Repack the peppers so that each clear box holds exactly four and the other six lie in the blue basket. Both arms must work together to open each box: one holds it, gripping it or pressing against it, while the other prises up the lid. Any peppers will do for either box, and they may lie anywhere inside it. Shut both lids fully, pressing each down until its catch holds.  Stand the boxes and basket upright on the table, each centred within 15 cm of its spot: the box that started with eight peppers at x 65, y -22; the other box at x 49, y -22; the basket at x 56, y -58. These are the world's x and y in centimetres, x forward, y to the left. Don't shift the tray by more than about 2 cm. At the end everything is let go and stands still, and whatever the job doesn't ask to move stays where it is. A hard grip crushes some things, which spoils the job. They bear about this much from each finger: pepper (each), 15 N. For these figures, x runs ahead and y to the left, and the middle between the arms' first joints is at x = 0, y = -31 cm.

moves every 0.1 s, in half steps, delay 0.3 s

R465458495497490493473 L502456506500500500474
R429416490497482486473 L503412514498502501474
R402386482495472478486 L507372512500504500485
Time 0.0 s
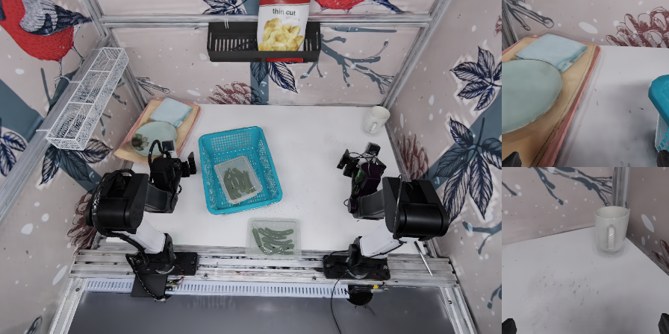C556 R599693391530521593595506468096 L431697397498531595600498503097

R400392476489470472500 L512364508496506500500
R397458480467464462500 L529428497474516504500
R386508486452456451500 L545484494455526507500
R372538494446446438500 L572532501443542513500
R361542492450436432500 L588552505438556517500
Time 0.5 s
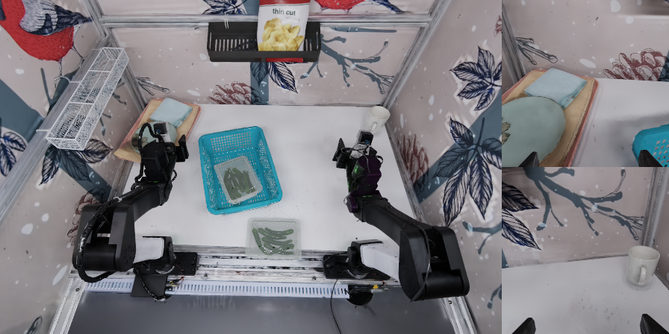C556 R582669388514510598599500486069 L431672400498523597600498502070

R353536485460428430500 L603558503435566516500
R349532474465422430500 L609556496436570513500
R350524456472416432500 L613542480439574510500
R352518444477414434500 L612532467441576505500
R359518426482410436500 L609524451443578498500
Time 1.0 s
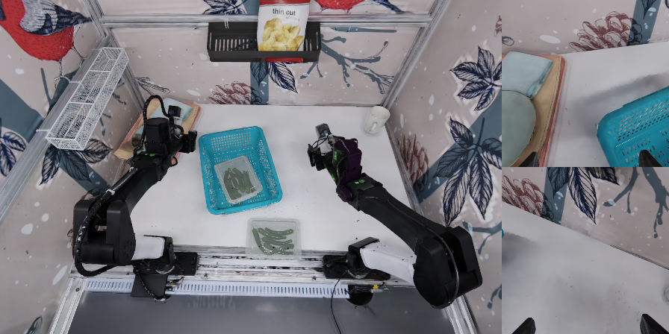C556 R554670387484535593590467528069 L444673404519552583597502477070

R366520415486408439500 L609520438443578493500
R377520399488406440500 L610508425442576485500
R383516390490406444500 L608496417440576479500
R388524386491410447500 L601488409442570474500
R392536389491414452500 L595486405440566470500
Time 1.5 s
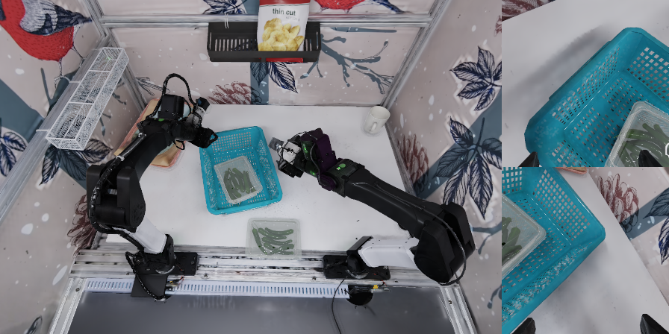C556 R524671377455555570544445571069 L464677404547574548578489439070

R397562406490428454500 L577510408448554474500
R399576423490440459500 L562530420455542475500
R422568446492458469500 L539544437469528482500
R443550461495472478500 L524542458479518487500
R471522477497484488500 L516528470487512490500
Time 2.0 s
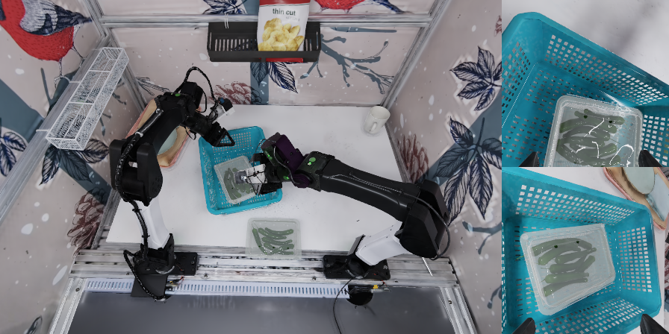C556 R499676358444573539484444581069 L481677395566575503548461422070

R487502488498490496500 L513514479492508490500
R496496495 L513504484494506492500
R498498496 L511502485493506492500
R498498494 L511500485493504492500
R498498494 L511500485493504492500
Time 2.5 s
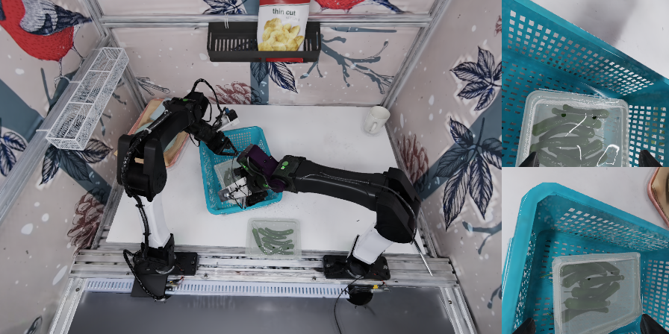C556 R490684353447580529466449579069 L484683390569572492540452422070

R498498494 L509500485493504494500
L506502489494504496500
R501504497 L501502493
R502506499 L500504496
R500504500
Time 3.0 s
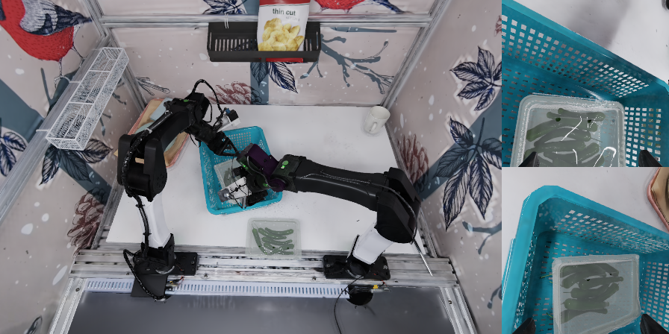C556 R489683352447580528465449578069 L485683389571570490537451421070

hold
hold
hold
hold
R503504503490506496460
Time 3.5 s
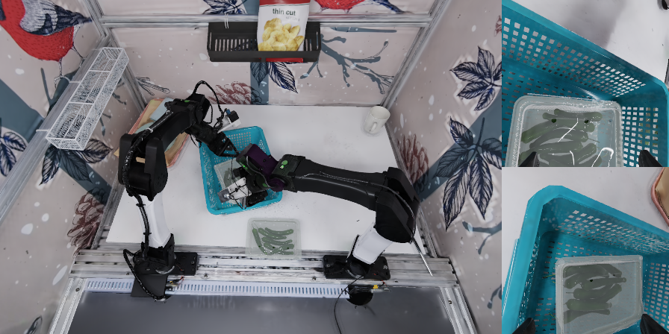C556 R489684352447581527464450579069 L485683389571569488536449422070

R509512505479508491460
R513518505469512487460
R523526504462516485469
R528530499458516483478
R529530492456516483500
R529532490456516483500
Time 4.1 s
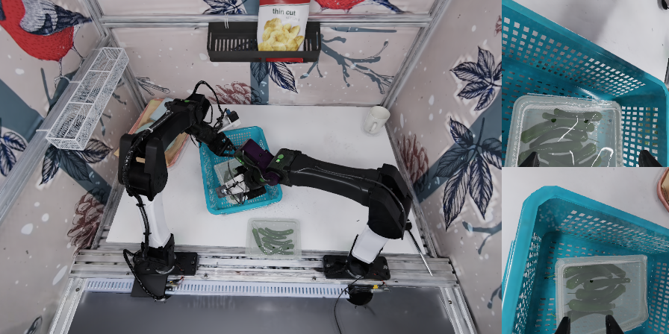C556 R489684354450584522464457583011 L485683389571569488536449422070

R528534489456514483500
R524542486462512487500
R522550485469510489500
R517558484477508492500
R514568486484506493500
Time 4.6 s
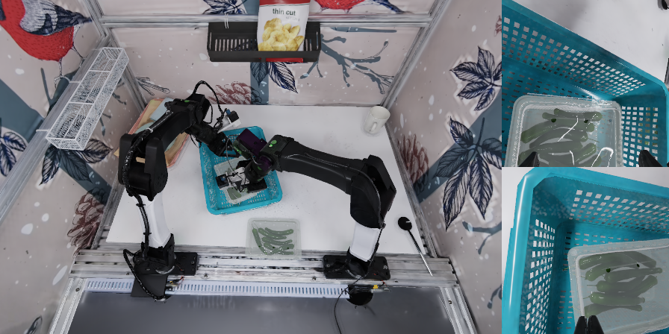C556 R492688355458591508469478592000 L485683389571569488536449422070

R512570487489504494500
R510564492492504497500
R505550496496504500500
R503544497
R505540496
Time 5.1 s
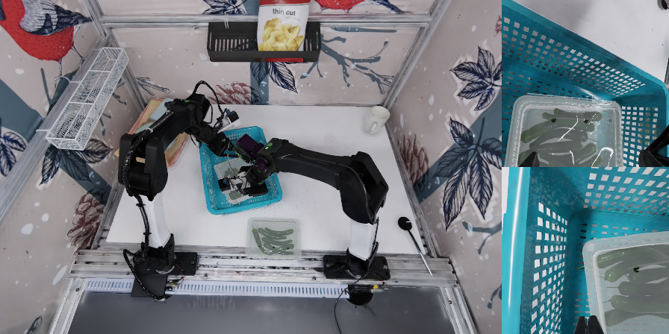C556 R494699354463593499471490595000 L485683389571569488536449422070

R505542496496504500500
R507538495495504498500
R508532494495504498500
R508526494495504498500
R510520494495504498500
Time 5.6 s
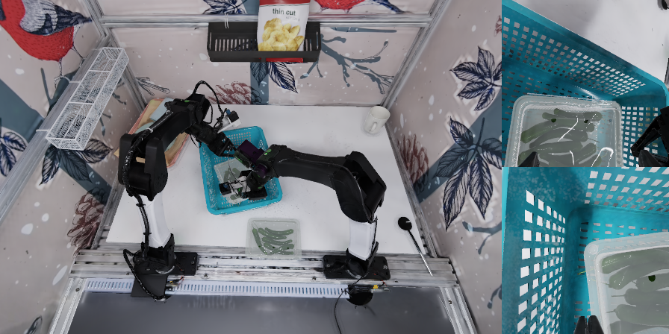C556 R493704354462593499471489595000 L485683389571569488536449422070

R510518494494504496500
R511518491492504497500
R511518491492504497500
R511516491494504496500
R508510494
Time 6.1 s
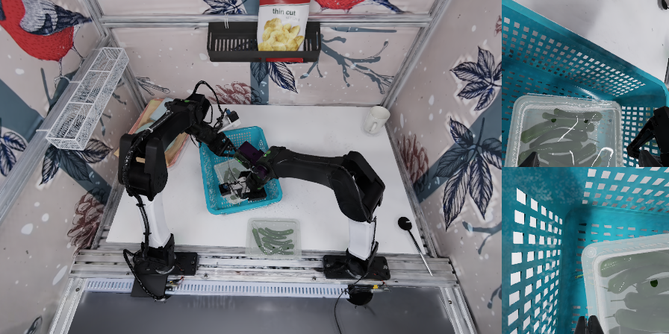C556 R493706355461592500471488595000 L485683389571569488536449422070

R504504498
hold
hold
R501500502500500500514
R500500504500500500511
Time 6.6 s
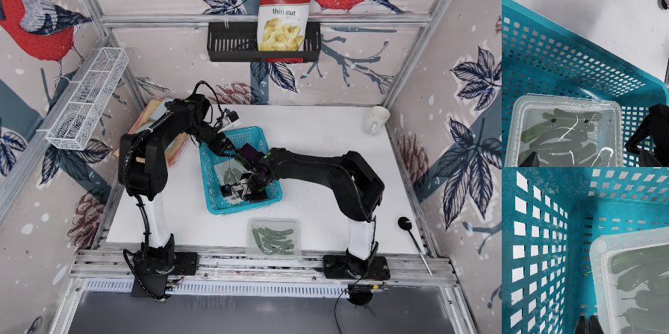C556 R494708354463593498473491596000 L485683389571569488536449422070

R499500507500500500519
R497500510500498500510
R496498510500498500518
R493494514503498501512
R490488517503498503518
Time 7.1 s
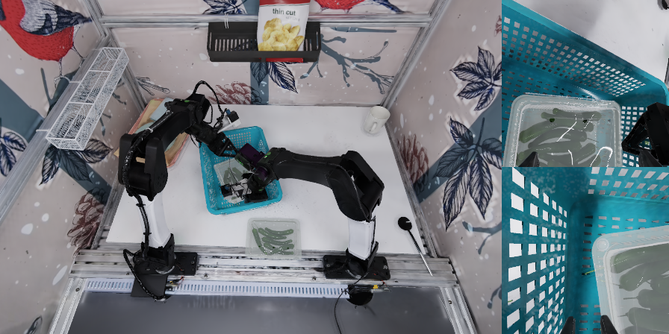C556 R495709354463593497473492596018 L485683389571569488536449422070

R490486517503498503512
R490486517503498503518
R491488515503496501512
R492488512503496503506
R492488507
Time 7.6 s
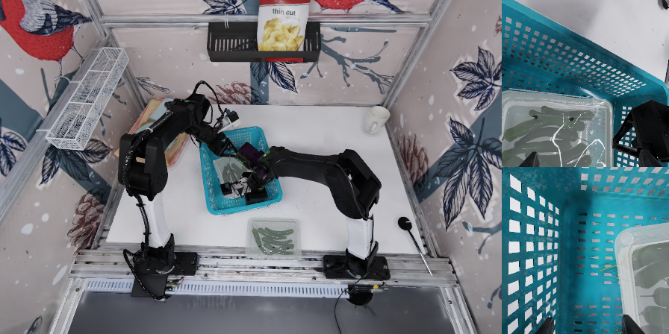C556 R494709356463593497474493596046 L485683389571569488536449422070

R494488507
R495488504
R495474504504496500490 L497504514
R495460504504496500490 L497508529
R495438504504496500494 L497514545500502500500
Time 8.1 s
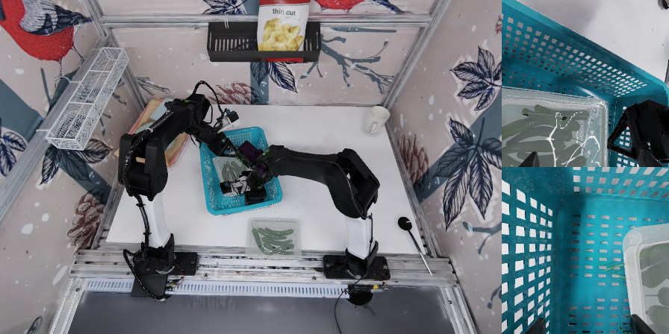C556 R494709356463593497474493596055 L485683389571569488536449422070

R497426503 L496518554500504500500
R498418505510496503524 L493522551498506501500
R497414508515494505524 L491520547
R491422519532490510513 L491518542498506501500
R481428534547486515500 L492518538498506501500
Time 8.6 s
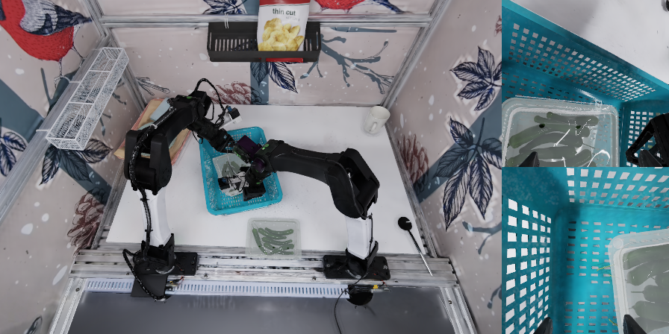C556 R493704358463593497474493596045 L486685394571569488536450421070

R475438545562486520500 L492516529
R467448550569484521500 L493514520
R470456547562486520500 L493510509
R468454548555490518500 L493506505
R475452538541494516500 L494506502
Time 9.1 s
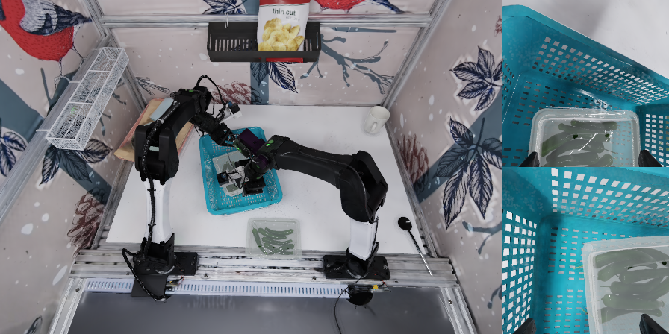C556 R491695361458591507471479593069 L485688403571570487534450420070

R481452527529496512500 L495508504
R487454516522498511500 L496508506
R491458510518498508500 L496508506
R493460509516500507500 L495506504
R496462506515500505500 L496504502
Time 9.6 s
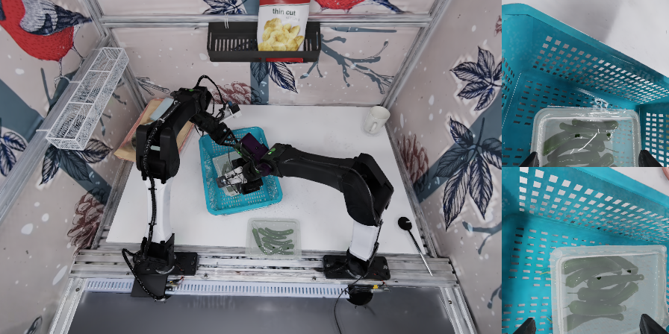C556 R488695366452584524467457584069 L485688403570570486534449421070

R496468506511500506500
R497480503508500503500
R499496503
R502506499
R502508499
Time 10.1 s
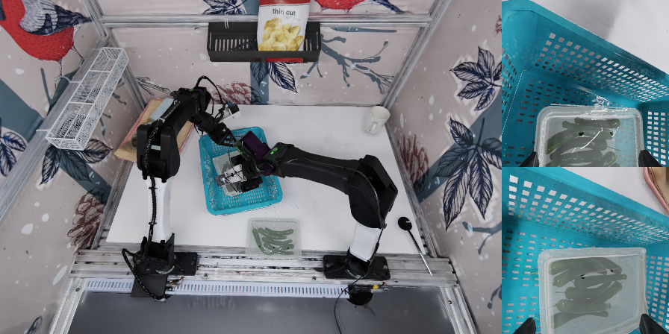C556 R487690367449581529468451581069 L484689404570570485534449421070

R500506500
R499504498
R500504500
R500504500
R500504500
R500504500
R500504500
R496526500498500501520 L499524498500502500520
R493548499498502501520 L497550497500504500520
R489566500497502499511 L498570494500504500511
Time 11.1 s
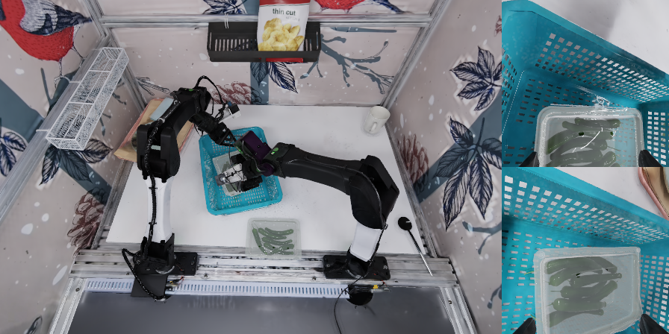C556 R487689368449580531468449580069 L484689404570570485533449421070

R484576504497504499500 L496584491
R482568514 L500576489
R482560520 L503564490
R484550524502504504500 L507552491507502497500
R487546527502504504500 L509544490507502497500
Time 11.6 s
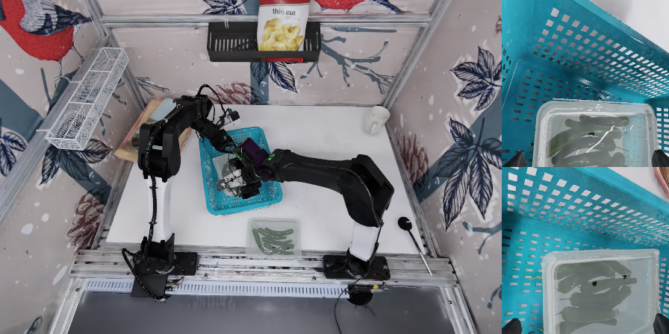C556 R486698367450581529467451580088 L484698402570570482533447422089

R491542525 L510534492508500499500
R493536525 L511524489508500499500
R495528526 L514512486506500500500
R493520525 L510512483508502503500
R492510523 L508512484507502506500
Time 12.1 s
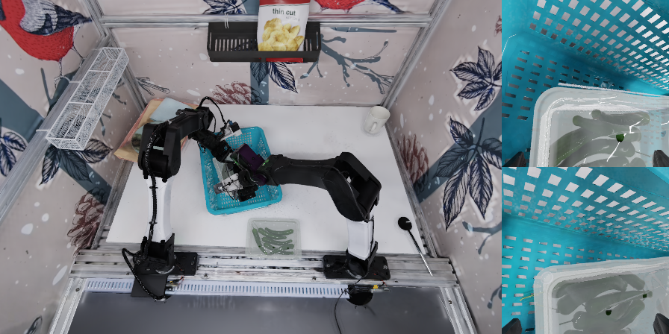C556 R483707370449581530468450580088 L484709399571569482532446422090

R491506521 L508512482505502507500
R494506518 L506514482503502507500
R495506513 L504514483501504508500
R496506510 L504514483501504508500
R496506510 L504514483501504508500
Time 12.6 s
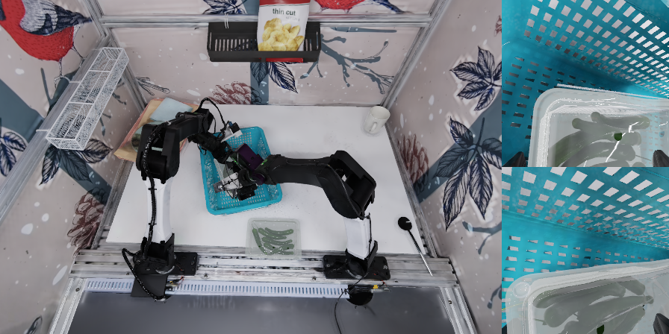C556 R483709372450581531468450580088 L485709399573567484531447421090

R497506508 L504514483501504508500
R497506508 L504514483501504508500
R497506508 L502512484501504508500
R499506507 L502512484499502509500
R499504507 L503514486497502508500
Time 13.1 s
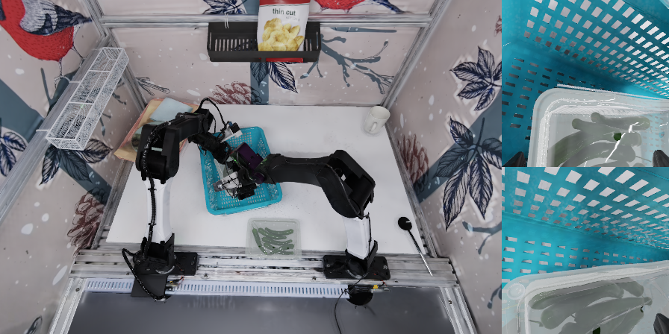C556 R482709373449581530468450581089 L485709399573566485531448421090

R499506507 L501514487496502506500
R499504507 L501514487493502505500
R499504507 L499514487495502504500
R499506507 L497514488495502504500
R499506507 L497514488495502504500
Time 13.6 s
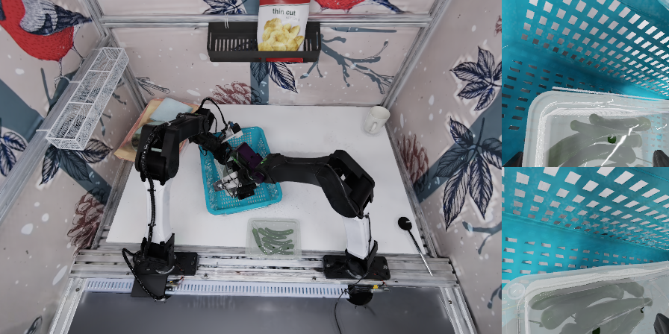C556 R482709373449581530468450581089 L486708398572568486531450419090

R499504507 L497514488495500504500
R499504507 L497514488495500504500
R499504507 L498512490495500504500
R499504507 L498512490495502504500
R499504507 L496512491495502504500
R499504507 L496512491495502504500
R499504507 L496514491495502504500
R499488507 L496496491495502504500
R499472507 L496480491495502504500
R499450507 L496458491495502504500
R500430506 L496436491495502504500
R500406506 L496414491
R497386510509502505500 L498390494
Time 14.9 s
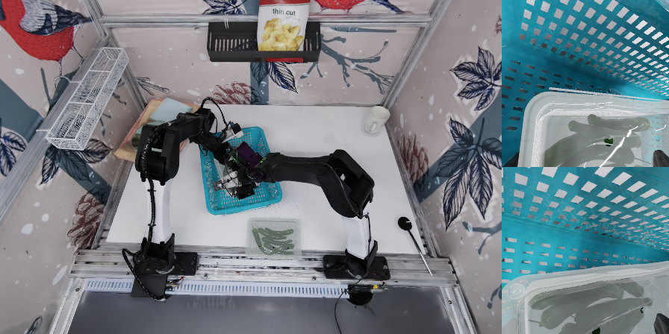C556 R482709373450582529468451581089 L486708398571569486532450419090

R500370511509504507500 L500372496499498492500
R501358508510504509500 L504360494500498489500
R503358507512502508500 L505358491499498487500
R504362505512502508500 L505362487498498486500
R507384501509502507500 L504382483497498486500
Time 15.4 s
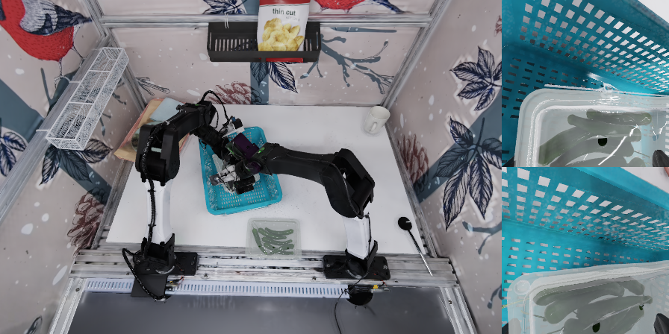C556 R482701373452584526466455583089 L485702398566574483534451420090

R509404501509504507500 L503400481495498487500
R509424501509502507500 L503420481495498487500
R509436501509502507500 L503432481494498485500
R507444501511502506500 L504442483494498485500
R506444504512504508500 L505444487497498486500
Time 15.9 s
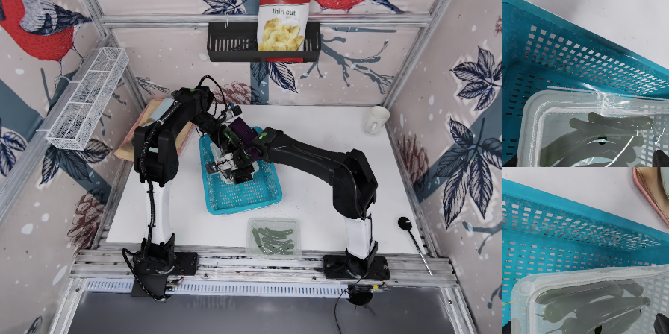C556 R481685374452584526466455583089 L485686399566574485534453419090

R502442506513504510500 L506444489498498486500
R502442506513502510500 L507444491498498486500
R500446506513502510500 L507450491498498486500
R500460506509502507500 L507456491498498486500
R499480507506502504500 L506468493499498487500
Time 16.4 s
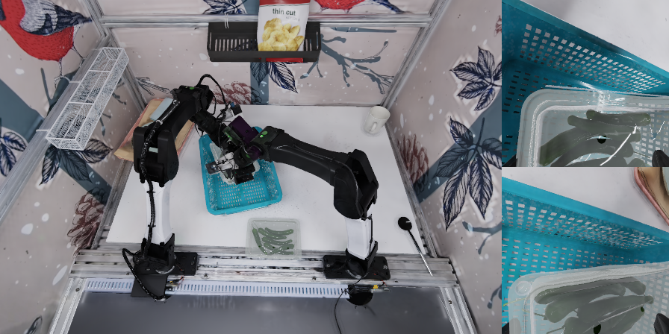C556 R481684373452584526466455583089 L485684398565574484535452419090

R497496508 L504484494496498491500
R499504507 L504494494495500493500
R499504507 L504500494
R499504509 L504502494
R499504509 L502504495
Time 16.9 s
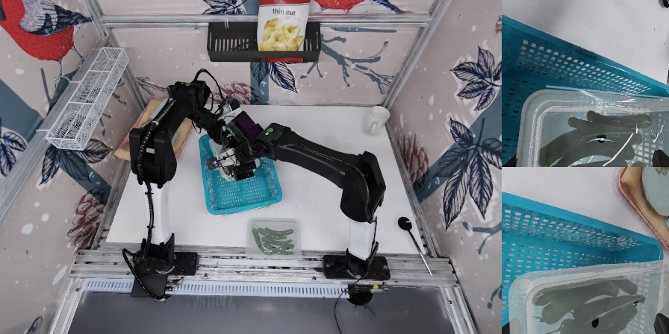C556 R482677373448581528468451581089 L485678398569571485533451419090

R499504509 L502504495
R499504509 L500504496
R499504509 L502504495
R499504509 L500504496
R499504509 L500504496
R499504509 L500504496
R499504509 L500504496
R526504500 L528504489
R553504493 L553504482496498502500
R578504485 L578504474
R590486482503498503500 L591500474
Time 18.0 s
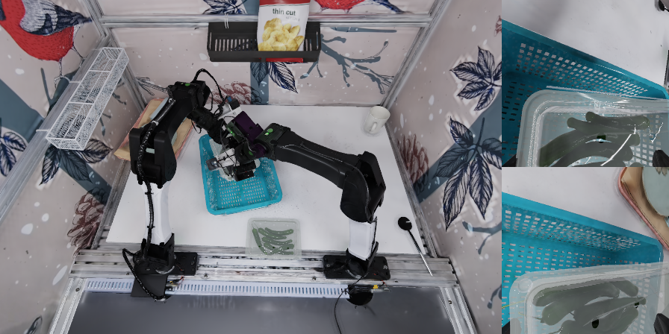C556 R482677372449581528468451581089 L485678398570569485532450419090

R585470485507496508500 L588490477503494501500
R581468486509494511500 L582490479503492501500
R578474485508492510500 L580494480501490502500
R576478486508492510500 L582498479500490504500
R574480485508492510500 L585500480500490504500
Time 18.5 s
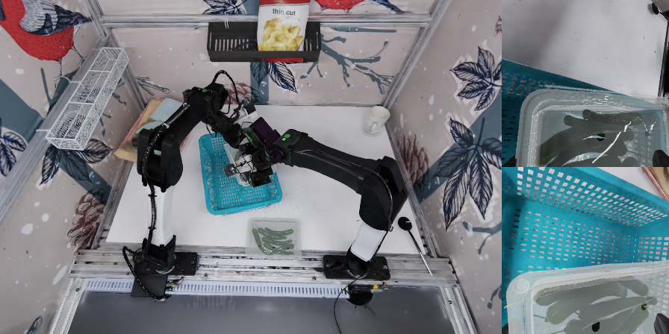C556 R497681368453584527468455583089 L500679393571569483530449419090

R575482482507492508500 L586498478500492504500
R577482481507492508500 L588500477499492503500
R576484480507492508500 L590498476499492503500
R578486479507492506500 L593498475498494501500
R575488478507490506500 L600500474
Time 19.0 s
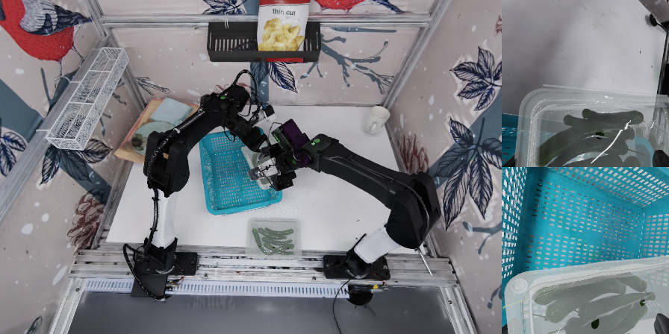C556 R514680365451583527468454583089 L515679389571569485532450420090

R573490477507488506500 L604506475497496499500
R571494473505488507500 L606514474
R568494470505488507500 L607516471496496500500
R562492468504486509500 L609512470
R555490466505484511500 L609508470
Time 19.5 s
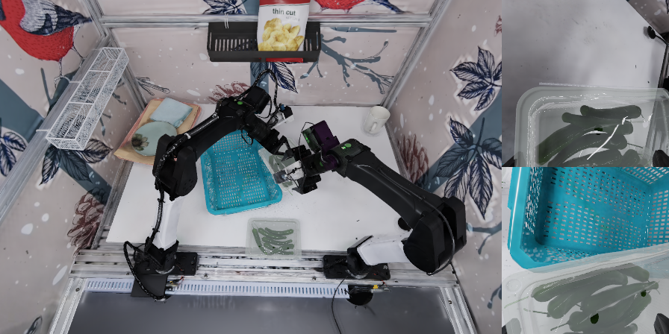C556 R532679361452583528468453582090 L530677386570571488536451420090

R549490467505482511500 L609506470500498494500
R528490469505480513500 L595504474501500493500
R509490470504478516500 L582504477501500493500
R486490476503478518500 L565500484503502490500
R472490479501480519500 L553498487503502490500
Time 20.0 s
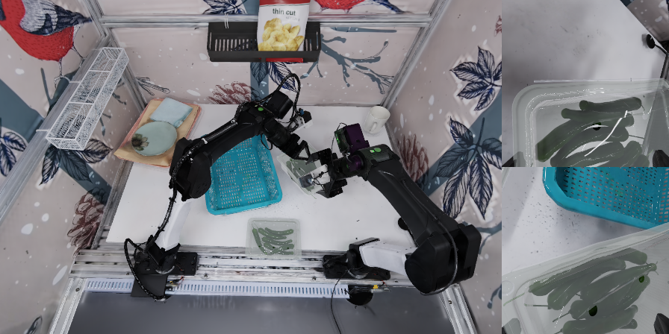C556 R551680358456584531469454583090 L544679382568572489540451422090

R464490480501480519500 L547498489504504490500
R462488481500482522500 L546496492506504489500
R462488481500484522500 L548496491508506488500
R462488481498486522500 L549494493508506488500
R463488485500488522500 L545494493506506489500
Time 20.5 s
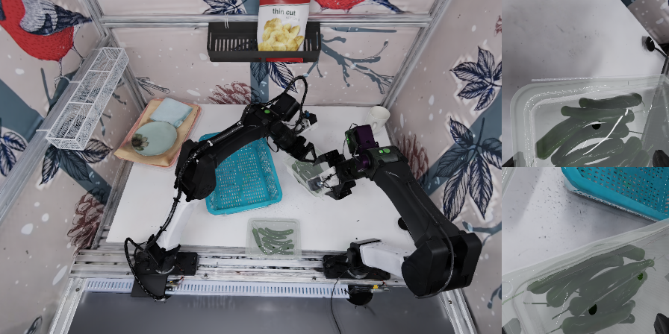C556 R555680357457585530465453581090 L547679380567573489542450425090

R468486490501490519500 L537490496506506489500
R470486495502490516500 L527488498506504489500
R473486498504490516500 L525486498506504489500
R478488498503492514500 L521488498504502490500
R484490502504494509500 L514492498501502493500
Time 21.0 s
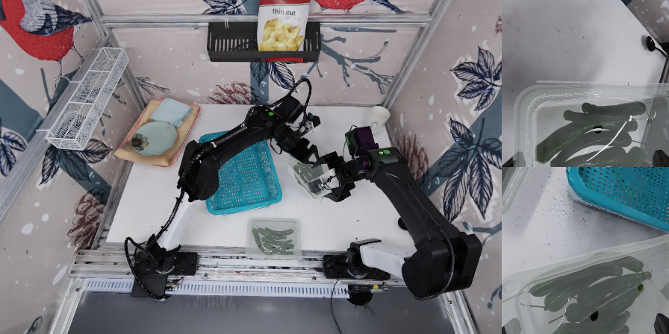C556 R554680355453584528465453581090 L550681379567573488541450424090

R491494504504498505500 L506498498
R493496505
R495496504
R495496504
R495496504
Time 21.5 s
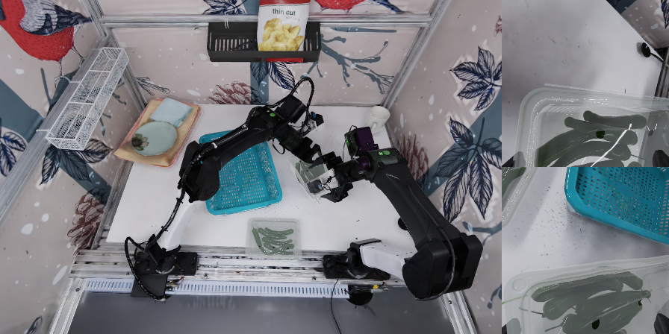C556 R552679355449582527465452580090 L553679379569571490539451422090

R495496504 L500502496
R495496504
R495496504
R495496504
R495496504
R495496504
R495522504 L500528496
R495548504 L500554496
R495570504 L500576496
R496572506 L501572497
R496568512 L504562505506502493500
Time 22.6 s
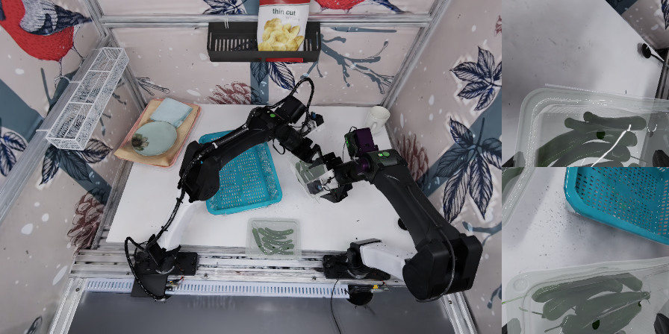C556 R551681355448581527465451580089 L553682380569571490539451422090

R497568514505500502500 L505560507507502491500
R498564516 L506556508507502491500
R496560517 L506554510505502491500
R496546517507500501500 L506548510506502493500
R497538514507500501500 L505548507504502494500
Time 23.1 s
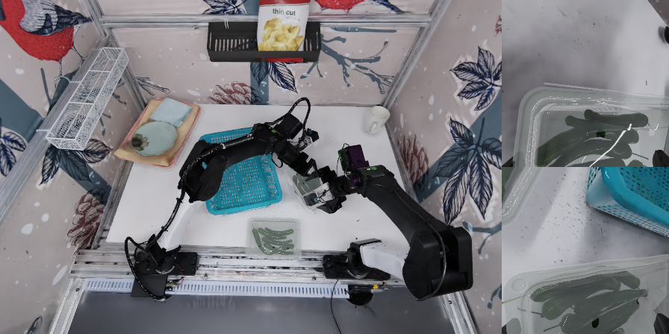C556 R551696353448581526465452580089 L552697378568573487540449424090

R498530512 L500550504
R498528512 L500550504
R499524509 L498544505
R500520506 L496542506
R504514498 L495534509
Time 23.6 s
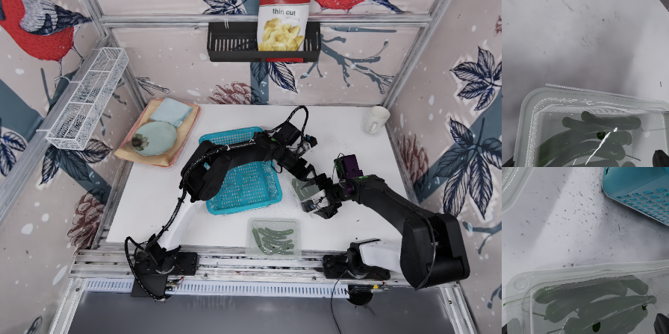C556 R551708354447581526465451580089 L553706378570571489539450422090

R507510491 L492530512
R511502478 L488522518
R515494472494500496500 L485512526
R518476465494500496500 L480494534
R521462457492500497500 L473478546504498505500
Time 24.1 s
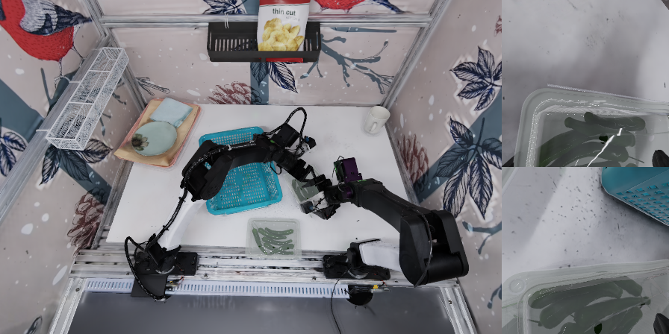C556 R551710355446579529465447578089 L553708379571569488537449423090

R520446453488500496500 L469456550504496505500
R517436452483500496500 L464446556505492507500
R513434452477500496500 L463440556506490508500
R512436450474500495500 L461436553506490508500
R511456448470500495500 L463448548507490508500
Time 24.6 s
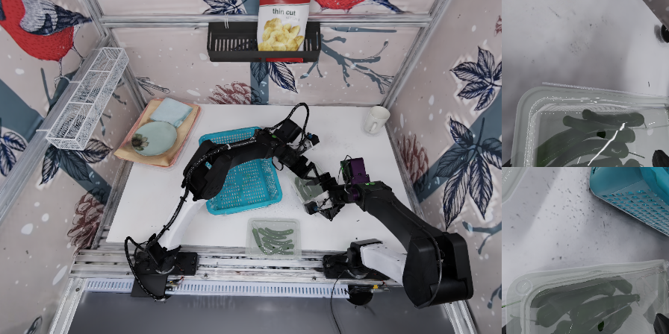C556 R552702354446576536466441573089 L554702379572567483532446422090

R510474446470502495500 L463462546507490508500
R510496446470502495500 L461484546507488508500
R512508450472502496500 L462494550510488509500
R511512452474502495500 L466498553511488506500
R510512457474502495500 L469496556515488505500
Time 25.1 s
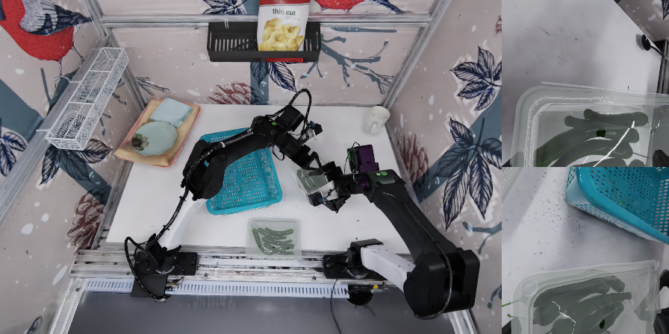C556 R552688354445575536465440572089 L554690379572567481532445423090

R509512458477502496500 L470494560517488504500
R509512459477502496500 L471492562516486502500
R509514459477502496500 L474492558516488502500
R510518455474500495500 L482492551516488502500
R507524454474500495500 L487492542516490502500
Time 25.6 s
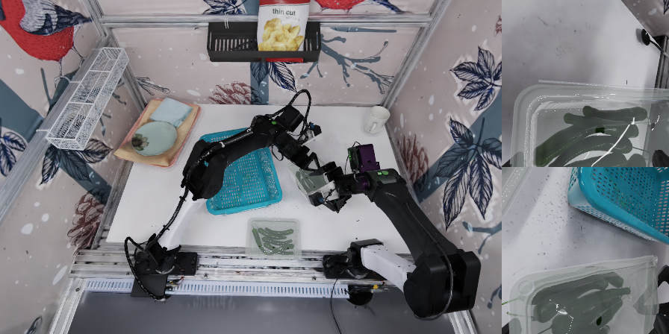C556 R553687354445576536465441573089 L553691378570568479533444424090

R506524456476500495500 L496490528513492501500
R506522463479500496500 L502488516510496498500
R505518470481500497500 L504486509507498497500
R504514477486500497500 L503486503
R502510484490500497500 L503486501
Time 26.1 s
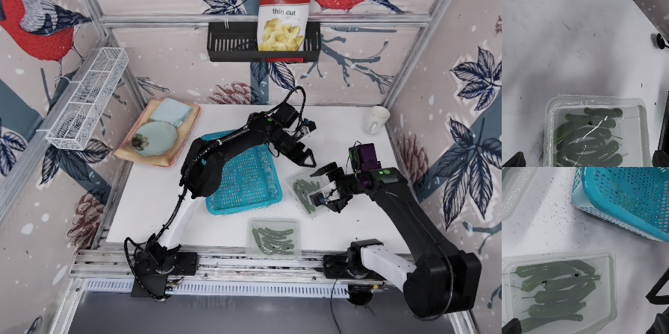C556 R553687352446577534465443575089 L550692384569571485537447423090

R501508493 L500488500
R501506497 L499494498
R503504501
hold
L499504498
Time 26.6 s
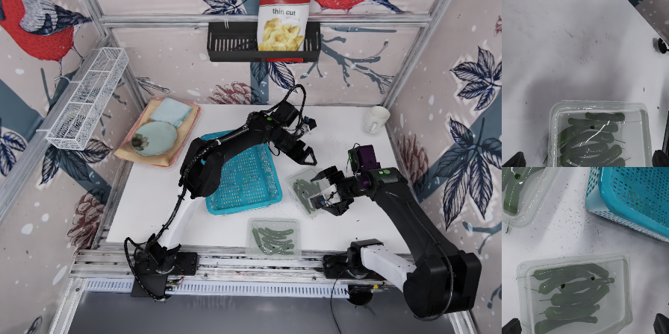C556 R554688349447580528465449579089 L550690385570570488537450422090

L499504498
L500504496
L500504496
L499504498
L499504498
L499504498
L453492513499502503500
L406480530500502504500
L366470536499502507500
L344464540499502509500
R472492533493524505495 L342468522497506508500
R444484568485548511495 L350478499495510509500
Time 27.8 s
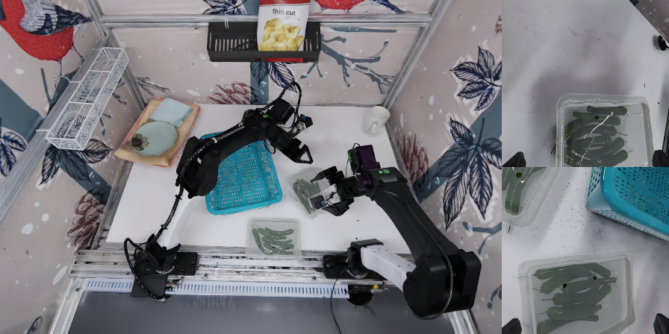C556 R554689349447580528465450579089 L544688388570571489537451421090

R432476593479572513500 L349496480490512508500
R442472610476592514500 L352504470490512506500
R456476609476604514500 L351518459488510503500
R462474602476608516500 L350524456488510498500
R459482595477610518500 L359528447490508496500
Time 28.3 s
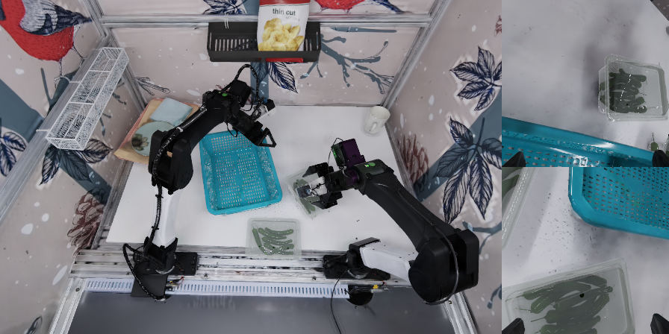C556 R547689353449582526474456586085 L515679398569572494541455421090

R455486590478612520500 L372526442493508492500
R448488584484612524500 L407522443492508490500
R444486584489612526500 L435514451492508490500
R437488584495612530500 L470508465493508492500
R430488587498612533500 L493506468491508495500
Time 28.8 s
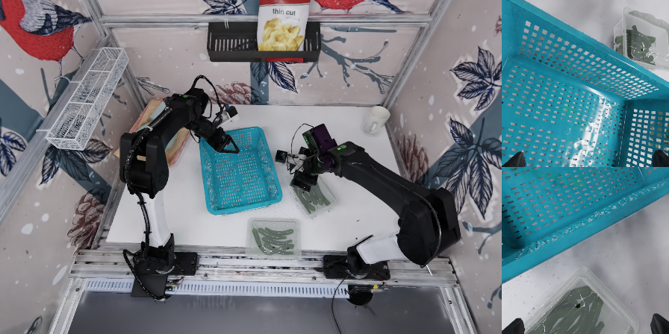C556 R536688370466587536534475591085 L481683393569572493541453422090

R427500591500606532500 L504504472490506496500
R425508596500600530500 L505502476490504496500
R441512587500580526500 L504504477488504496500
R456510572502564521500 L504504477488502496500
R481500544503542514500 L502504480488502496500
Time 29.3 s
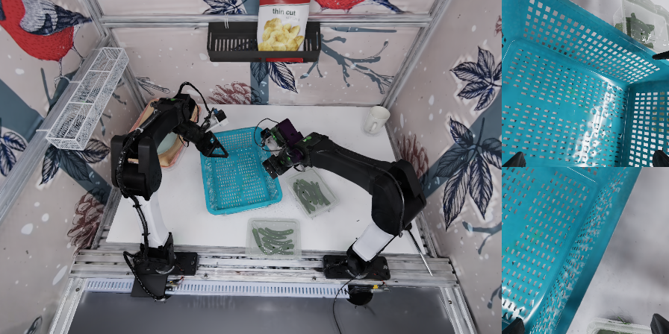C556 R521691382480587545581489557085 L475683391570571493538454420090

R492490527506526508500 L503504486490500497500
R495488515507516506500 L501504493493500499500
R496490512506510504500 L501504497
R496490512505508502500 L500506500
R495490513505506502500 L501506502
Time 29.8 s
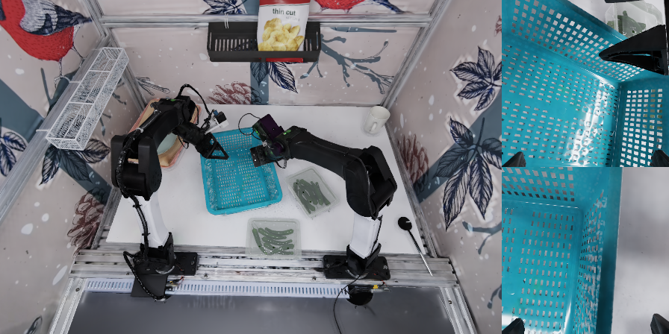C556 R514694391487587547595497532085 L475683388571570489537450421090

R496490510505504502500 L501506502
R497496508 L501506502
R498500505 L501506502
R497500503 L501506502
R497500503 L501506502
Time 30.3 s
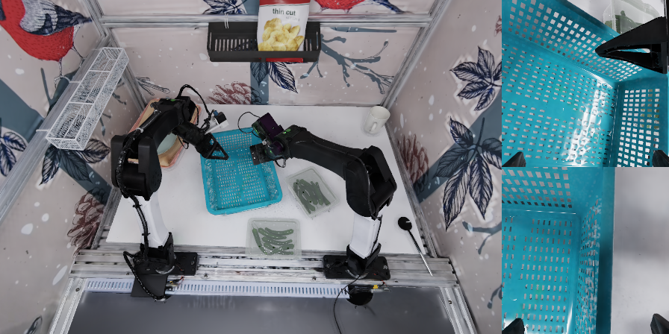C556 R514693392488586549596498528085 L475683387571569488536449422090

L501504502
L501504502
L501504502
hold
hold
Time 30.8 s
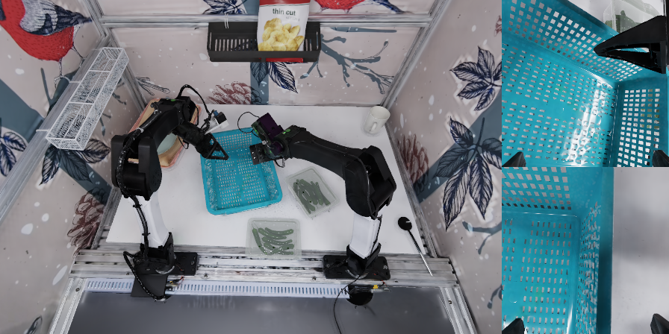C556 R513693393488586550596498527085 L475683387571569488536449422090

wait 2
R516528496500508500500
R531556492500516500500
R534576488499516498500
R527576491499514498500
R510548504503508503500
R505540507506506504500
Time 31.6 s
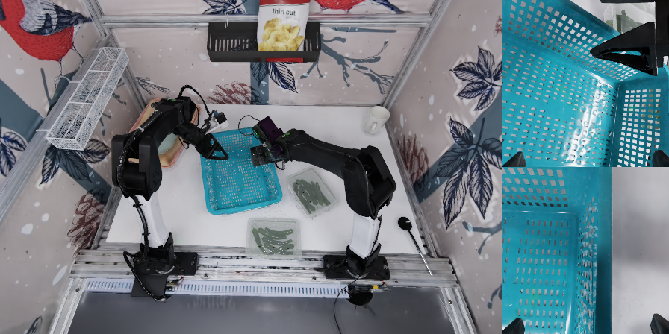C556 R514696393488586551597498526085 L475684388571569488536449422090

R506526504503504503500
R507518501
R507510501500504500494
R510510498499504498494
R512512497499504498488
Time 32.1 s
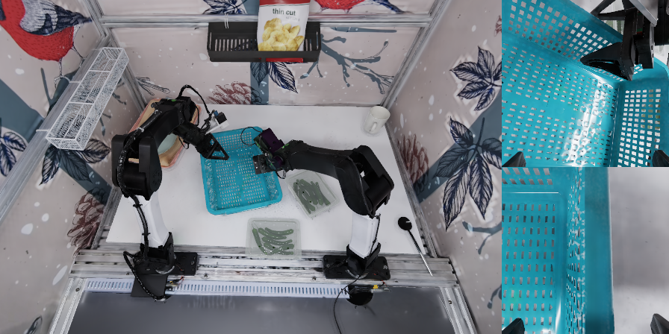C556 R516707391490586551598498522085 L475684388571569488536449422090

R512510497499504498488
R511510495497502499488
R509508496497502499488
R506504500499502498488
R504502498499502498488
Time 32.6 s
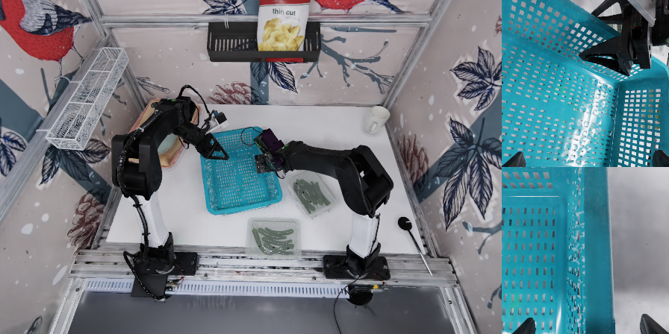C556 R516707391490585552598498521067 L475684388571569488536449422090

R504500498499500498488
R501502497500500500488
R501502497499500498488
R501500497500500500488
R500498500500500500488
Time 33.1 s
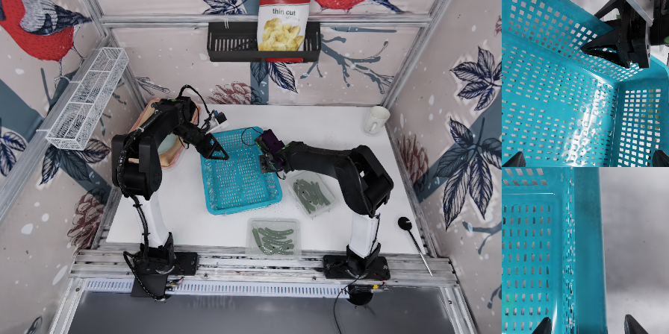C556 R517708391491585551598498520047 L475684388571569488536449422090

R500498500500500500488
R500498500500500500488
R500500500498500501488
R501500497498500501488
R502502499499500498494
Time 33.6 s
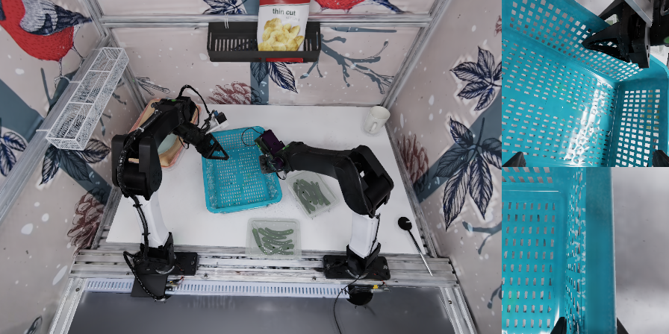C556 R517708391491585551598498520024 L475684388571569488536449422090

R504502498500498496488
R506502498500498494494
R506502500500498494494
R506502500500498494494
R506502500500498494504
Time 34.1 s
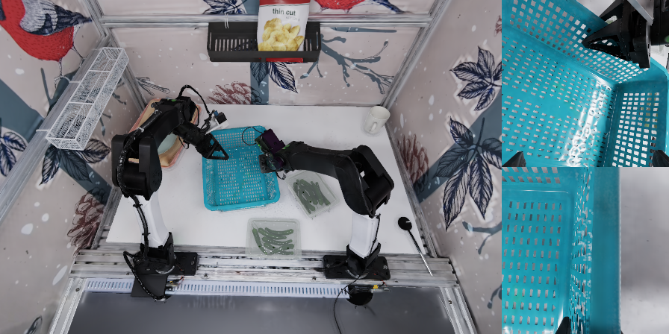C556 R516708391490585551598501519020 L475684388571569488536449422090

R506502500500498494500
R506502500502498495500
R504502500
R504502500
R507502501
R507502501
R507502501
R506502500
R506502500
R506502500
R508502499
R508502499
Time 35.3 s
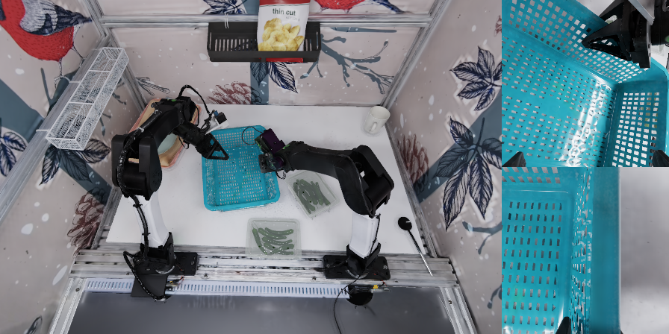C556 R516707392489585551598501520020 L475684388571569488536449422090

R512502514
R517500532500502496500
R521498545498504496500
R524498559498506496500
R527502565497508499500
R526502567500510500500
R529504570500512500500
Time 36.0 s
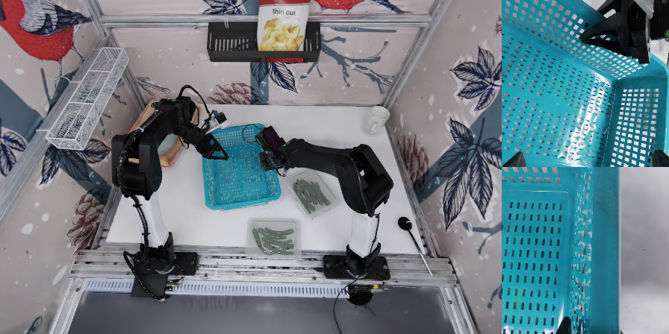C556 R517706394490585551598499521020 L475684388571569488536449422090

R533504575499512503500
R539506584499514503500
R545506588500514504500
R548506591500516504500
R551506592500514506500
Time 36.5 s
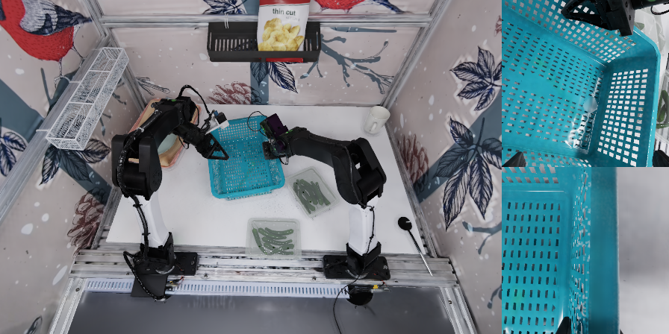C556 R520705404492586551598497521020 L475684388571569488536449422090

R558506593500514506500
R564506593502516506500
R571506590503516507500
R574506584503514507500
R579504578503514507500
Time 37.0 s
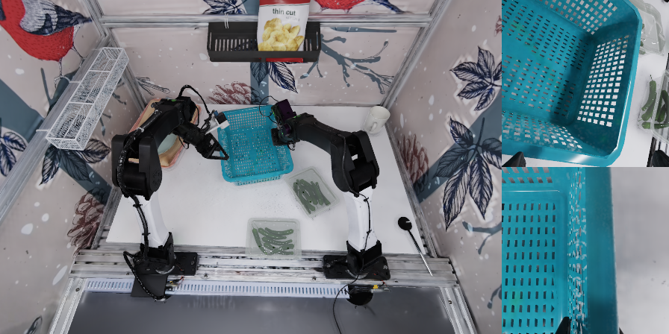C556 R530706420496586550599496516021 L475684388571569488536449422090

R585504575503514507500
R590504567503514507500
R592506560503514507500
R594506550504512509500
R596506545504512509500
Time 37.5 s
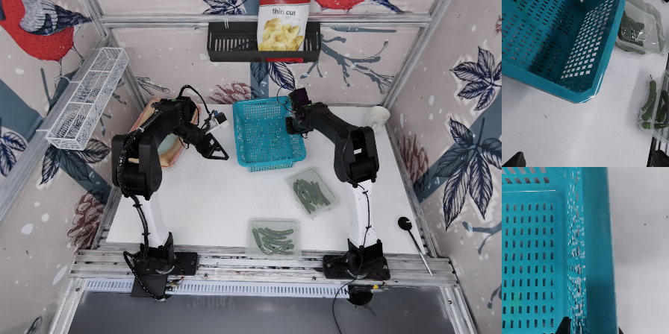C556 R547706434500586550600495508021 L475684388571569488536449422090

R598506538504510509500
R598506533504510509500
R592506525504508509500
R589506522506508508500
R580508517506506508500
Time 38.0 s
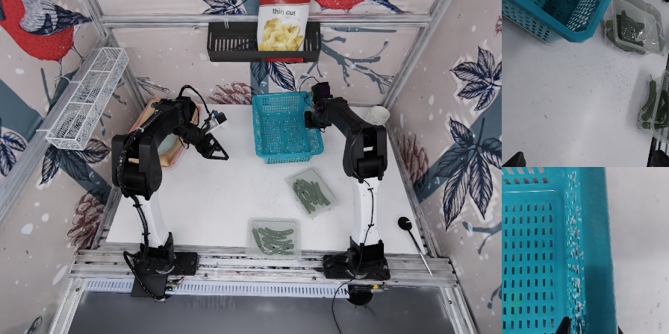C556 R567706440504587550600495501020 L475684388571569488537449422090

R579508513506506508500
R573508509506504508500
R573506505505504507500
R570506502505504507500
R569504500506504504500
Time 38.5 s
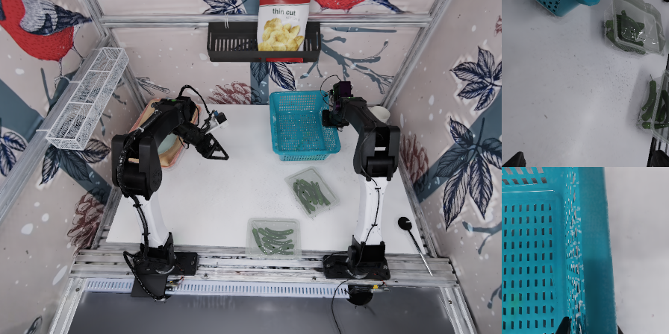C556 R582706441505587550600496497020 L475684388571569488537449422090

R568502498505506502500
R568504496505506502500
R558504498505506502500
R549504499505504502500
R536504503
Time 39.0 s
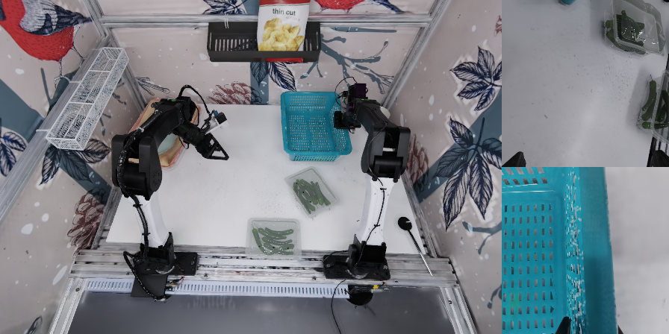C556 R594708440504587550600498495021 L475684388571569488537449422090

R526504505
R522504506
R522504506
R522504506
R522504506
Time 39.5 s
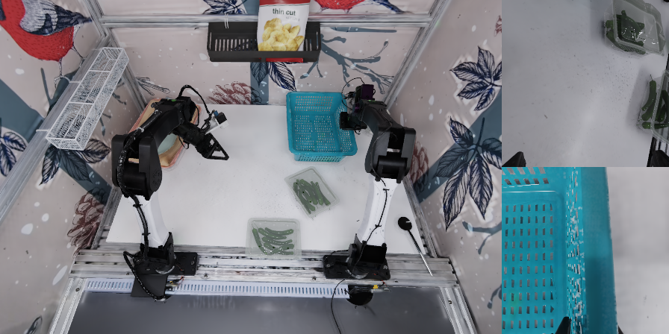C556 R599708439505586550600498494020 L475684388571569488537449422090

R522504506
R520504507
R520504507
R520504507
R518504506
R511504506
R507504508
R506504508
R505504507
R506504508
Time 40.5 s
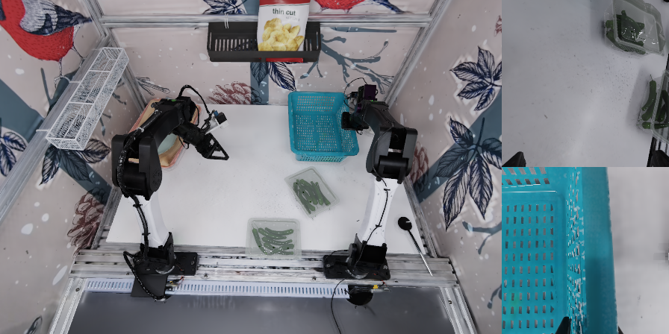C556 R601708439504586551600498494020 L475684388571569488537449422090

R506504508
R507504506
R506504508
R505504507
R505504507
R506504508
R505504507503504501539
R507504506503504501539
R496500510504504509524
R473490518508500519500
R466490518508500519500
R468490517508498519500
R470492517507498517500
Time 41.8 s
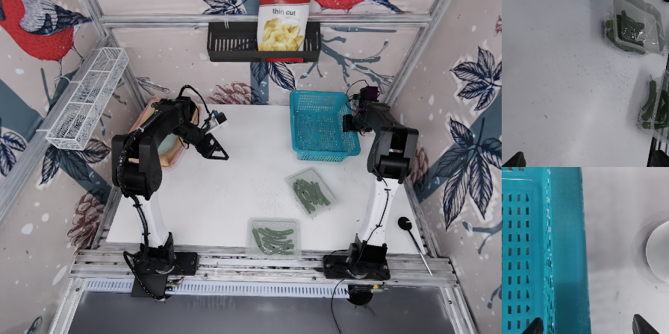C556 R606709437512587548599490493059 L475684388571569488537449422090

R477492514505498513500
R482494509504498509500
R487494505504498505500
R491494504
R494494502
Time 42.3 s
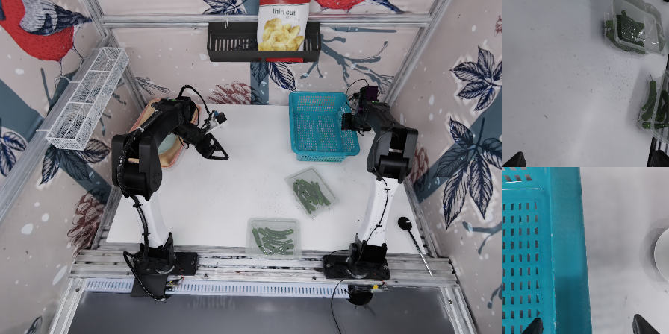C556 R605709439508586550600496491059 L475684388571569488537449422090

R498496501
R500496500
R502496499
R501496497
R503496497
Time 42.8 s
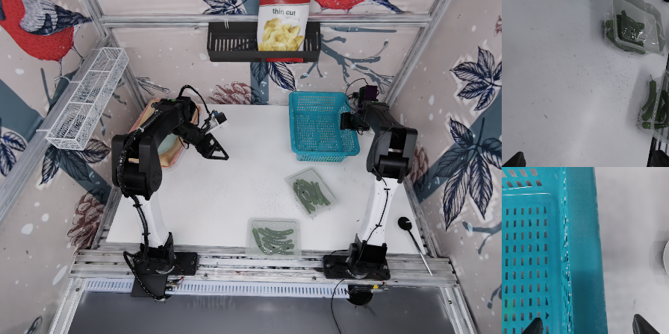C556 R603709440506586551600498492059 L475684388571569488537449422090

R503496497
R503496497
R503496497
R501496497
R501496497
R501496497 L539510464482496520482
R501496497 L580522431466494538482
R499496498 L607528398456488555490
R499496498 L606528383454480567500
L583526381461464574500
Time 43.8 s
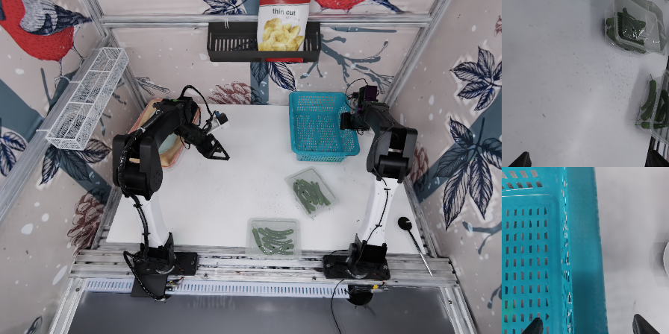C556 R603709440506586552600498492059 L476684387570570487538448423082

L568522381473456580500
L559516381488450581500
L551510377501446582500
L543502379518440575500
L537496379531436570500
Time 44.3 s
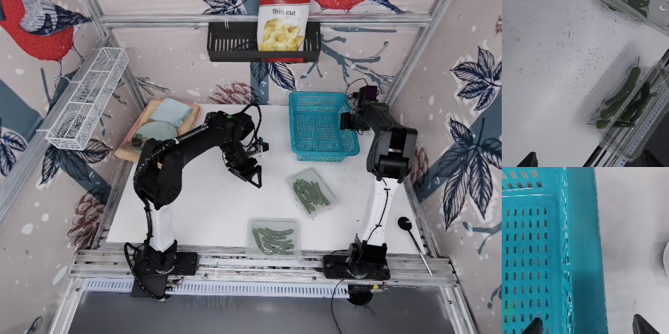C556 R603709440506586552600498492059 L501692362539586467559449437073

L525490377545430557500
L519484378558428547500
L509478380568426528500
L506470383574424513500
L497464393575426493500
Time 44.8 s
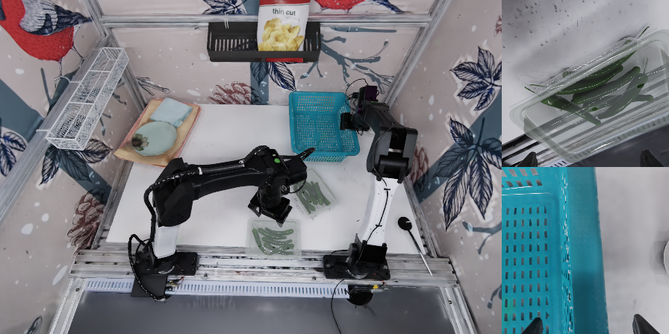C556 R603709440506586551600498492059 L515695326501598481587490452073

R501496502 L496456400574428480500
R501496502 L493462436561438475500
R501496502 L494466464550448475500
R501496502 L494480502536460483500
R501496502 L495486526527472491500
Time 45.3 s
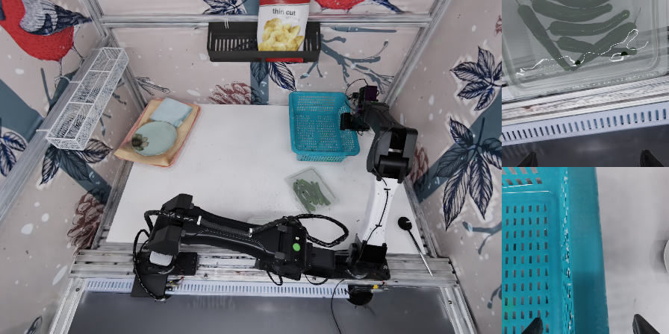C556 R603709439506586551600498492059 L517692296495599515597508477073

R501496502 L497488529518482497500
R501496502 L495488526514490498500
R502496504 L496488523513492499500
R502498504 L496490521511494500500
R502498504 L496492517509496501500
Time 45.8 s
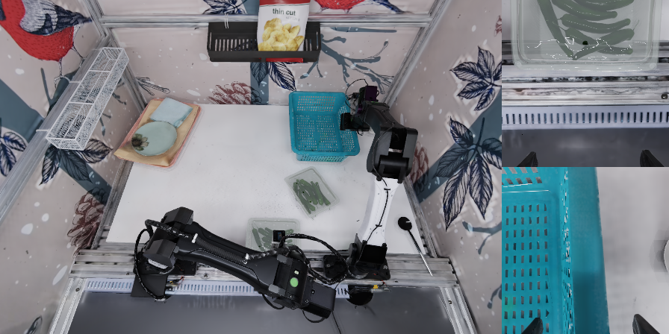C556 R603709439506586551600498492059 L517689288501595531600500497073

R502498504 L498494512505498502500
R502498504 L499498507
R502498504
R502498504
R502498504
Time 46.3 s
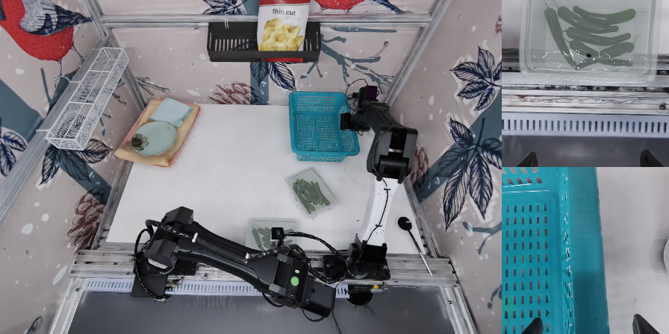C556 R603709439506586551600498492059 L517687291500593536600500500073

hold
L499540513497506499522
L499580529496512500522
L500606537493514499512
L515600531490516491500
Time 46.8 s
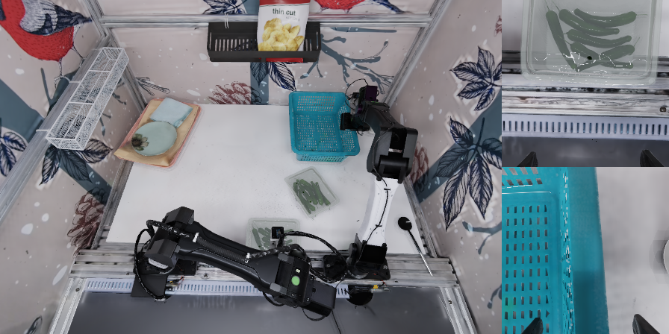C556 R603709439506586551600498492059 L516688292500593537600500500077

L531580511488514481500
L534572499487512479500
L533558495490508480500
L529550497491506484500
L524532501493504488500
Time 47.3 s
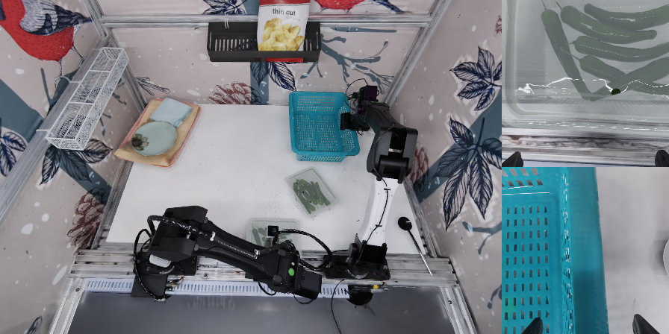C556 R603709439506586551600498492059 L512708300494593537600508496094

L517522504493504494500
L511510511494508496500
L504506516495510498500
L494506522495518498500
L489500526495526498500
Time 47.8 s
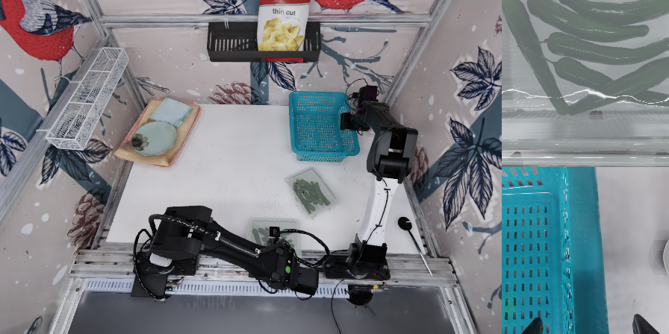C556 R603709439506586551600498492059 L515714301501594535600501495094

L490494528493534494500
L500484526494536490500
L509484516494532490500
L512488504494526490500
L512486482494518490500
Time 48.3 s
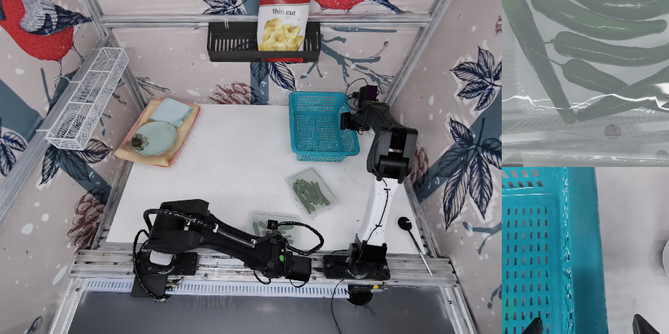C556 R603708440506586551600498492059 L512717308500594535599505485094

L506480467494512492500
L502458458496508491478
L497438451496506491478
L500402463496502491488
L506376478497500488500
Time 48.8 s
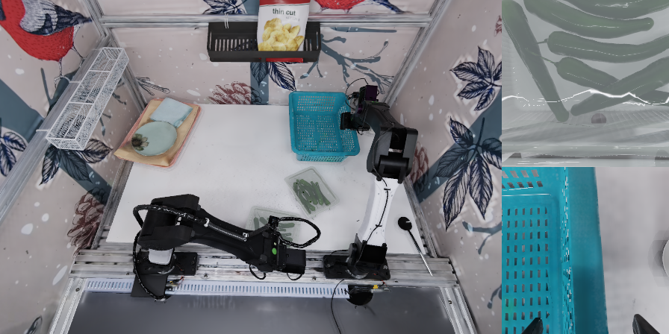C556 R603708440506586551600498492059 L511715310504594534597504475094

L503364492501498491500
L494366496
L485396500
L481420501503502501500
L478454500
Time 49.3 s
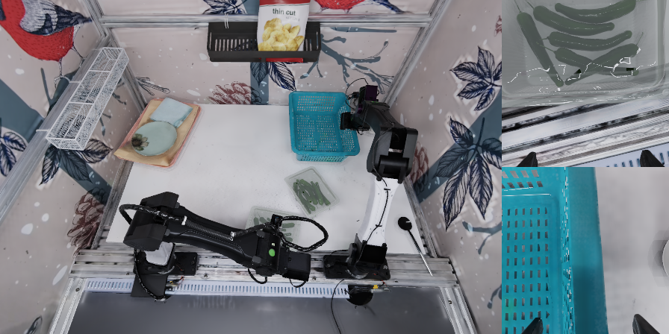C556 R603708440506586551600498492059 L513700304509594533596500472073

L486470497
L494478496
L500478496499502492500
L504478494500502489500
L506478493500502489500
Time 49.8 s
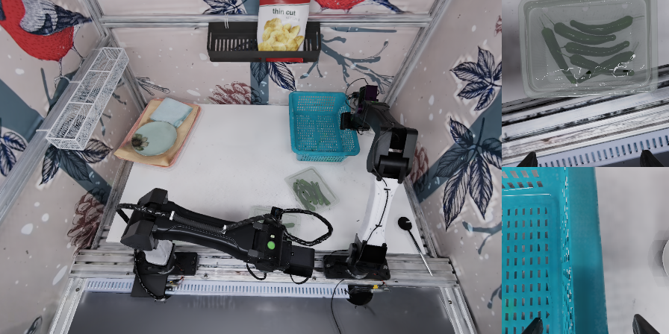C556 R603708440506586551600498492059 L511687305506594535596504473073

L507482495500502489500
L506488498500500494500
L506496500
L506500500
L504502500
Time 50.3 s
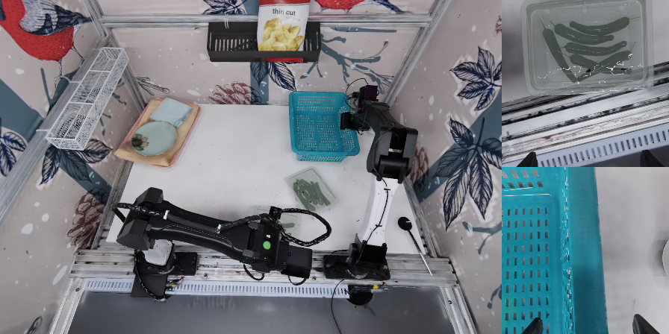C556 R603708440506586551600498492059 L511685304509593535596502472073

L504502500
L504502500
L504502498
L502504499
L500504500
L500504500
L500504500
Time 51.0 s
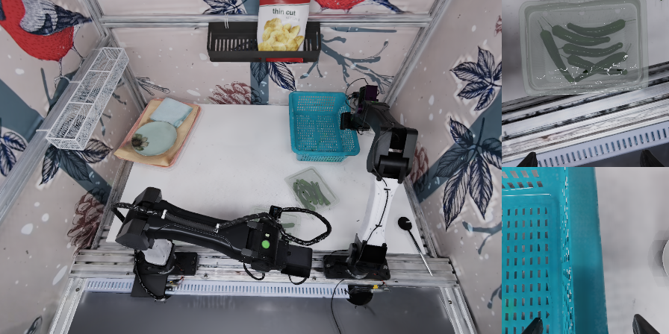C556 R603708440506586551600498492059 L512684304510593535596500472073

L500504500
R497462497 L500508511496514506500
R496422495 L502510521492530512500
R495402493 L500512526488544518500
R493400488 L496514528485552521500
R488420481 L493514520482558520500
R483436479498500501500 L493514516482562518500
R466424486508500499500 L493512514480564515500
R449406493519502499500 L492508512481564512500
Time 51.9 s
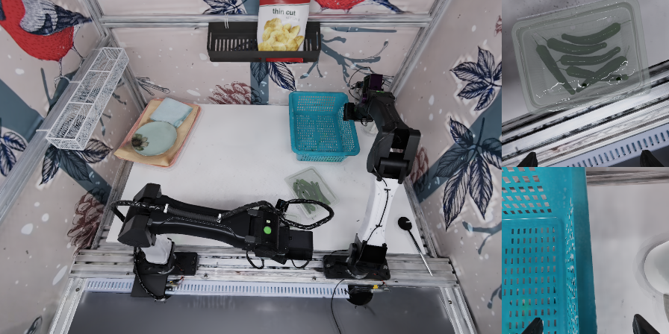C556 R603696442506584553600498492059 L513685310509595530590505457073

R430368498532504498500 L494506511481566508500
R421344502542506498500 L494502511482566503500
R419334499548508502500 L495500513483566501500
R424336494551508503500 L496498512482566499500
R431340485551510507500 L498496512483568496500
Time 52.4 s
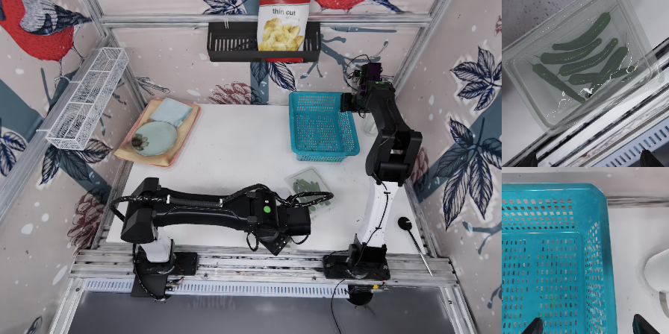C556 R595680441506579561600497494059 L512687316507598520571509430073

R433342480549510510500 L500496511484568493500
R436342470551510514500 L500496511487568490500
R437340461553510517500 L500494511488568487500
R441342451551510520500 L500492511489568485500
R444338443551510524500 L502490510491568482500
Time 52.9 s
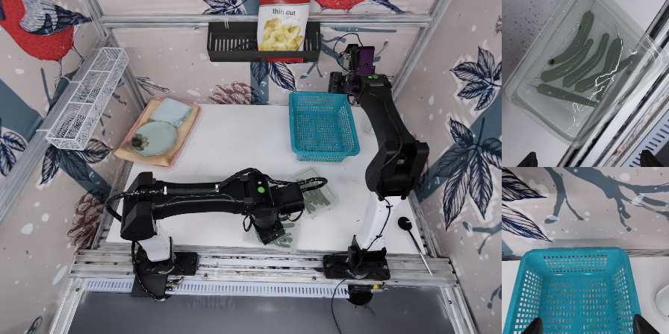C556 R579652440505560580600500494059 L512687321510599510546505411073

R451342434551508529500 L504488509492568481500
R456346425552506531500 L504488509493568479500
R465352415550506533500 L506488508495564478500
R469352409549504536500 L505488507495562476500
R476354400549502540500 L504488500495554478500
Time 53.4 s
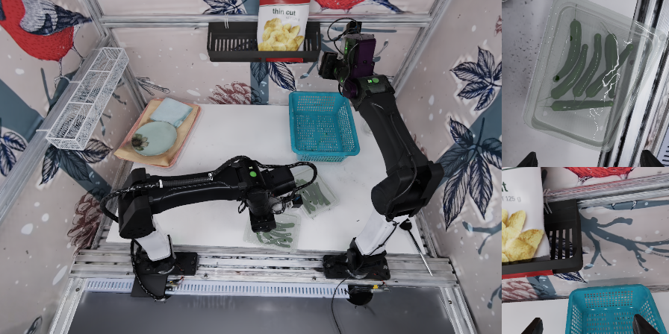C556 R562619428499530595599513496059 L511687328516599501510500400073

R482358393548502543500 L507488495496544480500
R492368385547500546500 L507490486495532483500
R499374382546498548500 L508490484494522485500
R512382376542496550500 L507492484493514488500
R521386372541494552500 L505490485494510490500
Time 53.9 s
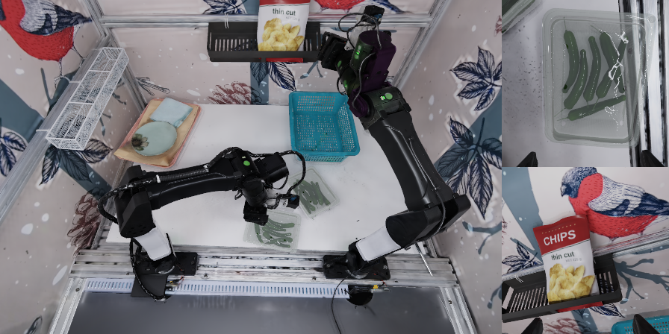C556 R555593411495503600595531504059 L510687332521598496484500401073

R528398374539492553500 L505490485494508490500
R533410376537490554500 L504492488494506492500
R530438405527492545500 L503494492495502493500
R525458434519494535500 L503498497
R513486473508498520500
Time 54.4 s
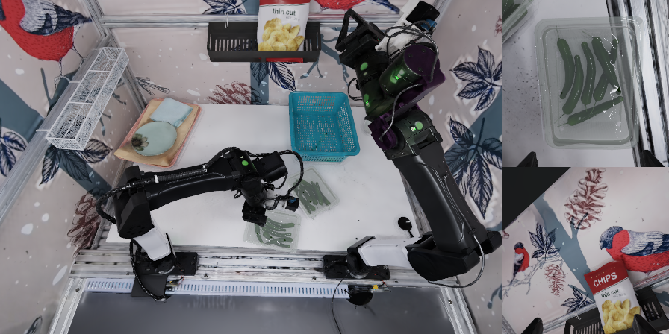C556 R555566382493469595580555524059 L510686331525597493475499403073

R500508500500500511500
R493520514
R489522515
R491518515
R491518515
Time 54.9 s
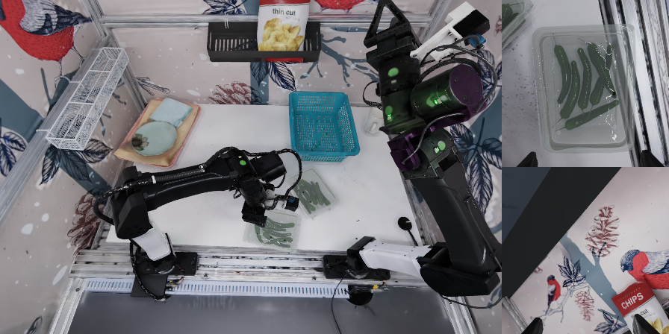C556 R560556369497456590569564534059 L511685330527596491474498403073

R490516513
R493512509
R495506504
hold
hold
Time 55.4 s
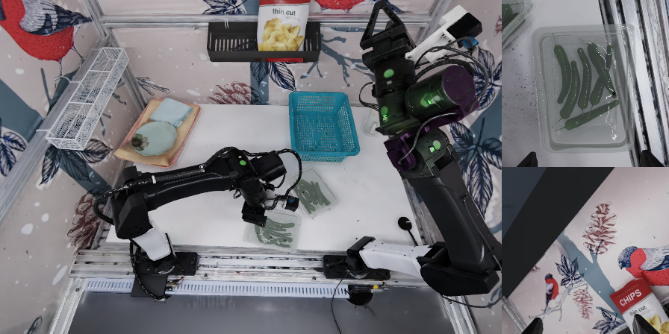C556 R560558370498457590568565533059 L511685330527596491474498403073

hold
R485534537486496497525
R470572575469494498525
R458608604455492495513
R450634620444492495500
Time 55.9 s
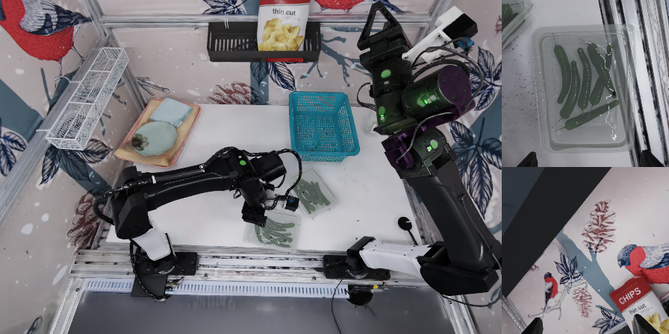C556 R559559371497458591568566532065 L511685330527596491474498403073

R455646616440490496500
R466644602440492501500
R487634579442496506500
R494630570444498510500
R500642563442502511500
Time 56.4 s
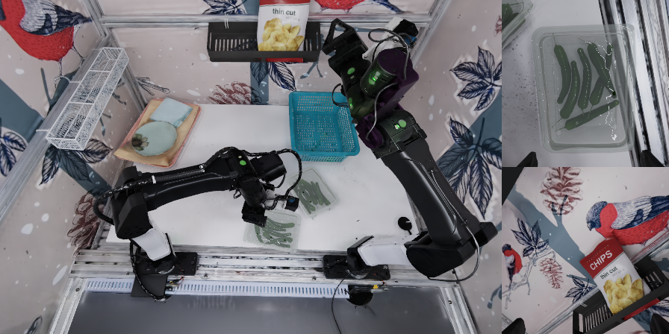C556 R551582392495488599569571512083 L511685330527596491474498403073

R504654561438504512500
R510660550435508516500
R517660543433512517500
R528660525434518518500
R535662516432522519500
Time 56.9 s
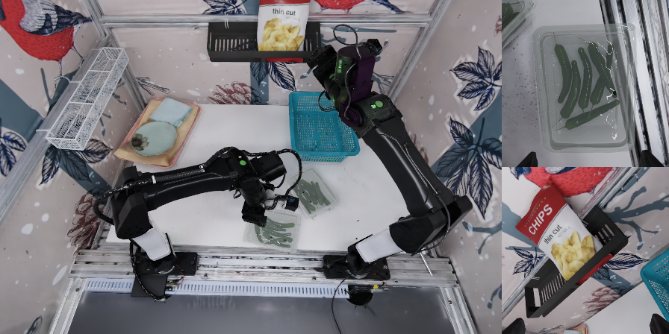C556 R550611407497525597566573483083 L511685330527596491474498403073

R541664500430528520500
R544662491430532520500
R550660473428538519500
R553660461425542518500
R560652445421548517500
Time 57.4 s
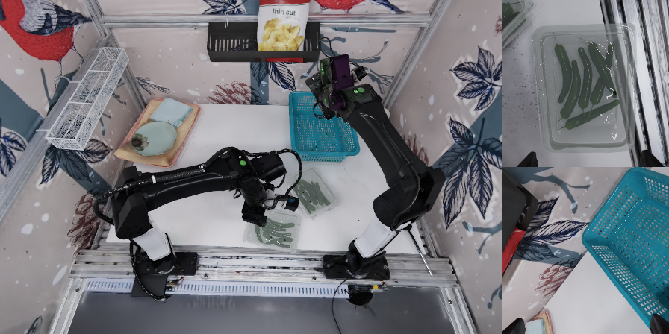C556 R555643414504564577554563445083 L511685330527596491474498403073

R563650431418554516500
R563634416419558514500
R559622407420558511500
R545588415435550510500
R534560425448540506500
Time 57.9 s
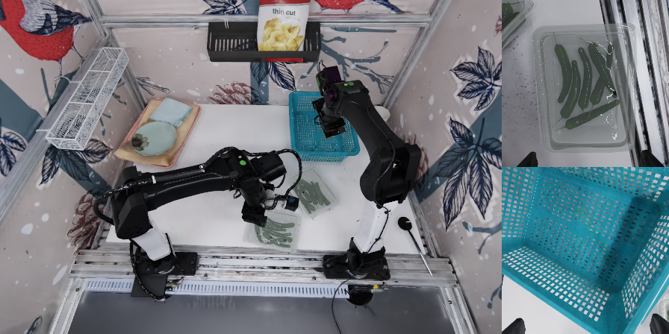C556 R565671410512590542532536413083 L511685330527596491474498403073

R520528444467526503500
R510506461479514502500
R506500474486508502500
R507498480487506501500
R508500482489504500500
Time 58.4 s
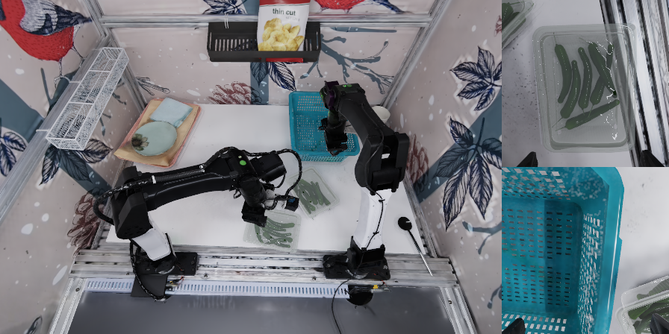C556 R573690400514599504503503400083 L511685330527596491474498403073

R509500481488504498500
R508504482488502498500
R505502487491502499500
R503502492
R503500497
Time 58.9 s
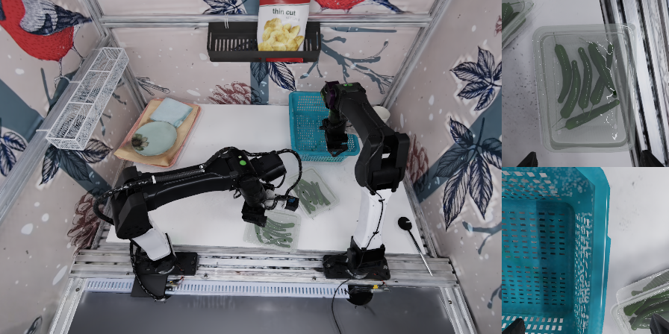C556 R573689398513599500501500400083 L511685330527596491474498403073

hold
hold
hold
hold
R496530500
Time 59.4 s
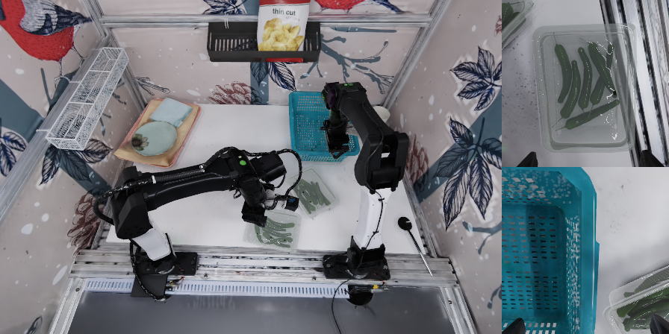C556 R574689396513599497500497400083 L511685330527596491474498403073

R491560499502502499500
R493576499
R492570506
R493548516510500503500
R493538516509500501500
R495524513509500501500
R494516507
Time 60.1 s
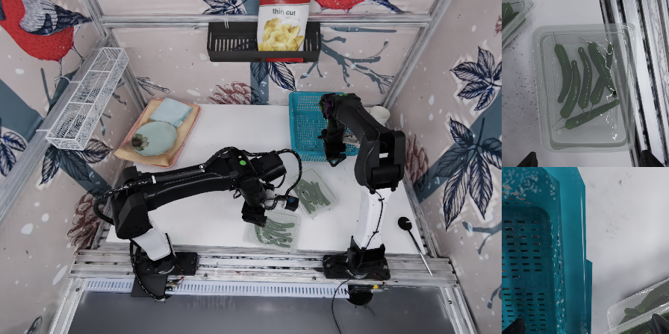C556 R574700394514599493499494400083 L511685330527596491474498403073

R495512504503500501494
R496506502502500499494
R496506502502498499488
R496506500502498499488
R497506499502498499488
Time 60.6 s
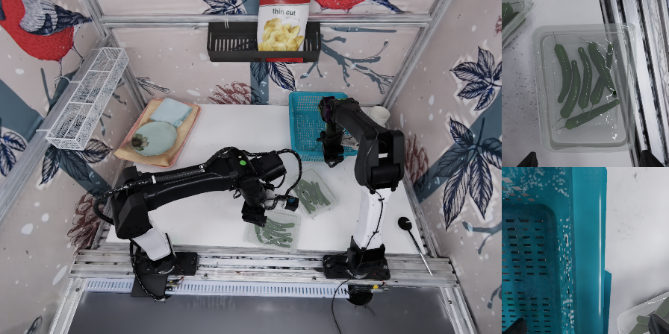C556 R574704396513599496498497400080 L511685330527596491474498403073

R497504497500498500488
R498498501500500500488
R498496501502500499488
R500496500502500499488
R500496500500500500488
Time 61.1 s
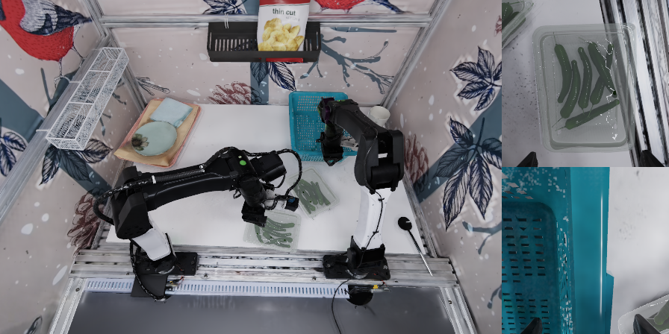C556 R574705396513599497499497400060 L511685330527596491474498403073

R502496499500500500488
R502496499500500500488
R502496499500500500488
R502496499500500500488
R501496497500500500488
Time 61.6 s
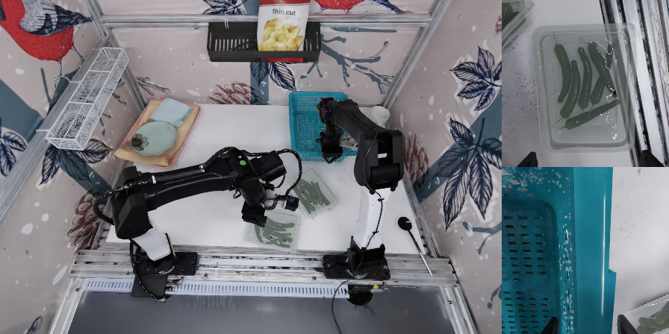C556 R573705396513599497499497400035 L511685330527596491474498403073

R501496497500500500488
R503496497500500500488
R503496497499500498494
R501498493496498500489
R502500488493496499494
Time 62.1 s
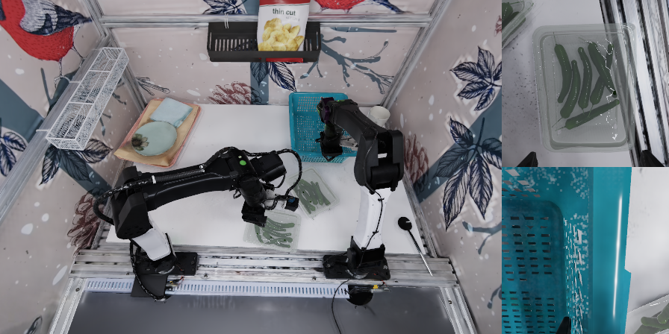C556 R573705397513599498498499400020 L511685330527596491474498403073

R502500488495496498494
R502502488495496498494
R502502488495496498504
R502502488496496500500
R502502488496496500500
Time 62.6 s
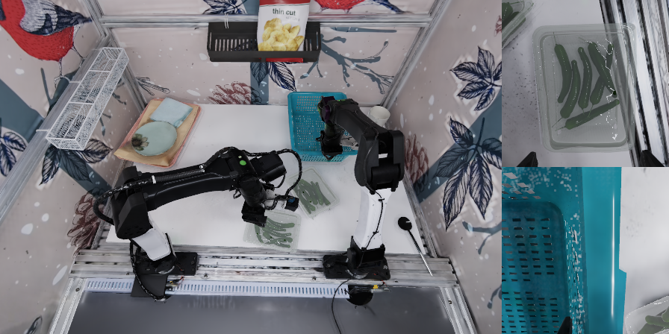C556 R573704398513599500497500400019 L511685330527596491474498403072

R500502489496496500500
R501502491496498500500
R501504491
R501504491
R501504491
R501504491
R501504491
R501504491
R500504494
R500504494
R500504494
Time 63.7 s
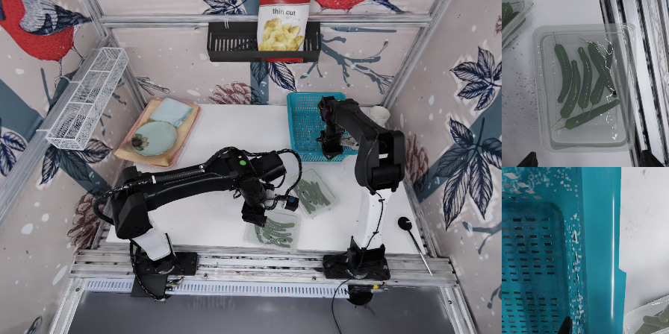C556 R573704397513599500498500400019 L511685330527596491474498403072

R500504496
R500504496
R500504496
R500504496
R500504496
R500504496
R500504496
R516500498496494500500
R533494502496488500500
R555494503496476500500
R572494503497468499500
R582496501497462499500
R586496499500458500500
R579502498502458499500
R570506497504460498500
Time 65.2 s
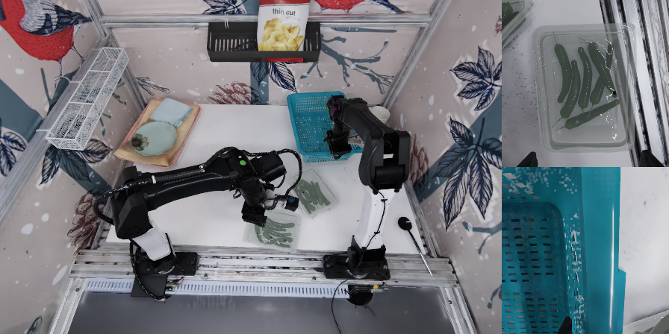C556 R579703397513599499506498400019 L511685330527596491474498403072

R547508498504468498500
R530508499502474499500
R516504502502480499500
R507502501501486497500
R501500502501488497500
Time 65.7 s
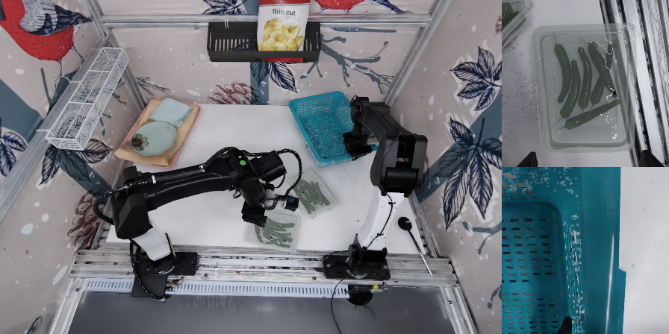C556 R596704396513599501527498404019 L511685330527596491474498403072

R499500503501488497500
R499500503501490497500
R499500503501490497540
R499500503502490499540
R503494523510498498524
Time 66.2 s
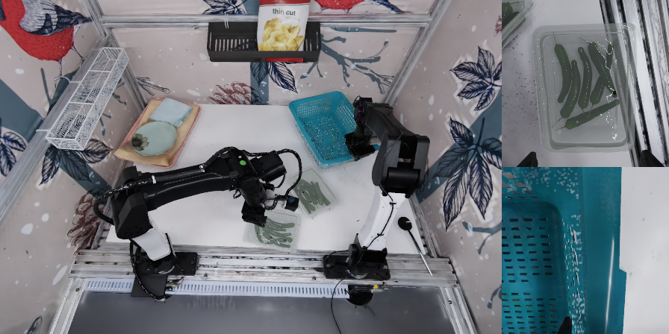C556 R597704395512599502530498405019 L511685330527596491474498403072

R510486550524506496500
R511486554526510496500
R511486554526510496500
R510486550524510496500
R507486545521508498500
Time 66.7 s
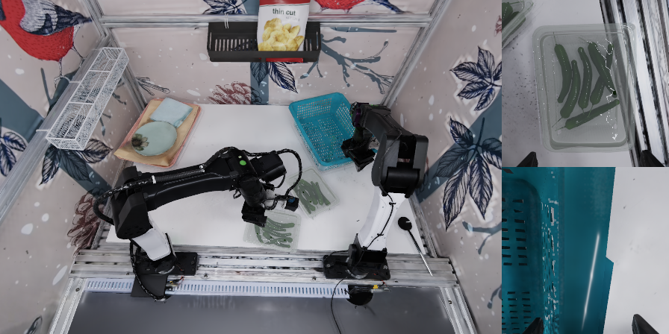C556 R596706389512599492538488408058 L511685330527596491474498403072

R505488533516506498500
R504492520510502498500
R501496508
hold
hold
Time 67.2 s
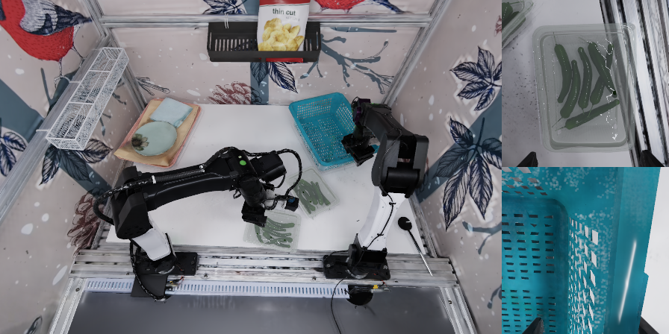C556 R596705395513599501535496406058 L511685330527596491474498403072

R501498497
R501498497
R498498496
R498498496
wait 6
R500502496
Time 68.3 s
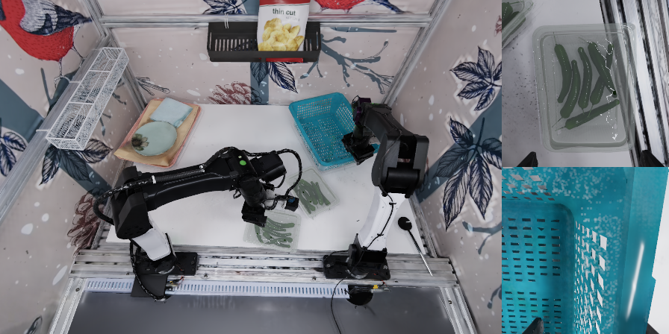C556 R597704396513599503535498406058 L511685330527596491474498403072

R500464496
R500424496
R499402498
R500398500
R493428483496496502500
R489456474492492501500
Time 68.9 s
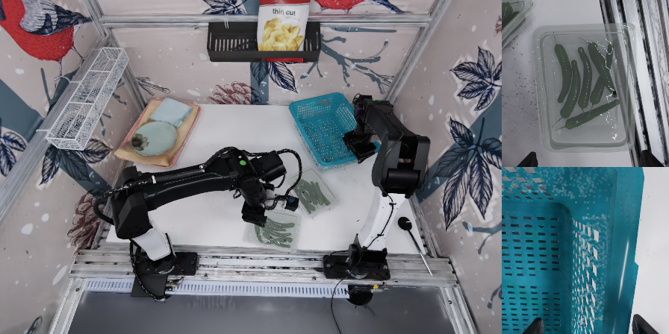C556 R597701395513599501535497406058 L511685330527596491474498403072

R464468450492472501513
R442464437496452502513
R413460410501426502507
R401462396503408503500
R402478387504398505500
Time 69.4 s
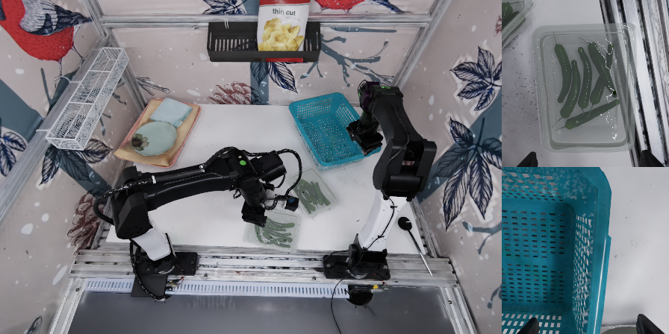C556 R596687394513599504537498407064 L511685330527596491474498403072

R407490389506394504500
R418510391506392504500
R425520390506392504500
R436536392508392503500
R443542394510390503500
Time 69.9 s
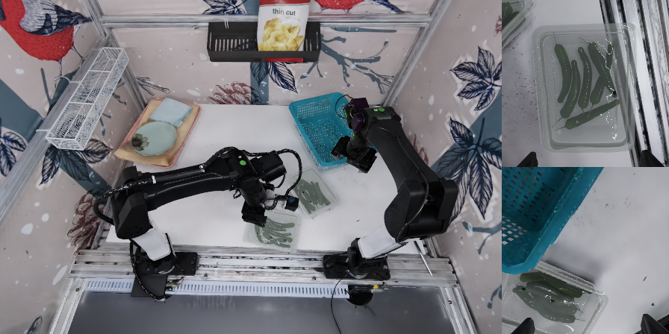C556 R578679367510599513583499445071 L511685330527596491474498403072

R451552401510394503500
R456554410512398502500
R463546437510416503500
R470536458506434504500
R475518486504460505500
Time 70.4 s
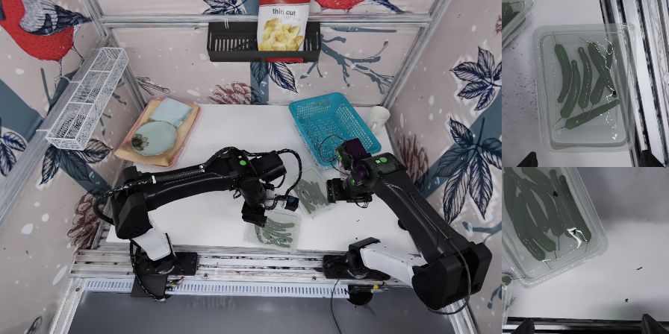C556 R569687341501598521600498509071 L511685330527596491474498403072

R476512499500476506500
R479504507500486506500
R479502507499492507500
R481502506499494507500
R481502506499494507500
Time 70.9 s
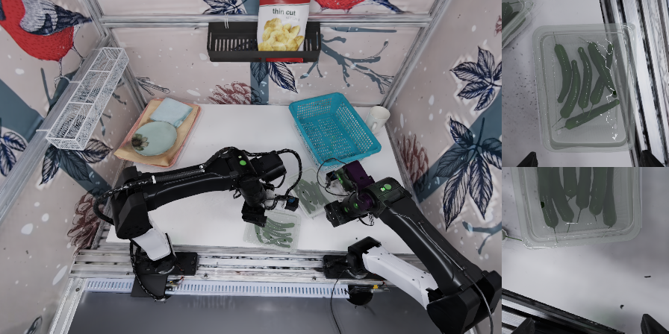C556 R568692333495597525592495539071 L511685330527596491474498403072

R484502504498496505500
R488504503
R494502502
hold
hold
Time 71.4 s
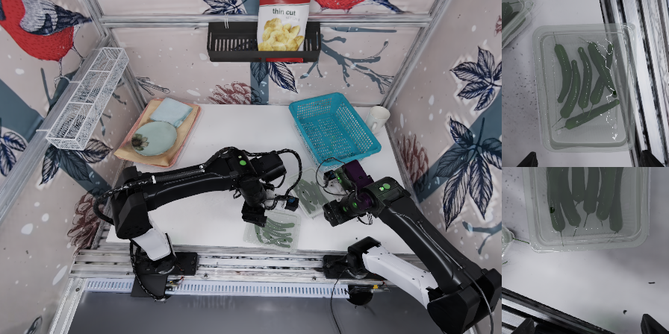C556 R566692333492597525591497541071 L511685330527596491474498403072

hold
hold
R503536514506498504506
R507574527513496505506
R507596532516496507500
R498588538518494508500
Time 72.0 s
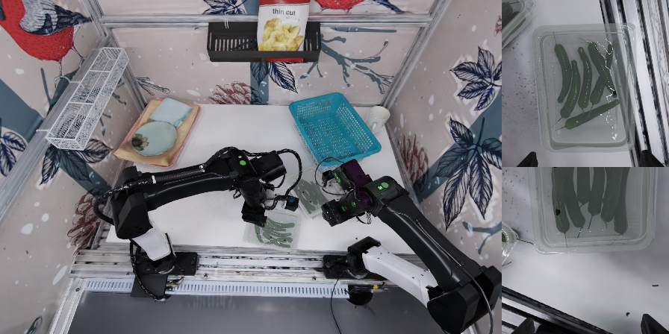C556 R565692333491597524591498542071 L511685330527596491474498403072

R487566542521494509500
R485556543518494508500
R484536539516496507500
R485524537511498506500
R485504537510500504500
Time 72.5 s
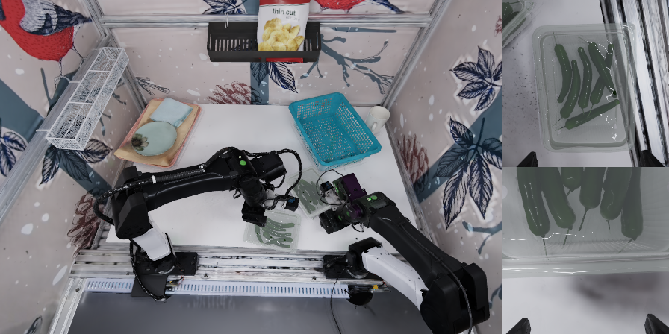C556 R567712335490596526590498543076 L511685330527596491474498403072

R486494534510500504500
R487490536508498503500
R486486540505498502500
R483486553505492502500
R481482564508488503500
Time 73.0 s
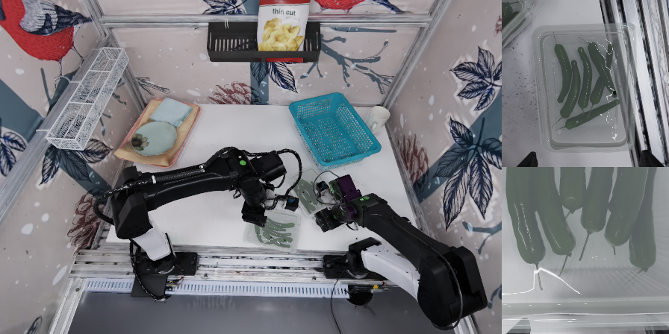C556 R565717340488595529589498545076 L511685330527596491474498403072

R477482576510484504500
R472482585510482504500
R461482594510482504500
R455482596510484504500
R448482595510490504500
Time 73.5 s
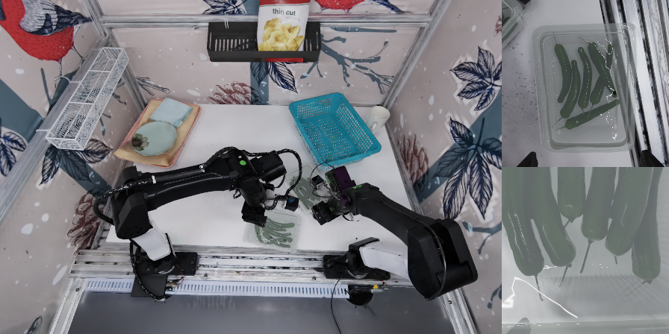C556 R563718347487596525587499550076 L511685330527596491474498403072

R444484590510494504500
R441486587509496505500
R444488586508500503500
R448488584506504504500
R448488584506506504500
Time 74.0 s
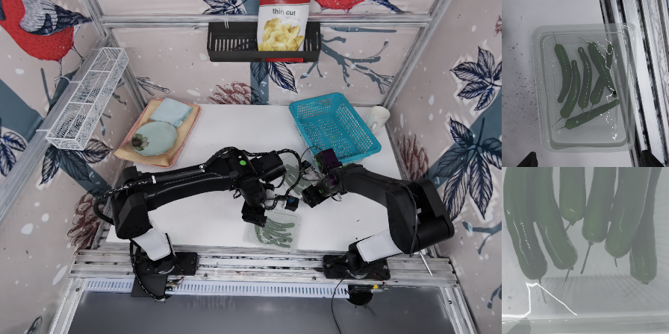C556 R555717363485595525582498557076 L511685330527596491474498403072

R454490577505506502500
R457492569504506500500
R468494554503506501500
R476496542502506499500
R490494523499506498500
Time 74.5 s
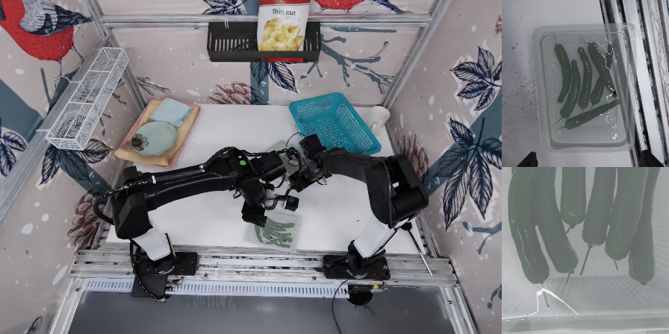C556 R545716378482595527581499559076 L511685330527596491474498403072

R499494509499506498500
R511484491
R521476476
R524448473502506499495
R524422473504504500495
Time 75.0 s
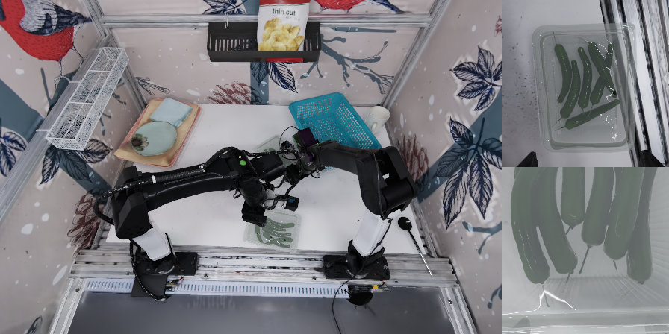C556 R541716383481594527581499558076 L511685330527596491474498403072

R516396487507504501500
R513384495504504500500
R509398501504506500500
R508418499
R513456490
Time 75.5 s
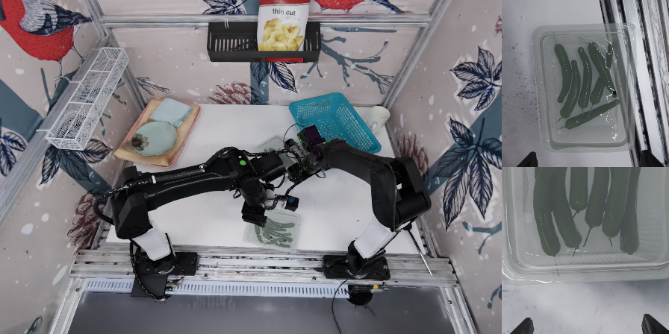C556 R543705379481594529581499558072 L511685330527596491474498403072

R511476491497504497500
R511482495
R509480501
R506480504
R505478507504504500500
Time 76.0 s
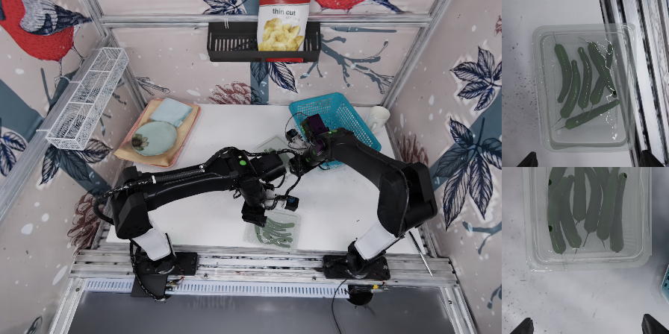C556 R543695379480593530581498558072 L511685330527596491474498403072

R505480507504504500500
R504484505
R503492503
hold
hold
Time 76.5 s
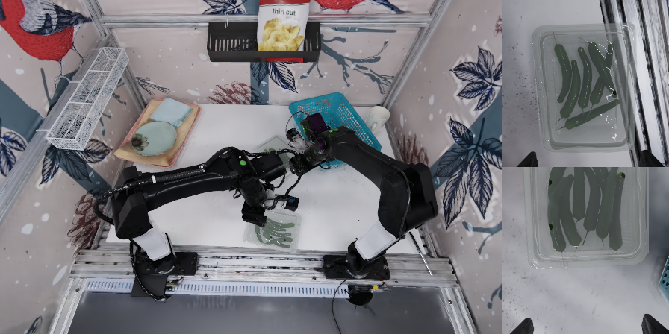C556 R543693379481593530582499558072 L511685330527596491474498403072

hold
hold
hold
R488498524496500510500 L509504527499470498500
R476494547489500520500 L519506553496438495500
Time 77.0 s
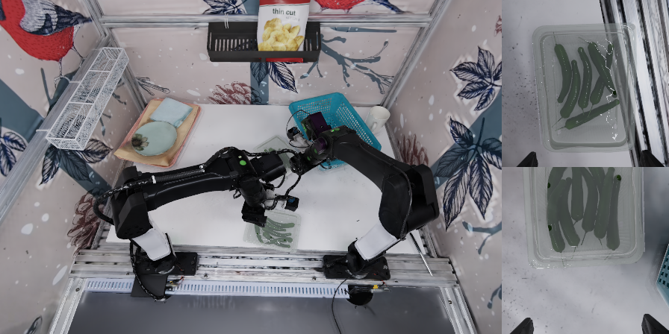C556 R544693379481593530582498557072 L511685330527596491474498403072

R465496566484500528500 L527510577493412494500
R457508563477498533500 L533512590493400492500
R455516553474494537500 L534510594493394488500
R455514549473494539500 L538502597495392483500
R459512552474494541500 L537494601495390478500
R461512553474494543500 L536492604496390474500
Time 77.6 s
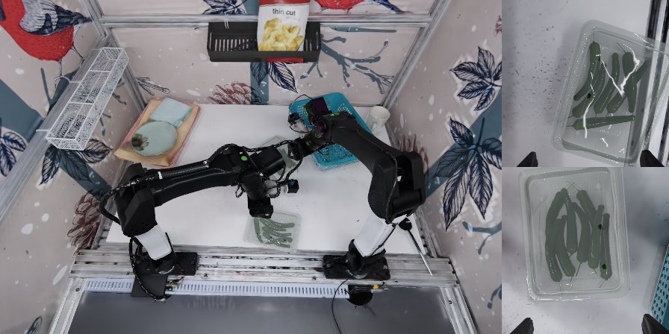C556 R541689392471591529584509554072 L513688339529596498513494401072

R466512553475494545500 L533490607495390472500
R469516552475494545500 L531488608496390469500
R473516550476494547500 L530486609494390466500
R477516548476494547500 L525486609496390463500
R479516533477494540500 L521486610495392461500
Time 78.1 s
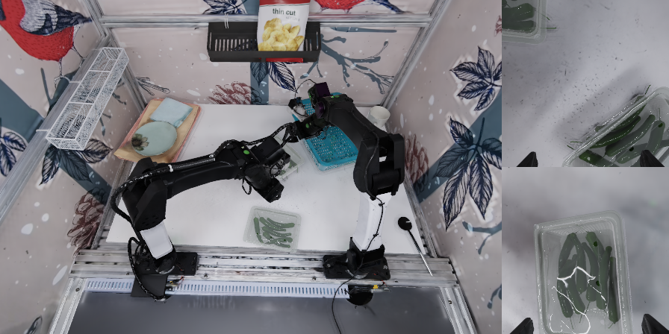C556 R537689406454586522580531551072 L516691354533594511565486426072

R479516517480494534500 L517484610496392458500
R479516496484494524500 L515482611497394456500
R479514487486494519500 L511480610498394453500
R481516486488494513500 L508478609499398451500
R485518489489494511500 L507476605501402450500
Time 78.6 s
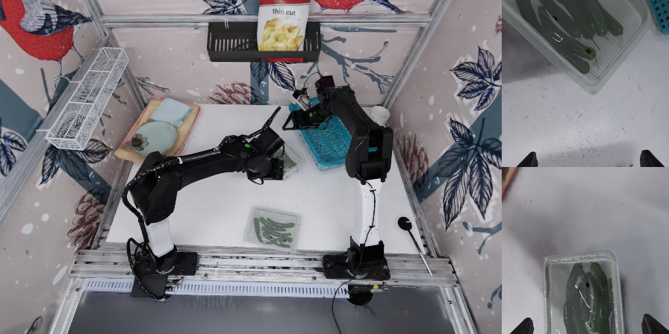C556 R537689419436575516572551547072 L517692371535590527593470481072

R487520490490496508500 L506476588502420458500
R488522492490496508500 L506476573505436465500
R491522493492496506500 L509476553507458475500
R493518494493498503500 L507478538508474484500
R496508495 L506480530507484491500
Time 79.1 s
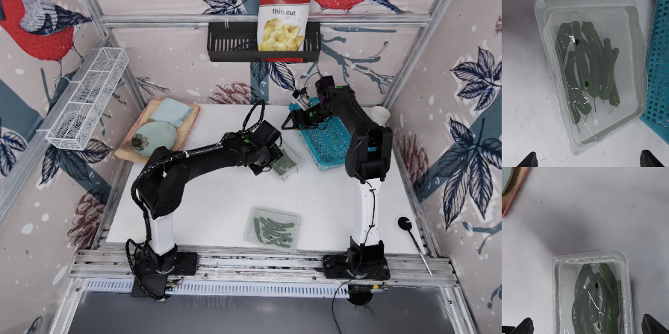C556 R535688419432572513568556547072 L516693387534583544576448539072

R497498497 L506482526508490494500
R497496499 L505484524509492496500
R499496498 L503486523508492499500
R500496500 L503488518508494499500
L503490514506496498500
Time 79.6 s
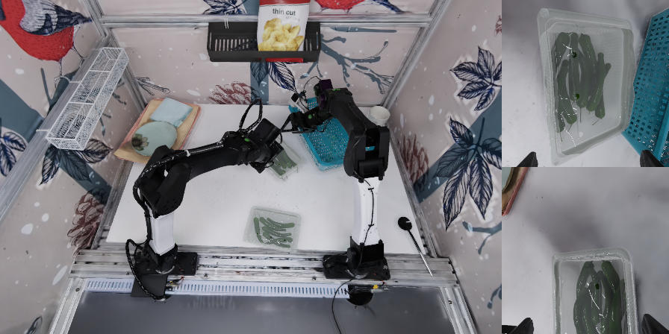C556 R534691418430571510567559545072 L517692390534581548567443548072

L500496506
hold
hold
hold
hold
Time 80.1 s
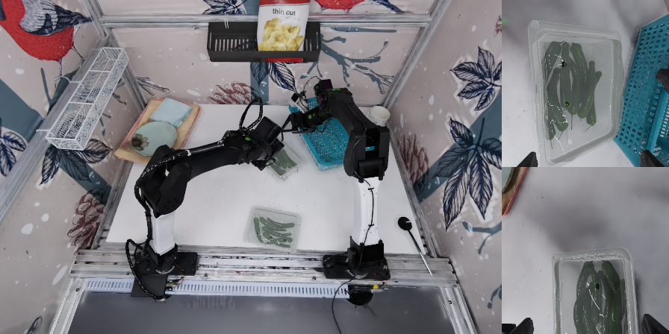C556 R534691418430571510567559545072 L517690393534579552565441548072

R506520504 L498528501
R508542510 L498554501
R505558507 L499574503
R502568506 L501588502497504503500
R494570502 L509576505
R494580500 L516560508
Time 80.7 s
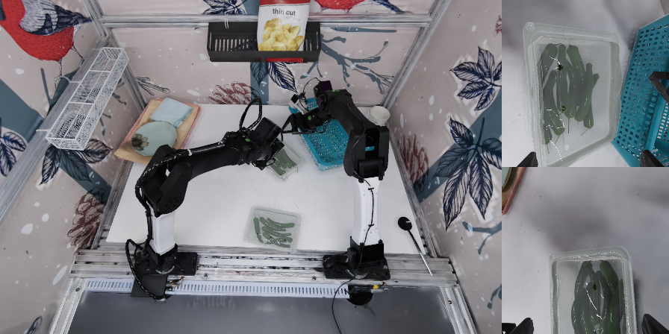C556 R534693418430571510567559545072 L518691394535577553564439547072

R495590498501504491500 L520546507
R501596497499504487500 L519540505
R511590500496508484500 L519530505
R518578501495510483500 L520520507
R514568497493510483500 L523508508
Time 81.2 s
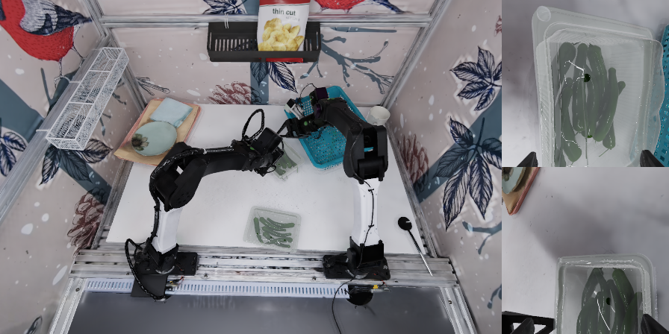C556 R528697416424565509560563549071 L519706396533579552564441548072

R508558493493508483500 L523498510
R505548491494506485500 L520498507
R507548491492506486500 L514502503
R508548488491504484500 L512500502
R507548486489504485500 L511498500
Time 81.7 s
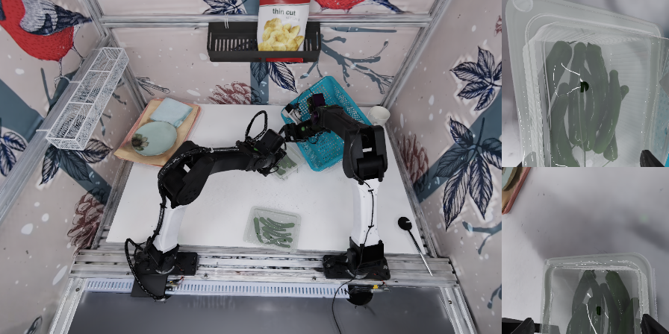C556 R528702416425565511561562549071 L522709398533579552564441548072

R509548485489504485500 L511498500
R509548485489504485500 L511498500
R509548485489504485500 L511498500
R508548484488504486500 L508498499
R509546485488504487500 L508498499
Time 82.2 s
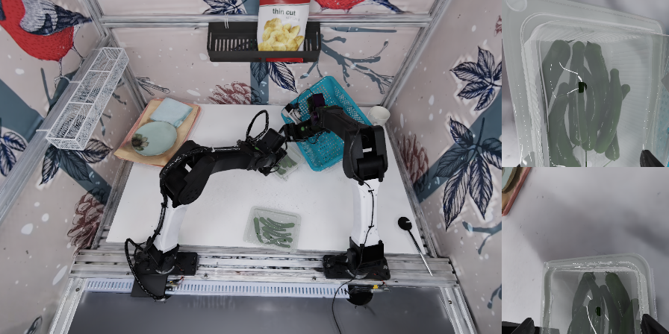C556 R527702416425565513562561549071 L522710399533579552565441549072

R508546484488504487500 L508498499
R509544485488502487500 L506498500
R509544485487502488500 L506498498
R508544484487502488500 L506498498
R508544484487502488500 L506498500
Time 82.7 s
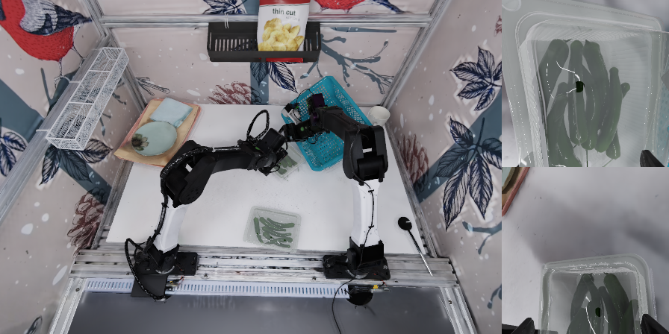C556 R527702417426566514563560550071 L523710399533579552565441548072

R509544485487502488500 L504498498
R508544484487502488500 L504498498
R508544484487502488500 L504498498
R508544484487502488500 L504498498
R508544484487502488500
R500500500500500500500 L500500500
L500500500
hold
R502504499 L496502502
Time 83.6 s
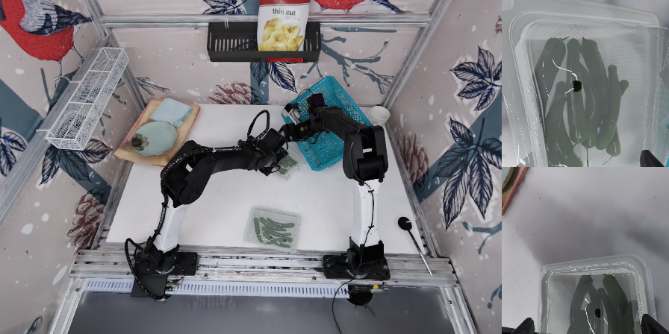C556 R527702417427566515563559550071 L523709399534579552565441547072

R501504497 L494502500
R501504497 L494502500
R501496497 L487502495
R501488497 L481502491
R501482497 L474502485
R502474499 L466500480
R502468499 L462492477
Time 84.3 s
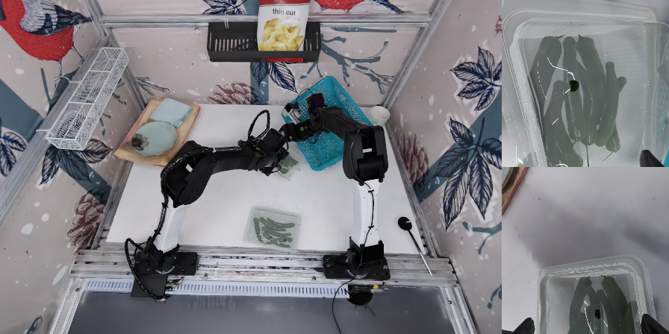C556 R527702417427566515563558551071 L524709399535578552565440547072

R501460502 L462488475496498506500
R500454506 L465478478496498506500
R499448509506500504500 L466468481496498506500
R498444512509500505500 L467462483496498506500
R498440512510500504500 L467460483496498506500
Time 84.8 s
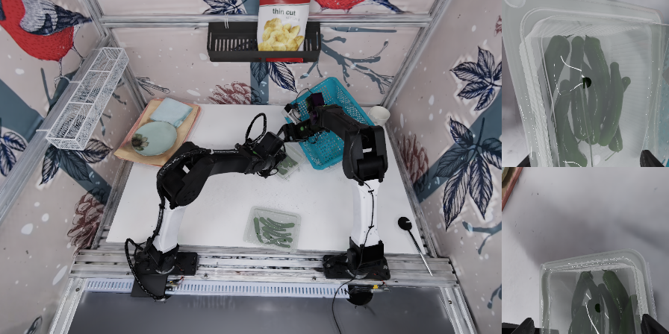C556 R528702416428569512565559548071 L522710397536577553564438546072

R496436512510500504500 L469460482495498509500
R497430514513500505500 L472456484495498509500
R494422518514498507500 L475446486496498506500
R494420518516498508500 L477436492
R493416520516498508500 L479434491
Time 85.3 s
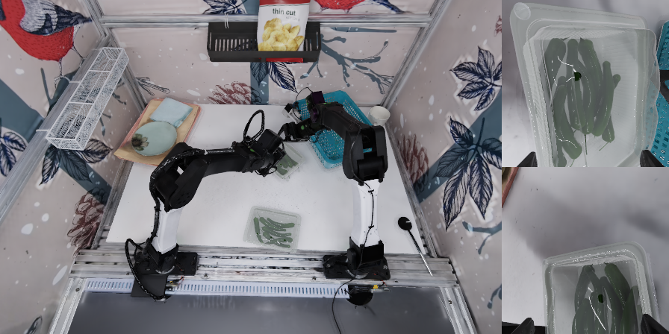C556 R528700414430570510566560545071 L521705395536577553564439546072

R493416516516498508500 L479436491
R493412516516498508500 L477450490496498506500
R493412516516498508500 L476460488496498506500
R495416515516498508500 L475472486496498506500
R495422513516498508500 L476478488496498506500
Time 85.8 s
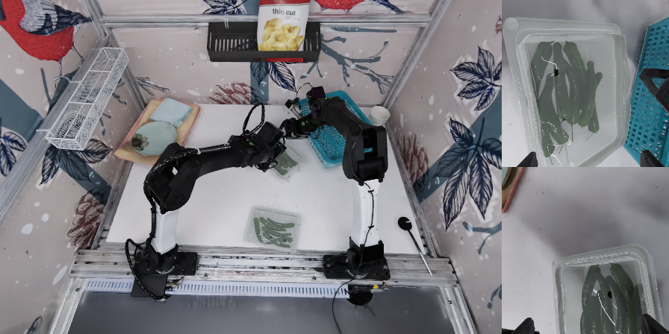C556 R528696415430570510566560545071 L521696396536577553564438546072

R494432511516498508500 L477478490496498506500
R495438513516498508500 L479476491
R493438516518498508500 L480476493
R493436516518498508500 L480478493
R494436518519498509500 L484482492
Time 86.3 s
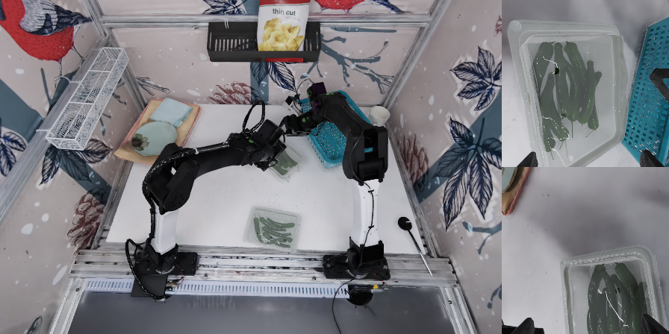C556 R528692415430571509566560545071 L520695395535578552565439546072

R494438518519498509500 L489486494
R493444514516498508500 L493494499
R494454511514498507500 L496502500
R494470507509498507500 L498504501
R497490503504498505500 L499504503
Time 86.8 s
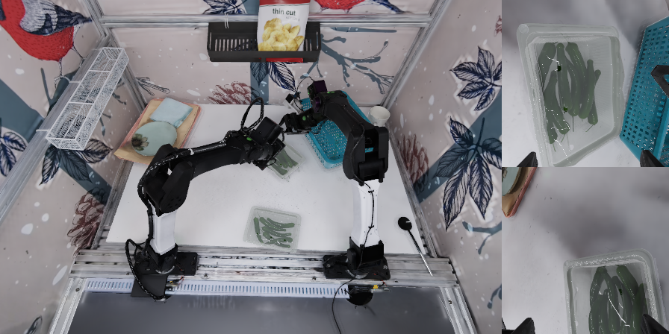C556 R528689416430570511566559546071 L519691394535578551565440547072

L499502503
R499508498 L499504503
R499510498 L499504503
R499510498
R501510497
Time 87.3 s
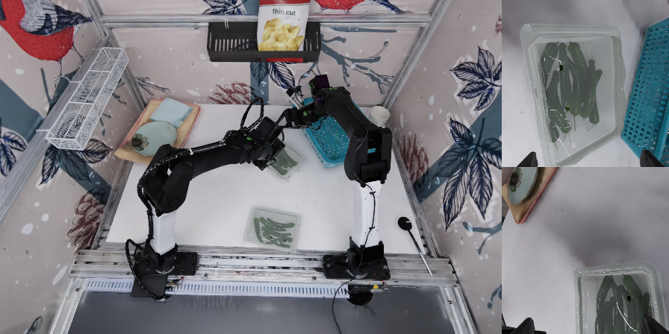C556 R527683417427567515564558550071 L518691394534579551566441547072

R501510497
R501510497
R501510497
R501510497
R502506499
R500506500
L500504500
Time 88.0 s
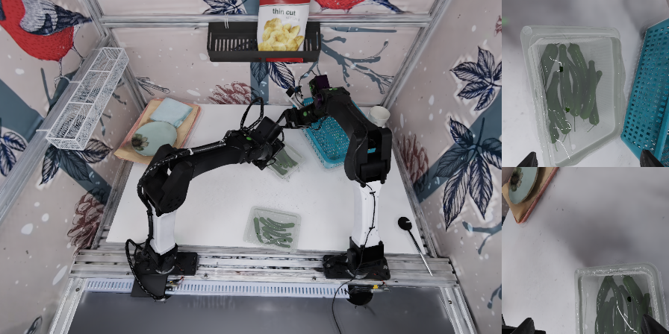C556 R527683417427567514564558550071 L518691394534579551565441547072

L499504498
L499504498
L499504498
L446492505
L394480511
L356470507
L356452501502504495500
R487484453503492492500 L400460487504510494500
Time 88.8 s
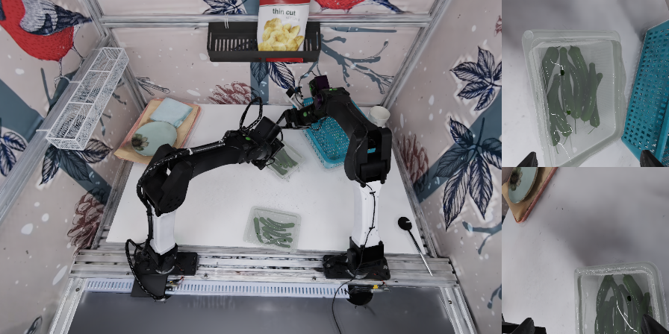C556 R527684417427567514564559550071 L514692395533579551566442548072

R472466406508484484500 L435480479500514496500
R467448362514478477500 L509468479486514503500
R467420347524474475500 L556444484474512511500
R487424347529472475500 L572434486470510512500
R506448351526474474500 L559456476469506515500
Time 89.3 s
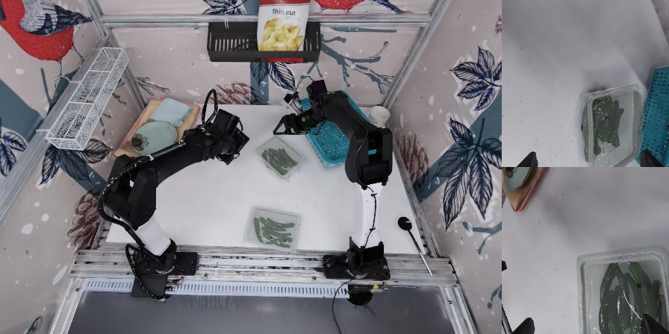C556 R525686408429570509564558551071 L487686397530579554564442550072

R522482348522474469500 L512508461468500517500
R530500347521474467500 L490534461472496516500
R541508347521472467500 L486534467479496511500
R550512352524472469500 L493520477487496505500
R563524359525472470500 L498516484491498504500
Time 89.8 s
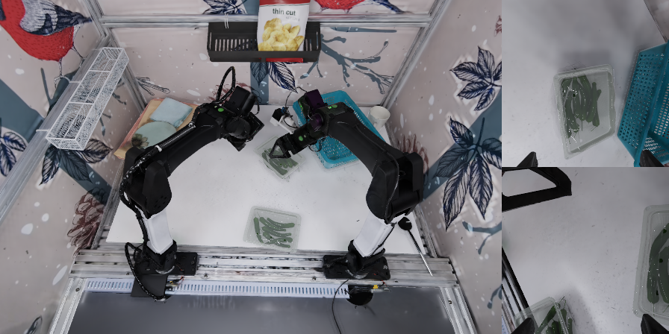C556 R521674376437578506557541571071 L499673398530584546569448550072

R570536361526472468500 L501514487493498503500
R581552370526470468500 L500512489493500503500
R584560379526470468500 L501508493
R590570394526470470500 L501506497
R589576405526470470500
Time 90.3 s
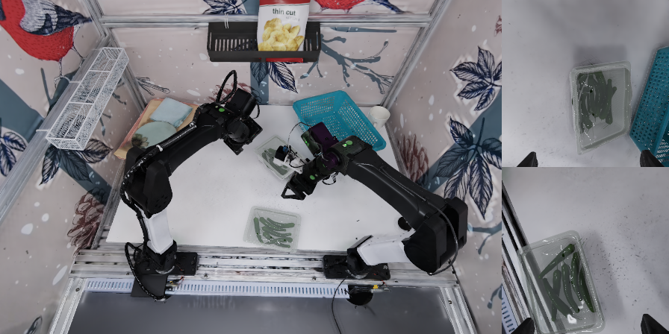C556 R529678344449586505545522586071 L498676395527587541570453554072

R576564432522476474500 L505492502
R562552455519484477500 L503492503
R539528484513492484500 L503494503
R524518496508498488500 L503498501
R517508504505502491500
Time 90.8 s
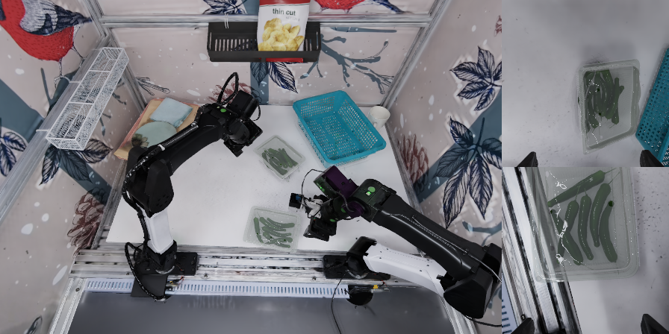C556 R543690322460591508527504596071 L497677395525589539570456555072

R512506504503502492500
R512506502504502494500
R512506502504502494500
R509506501
R506504500
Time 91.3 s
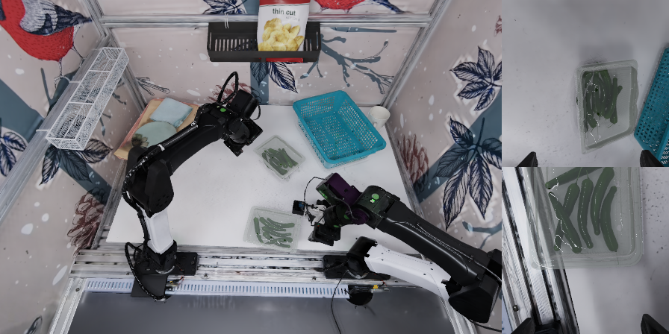C556 R546692321463592510525499597071 L498677395525588539570455555072

R504502500
hold
hold
hold
hold
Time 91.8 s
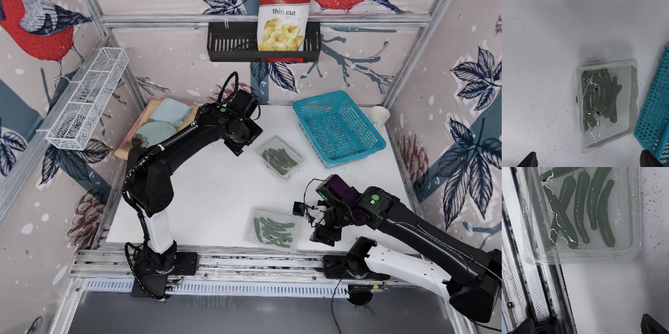C556 R547693321465593512525497597071 L498677395526588539570455555072

R491538499497498497506
R482576499498498494506
R478598500498498494500
R473594509
R468570522507502506500
R465554525508502510500
R461530527509502511500
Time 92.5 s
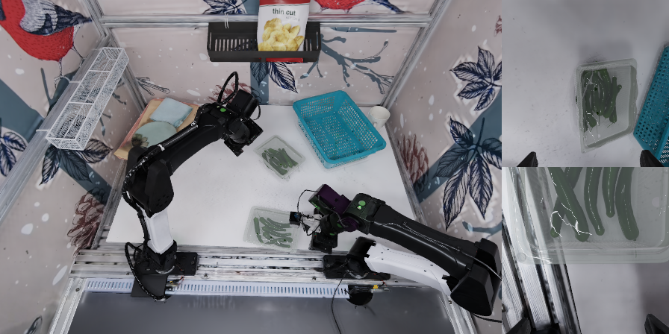C556 R548704318471595507522500597076 L498677395526588539570455555072

R462514524509502511500
R461498520508502510500
R464492517506502508500
R471490514504502505500
R474488515504502505500
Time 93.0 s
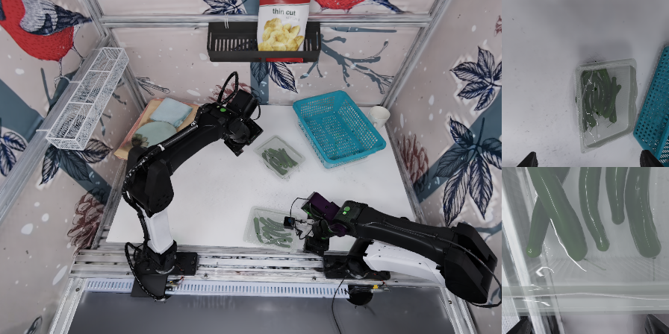C556 R545716320471595508523499597076 L498677395526588539570455555072

R476484514504502505500
R478482515505502507500
R480482515505502507500
R482486514505502507500
R481486512504502505500
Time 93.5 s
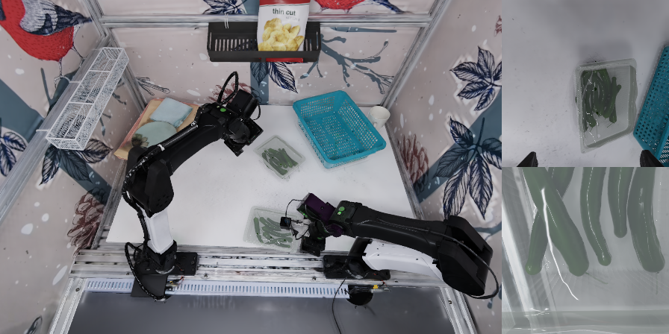C556 R542717320472596508523499597076 L498677395526588539570455555072

R483486511502502506500
R485488511
R490492508
R494498502
hold
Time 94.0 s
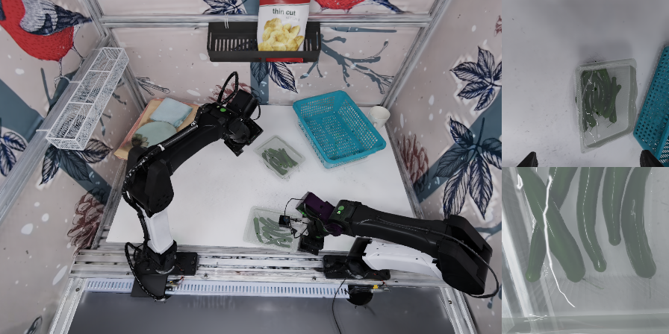C556 R541716321470595509523498597076 L498677395526588539570455555072

R484500498501506502500
R470500495501512502500
R455498495500520500500
R446498500501528502500
R438496508503536501500
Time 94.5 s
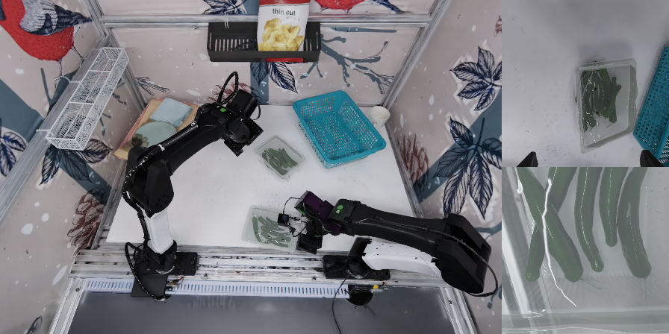C556 R539716322469595509524498597076 L498677395526588539570455555072

R434498512503540503500
R429496516505542502500
R428496519506544504500
R427496521505546502500
R430498524505546502500
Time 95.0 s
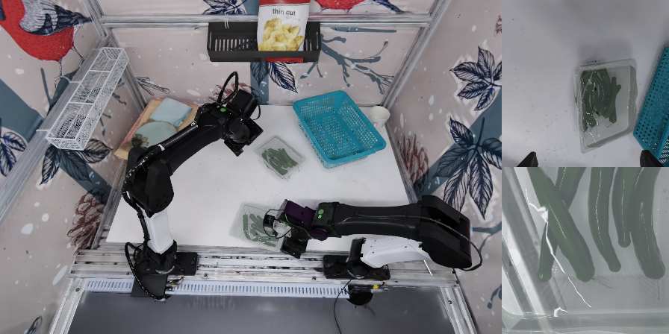C556 R529716319472595511534500594076 L498677395526588539570455555072

R432498528505544502500
R436500528505544502500
R439500531504542500500
R440502533504542498500
R444502536504542498500
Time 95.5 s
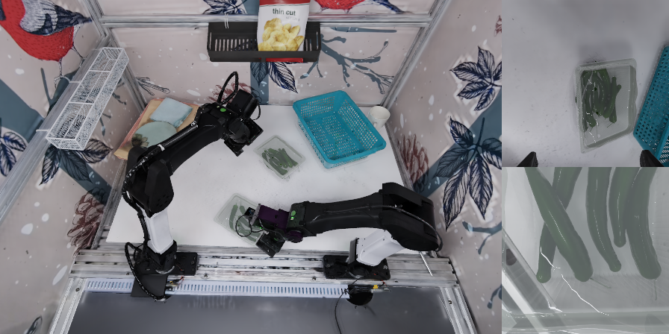C556 R512716322475595518557499582076 L498677395526588539570455555072

R449504538505542496500
R454506541504542494500
R455508542503542492500
R462510544503540490500
R469510545503540490500
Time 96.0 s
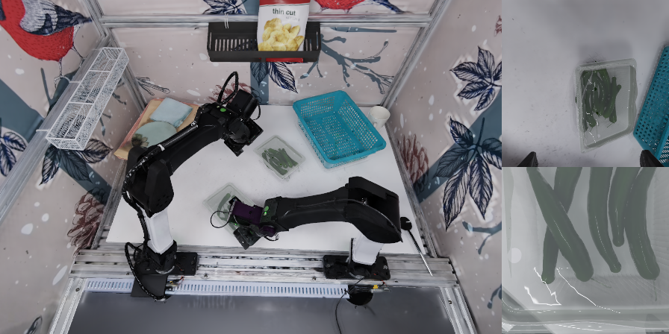C556 R497715327477594524574502567076 L498677395526588539570455555072

R484512539504532488500
R496512538504528488500
R514510524504520488500
R525508514504514488500
R534500493504508488500
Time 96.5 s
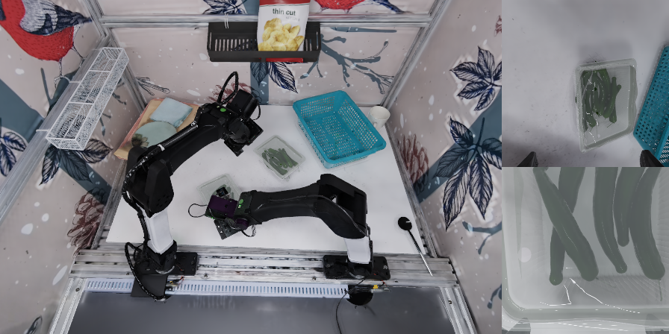C556 R482714334481594528587503548076 L498677395526588539570455555072

R537490480504506490500
R538460476507504491495
R537432474508502493495
R531400487509502496500
R525380503512504497500
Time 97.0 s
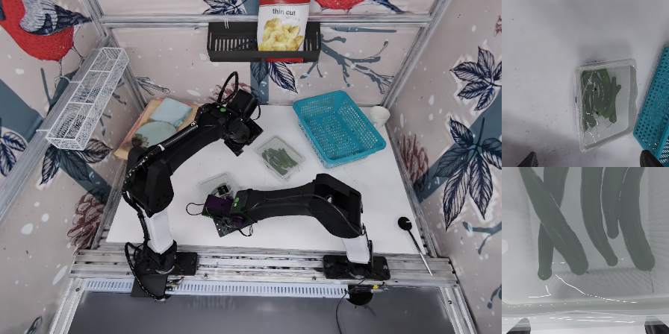C556 R483715335485595528591501542076 L498677395526588539570455555072

R522394511511504495500
R525418509510502494500
R532458504506500489500
R535482501505500487500
R529488501506500489500
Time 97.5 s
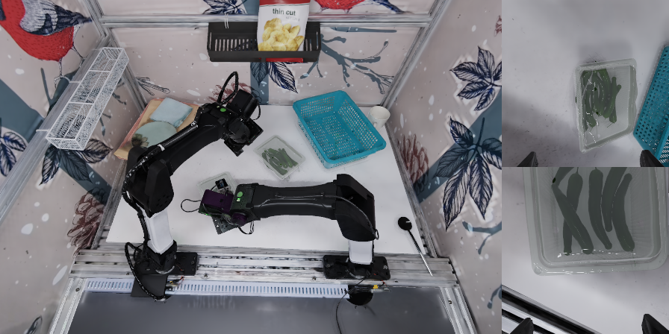C556 R483697332482593531591503542072 L498677395526588539570455555072

R521488504506500493500
R517486504507500495500
R515486505507500497500
R512486504506500498500
R508488503
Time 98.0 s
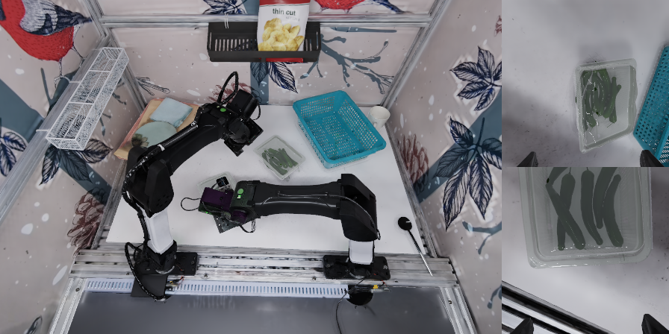C556 R485695332486594531591500541072 L498677395526588539570455555072

R505494502
hold
hold
hold
hold
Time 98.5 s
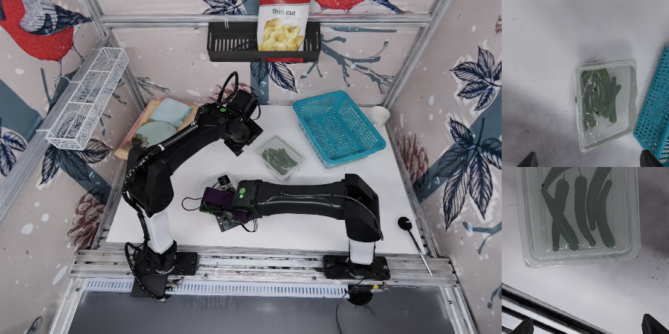C556 R487693332487593533591498541072 L498677395526588539570455555072

L451522486489510500473
L404546470478522500473
L363562446469532498485
L354558428467540492500
L374542403471548477500
L389538383474552468500
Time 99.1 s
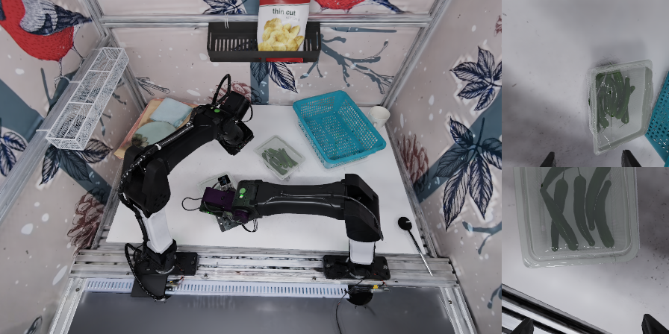C556 R487693332487593534591498541072 L489682394527591532573459555046

L406530361482550451500
L421520351489546437500
R492498518493470492512 L446502347509536423500
R482494535485442485512 L467484351526526411500
R476490551480416482507 L493466371548510411500
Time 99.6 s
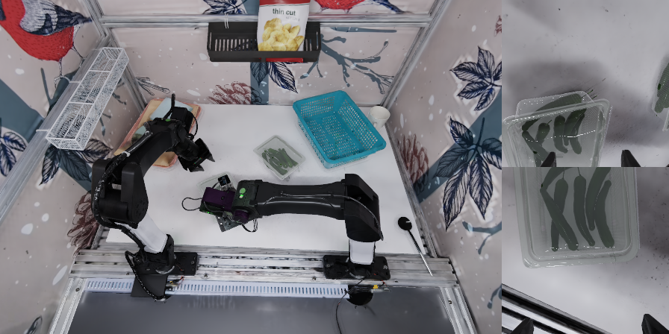C556 R487693332487593534591498541072 L458693379543590510576458550045

R474500554476402479500 L509452395563496411500
R484512541477390481500 L518460428571488425500
R487512531475382486500 L519474451571482436500
R491506532477380496500 L516516470556484453500
R491498536481380506500 L514552481542488465500
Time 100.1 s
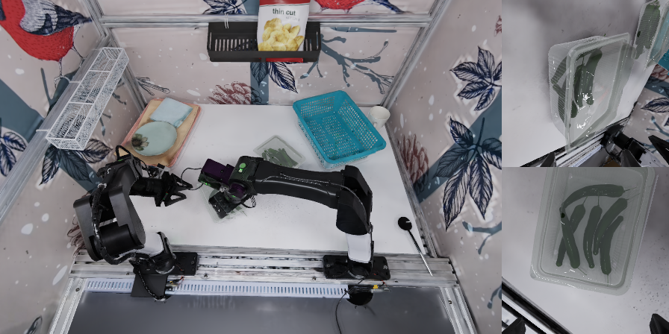C556 R483687342482595526576497565083 L445695356575563520553425540045

R496496536485380515500 L513560488530494479500
R497496536488380522500 L507554497527496491500
R501496534491384530500 L503524503525498498500
R502494532495390535500 L503506503518496497500
R502498516493410531500 L506492500510496494500
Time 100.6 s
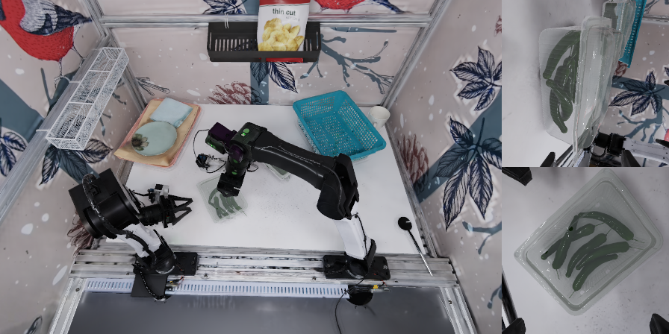C556 R482683357472596504516501599083 L447704347586532540525406523045

R501500502494426526500 L509488496504494490500
R497510486490450517500 L513486495502494488500
R493516479487468510500 L513486495499494487500
R493518477485482506500 L510488494497496488500
R492520481486488503500 L506490498499496492500
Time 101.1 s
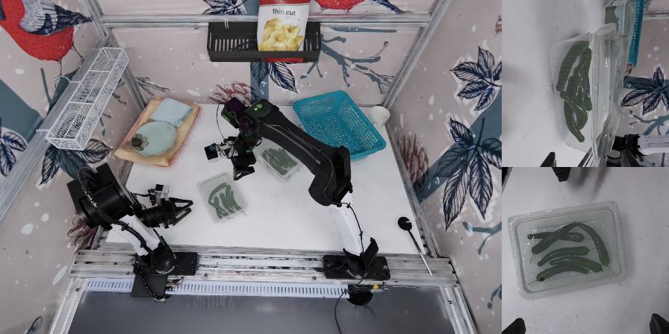C556 R484679368459591490465495593083 L446708348585531542529405513045

R491520484486492503500 L506492498498498494500
R491520484486494502500 L505496496
R493520488487496501500 L503498497
R496514491492498501500
R498502494
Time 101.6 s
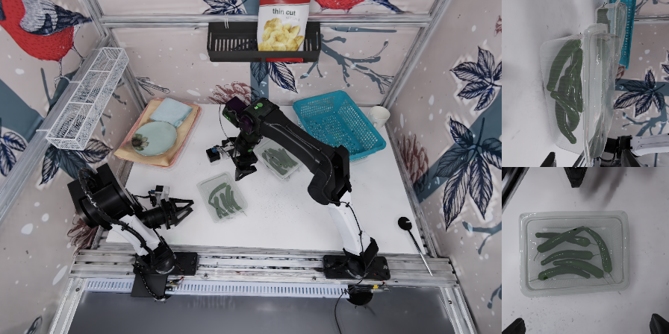C556 R484679367458589485456494589083 L447706348586527544524404512045

R498496496
hold
hold
hold
R501496502
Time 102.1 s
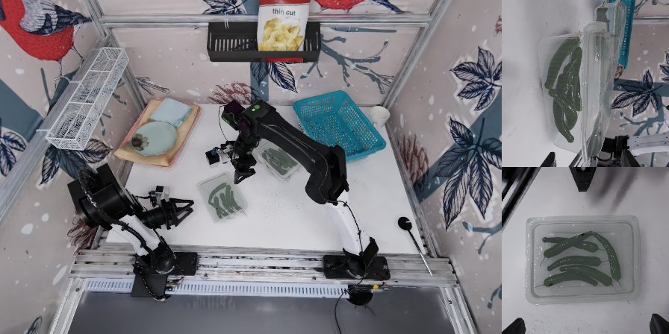C556 R483681365458588479454499589083 L447706348586526544523404514045

R501494502
R501494502
R501494502
R503494501
R503492501
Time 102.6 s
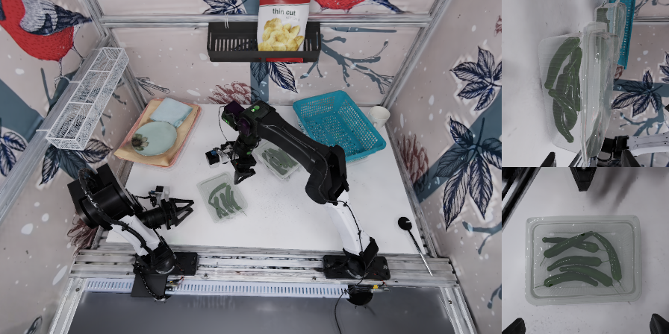C556 R483682365458588479454499589083 L447706348586526544523404514045

R518528506499500503500
R533560512500500504500
R545588520499502507500
R540594533503502514500
R519586535507500517500
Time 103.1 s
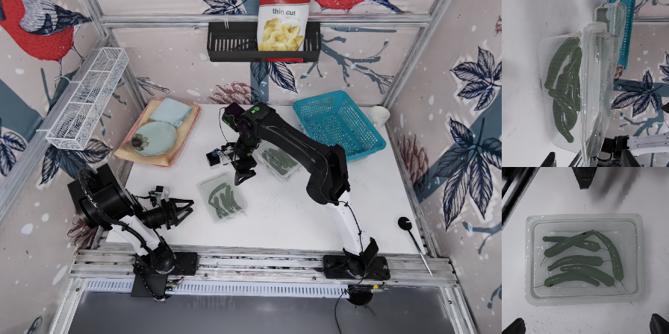C556 R484685364459588478454501589083 L447706348586526544523404514045

R504576531508496519500
R486562523509494518500
R482558514508494514500
R477550507505496511500
R475544502503498507500
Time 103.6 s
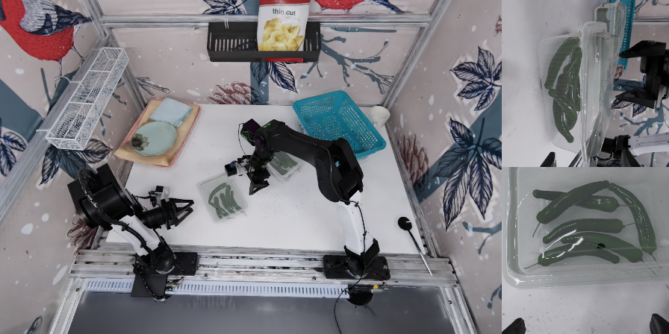C556 R495704367458588476457504590083 L447706348586526544523404514045

R472536496
R472532490
R477530486
R482530488492500497500
R493532492491502495500
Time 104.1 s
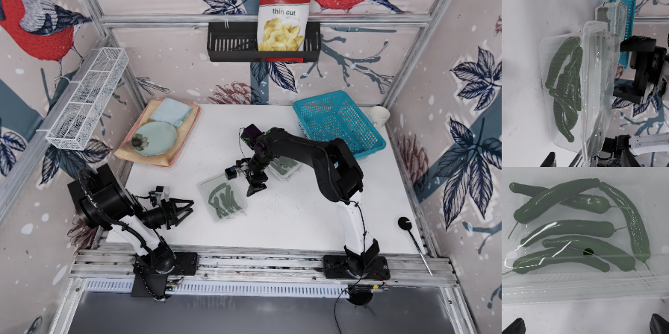C556 R491710368452586481455495589083 L447706347586527544523404514045

R496532495491502495500
R496532495491502495500
R496532495491502495500
R496532495491502495500
R498528494492500497500
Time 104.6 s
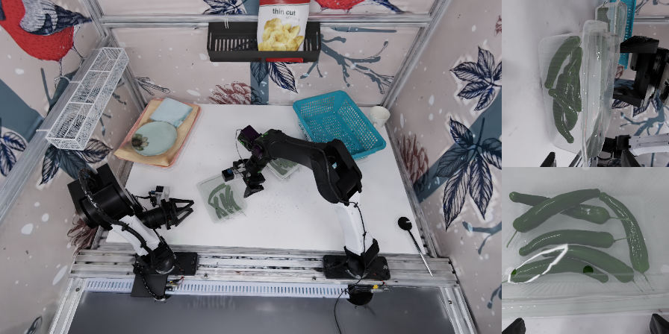C556 R489709367452585481455494589083 L447706347586527544523404514045

R497512497
R496494500
R494488502
R496490502
R498492501
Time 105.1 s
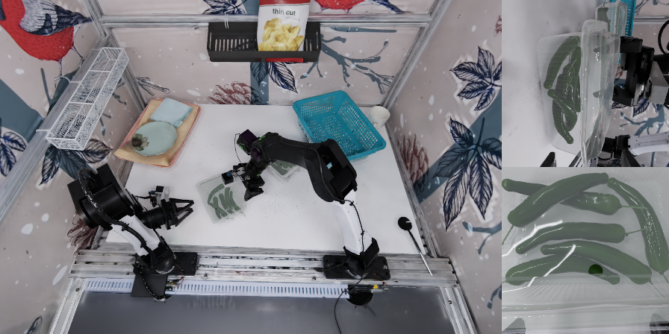C556 R489715366454586477455500589083 L447706347586527544523404514045

R500496500
R500496500
R500496500
R500496500
hold
R500496500
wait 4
L509492505498500505500
L520484511495500509500
L528480515494500511500
L527484517488498507500
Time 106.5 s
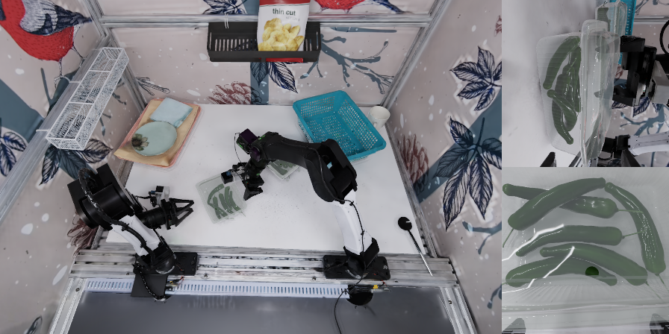C556 R489714367453585477455499589083 L447706348586527544523404514045

L518496518483494501500
L514504518481492497500
L513508516483492496500
L511508517490494497500
L507506517496494500500
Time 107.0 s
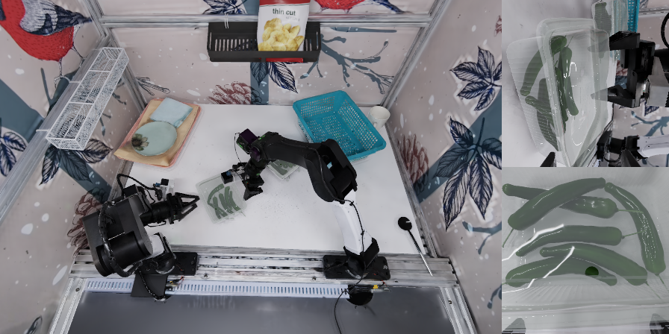C556 R489714367453585477455499589083 L452701350584534542532406511045

L504506516
L501504513
L499502509
L497502508
L498504505
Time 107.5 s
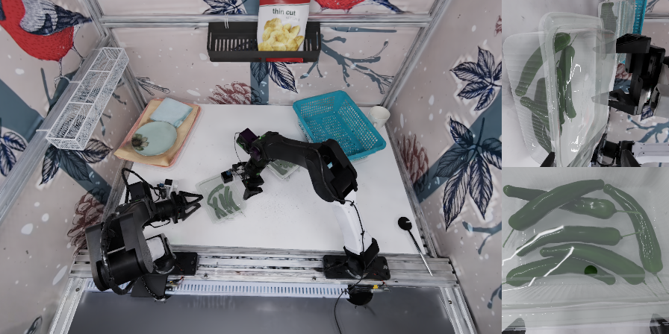C556 R488713367453585478455498589083 L455702351584535541530407518045

L498502505
L500504504
hold
hold
hold
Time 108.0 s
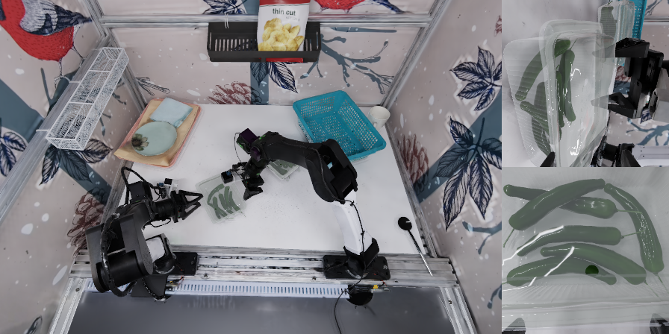C556 R489714367453585478455499589083 L455702352583536543530407518045

hold
L507500501
L510500504
L514500507
L512496513
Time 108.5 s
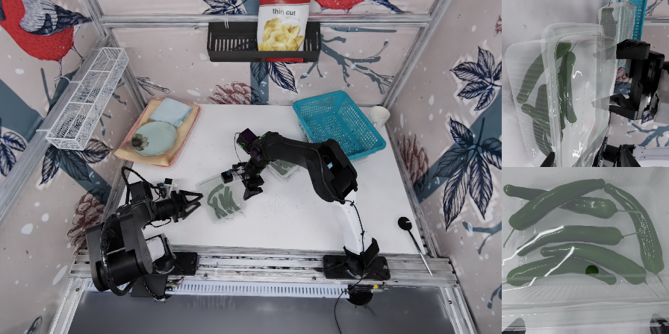C556 R489714367453585478455499589083 L455703352583536543531407518045

L509498516
L507498517
L507502517
L509504516
L511504515
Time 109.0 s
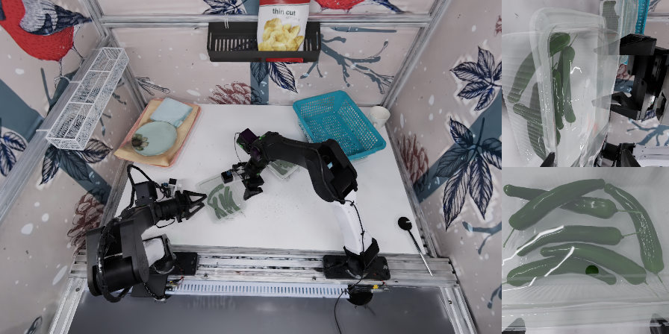C556 R489714367453585478455499589083 L458704352584536541530407519045

R494498496 L513504516
R493498494 L515504515
R494498496 L513504516496494502500
R495498498 L508504514496494502500
L502502516499492503500
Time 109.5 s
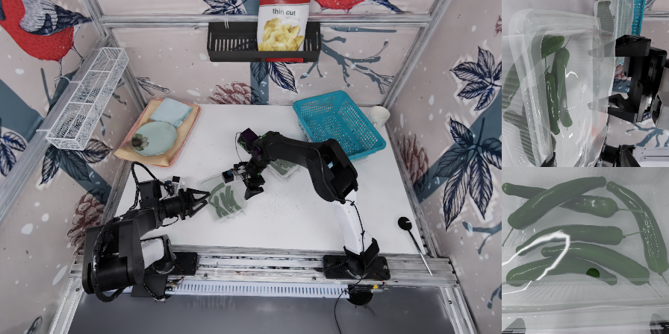C556 R489714367454586478456499590083 L461703354585534541530406517045

R502500504 L499500513501494502500
R502500504 L497500510
R502500506 L497500508
R502500506 L496500506
R502500506 L498500505
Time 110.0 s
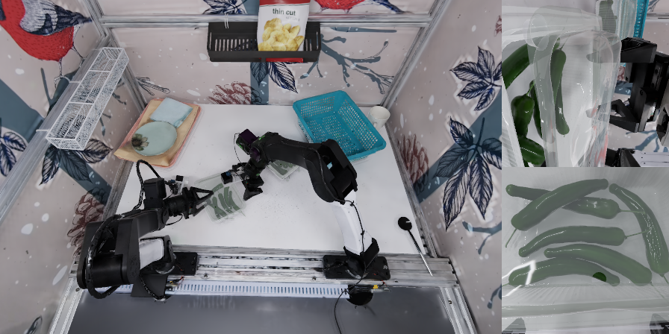C556 R488714366453585477455499589083 L463704355584535541530406519045

L497500503
hold
hold
hold
L501486502
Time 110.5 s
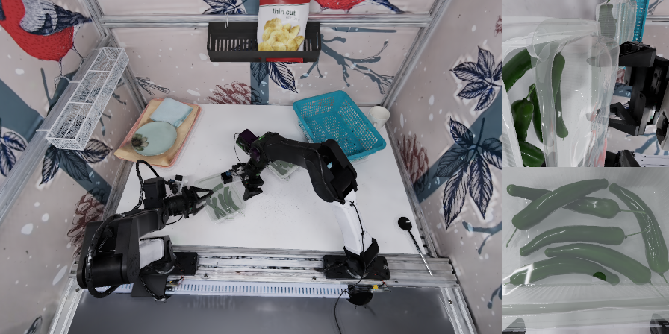C556 R488714366453585477455499589083 L463704356583535542530407519045

L503474501
L503462503
L506456504
L504462505
L503472503
L503482501
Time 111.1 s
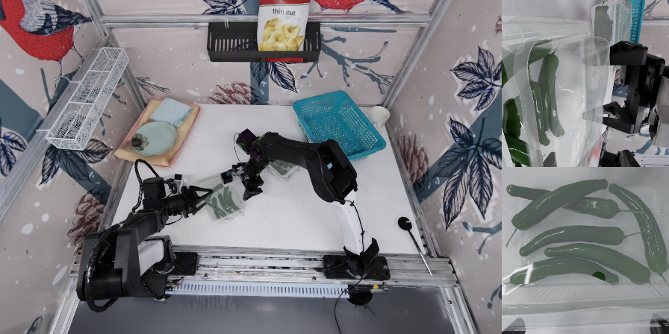C556 R488713366453585477455499589083 L463701356583535544531406517045

R504502498 L503486501
L503486503
L502482506
L502482506
L503482507
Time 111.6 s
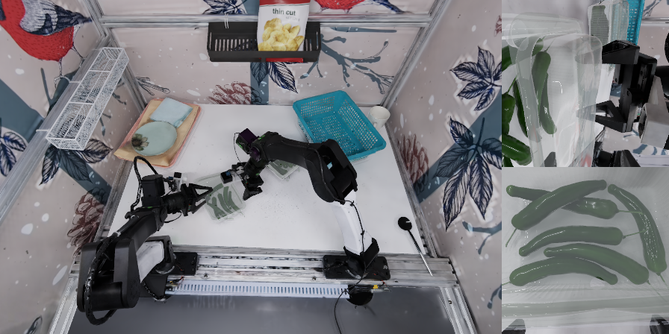C556 R488713366453585478455498589083 L463699356583536543531407520045

L502484506
L502490504
L501494502
hold
hold
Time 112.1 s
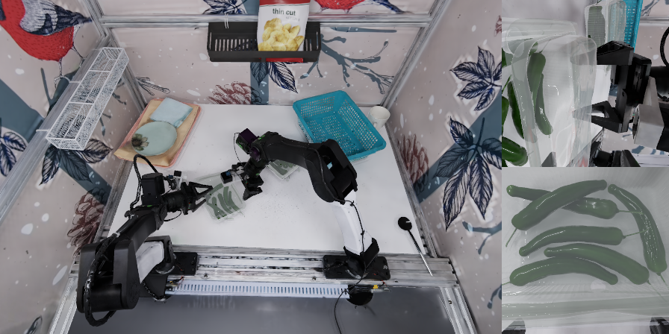C556 R488713366453585477455498589083 L463697356583536543531407519045

hold
R530472499501508497500 L503490501
R557444496501514497500 L506480504
R583418477503536497460 L509468507500500500517
R594402461505556496460 L511462511500500500517
R591412437504572494472 L515458515496498502510
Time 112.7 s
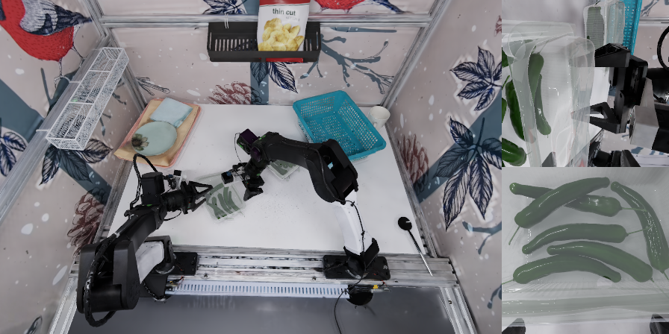C556 R490713365453585477456500590083 L464696357583536543530407519045

R577426434505582496493 L517458519495496504500
R553454435503584497500 L523454525493496505519
R535472438501582497500 L525452529493494505518
R520484444502580499500 L532452535492492507509
R519486447502578499500 L537456539492490507500
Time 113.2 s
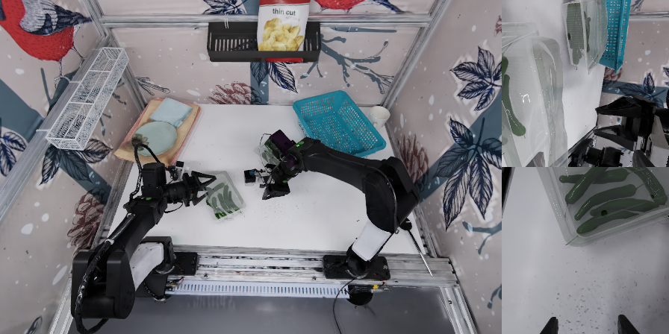C556 R511695351451587495488499599038 L468686359584535541531406516066

R514486455503574501500 L543464543491490510509
R512486465503572503500 L548470547491488510509
R501490482503562503500 L556482553490488513505
R497496493503554501500 L563490554491488515500
R488498503503546501500 L568506554492486516500
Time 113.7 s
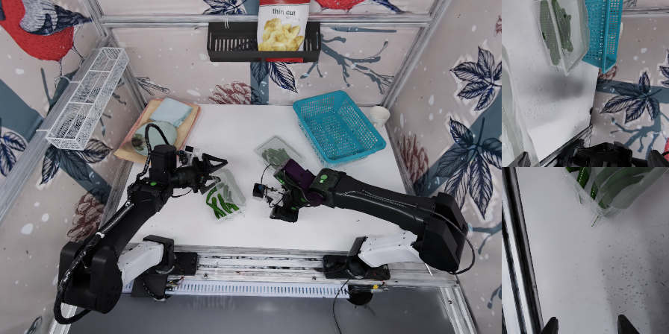C556 R517691334455588513526499597038 L478674365584538538534407517085

R486498503503538501500 L568518554493486516500
R483496505505534502500 L564534550495486515500
R478496505505530502500 L559540549499486513500
R474494504505528502500 L553542545502488510500
R471490503506528504500 L550540542504488509500
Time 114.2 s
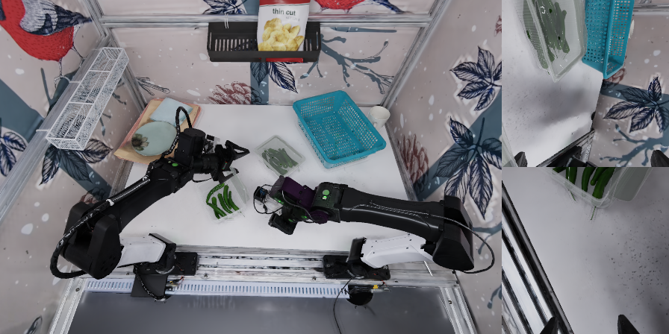C556 R516690328459589523548500588038 L494674372581548535542412523088

R469484504507528506500 L537528537505490507500
R469484504507528506500 L526518531506490504500
R469484504507528506500 L493496516507490501500
R469486504509528505500 L468484502508492499500
R468486502509528505500 L430480481509494496500
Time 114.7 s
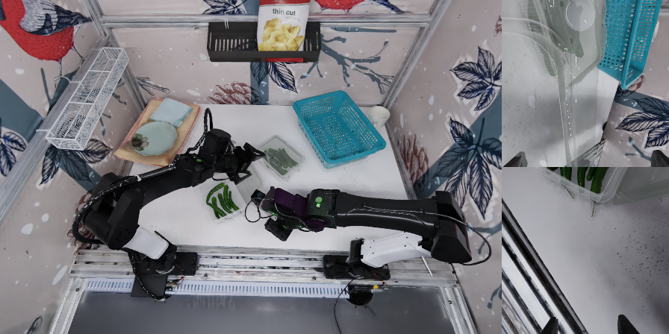C556 R514691325464589527558499582038 L504683375576556533549417528088

R468486502509528505500 L396486458508494494500
R467486505507528506500 L371514438507498495460
R467486505507528506500 L367534425504502494460
R457486511509530505500 L367554418504506494460
R447484518509532505500 L372562414503510492460
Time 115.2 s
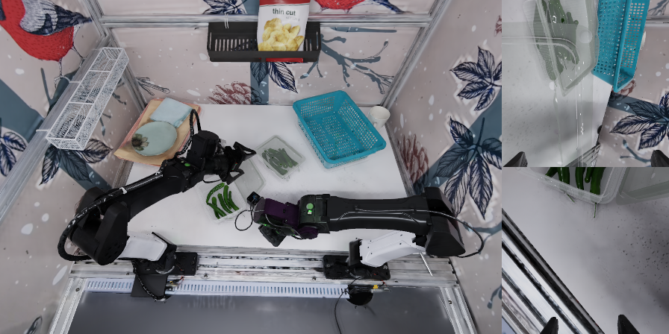C556 R511691322468589531567498575038 L494679373576551540544414526079

R430484529509534505500 L379568411503514492461
R420484537509536505500 L388572406503518492481
R419486544509534505500 L407588406504522490500
R422488552508532503500 L428600404505524485500
R433492562507526501500 L470612417506528482500
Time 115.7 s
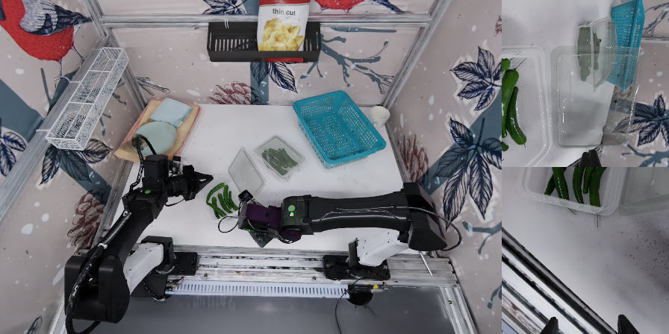C556 R503690322473590535577498564038 L463686362575545549537411526000

R437494573507522501500 L496608432513526484500
R442498580506518500500 L521586457519520488500
R441500578504514498500 L535560486525514498500
R442502574503510497500 L537530511527508502500
R444504568501508497500 L535518522517502499500
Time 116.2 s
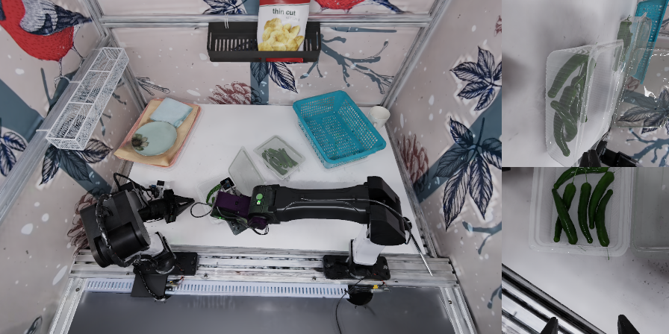C556 R489688331478590538585499552038 L448707351581542542531410531000

R456508551 L527506524509496496500
R466510538 L519498520507494495500
R478510520 L507496517505494496500
R481508512 L501498508
R484508509
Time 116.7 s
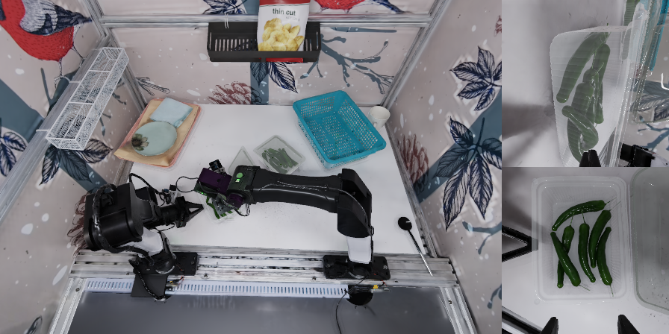C556 R480687344481590539589499545038 L455714351583539540533408520000

R484508509 L503506492
R484508509 L504508490
R484508509 L505508487
R486508508 L505508487
R490502506 L504506490
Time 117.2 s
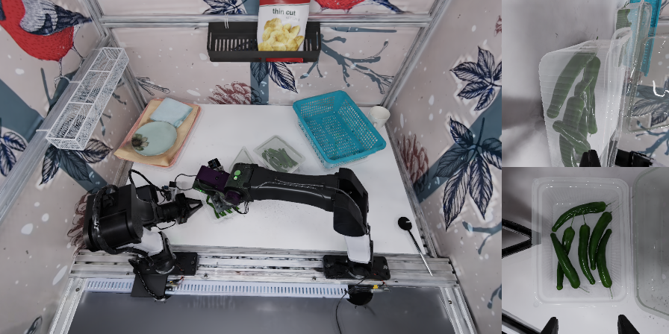C556 R479687345482590539589499546038 L455712354583537543532407517000

R492496507 L502504495
R494494507 L500502496
R498496505
R499498503
hold
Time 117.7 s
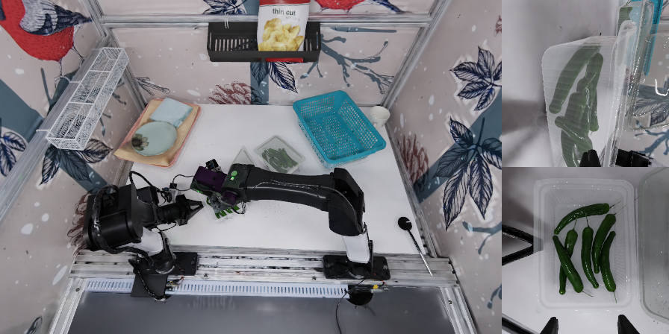C556 R477689345482591539589498546038 L456713353583537542532407519000

hold
hold
hold
hold
hold
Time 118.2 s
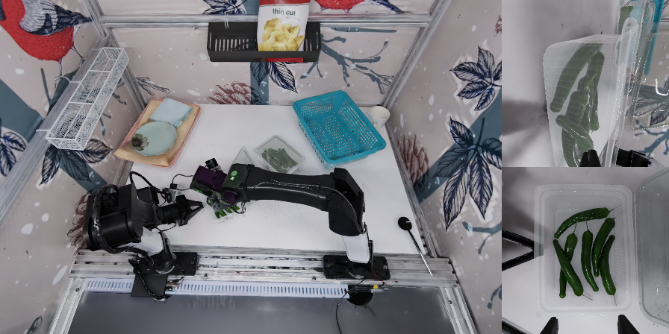C556 R477689346482590540589498545038 L456713352583537542532407519000

hold
hold
R492538516489502494482
R480576536481502491482
R476608542475502486490
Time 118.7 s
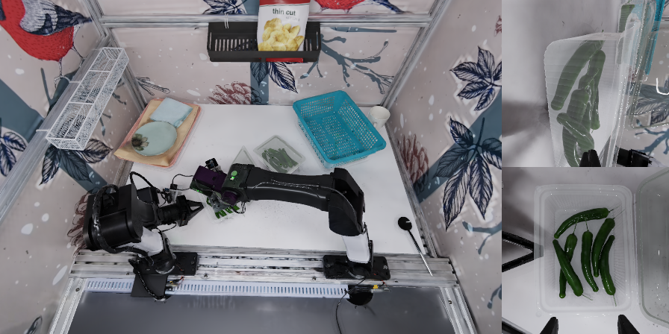C556 R477689346482590540589498545038 L456714352583537542532407519000

R483624537472500485500
R487608516477498492500
R484588502484496498500
R487560495489496505500
R492550490491496504500
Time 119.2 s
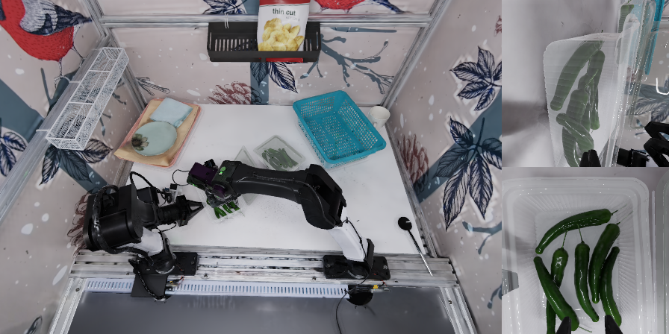C556 R474703354490593534590495543020 L456713352583537542532407519000

R501540491492496501500
R501530493493498499500
R505524491493498499500
R507522491492498497500
R507520491492498497500
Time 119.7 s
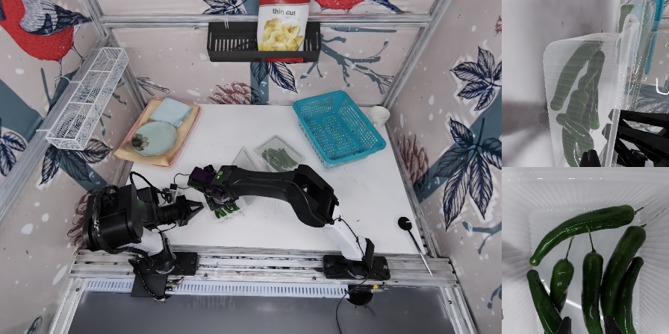C556 R472713355489595530590497544020 L456713352583537542532407519000

R509520490492498497500
R510518492492500497500
R508514494
R505508496
R503502497
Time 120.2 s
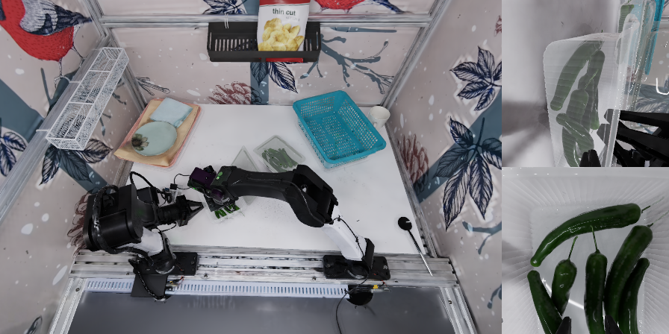C556 R472715355489595529590497544020 L456713352583537542532407519000

hold
hold
hold
R504508498
R506518498
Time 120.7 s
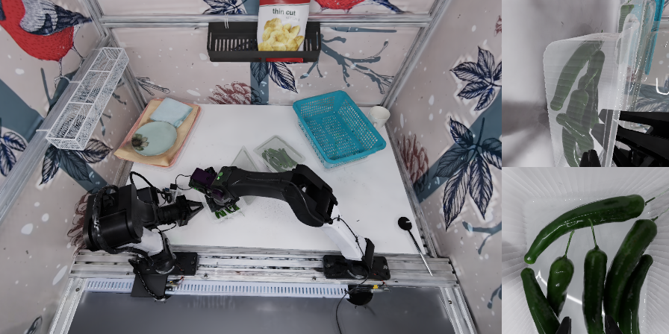C556 R472716354489596527590498544020 L456713352583537542532407519000

R504526500
R498526505
R489522511
R488522513
R492520512
R496520510
R497512508
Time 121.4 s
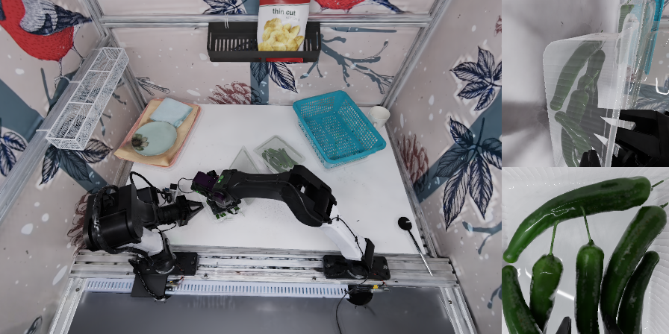C556 R473721354491596526590497544020 L456713352583537542532407519000

R496508506
R498508505503498501495
R498508505503498501495
R500508504502498499495
R502508504
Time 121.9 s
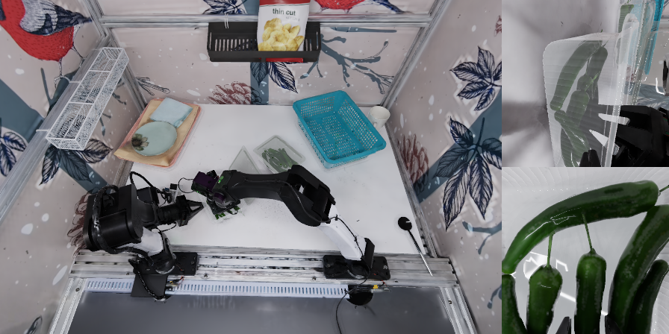C556 R473722355490596526590497544019 L456713352583537542532407519000

R502508504
R502508504
R503508501
R503508501
R503506501
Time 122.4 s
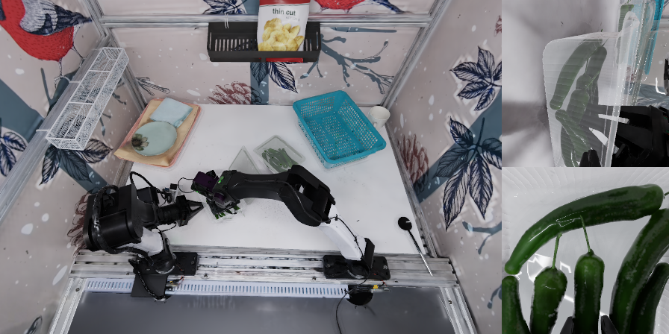C556 R472722355489596527589498545015 L456713352583537542532407519000

R503506501
R503506501
R503506501
R503506501
R503506501
R503506501
R503506501
R504506500
R504506500
R503506501
R507488495
R509470490
R512442487
R510416483
R514380475
R511344474
R505314470505502511500
R502296462506502515500
R506318463506502515500
R510350466503502512500
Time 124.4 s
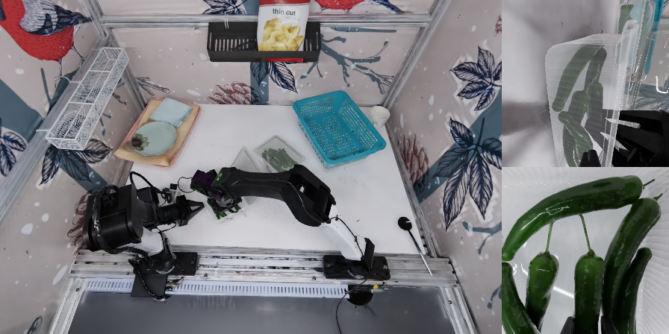C556 R475717353495597525589493545015 L456713352583537542532407519000

R515394474501502508500
R512418482501504508500
R507426484502502510500
R499426487503502514500
R496424491506502515500
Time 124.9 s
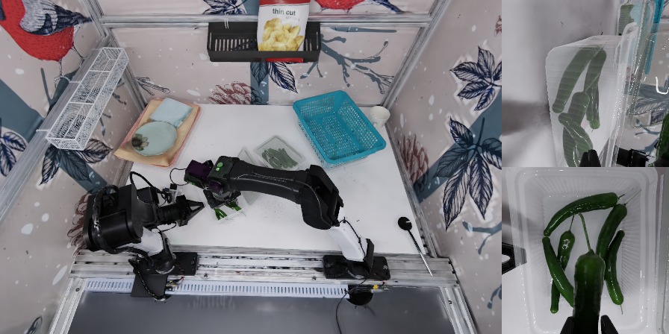C556 R475699350493596526589494545015 L456713352583537542532407519000

R494424492504502516500
R494428492506502515500
R496438495505502513500
R498462496503500507500
R500490500
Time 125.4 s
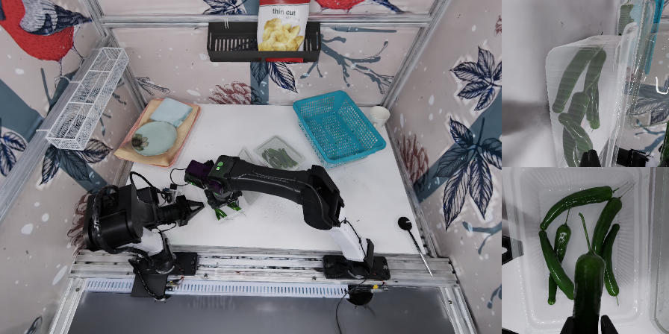C556 R477698349495597525589493545015 L456713352583537542532407519000

R501508502
R501512502
R501512502
R501512502
R499512503
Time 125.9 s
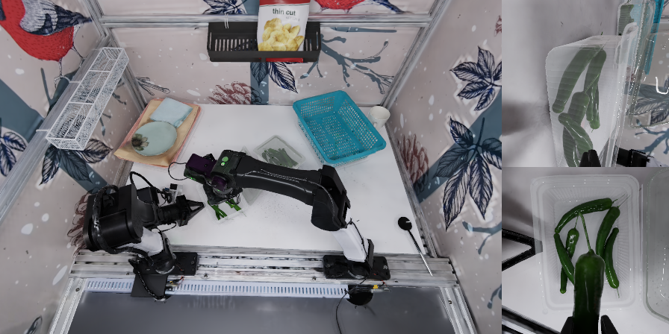C556 R476688348488595527590498544015 L456713352583537542532407519000

R501512502
R500512500
R500512500
R502512499
R534478531
R568442561
R598408581
R615374585
R616356571500494511500
R613360559500490511500
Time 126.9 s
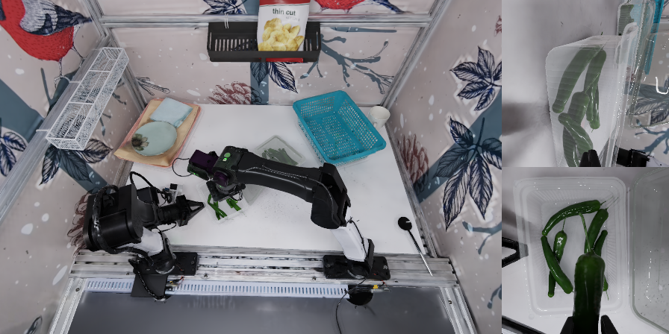C556 R481689353493596527590495543015 L456713352583537542532407519000

R617400564499488507500
R617436575494486502500
R620466582493486503500
R616472588493486505500
R617480584496484506500
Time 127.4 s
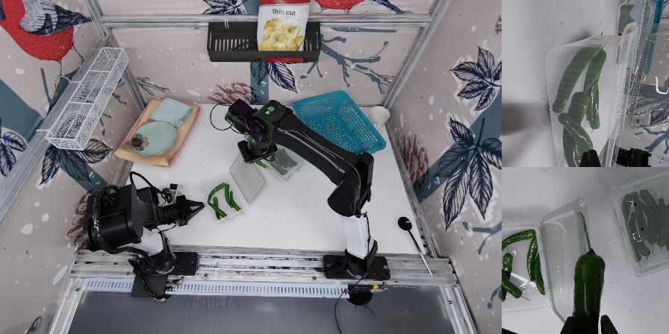C556 R505669374493596528592495539015 L456713352583537542532407519000

R616484582497484508500
R619492574499482507500
R621496569499482509500
R620504565501482508500
R614508568504482509500
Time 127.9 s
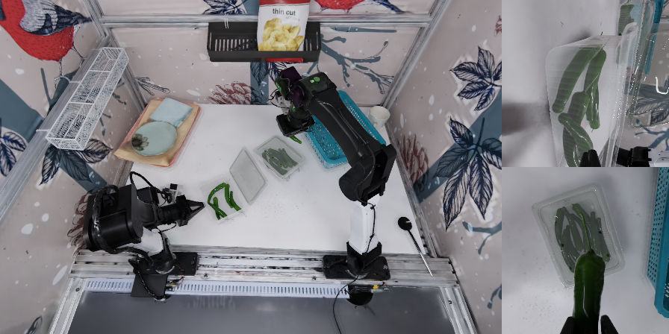C556 R535666394495596527593494537015 L456713352583537542532407519000

R602532575504482509500
R593552583505482511500
R588570587505484511500
R587578590506484510500
R576584579510486509500
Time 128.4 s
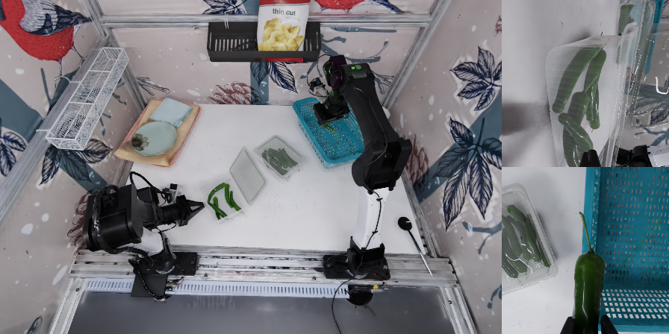C556 R564670408495597524592495538015 L456713352583537542532407519000

R562586567513486510500
R532598547513486510500
R509612537513488510500
R492614529513490510500
R485602532515492509500
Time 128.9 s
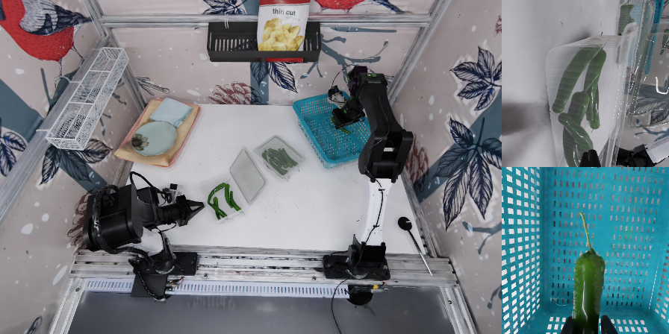C556 R584688420494597522592497540015 L456713352583537542532407519000

R485576537519492509500
R485566537518494508500
R484548528515494509500
R484536524512494508500
R484518519510496509520
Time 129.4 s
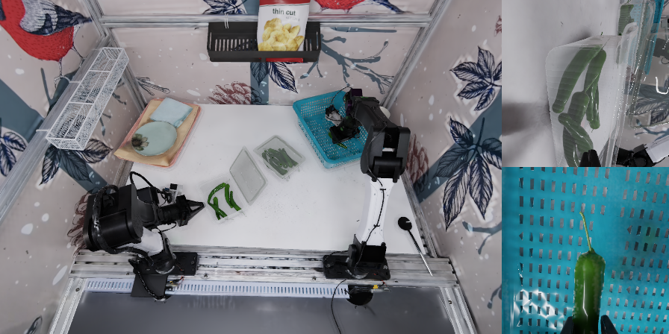C556 R587713421493597521590497542015 L456713352583537542532407519000

R485508515508496510520
R485502511506496508512
R483502507504496509500
R484504504502496510500
R484502502502496510500
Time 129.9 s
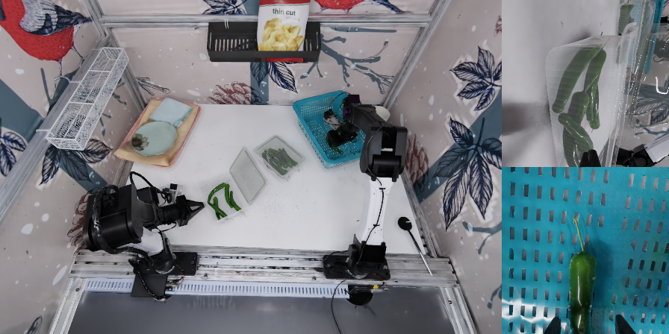C556 R587719423493597525590495543034 L456713352583537542532407519000

R486504502501496508500
R489504500500496506500
R494502500
hold
hold
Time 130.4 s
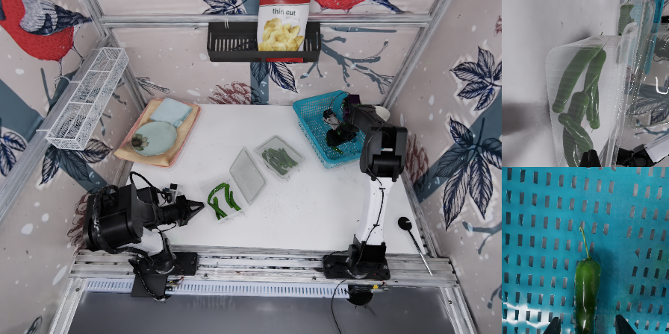C556 R586719424490596527590497543034 L456713352583537542532407519000

hold
hold
R502458499
R502416499
R498368501
R493336499
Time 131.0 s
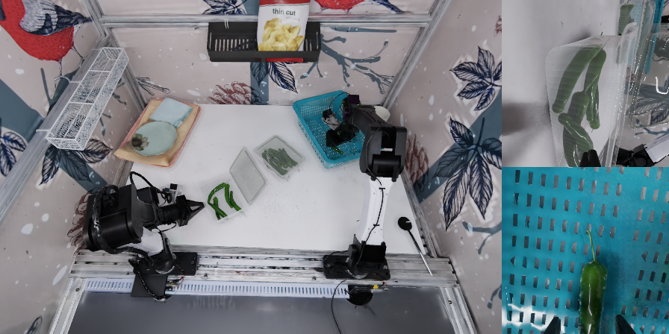C556 R585719424488596526589499545034 L456713352583537542532407519000

R469328478
R446330453
R414338427
R397342413
R398348404502508499500
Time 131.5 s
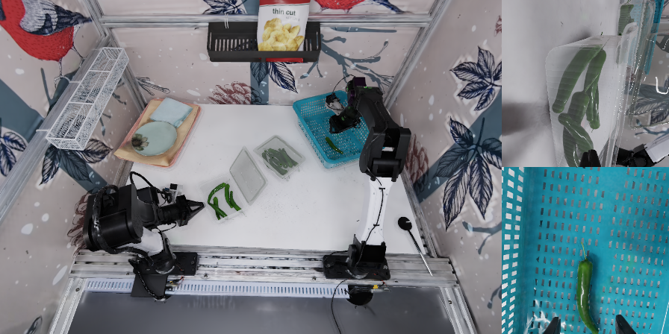C556 R585702427488595528589498545034 L456713352583537542532407519000

R405352401506510498500
R407376404507512497500
R401400407507514497500
R386436413507514495500
R378462414505516496500
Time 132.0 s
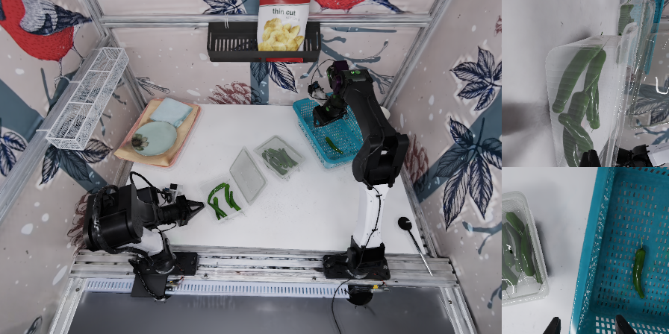C556 R560675413485595526587500550034 L456713352583537542532407519000

R378474414507518497500
R383472416513520499500
R392464415519520503500
R395456413525522507500
R400458409526522511500
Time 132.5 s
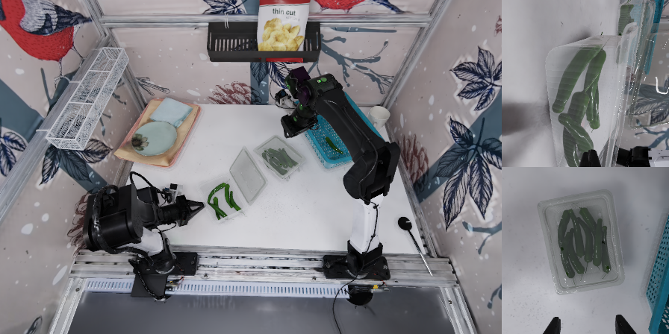C556 R531670394486596524585499552034 L456713352583537542532407519000

R404462408525522514500
R404482418523522514500
R405500431522522512500
R404526444520522511500
R400548452519522509500
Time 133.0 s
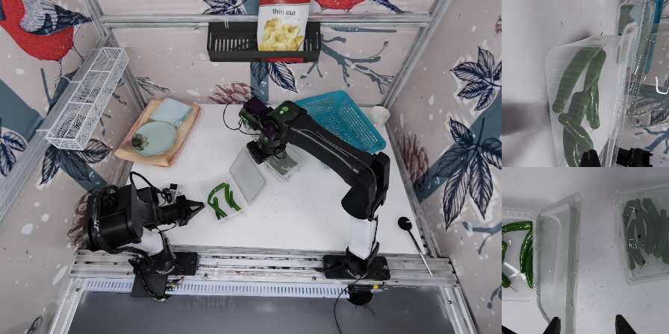C556 R505671370485595528585497552034 L456713352583537542532407519000

R401568454516520508500
R405580453514518507500
R427556465515518509500
R445528482515518511500
R471500503515516511500
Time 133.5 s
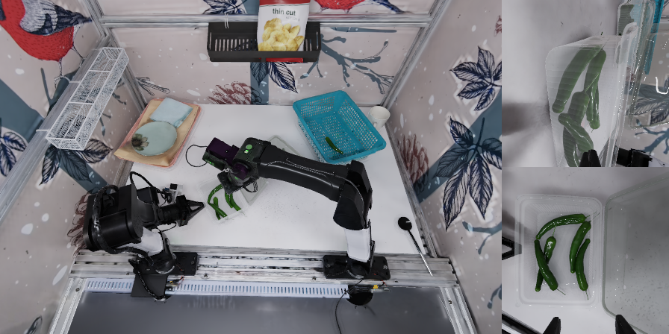C556 R484682353484593533586497551034 L456713352583537542532407519000

R488488518515516509500
R498484522513514505500
R502486521512512504500
R504486520512510502500
R504488520512508502500
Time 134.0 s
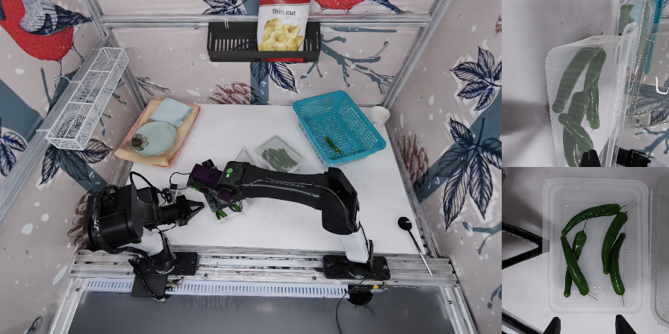C556 R475690346482592535587499549034 L456713352583537542532407519000

R504488516509506501500
R502490510505504502500
R502492506
R501494502
R502494499
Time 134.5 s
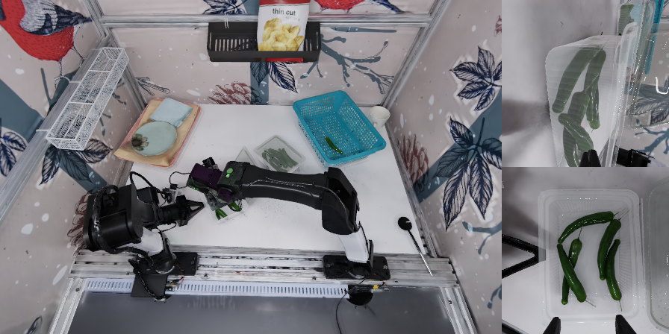C556 R475689348483591539589497545034 L456713352583537542532407519000

R502496499
R502494499
R502494499
R500492500
R500494500
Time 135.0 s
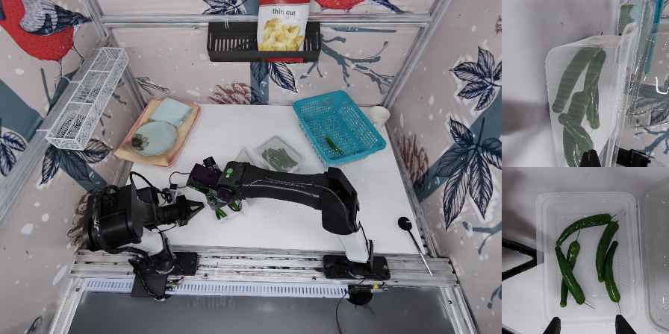C556 R475689348483590540589497545034 L456713352583537542532407519000

R500492500
R500492500
R486520514480512504489
R471546529462524507489
R457574543445534509493
R456610540433538506500
R467626516434532501500
R471620499438526502500
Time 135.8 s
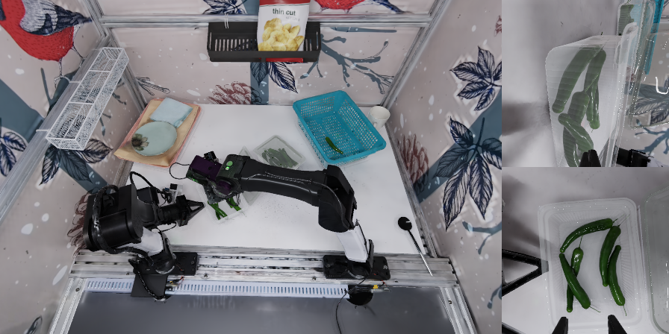C556 R472689353481592535592505538024 L456713352583537542532407519000

R482604482455516501500
R485594478468510502500
R488578477480504499500
R490572480487500499500
R491560484488498498500
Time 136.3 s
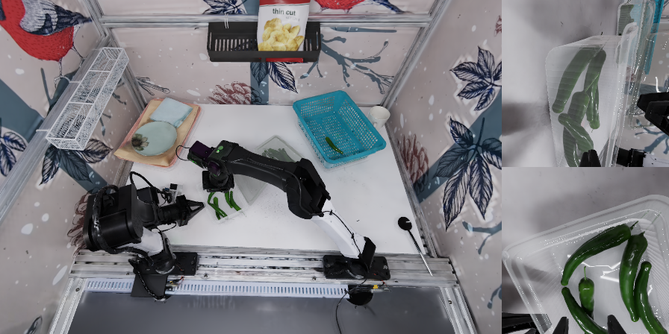C556 R467706362482598510597517515024 L456713352583537542532407519000

R494552485490498496500
R494546485490498496500
R496544484491498495500
R497540486491498495500
R497538486491498495500
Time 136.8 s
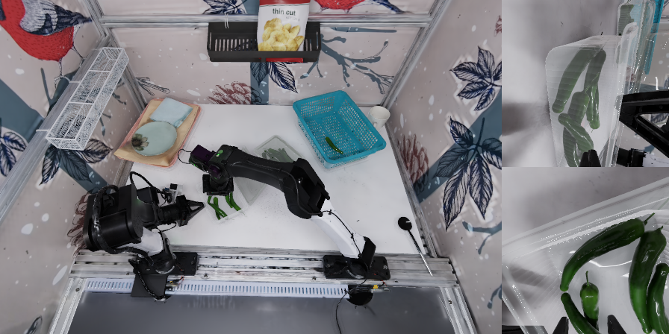C556 R466711360480598506597519513024 L456713352583537542532407519000

R499534487494500496500
R499520492
R498502496
R498498496
R500498496
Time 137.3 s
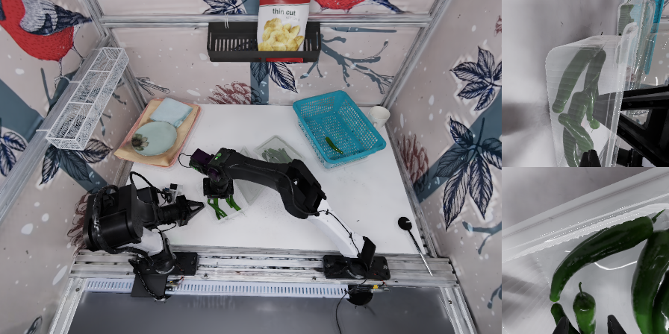C556 R466716359482598503598517512024 L456713352583537542532407519000

R500498496
hold
hold
hold
R503496501
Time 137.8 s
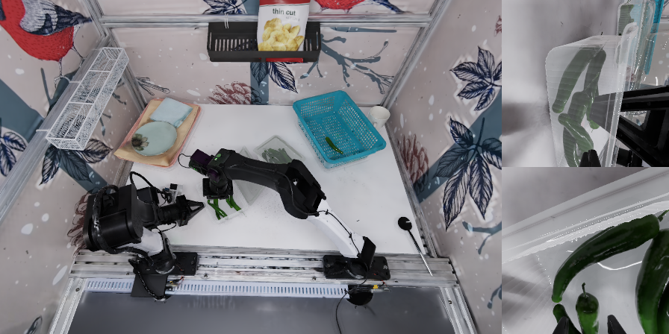C556 R466716359482598503598518512024 L456713352583537542532407519000

R501496502
R501496502
R499492503
R499492503
R496496502500514500500
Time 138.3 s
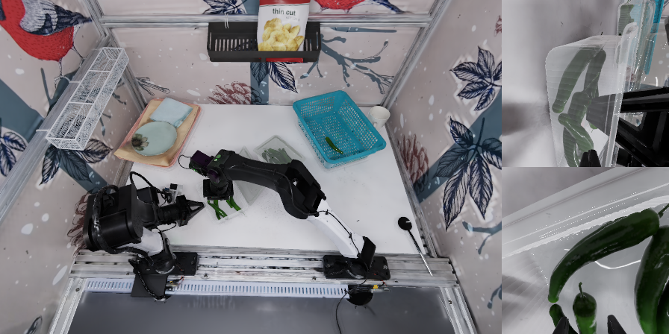C556 R466717359482598503598517512024 L456713352583537542532407519000

R496500500500530500500
R494508500500532500500
R493514503503528501500
R493522505502518499500
R497528508504512498500
R495530509504508498500
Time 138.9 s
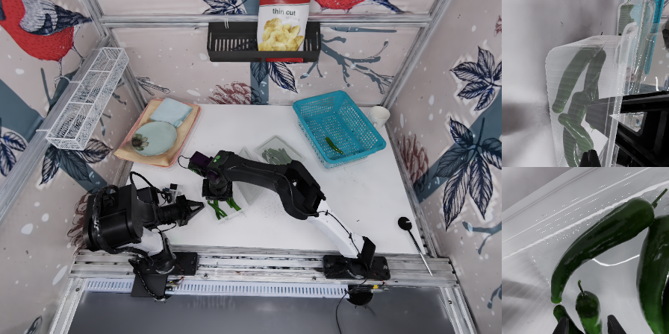C556 R465717358482598503598518502024 L456713352583537542532407519000

R499536507503504497500
R500536504
R502538504501502493500
R505538502501502493500
R505534502501500493500
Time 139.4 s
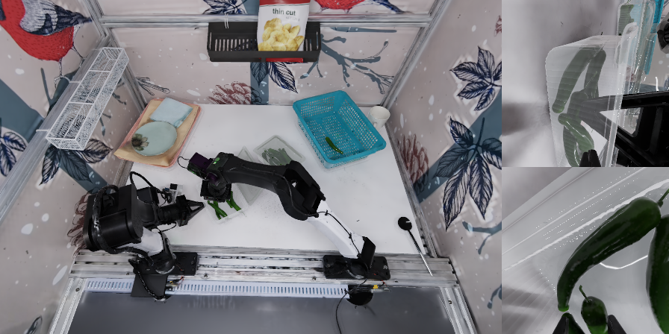C556 R464718359480598505598520496024 L456713352583537542532407519000

R505530502501500493495
R505528502501500493495
R505530502501500493494
R504526500
R502516499
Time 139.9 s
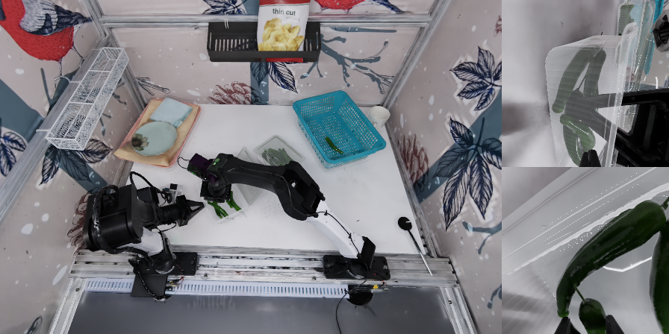C556 R463719359480598505598520495021 L456713352583537542532407519000

R502508499
R502506499
R502506499
R502506499
R502506499
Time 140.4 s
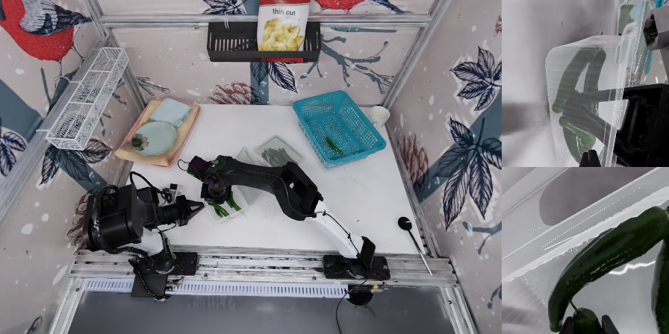C556 R464722359482598507598518496016 L456713352583537542532407519000

R502506499
R502506499
R502506499
R502506499
R502506499
R502504499
R502504499
R502504499
R502504499
R502504499
R502504499
R502504499497500499505
R502504499497500499505
R502504499
R504506498
R504504498
R504504498
R503504497499500498495
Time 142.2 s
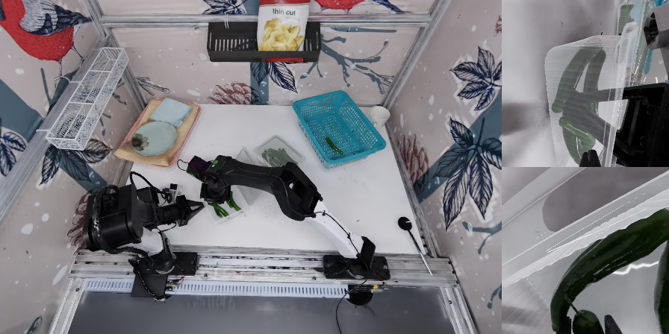C556 R463722359482598507598519496020 L456713352583537542532407519000

R503504497499500498495
R501504497500500500495
hold
R502504499
R502504499
R506484498
R509466496
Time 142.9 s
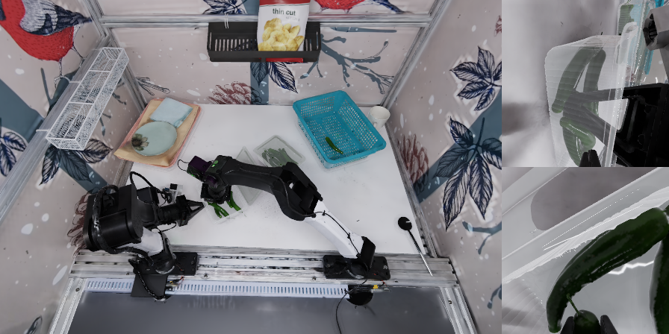C556 R464722359483598507598518495015 L456713352583537542532407519000

R512438493
R512410493
R519382488506492498500
R516354487512486497500
R515340483526474496500
R518334475536462494500
R525336470539456490500
R524334475542454491500
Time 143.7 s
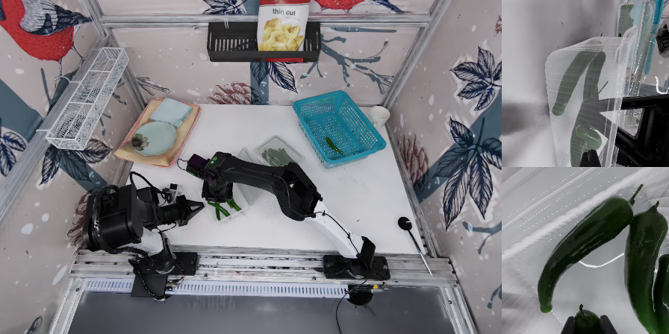C556 R467717357489599505599511498014 L456713352583537542532407519000

R523350488539462495500
R521364498534470499500
R516384507526482505500
R509398511519490509500
R503406512514494514500
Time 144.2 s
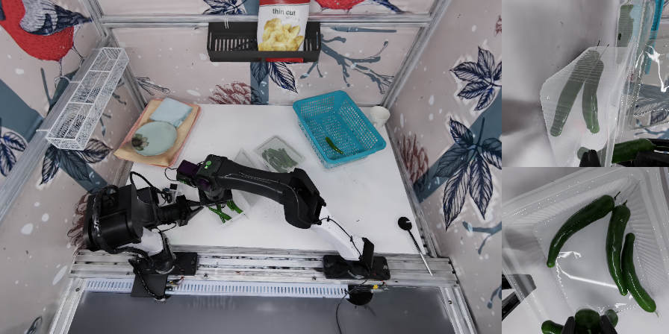C556 R470704350499598519597497524014 L456713352583537542532407519000

R497406510513496516500
R496406510514498518500
R495408509512498519500
R497414508512498519500
R497428503509498516500
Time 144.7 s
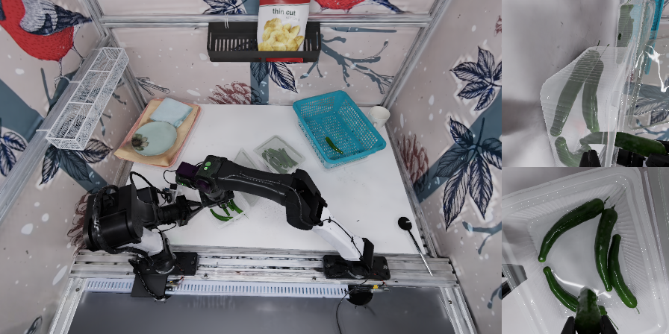C556 R472701350502597523595491529014 L456713352583537542532407519000

R496452502506500510500
R498482501
R499506498
R500514496
R501514497
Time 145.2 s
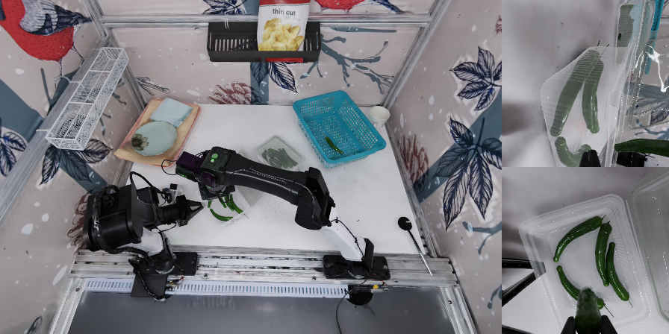C556 R472689352493595529596498529014 L456713352583537542532407519000

R501512497
R502512499
R502512499
R502512499
R500510500
R500508500
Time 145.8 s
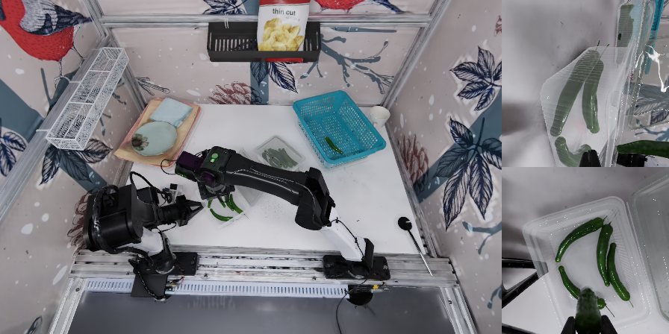C556 R471689351493595530596498529014 L456713352583537542532407519000

R500508500
R500506500
R515454515510500504500
R533400532523500508500
R553354545533500512500
R567312552541498516500
R583320576537500515500
R592352592530502509500
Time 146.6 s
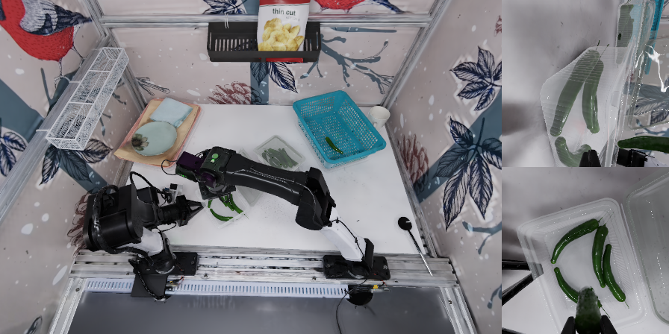C556 R473687352494594532596496529014 L456713352583537542532407519000

R602412618516502502500
R606454632506500498500
R610474632
R609478624497492503500
R608476609497488508500
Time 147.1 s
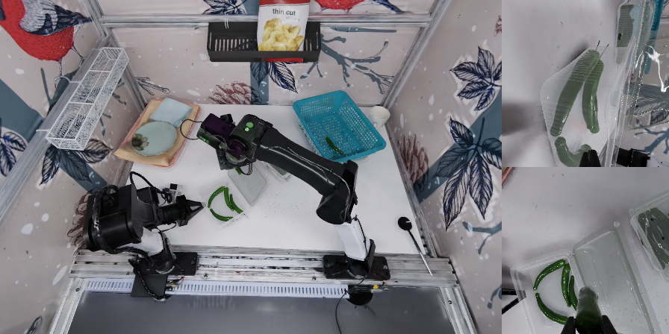C556 R489663369491588547597497525014 L456713352583537542532407519000

R605468604498484512500
R610466595503484512500
R614466589505482513500
R618462581508482514500
R624460575510482513500
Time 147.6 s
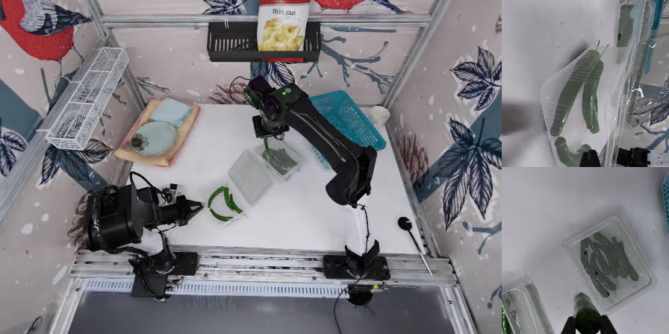C556 R513665394497590543598494520014 L456713352583537542532407519000

R629456566514482514500
R631454561518480512500
R634452553521480513500
R636448546524480512500
R626462539523480508500
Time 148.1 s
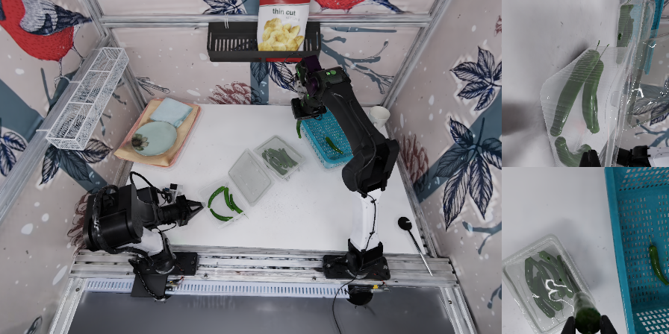C556 R547666413495591541598496520014 L456713352583537542532407519000

R617478536519482505500
R589520539512482502500
R570562545503482501500
R550614549494484500500
R541648548486486502500
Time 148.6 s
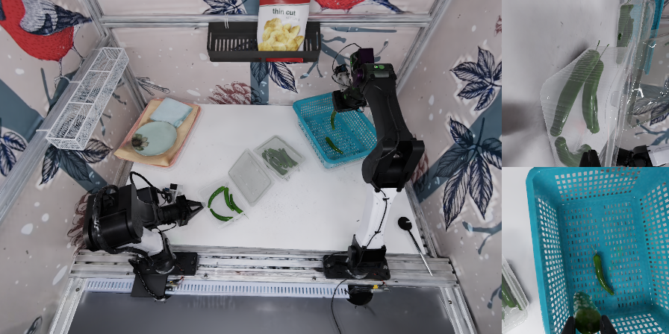C556 R579665421493589545598497520014 L456713352583537542532407519000

R527652539490488502500
R518636534499490503500
R507614527508492503500
R500596532515492505500
R500578537519494503500
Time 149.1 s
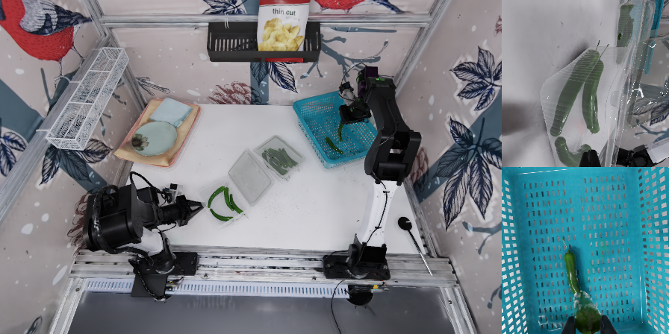C556 R590692426494594533597498525014 L456713352583537542532407519000

R499568535517494504500
R500548530515496505500
R499532529515496505500
R499512524513496505521
R498502522511496506521
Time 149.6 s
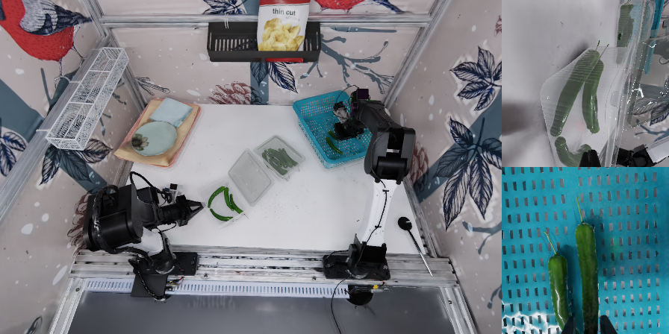C556 R591712426494594532596498526014 L456713352583537542532407519000

R497498519509496505512
R497500514507496506500
R496500510505496507500
R497502510505496507500
R497502508504496505500
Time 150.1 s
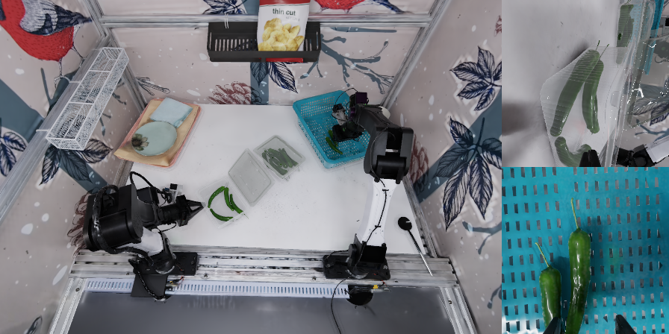C556 R591715428494593536596496526034 L456713352583537542532407519000

R498500505
R497498503
hold
hold
hold
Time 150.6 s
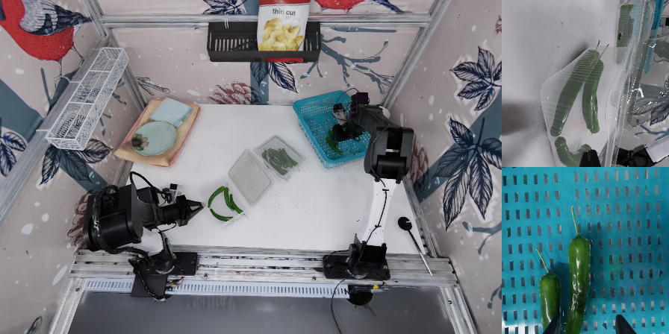C556 R591715429491592538596498528035 L456713352583537542532407519000

hold
R500460500
R500422500
R491382499
R481358497502498499500
R443370478500492500495
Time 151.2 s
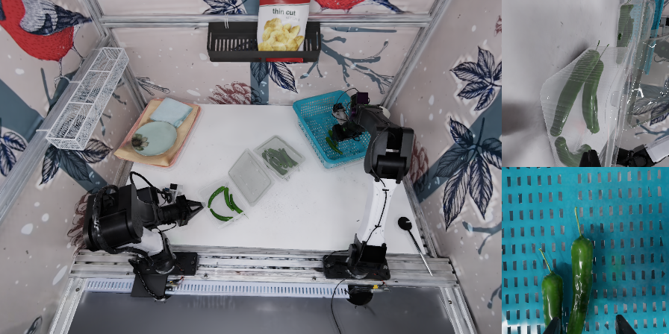C556 R591714429491592537596498528035 L456713352583537542532407519000

R409384462500488500495
R368406446500482500494
R349416443504478500494
R352430433506480500494
R362442427506482500494
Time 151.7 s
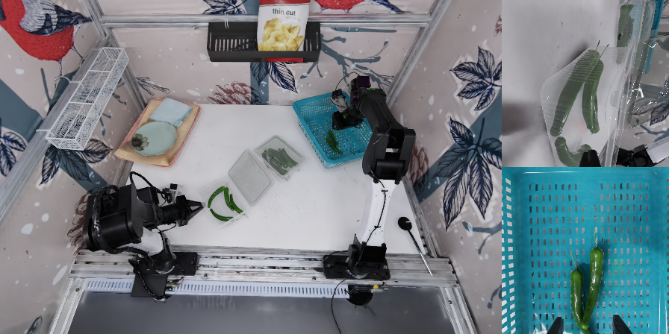C556 R583697429488592537594499533030 L456713352583537542532407519000

R371448423508484499494
R376448425511484500494
R381454417513484501494
R384460413514484503494
R394472405514484503494
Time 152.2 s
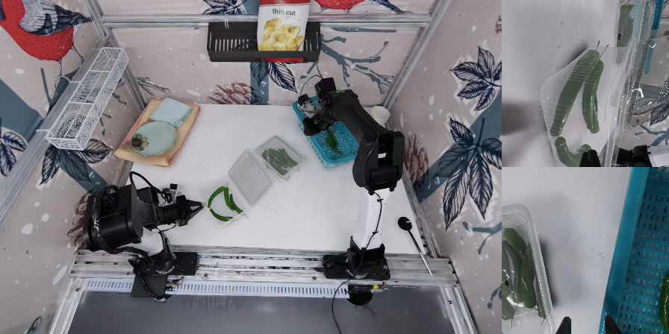C556 R551691415480593532585500552019 L456713352583537542532407519000

R398478404515482505495
R410484403515484505495
R417484404516484507495
R438478428516490508495
R454474452516496508500
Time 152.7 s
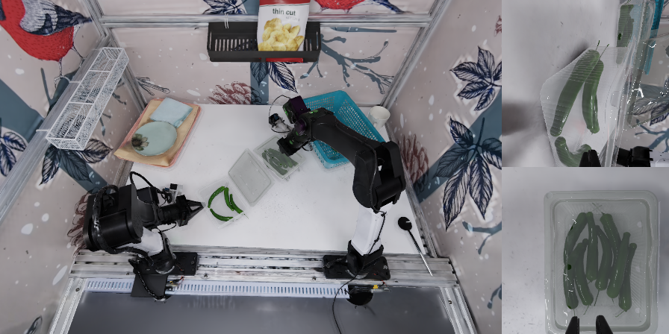C556 R527693393474593528574501567008 L456713352583537542532407519000

R477468486516502507500
R493468503513506505500
R500468511512508504500
R503468507510508504500
R503470507510506503500
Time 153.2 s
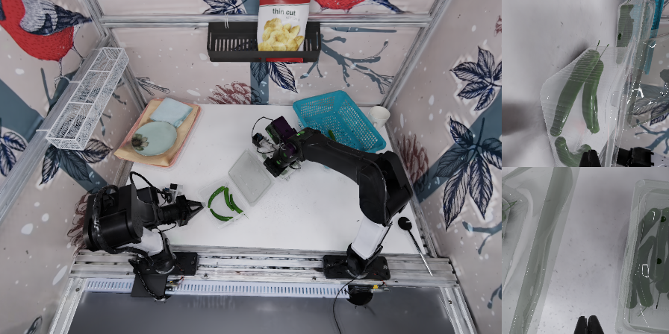C556 R515695378469591526566501576000 L456713352583537542532407519000

R504470505510506503500
R504472505510504503500
R503480503505504502500
R501494502
R500504500
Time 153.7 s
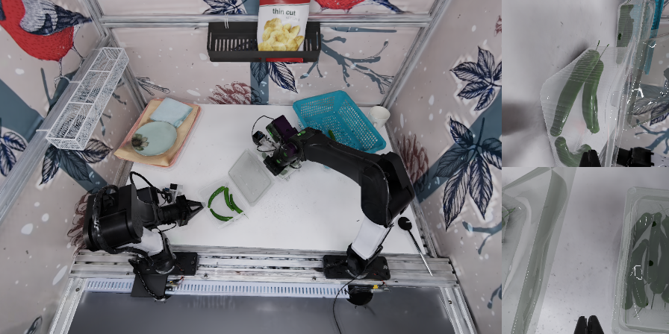C556 R516693379468590530567499574000 L456713352583537542532407519000

R500506500
R500506500
R500506500
R500506500
R499506498
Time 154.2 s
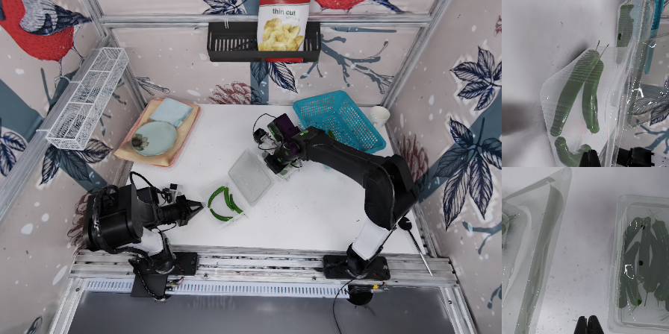C556 R516690379468589532568498573000 L456713352583537542532407519000

R499506498
R499504498
R500504500
R500504500
R481500491
R462494481
R446484473
R438470471
R437458472
R436456470
R426460461
R419464455499506498500
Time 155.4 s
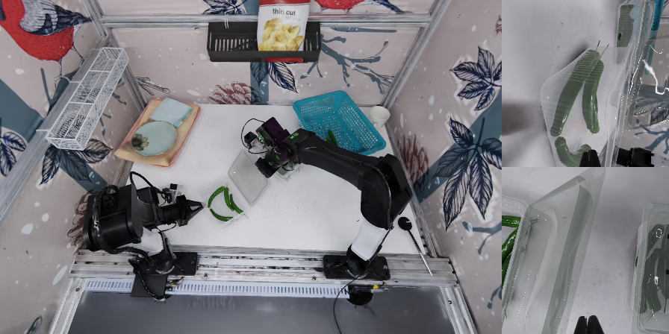C556 R507689374467589531567499575000 L456713352583537542532407519000

R410478448499506498500
R404490446498508496500
R408514449498510496500
R409532453498510496500
R426552463499510498500
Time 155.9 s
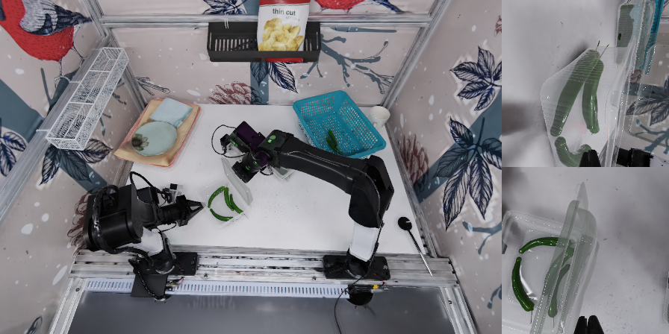C556 R489682365466589531565499576000 L456713352583537542532407519000

R435560473502510499500
R451562486503510501500
R459560495506508504500
R473556502505508507500
R483556505504506505500
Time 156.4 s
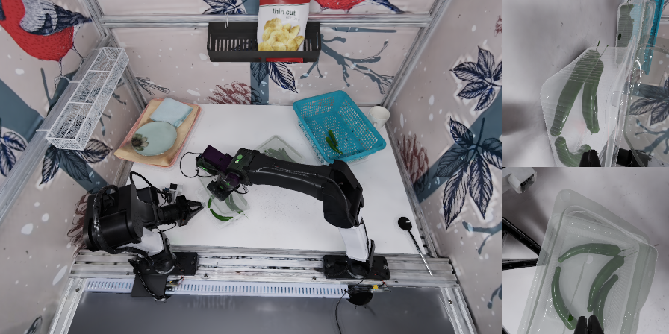C556 R473690355469591529565498576000 L456713352583537542532407519000

R486550508504504505500
R485546506506504504500
R489538505505502502500
R493536503
R495524504
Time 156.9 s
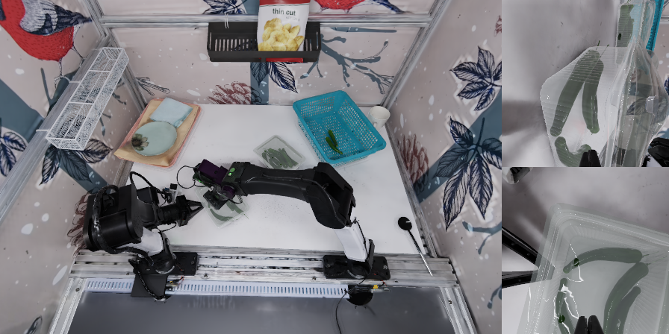C556 R469702353469590530567499574000 L456713352583537542532407519000

R500526500
R504526498
R506526498
R506526498500502494500
R506526498500502494500
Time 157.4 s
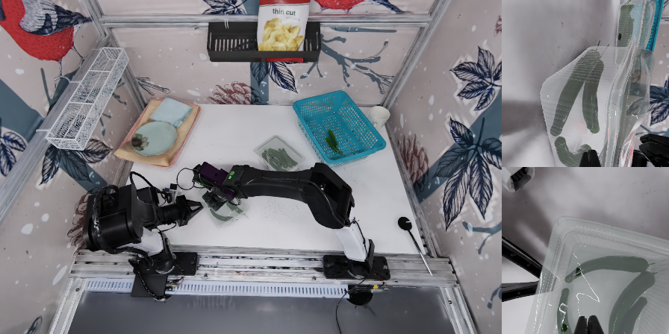C556 R467704354466588532568499574000 L456713352583537542532407519000

R507524497498502494500
R507524497498502494500
R509524496498500494500
R509524496497500493500
R511522495495500493500
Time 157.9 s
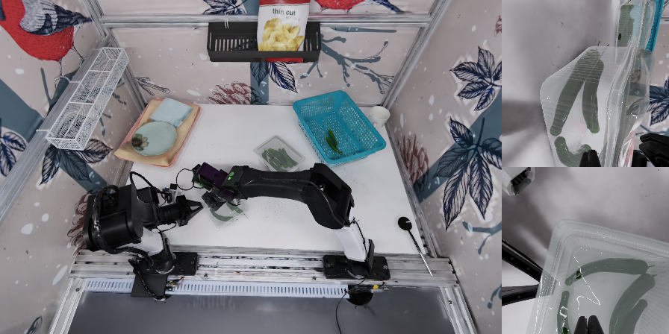C556 R466704354466588533568499573000 L456713352583537542532407519000

R510522494495500493500
R510522494495500493500
R510504494495500493500
R510486494495500493500
R513466495495498493500
R514446497495498493500
R517428499
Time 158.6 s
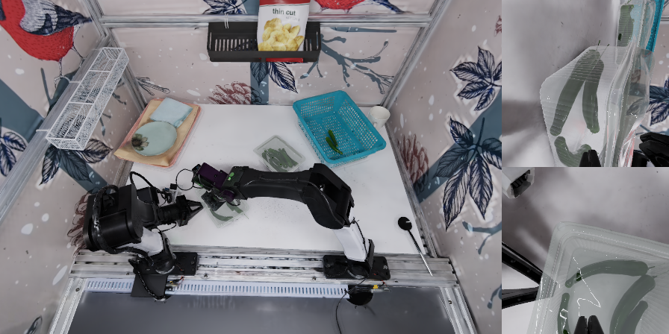C556 R466704355466587534569499573000 L456713352583537542532407519000

R513412505
R507410506500498506500
R506412508502498510500
R503422507502498510500
R497424508503498514500
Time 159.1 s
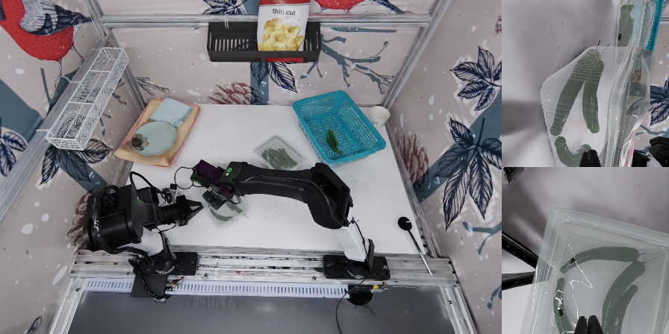C556 R469701353473591531568496573000 L456713352583537542532407519000

R490422508504498516500
R489424509505496517500
R489424509505496517500
R487424510505498517500
R489426509507498517500
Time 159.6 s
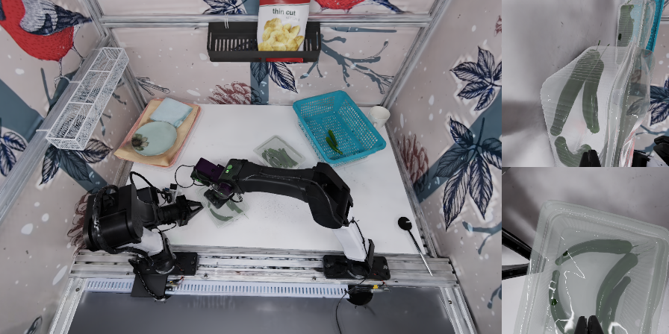C556 R471700353476592530569494572000 L456713352583537542532407519000

R492438506506498515500
R496462500504498509500
R498492501
R498510501
R498514501
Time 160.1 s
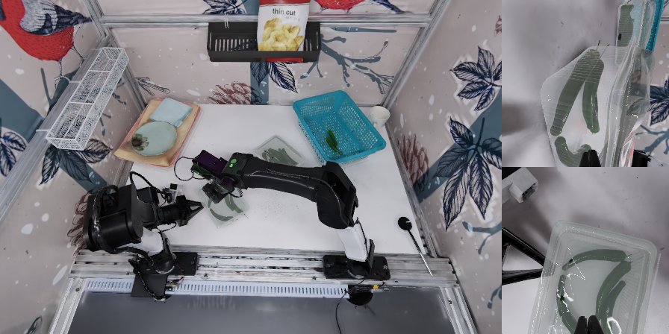C556 R470691354469589532568498573000 L456713352583537542532407519000

R498514501
R498514501
R498514501
R498512501
R498512501
R500514500
R500512500
R500508500
R502504499
hold
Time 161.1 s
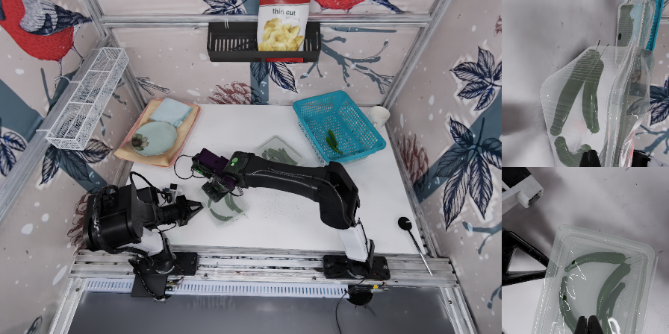C556 R469690355468589532568498573000 L456713352583537542532407519000

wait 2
R512466487499502498540 L489496494
R520428475497506497540 L475490486
R536414451493514494540 L458486487499500503500
R548406433494522496539 L452484483497502503500
R573438409489528489531 L444488475493506503500
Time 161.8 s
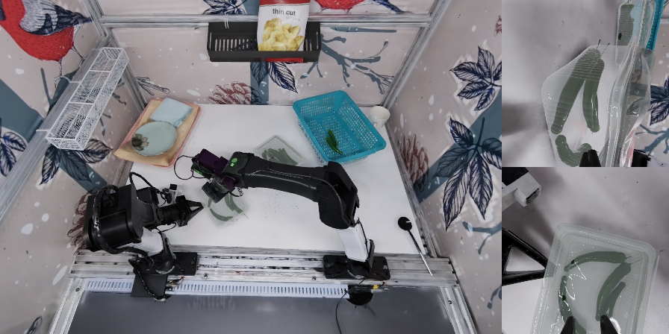C556 R469691355468589532568498573014 L456713352583537542532407519000

R589456401488536487512 L440488469489508500500
R587494417491536489500 L436480466491512499500
R581528434493534488500 L441472462494516496500
R561566458496528491500 L464470459495518493500
R538584476501522497500 L484470457495520489500
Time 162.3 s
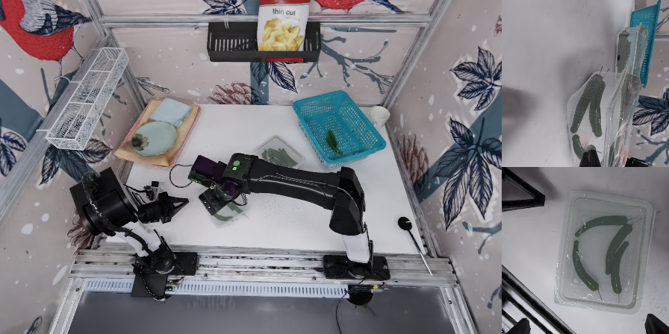C556 R476681340476593528575499566077 L439711355578539548533408520000

R521586487504516505500 L509476459494518490500
R508578493507510512500 L517482467492514490500
R494562500507508517500 L519486473490512491500
R485554506509506518500 L517490478490508491500
R477540512509504518500 L514492481488506492500
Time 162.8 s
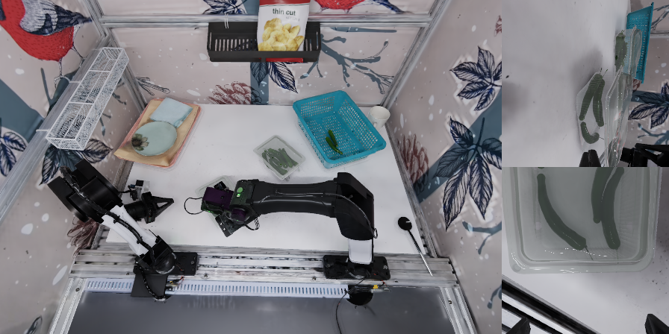C556 R489701331491597525582493556077 L429707353580538547535407515000

R477540514507504512500 L512494482488506492500
R481528517507502508500 L509494485491504493500
R486520519506502504500 L506494489493502494500
R492504518 L504496494494502496500
R494496522
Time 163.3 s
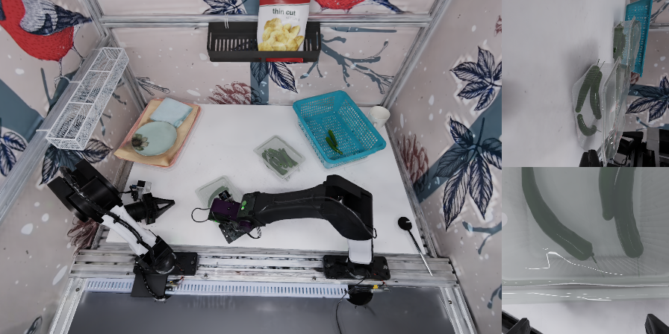C556 R488714331485595526584498555077 L430707351582537543534407516000

R496494521
R493490520
R495488513
R497488510
R501490508
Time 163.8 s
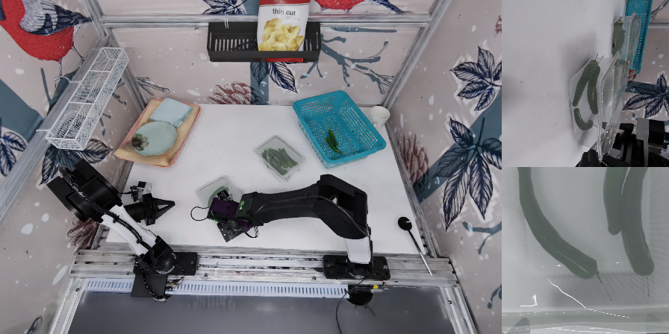C556 R486716333484595527584499554077 L431706350583537541532407518000

R501490508
R501490508
R500492506
R502494506
R503496503
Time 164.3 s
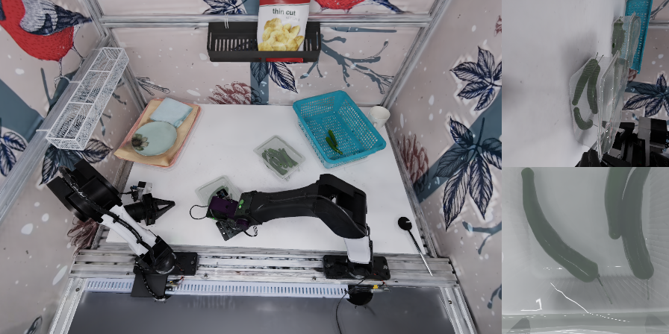C556 R485716334484595527584499554077 L431706350583537541532407518000

R503500503
hold
hold
R489500509501508502500
R475500519503514503500
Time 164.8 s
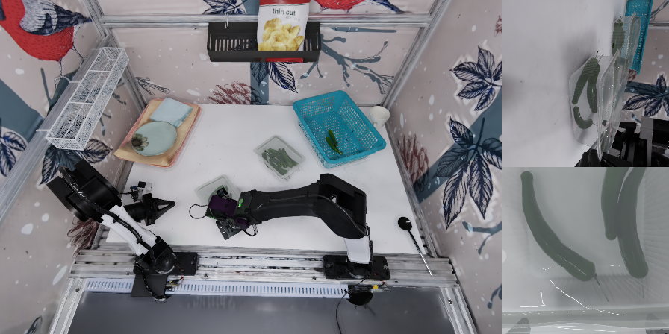C556 R485715334485595529584497554077 L431706350583537541532407519000

R463500530506522504500
R459502536509528505500
R457504543510534504500
R457504548510538504500
R459502553513540505500
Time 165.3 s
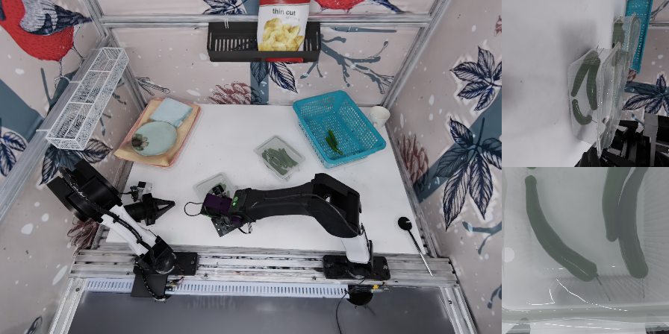C556 R480714337485594532587497550077 L431706350583537541532407519000

R463502558512540504500
R471502562514540503500
R475502564514538503500
R486504571515532500500
R490504575515526500500
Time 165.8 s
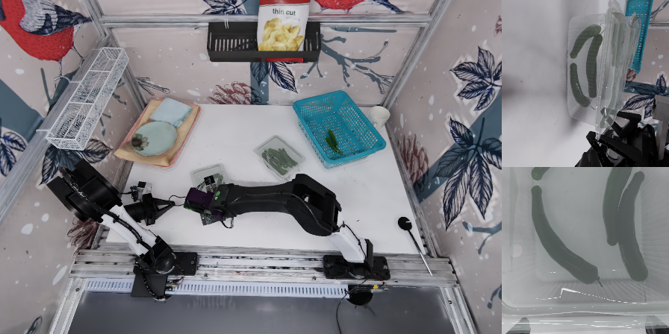C556 R469714347488590541595498532077 L431706350583537541532407519000

R496504584517518499500
R498504590517512499500
R496504590519506499500
R490502591520502501500
R485502590520498502500
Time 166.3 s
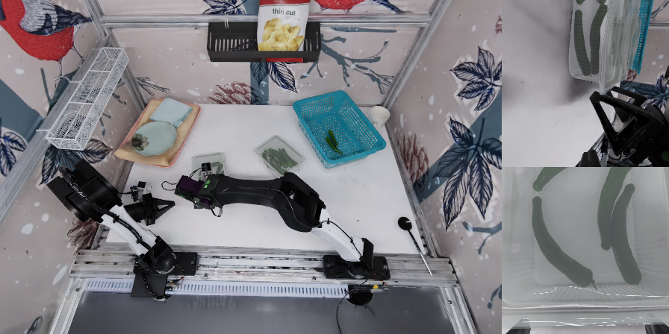C556 R464714362493586551599498516077 L431706350583537541532407519000

R481500590520498502500
R479500586520498502500
R478500583520498502500
R482502566516498502500
R483502554514498503500
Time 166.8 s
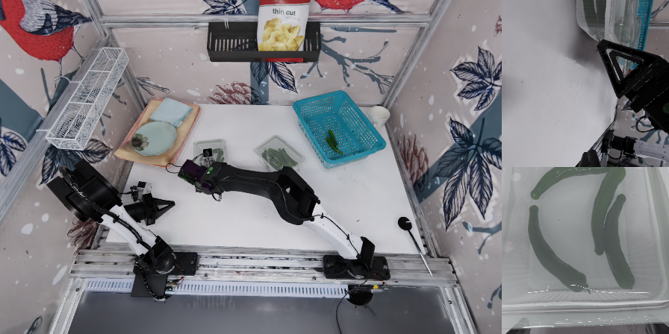C556 R463714378494581559599497513077 L431706350583537541532407519000

R488500533510498503500
R488498518508498503500
R491492495505498502500
R493486479505498502500
R496462469508498503495
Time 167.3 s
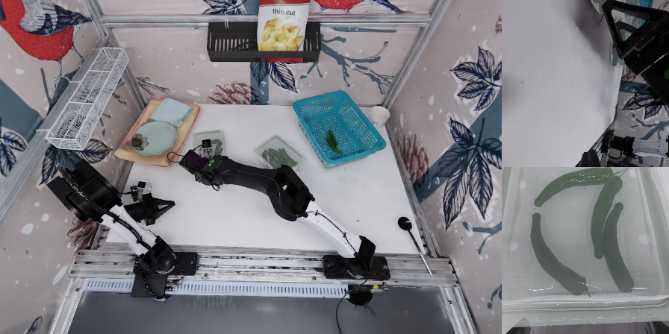C556 R461714391494575565599497513077 L431706350583537541532407519000

R498432464513500505495
R488376475521500513500
R482336492527500519500
R486346503527502517500
R492376507522502512500
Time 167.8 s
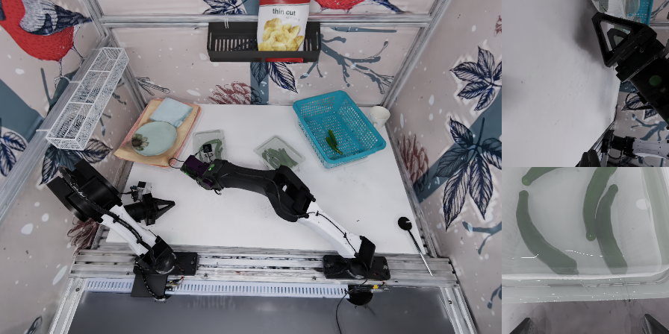C556 R463718389497576565599491514072 L431706350583537541532407519000

R495418504514500507500
R499448498509500505500
R498456494506500504500
R496456495505500507500
R494456496506500508500
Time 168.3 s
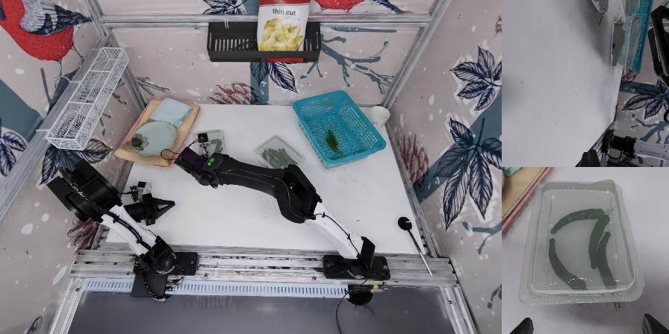C556 R461699389493567574599495513072 L431706350583537541532407519000

R493458494506498508500
R493460494506498508500
R494466496505500507500
R495484498
R498506501
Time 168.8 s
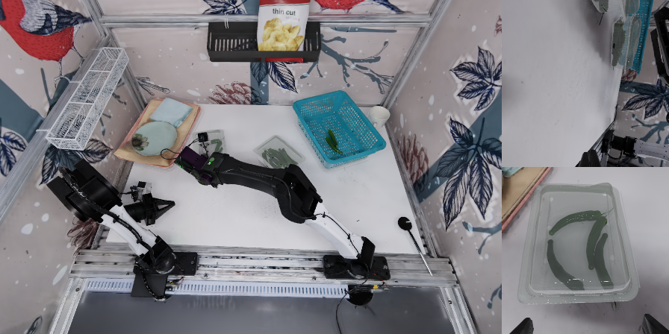C556 R461696389493566575599495513072 L431706350583537541532407519000

R498512501
R499512503
R499512503
R499512503
R498512501
R498512501
R501514502
R500516500
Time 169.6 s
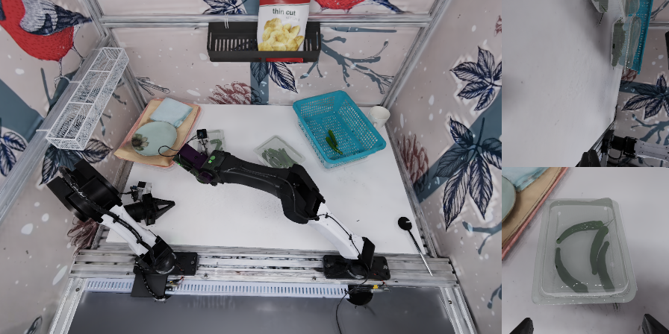C556 R461691388491564576599498514072 L431706350583537542532407519000

R502518499
R502516499
R502510499
R502504499
hold
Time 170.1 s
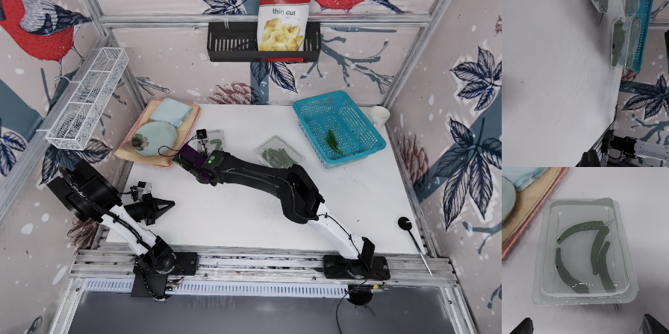C556 R460692388491564576599498514072 L431706350583537542532407518000

hold
R540504523494480481500 L530474535503504507540
R577506546488458460500 L559448571503508514540
R609496559482438447500 L582418594511514515540
R615456570483426449500 L582402600512508508531
R604428554489414457500 L561414618508508503523
R591430532490404459500 L547426636509512507508
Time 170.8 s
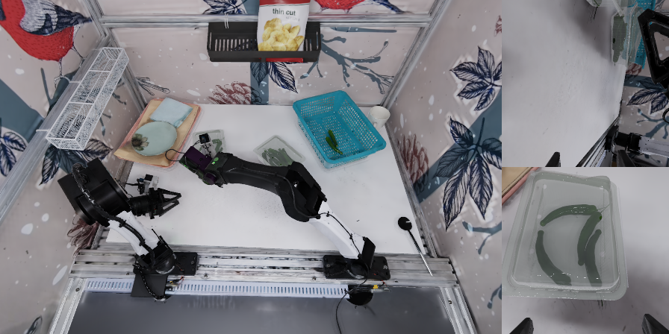C556 R465699389494568573597487520072 L435704354584540536537408516039

R588448509490396461500 L543442657515520515500
R589462500492392460500 L546460665517526521500
R593470490496388465500 L558480658520528527500
R596464486500388470500 L570492649523528530500
R590460476507384475500 L588500630525528529500
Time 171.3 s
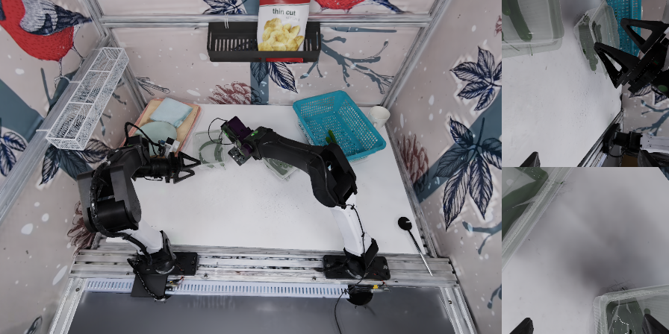C556 R494697403493579561573462557072 L452687375586544525545411500069

R582456468514382481500 L600506623527528528500
R575458456520380485500 L612514610528526525500
R570460450524380490500 L621520600528524525500
R562460444529384492500 L627526582529524523500
R554460441535386496500 L634526575530522520500
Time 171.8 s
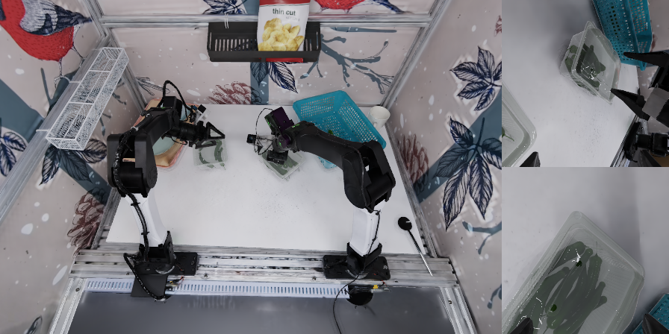C556 R523698401481586548513454588072 L473684405584553509553420474069

R532462446532404500500 L635528559531520518500
R514464455529420503500 L631528550530518516500
R492466469523442508500 L600524539527512513500
R481472475515460509500 L573516535523508510500
R479472481508474510500 L531508528516500508500
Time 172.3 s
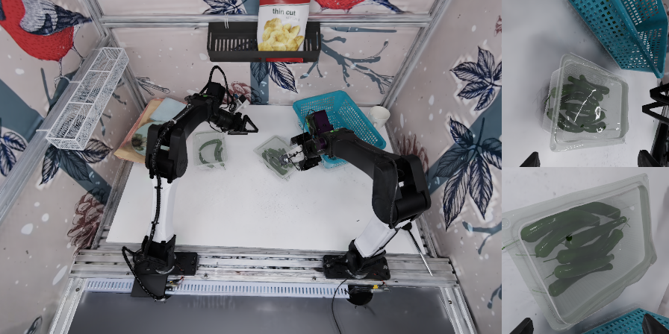C556 R542696393464584542462446575072 L503690417580560500553430451069

R481472484506482510500 L507502532513496505500
R483472485505486511500 L492500529512494504500
R484472487505488511500 L494498526512496504500
R488476487504490509500 L494500526512496504500
R492486490500494506500 L494498526512496504500
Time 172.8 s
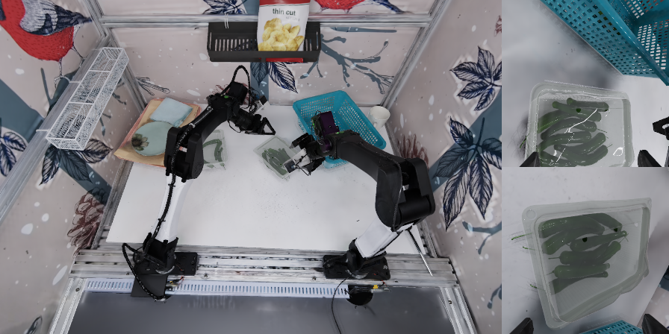C556 R541695392458581540450442564072 L517693418577563497551435443069

R496498491 L495498526512496502500
R500506494 L498498520509498501500
R502506495 L499498513506498500500
R503506497 L503498507
R502504499 L503498501
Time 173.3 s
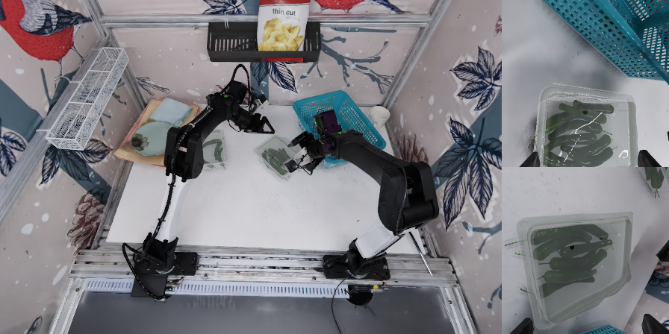C556 R539691391452578540449438560072 L516693420576565500553438442069

hold
hold
L500502496
L500502494
L500502494
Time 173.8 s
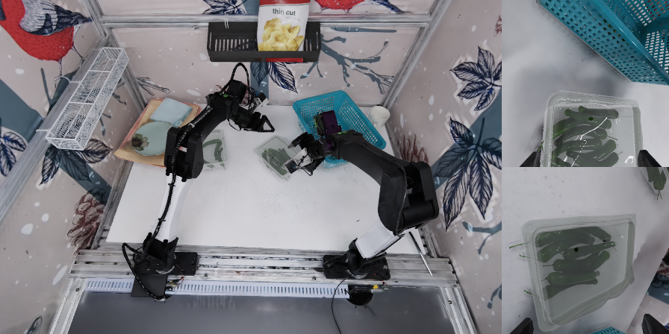C556 R539692390452579539449439561072 L516692422576565503553440440069

L500500496
L501496497
L500492500
L500492500
R505524496 L503518497499502498505
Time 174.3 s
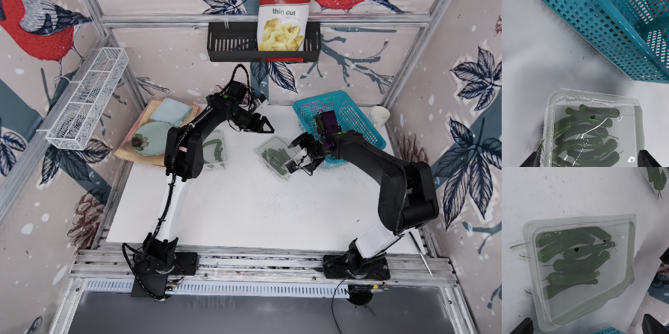C556 R539692390452579539449439561072 L515693422576565502554439441069

R508546493500504500500 L508544493499502498505
R506562493 L511562489
R502560504 L514564488
R492550523507502501500 L520544492507502495500
R486550529507502501500 L527532491509502496500
R484546528 L529520490511502495500
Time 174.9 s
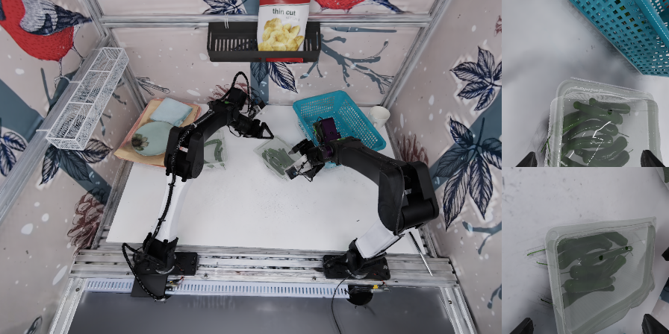C556 R540698387453580537449441562072 L515701420575566500554438443073

R485540526 L526514494509502496500
R484526524 L522510491508500499500
R481520523 L520514485
R481512521 L519514479
R480506525 L518514475
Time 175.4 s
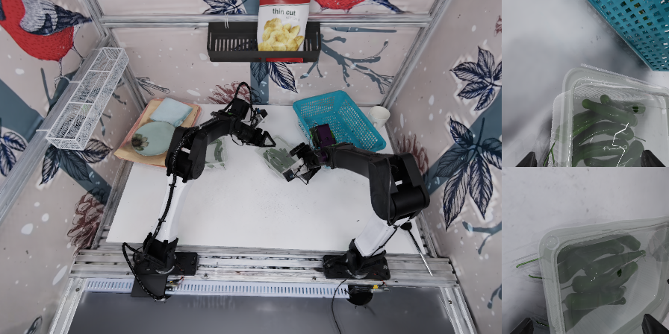C556 R539707391453579539450440562072 L518710418577564501552438441074

R482498525 L516514476499500507500
R484496524 L512514478499500507500
R487496521 L507514480497500508500
R486496519 L507514480497500508500
R486496519 L507514480497500508500
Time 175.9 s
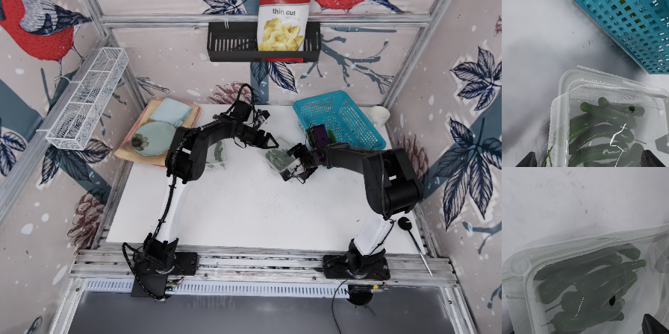C556 R537710393453580538450440563072 L520710417578562503551438440074

R486496519 L509514479497502508500
R486496519 L509514479497502508500
R486496519 L507514480496502506500
R487496516 L505514481495502504500
R488496513 L503514481495502504500
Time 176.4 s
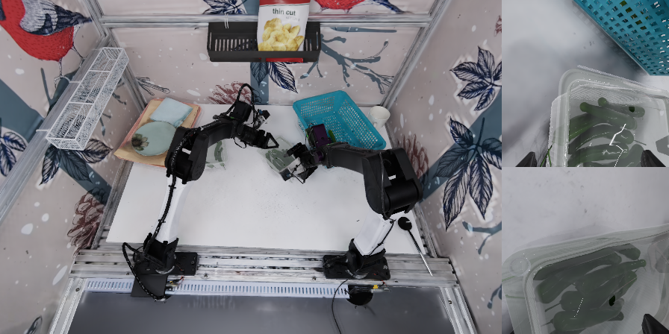C556 R537710393453580538450441563072 L520710417578562504552439440074

R492496512 L500514485494502502500
R492496512 L501514487494502502500
R492496512 L499514487494502502500
R493496509 L500512489494502502500
R493496509 L500512489
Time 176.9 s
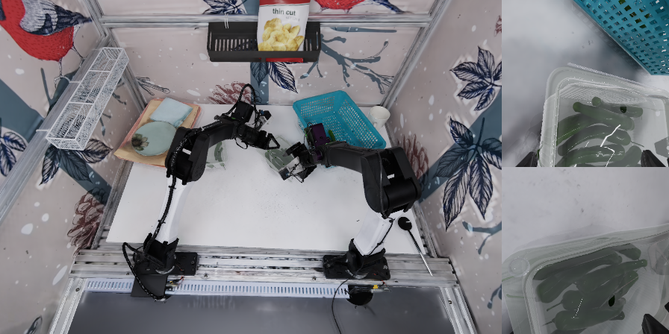C556 R537710394454580538450441563072 L521709416577564505553440439074

R493496509 L501512491
R493496509 L499512492
R493496509 L499510492
R493496509 L499510492
R493496509 L497510493
R493496509 L498510494
R493496509 L498510494
R493496509 L498510494
R493496509 L497510497
R493496509 L497510497
R493496509 L497510497
R493496509 L497508499
R493496509 L497508499
R493496509 L496508500
R493496509 L496508500
R493496509 L496508500
R492482507 L495494498
R492468506505500502500 L497480497498502501500
R483462490505506502500 L493474483498508501500
R477458475505512502500 L490470470498514501500
R469458452506522504500 L488470451499522498500
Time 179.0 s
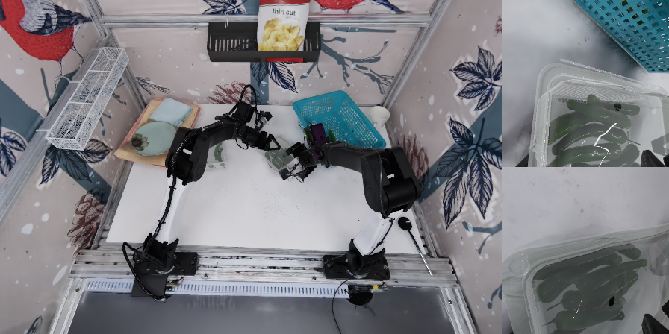C556 R537710394454580538450441563072 L522710415577564503552440440074

R467460436509528505500 L489472435499528498500
R465462430509532507500 L487472427500530496500
R468464438511536506500 L488472429504532494500
R471464445512540508500 L487472432506532493500
R474464448514544507500 L488470434506532493500
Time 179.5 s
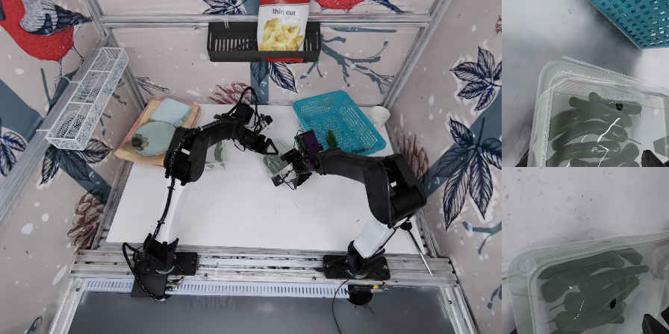C556 R532709386459582539452444568072 L520709408575566494548439437074

R477464449515546509500 L487470432507532495500
R478466451515548509500 L486470430507532495500
R480466452513550510500 L486470430507532495500
R482466451512550508500 L488470429506532493500
R485466452514552507500 L488470429506532493500
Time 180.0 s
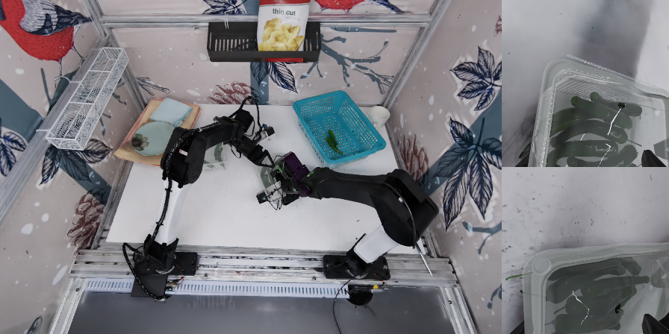C556 R522709366468583546464445575072 L517709392572565476532438428075

R487466453514554507500 L487470427506532493500
R490466461513554505500 L485470433508530493500
R493470466512554504500 L486470439510528492500
R502474484513548501500 L489470457512522493500
R512476497515542500500 L492470471512518493500
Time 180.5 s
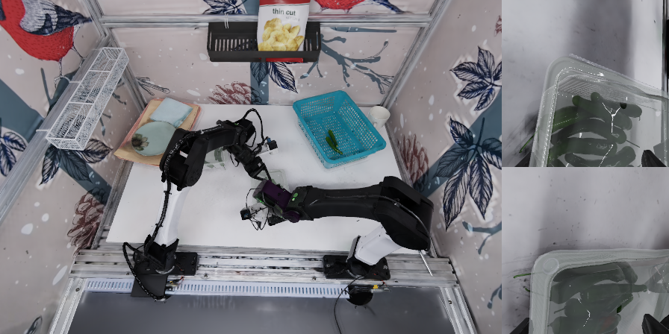C556 R513708349476582551479444580072 L514709375565564459515436425075

R524476516517534499500 L497470493513510495500
R530476526516526498500 L498470505511504495500
R533476532517520495500 L499470513511500495500
R532476535517516493500 L500470515511498495500
R532476535518512491500 L500472515511498495500
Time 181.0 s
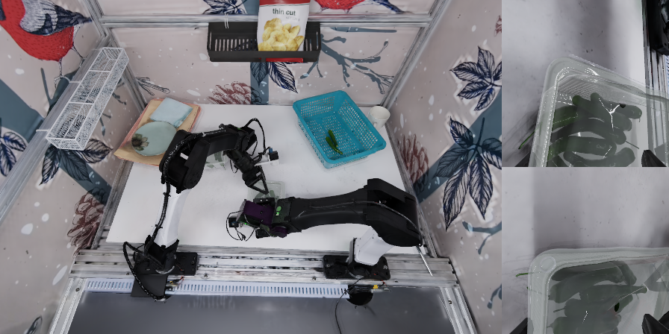C556 R507707340483583554495445583072 L513709365559563449503436424075

R532478535518510491500 L501472517511498495500
R529478534519510492500 L501472517511498495500
R524478531517508495500 L502474514508498494500
R515478526514506498500 L505478511506498493500
R511482521513506499500 L505482507502498495500
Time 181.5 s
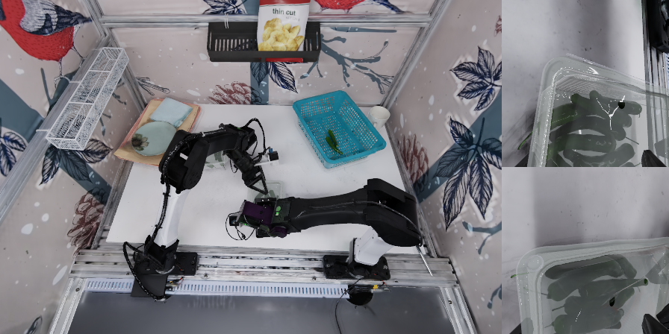C556 R509707340486583555497445583072 L512708365558564450503437423075

R509484518510504498500 L503490503
R508488514508504499500 L504494498
R505492511506502500500 L503498497
R501492508 L502500495
R500494506 L501502493
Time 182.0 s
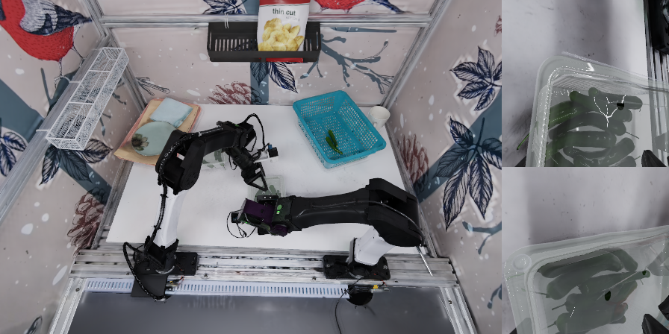C556 R511706342488580558498441581072 L512706368560565454502441419075

R500496504 L501502491
R498496505 L501504491
R498498505 L501504491
R498498505 L501504491
R498498505 L501504491
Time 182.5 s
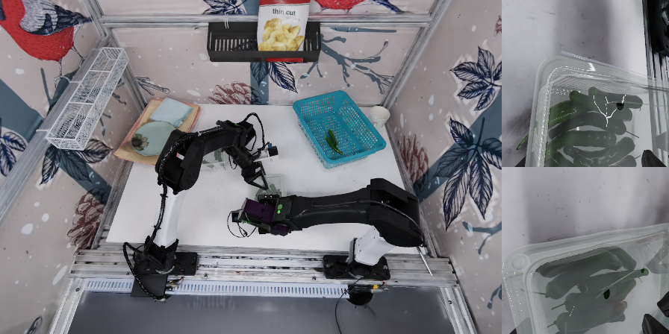C556 R512705343489580560498440580072 L512705368561565454502441419075

R498498505 L501504491
R498498505 L501504491
R497498503 L501504491
R497498503 L501504491
R498498505 L501504491
R497510503 L501514491
R497520503 L501526491
R497530503 L499536492
R496540502 L498546490
R496538495 L497546493493500503500
R494538492 L497546497493500503500
R495528483 L496538502491500504500
R494522474 L497530508491500504500
R494506466 L498512516493500503500
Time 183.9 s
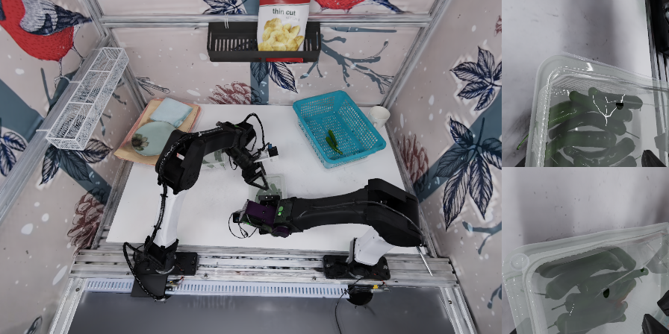C556 R512707344489578562499438578072 L513706369562565456501443418075

R495494457494500500500 L497496525494502502500
R494478448489496500500 L495476530
R489462442484494502500 L496462536
R488456440479492502500 L495450535
R492460438475490497500 L498446531
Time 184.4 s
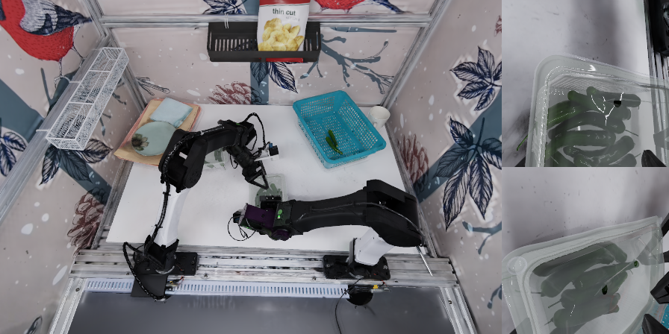C556 R513706344492574566500433575072 L513706370561564453501440420075

R496482439472490494500 L497458529
R500500442470488491500 L497470529504496498500
R502522441470488491500 L497488529506494498500
R498534442471486492500 L500498530507494497500
R492538445472488494500 L500506530508496494500
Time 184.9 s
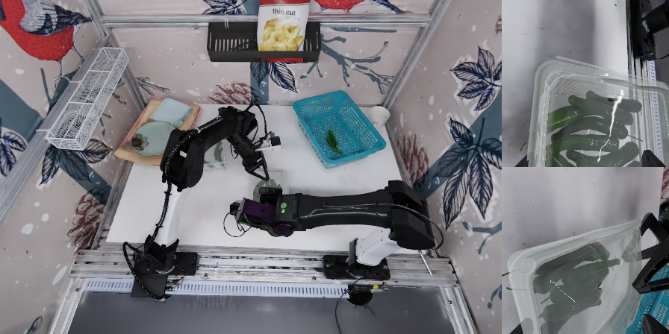C556 R512689344490570571506429570072 L513694371558563449501437422075

R488536444471488497500 L502506532508496494500
R486536445471488499500 L502506532508496494500
R484536446471488499500 L503506533508496494500
R486536450472488501500 L504506531510496494500
R487536458474490500500 L504508526509496496500
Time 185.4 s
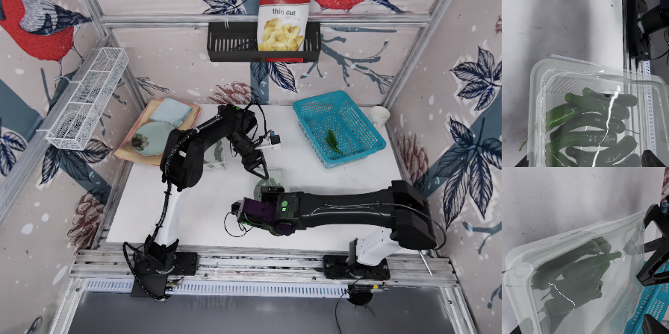C556 R513687343493570571504429571072 L513692370558563448502436423075

R488532466476492499500 L505510517507498497500
R490530471478494500500 L506510510
R493526477480494499500 L502508506
R495520483485496500500 L501508502
R495514487489496500500 L500506500
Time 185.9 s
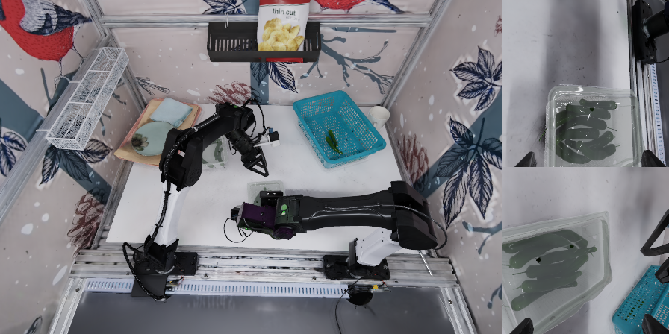C556 R512689339491574567501433574072 L513692374560564452501439420075

R498508494
R499504498 L498502496
hold
hold
hold
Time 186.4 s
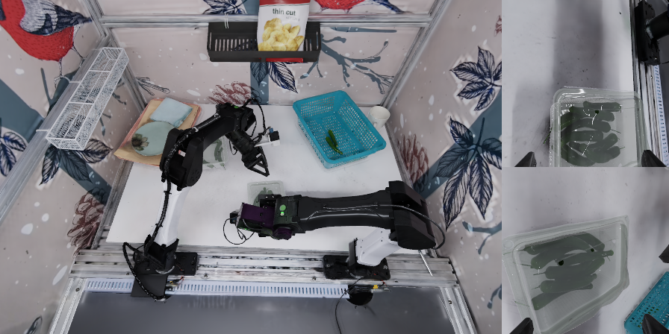C556 R511692336489579561500439579072 L513693375561564453501440420075

hold
hold
hold
hold
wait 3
R511496511487500499512 L481468484490484497471
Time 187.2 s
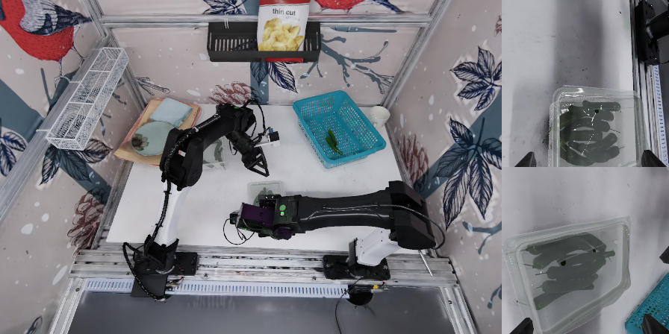C556 R511692336489579560499439580072 L513693374561564453502439421075

R522494521473498498512 L461436468479468496471
R528490527459496500507 L454420467473448492484
R526480522451492503500 L464404487477432486500
R522470511448488511500 L475420493475424480500
R520466502447484513500 L481444497469420478500
R523462497447482519500 L478462489461422473500
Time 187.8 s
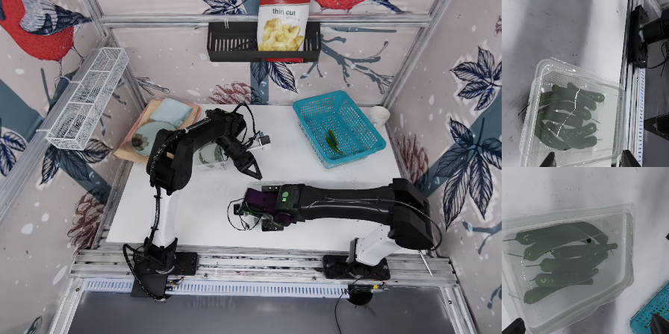C556 R515693342493586551501449586084 L505690368565561455517430431046

R519460494450480525500 L475464486457424468500
R517460493453480532500 L473470483459432463500
R514460492457480537500 L473478481462440459500
R510462492464480543500 L479510491470454465500
R503462492467480546500 L484540502481464469500
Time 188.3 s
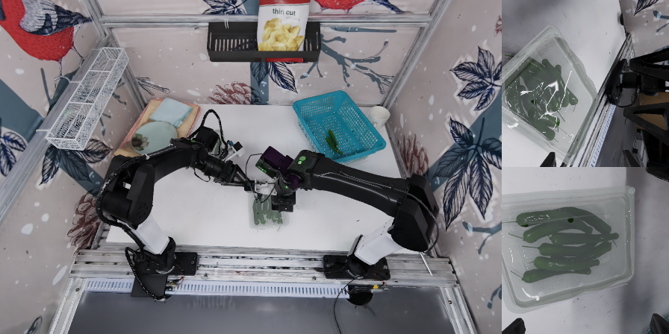C556 R522688349485595526503474597084 L495688358585548479541414469046

R495464489474480543500 L488558507492472475500
R489468485480482536500 L486568503500478478500
R483472481487484527500 L489544505509484481500
R483476479491488519500 L494518511519488483500
R486478482493492514500 L504482524528494484500
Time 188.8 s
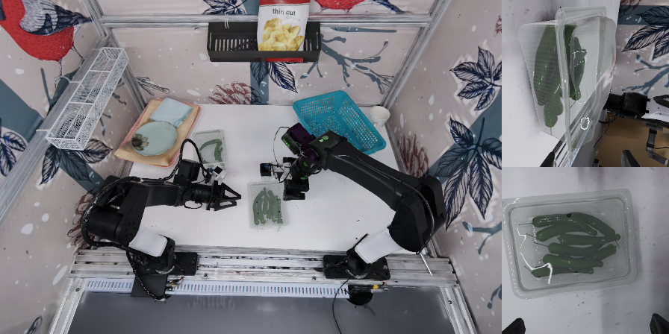C556 R527685353465594507502493600084 L487703349594535495535407507046

R489480485494494511500 L507470527529498486500
R492482486496496510500 L509468527524500490500
R493482488496498510500 L506476519519500492500
R494482490497498508500 L505480513515502494500
R495486493498498505500 L505482511513502495500
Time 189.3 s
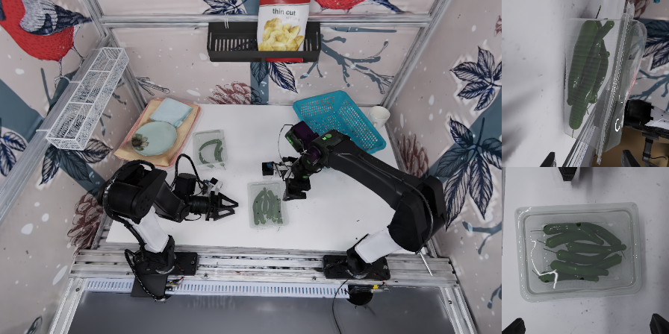C556 R526684352460591502498496600084 L485711348595531502530405511046

R497490497 L504486509511502495500
R499496498 L503488507507502497500
L502492506506500498500
L502494504
L500496504
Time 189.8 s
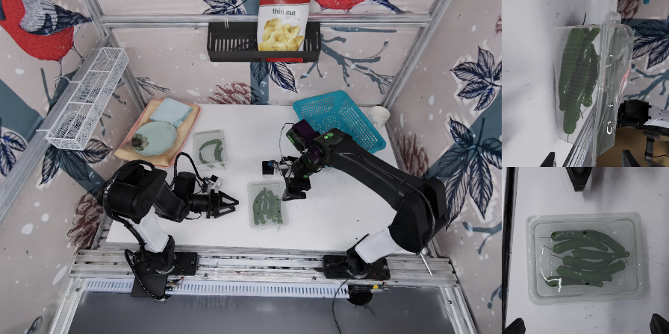C556 R524682351456590500496498600084 L485709349596528503528404506046

hold
hold
hold
hold
R520536502500500504500
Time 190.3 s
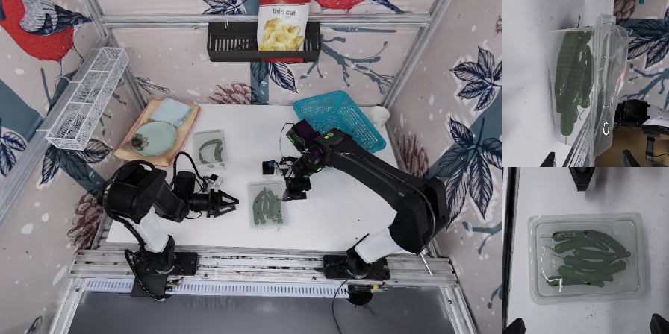C556 R525682351456590500496498600084 L485708350596528504527404504046

R538570504499500509500
R553600502498498512500
R547606504501494513500
R527596508504492516500
R513588510509492516500
R497580508507492512500
R488578507504492509500
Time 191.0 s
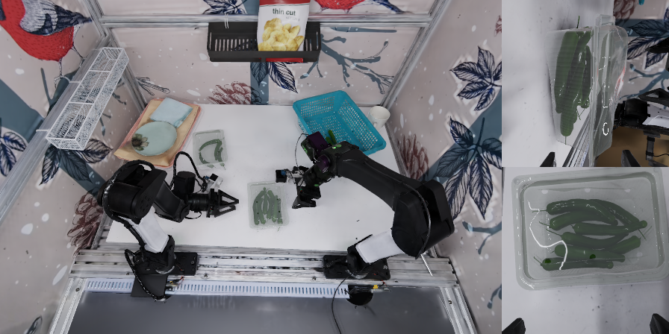C556 R535696350454589498499502600084 L485708350596527504527404504046

R480564504502494506500
R477552501
R473534498
R472526494
R477524490494502500500
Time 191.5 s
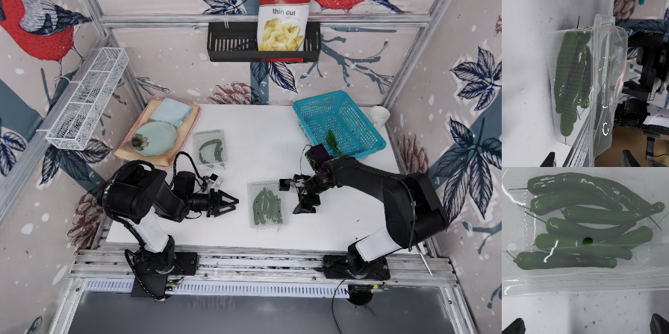C556 R536709352449586500496498600084 L485708350596528504527404504046

R485524489493504499500
R493524488491504499500
R497524488490504497500
R501524487490502497500
R500524485490502497500
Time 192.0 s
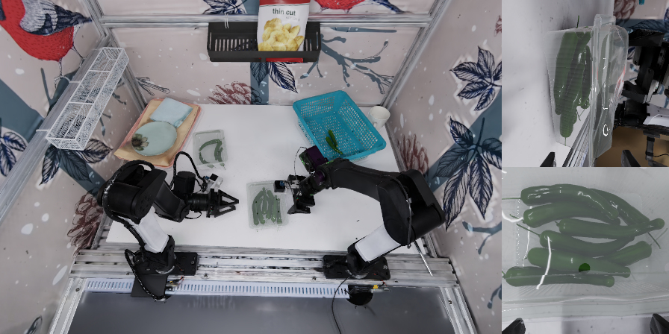C556 R531711353447585501494495600084 L485708350596528504527404504046

R501522487492502497500
R501518487492502497500
R501512491
R500504496
hold
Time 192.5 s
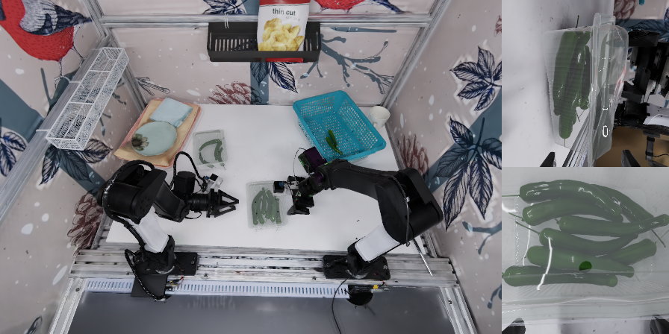C556 R531712352448585501495496600084 L485708350596528504527404504046

hold
hold
L511488500500500504500
L521478498499498509500
L528472499499498513500
L528480499495496515500
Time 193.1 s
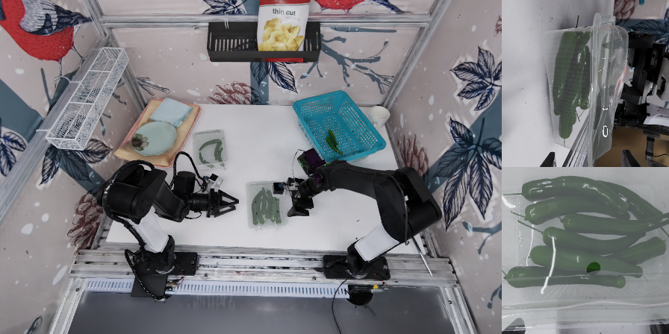C556 R531714351448586499496499600084 L485708350596528504527404504046

L522500502489492515500
L520512501487490516500
L517518499487492512500
L517514504493492509500
L513510510496494506500
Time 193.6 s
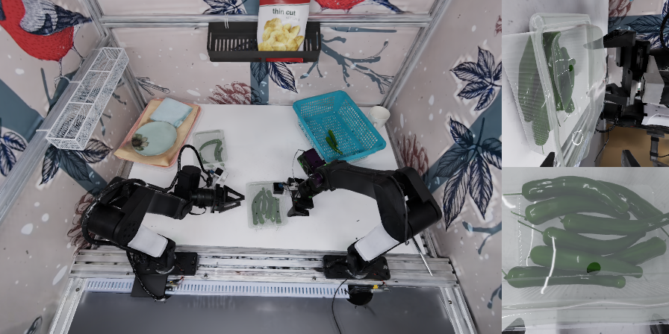C556 R531714351448586499496499600084 L491701349595531503531405500046

L511508511497494503500
L508508510
L507508506
L505506507
L505506507
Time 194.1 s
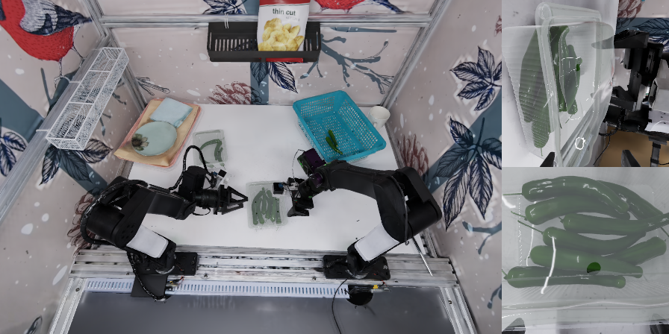C556 R531714351448586499496499600084 L493702349594535504535406504046

L502506506
L502506506
L502502504
hold
hold
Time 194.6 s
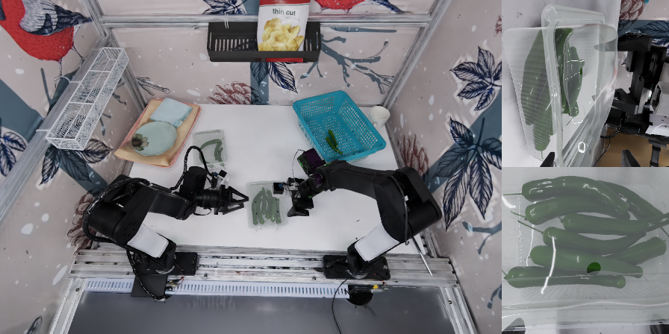C556 R531714351448586499496499600084 L494703349593535504535407505046

hold
L506500500
L511500500
L515500500
L517500504
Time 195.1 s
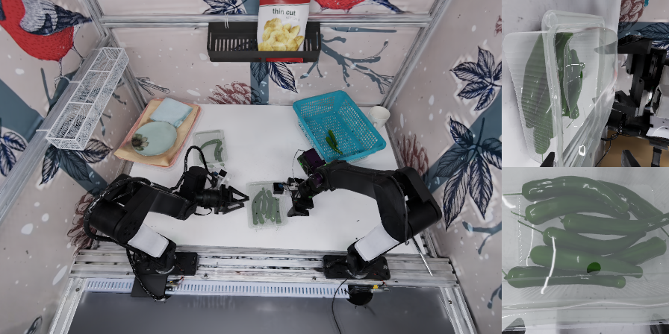C556 R531714351448586499496499600084 L494703350593536505535407505046

L518500506
L516502507
L516504507
L513506505
L517506504
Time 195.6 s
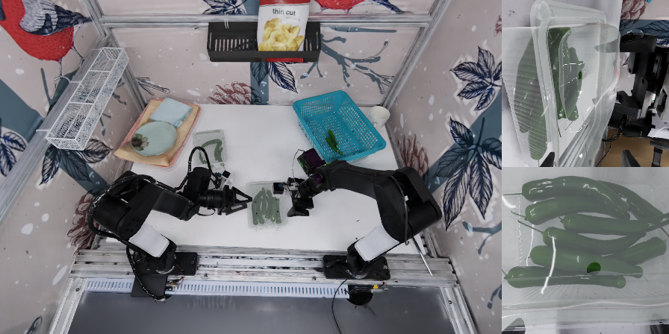C556 R531714351448586499496499600084 L497704349593536504536407505046

R496496502 L519506503
R492496501 L522506502
R492496501 L520508502
R492496501 L514508503
R496496500 L508506503
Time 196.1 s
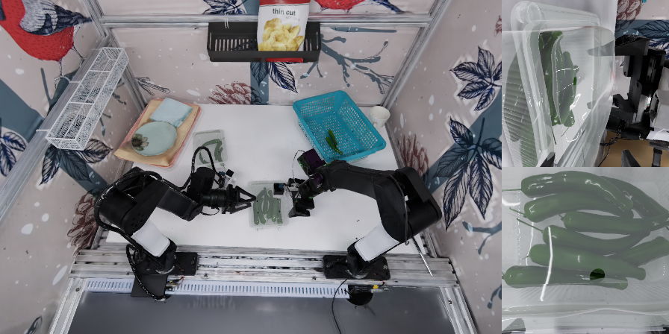C556 R532714351451587499496499600084 L501703350594534505534406503045

L503504503
L501504502
hold
hold
hold
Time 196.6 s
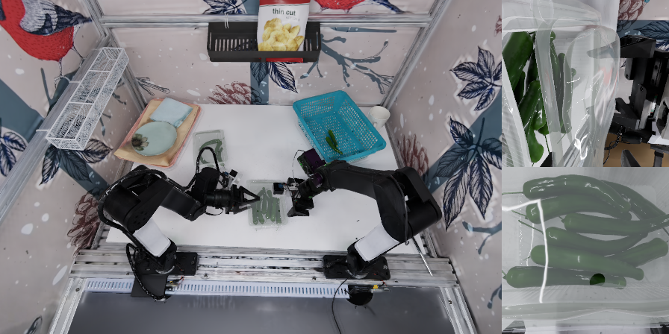C556 R531714351449586499496499600084 L503704350594535505535406504045

hold
L501490502
L503476501
L502466499
L503456497
L500466496
L500478496
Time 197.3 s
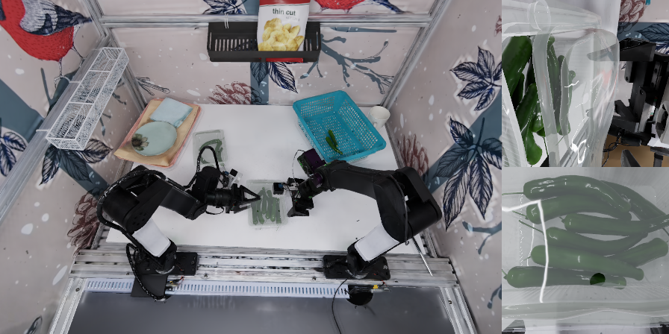C556 R531714351449586499496499600084 L503704351593536505536407505045

L498492494
L498496494
L498494496
L498492496
L499490498
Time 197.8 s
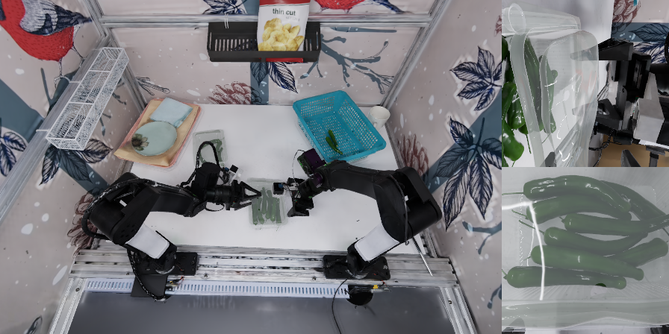C556 R531714351449586499496499600084 L504698351593535506535407505045

L499490498
L501492497
L501496497
L502498499
hold
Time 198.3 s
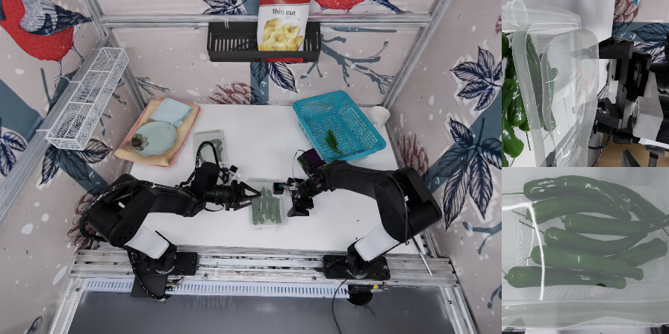C556 R531714351448586499496499600084 L504697351593536505536407505045

hold
R524472490500506500500 L503490501
R548442476500514500500 L505480502
R567420442499536498460 L510468504500500500517
R576424406493554494460 L515462505501500502517
R571448373483570490472 L520460507499500503509
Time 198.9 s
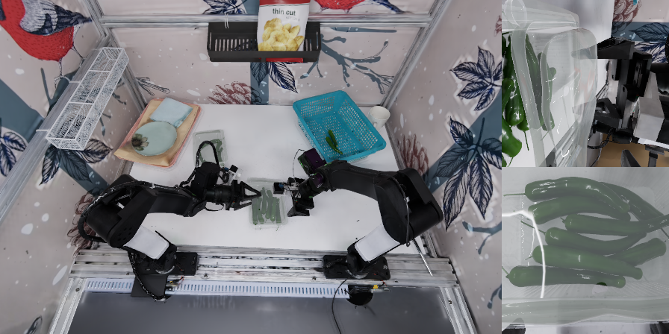C556 R532711351448585501497497600084 L504697351593536505536407505045

R565468369477582486493 L523460508498498505500
R550490380475586486500 L530458509497498508519
R544506396474592485500 L535454512495496509519
R539518415476596484500 L542454513496496510510
R536518435482602483500 L547458513494496511500
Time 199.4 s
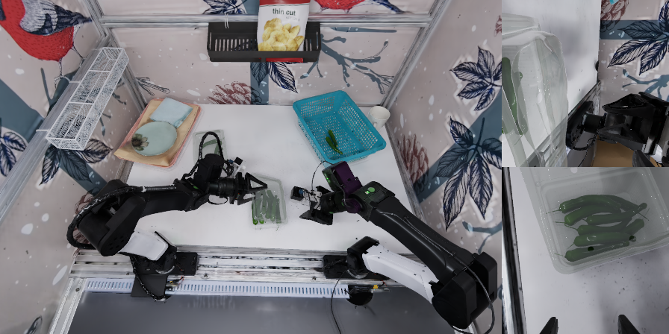C556 R540691332446581521525491596038 L509686352594535504535406502066

R530508457495604489500 L555468512493494514508
R520492470505604496500 L562480514492494516508
R504482490511596500500 L573500513491494521505
R495480504513586505500 L577512514492492523500
R487482521515574509500 L581528512494492522500
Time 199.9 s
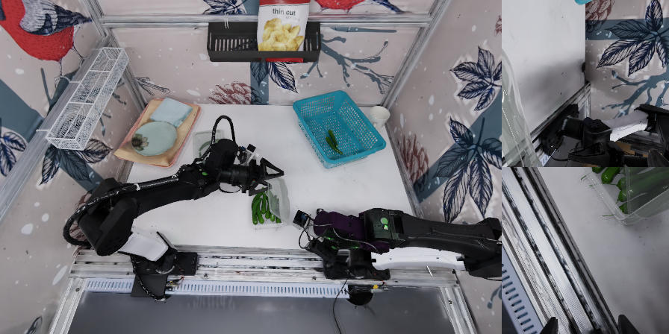C556 R543693309461589522551501586038 L520672354593536504536407501085

R487484531515560511500 L580540510494492522500
R483484527515546509500 L575556510496492521500
R478486520514534507500 L570564508496492521500
R476488516515528505500 L561570505497492519500
R476488514515526505500 L554570506499492518500
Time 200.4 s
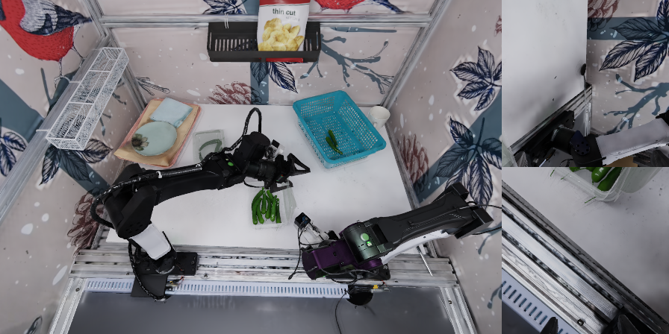C556 R541692304474590534579500561038 L538671354590544502544410502088

R475486512515524505500 L537560506499492513500
R475486512515524505500 L527550508498494512500
R475488512515524505500 L492526507499494509500
R476488514515524505500 L466508507500496504500
R476488514514522503500 L422502504501496502500
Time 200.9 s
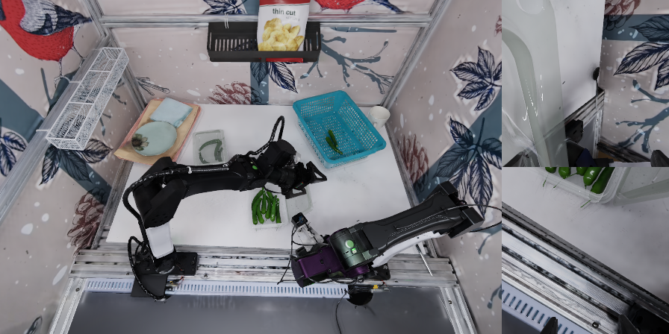C556 R537691303480590538587499549038 L550680352585552502552415504088

R477488514514522503500 L384498498501498497500
R476488514516522502500 L355508499503498492460
R478490515516522502500 L351516494505502485460
R473490528517524499500 L353534489504504483460
R467488540517526499500 L356540486506508482460
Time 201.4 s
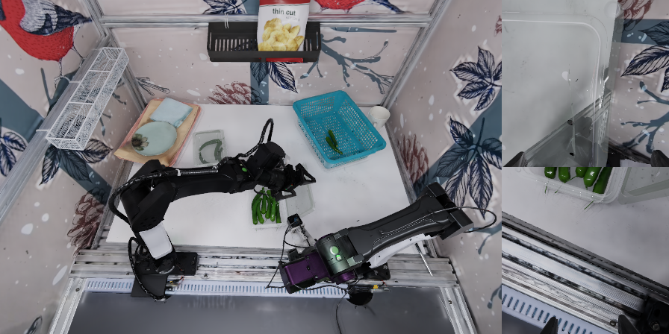C556 R532691301484590539592500538038 L538682352584554504554416507078

R454486558517528499500 L362542485508510482461
R449486571516530498500 L365542482509512481481
R449488581514526498500 L381560480509514481500
R450490583514520498500 L395578476509516481500
R461492589514512497500 L435592473508516482500
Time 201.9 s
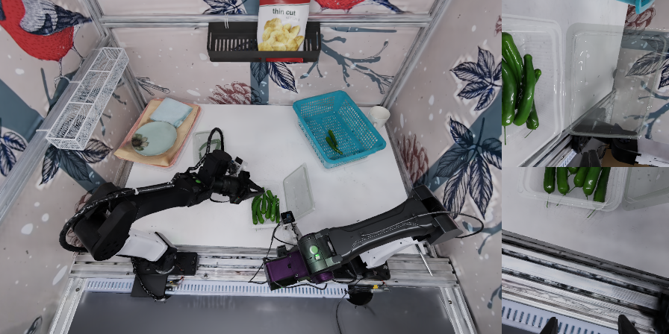C556 R525690304491590542597500523038 L505689352587548508547413511000

R466494592511508495500 L466596475510516483500
R472498596508504494500 L505576481513516484500
R474500595508502494500 L526550494518512486500
R474502589506498493500 L540516507523508486500
R474504584504498494500 L544500508519506488500
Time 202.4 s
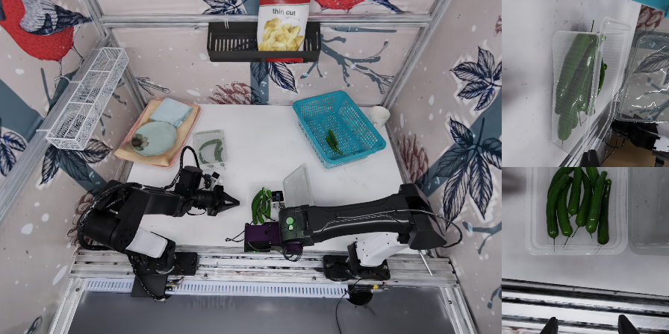C556 R518688317496590543600501508038 L487707350590544507542411514000

R476504568504496494500 L533494508514500492500
R481504553504496494500 L523496510509496496500
R487504531504494494500 L513498510506496498500
R493504520504496494500 L504502509
R498506516506498493500 L498506505
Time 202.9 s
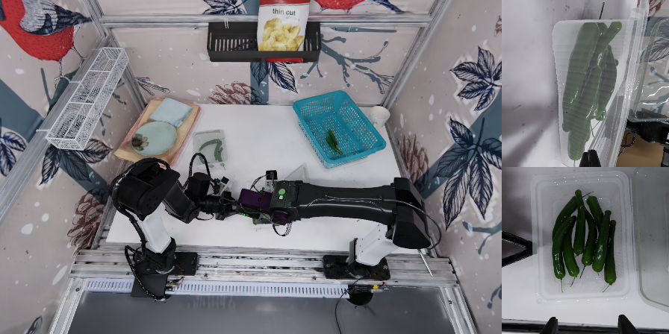C556 R513688334498591542600501503038 L494714349592538502538408506000

R498504516506498493500 L496508502
R498504516506500493500 L496510502
R498504516506500493500 L496510502
R502504514506500493500 L496508500
R503502512507500495500 L497504499
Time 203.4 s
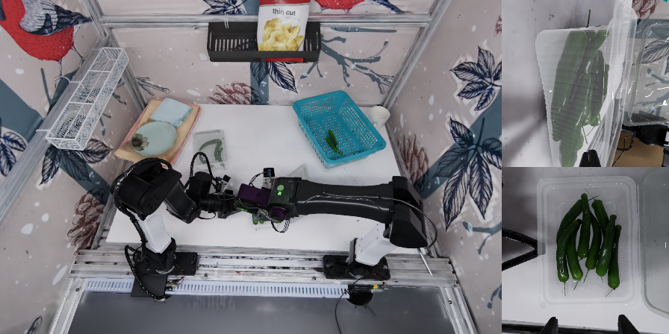C556 R512688336497591542600501505038 L496713350593537504537407504000

R504498509507502497500
R503498507 L498504496
R502498506 L497504497
L496504495
L498504494
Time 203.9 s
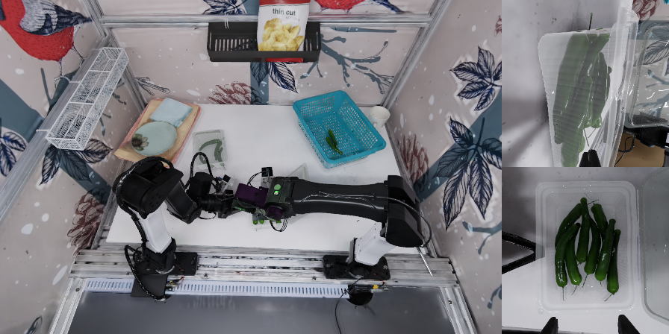C556 R512689337499590543600498505038 L496713350593537505537407504000

L498504494
L498502496
hold
hold
R496528521492508501483
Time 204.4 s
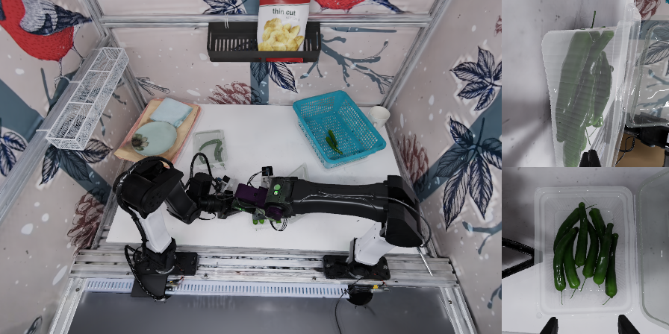C556 R512689338500590545600497505038 L495714350593537505537407504000

R494554544486516502483
R490578560479524502491
R484588561474522504500
R478584546475516508500
R474578537479512511500
R476572516485506511500
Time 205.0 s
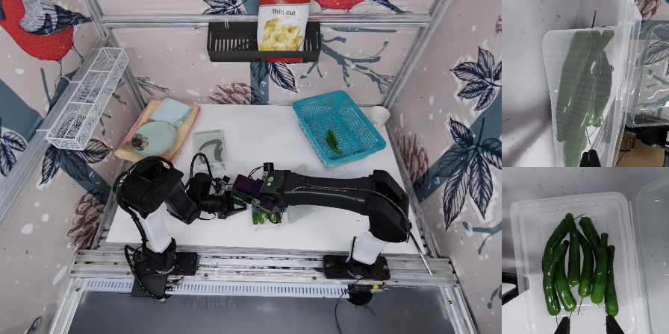C556 R513697346507591540600495494022 L495714350593537505537407505000

R478570505489500511500
R485556495493498509500
R494550490492498506500
R496534491493498503500
R499524492493498503500
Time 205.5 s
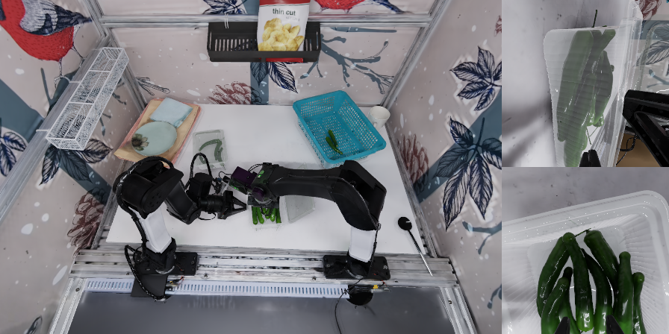C556 R511710354509594532599496485022 L495714350593538504537407505000

R504518490492498501500
R505516487492498501500
R507516486491498499500
R509516485493498499500
R508512488493498499500
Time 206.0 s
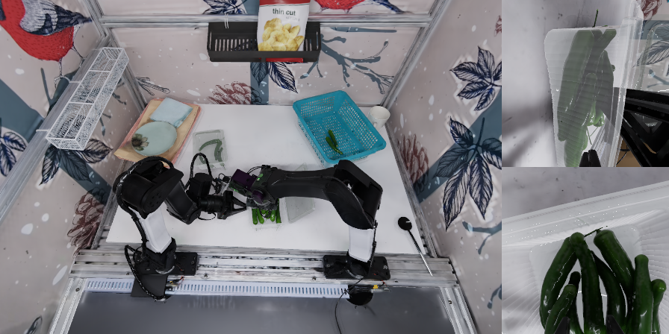C556 R509714354506595532599498485022 L495714350593538504538407505000

R505508491
R501504497
hold
hold
hold
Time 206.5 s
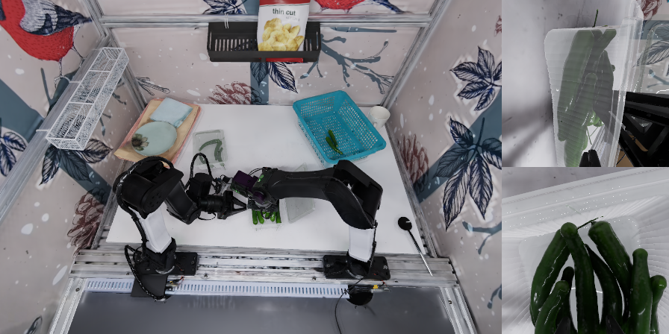C556 R510716352506595529599498486022 L495714350593538504538407505000

R502512504
R501522508
R502530510
R501530513
R498526512
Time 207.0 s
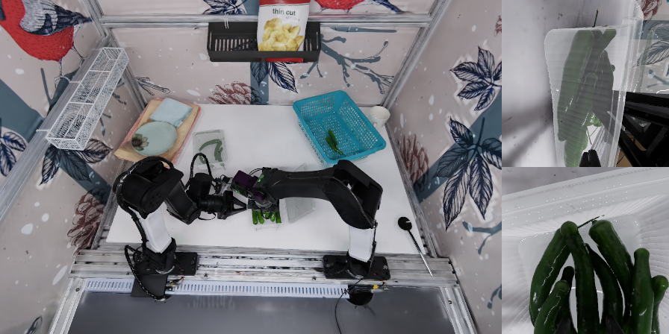C556 R510717352506596528599498486022 L495714350593538504538407505000

R502528510
R502524506
R500514504
R500512504
R501512502
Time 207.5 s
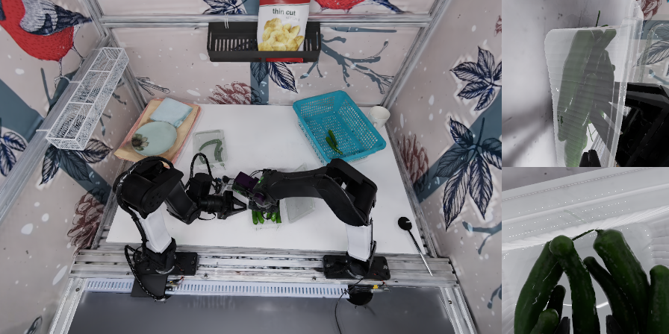C556 R511722354507596528599497486022 L495714350593538504538407505000

R501512502500500500495
R501512502500500500495
R503512501
R504512500
R504512500
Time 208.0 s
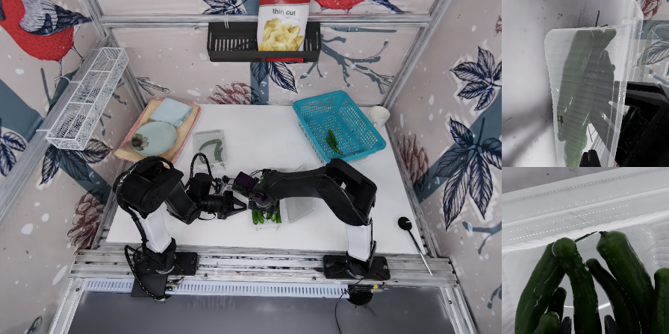C556 R510722355506596529599498486018 L495714350593538504538407505000

R504510500
R504510500
R504510500
R504510500
R504510500
R504510500
R504510500
R504510500
R504510500
R506510500
R504510500
R504510500
R504510500
R506510500
R504510500
R504510500
R504510500
R504510500
R504510500
R504510500
R504510500
R504510500
R504510500
R504510500
R504492494
R504474488
R502444484
R501418480
R501380476500498500500
R495352476504496505500
R498340468504492505500
R508346462503490503500
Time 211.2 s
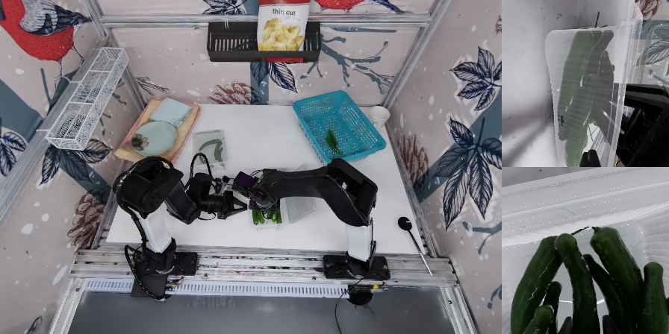C556 R512719353509596527599495487017 L495714350593538504537407505000

R516376461500490500500
R520402466499492498500
R518434475
R510452483
R505460487
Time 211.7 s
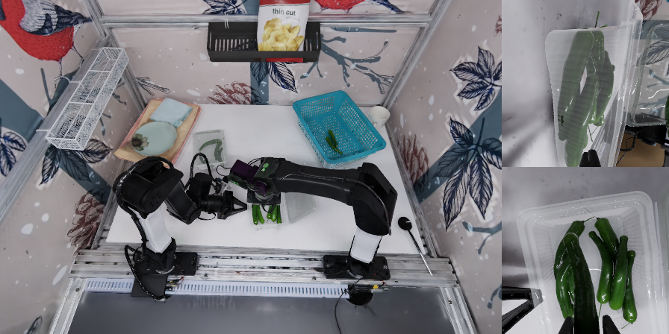C556 R509698350504596529600498492017 L495714350593538504537407505000

R499460492504496505500
R495460493505496507500
R494460496506496508500
R495464498506498508500
R498476501504500505500
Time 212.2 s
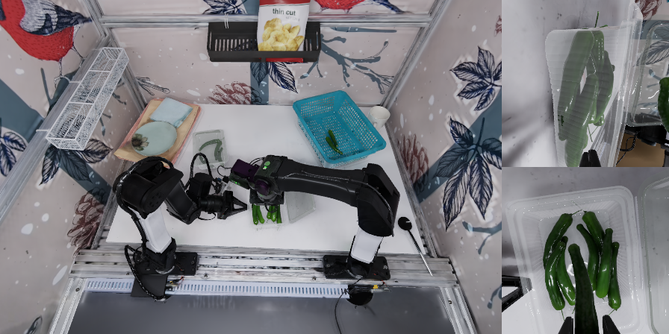C556 R512694347508596527600494493017 L495714350593538504537407505000

R500490500
hold
R503506501
R501504502
R501504502
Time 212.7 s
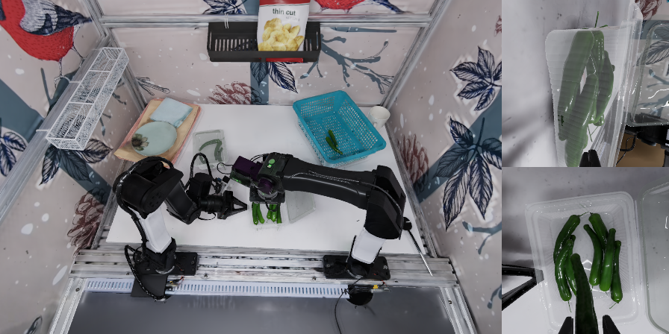C556 R511689346503596529600498495017 L495714350593538504537407505000

R501504502
R501504502
R501504502
R501504502
R501504502
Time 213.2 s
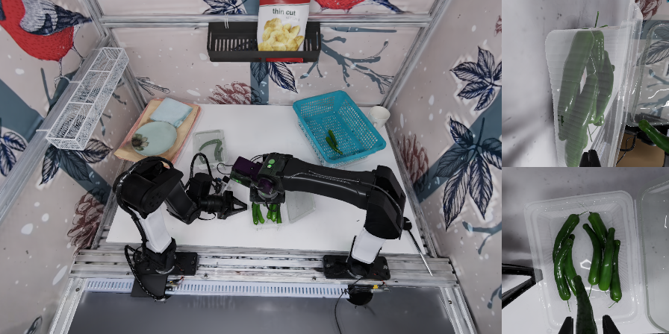C556 R511689346504596529600498495017 L495714350593538504537407505000

R501504502
R500504500
R500504500
R500504500
R500504500
R500504500
R500504500
hold
R507490553496498500500
R515478606491494499500
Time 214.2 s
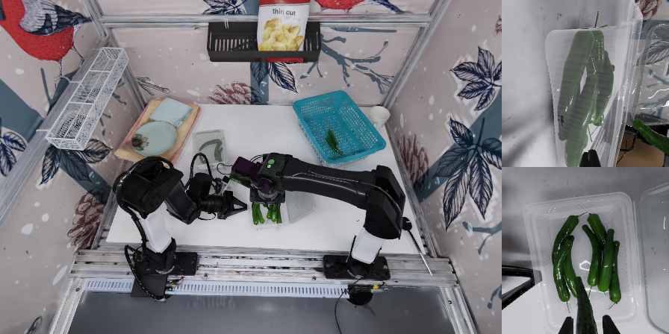C556 R512689346504595530600497495017 L495714350593538504537407505000

R528464648489492500500
R539458653488486503500
R552460632487478501500
R560464620486474502500
R575470614488474503500
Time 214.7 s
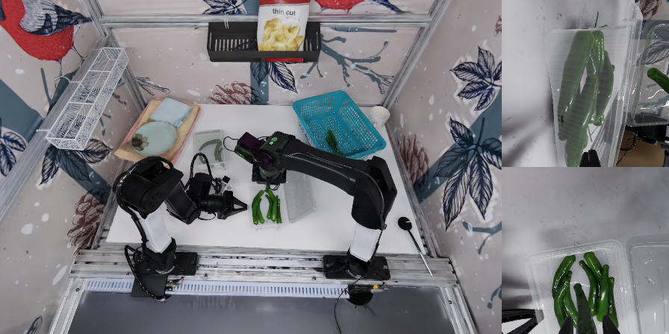C556 R514687361506596529599497490017 L495714350593538504537407505000

R584472610489474505500
R596480601491474504500
R599486598493474505500
R606500590496474506500
R611510586499474507500
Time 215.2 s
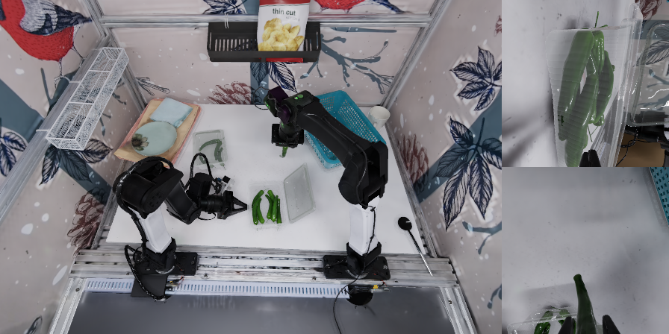C556 R531679394504596526600498494017 L495714350593538504537407505000

R617516580500476506500
R617518580503476507500
R620516576507476508500
R623516573512476508500
R630516563514476507500
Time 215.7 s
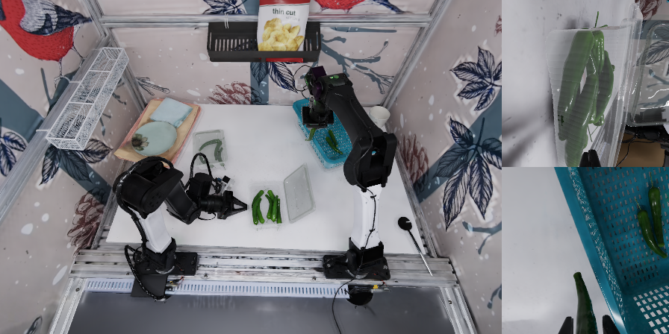C556 R559681413503597524600497498017 L495714350593538504537407505000

R633514560517476504500
R614530551515478505500
R593544542514478503500
R548576532509480505500
R517604525502482506500
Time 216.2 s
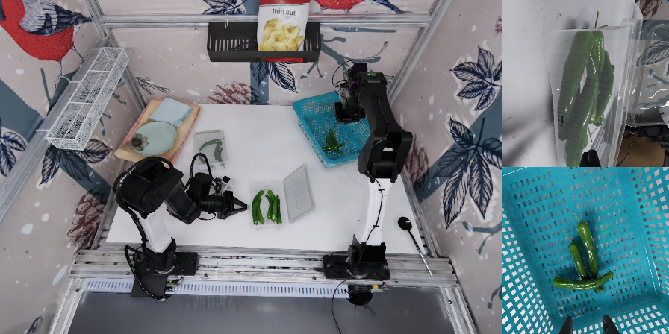C556 R586687423503596527600497502017 L495714350593538504537407505000

R492616523500484506500
R488614522503488507500
R488592522507490508500
R489572526511492506500
R490548528514492507500
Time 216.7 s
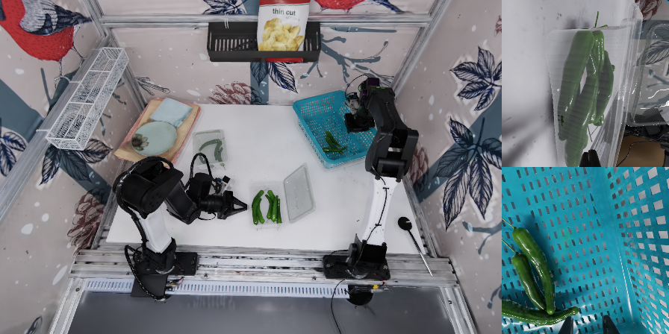C556 R601705426503597525600495507017 L495714350593538504537407505000

R489534526513492505500
R489518522511492506518
R488508518507492508518
R488506513506492508510
R487506510503492507500
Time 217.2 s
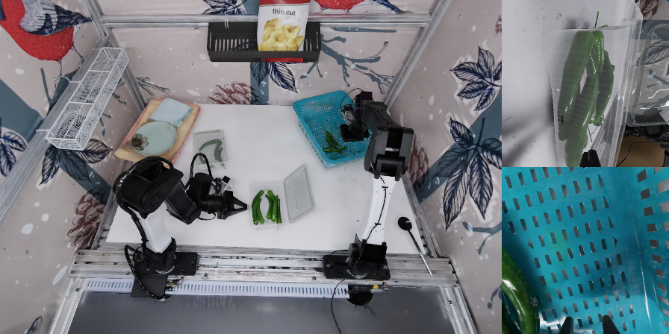C556 R601718426503597525600495508017 L495714350593538504537407505000

R487504510503492507500
R487502510504494509500
R489500509505494507500
R493496509504496505500
R496496506
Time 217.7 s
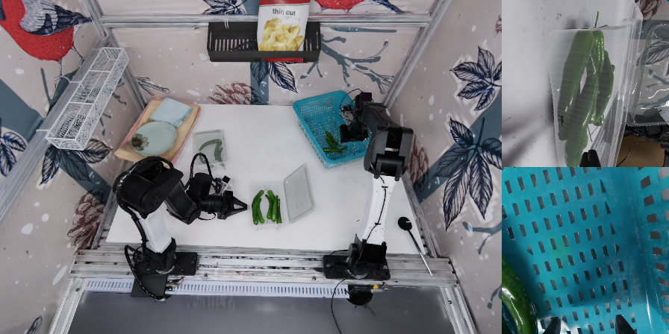C556 R601719427502596527600495509034 L495714350593538504537407505000

hold
hold
hold
hold
hold
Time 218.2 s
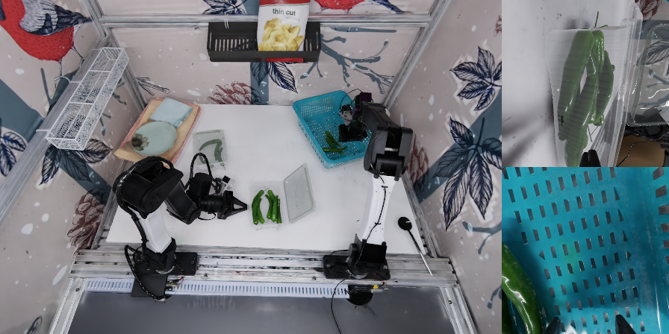C556 R599719428499596528599498511034 L495714350593538504537407505000

hold
R503460501
R503420501
R499384498
R493368488
R464378470492502501500
R435394458487502501500
R391428441483504501500
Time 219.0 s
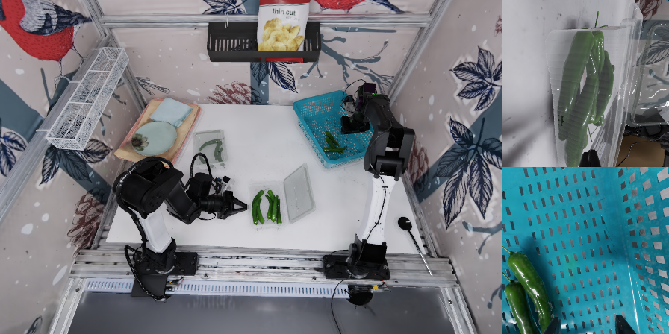C556 R600707432499595532599497511034 L495714350593538504537407505000

R366442436484506498500
R357448427488510496500
R363444424492514497500
R378442418496518495500
R386442417500520494500
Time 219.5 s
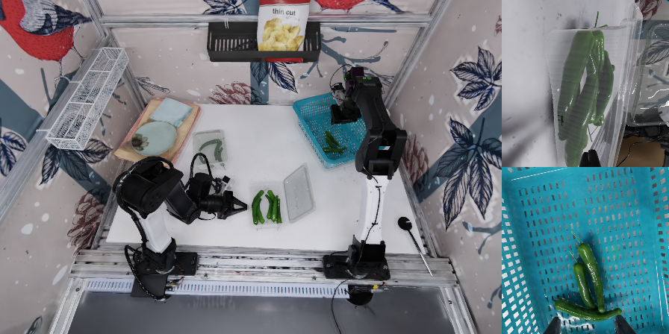C556 R581693428497596528599499515034 L495714350593538504537407505000

R393446408501520491500
R395450403501518491500
R403450395503518492500
R410450392505520491500
R420454384508520493500
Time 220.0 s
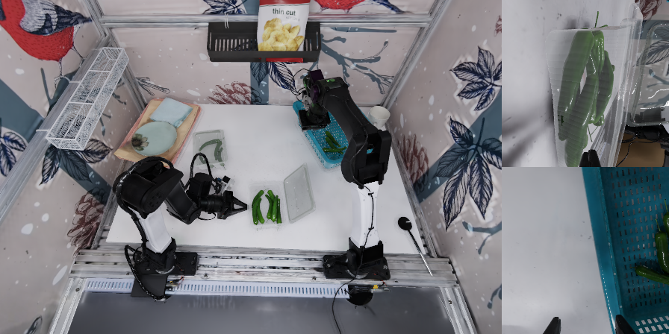C556 R550687414498597524599498514034 L495714350593538504537407505000

R425456381510520492500
R438470374512520493500
R444480374515520494500
R458494370517520495500
R463500373522522500500
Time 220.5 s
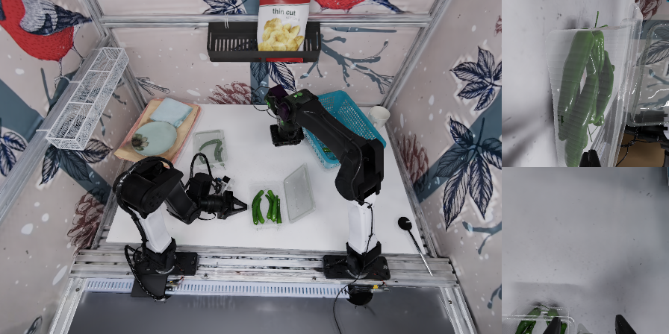C556 R526682392501597524599495514034 L495714350593538504537407505000

R474506372525520503500
R481508374528520506500
R492510380531520511500
R499510388532520515500
R510504420529520514500
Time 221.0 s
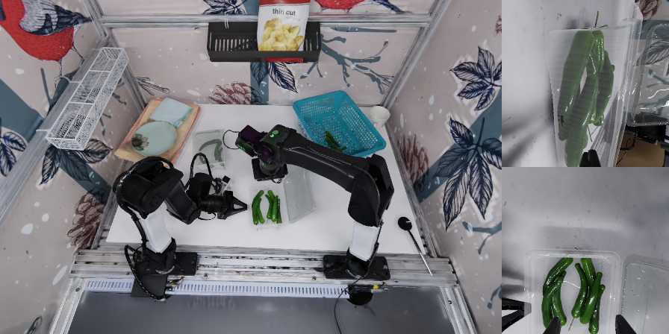C556 R513686361505596528599491513034 L495714350593538504537407505000

R512498450527520513500
R514490486522520511500
R518488506518516508500
R521484513515514505500
R522482512512510504500
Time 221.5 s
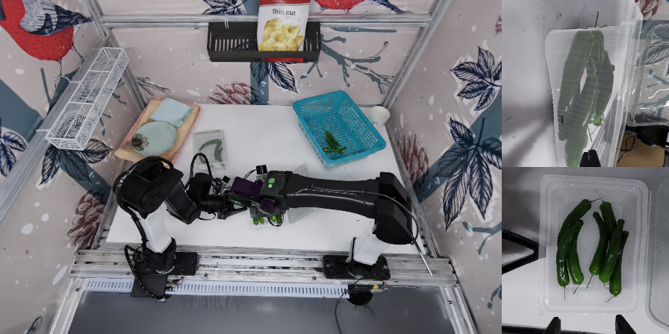C556 R510690338501593538599495510034 L495714350593538504537407505000

R522484512512508502500
R522484511511506500500
R519488509510506498500
R513492505506504498500
R512500502
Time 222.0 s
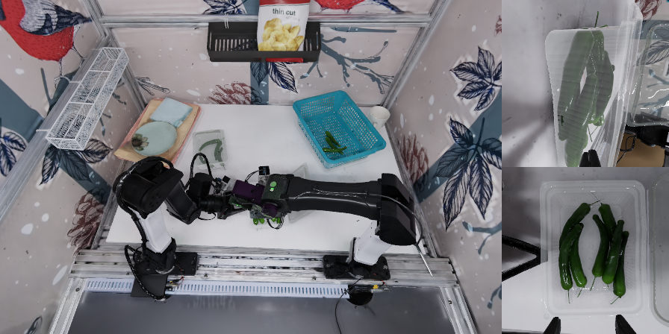C556 R510690338499592540600498506034 L495714350593538504537407505000

R508502499
R504502498
hold
hold
hold
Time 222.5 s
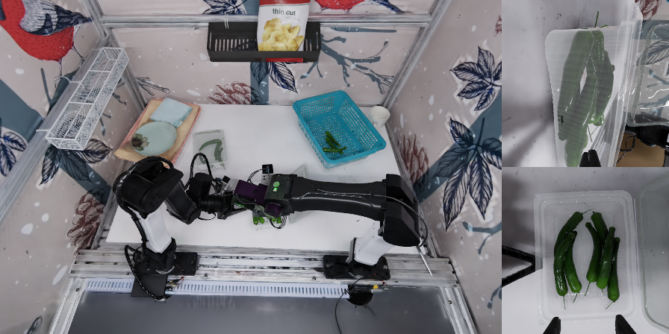C556 R512689340501590544600498503034 L495714350593538504537407505000

hold
R489538505482482503488
R478578509462464507488
R470608510453454511493
R455616506450448514500
R448612493460452514500
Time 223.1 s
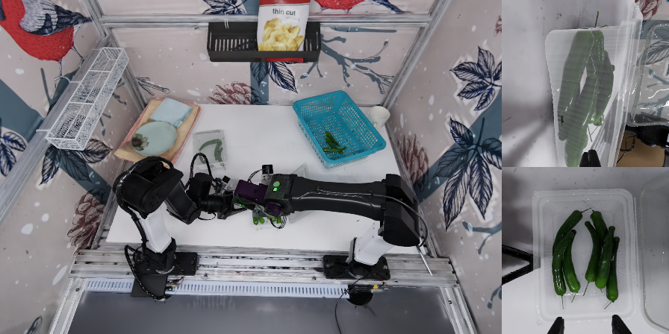C556 R513691340501591541600497505026 L495714350593538504537407505000

R450602488471462514500
R458576487482474514500
R465554493490482513500
R469532498495488513500
R476522499496492510500
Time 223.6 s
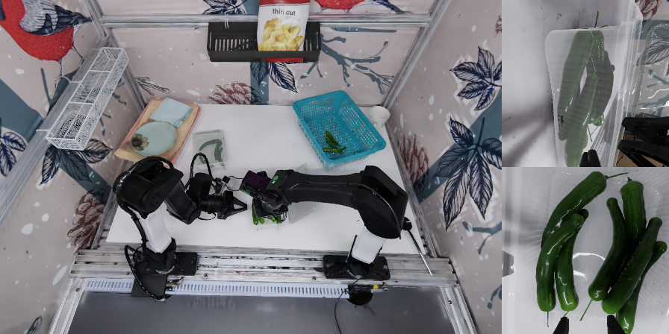C556 R512711342494598518597502524023 L495714350593538504537407505000

R482516499494494507500
R486516497493494505500
R490516496493496503500
R490516496493496503500
R491514495494496502500
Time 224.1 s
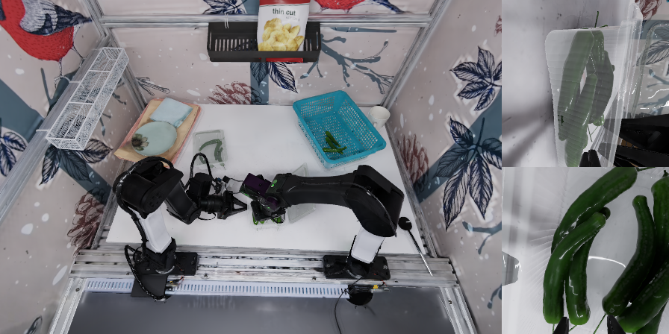C556 R510714342489598517596506528023 L495714350593538504537407505000

R494508496
R497502497
R499502498
hold
hold
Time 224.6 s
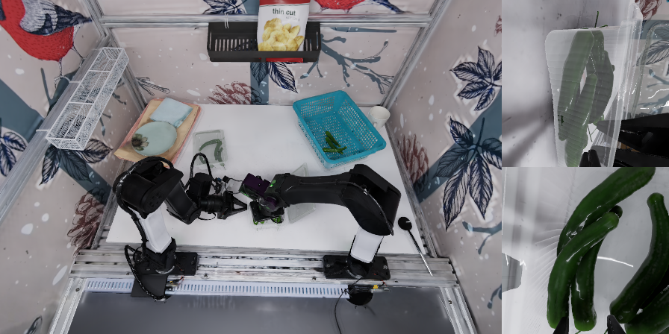C556 R508716341487598514595508530023 L495714350593538504537407505000

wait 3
R498510501499510498500
R496522502499520498500
R495528504502518499500
R494528507503516501500
R493522509505510502500
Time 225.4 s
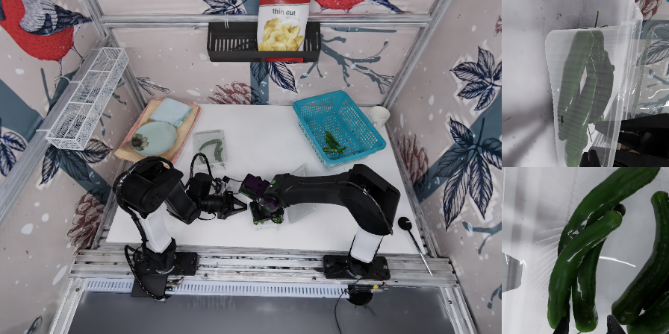C556 R508717341488598513595508529023 L495714350593538504537407505000

R491520510505508502500
R491514510505506502500
R493512509504504500500
R495512509
R495512509
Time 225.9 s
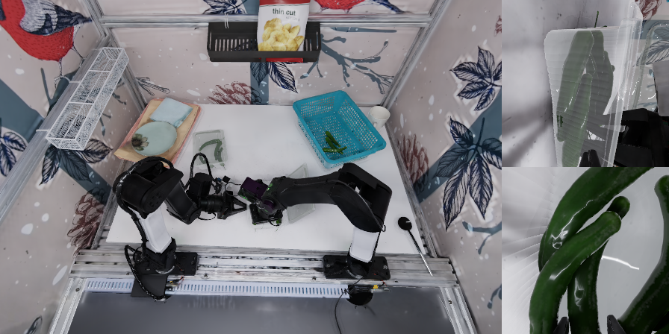C556 R508722341489599513597508523023 L495714350593538504537407505000

R494512507504504500495
R494512507504504500495
R494512507503504501495
R493512505
R493512505
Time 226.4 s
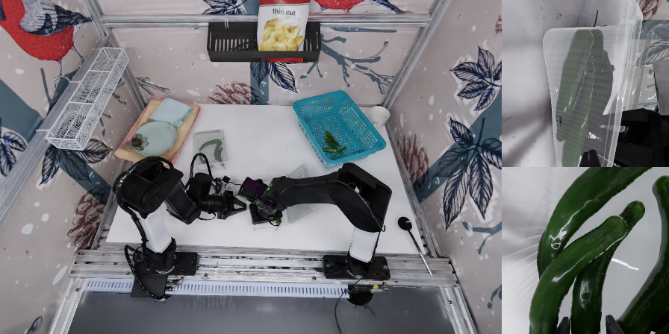C556 R508722342489598514597508523020 L495714350593538504537407505000

R493510505
R493510505
R493510505
R493510503
R493510503
R493510503
R493510505
R493510505
R493510505
R493510503
R493510505
R493510505
R493510505
R493510503
R493510503503502501504
R493510503
R493510505
R495512504
R496512506
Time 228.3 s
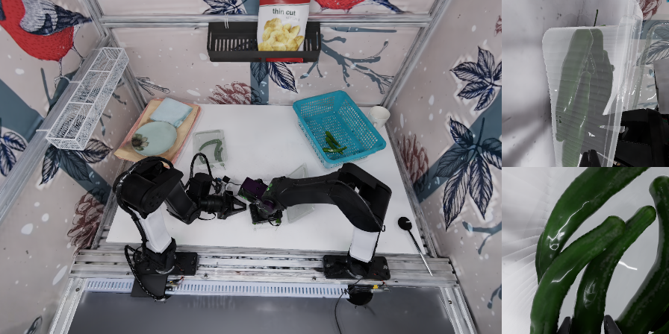C556 R508722342489598514597507523019 L495714350593538504537407505000

R496512506
R496512506503502501495
R495512504503502501495
R495512504503502501495
R494512502
R494510502
R494512502
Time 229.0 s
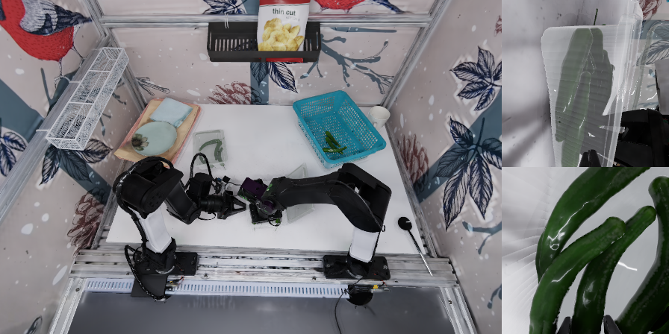C556 R508722342489598514597507523018 L495714350593538504537407505000

R498492501
R501472497
R504444494
R505414491
R505378487506504500500
R503354481513504499500
R512352471519508494500
R526360463523512486500
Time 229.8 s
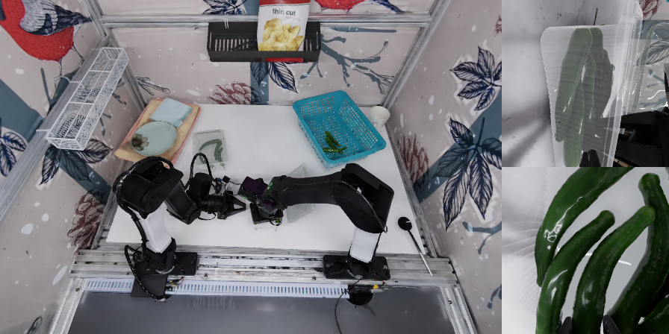C556 R509720341491599514597506522017 L495714350593538504537407505000

R536388468521514483500
R538410478519514483500
R537440491514512488500
R532456500512510493500
R523462504510508498500
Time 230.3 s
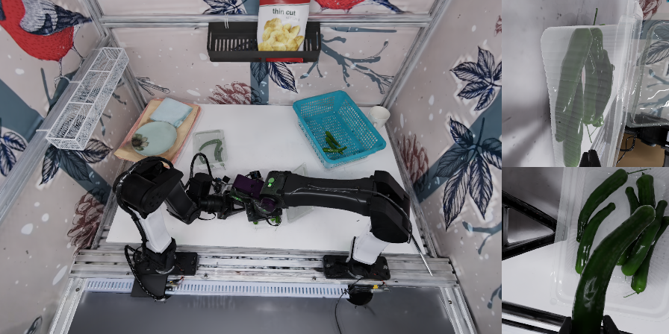C556 R506696335492597523597503522017 L495714350593538504537407505000

R515462505510506503500
R510462504509504505500
R508462503509502505500
R506468504506502504500
R502480504
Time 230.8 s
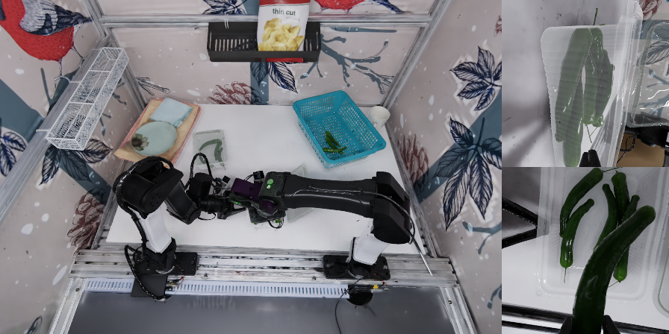C556 R510694334499597526598496518017 L495714350593538504537407505000

R501494502
hold
hold
hold
hold
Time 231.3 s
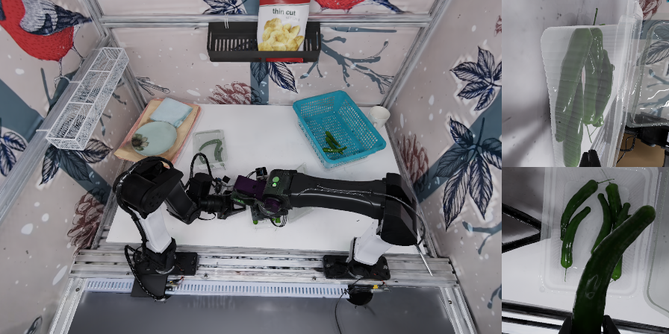C556 R510689334497596529599498517017 L495714350593538504537407505000

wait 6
R503488555497500497500
R506474610493502494500
R520468654491502493500
R536474656487498490500
R554482638484490487500
R563484628482486488500
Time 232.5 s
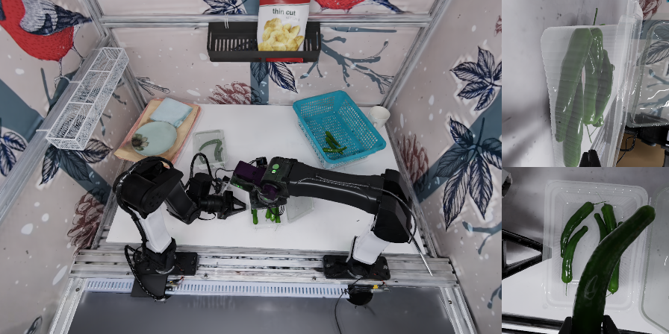C556 R510685346498595530599499512017 L495714350593538504537407505000

R579488623482484492500
R589492617482484494500
R601500608483484496500
R605504602483484496500
R614516594484484498500
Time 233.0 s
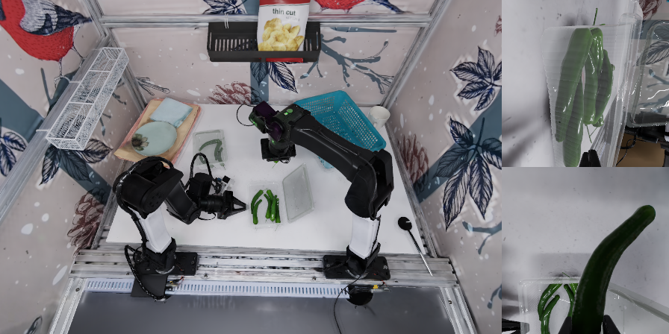C556 R522678380502596528600496507017 L495714350593538504537407505000

R618524588485484500500
R627534578486484502500
R629538572489484505500
R634542564492484506500
R636542559494484507500
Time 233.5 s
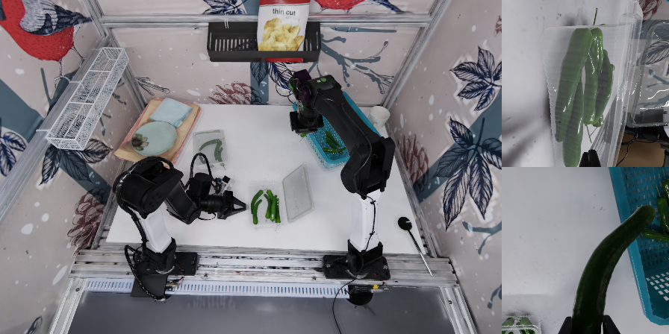C556 R545676402504597524600494506017 L495714350593538504537407505000

R640540551496484506500
R642540545499486507500
R630550533499486507500
R619558527499486507500
R577588520497486508500
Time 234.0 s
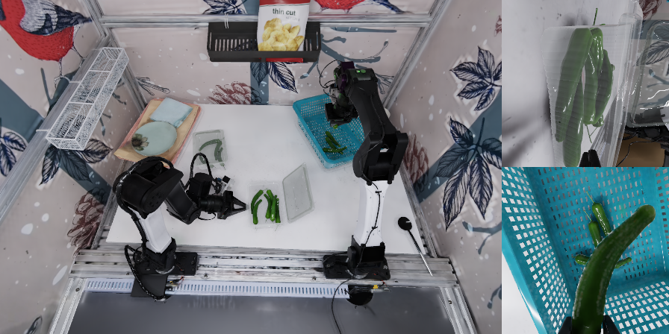C556 R580682417505598521600493506017 L495714350593538504537407505000

R543612519495486509500
R511630515493486509500
R491636515496488510500
R489622515499492509500
R491604515503494507500
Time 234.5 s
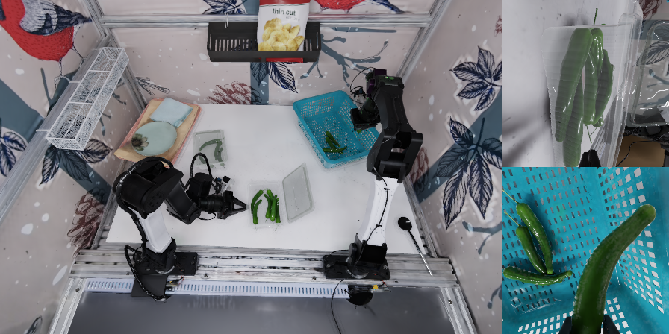C556 R603694420505598518600493506017 L495714350593538504537407505000

R492576518506494508500
R492560516505494507500
R492544512503494507518
R491536504501496508518
R490532497499496509511
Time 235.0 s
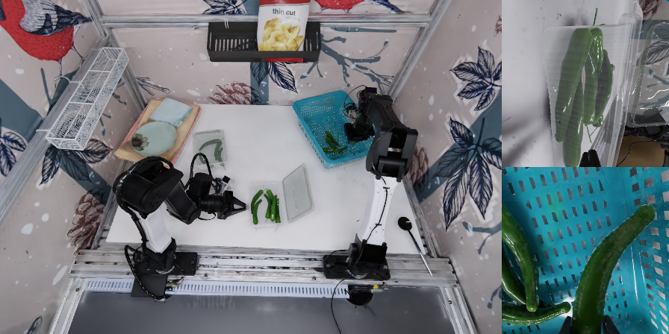C556 R603711420504599515599495509017 L495714350593538504537407505000

R489530494497496508500
R487526495497496508500
R487524495497496508500
R491522493497496508500
R493520494496496506500
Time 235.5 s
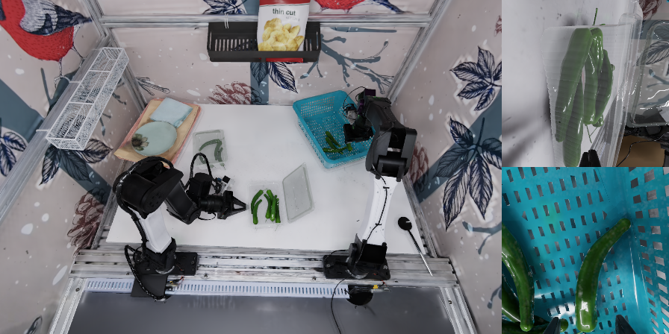C556 R603714422504598518599494509034 L495714350593538504537407505000

R495512498
R497504499
hold
R500496500
R501496502
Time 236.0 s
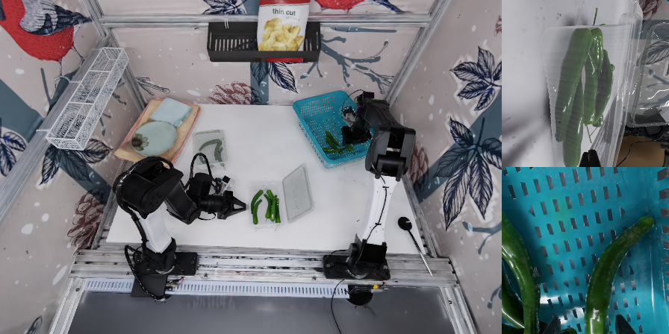C556 R601717421500599517599498512034 L495714350593538504537407505000

R503496501
R503496501
R501496502
R501496502
R501496502
R501496502
R501454502
R501414502
R494376500506502500500
R484364492506502500500
R447380472
R413384467502502499500
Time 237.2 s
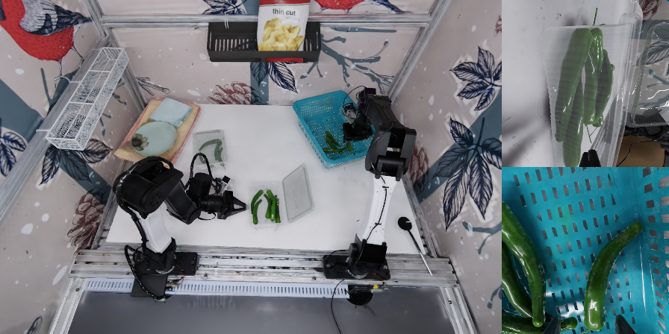C556 R601713422500598518599498512034 L495714350593538504537407505000

R370402458
R351418453503506497500
R351436442502510495500
R361448436500514494500
R373452429501518491500
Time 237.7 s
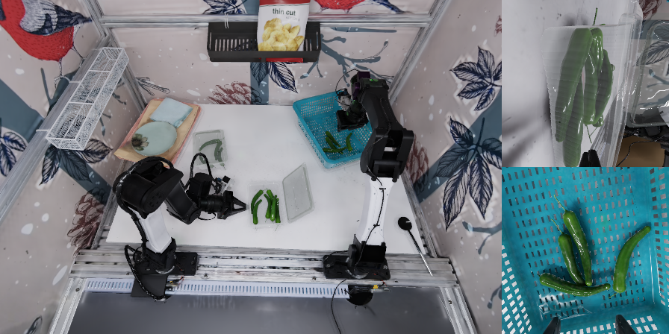C556 R586693421499598521599498515034 L495714350593538504537407505000

R380450424505520491500
R387450410507520491500
R391446404510520492500
R400446398512520493500
R408450393515520494500
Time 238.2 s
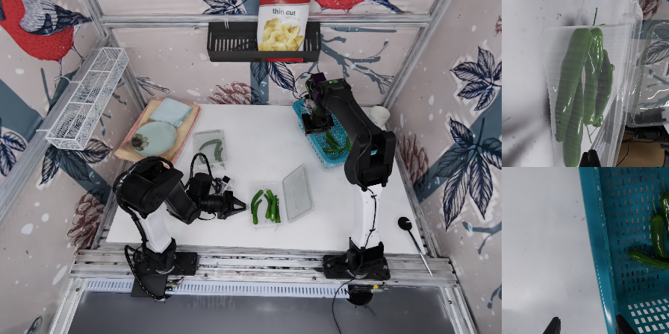C556 R556687410501598519599496517034 L495714350593538504537407505000

R420462384517520495500
R426472379518522497500
R435486378522522500500
R438498381525522503500
R452508377528520506500
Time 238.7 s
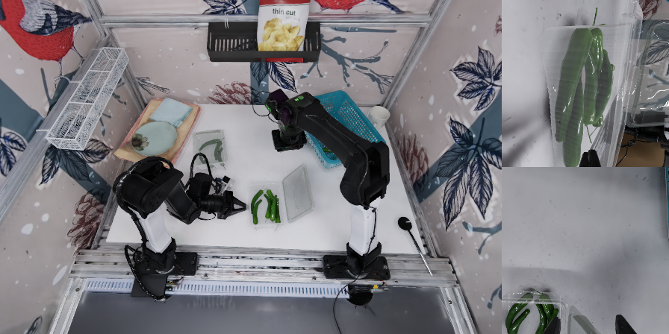C556 R530681388504597522599492515034 L495714350593538504537407505000

R458510377532520510500
R475512381534522514500
R482512388534522520500
R494508422530522520500
R499502451527522519500
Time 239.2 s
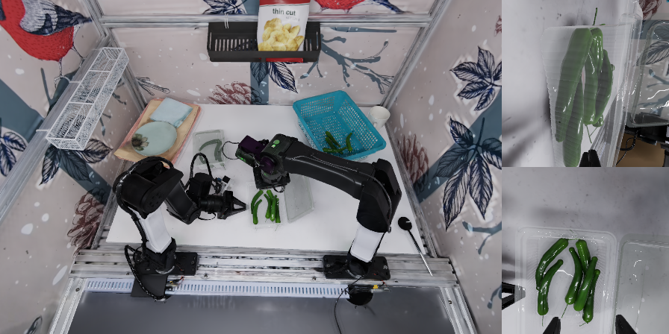C556 R515686354506595529598489514035 L495714350593538504537407505000

R502492488521520515500
R506486508520518511500
R509484516516514508500
R510484513513510505500
R511484511512508504500
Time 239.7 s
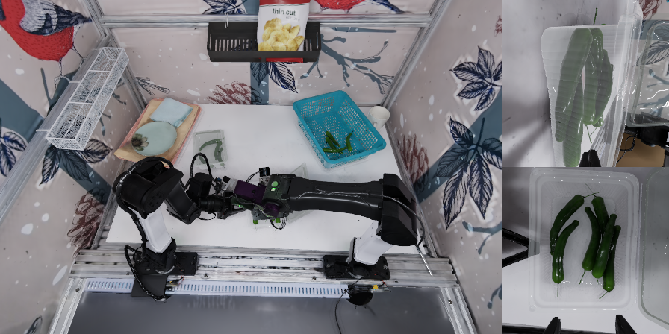C556 R512691337501593538599495510035 L495714350593538504537407505000

R511484511512506504500
R510486509510504503500
R507492506507502501500
R502498504
hold
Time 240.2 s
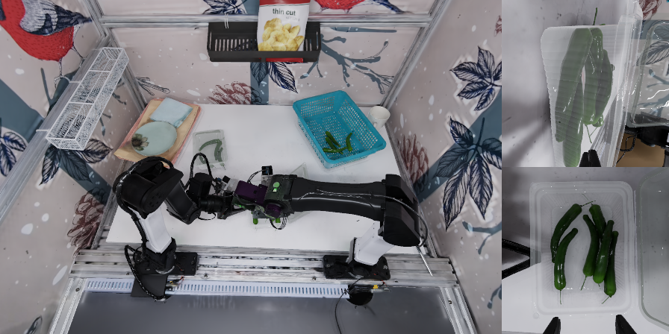C556 R512689338500591542600498504035 L495714350593538504537407505000

hold
hold
hold
R489526531485518515487
R476550562472536531487
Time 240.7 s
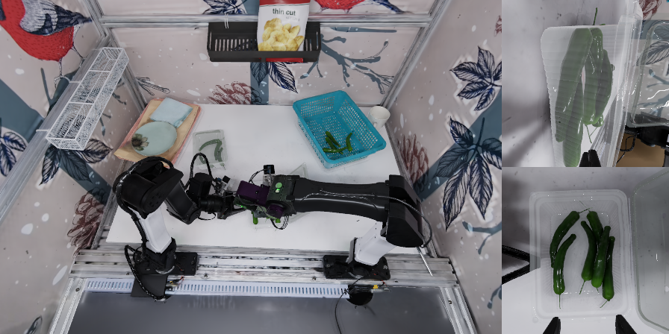C556 R513688339500589545600498503035 L495714350593538504537407505000

R467574587459550543492
R452590589453552549500
R443594571454546551500
R436588561459540553500
R442584539468528543500
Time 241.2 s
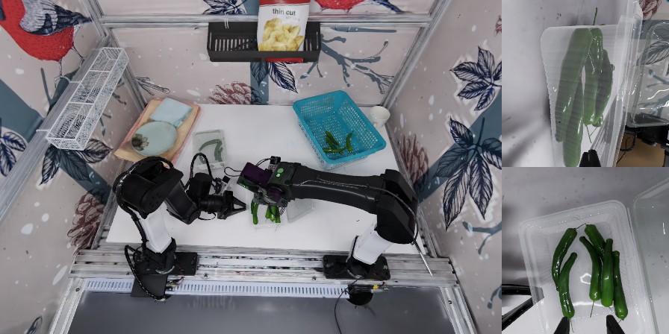C556 R513692348498592539599507487022 L495714350593538504537407505000

R453584523477518533500
R464570506485508521500
R472554501490502517500
R475530502493500514500
R481518501494500511500
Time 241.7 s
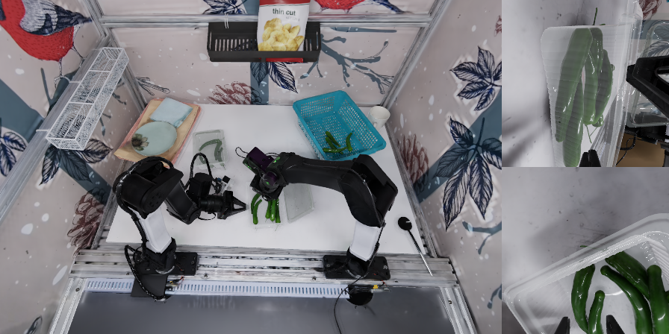C556 R508711362484596521587524457022 L495714350593538504537407505000

R485514500494500507500
R490516497493500505500
R494516496493498503500
R494516496493498503500
R497516497492498501500
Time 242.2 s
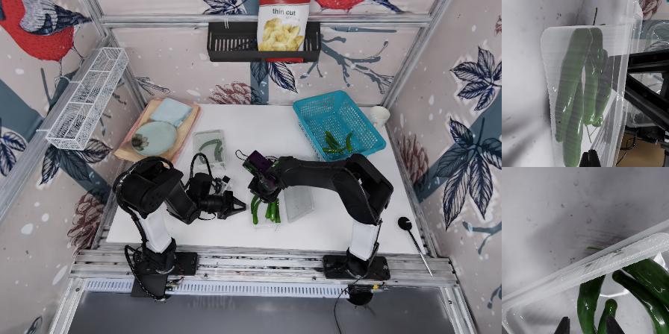C556 R505714362479596521585528456022 L495714350593538504537407505000

R497510499
hold
R496496502
R496494502
R499494503
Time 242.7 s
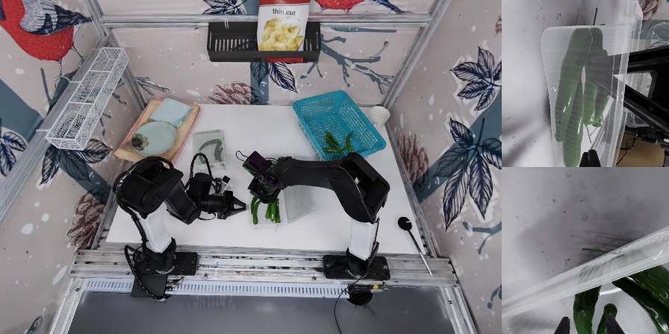C556 R505717361479596517585527455022 L495714350593538504537407505000

R499494503
R499494503
R499494503
R499496503
hold
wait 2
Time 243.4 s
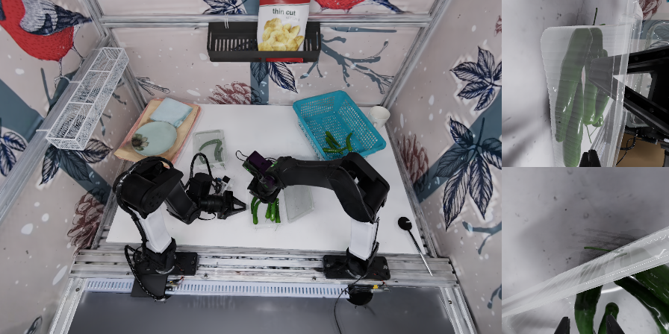C556 R504717361478596517585527455022 L495714350593538504537407505000

R502508506502492499500
R502518510502482499500
R499526509502482499500
R494536507500486500500
R490536502499492503500
R489534500
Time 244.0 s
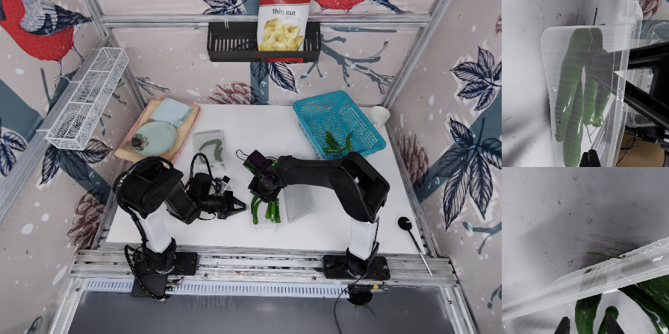C556 R505717363478596517587527459022 L495714350593538504537407505000

R492528501
R496526500
R498522496
R500520496
R502518495497498499495
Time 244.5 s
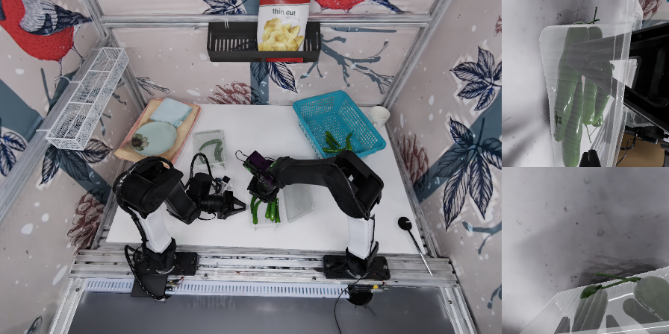C556 R503721364476596516588528463022 L495714350593538504537407505000

R502518495497498499495
R503518492497500499495
R504518494
R504516494
R504516494
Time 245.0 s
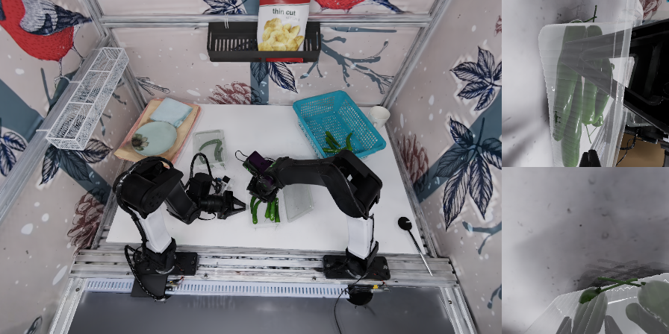C556 R503721364476596516588529463019 L495714350593538504537407505000

R504514494497500499507
R504514494
R505514491
R505514491
R506514493
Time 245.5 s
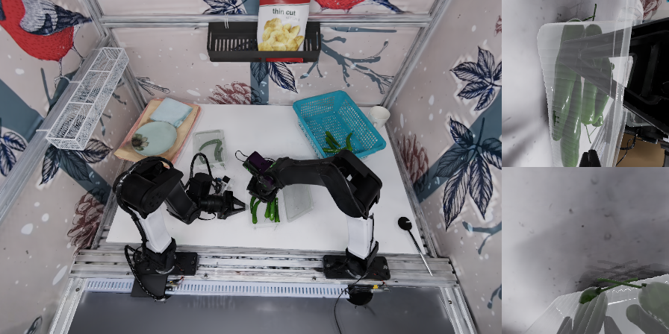C556 R503721364475595517588529463019 L495714350593538504537407505000

R506514493
R505514491
R505514491
R506514493
R507514491
R507514491
R508514493
R507514491
R511496489
R515478485
R519452483
R522424480
R522394474501498491500
R515372472506496489500
R508364462514490477500
R514370445520486464500
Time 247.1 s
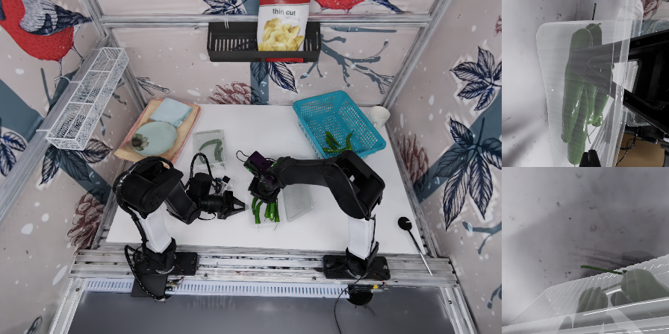C556 R505719362478596514589526462019 L495714350593538504537407505000

R524384432521486452500
R539394432523488445500
R547410451521494452500
R547424468520498459500
R546450485515504472500
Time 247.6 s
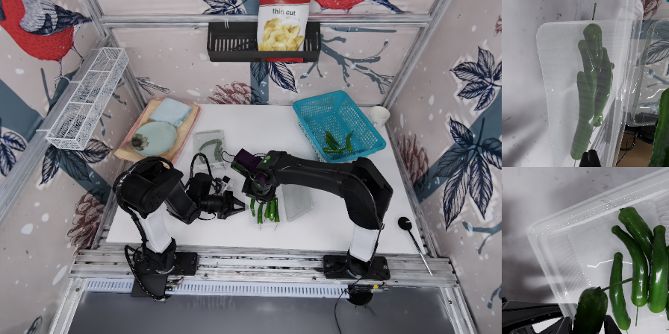C556 R502700353490598519596515475019 L495714350593538504537407505000

R539464499511506480500
R529474503508506488500
R519474505508504493500
R514474507509504496500
R511474506507504497500
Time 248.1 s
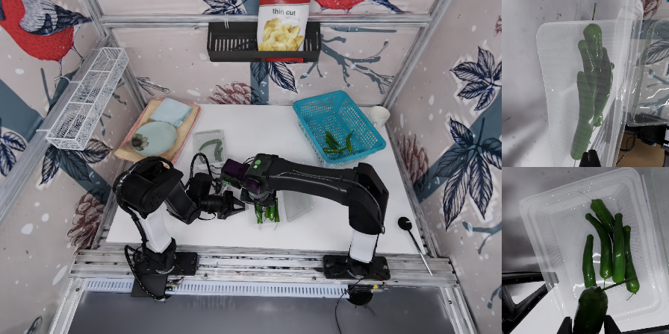C556 R506693346506597525598499480019 L495714350593538504537407505000

R509478507508504499500
R506482504
R503488501
R499488498
R497490499
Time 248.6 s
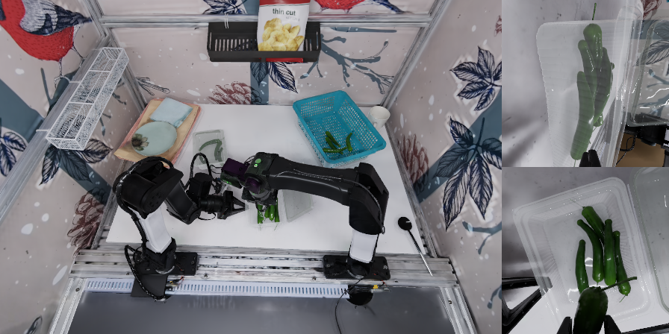C556 R508691347509596527598497478019 L495714350593538504537407505000

R497490499
R497492499
R497496499
hold
hold
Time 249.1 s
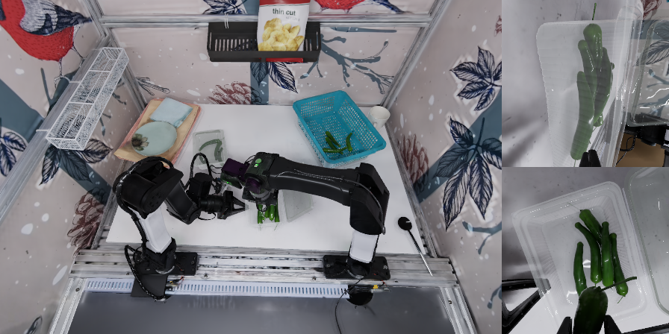C556 R508690347510595528597496477019 L495714350593538504537407505000

hold
R498490553499500503500
R498478607498500505500
R508472650500500504500
R519488661496498500500
R534506646493490494500
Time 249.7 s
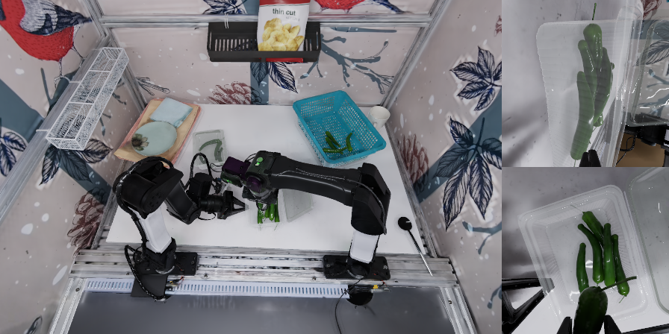C556 R508689347509595529597498477019 L495714350593538504537407505000

R537508638491486495500
R553506634494486496500
R560504635497486497500
R573510630498486496500
R578516628498484496500
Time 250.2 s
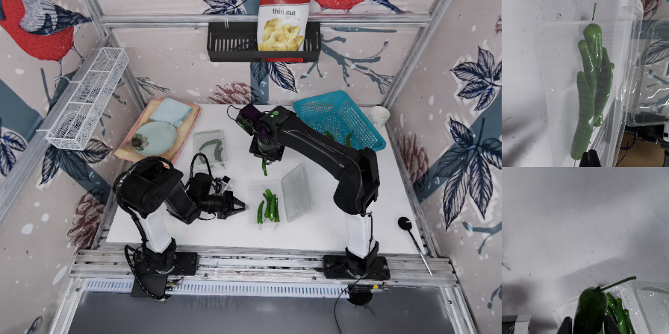C556 R514678384505594535595506471019 L495714350593538504537407505000

R586530620498484496500
R590540619500484496500
R596552614502486495500
R600554617505486496500
R605554615509486496500
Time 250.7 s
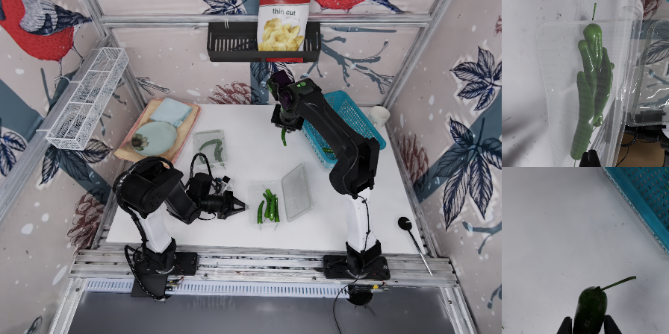C556 R533674411506592539595506471019 L495714350593538504537407505000

R612550614511486495500
R619548607513486495500
R622546603515486494500
R615558591510486494500
R608568583508486493500
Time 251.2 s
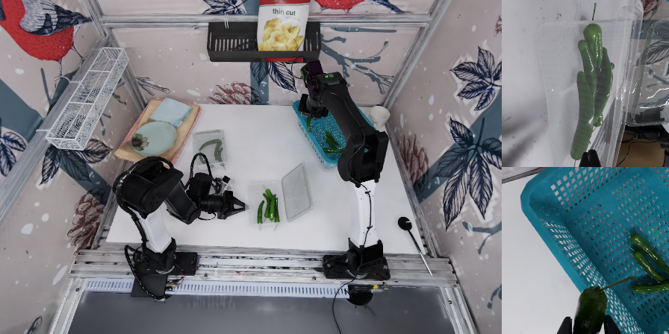C556 R556679428511590542596503471019 L495714350593538504537407505000

R572598565498486496500
R541622548491486499500
R511636532486486503500
R493638525485488506500
R488626518486490508500
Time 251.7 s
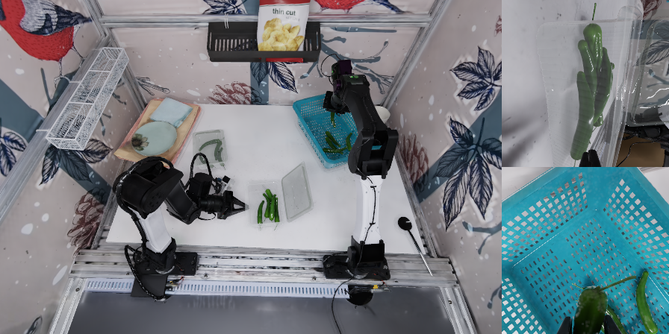C556 R582686441516587547596498471019 L495714350593538504537407505000

R490620513489492509500
R491602510490494508500
R493586509492494507500
R493566509496494506517
R493556509496494506517
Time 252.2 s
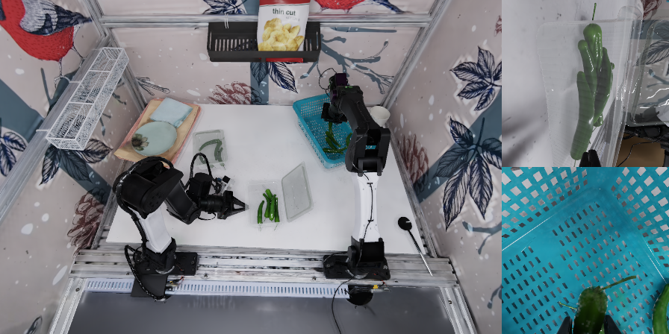C556 R585706444515591539596496474019 L495714350593538504537407505000

R492548507496494506510
R493546505496494506500
R494546507496494506500
R493546505496494506500
R495542504496494506500
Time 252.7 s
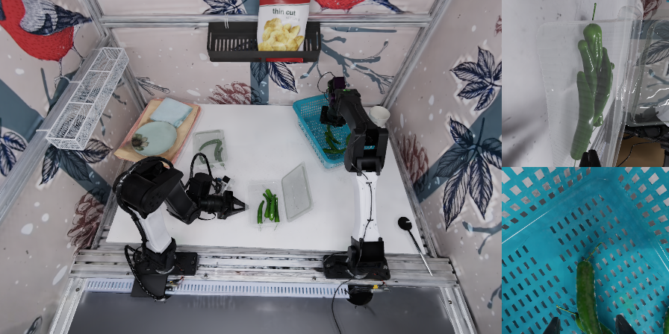C556 R584710444514591538596496474035 L495714350593538504537407505000

R499528503
R501510502
hold
hold
hold
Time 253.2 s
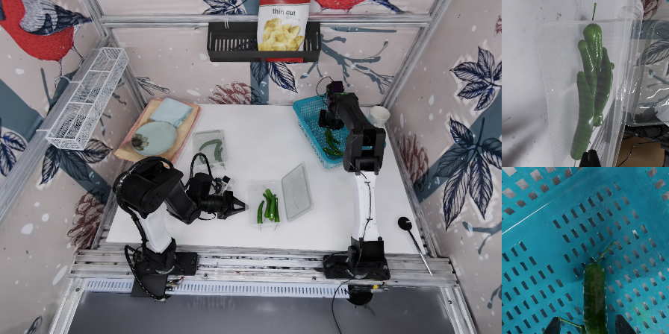C556 R583716445511592537597498477035 L495714350593538504537407505000

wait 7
R500454500507502497500
R500412500514502497500
R488370496522500495500
R476330499531500496500
R439332484529500497500
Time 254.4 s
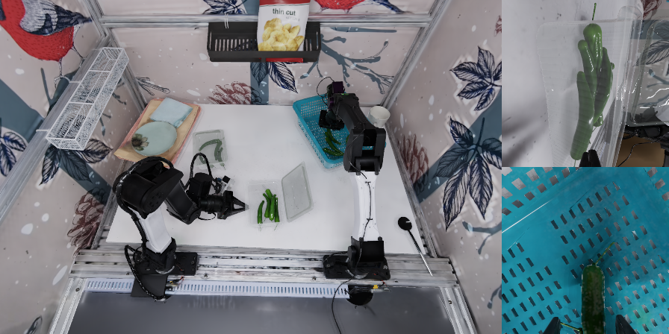C556 R583716445510593537597498477035 L495714350593538504537407505000

R402358471523498499500
R368404448512496502500
R354436434503498503500
R363448418499500503500
R372444410499504503500
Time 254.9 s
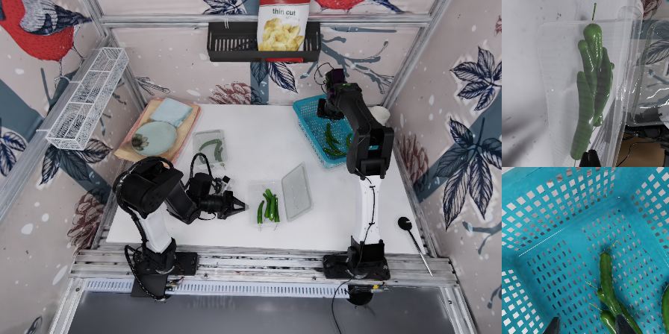C556 R574694441510588547598500480035 L495714350593538504537407505000

R385436398499504503500
R389428394501506502500
R398430384501504502500
R405436375500504500500
R419446365499504498500
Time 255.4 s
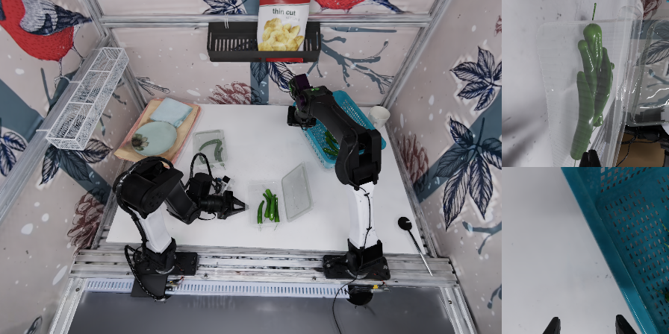C556 R545690426504590543599501488035 L495714350593538504537407505000

R426450362501504497500
R438462355503504497500
R446470352503504497500
R460484350505504496500
R467494351507504497500
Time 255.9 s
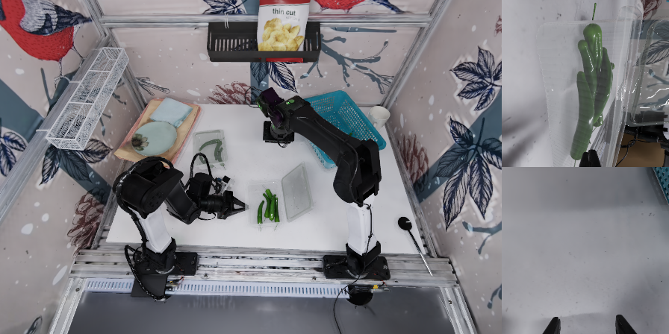C556 R520682398501592540600501495035 L495714350593538504537407505000

R484506351510504498500
R492508354513504499500
R503508365514504503500
R508508373517504504500
R515502405516506507500
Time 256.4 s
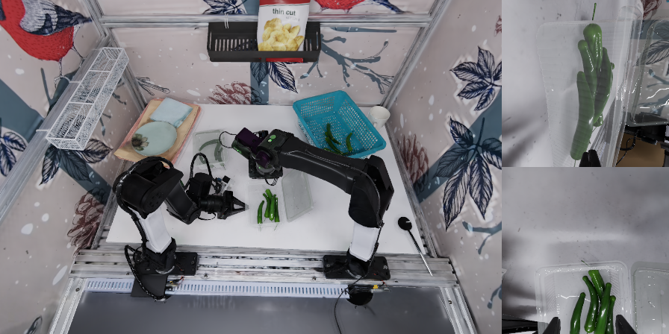C556 R510685367502593537600497502035 L495714350593538504537407505000

R515496436516506507500
R510486477514510507500
R509482501513510505500
R506480510513510505500
R506480510510506504500
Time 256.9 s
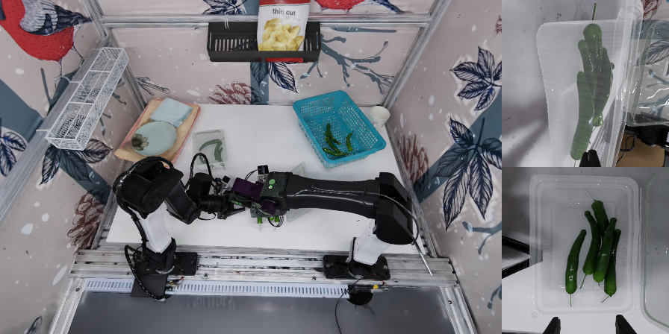C556 R511691339501592539600495508035 L495714350593538504537407505000

R508480510510506503500
R507480508510504503500
R507482508509504501500
R506488504506502500500
R504496500
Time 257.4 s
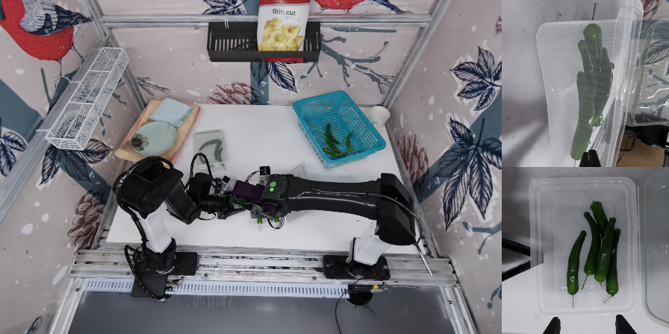C556 R511691339501591541600497505035 L495714350593538504537407505000

hold
hold
hold
hold
hold
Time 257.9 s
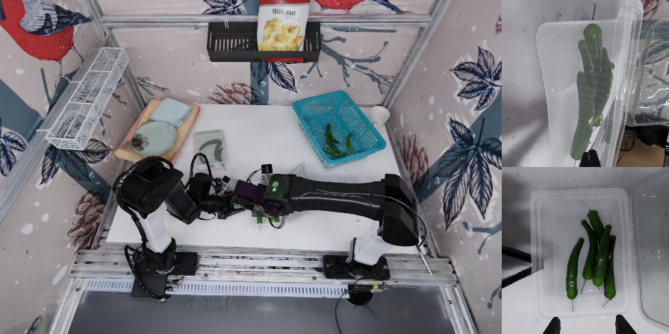C556 R512689340501590544600498503035 L495714350593538504537407505000

hold
R486538512474504500486
R473576524449510502486
R464608528435512501493
R458626519430508503500
R458614498445500508500
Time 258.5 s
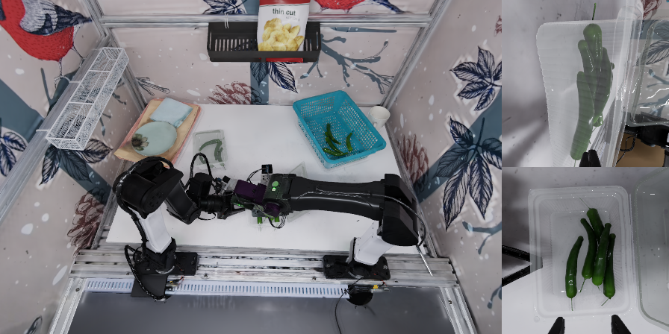C556 R512690341502591541600497501025 L495714350593538504537407505000

R459598491459496510500
R467570488477494512500
R477558490485494511500
R488542492490496506500
R491532495491496504500
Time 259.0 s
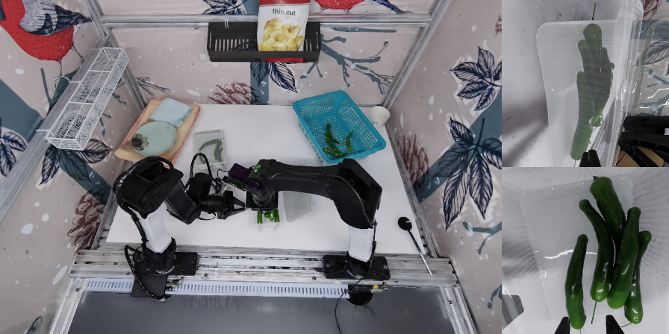C556 R508710346506599511600494494021 L495714350593538504537407505000

R494526496490498502500
R496524495489498500500
R498524494491498499500
R498524494491498499500
R498518496494498500500
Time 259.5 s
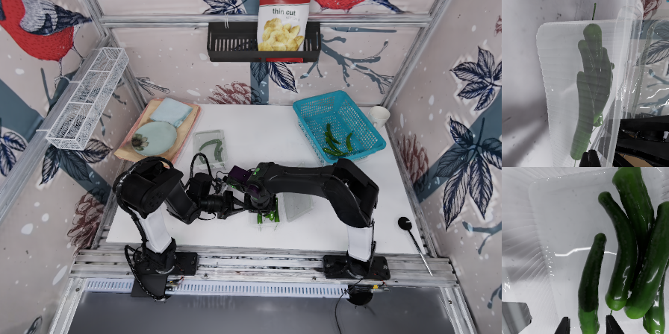C556 R506713345503600510600498495021 L495714350593538504537407505000

R498510496
R501504497
R501502497
R504502498
hold
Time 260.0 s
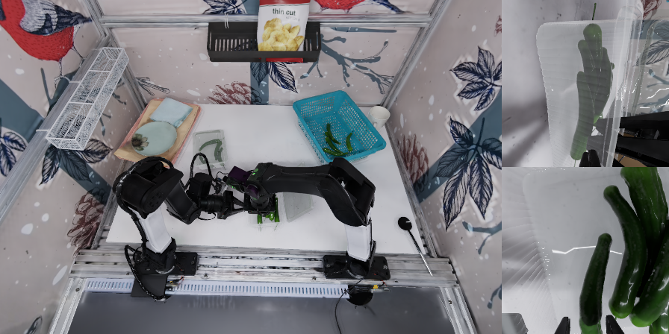C556 R506716345502600506600498496021 L495714350593538504537407505000

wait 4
R505508502499516498500
R508516503499532498500
R510526503499534498500
R508532503500530500500
R502530504501520502500
R496526506503514503500
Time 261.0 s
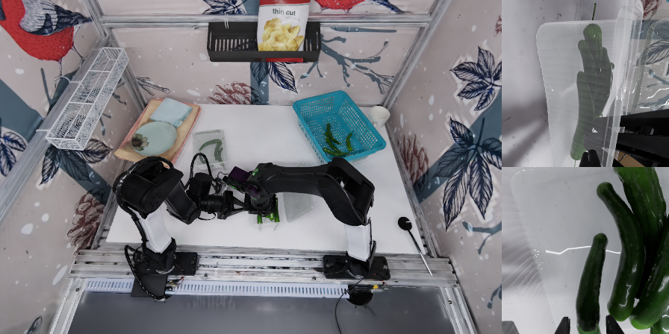C556 R506717345503600505600497492021 L495714350593538504537407505000

R495522504503510501500
R495516504503506501500
R495508504
R495508504
R495508504503504501495
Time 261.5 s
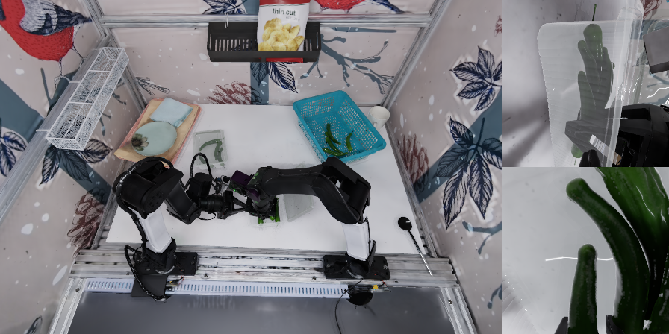C556 R507722345504600504598497481021 L495714350593538504537407505000

R495508504501504502495
R497508503503504501495
R501508502
R501508502
R503508501
R503508501
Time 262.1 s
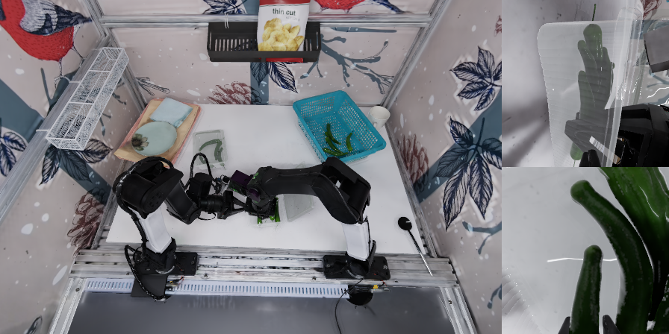C556 R507722345503600505598498480017 L495714350593538504537407505000

R503508501
R503508501
R503508501
R503508501
R503508501
R503508501
R503508501
R503508501
R503508501
R503508501
R503508501
R503508501
R503508501499502498504
R503508501
R503508501
R503508501
R501508502
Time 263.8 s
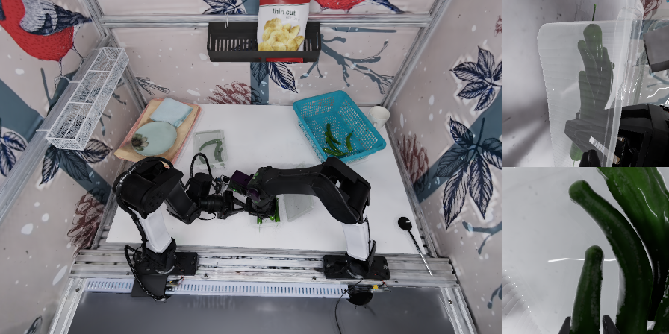C556 R507722345503600505598498480018 L495714350593538504537407505000

R503508501
R502508499499500498495
R502508499499500498495
R504508498499500498495
R504508498
R504508498
R504508498
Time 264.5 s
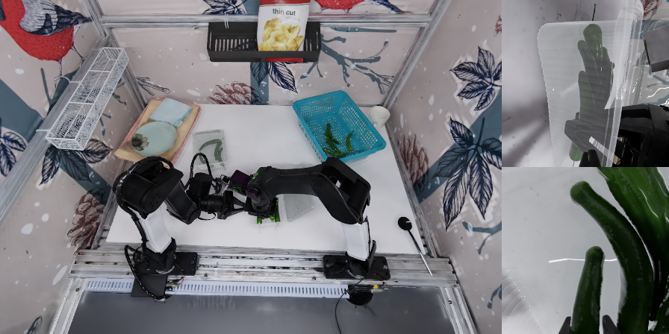C556 R507722345503600505598498479017 L495714350593538504537407505000

R504486498
R505464496
R502432495
R502400495502498499500
R501368487511490500500
R506346478520484502500
R513340464532472500500
R519344457540466497500
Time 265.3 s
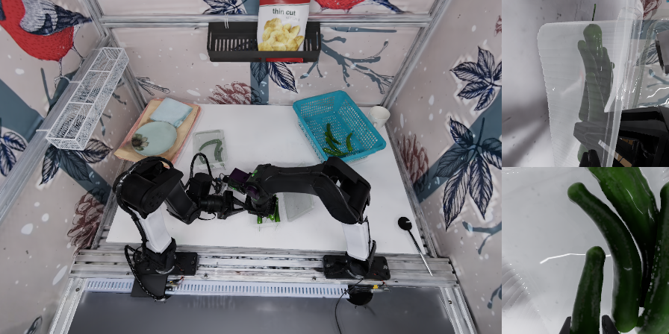C556 R507720345505600503598496479016 L495714350593538504537407505000

R525374466537468496500
R526398479533474495500
R522428495524484496500
R519446503516490498500
R515456505511494500500
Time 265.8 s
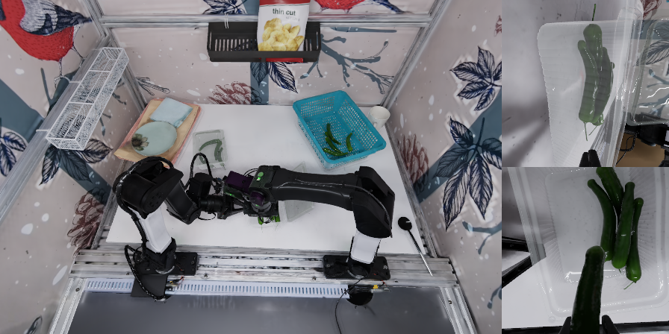C556 R507697337502598521600499494016 L495714350593538504537407505000

R510458503509494501500
R507458501508494503500
R507458501508494503500
R503460501507494506500
R500470500504496505500
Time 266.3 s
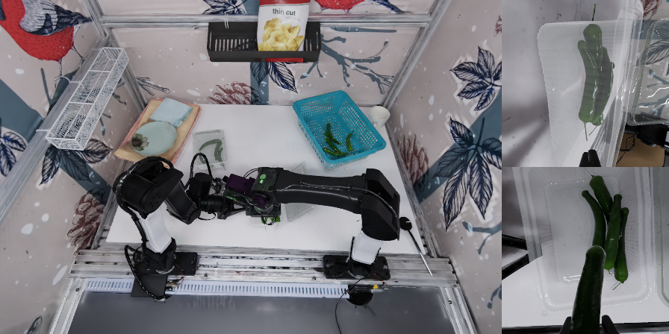C556 R509695338505596526600496497016 L495714350593538504537407505000

R500486500
hold
R499504498
R497504499
R497504499
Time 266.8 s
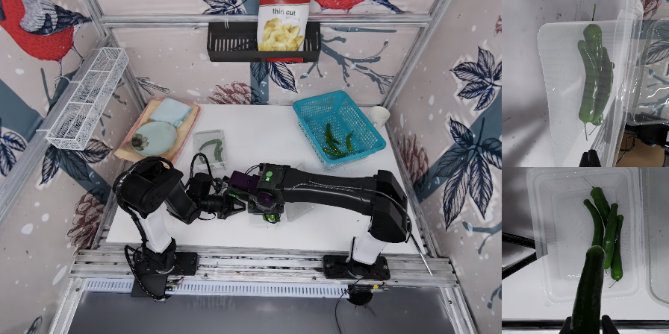C556 R509689338502596529600498499016 L495714350593538504537407505000

R498504501
R498504501
R498504501
R498504501
R498504501
R498504501
R522466537
R543428573497498499500
R570396597497496499500
R591384595497490497500
R602402579493482494500
R603414577491476495500
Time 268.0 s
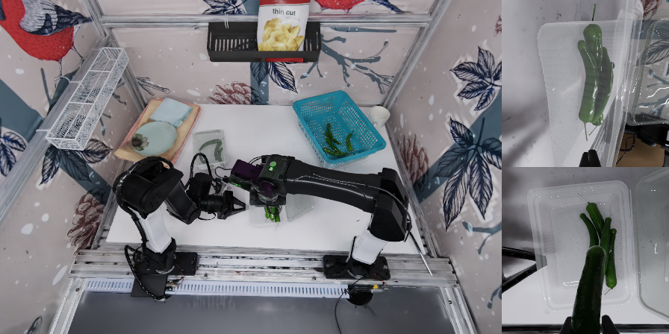C556 R512683346502595530600499498016 L495714350593538504537407505000

R603444592490472496500
R596468603490468497500
R594494613490464497500
R590512614490462497500
R595514610494460500500
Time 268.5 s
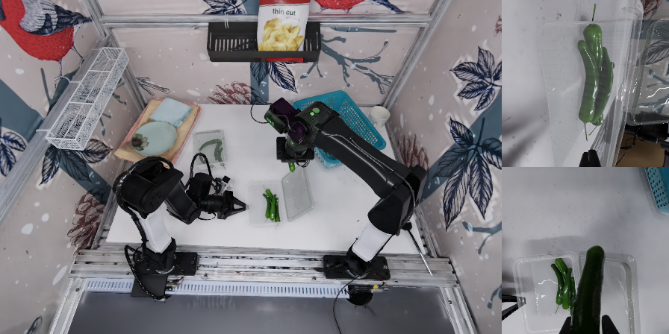C556 R533664370502595532600498499016 L495714350593538504537407505000

R601508608499460503500
R599518604501462502500
R593530606502464504500
R579562608497468503500
R572584611493472503500
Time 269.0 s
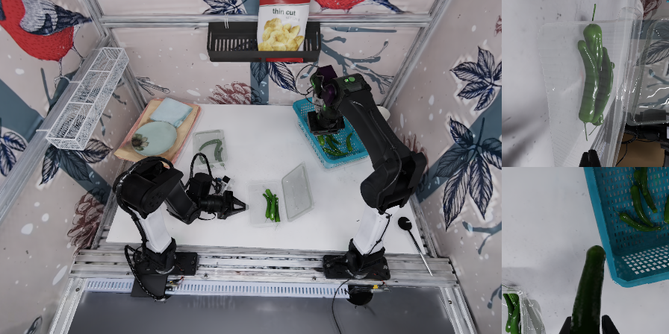C556 R558665394503596528599494510016 L495714350593538504537407505000

R563604600489476505500
R558614589489478505500
R541622559485482506500
R526626541485486506500
R504620524485490506500
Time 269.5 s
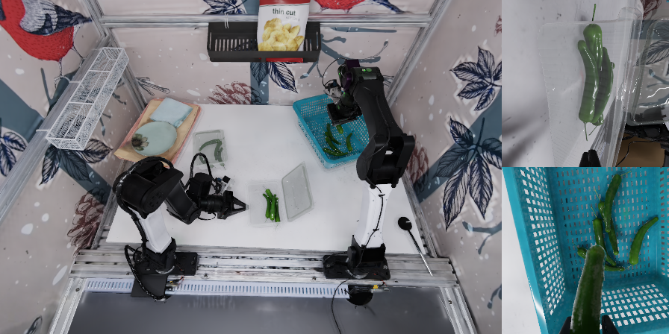C556 R577677413503597523597492521016 L495714350593538504537407505000

R493616516485494506500
R490606506487496505500
R490598502489498505500
R491576499491498504500
R490558502495498504500
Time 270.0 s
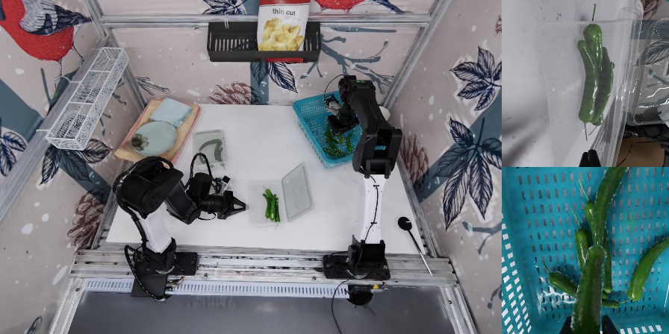C556 R585703421503599511596494527016 L495714350593538504537407505000

R490538502498498505519
R488526498498498505519
R488520498496498506512
R490520496495498504500
R490520496495498504500
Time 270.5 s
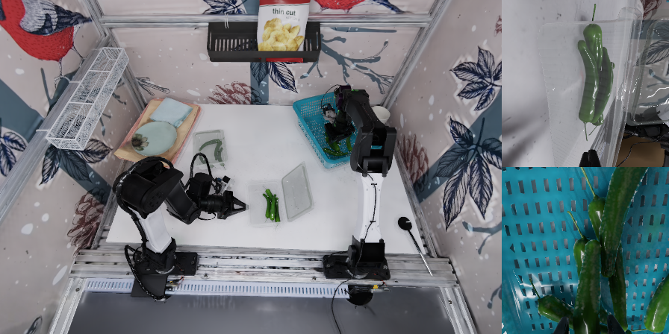C556 R585713421503600507596495528029 L495714350593538504537407505000

R490518496495498504500
R491514495
R492510497
R495504498
R495502498
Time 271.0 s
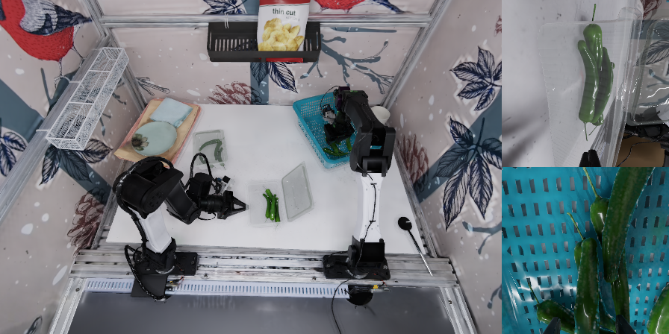C556 R585714421503600506596496528035 L495714350593538504537407505000

R497502497
hold
hold
hold
hold
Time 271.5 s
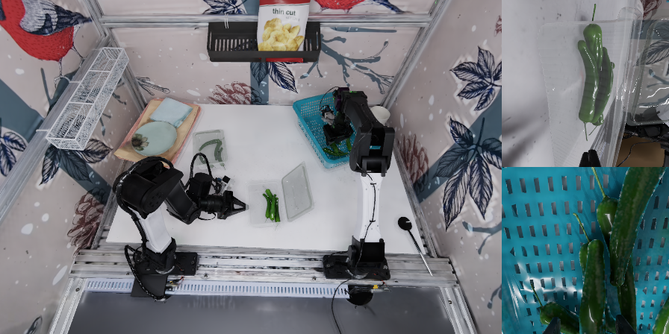C556 R584715421501600506596497528035 L495714350593538504537407505000

R499462498505500502500
R500422500510500503500
R496378495516500502500
R491336495523500504500
R472314475531498502495
R453312454534498503495
R433340417532496504494
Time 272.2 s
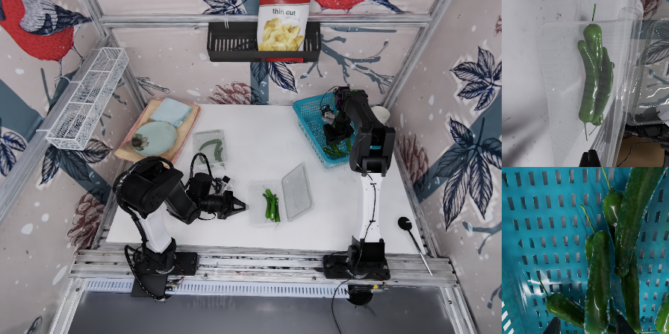C556 R583712420500600505596499529035 L495714350593538504537407505000

R424372404530496505494
R430410388529500508494
R439428389532502509494
R452450383534504510494
R457462386537504511494
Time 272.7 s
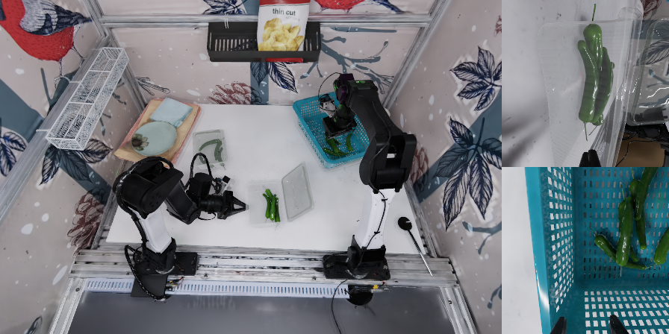C556 R572686404498598517594496535025 L495714350593538504537407505000

R466484386538504513494
R474502390536504513494
R483520401534504514494
R487530410532504515495
R492522443529506514495
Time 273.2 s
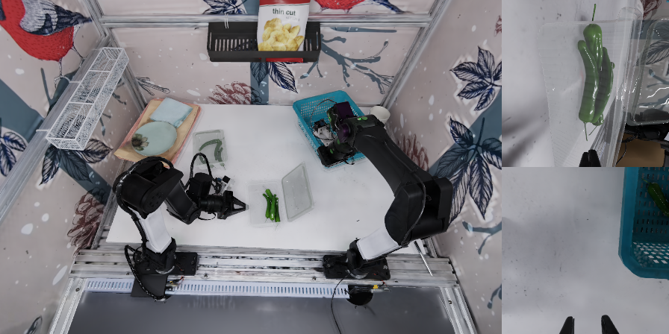C556 R562684373492596527592497539015 L495714350593538504537407505000

R493512466527506513495
R494492500523508510495
R495484515518508508500
R496478523515508505500
R500480522515508505500
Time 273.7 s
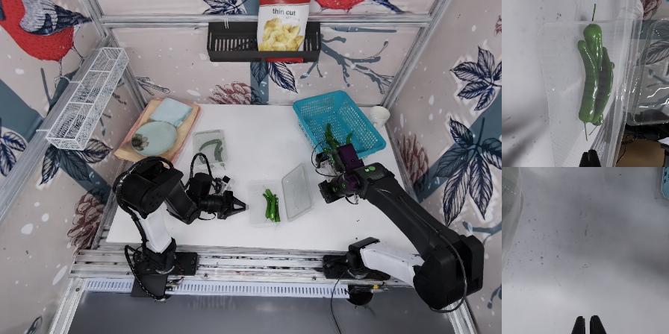C556 R560693352486592535591498541001 L495714350593538504537407505000

R501480519512508504500
R501482519512508504500
R502482514512506502500
R501486513510504503500
R501490508507502501500
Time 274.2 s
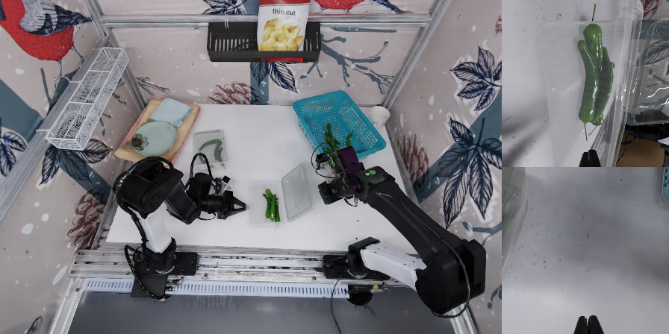C556 R560693353484591538592499540000 L495714350593538504537407505000

R502496504
hold
hold
hold
hold
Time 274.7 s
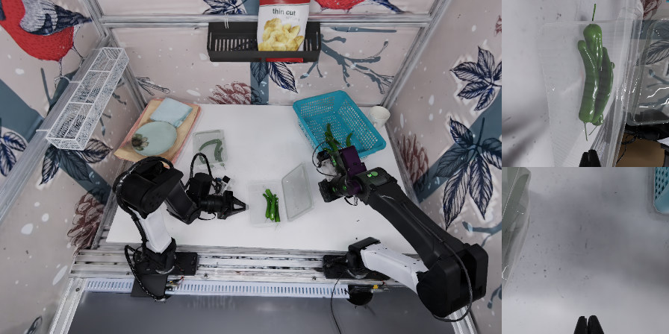C556 R559691354483589543592499538000 L495714350593538504537407505000

R480496498
R457492496
R440482496
R436472502
R436460507500510500500
R432458504499510498500
R422460500497510499500
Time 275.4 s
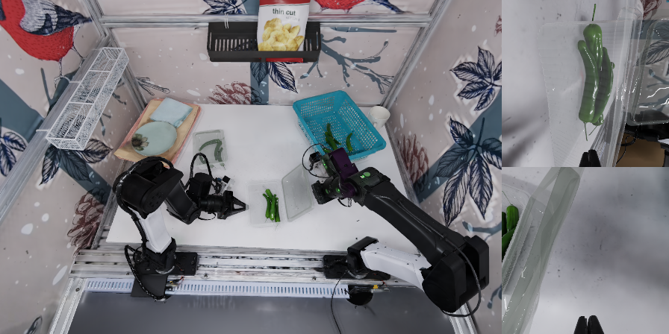C556 R554691353483589542591498542000 L495714350593538504537407505000

R412466497497512499500
R403480496497512497500
R395492498498512496500
R396514499498512496500
R399530501501512497500
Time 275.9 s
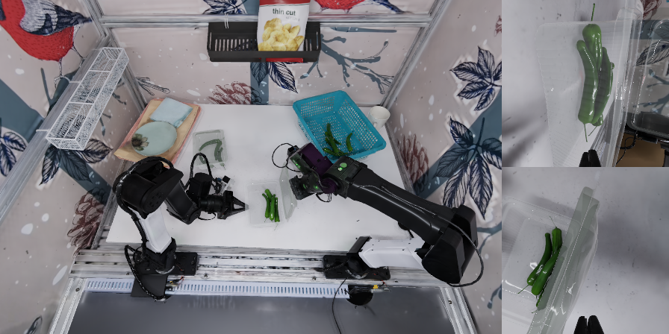C556 R534682353481589542590499543000 L495714350593538504537407505000

R413548503502512499500
R419560507503512501500
R440562512503510503500
R451564513506508504500
R469560513506506504500
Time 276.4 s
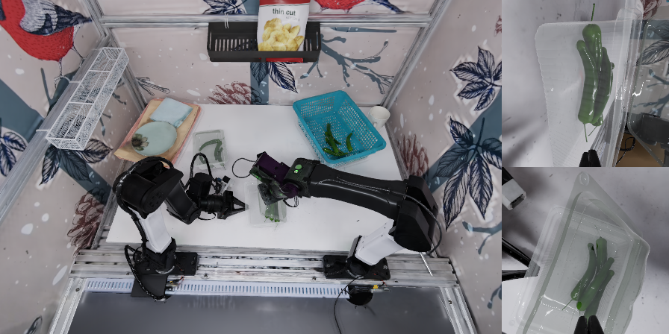C556 R513689350484590540591497542000 L495714350593538504537407505000

R481564508504504500500
R490560506
R493554505
R495544504
R499540503
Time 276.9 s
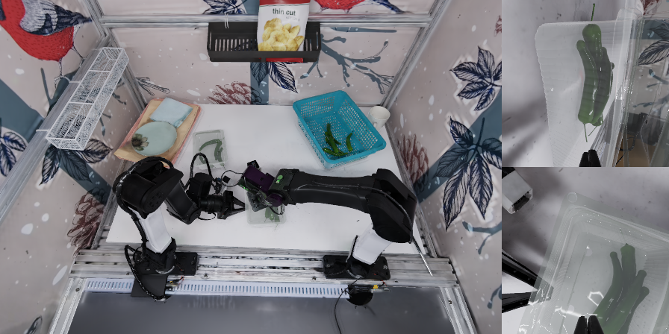C556 R506700351484590541592499539000 L495714350593538504537407505000

R501530502
R504528498500502494500
R507528497497502493500
R508528494496500491500
R510528494496500491500
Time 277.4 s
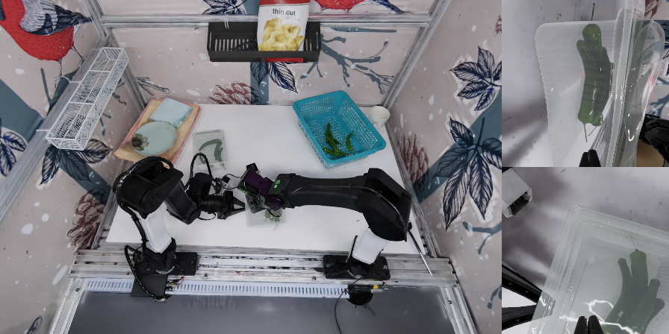C556 R504704352481588543592501538000 L495714350593538504537407505000

R510528494496500491500
R510526494496500491500
R512526493496500491500
R512526493494500492500
R512526493494500492500
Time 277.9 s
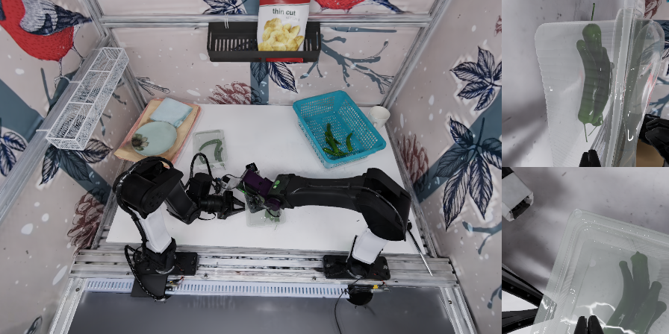C556 R504704353481588545593500538000 L495714350593538504537407505000

R513526490493500492500
R513526490493500492500
R513526490493500492500
R513506490493500492500
R513488490493498492500
R516468491493498492500
R516450491493498494500
R515432494
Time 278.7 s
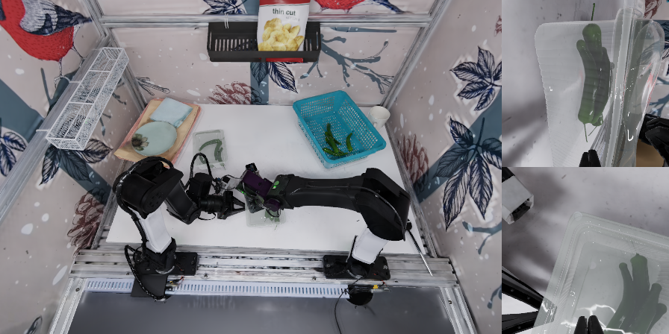C556 R503704353482587546593500537000 L495714350593538504537407505000

R512416497
R511416500
R510422503500498506500
R507442501
R503456501
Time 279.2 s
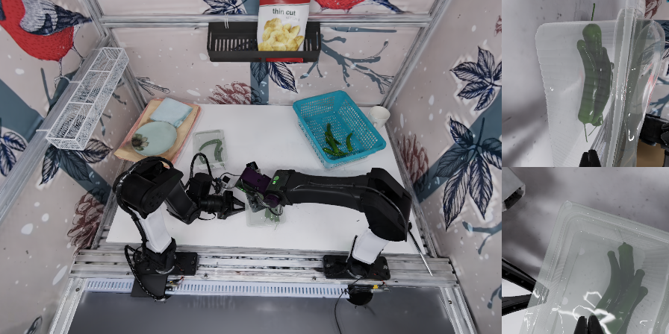C556 R506700351487590542592495538000 L495714350593538504537407505000

R500462500502498506500
R496460502503498507500
R495460504504498509500
R493460505504498509500
R493462505504498509500
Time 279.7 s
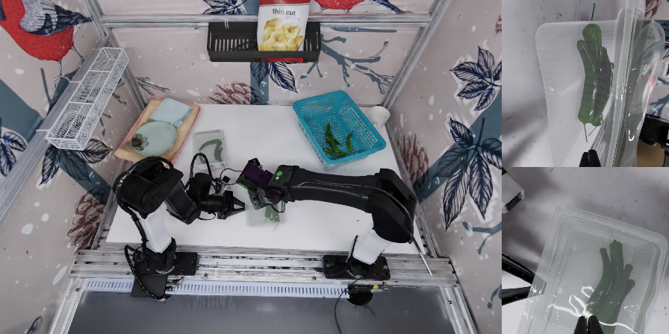C556 R508696351489590541593494537000 L495714350593538504537407505000

R495474504503498507500
R498490501
hold
R502506499
R500506500
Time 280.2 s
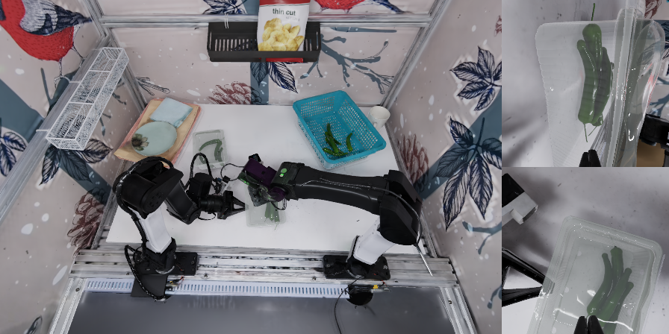C556 R507691351485589543593498538000 L495714350593538504537407505000

R500506500
R500504500
R500504500
R500504500
R500504500
R500504500
R502504499
R503466486497504499540 L487496499
R505428470497508497540 L473490498
R508412445493518499540 L455484497
R511418422488530498539 L448482489
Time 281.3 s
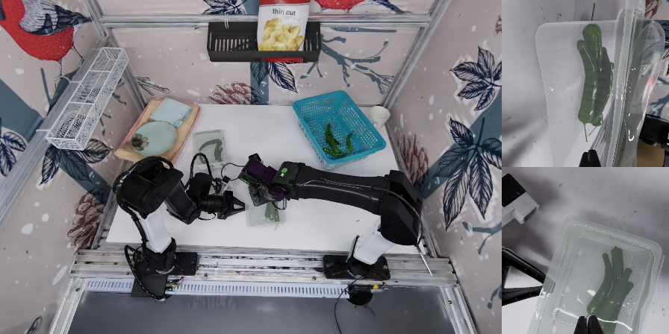C556 R507690351484589543592498538007 L495714350593538504537407505000

R533462400484542492531 L439482482494506502500
R546492390480554489512 L434482475493508503500
R546534406484552487500 L445486471490510502500
R538560428489548489500 L460486471489510500500
R530596457495538489500 L481496469489512500500
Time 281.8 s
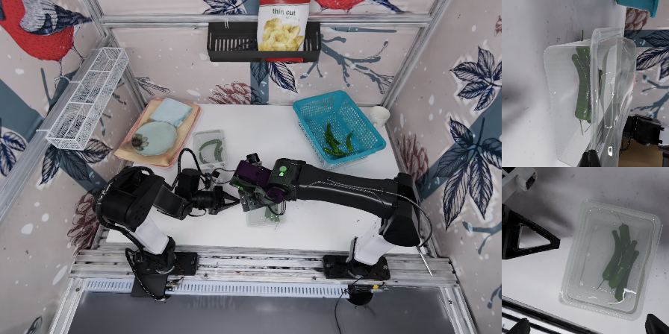C556 R505678338486592538596502530077 L486708353593537510537407502000

R524620473499528492500 L492500471488510498500
R514624486502520495500 L498498479493508499500
R503616492503514503500 L500496489495506498500
R493602499505510507500 L500494494
R489592505505508507500 L501490497
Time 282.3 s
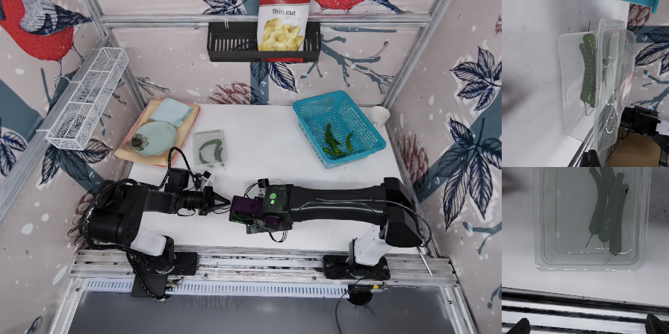C556 R511690326499595531599497511077 L479707351592538507538408504000

R484576509505504507500 L501492497
R486562512506504504500 L501496497
R490538517506502504500
R495520519
R501508528
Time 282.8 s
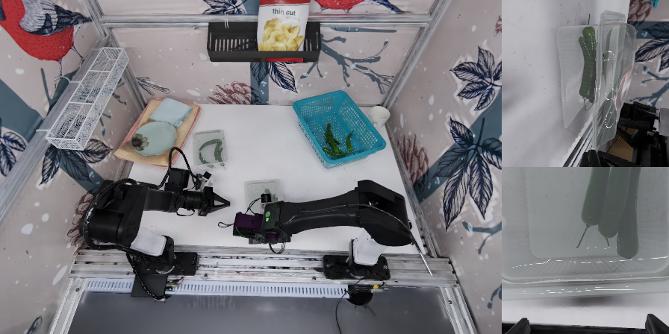C556 R512712324502595531600496506077 L479707350593538504538407505000

R506502530
R513502538504496494500
R513502542504490494500
R512502556506488493500
R509502563507486495500
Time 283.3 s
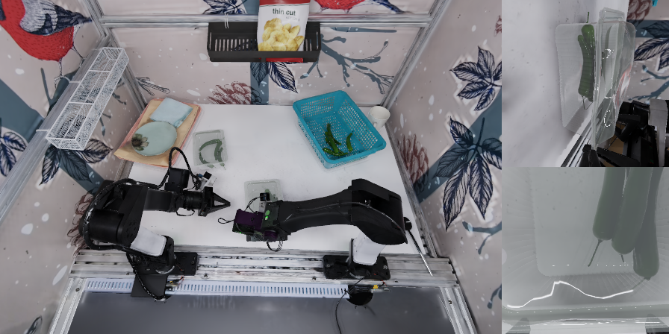C556 R510715328498595532600500504077 L479706349593537504537407505000

R504504574507486495500
R499504581507488495500
R491506584505490496500
R482502587505490496500
R478500589506492498500
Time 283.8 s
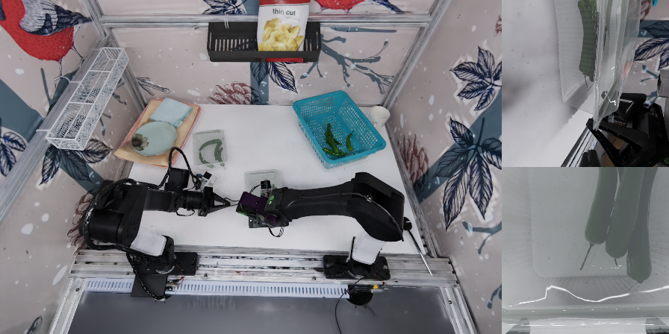C556 R512715340498594534600500507077 L479706349593537504537407505000

R478500589506492500500
R485502558504492498500
R490502528502492499500
R492502506499494498500
R491502499
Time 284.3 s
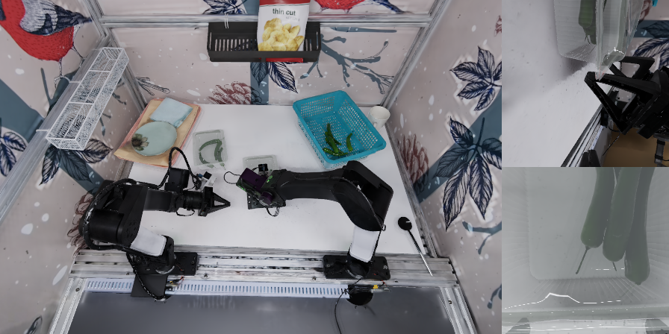C556 R511715358499593537600498508077 L479706349593537504537407505000

R492502501
R494502500
R497504499
hold
hold
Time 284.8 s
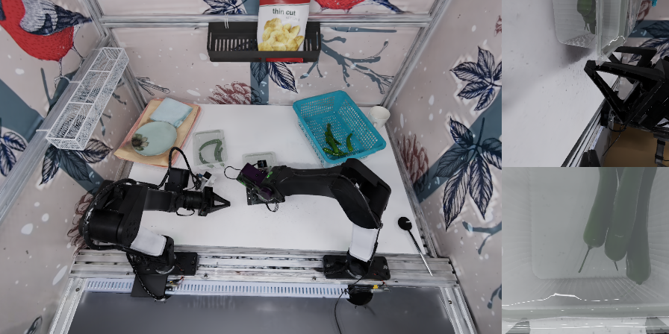C556 R510715360498593537599498510077 L479706349593537504537407505000

hold
R496500528
R492500555502500499500
R490500580504500500500
R495500593
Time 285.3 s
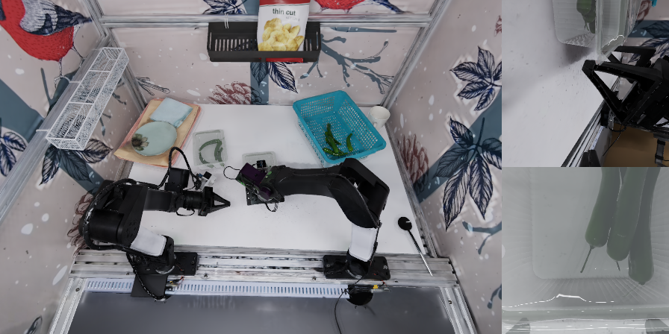C556 R510715360498593537599497511077 L479706349593537504537407505000

R495498593505498502500
R490498593505496502500
R491498588505496502500
R490500591504498500500
R492500590504498500500
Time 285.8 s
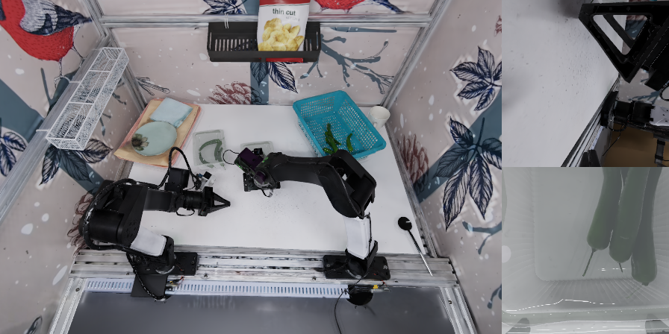C556 R507716376499592538599497510077 L479706349593537504537407505000

R493502589
R496502586504498498500
R496502586
R497502583504498498500
R499504582
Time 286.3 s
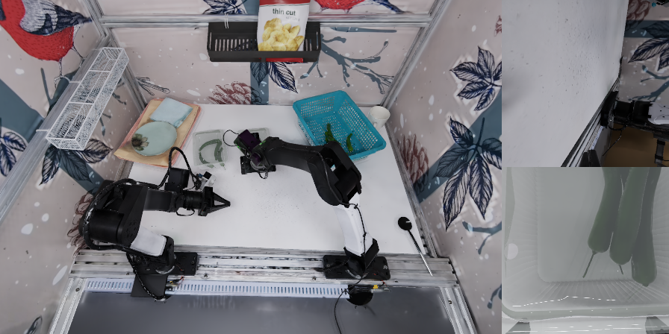C556 R504715394497591542599498510077 L479706349593537504537407505000

R501504577
R502506573501498497500
R504508557
R506508541
R508506520
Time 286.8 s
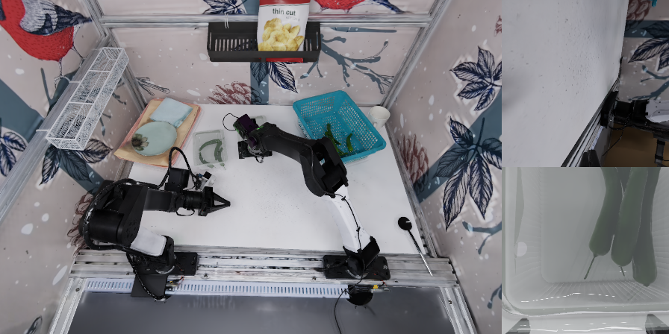C556 R501715412497589545599498511077 L479706349593537504537407505000

R509504507
R513496484
R512486471
R512458465501502502495
R506410474505504507495
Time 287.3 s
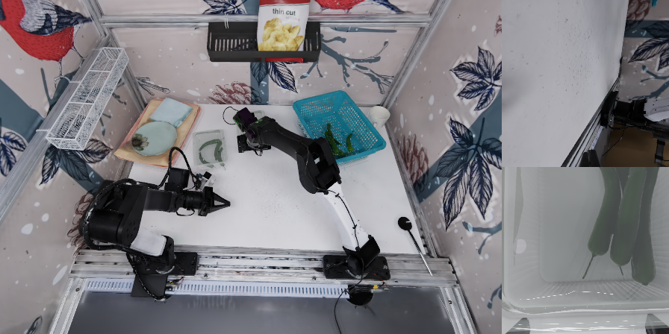C556 R501715418497589545599497512077 L479706349593537504537407505000

R496358491511502511500
R496336500511504511500
R498356505510504509500
R504388500504504505500
R513436490
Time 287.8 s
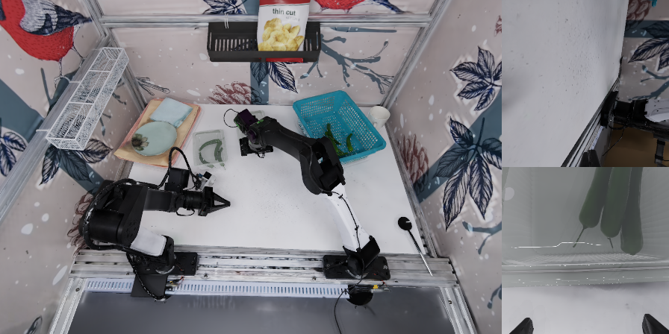C556 R503711413499591542599495513072 L479706349593537504537407505000

R514464488
R513488488
R510492492
R506490498
R504488500503504503500
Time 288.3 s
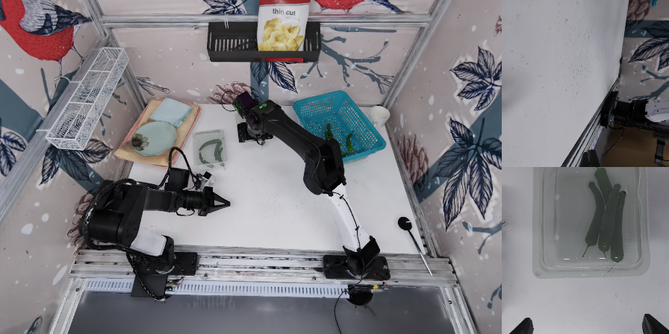C556 R502694414497589545599497513072 L479706349593537504537407505000

R503488501503504503500
R503488501503504503500
R502482504504504505500
R500480504506502504500
R500482504
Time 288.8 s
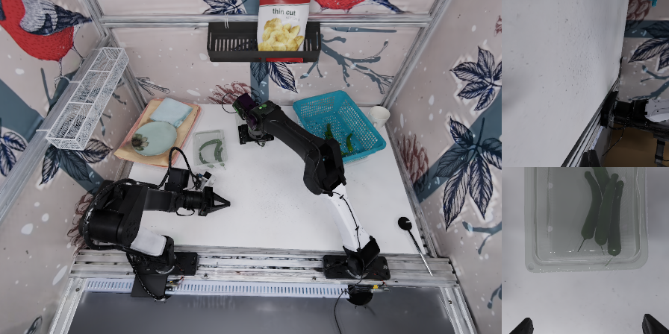C556 R503696413498590543599496513072 L479706349593537504537407505000

R500488504
R502496504
R503504501
R502506499
hold
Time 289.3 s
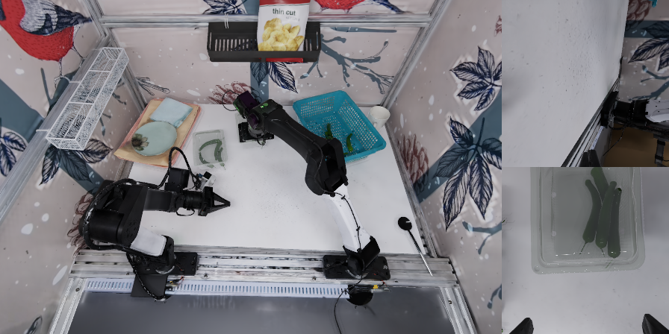C556 R503693413496589545599498511072 L479706349593537504537407505000

hold
hold
R510488492499500498524 L500500500500500500540
R518476482499500498524 L500500500500500500540
R527466472499500498513 L500500500500500500540
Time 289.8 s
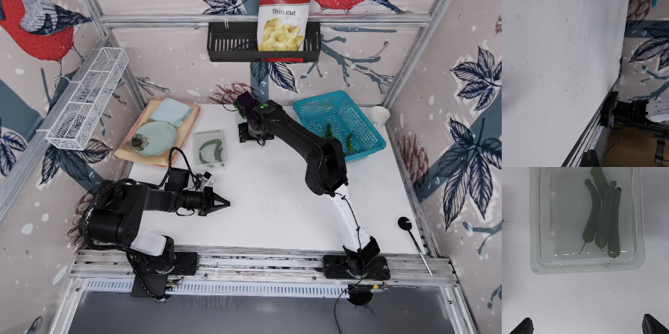C556 R503693413497589545599498511072 L479706349593537504537407505000

R530456468 L500500500500500500540
R530454468 L500500500500500500540
R528460469 L500500500500500500531
R530470468 L500500500500500500515
R531476470 L500500500500500500506
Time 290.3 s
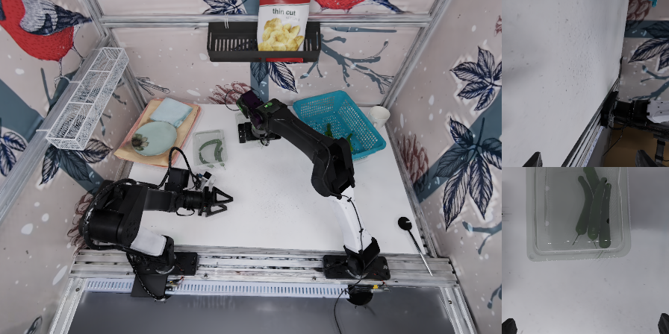C556 R506688409497589545599498511095 L479706349593537504537407505074

R526484474
R522490480
R517498489
R514506492
R511508495
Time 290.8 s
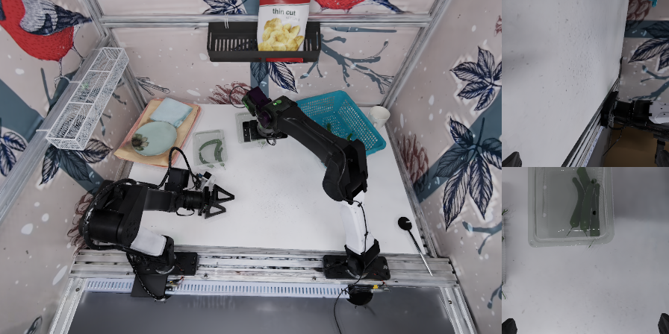C556 R510681404496588547599499511095 L479706350593537504537407505096

R511508495
R509506496
R509506496
R507506497
R505504496
R501504497
hold
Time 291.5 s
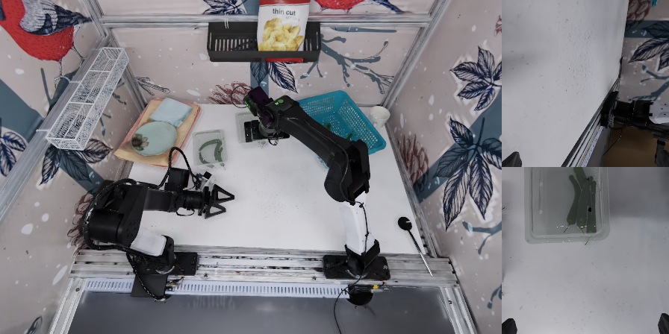C556 R512680403497589546599498511095 L479706350593537504537407505096

hold
hold
hold
hold
hold
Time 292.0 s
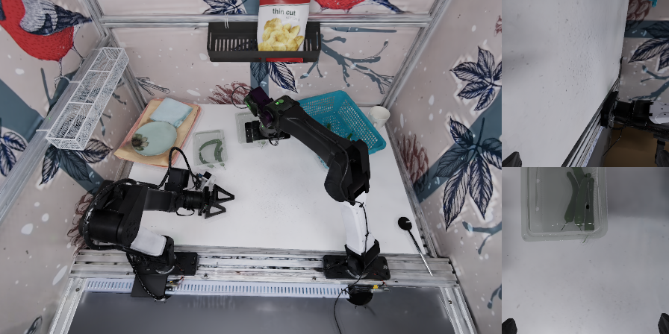C556 R512681403497589545599497511095 L479706350593537504537407505096

hold
hold
hold
hold
hold
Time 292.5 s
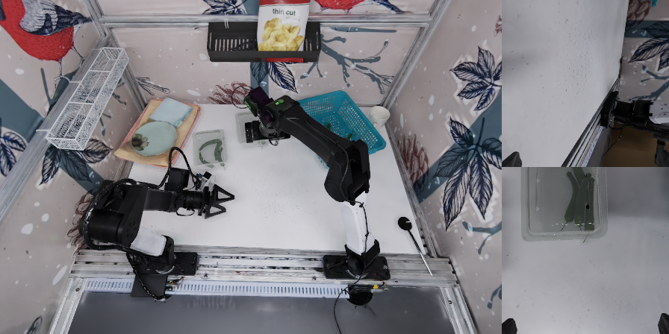C556 R512681403497589545599497511095 L479706350593537504537407505096

hold
hold
hold
hold
hold
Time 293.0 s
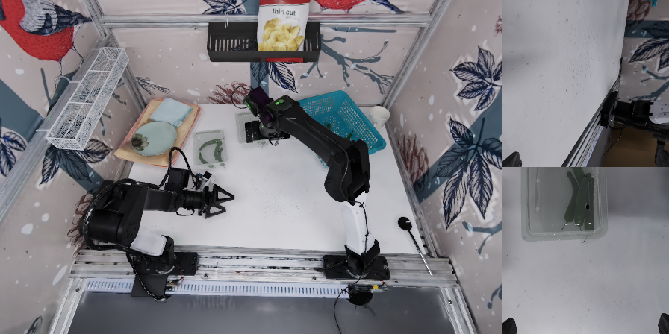C556 R512681403497589545599497511095 L479706350593537504537407505096

done
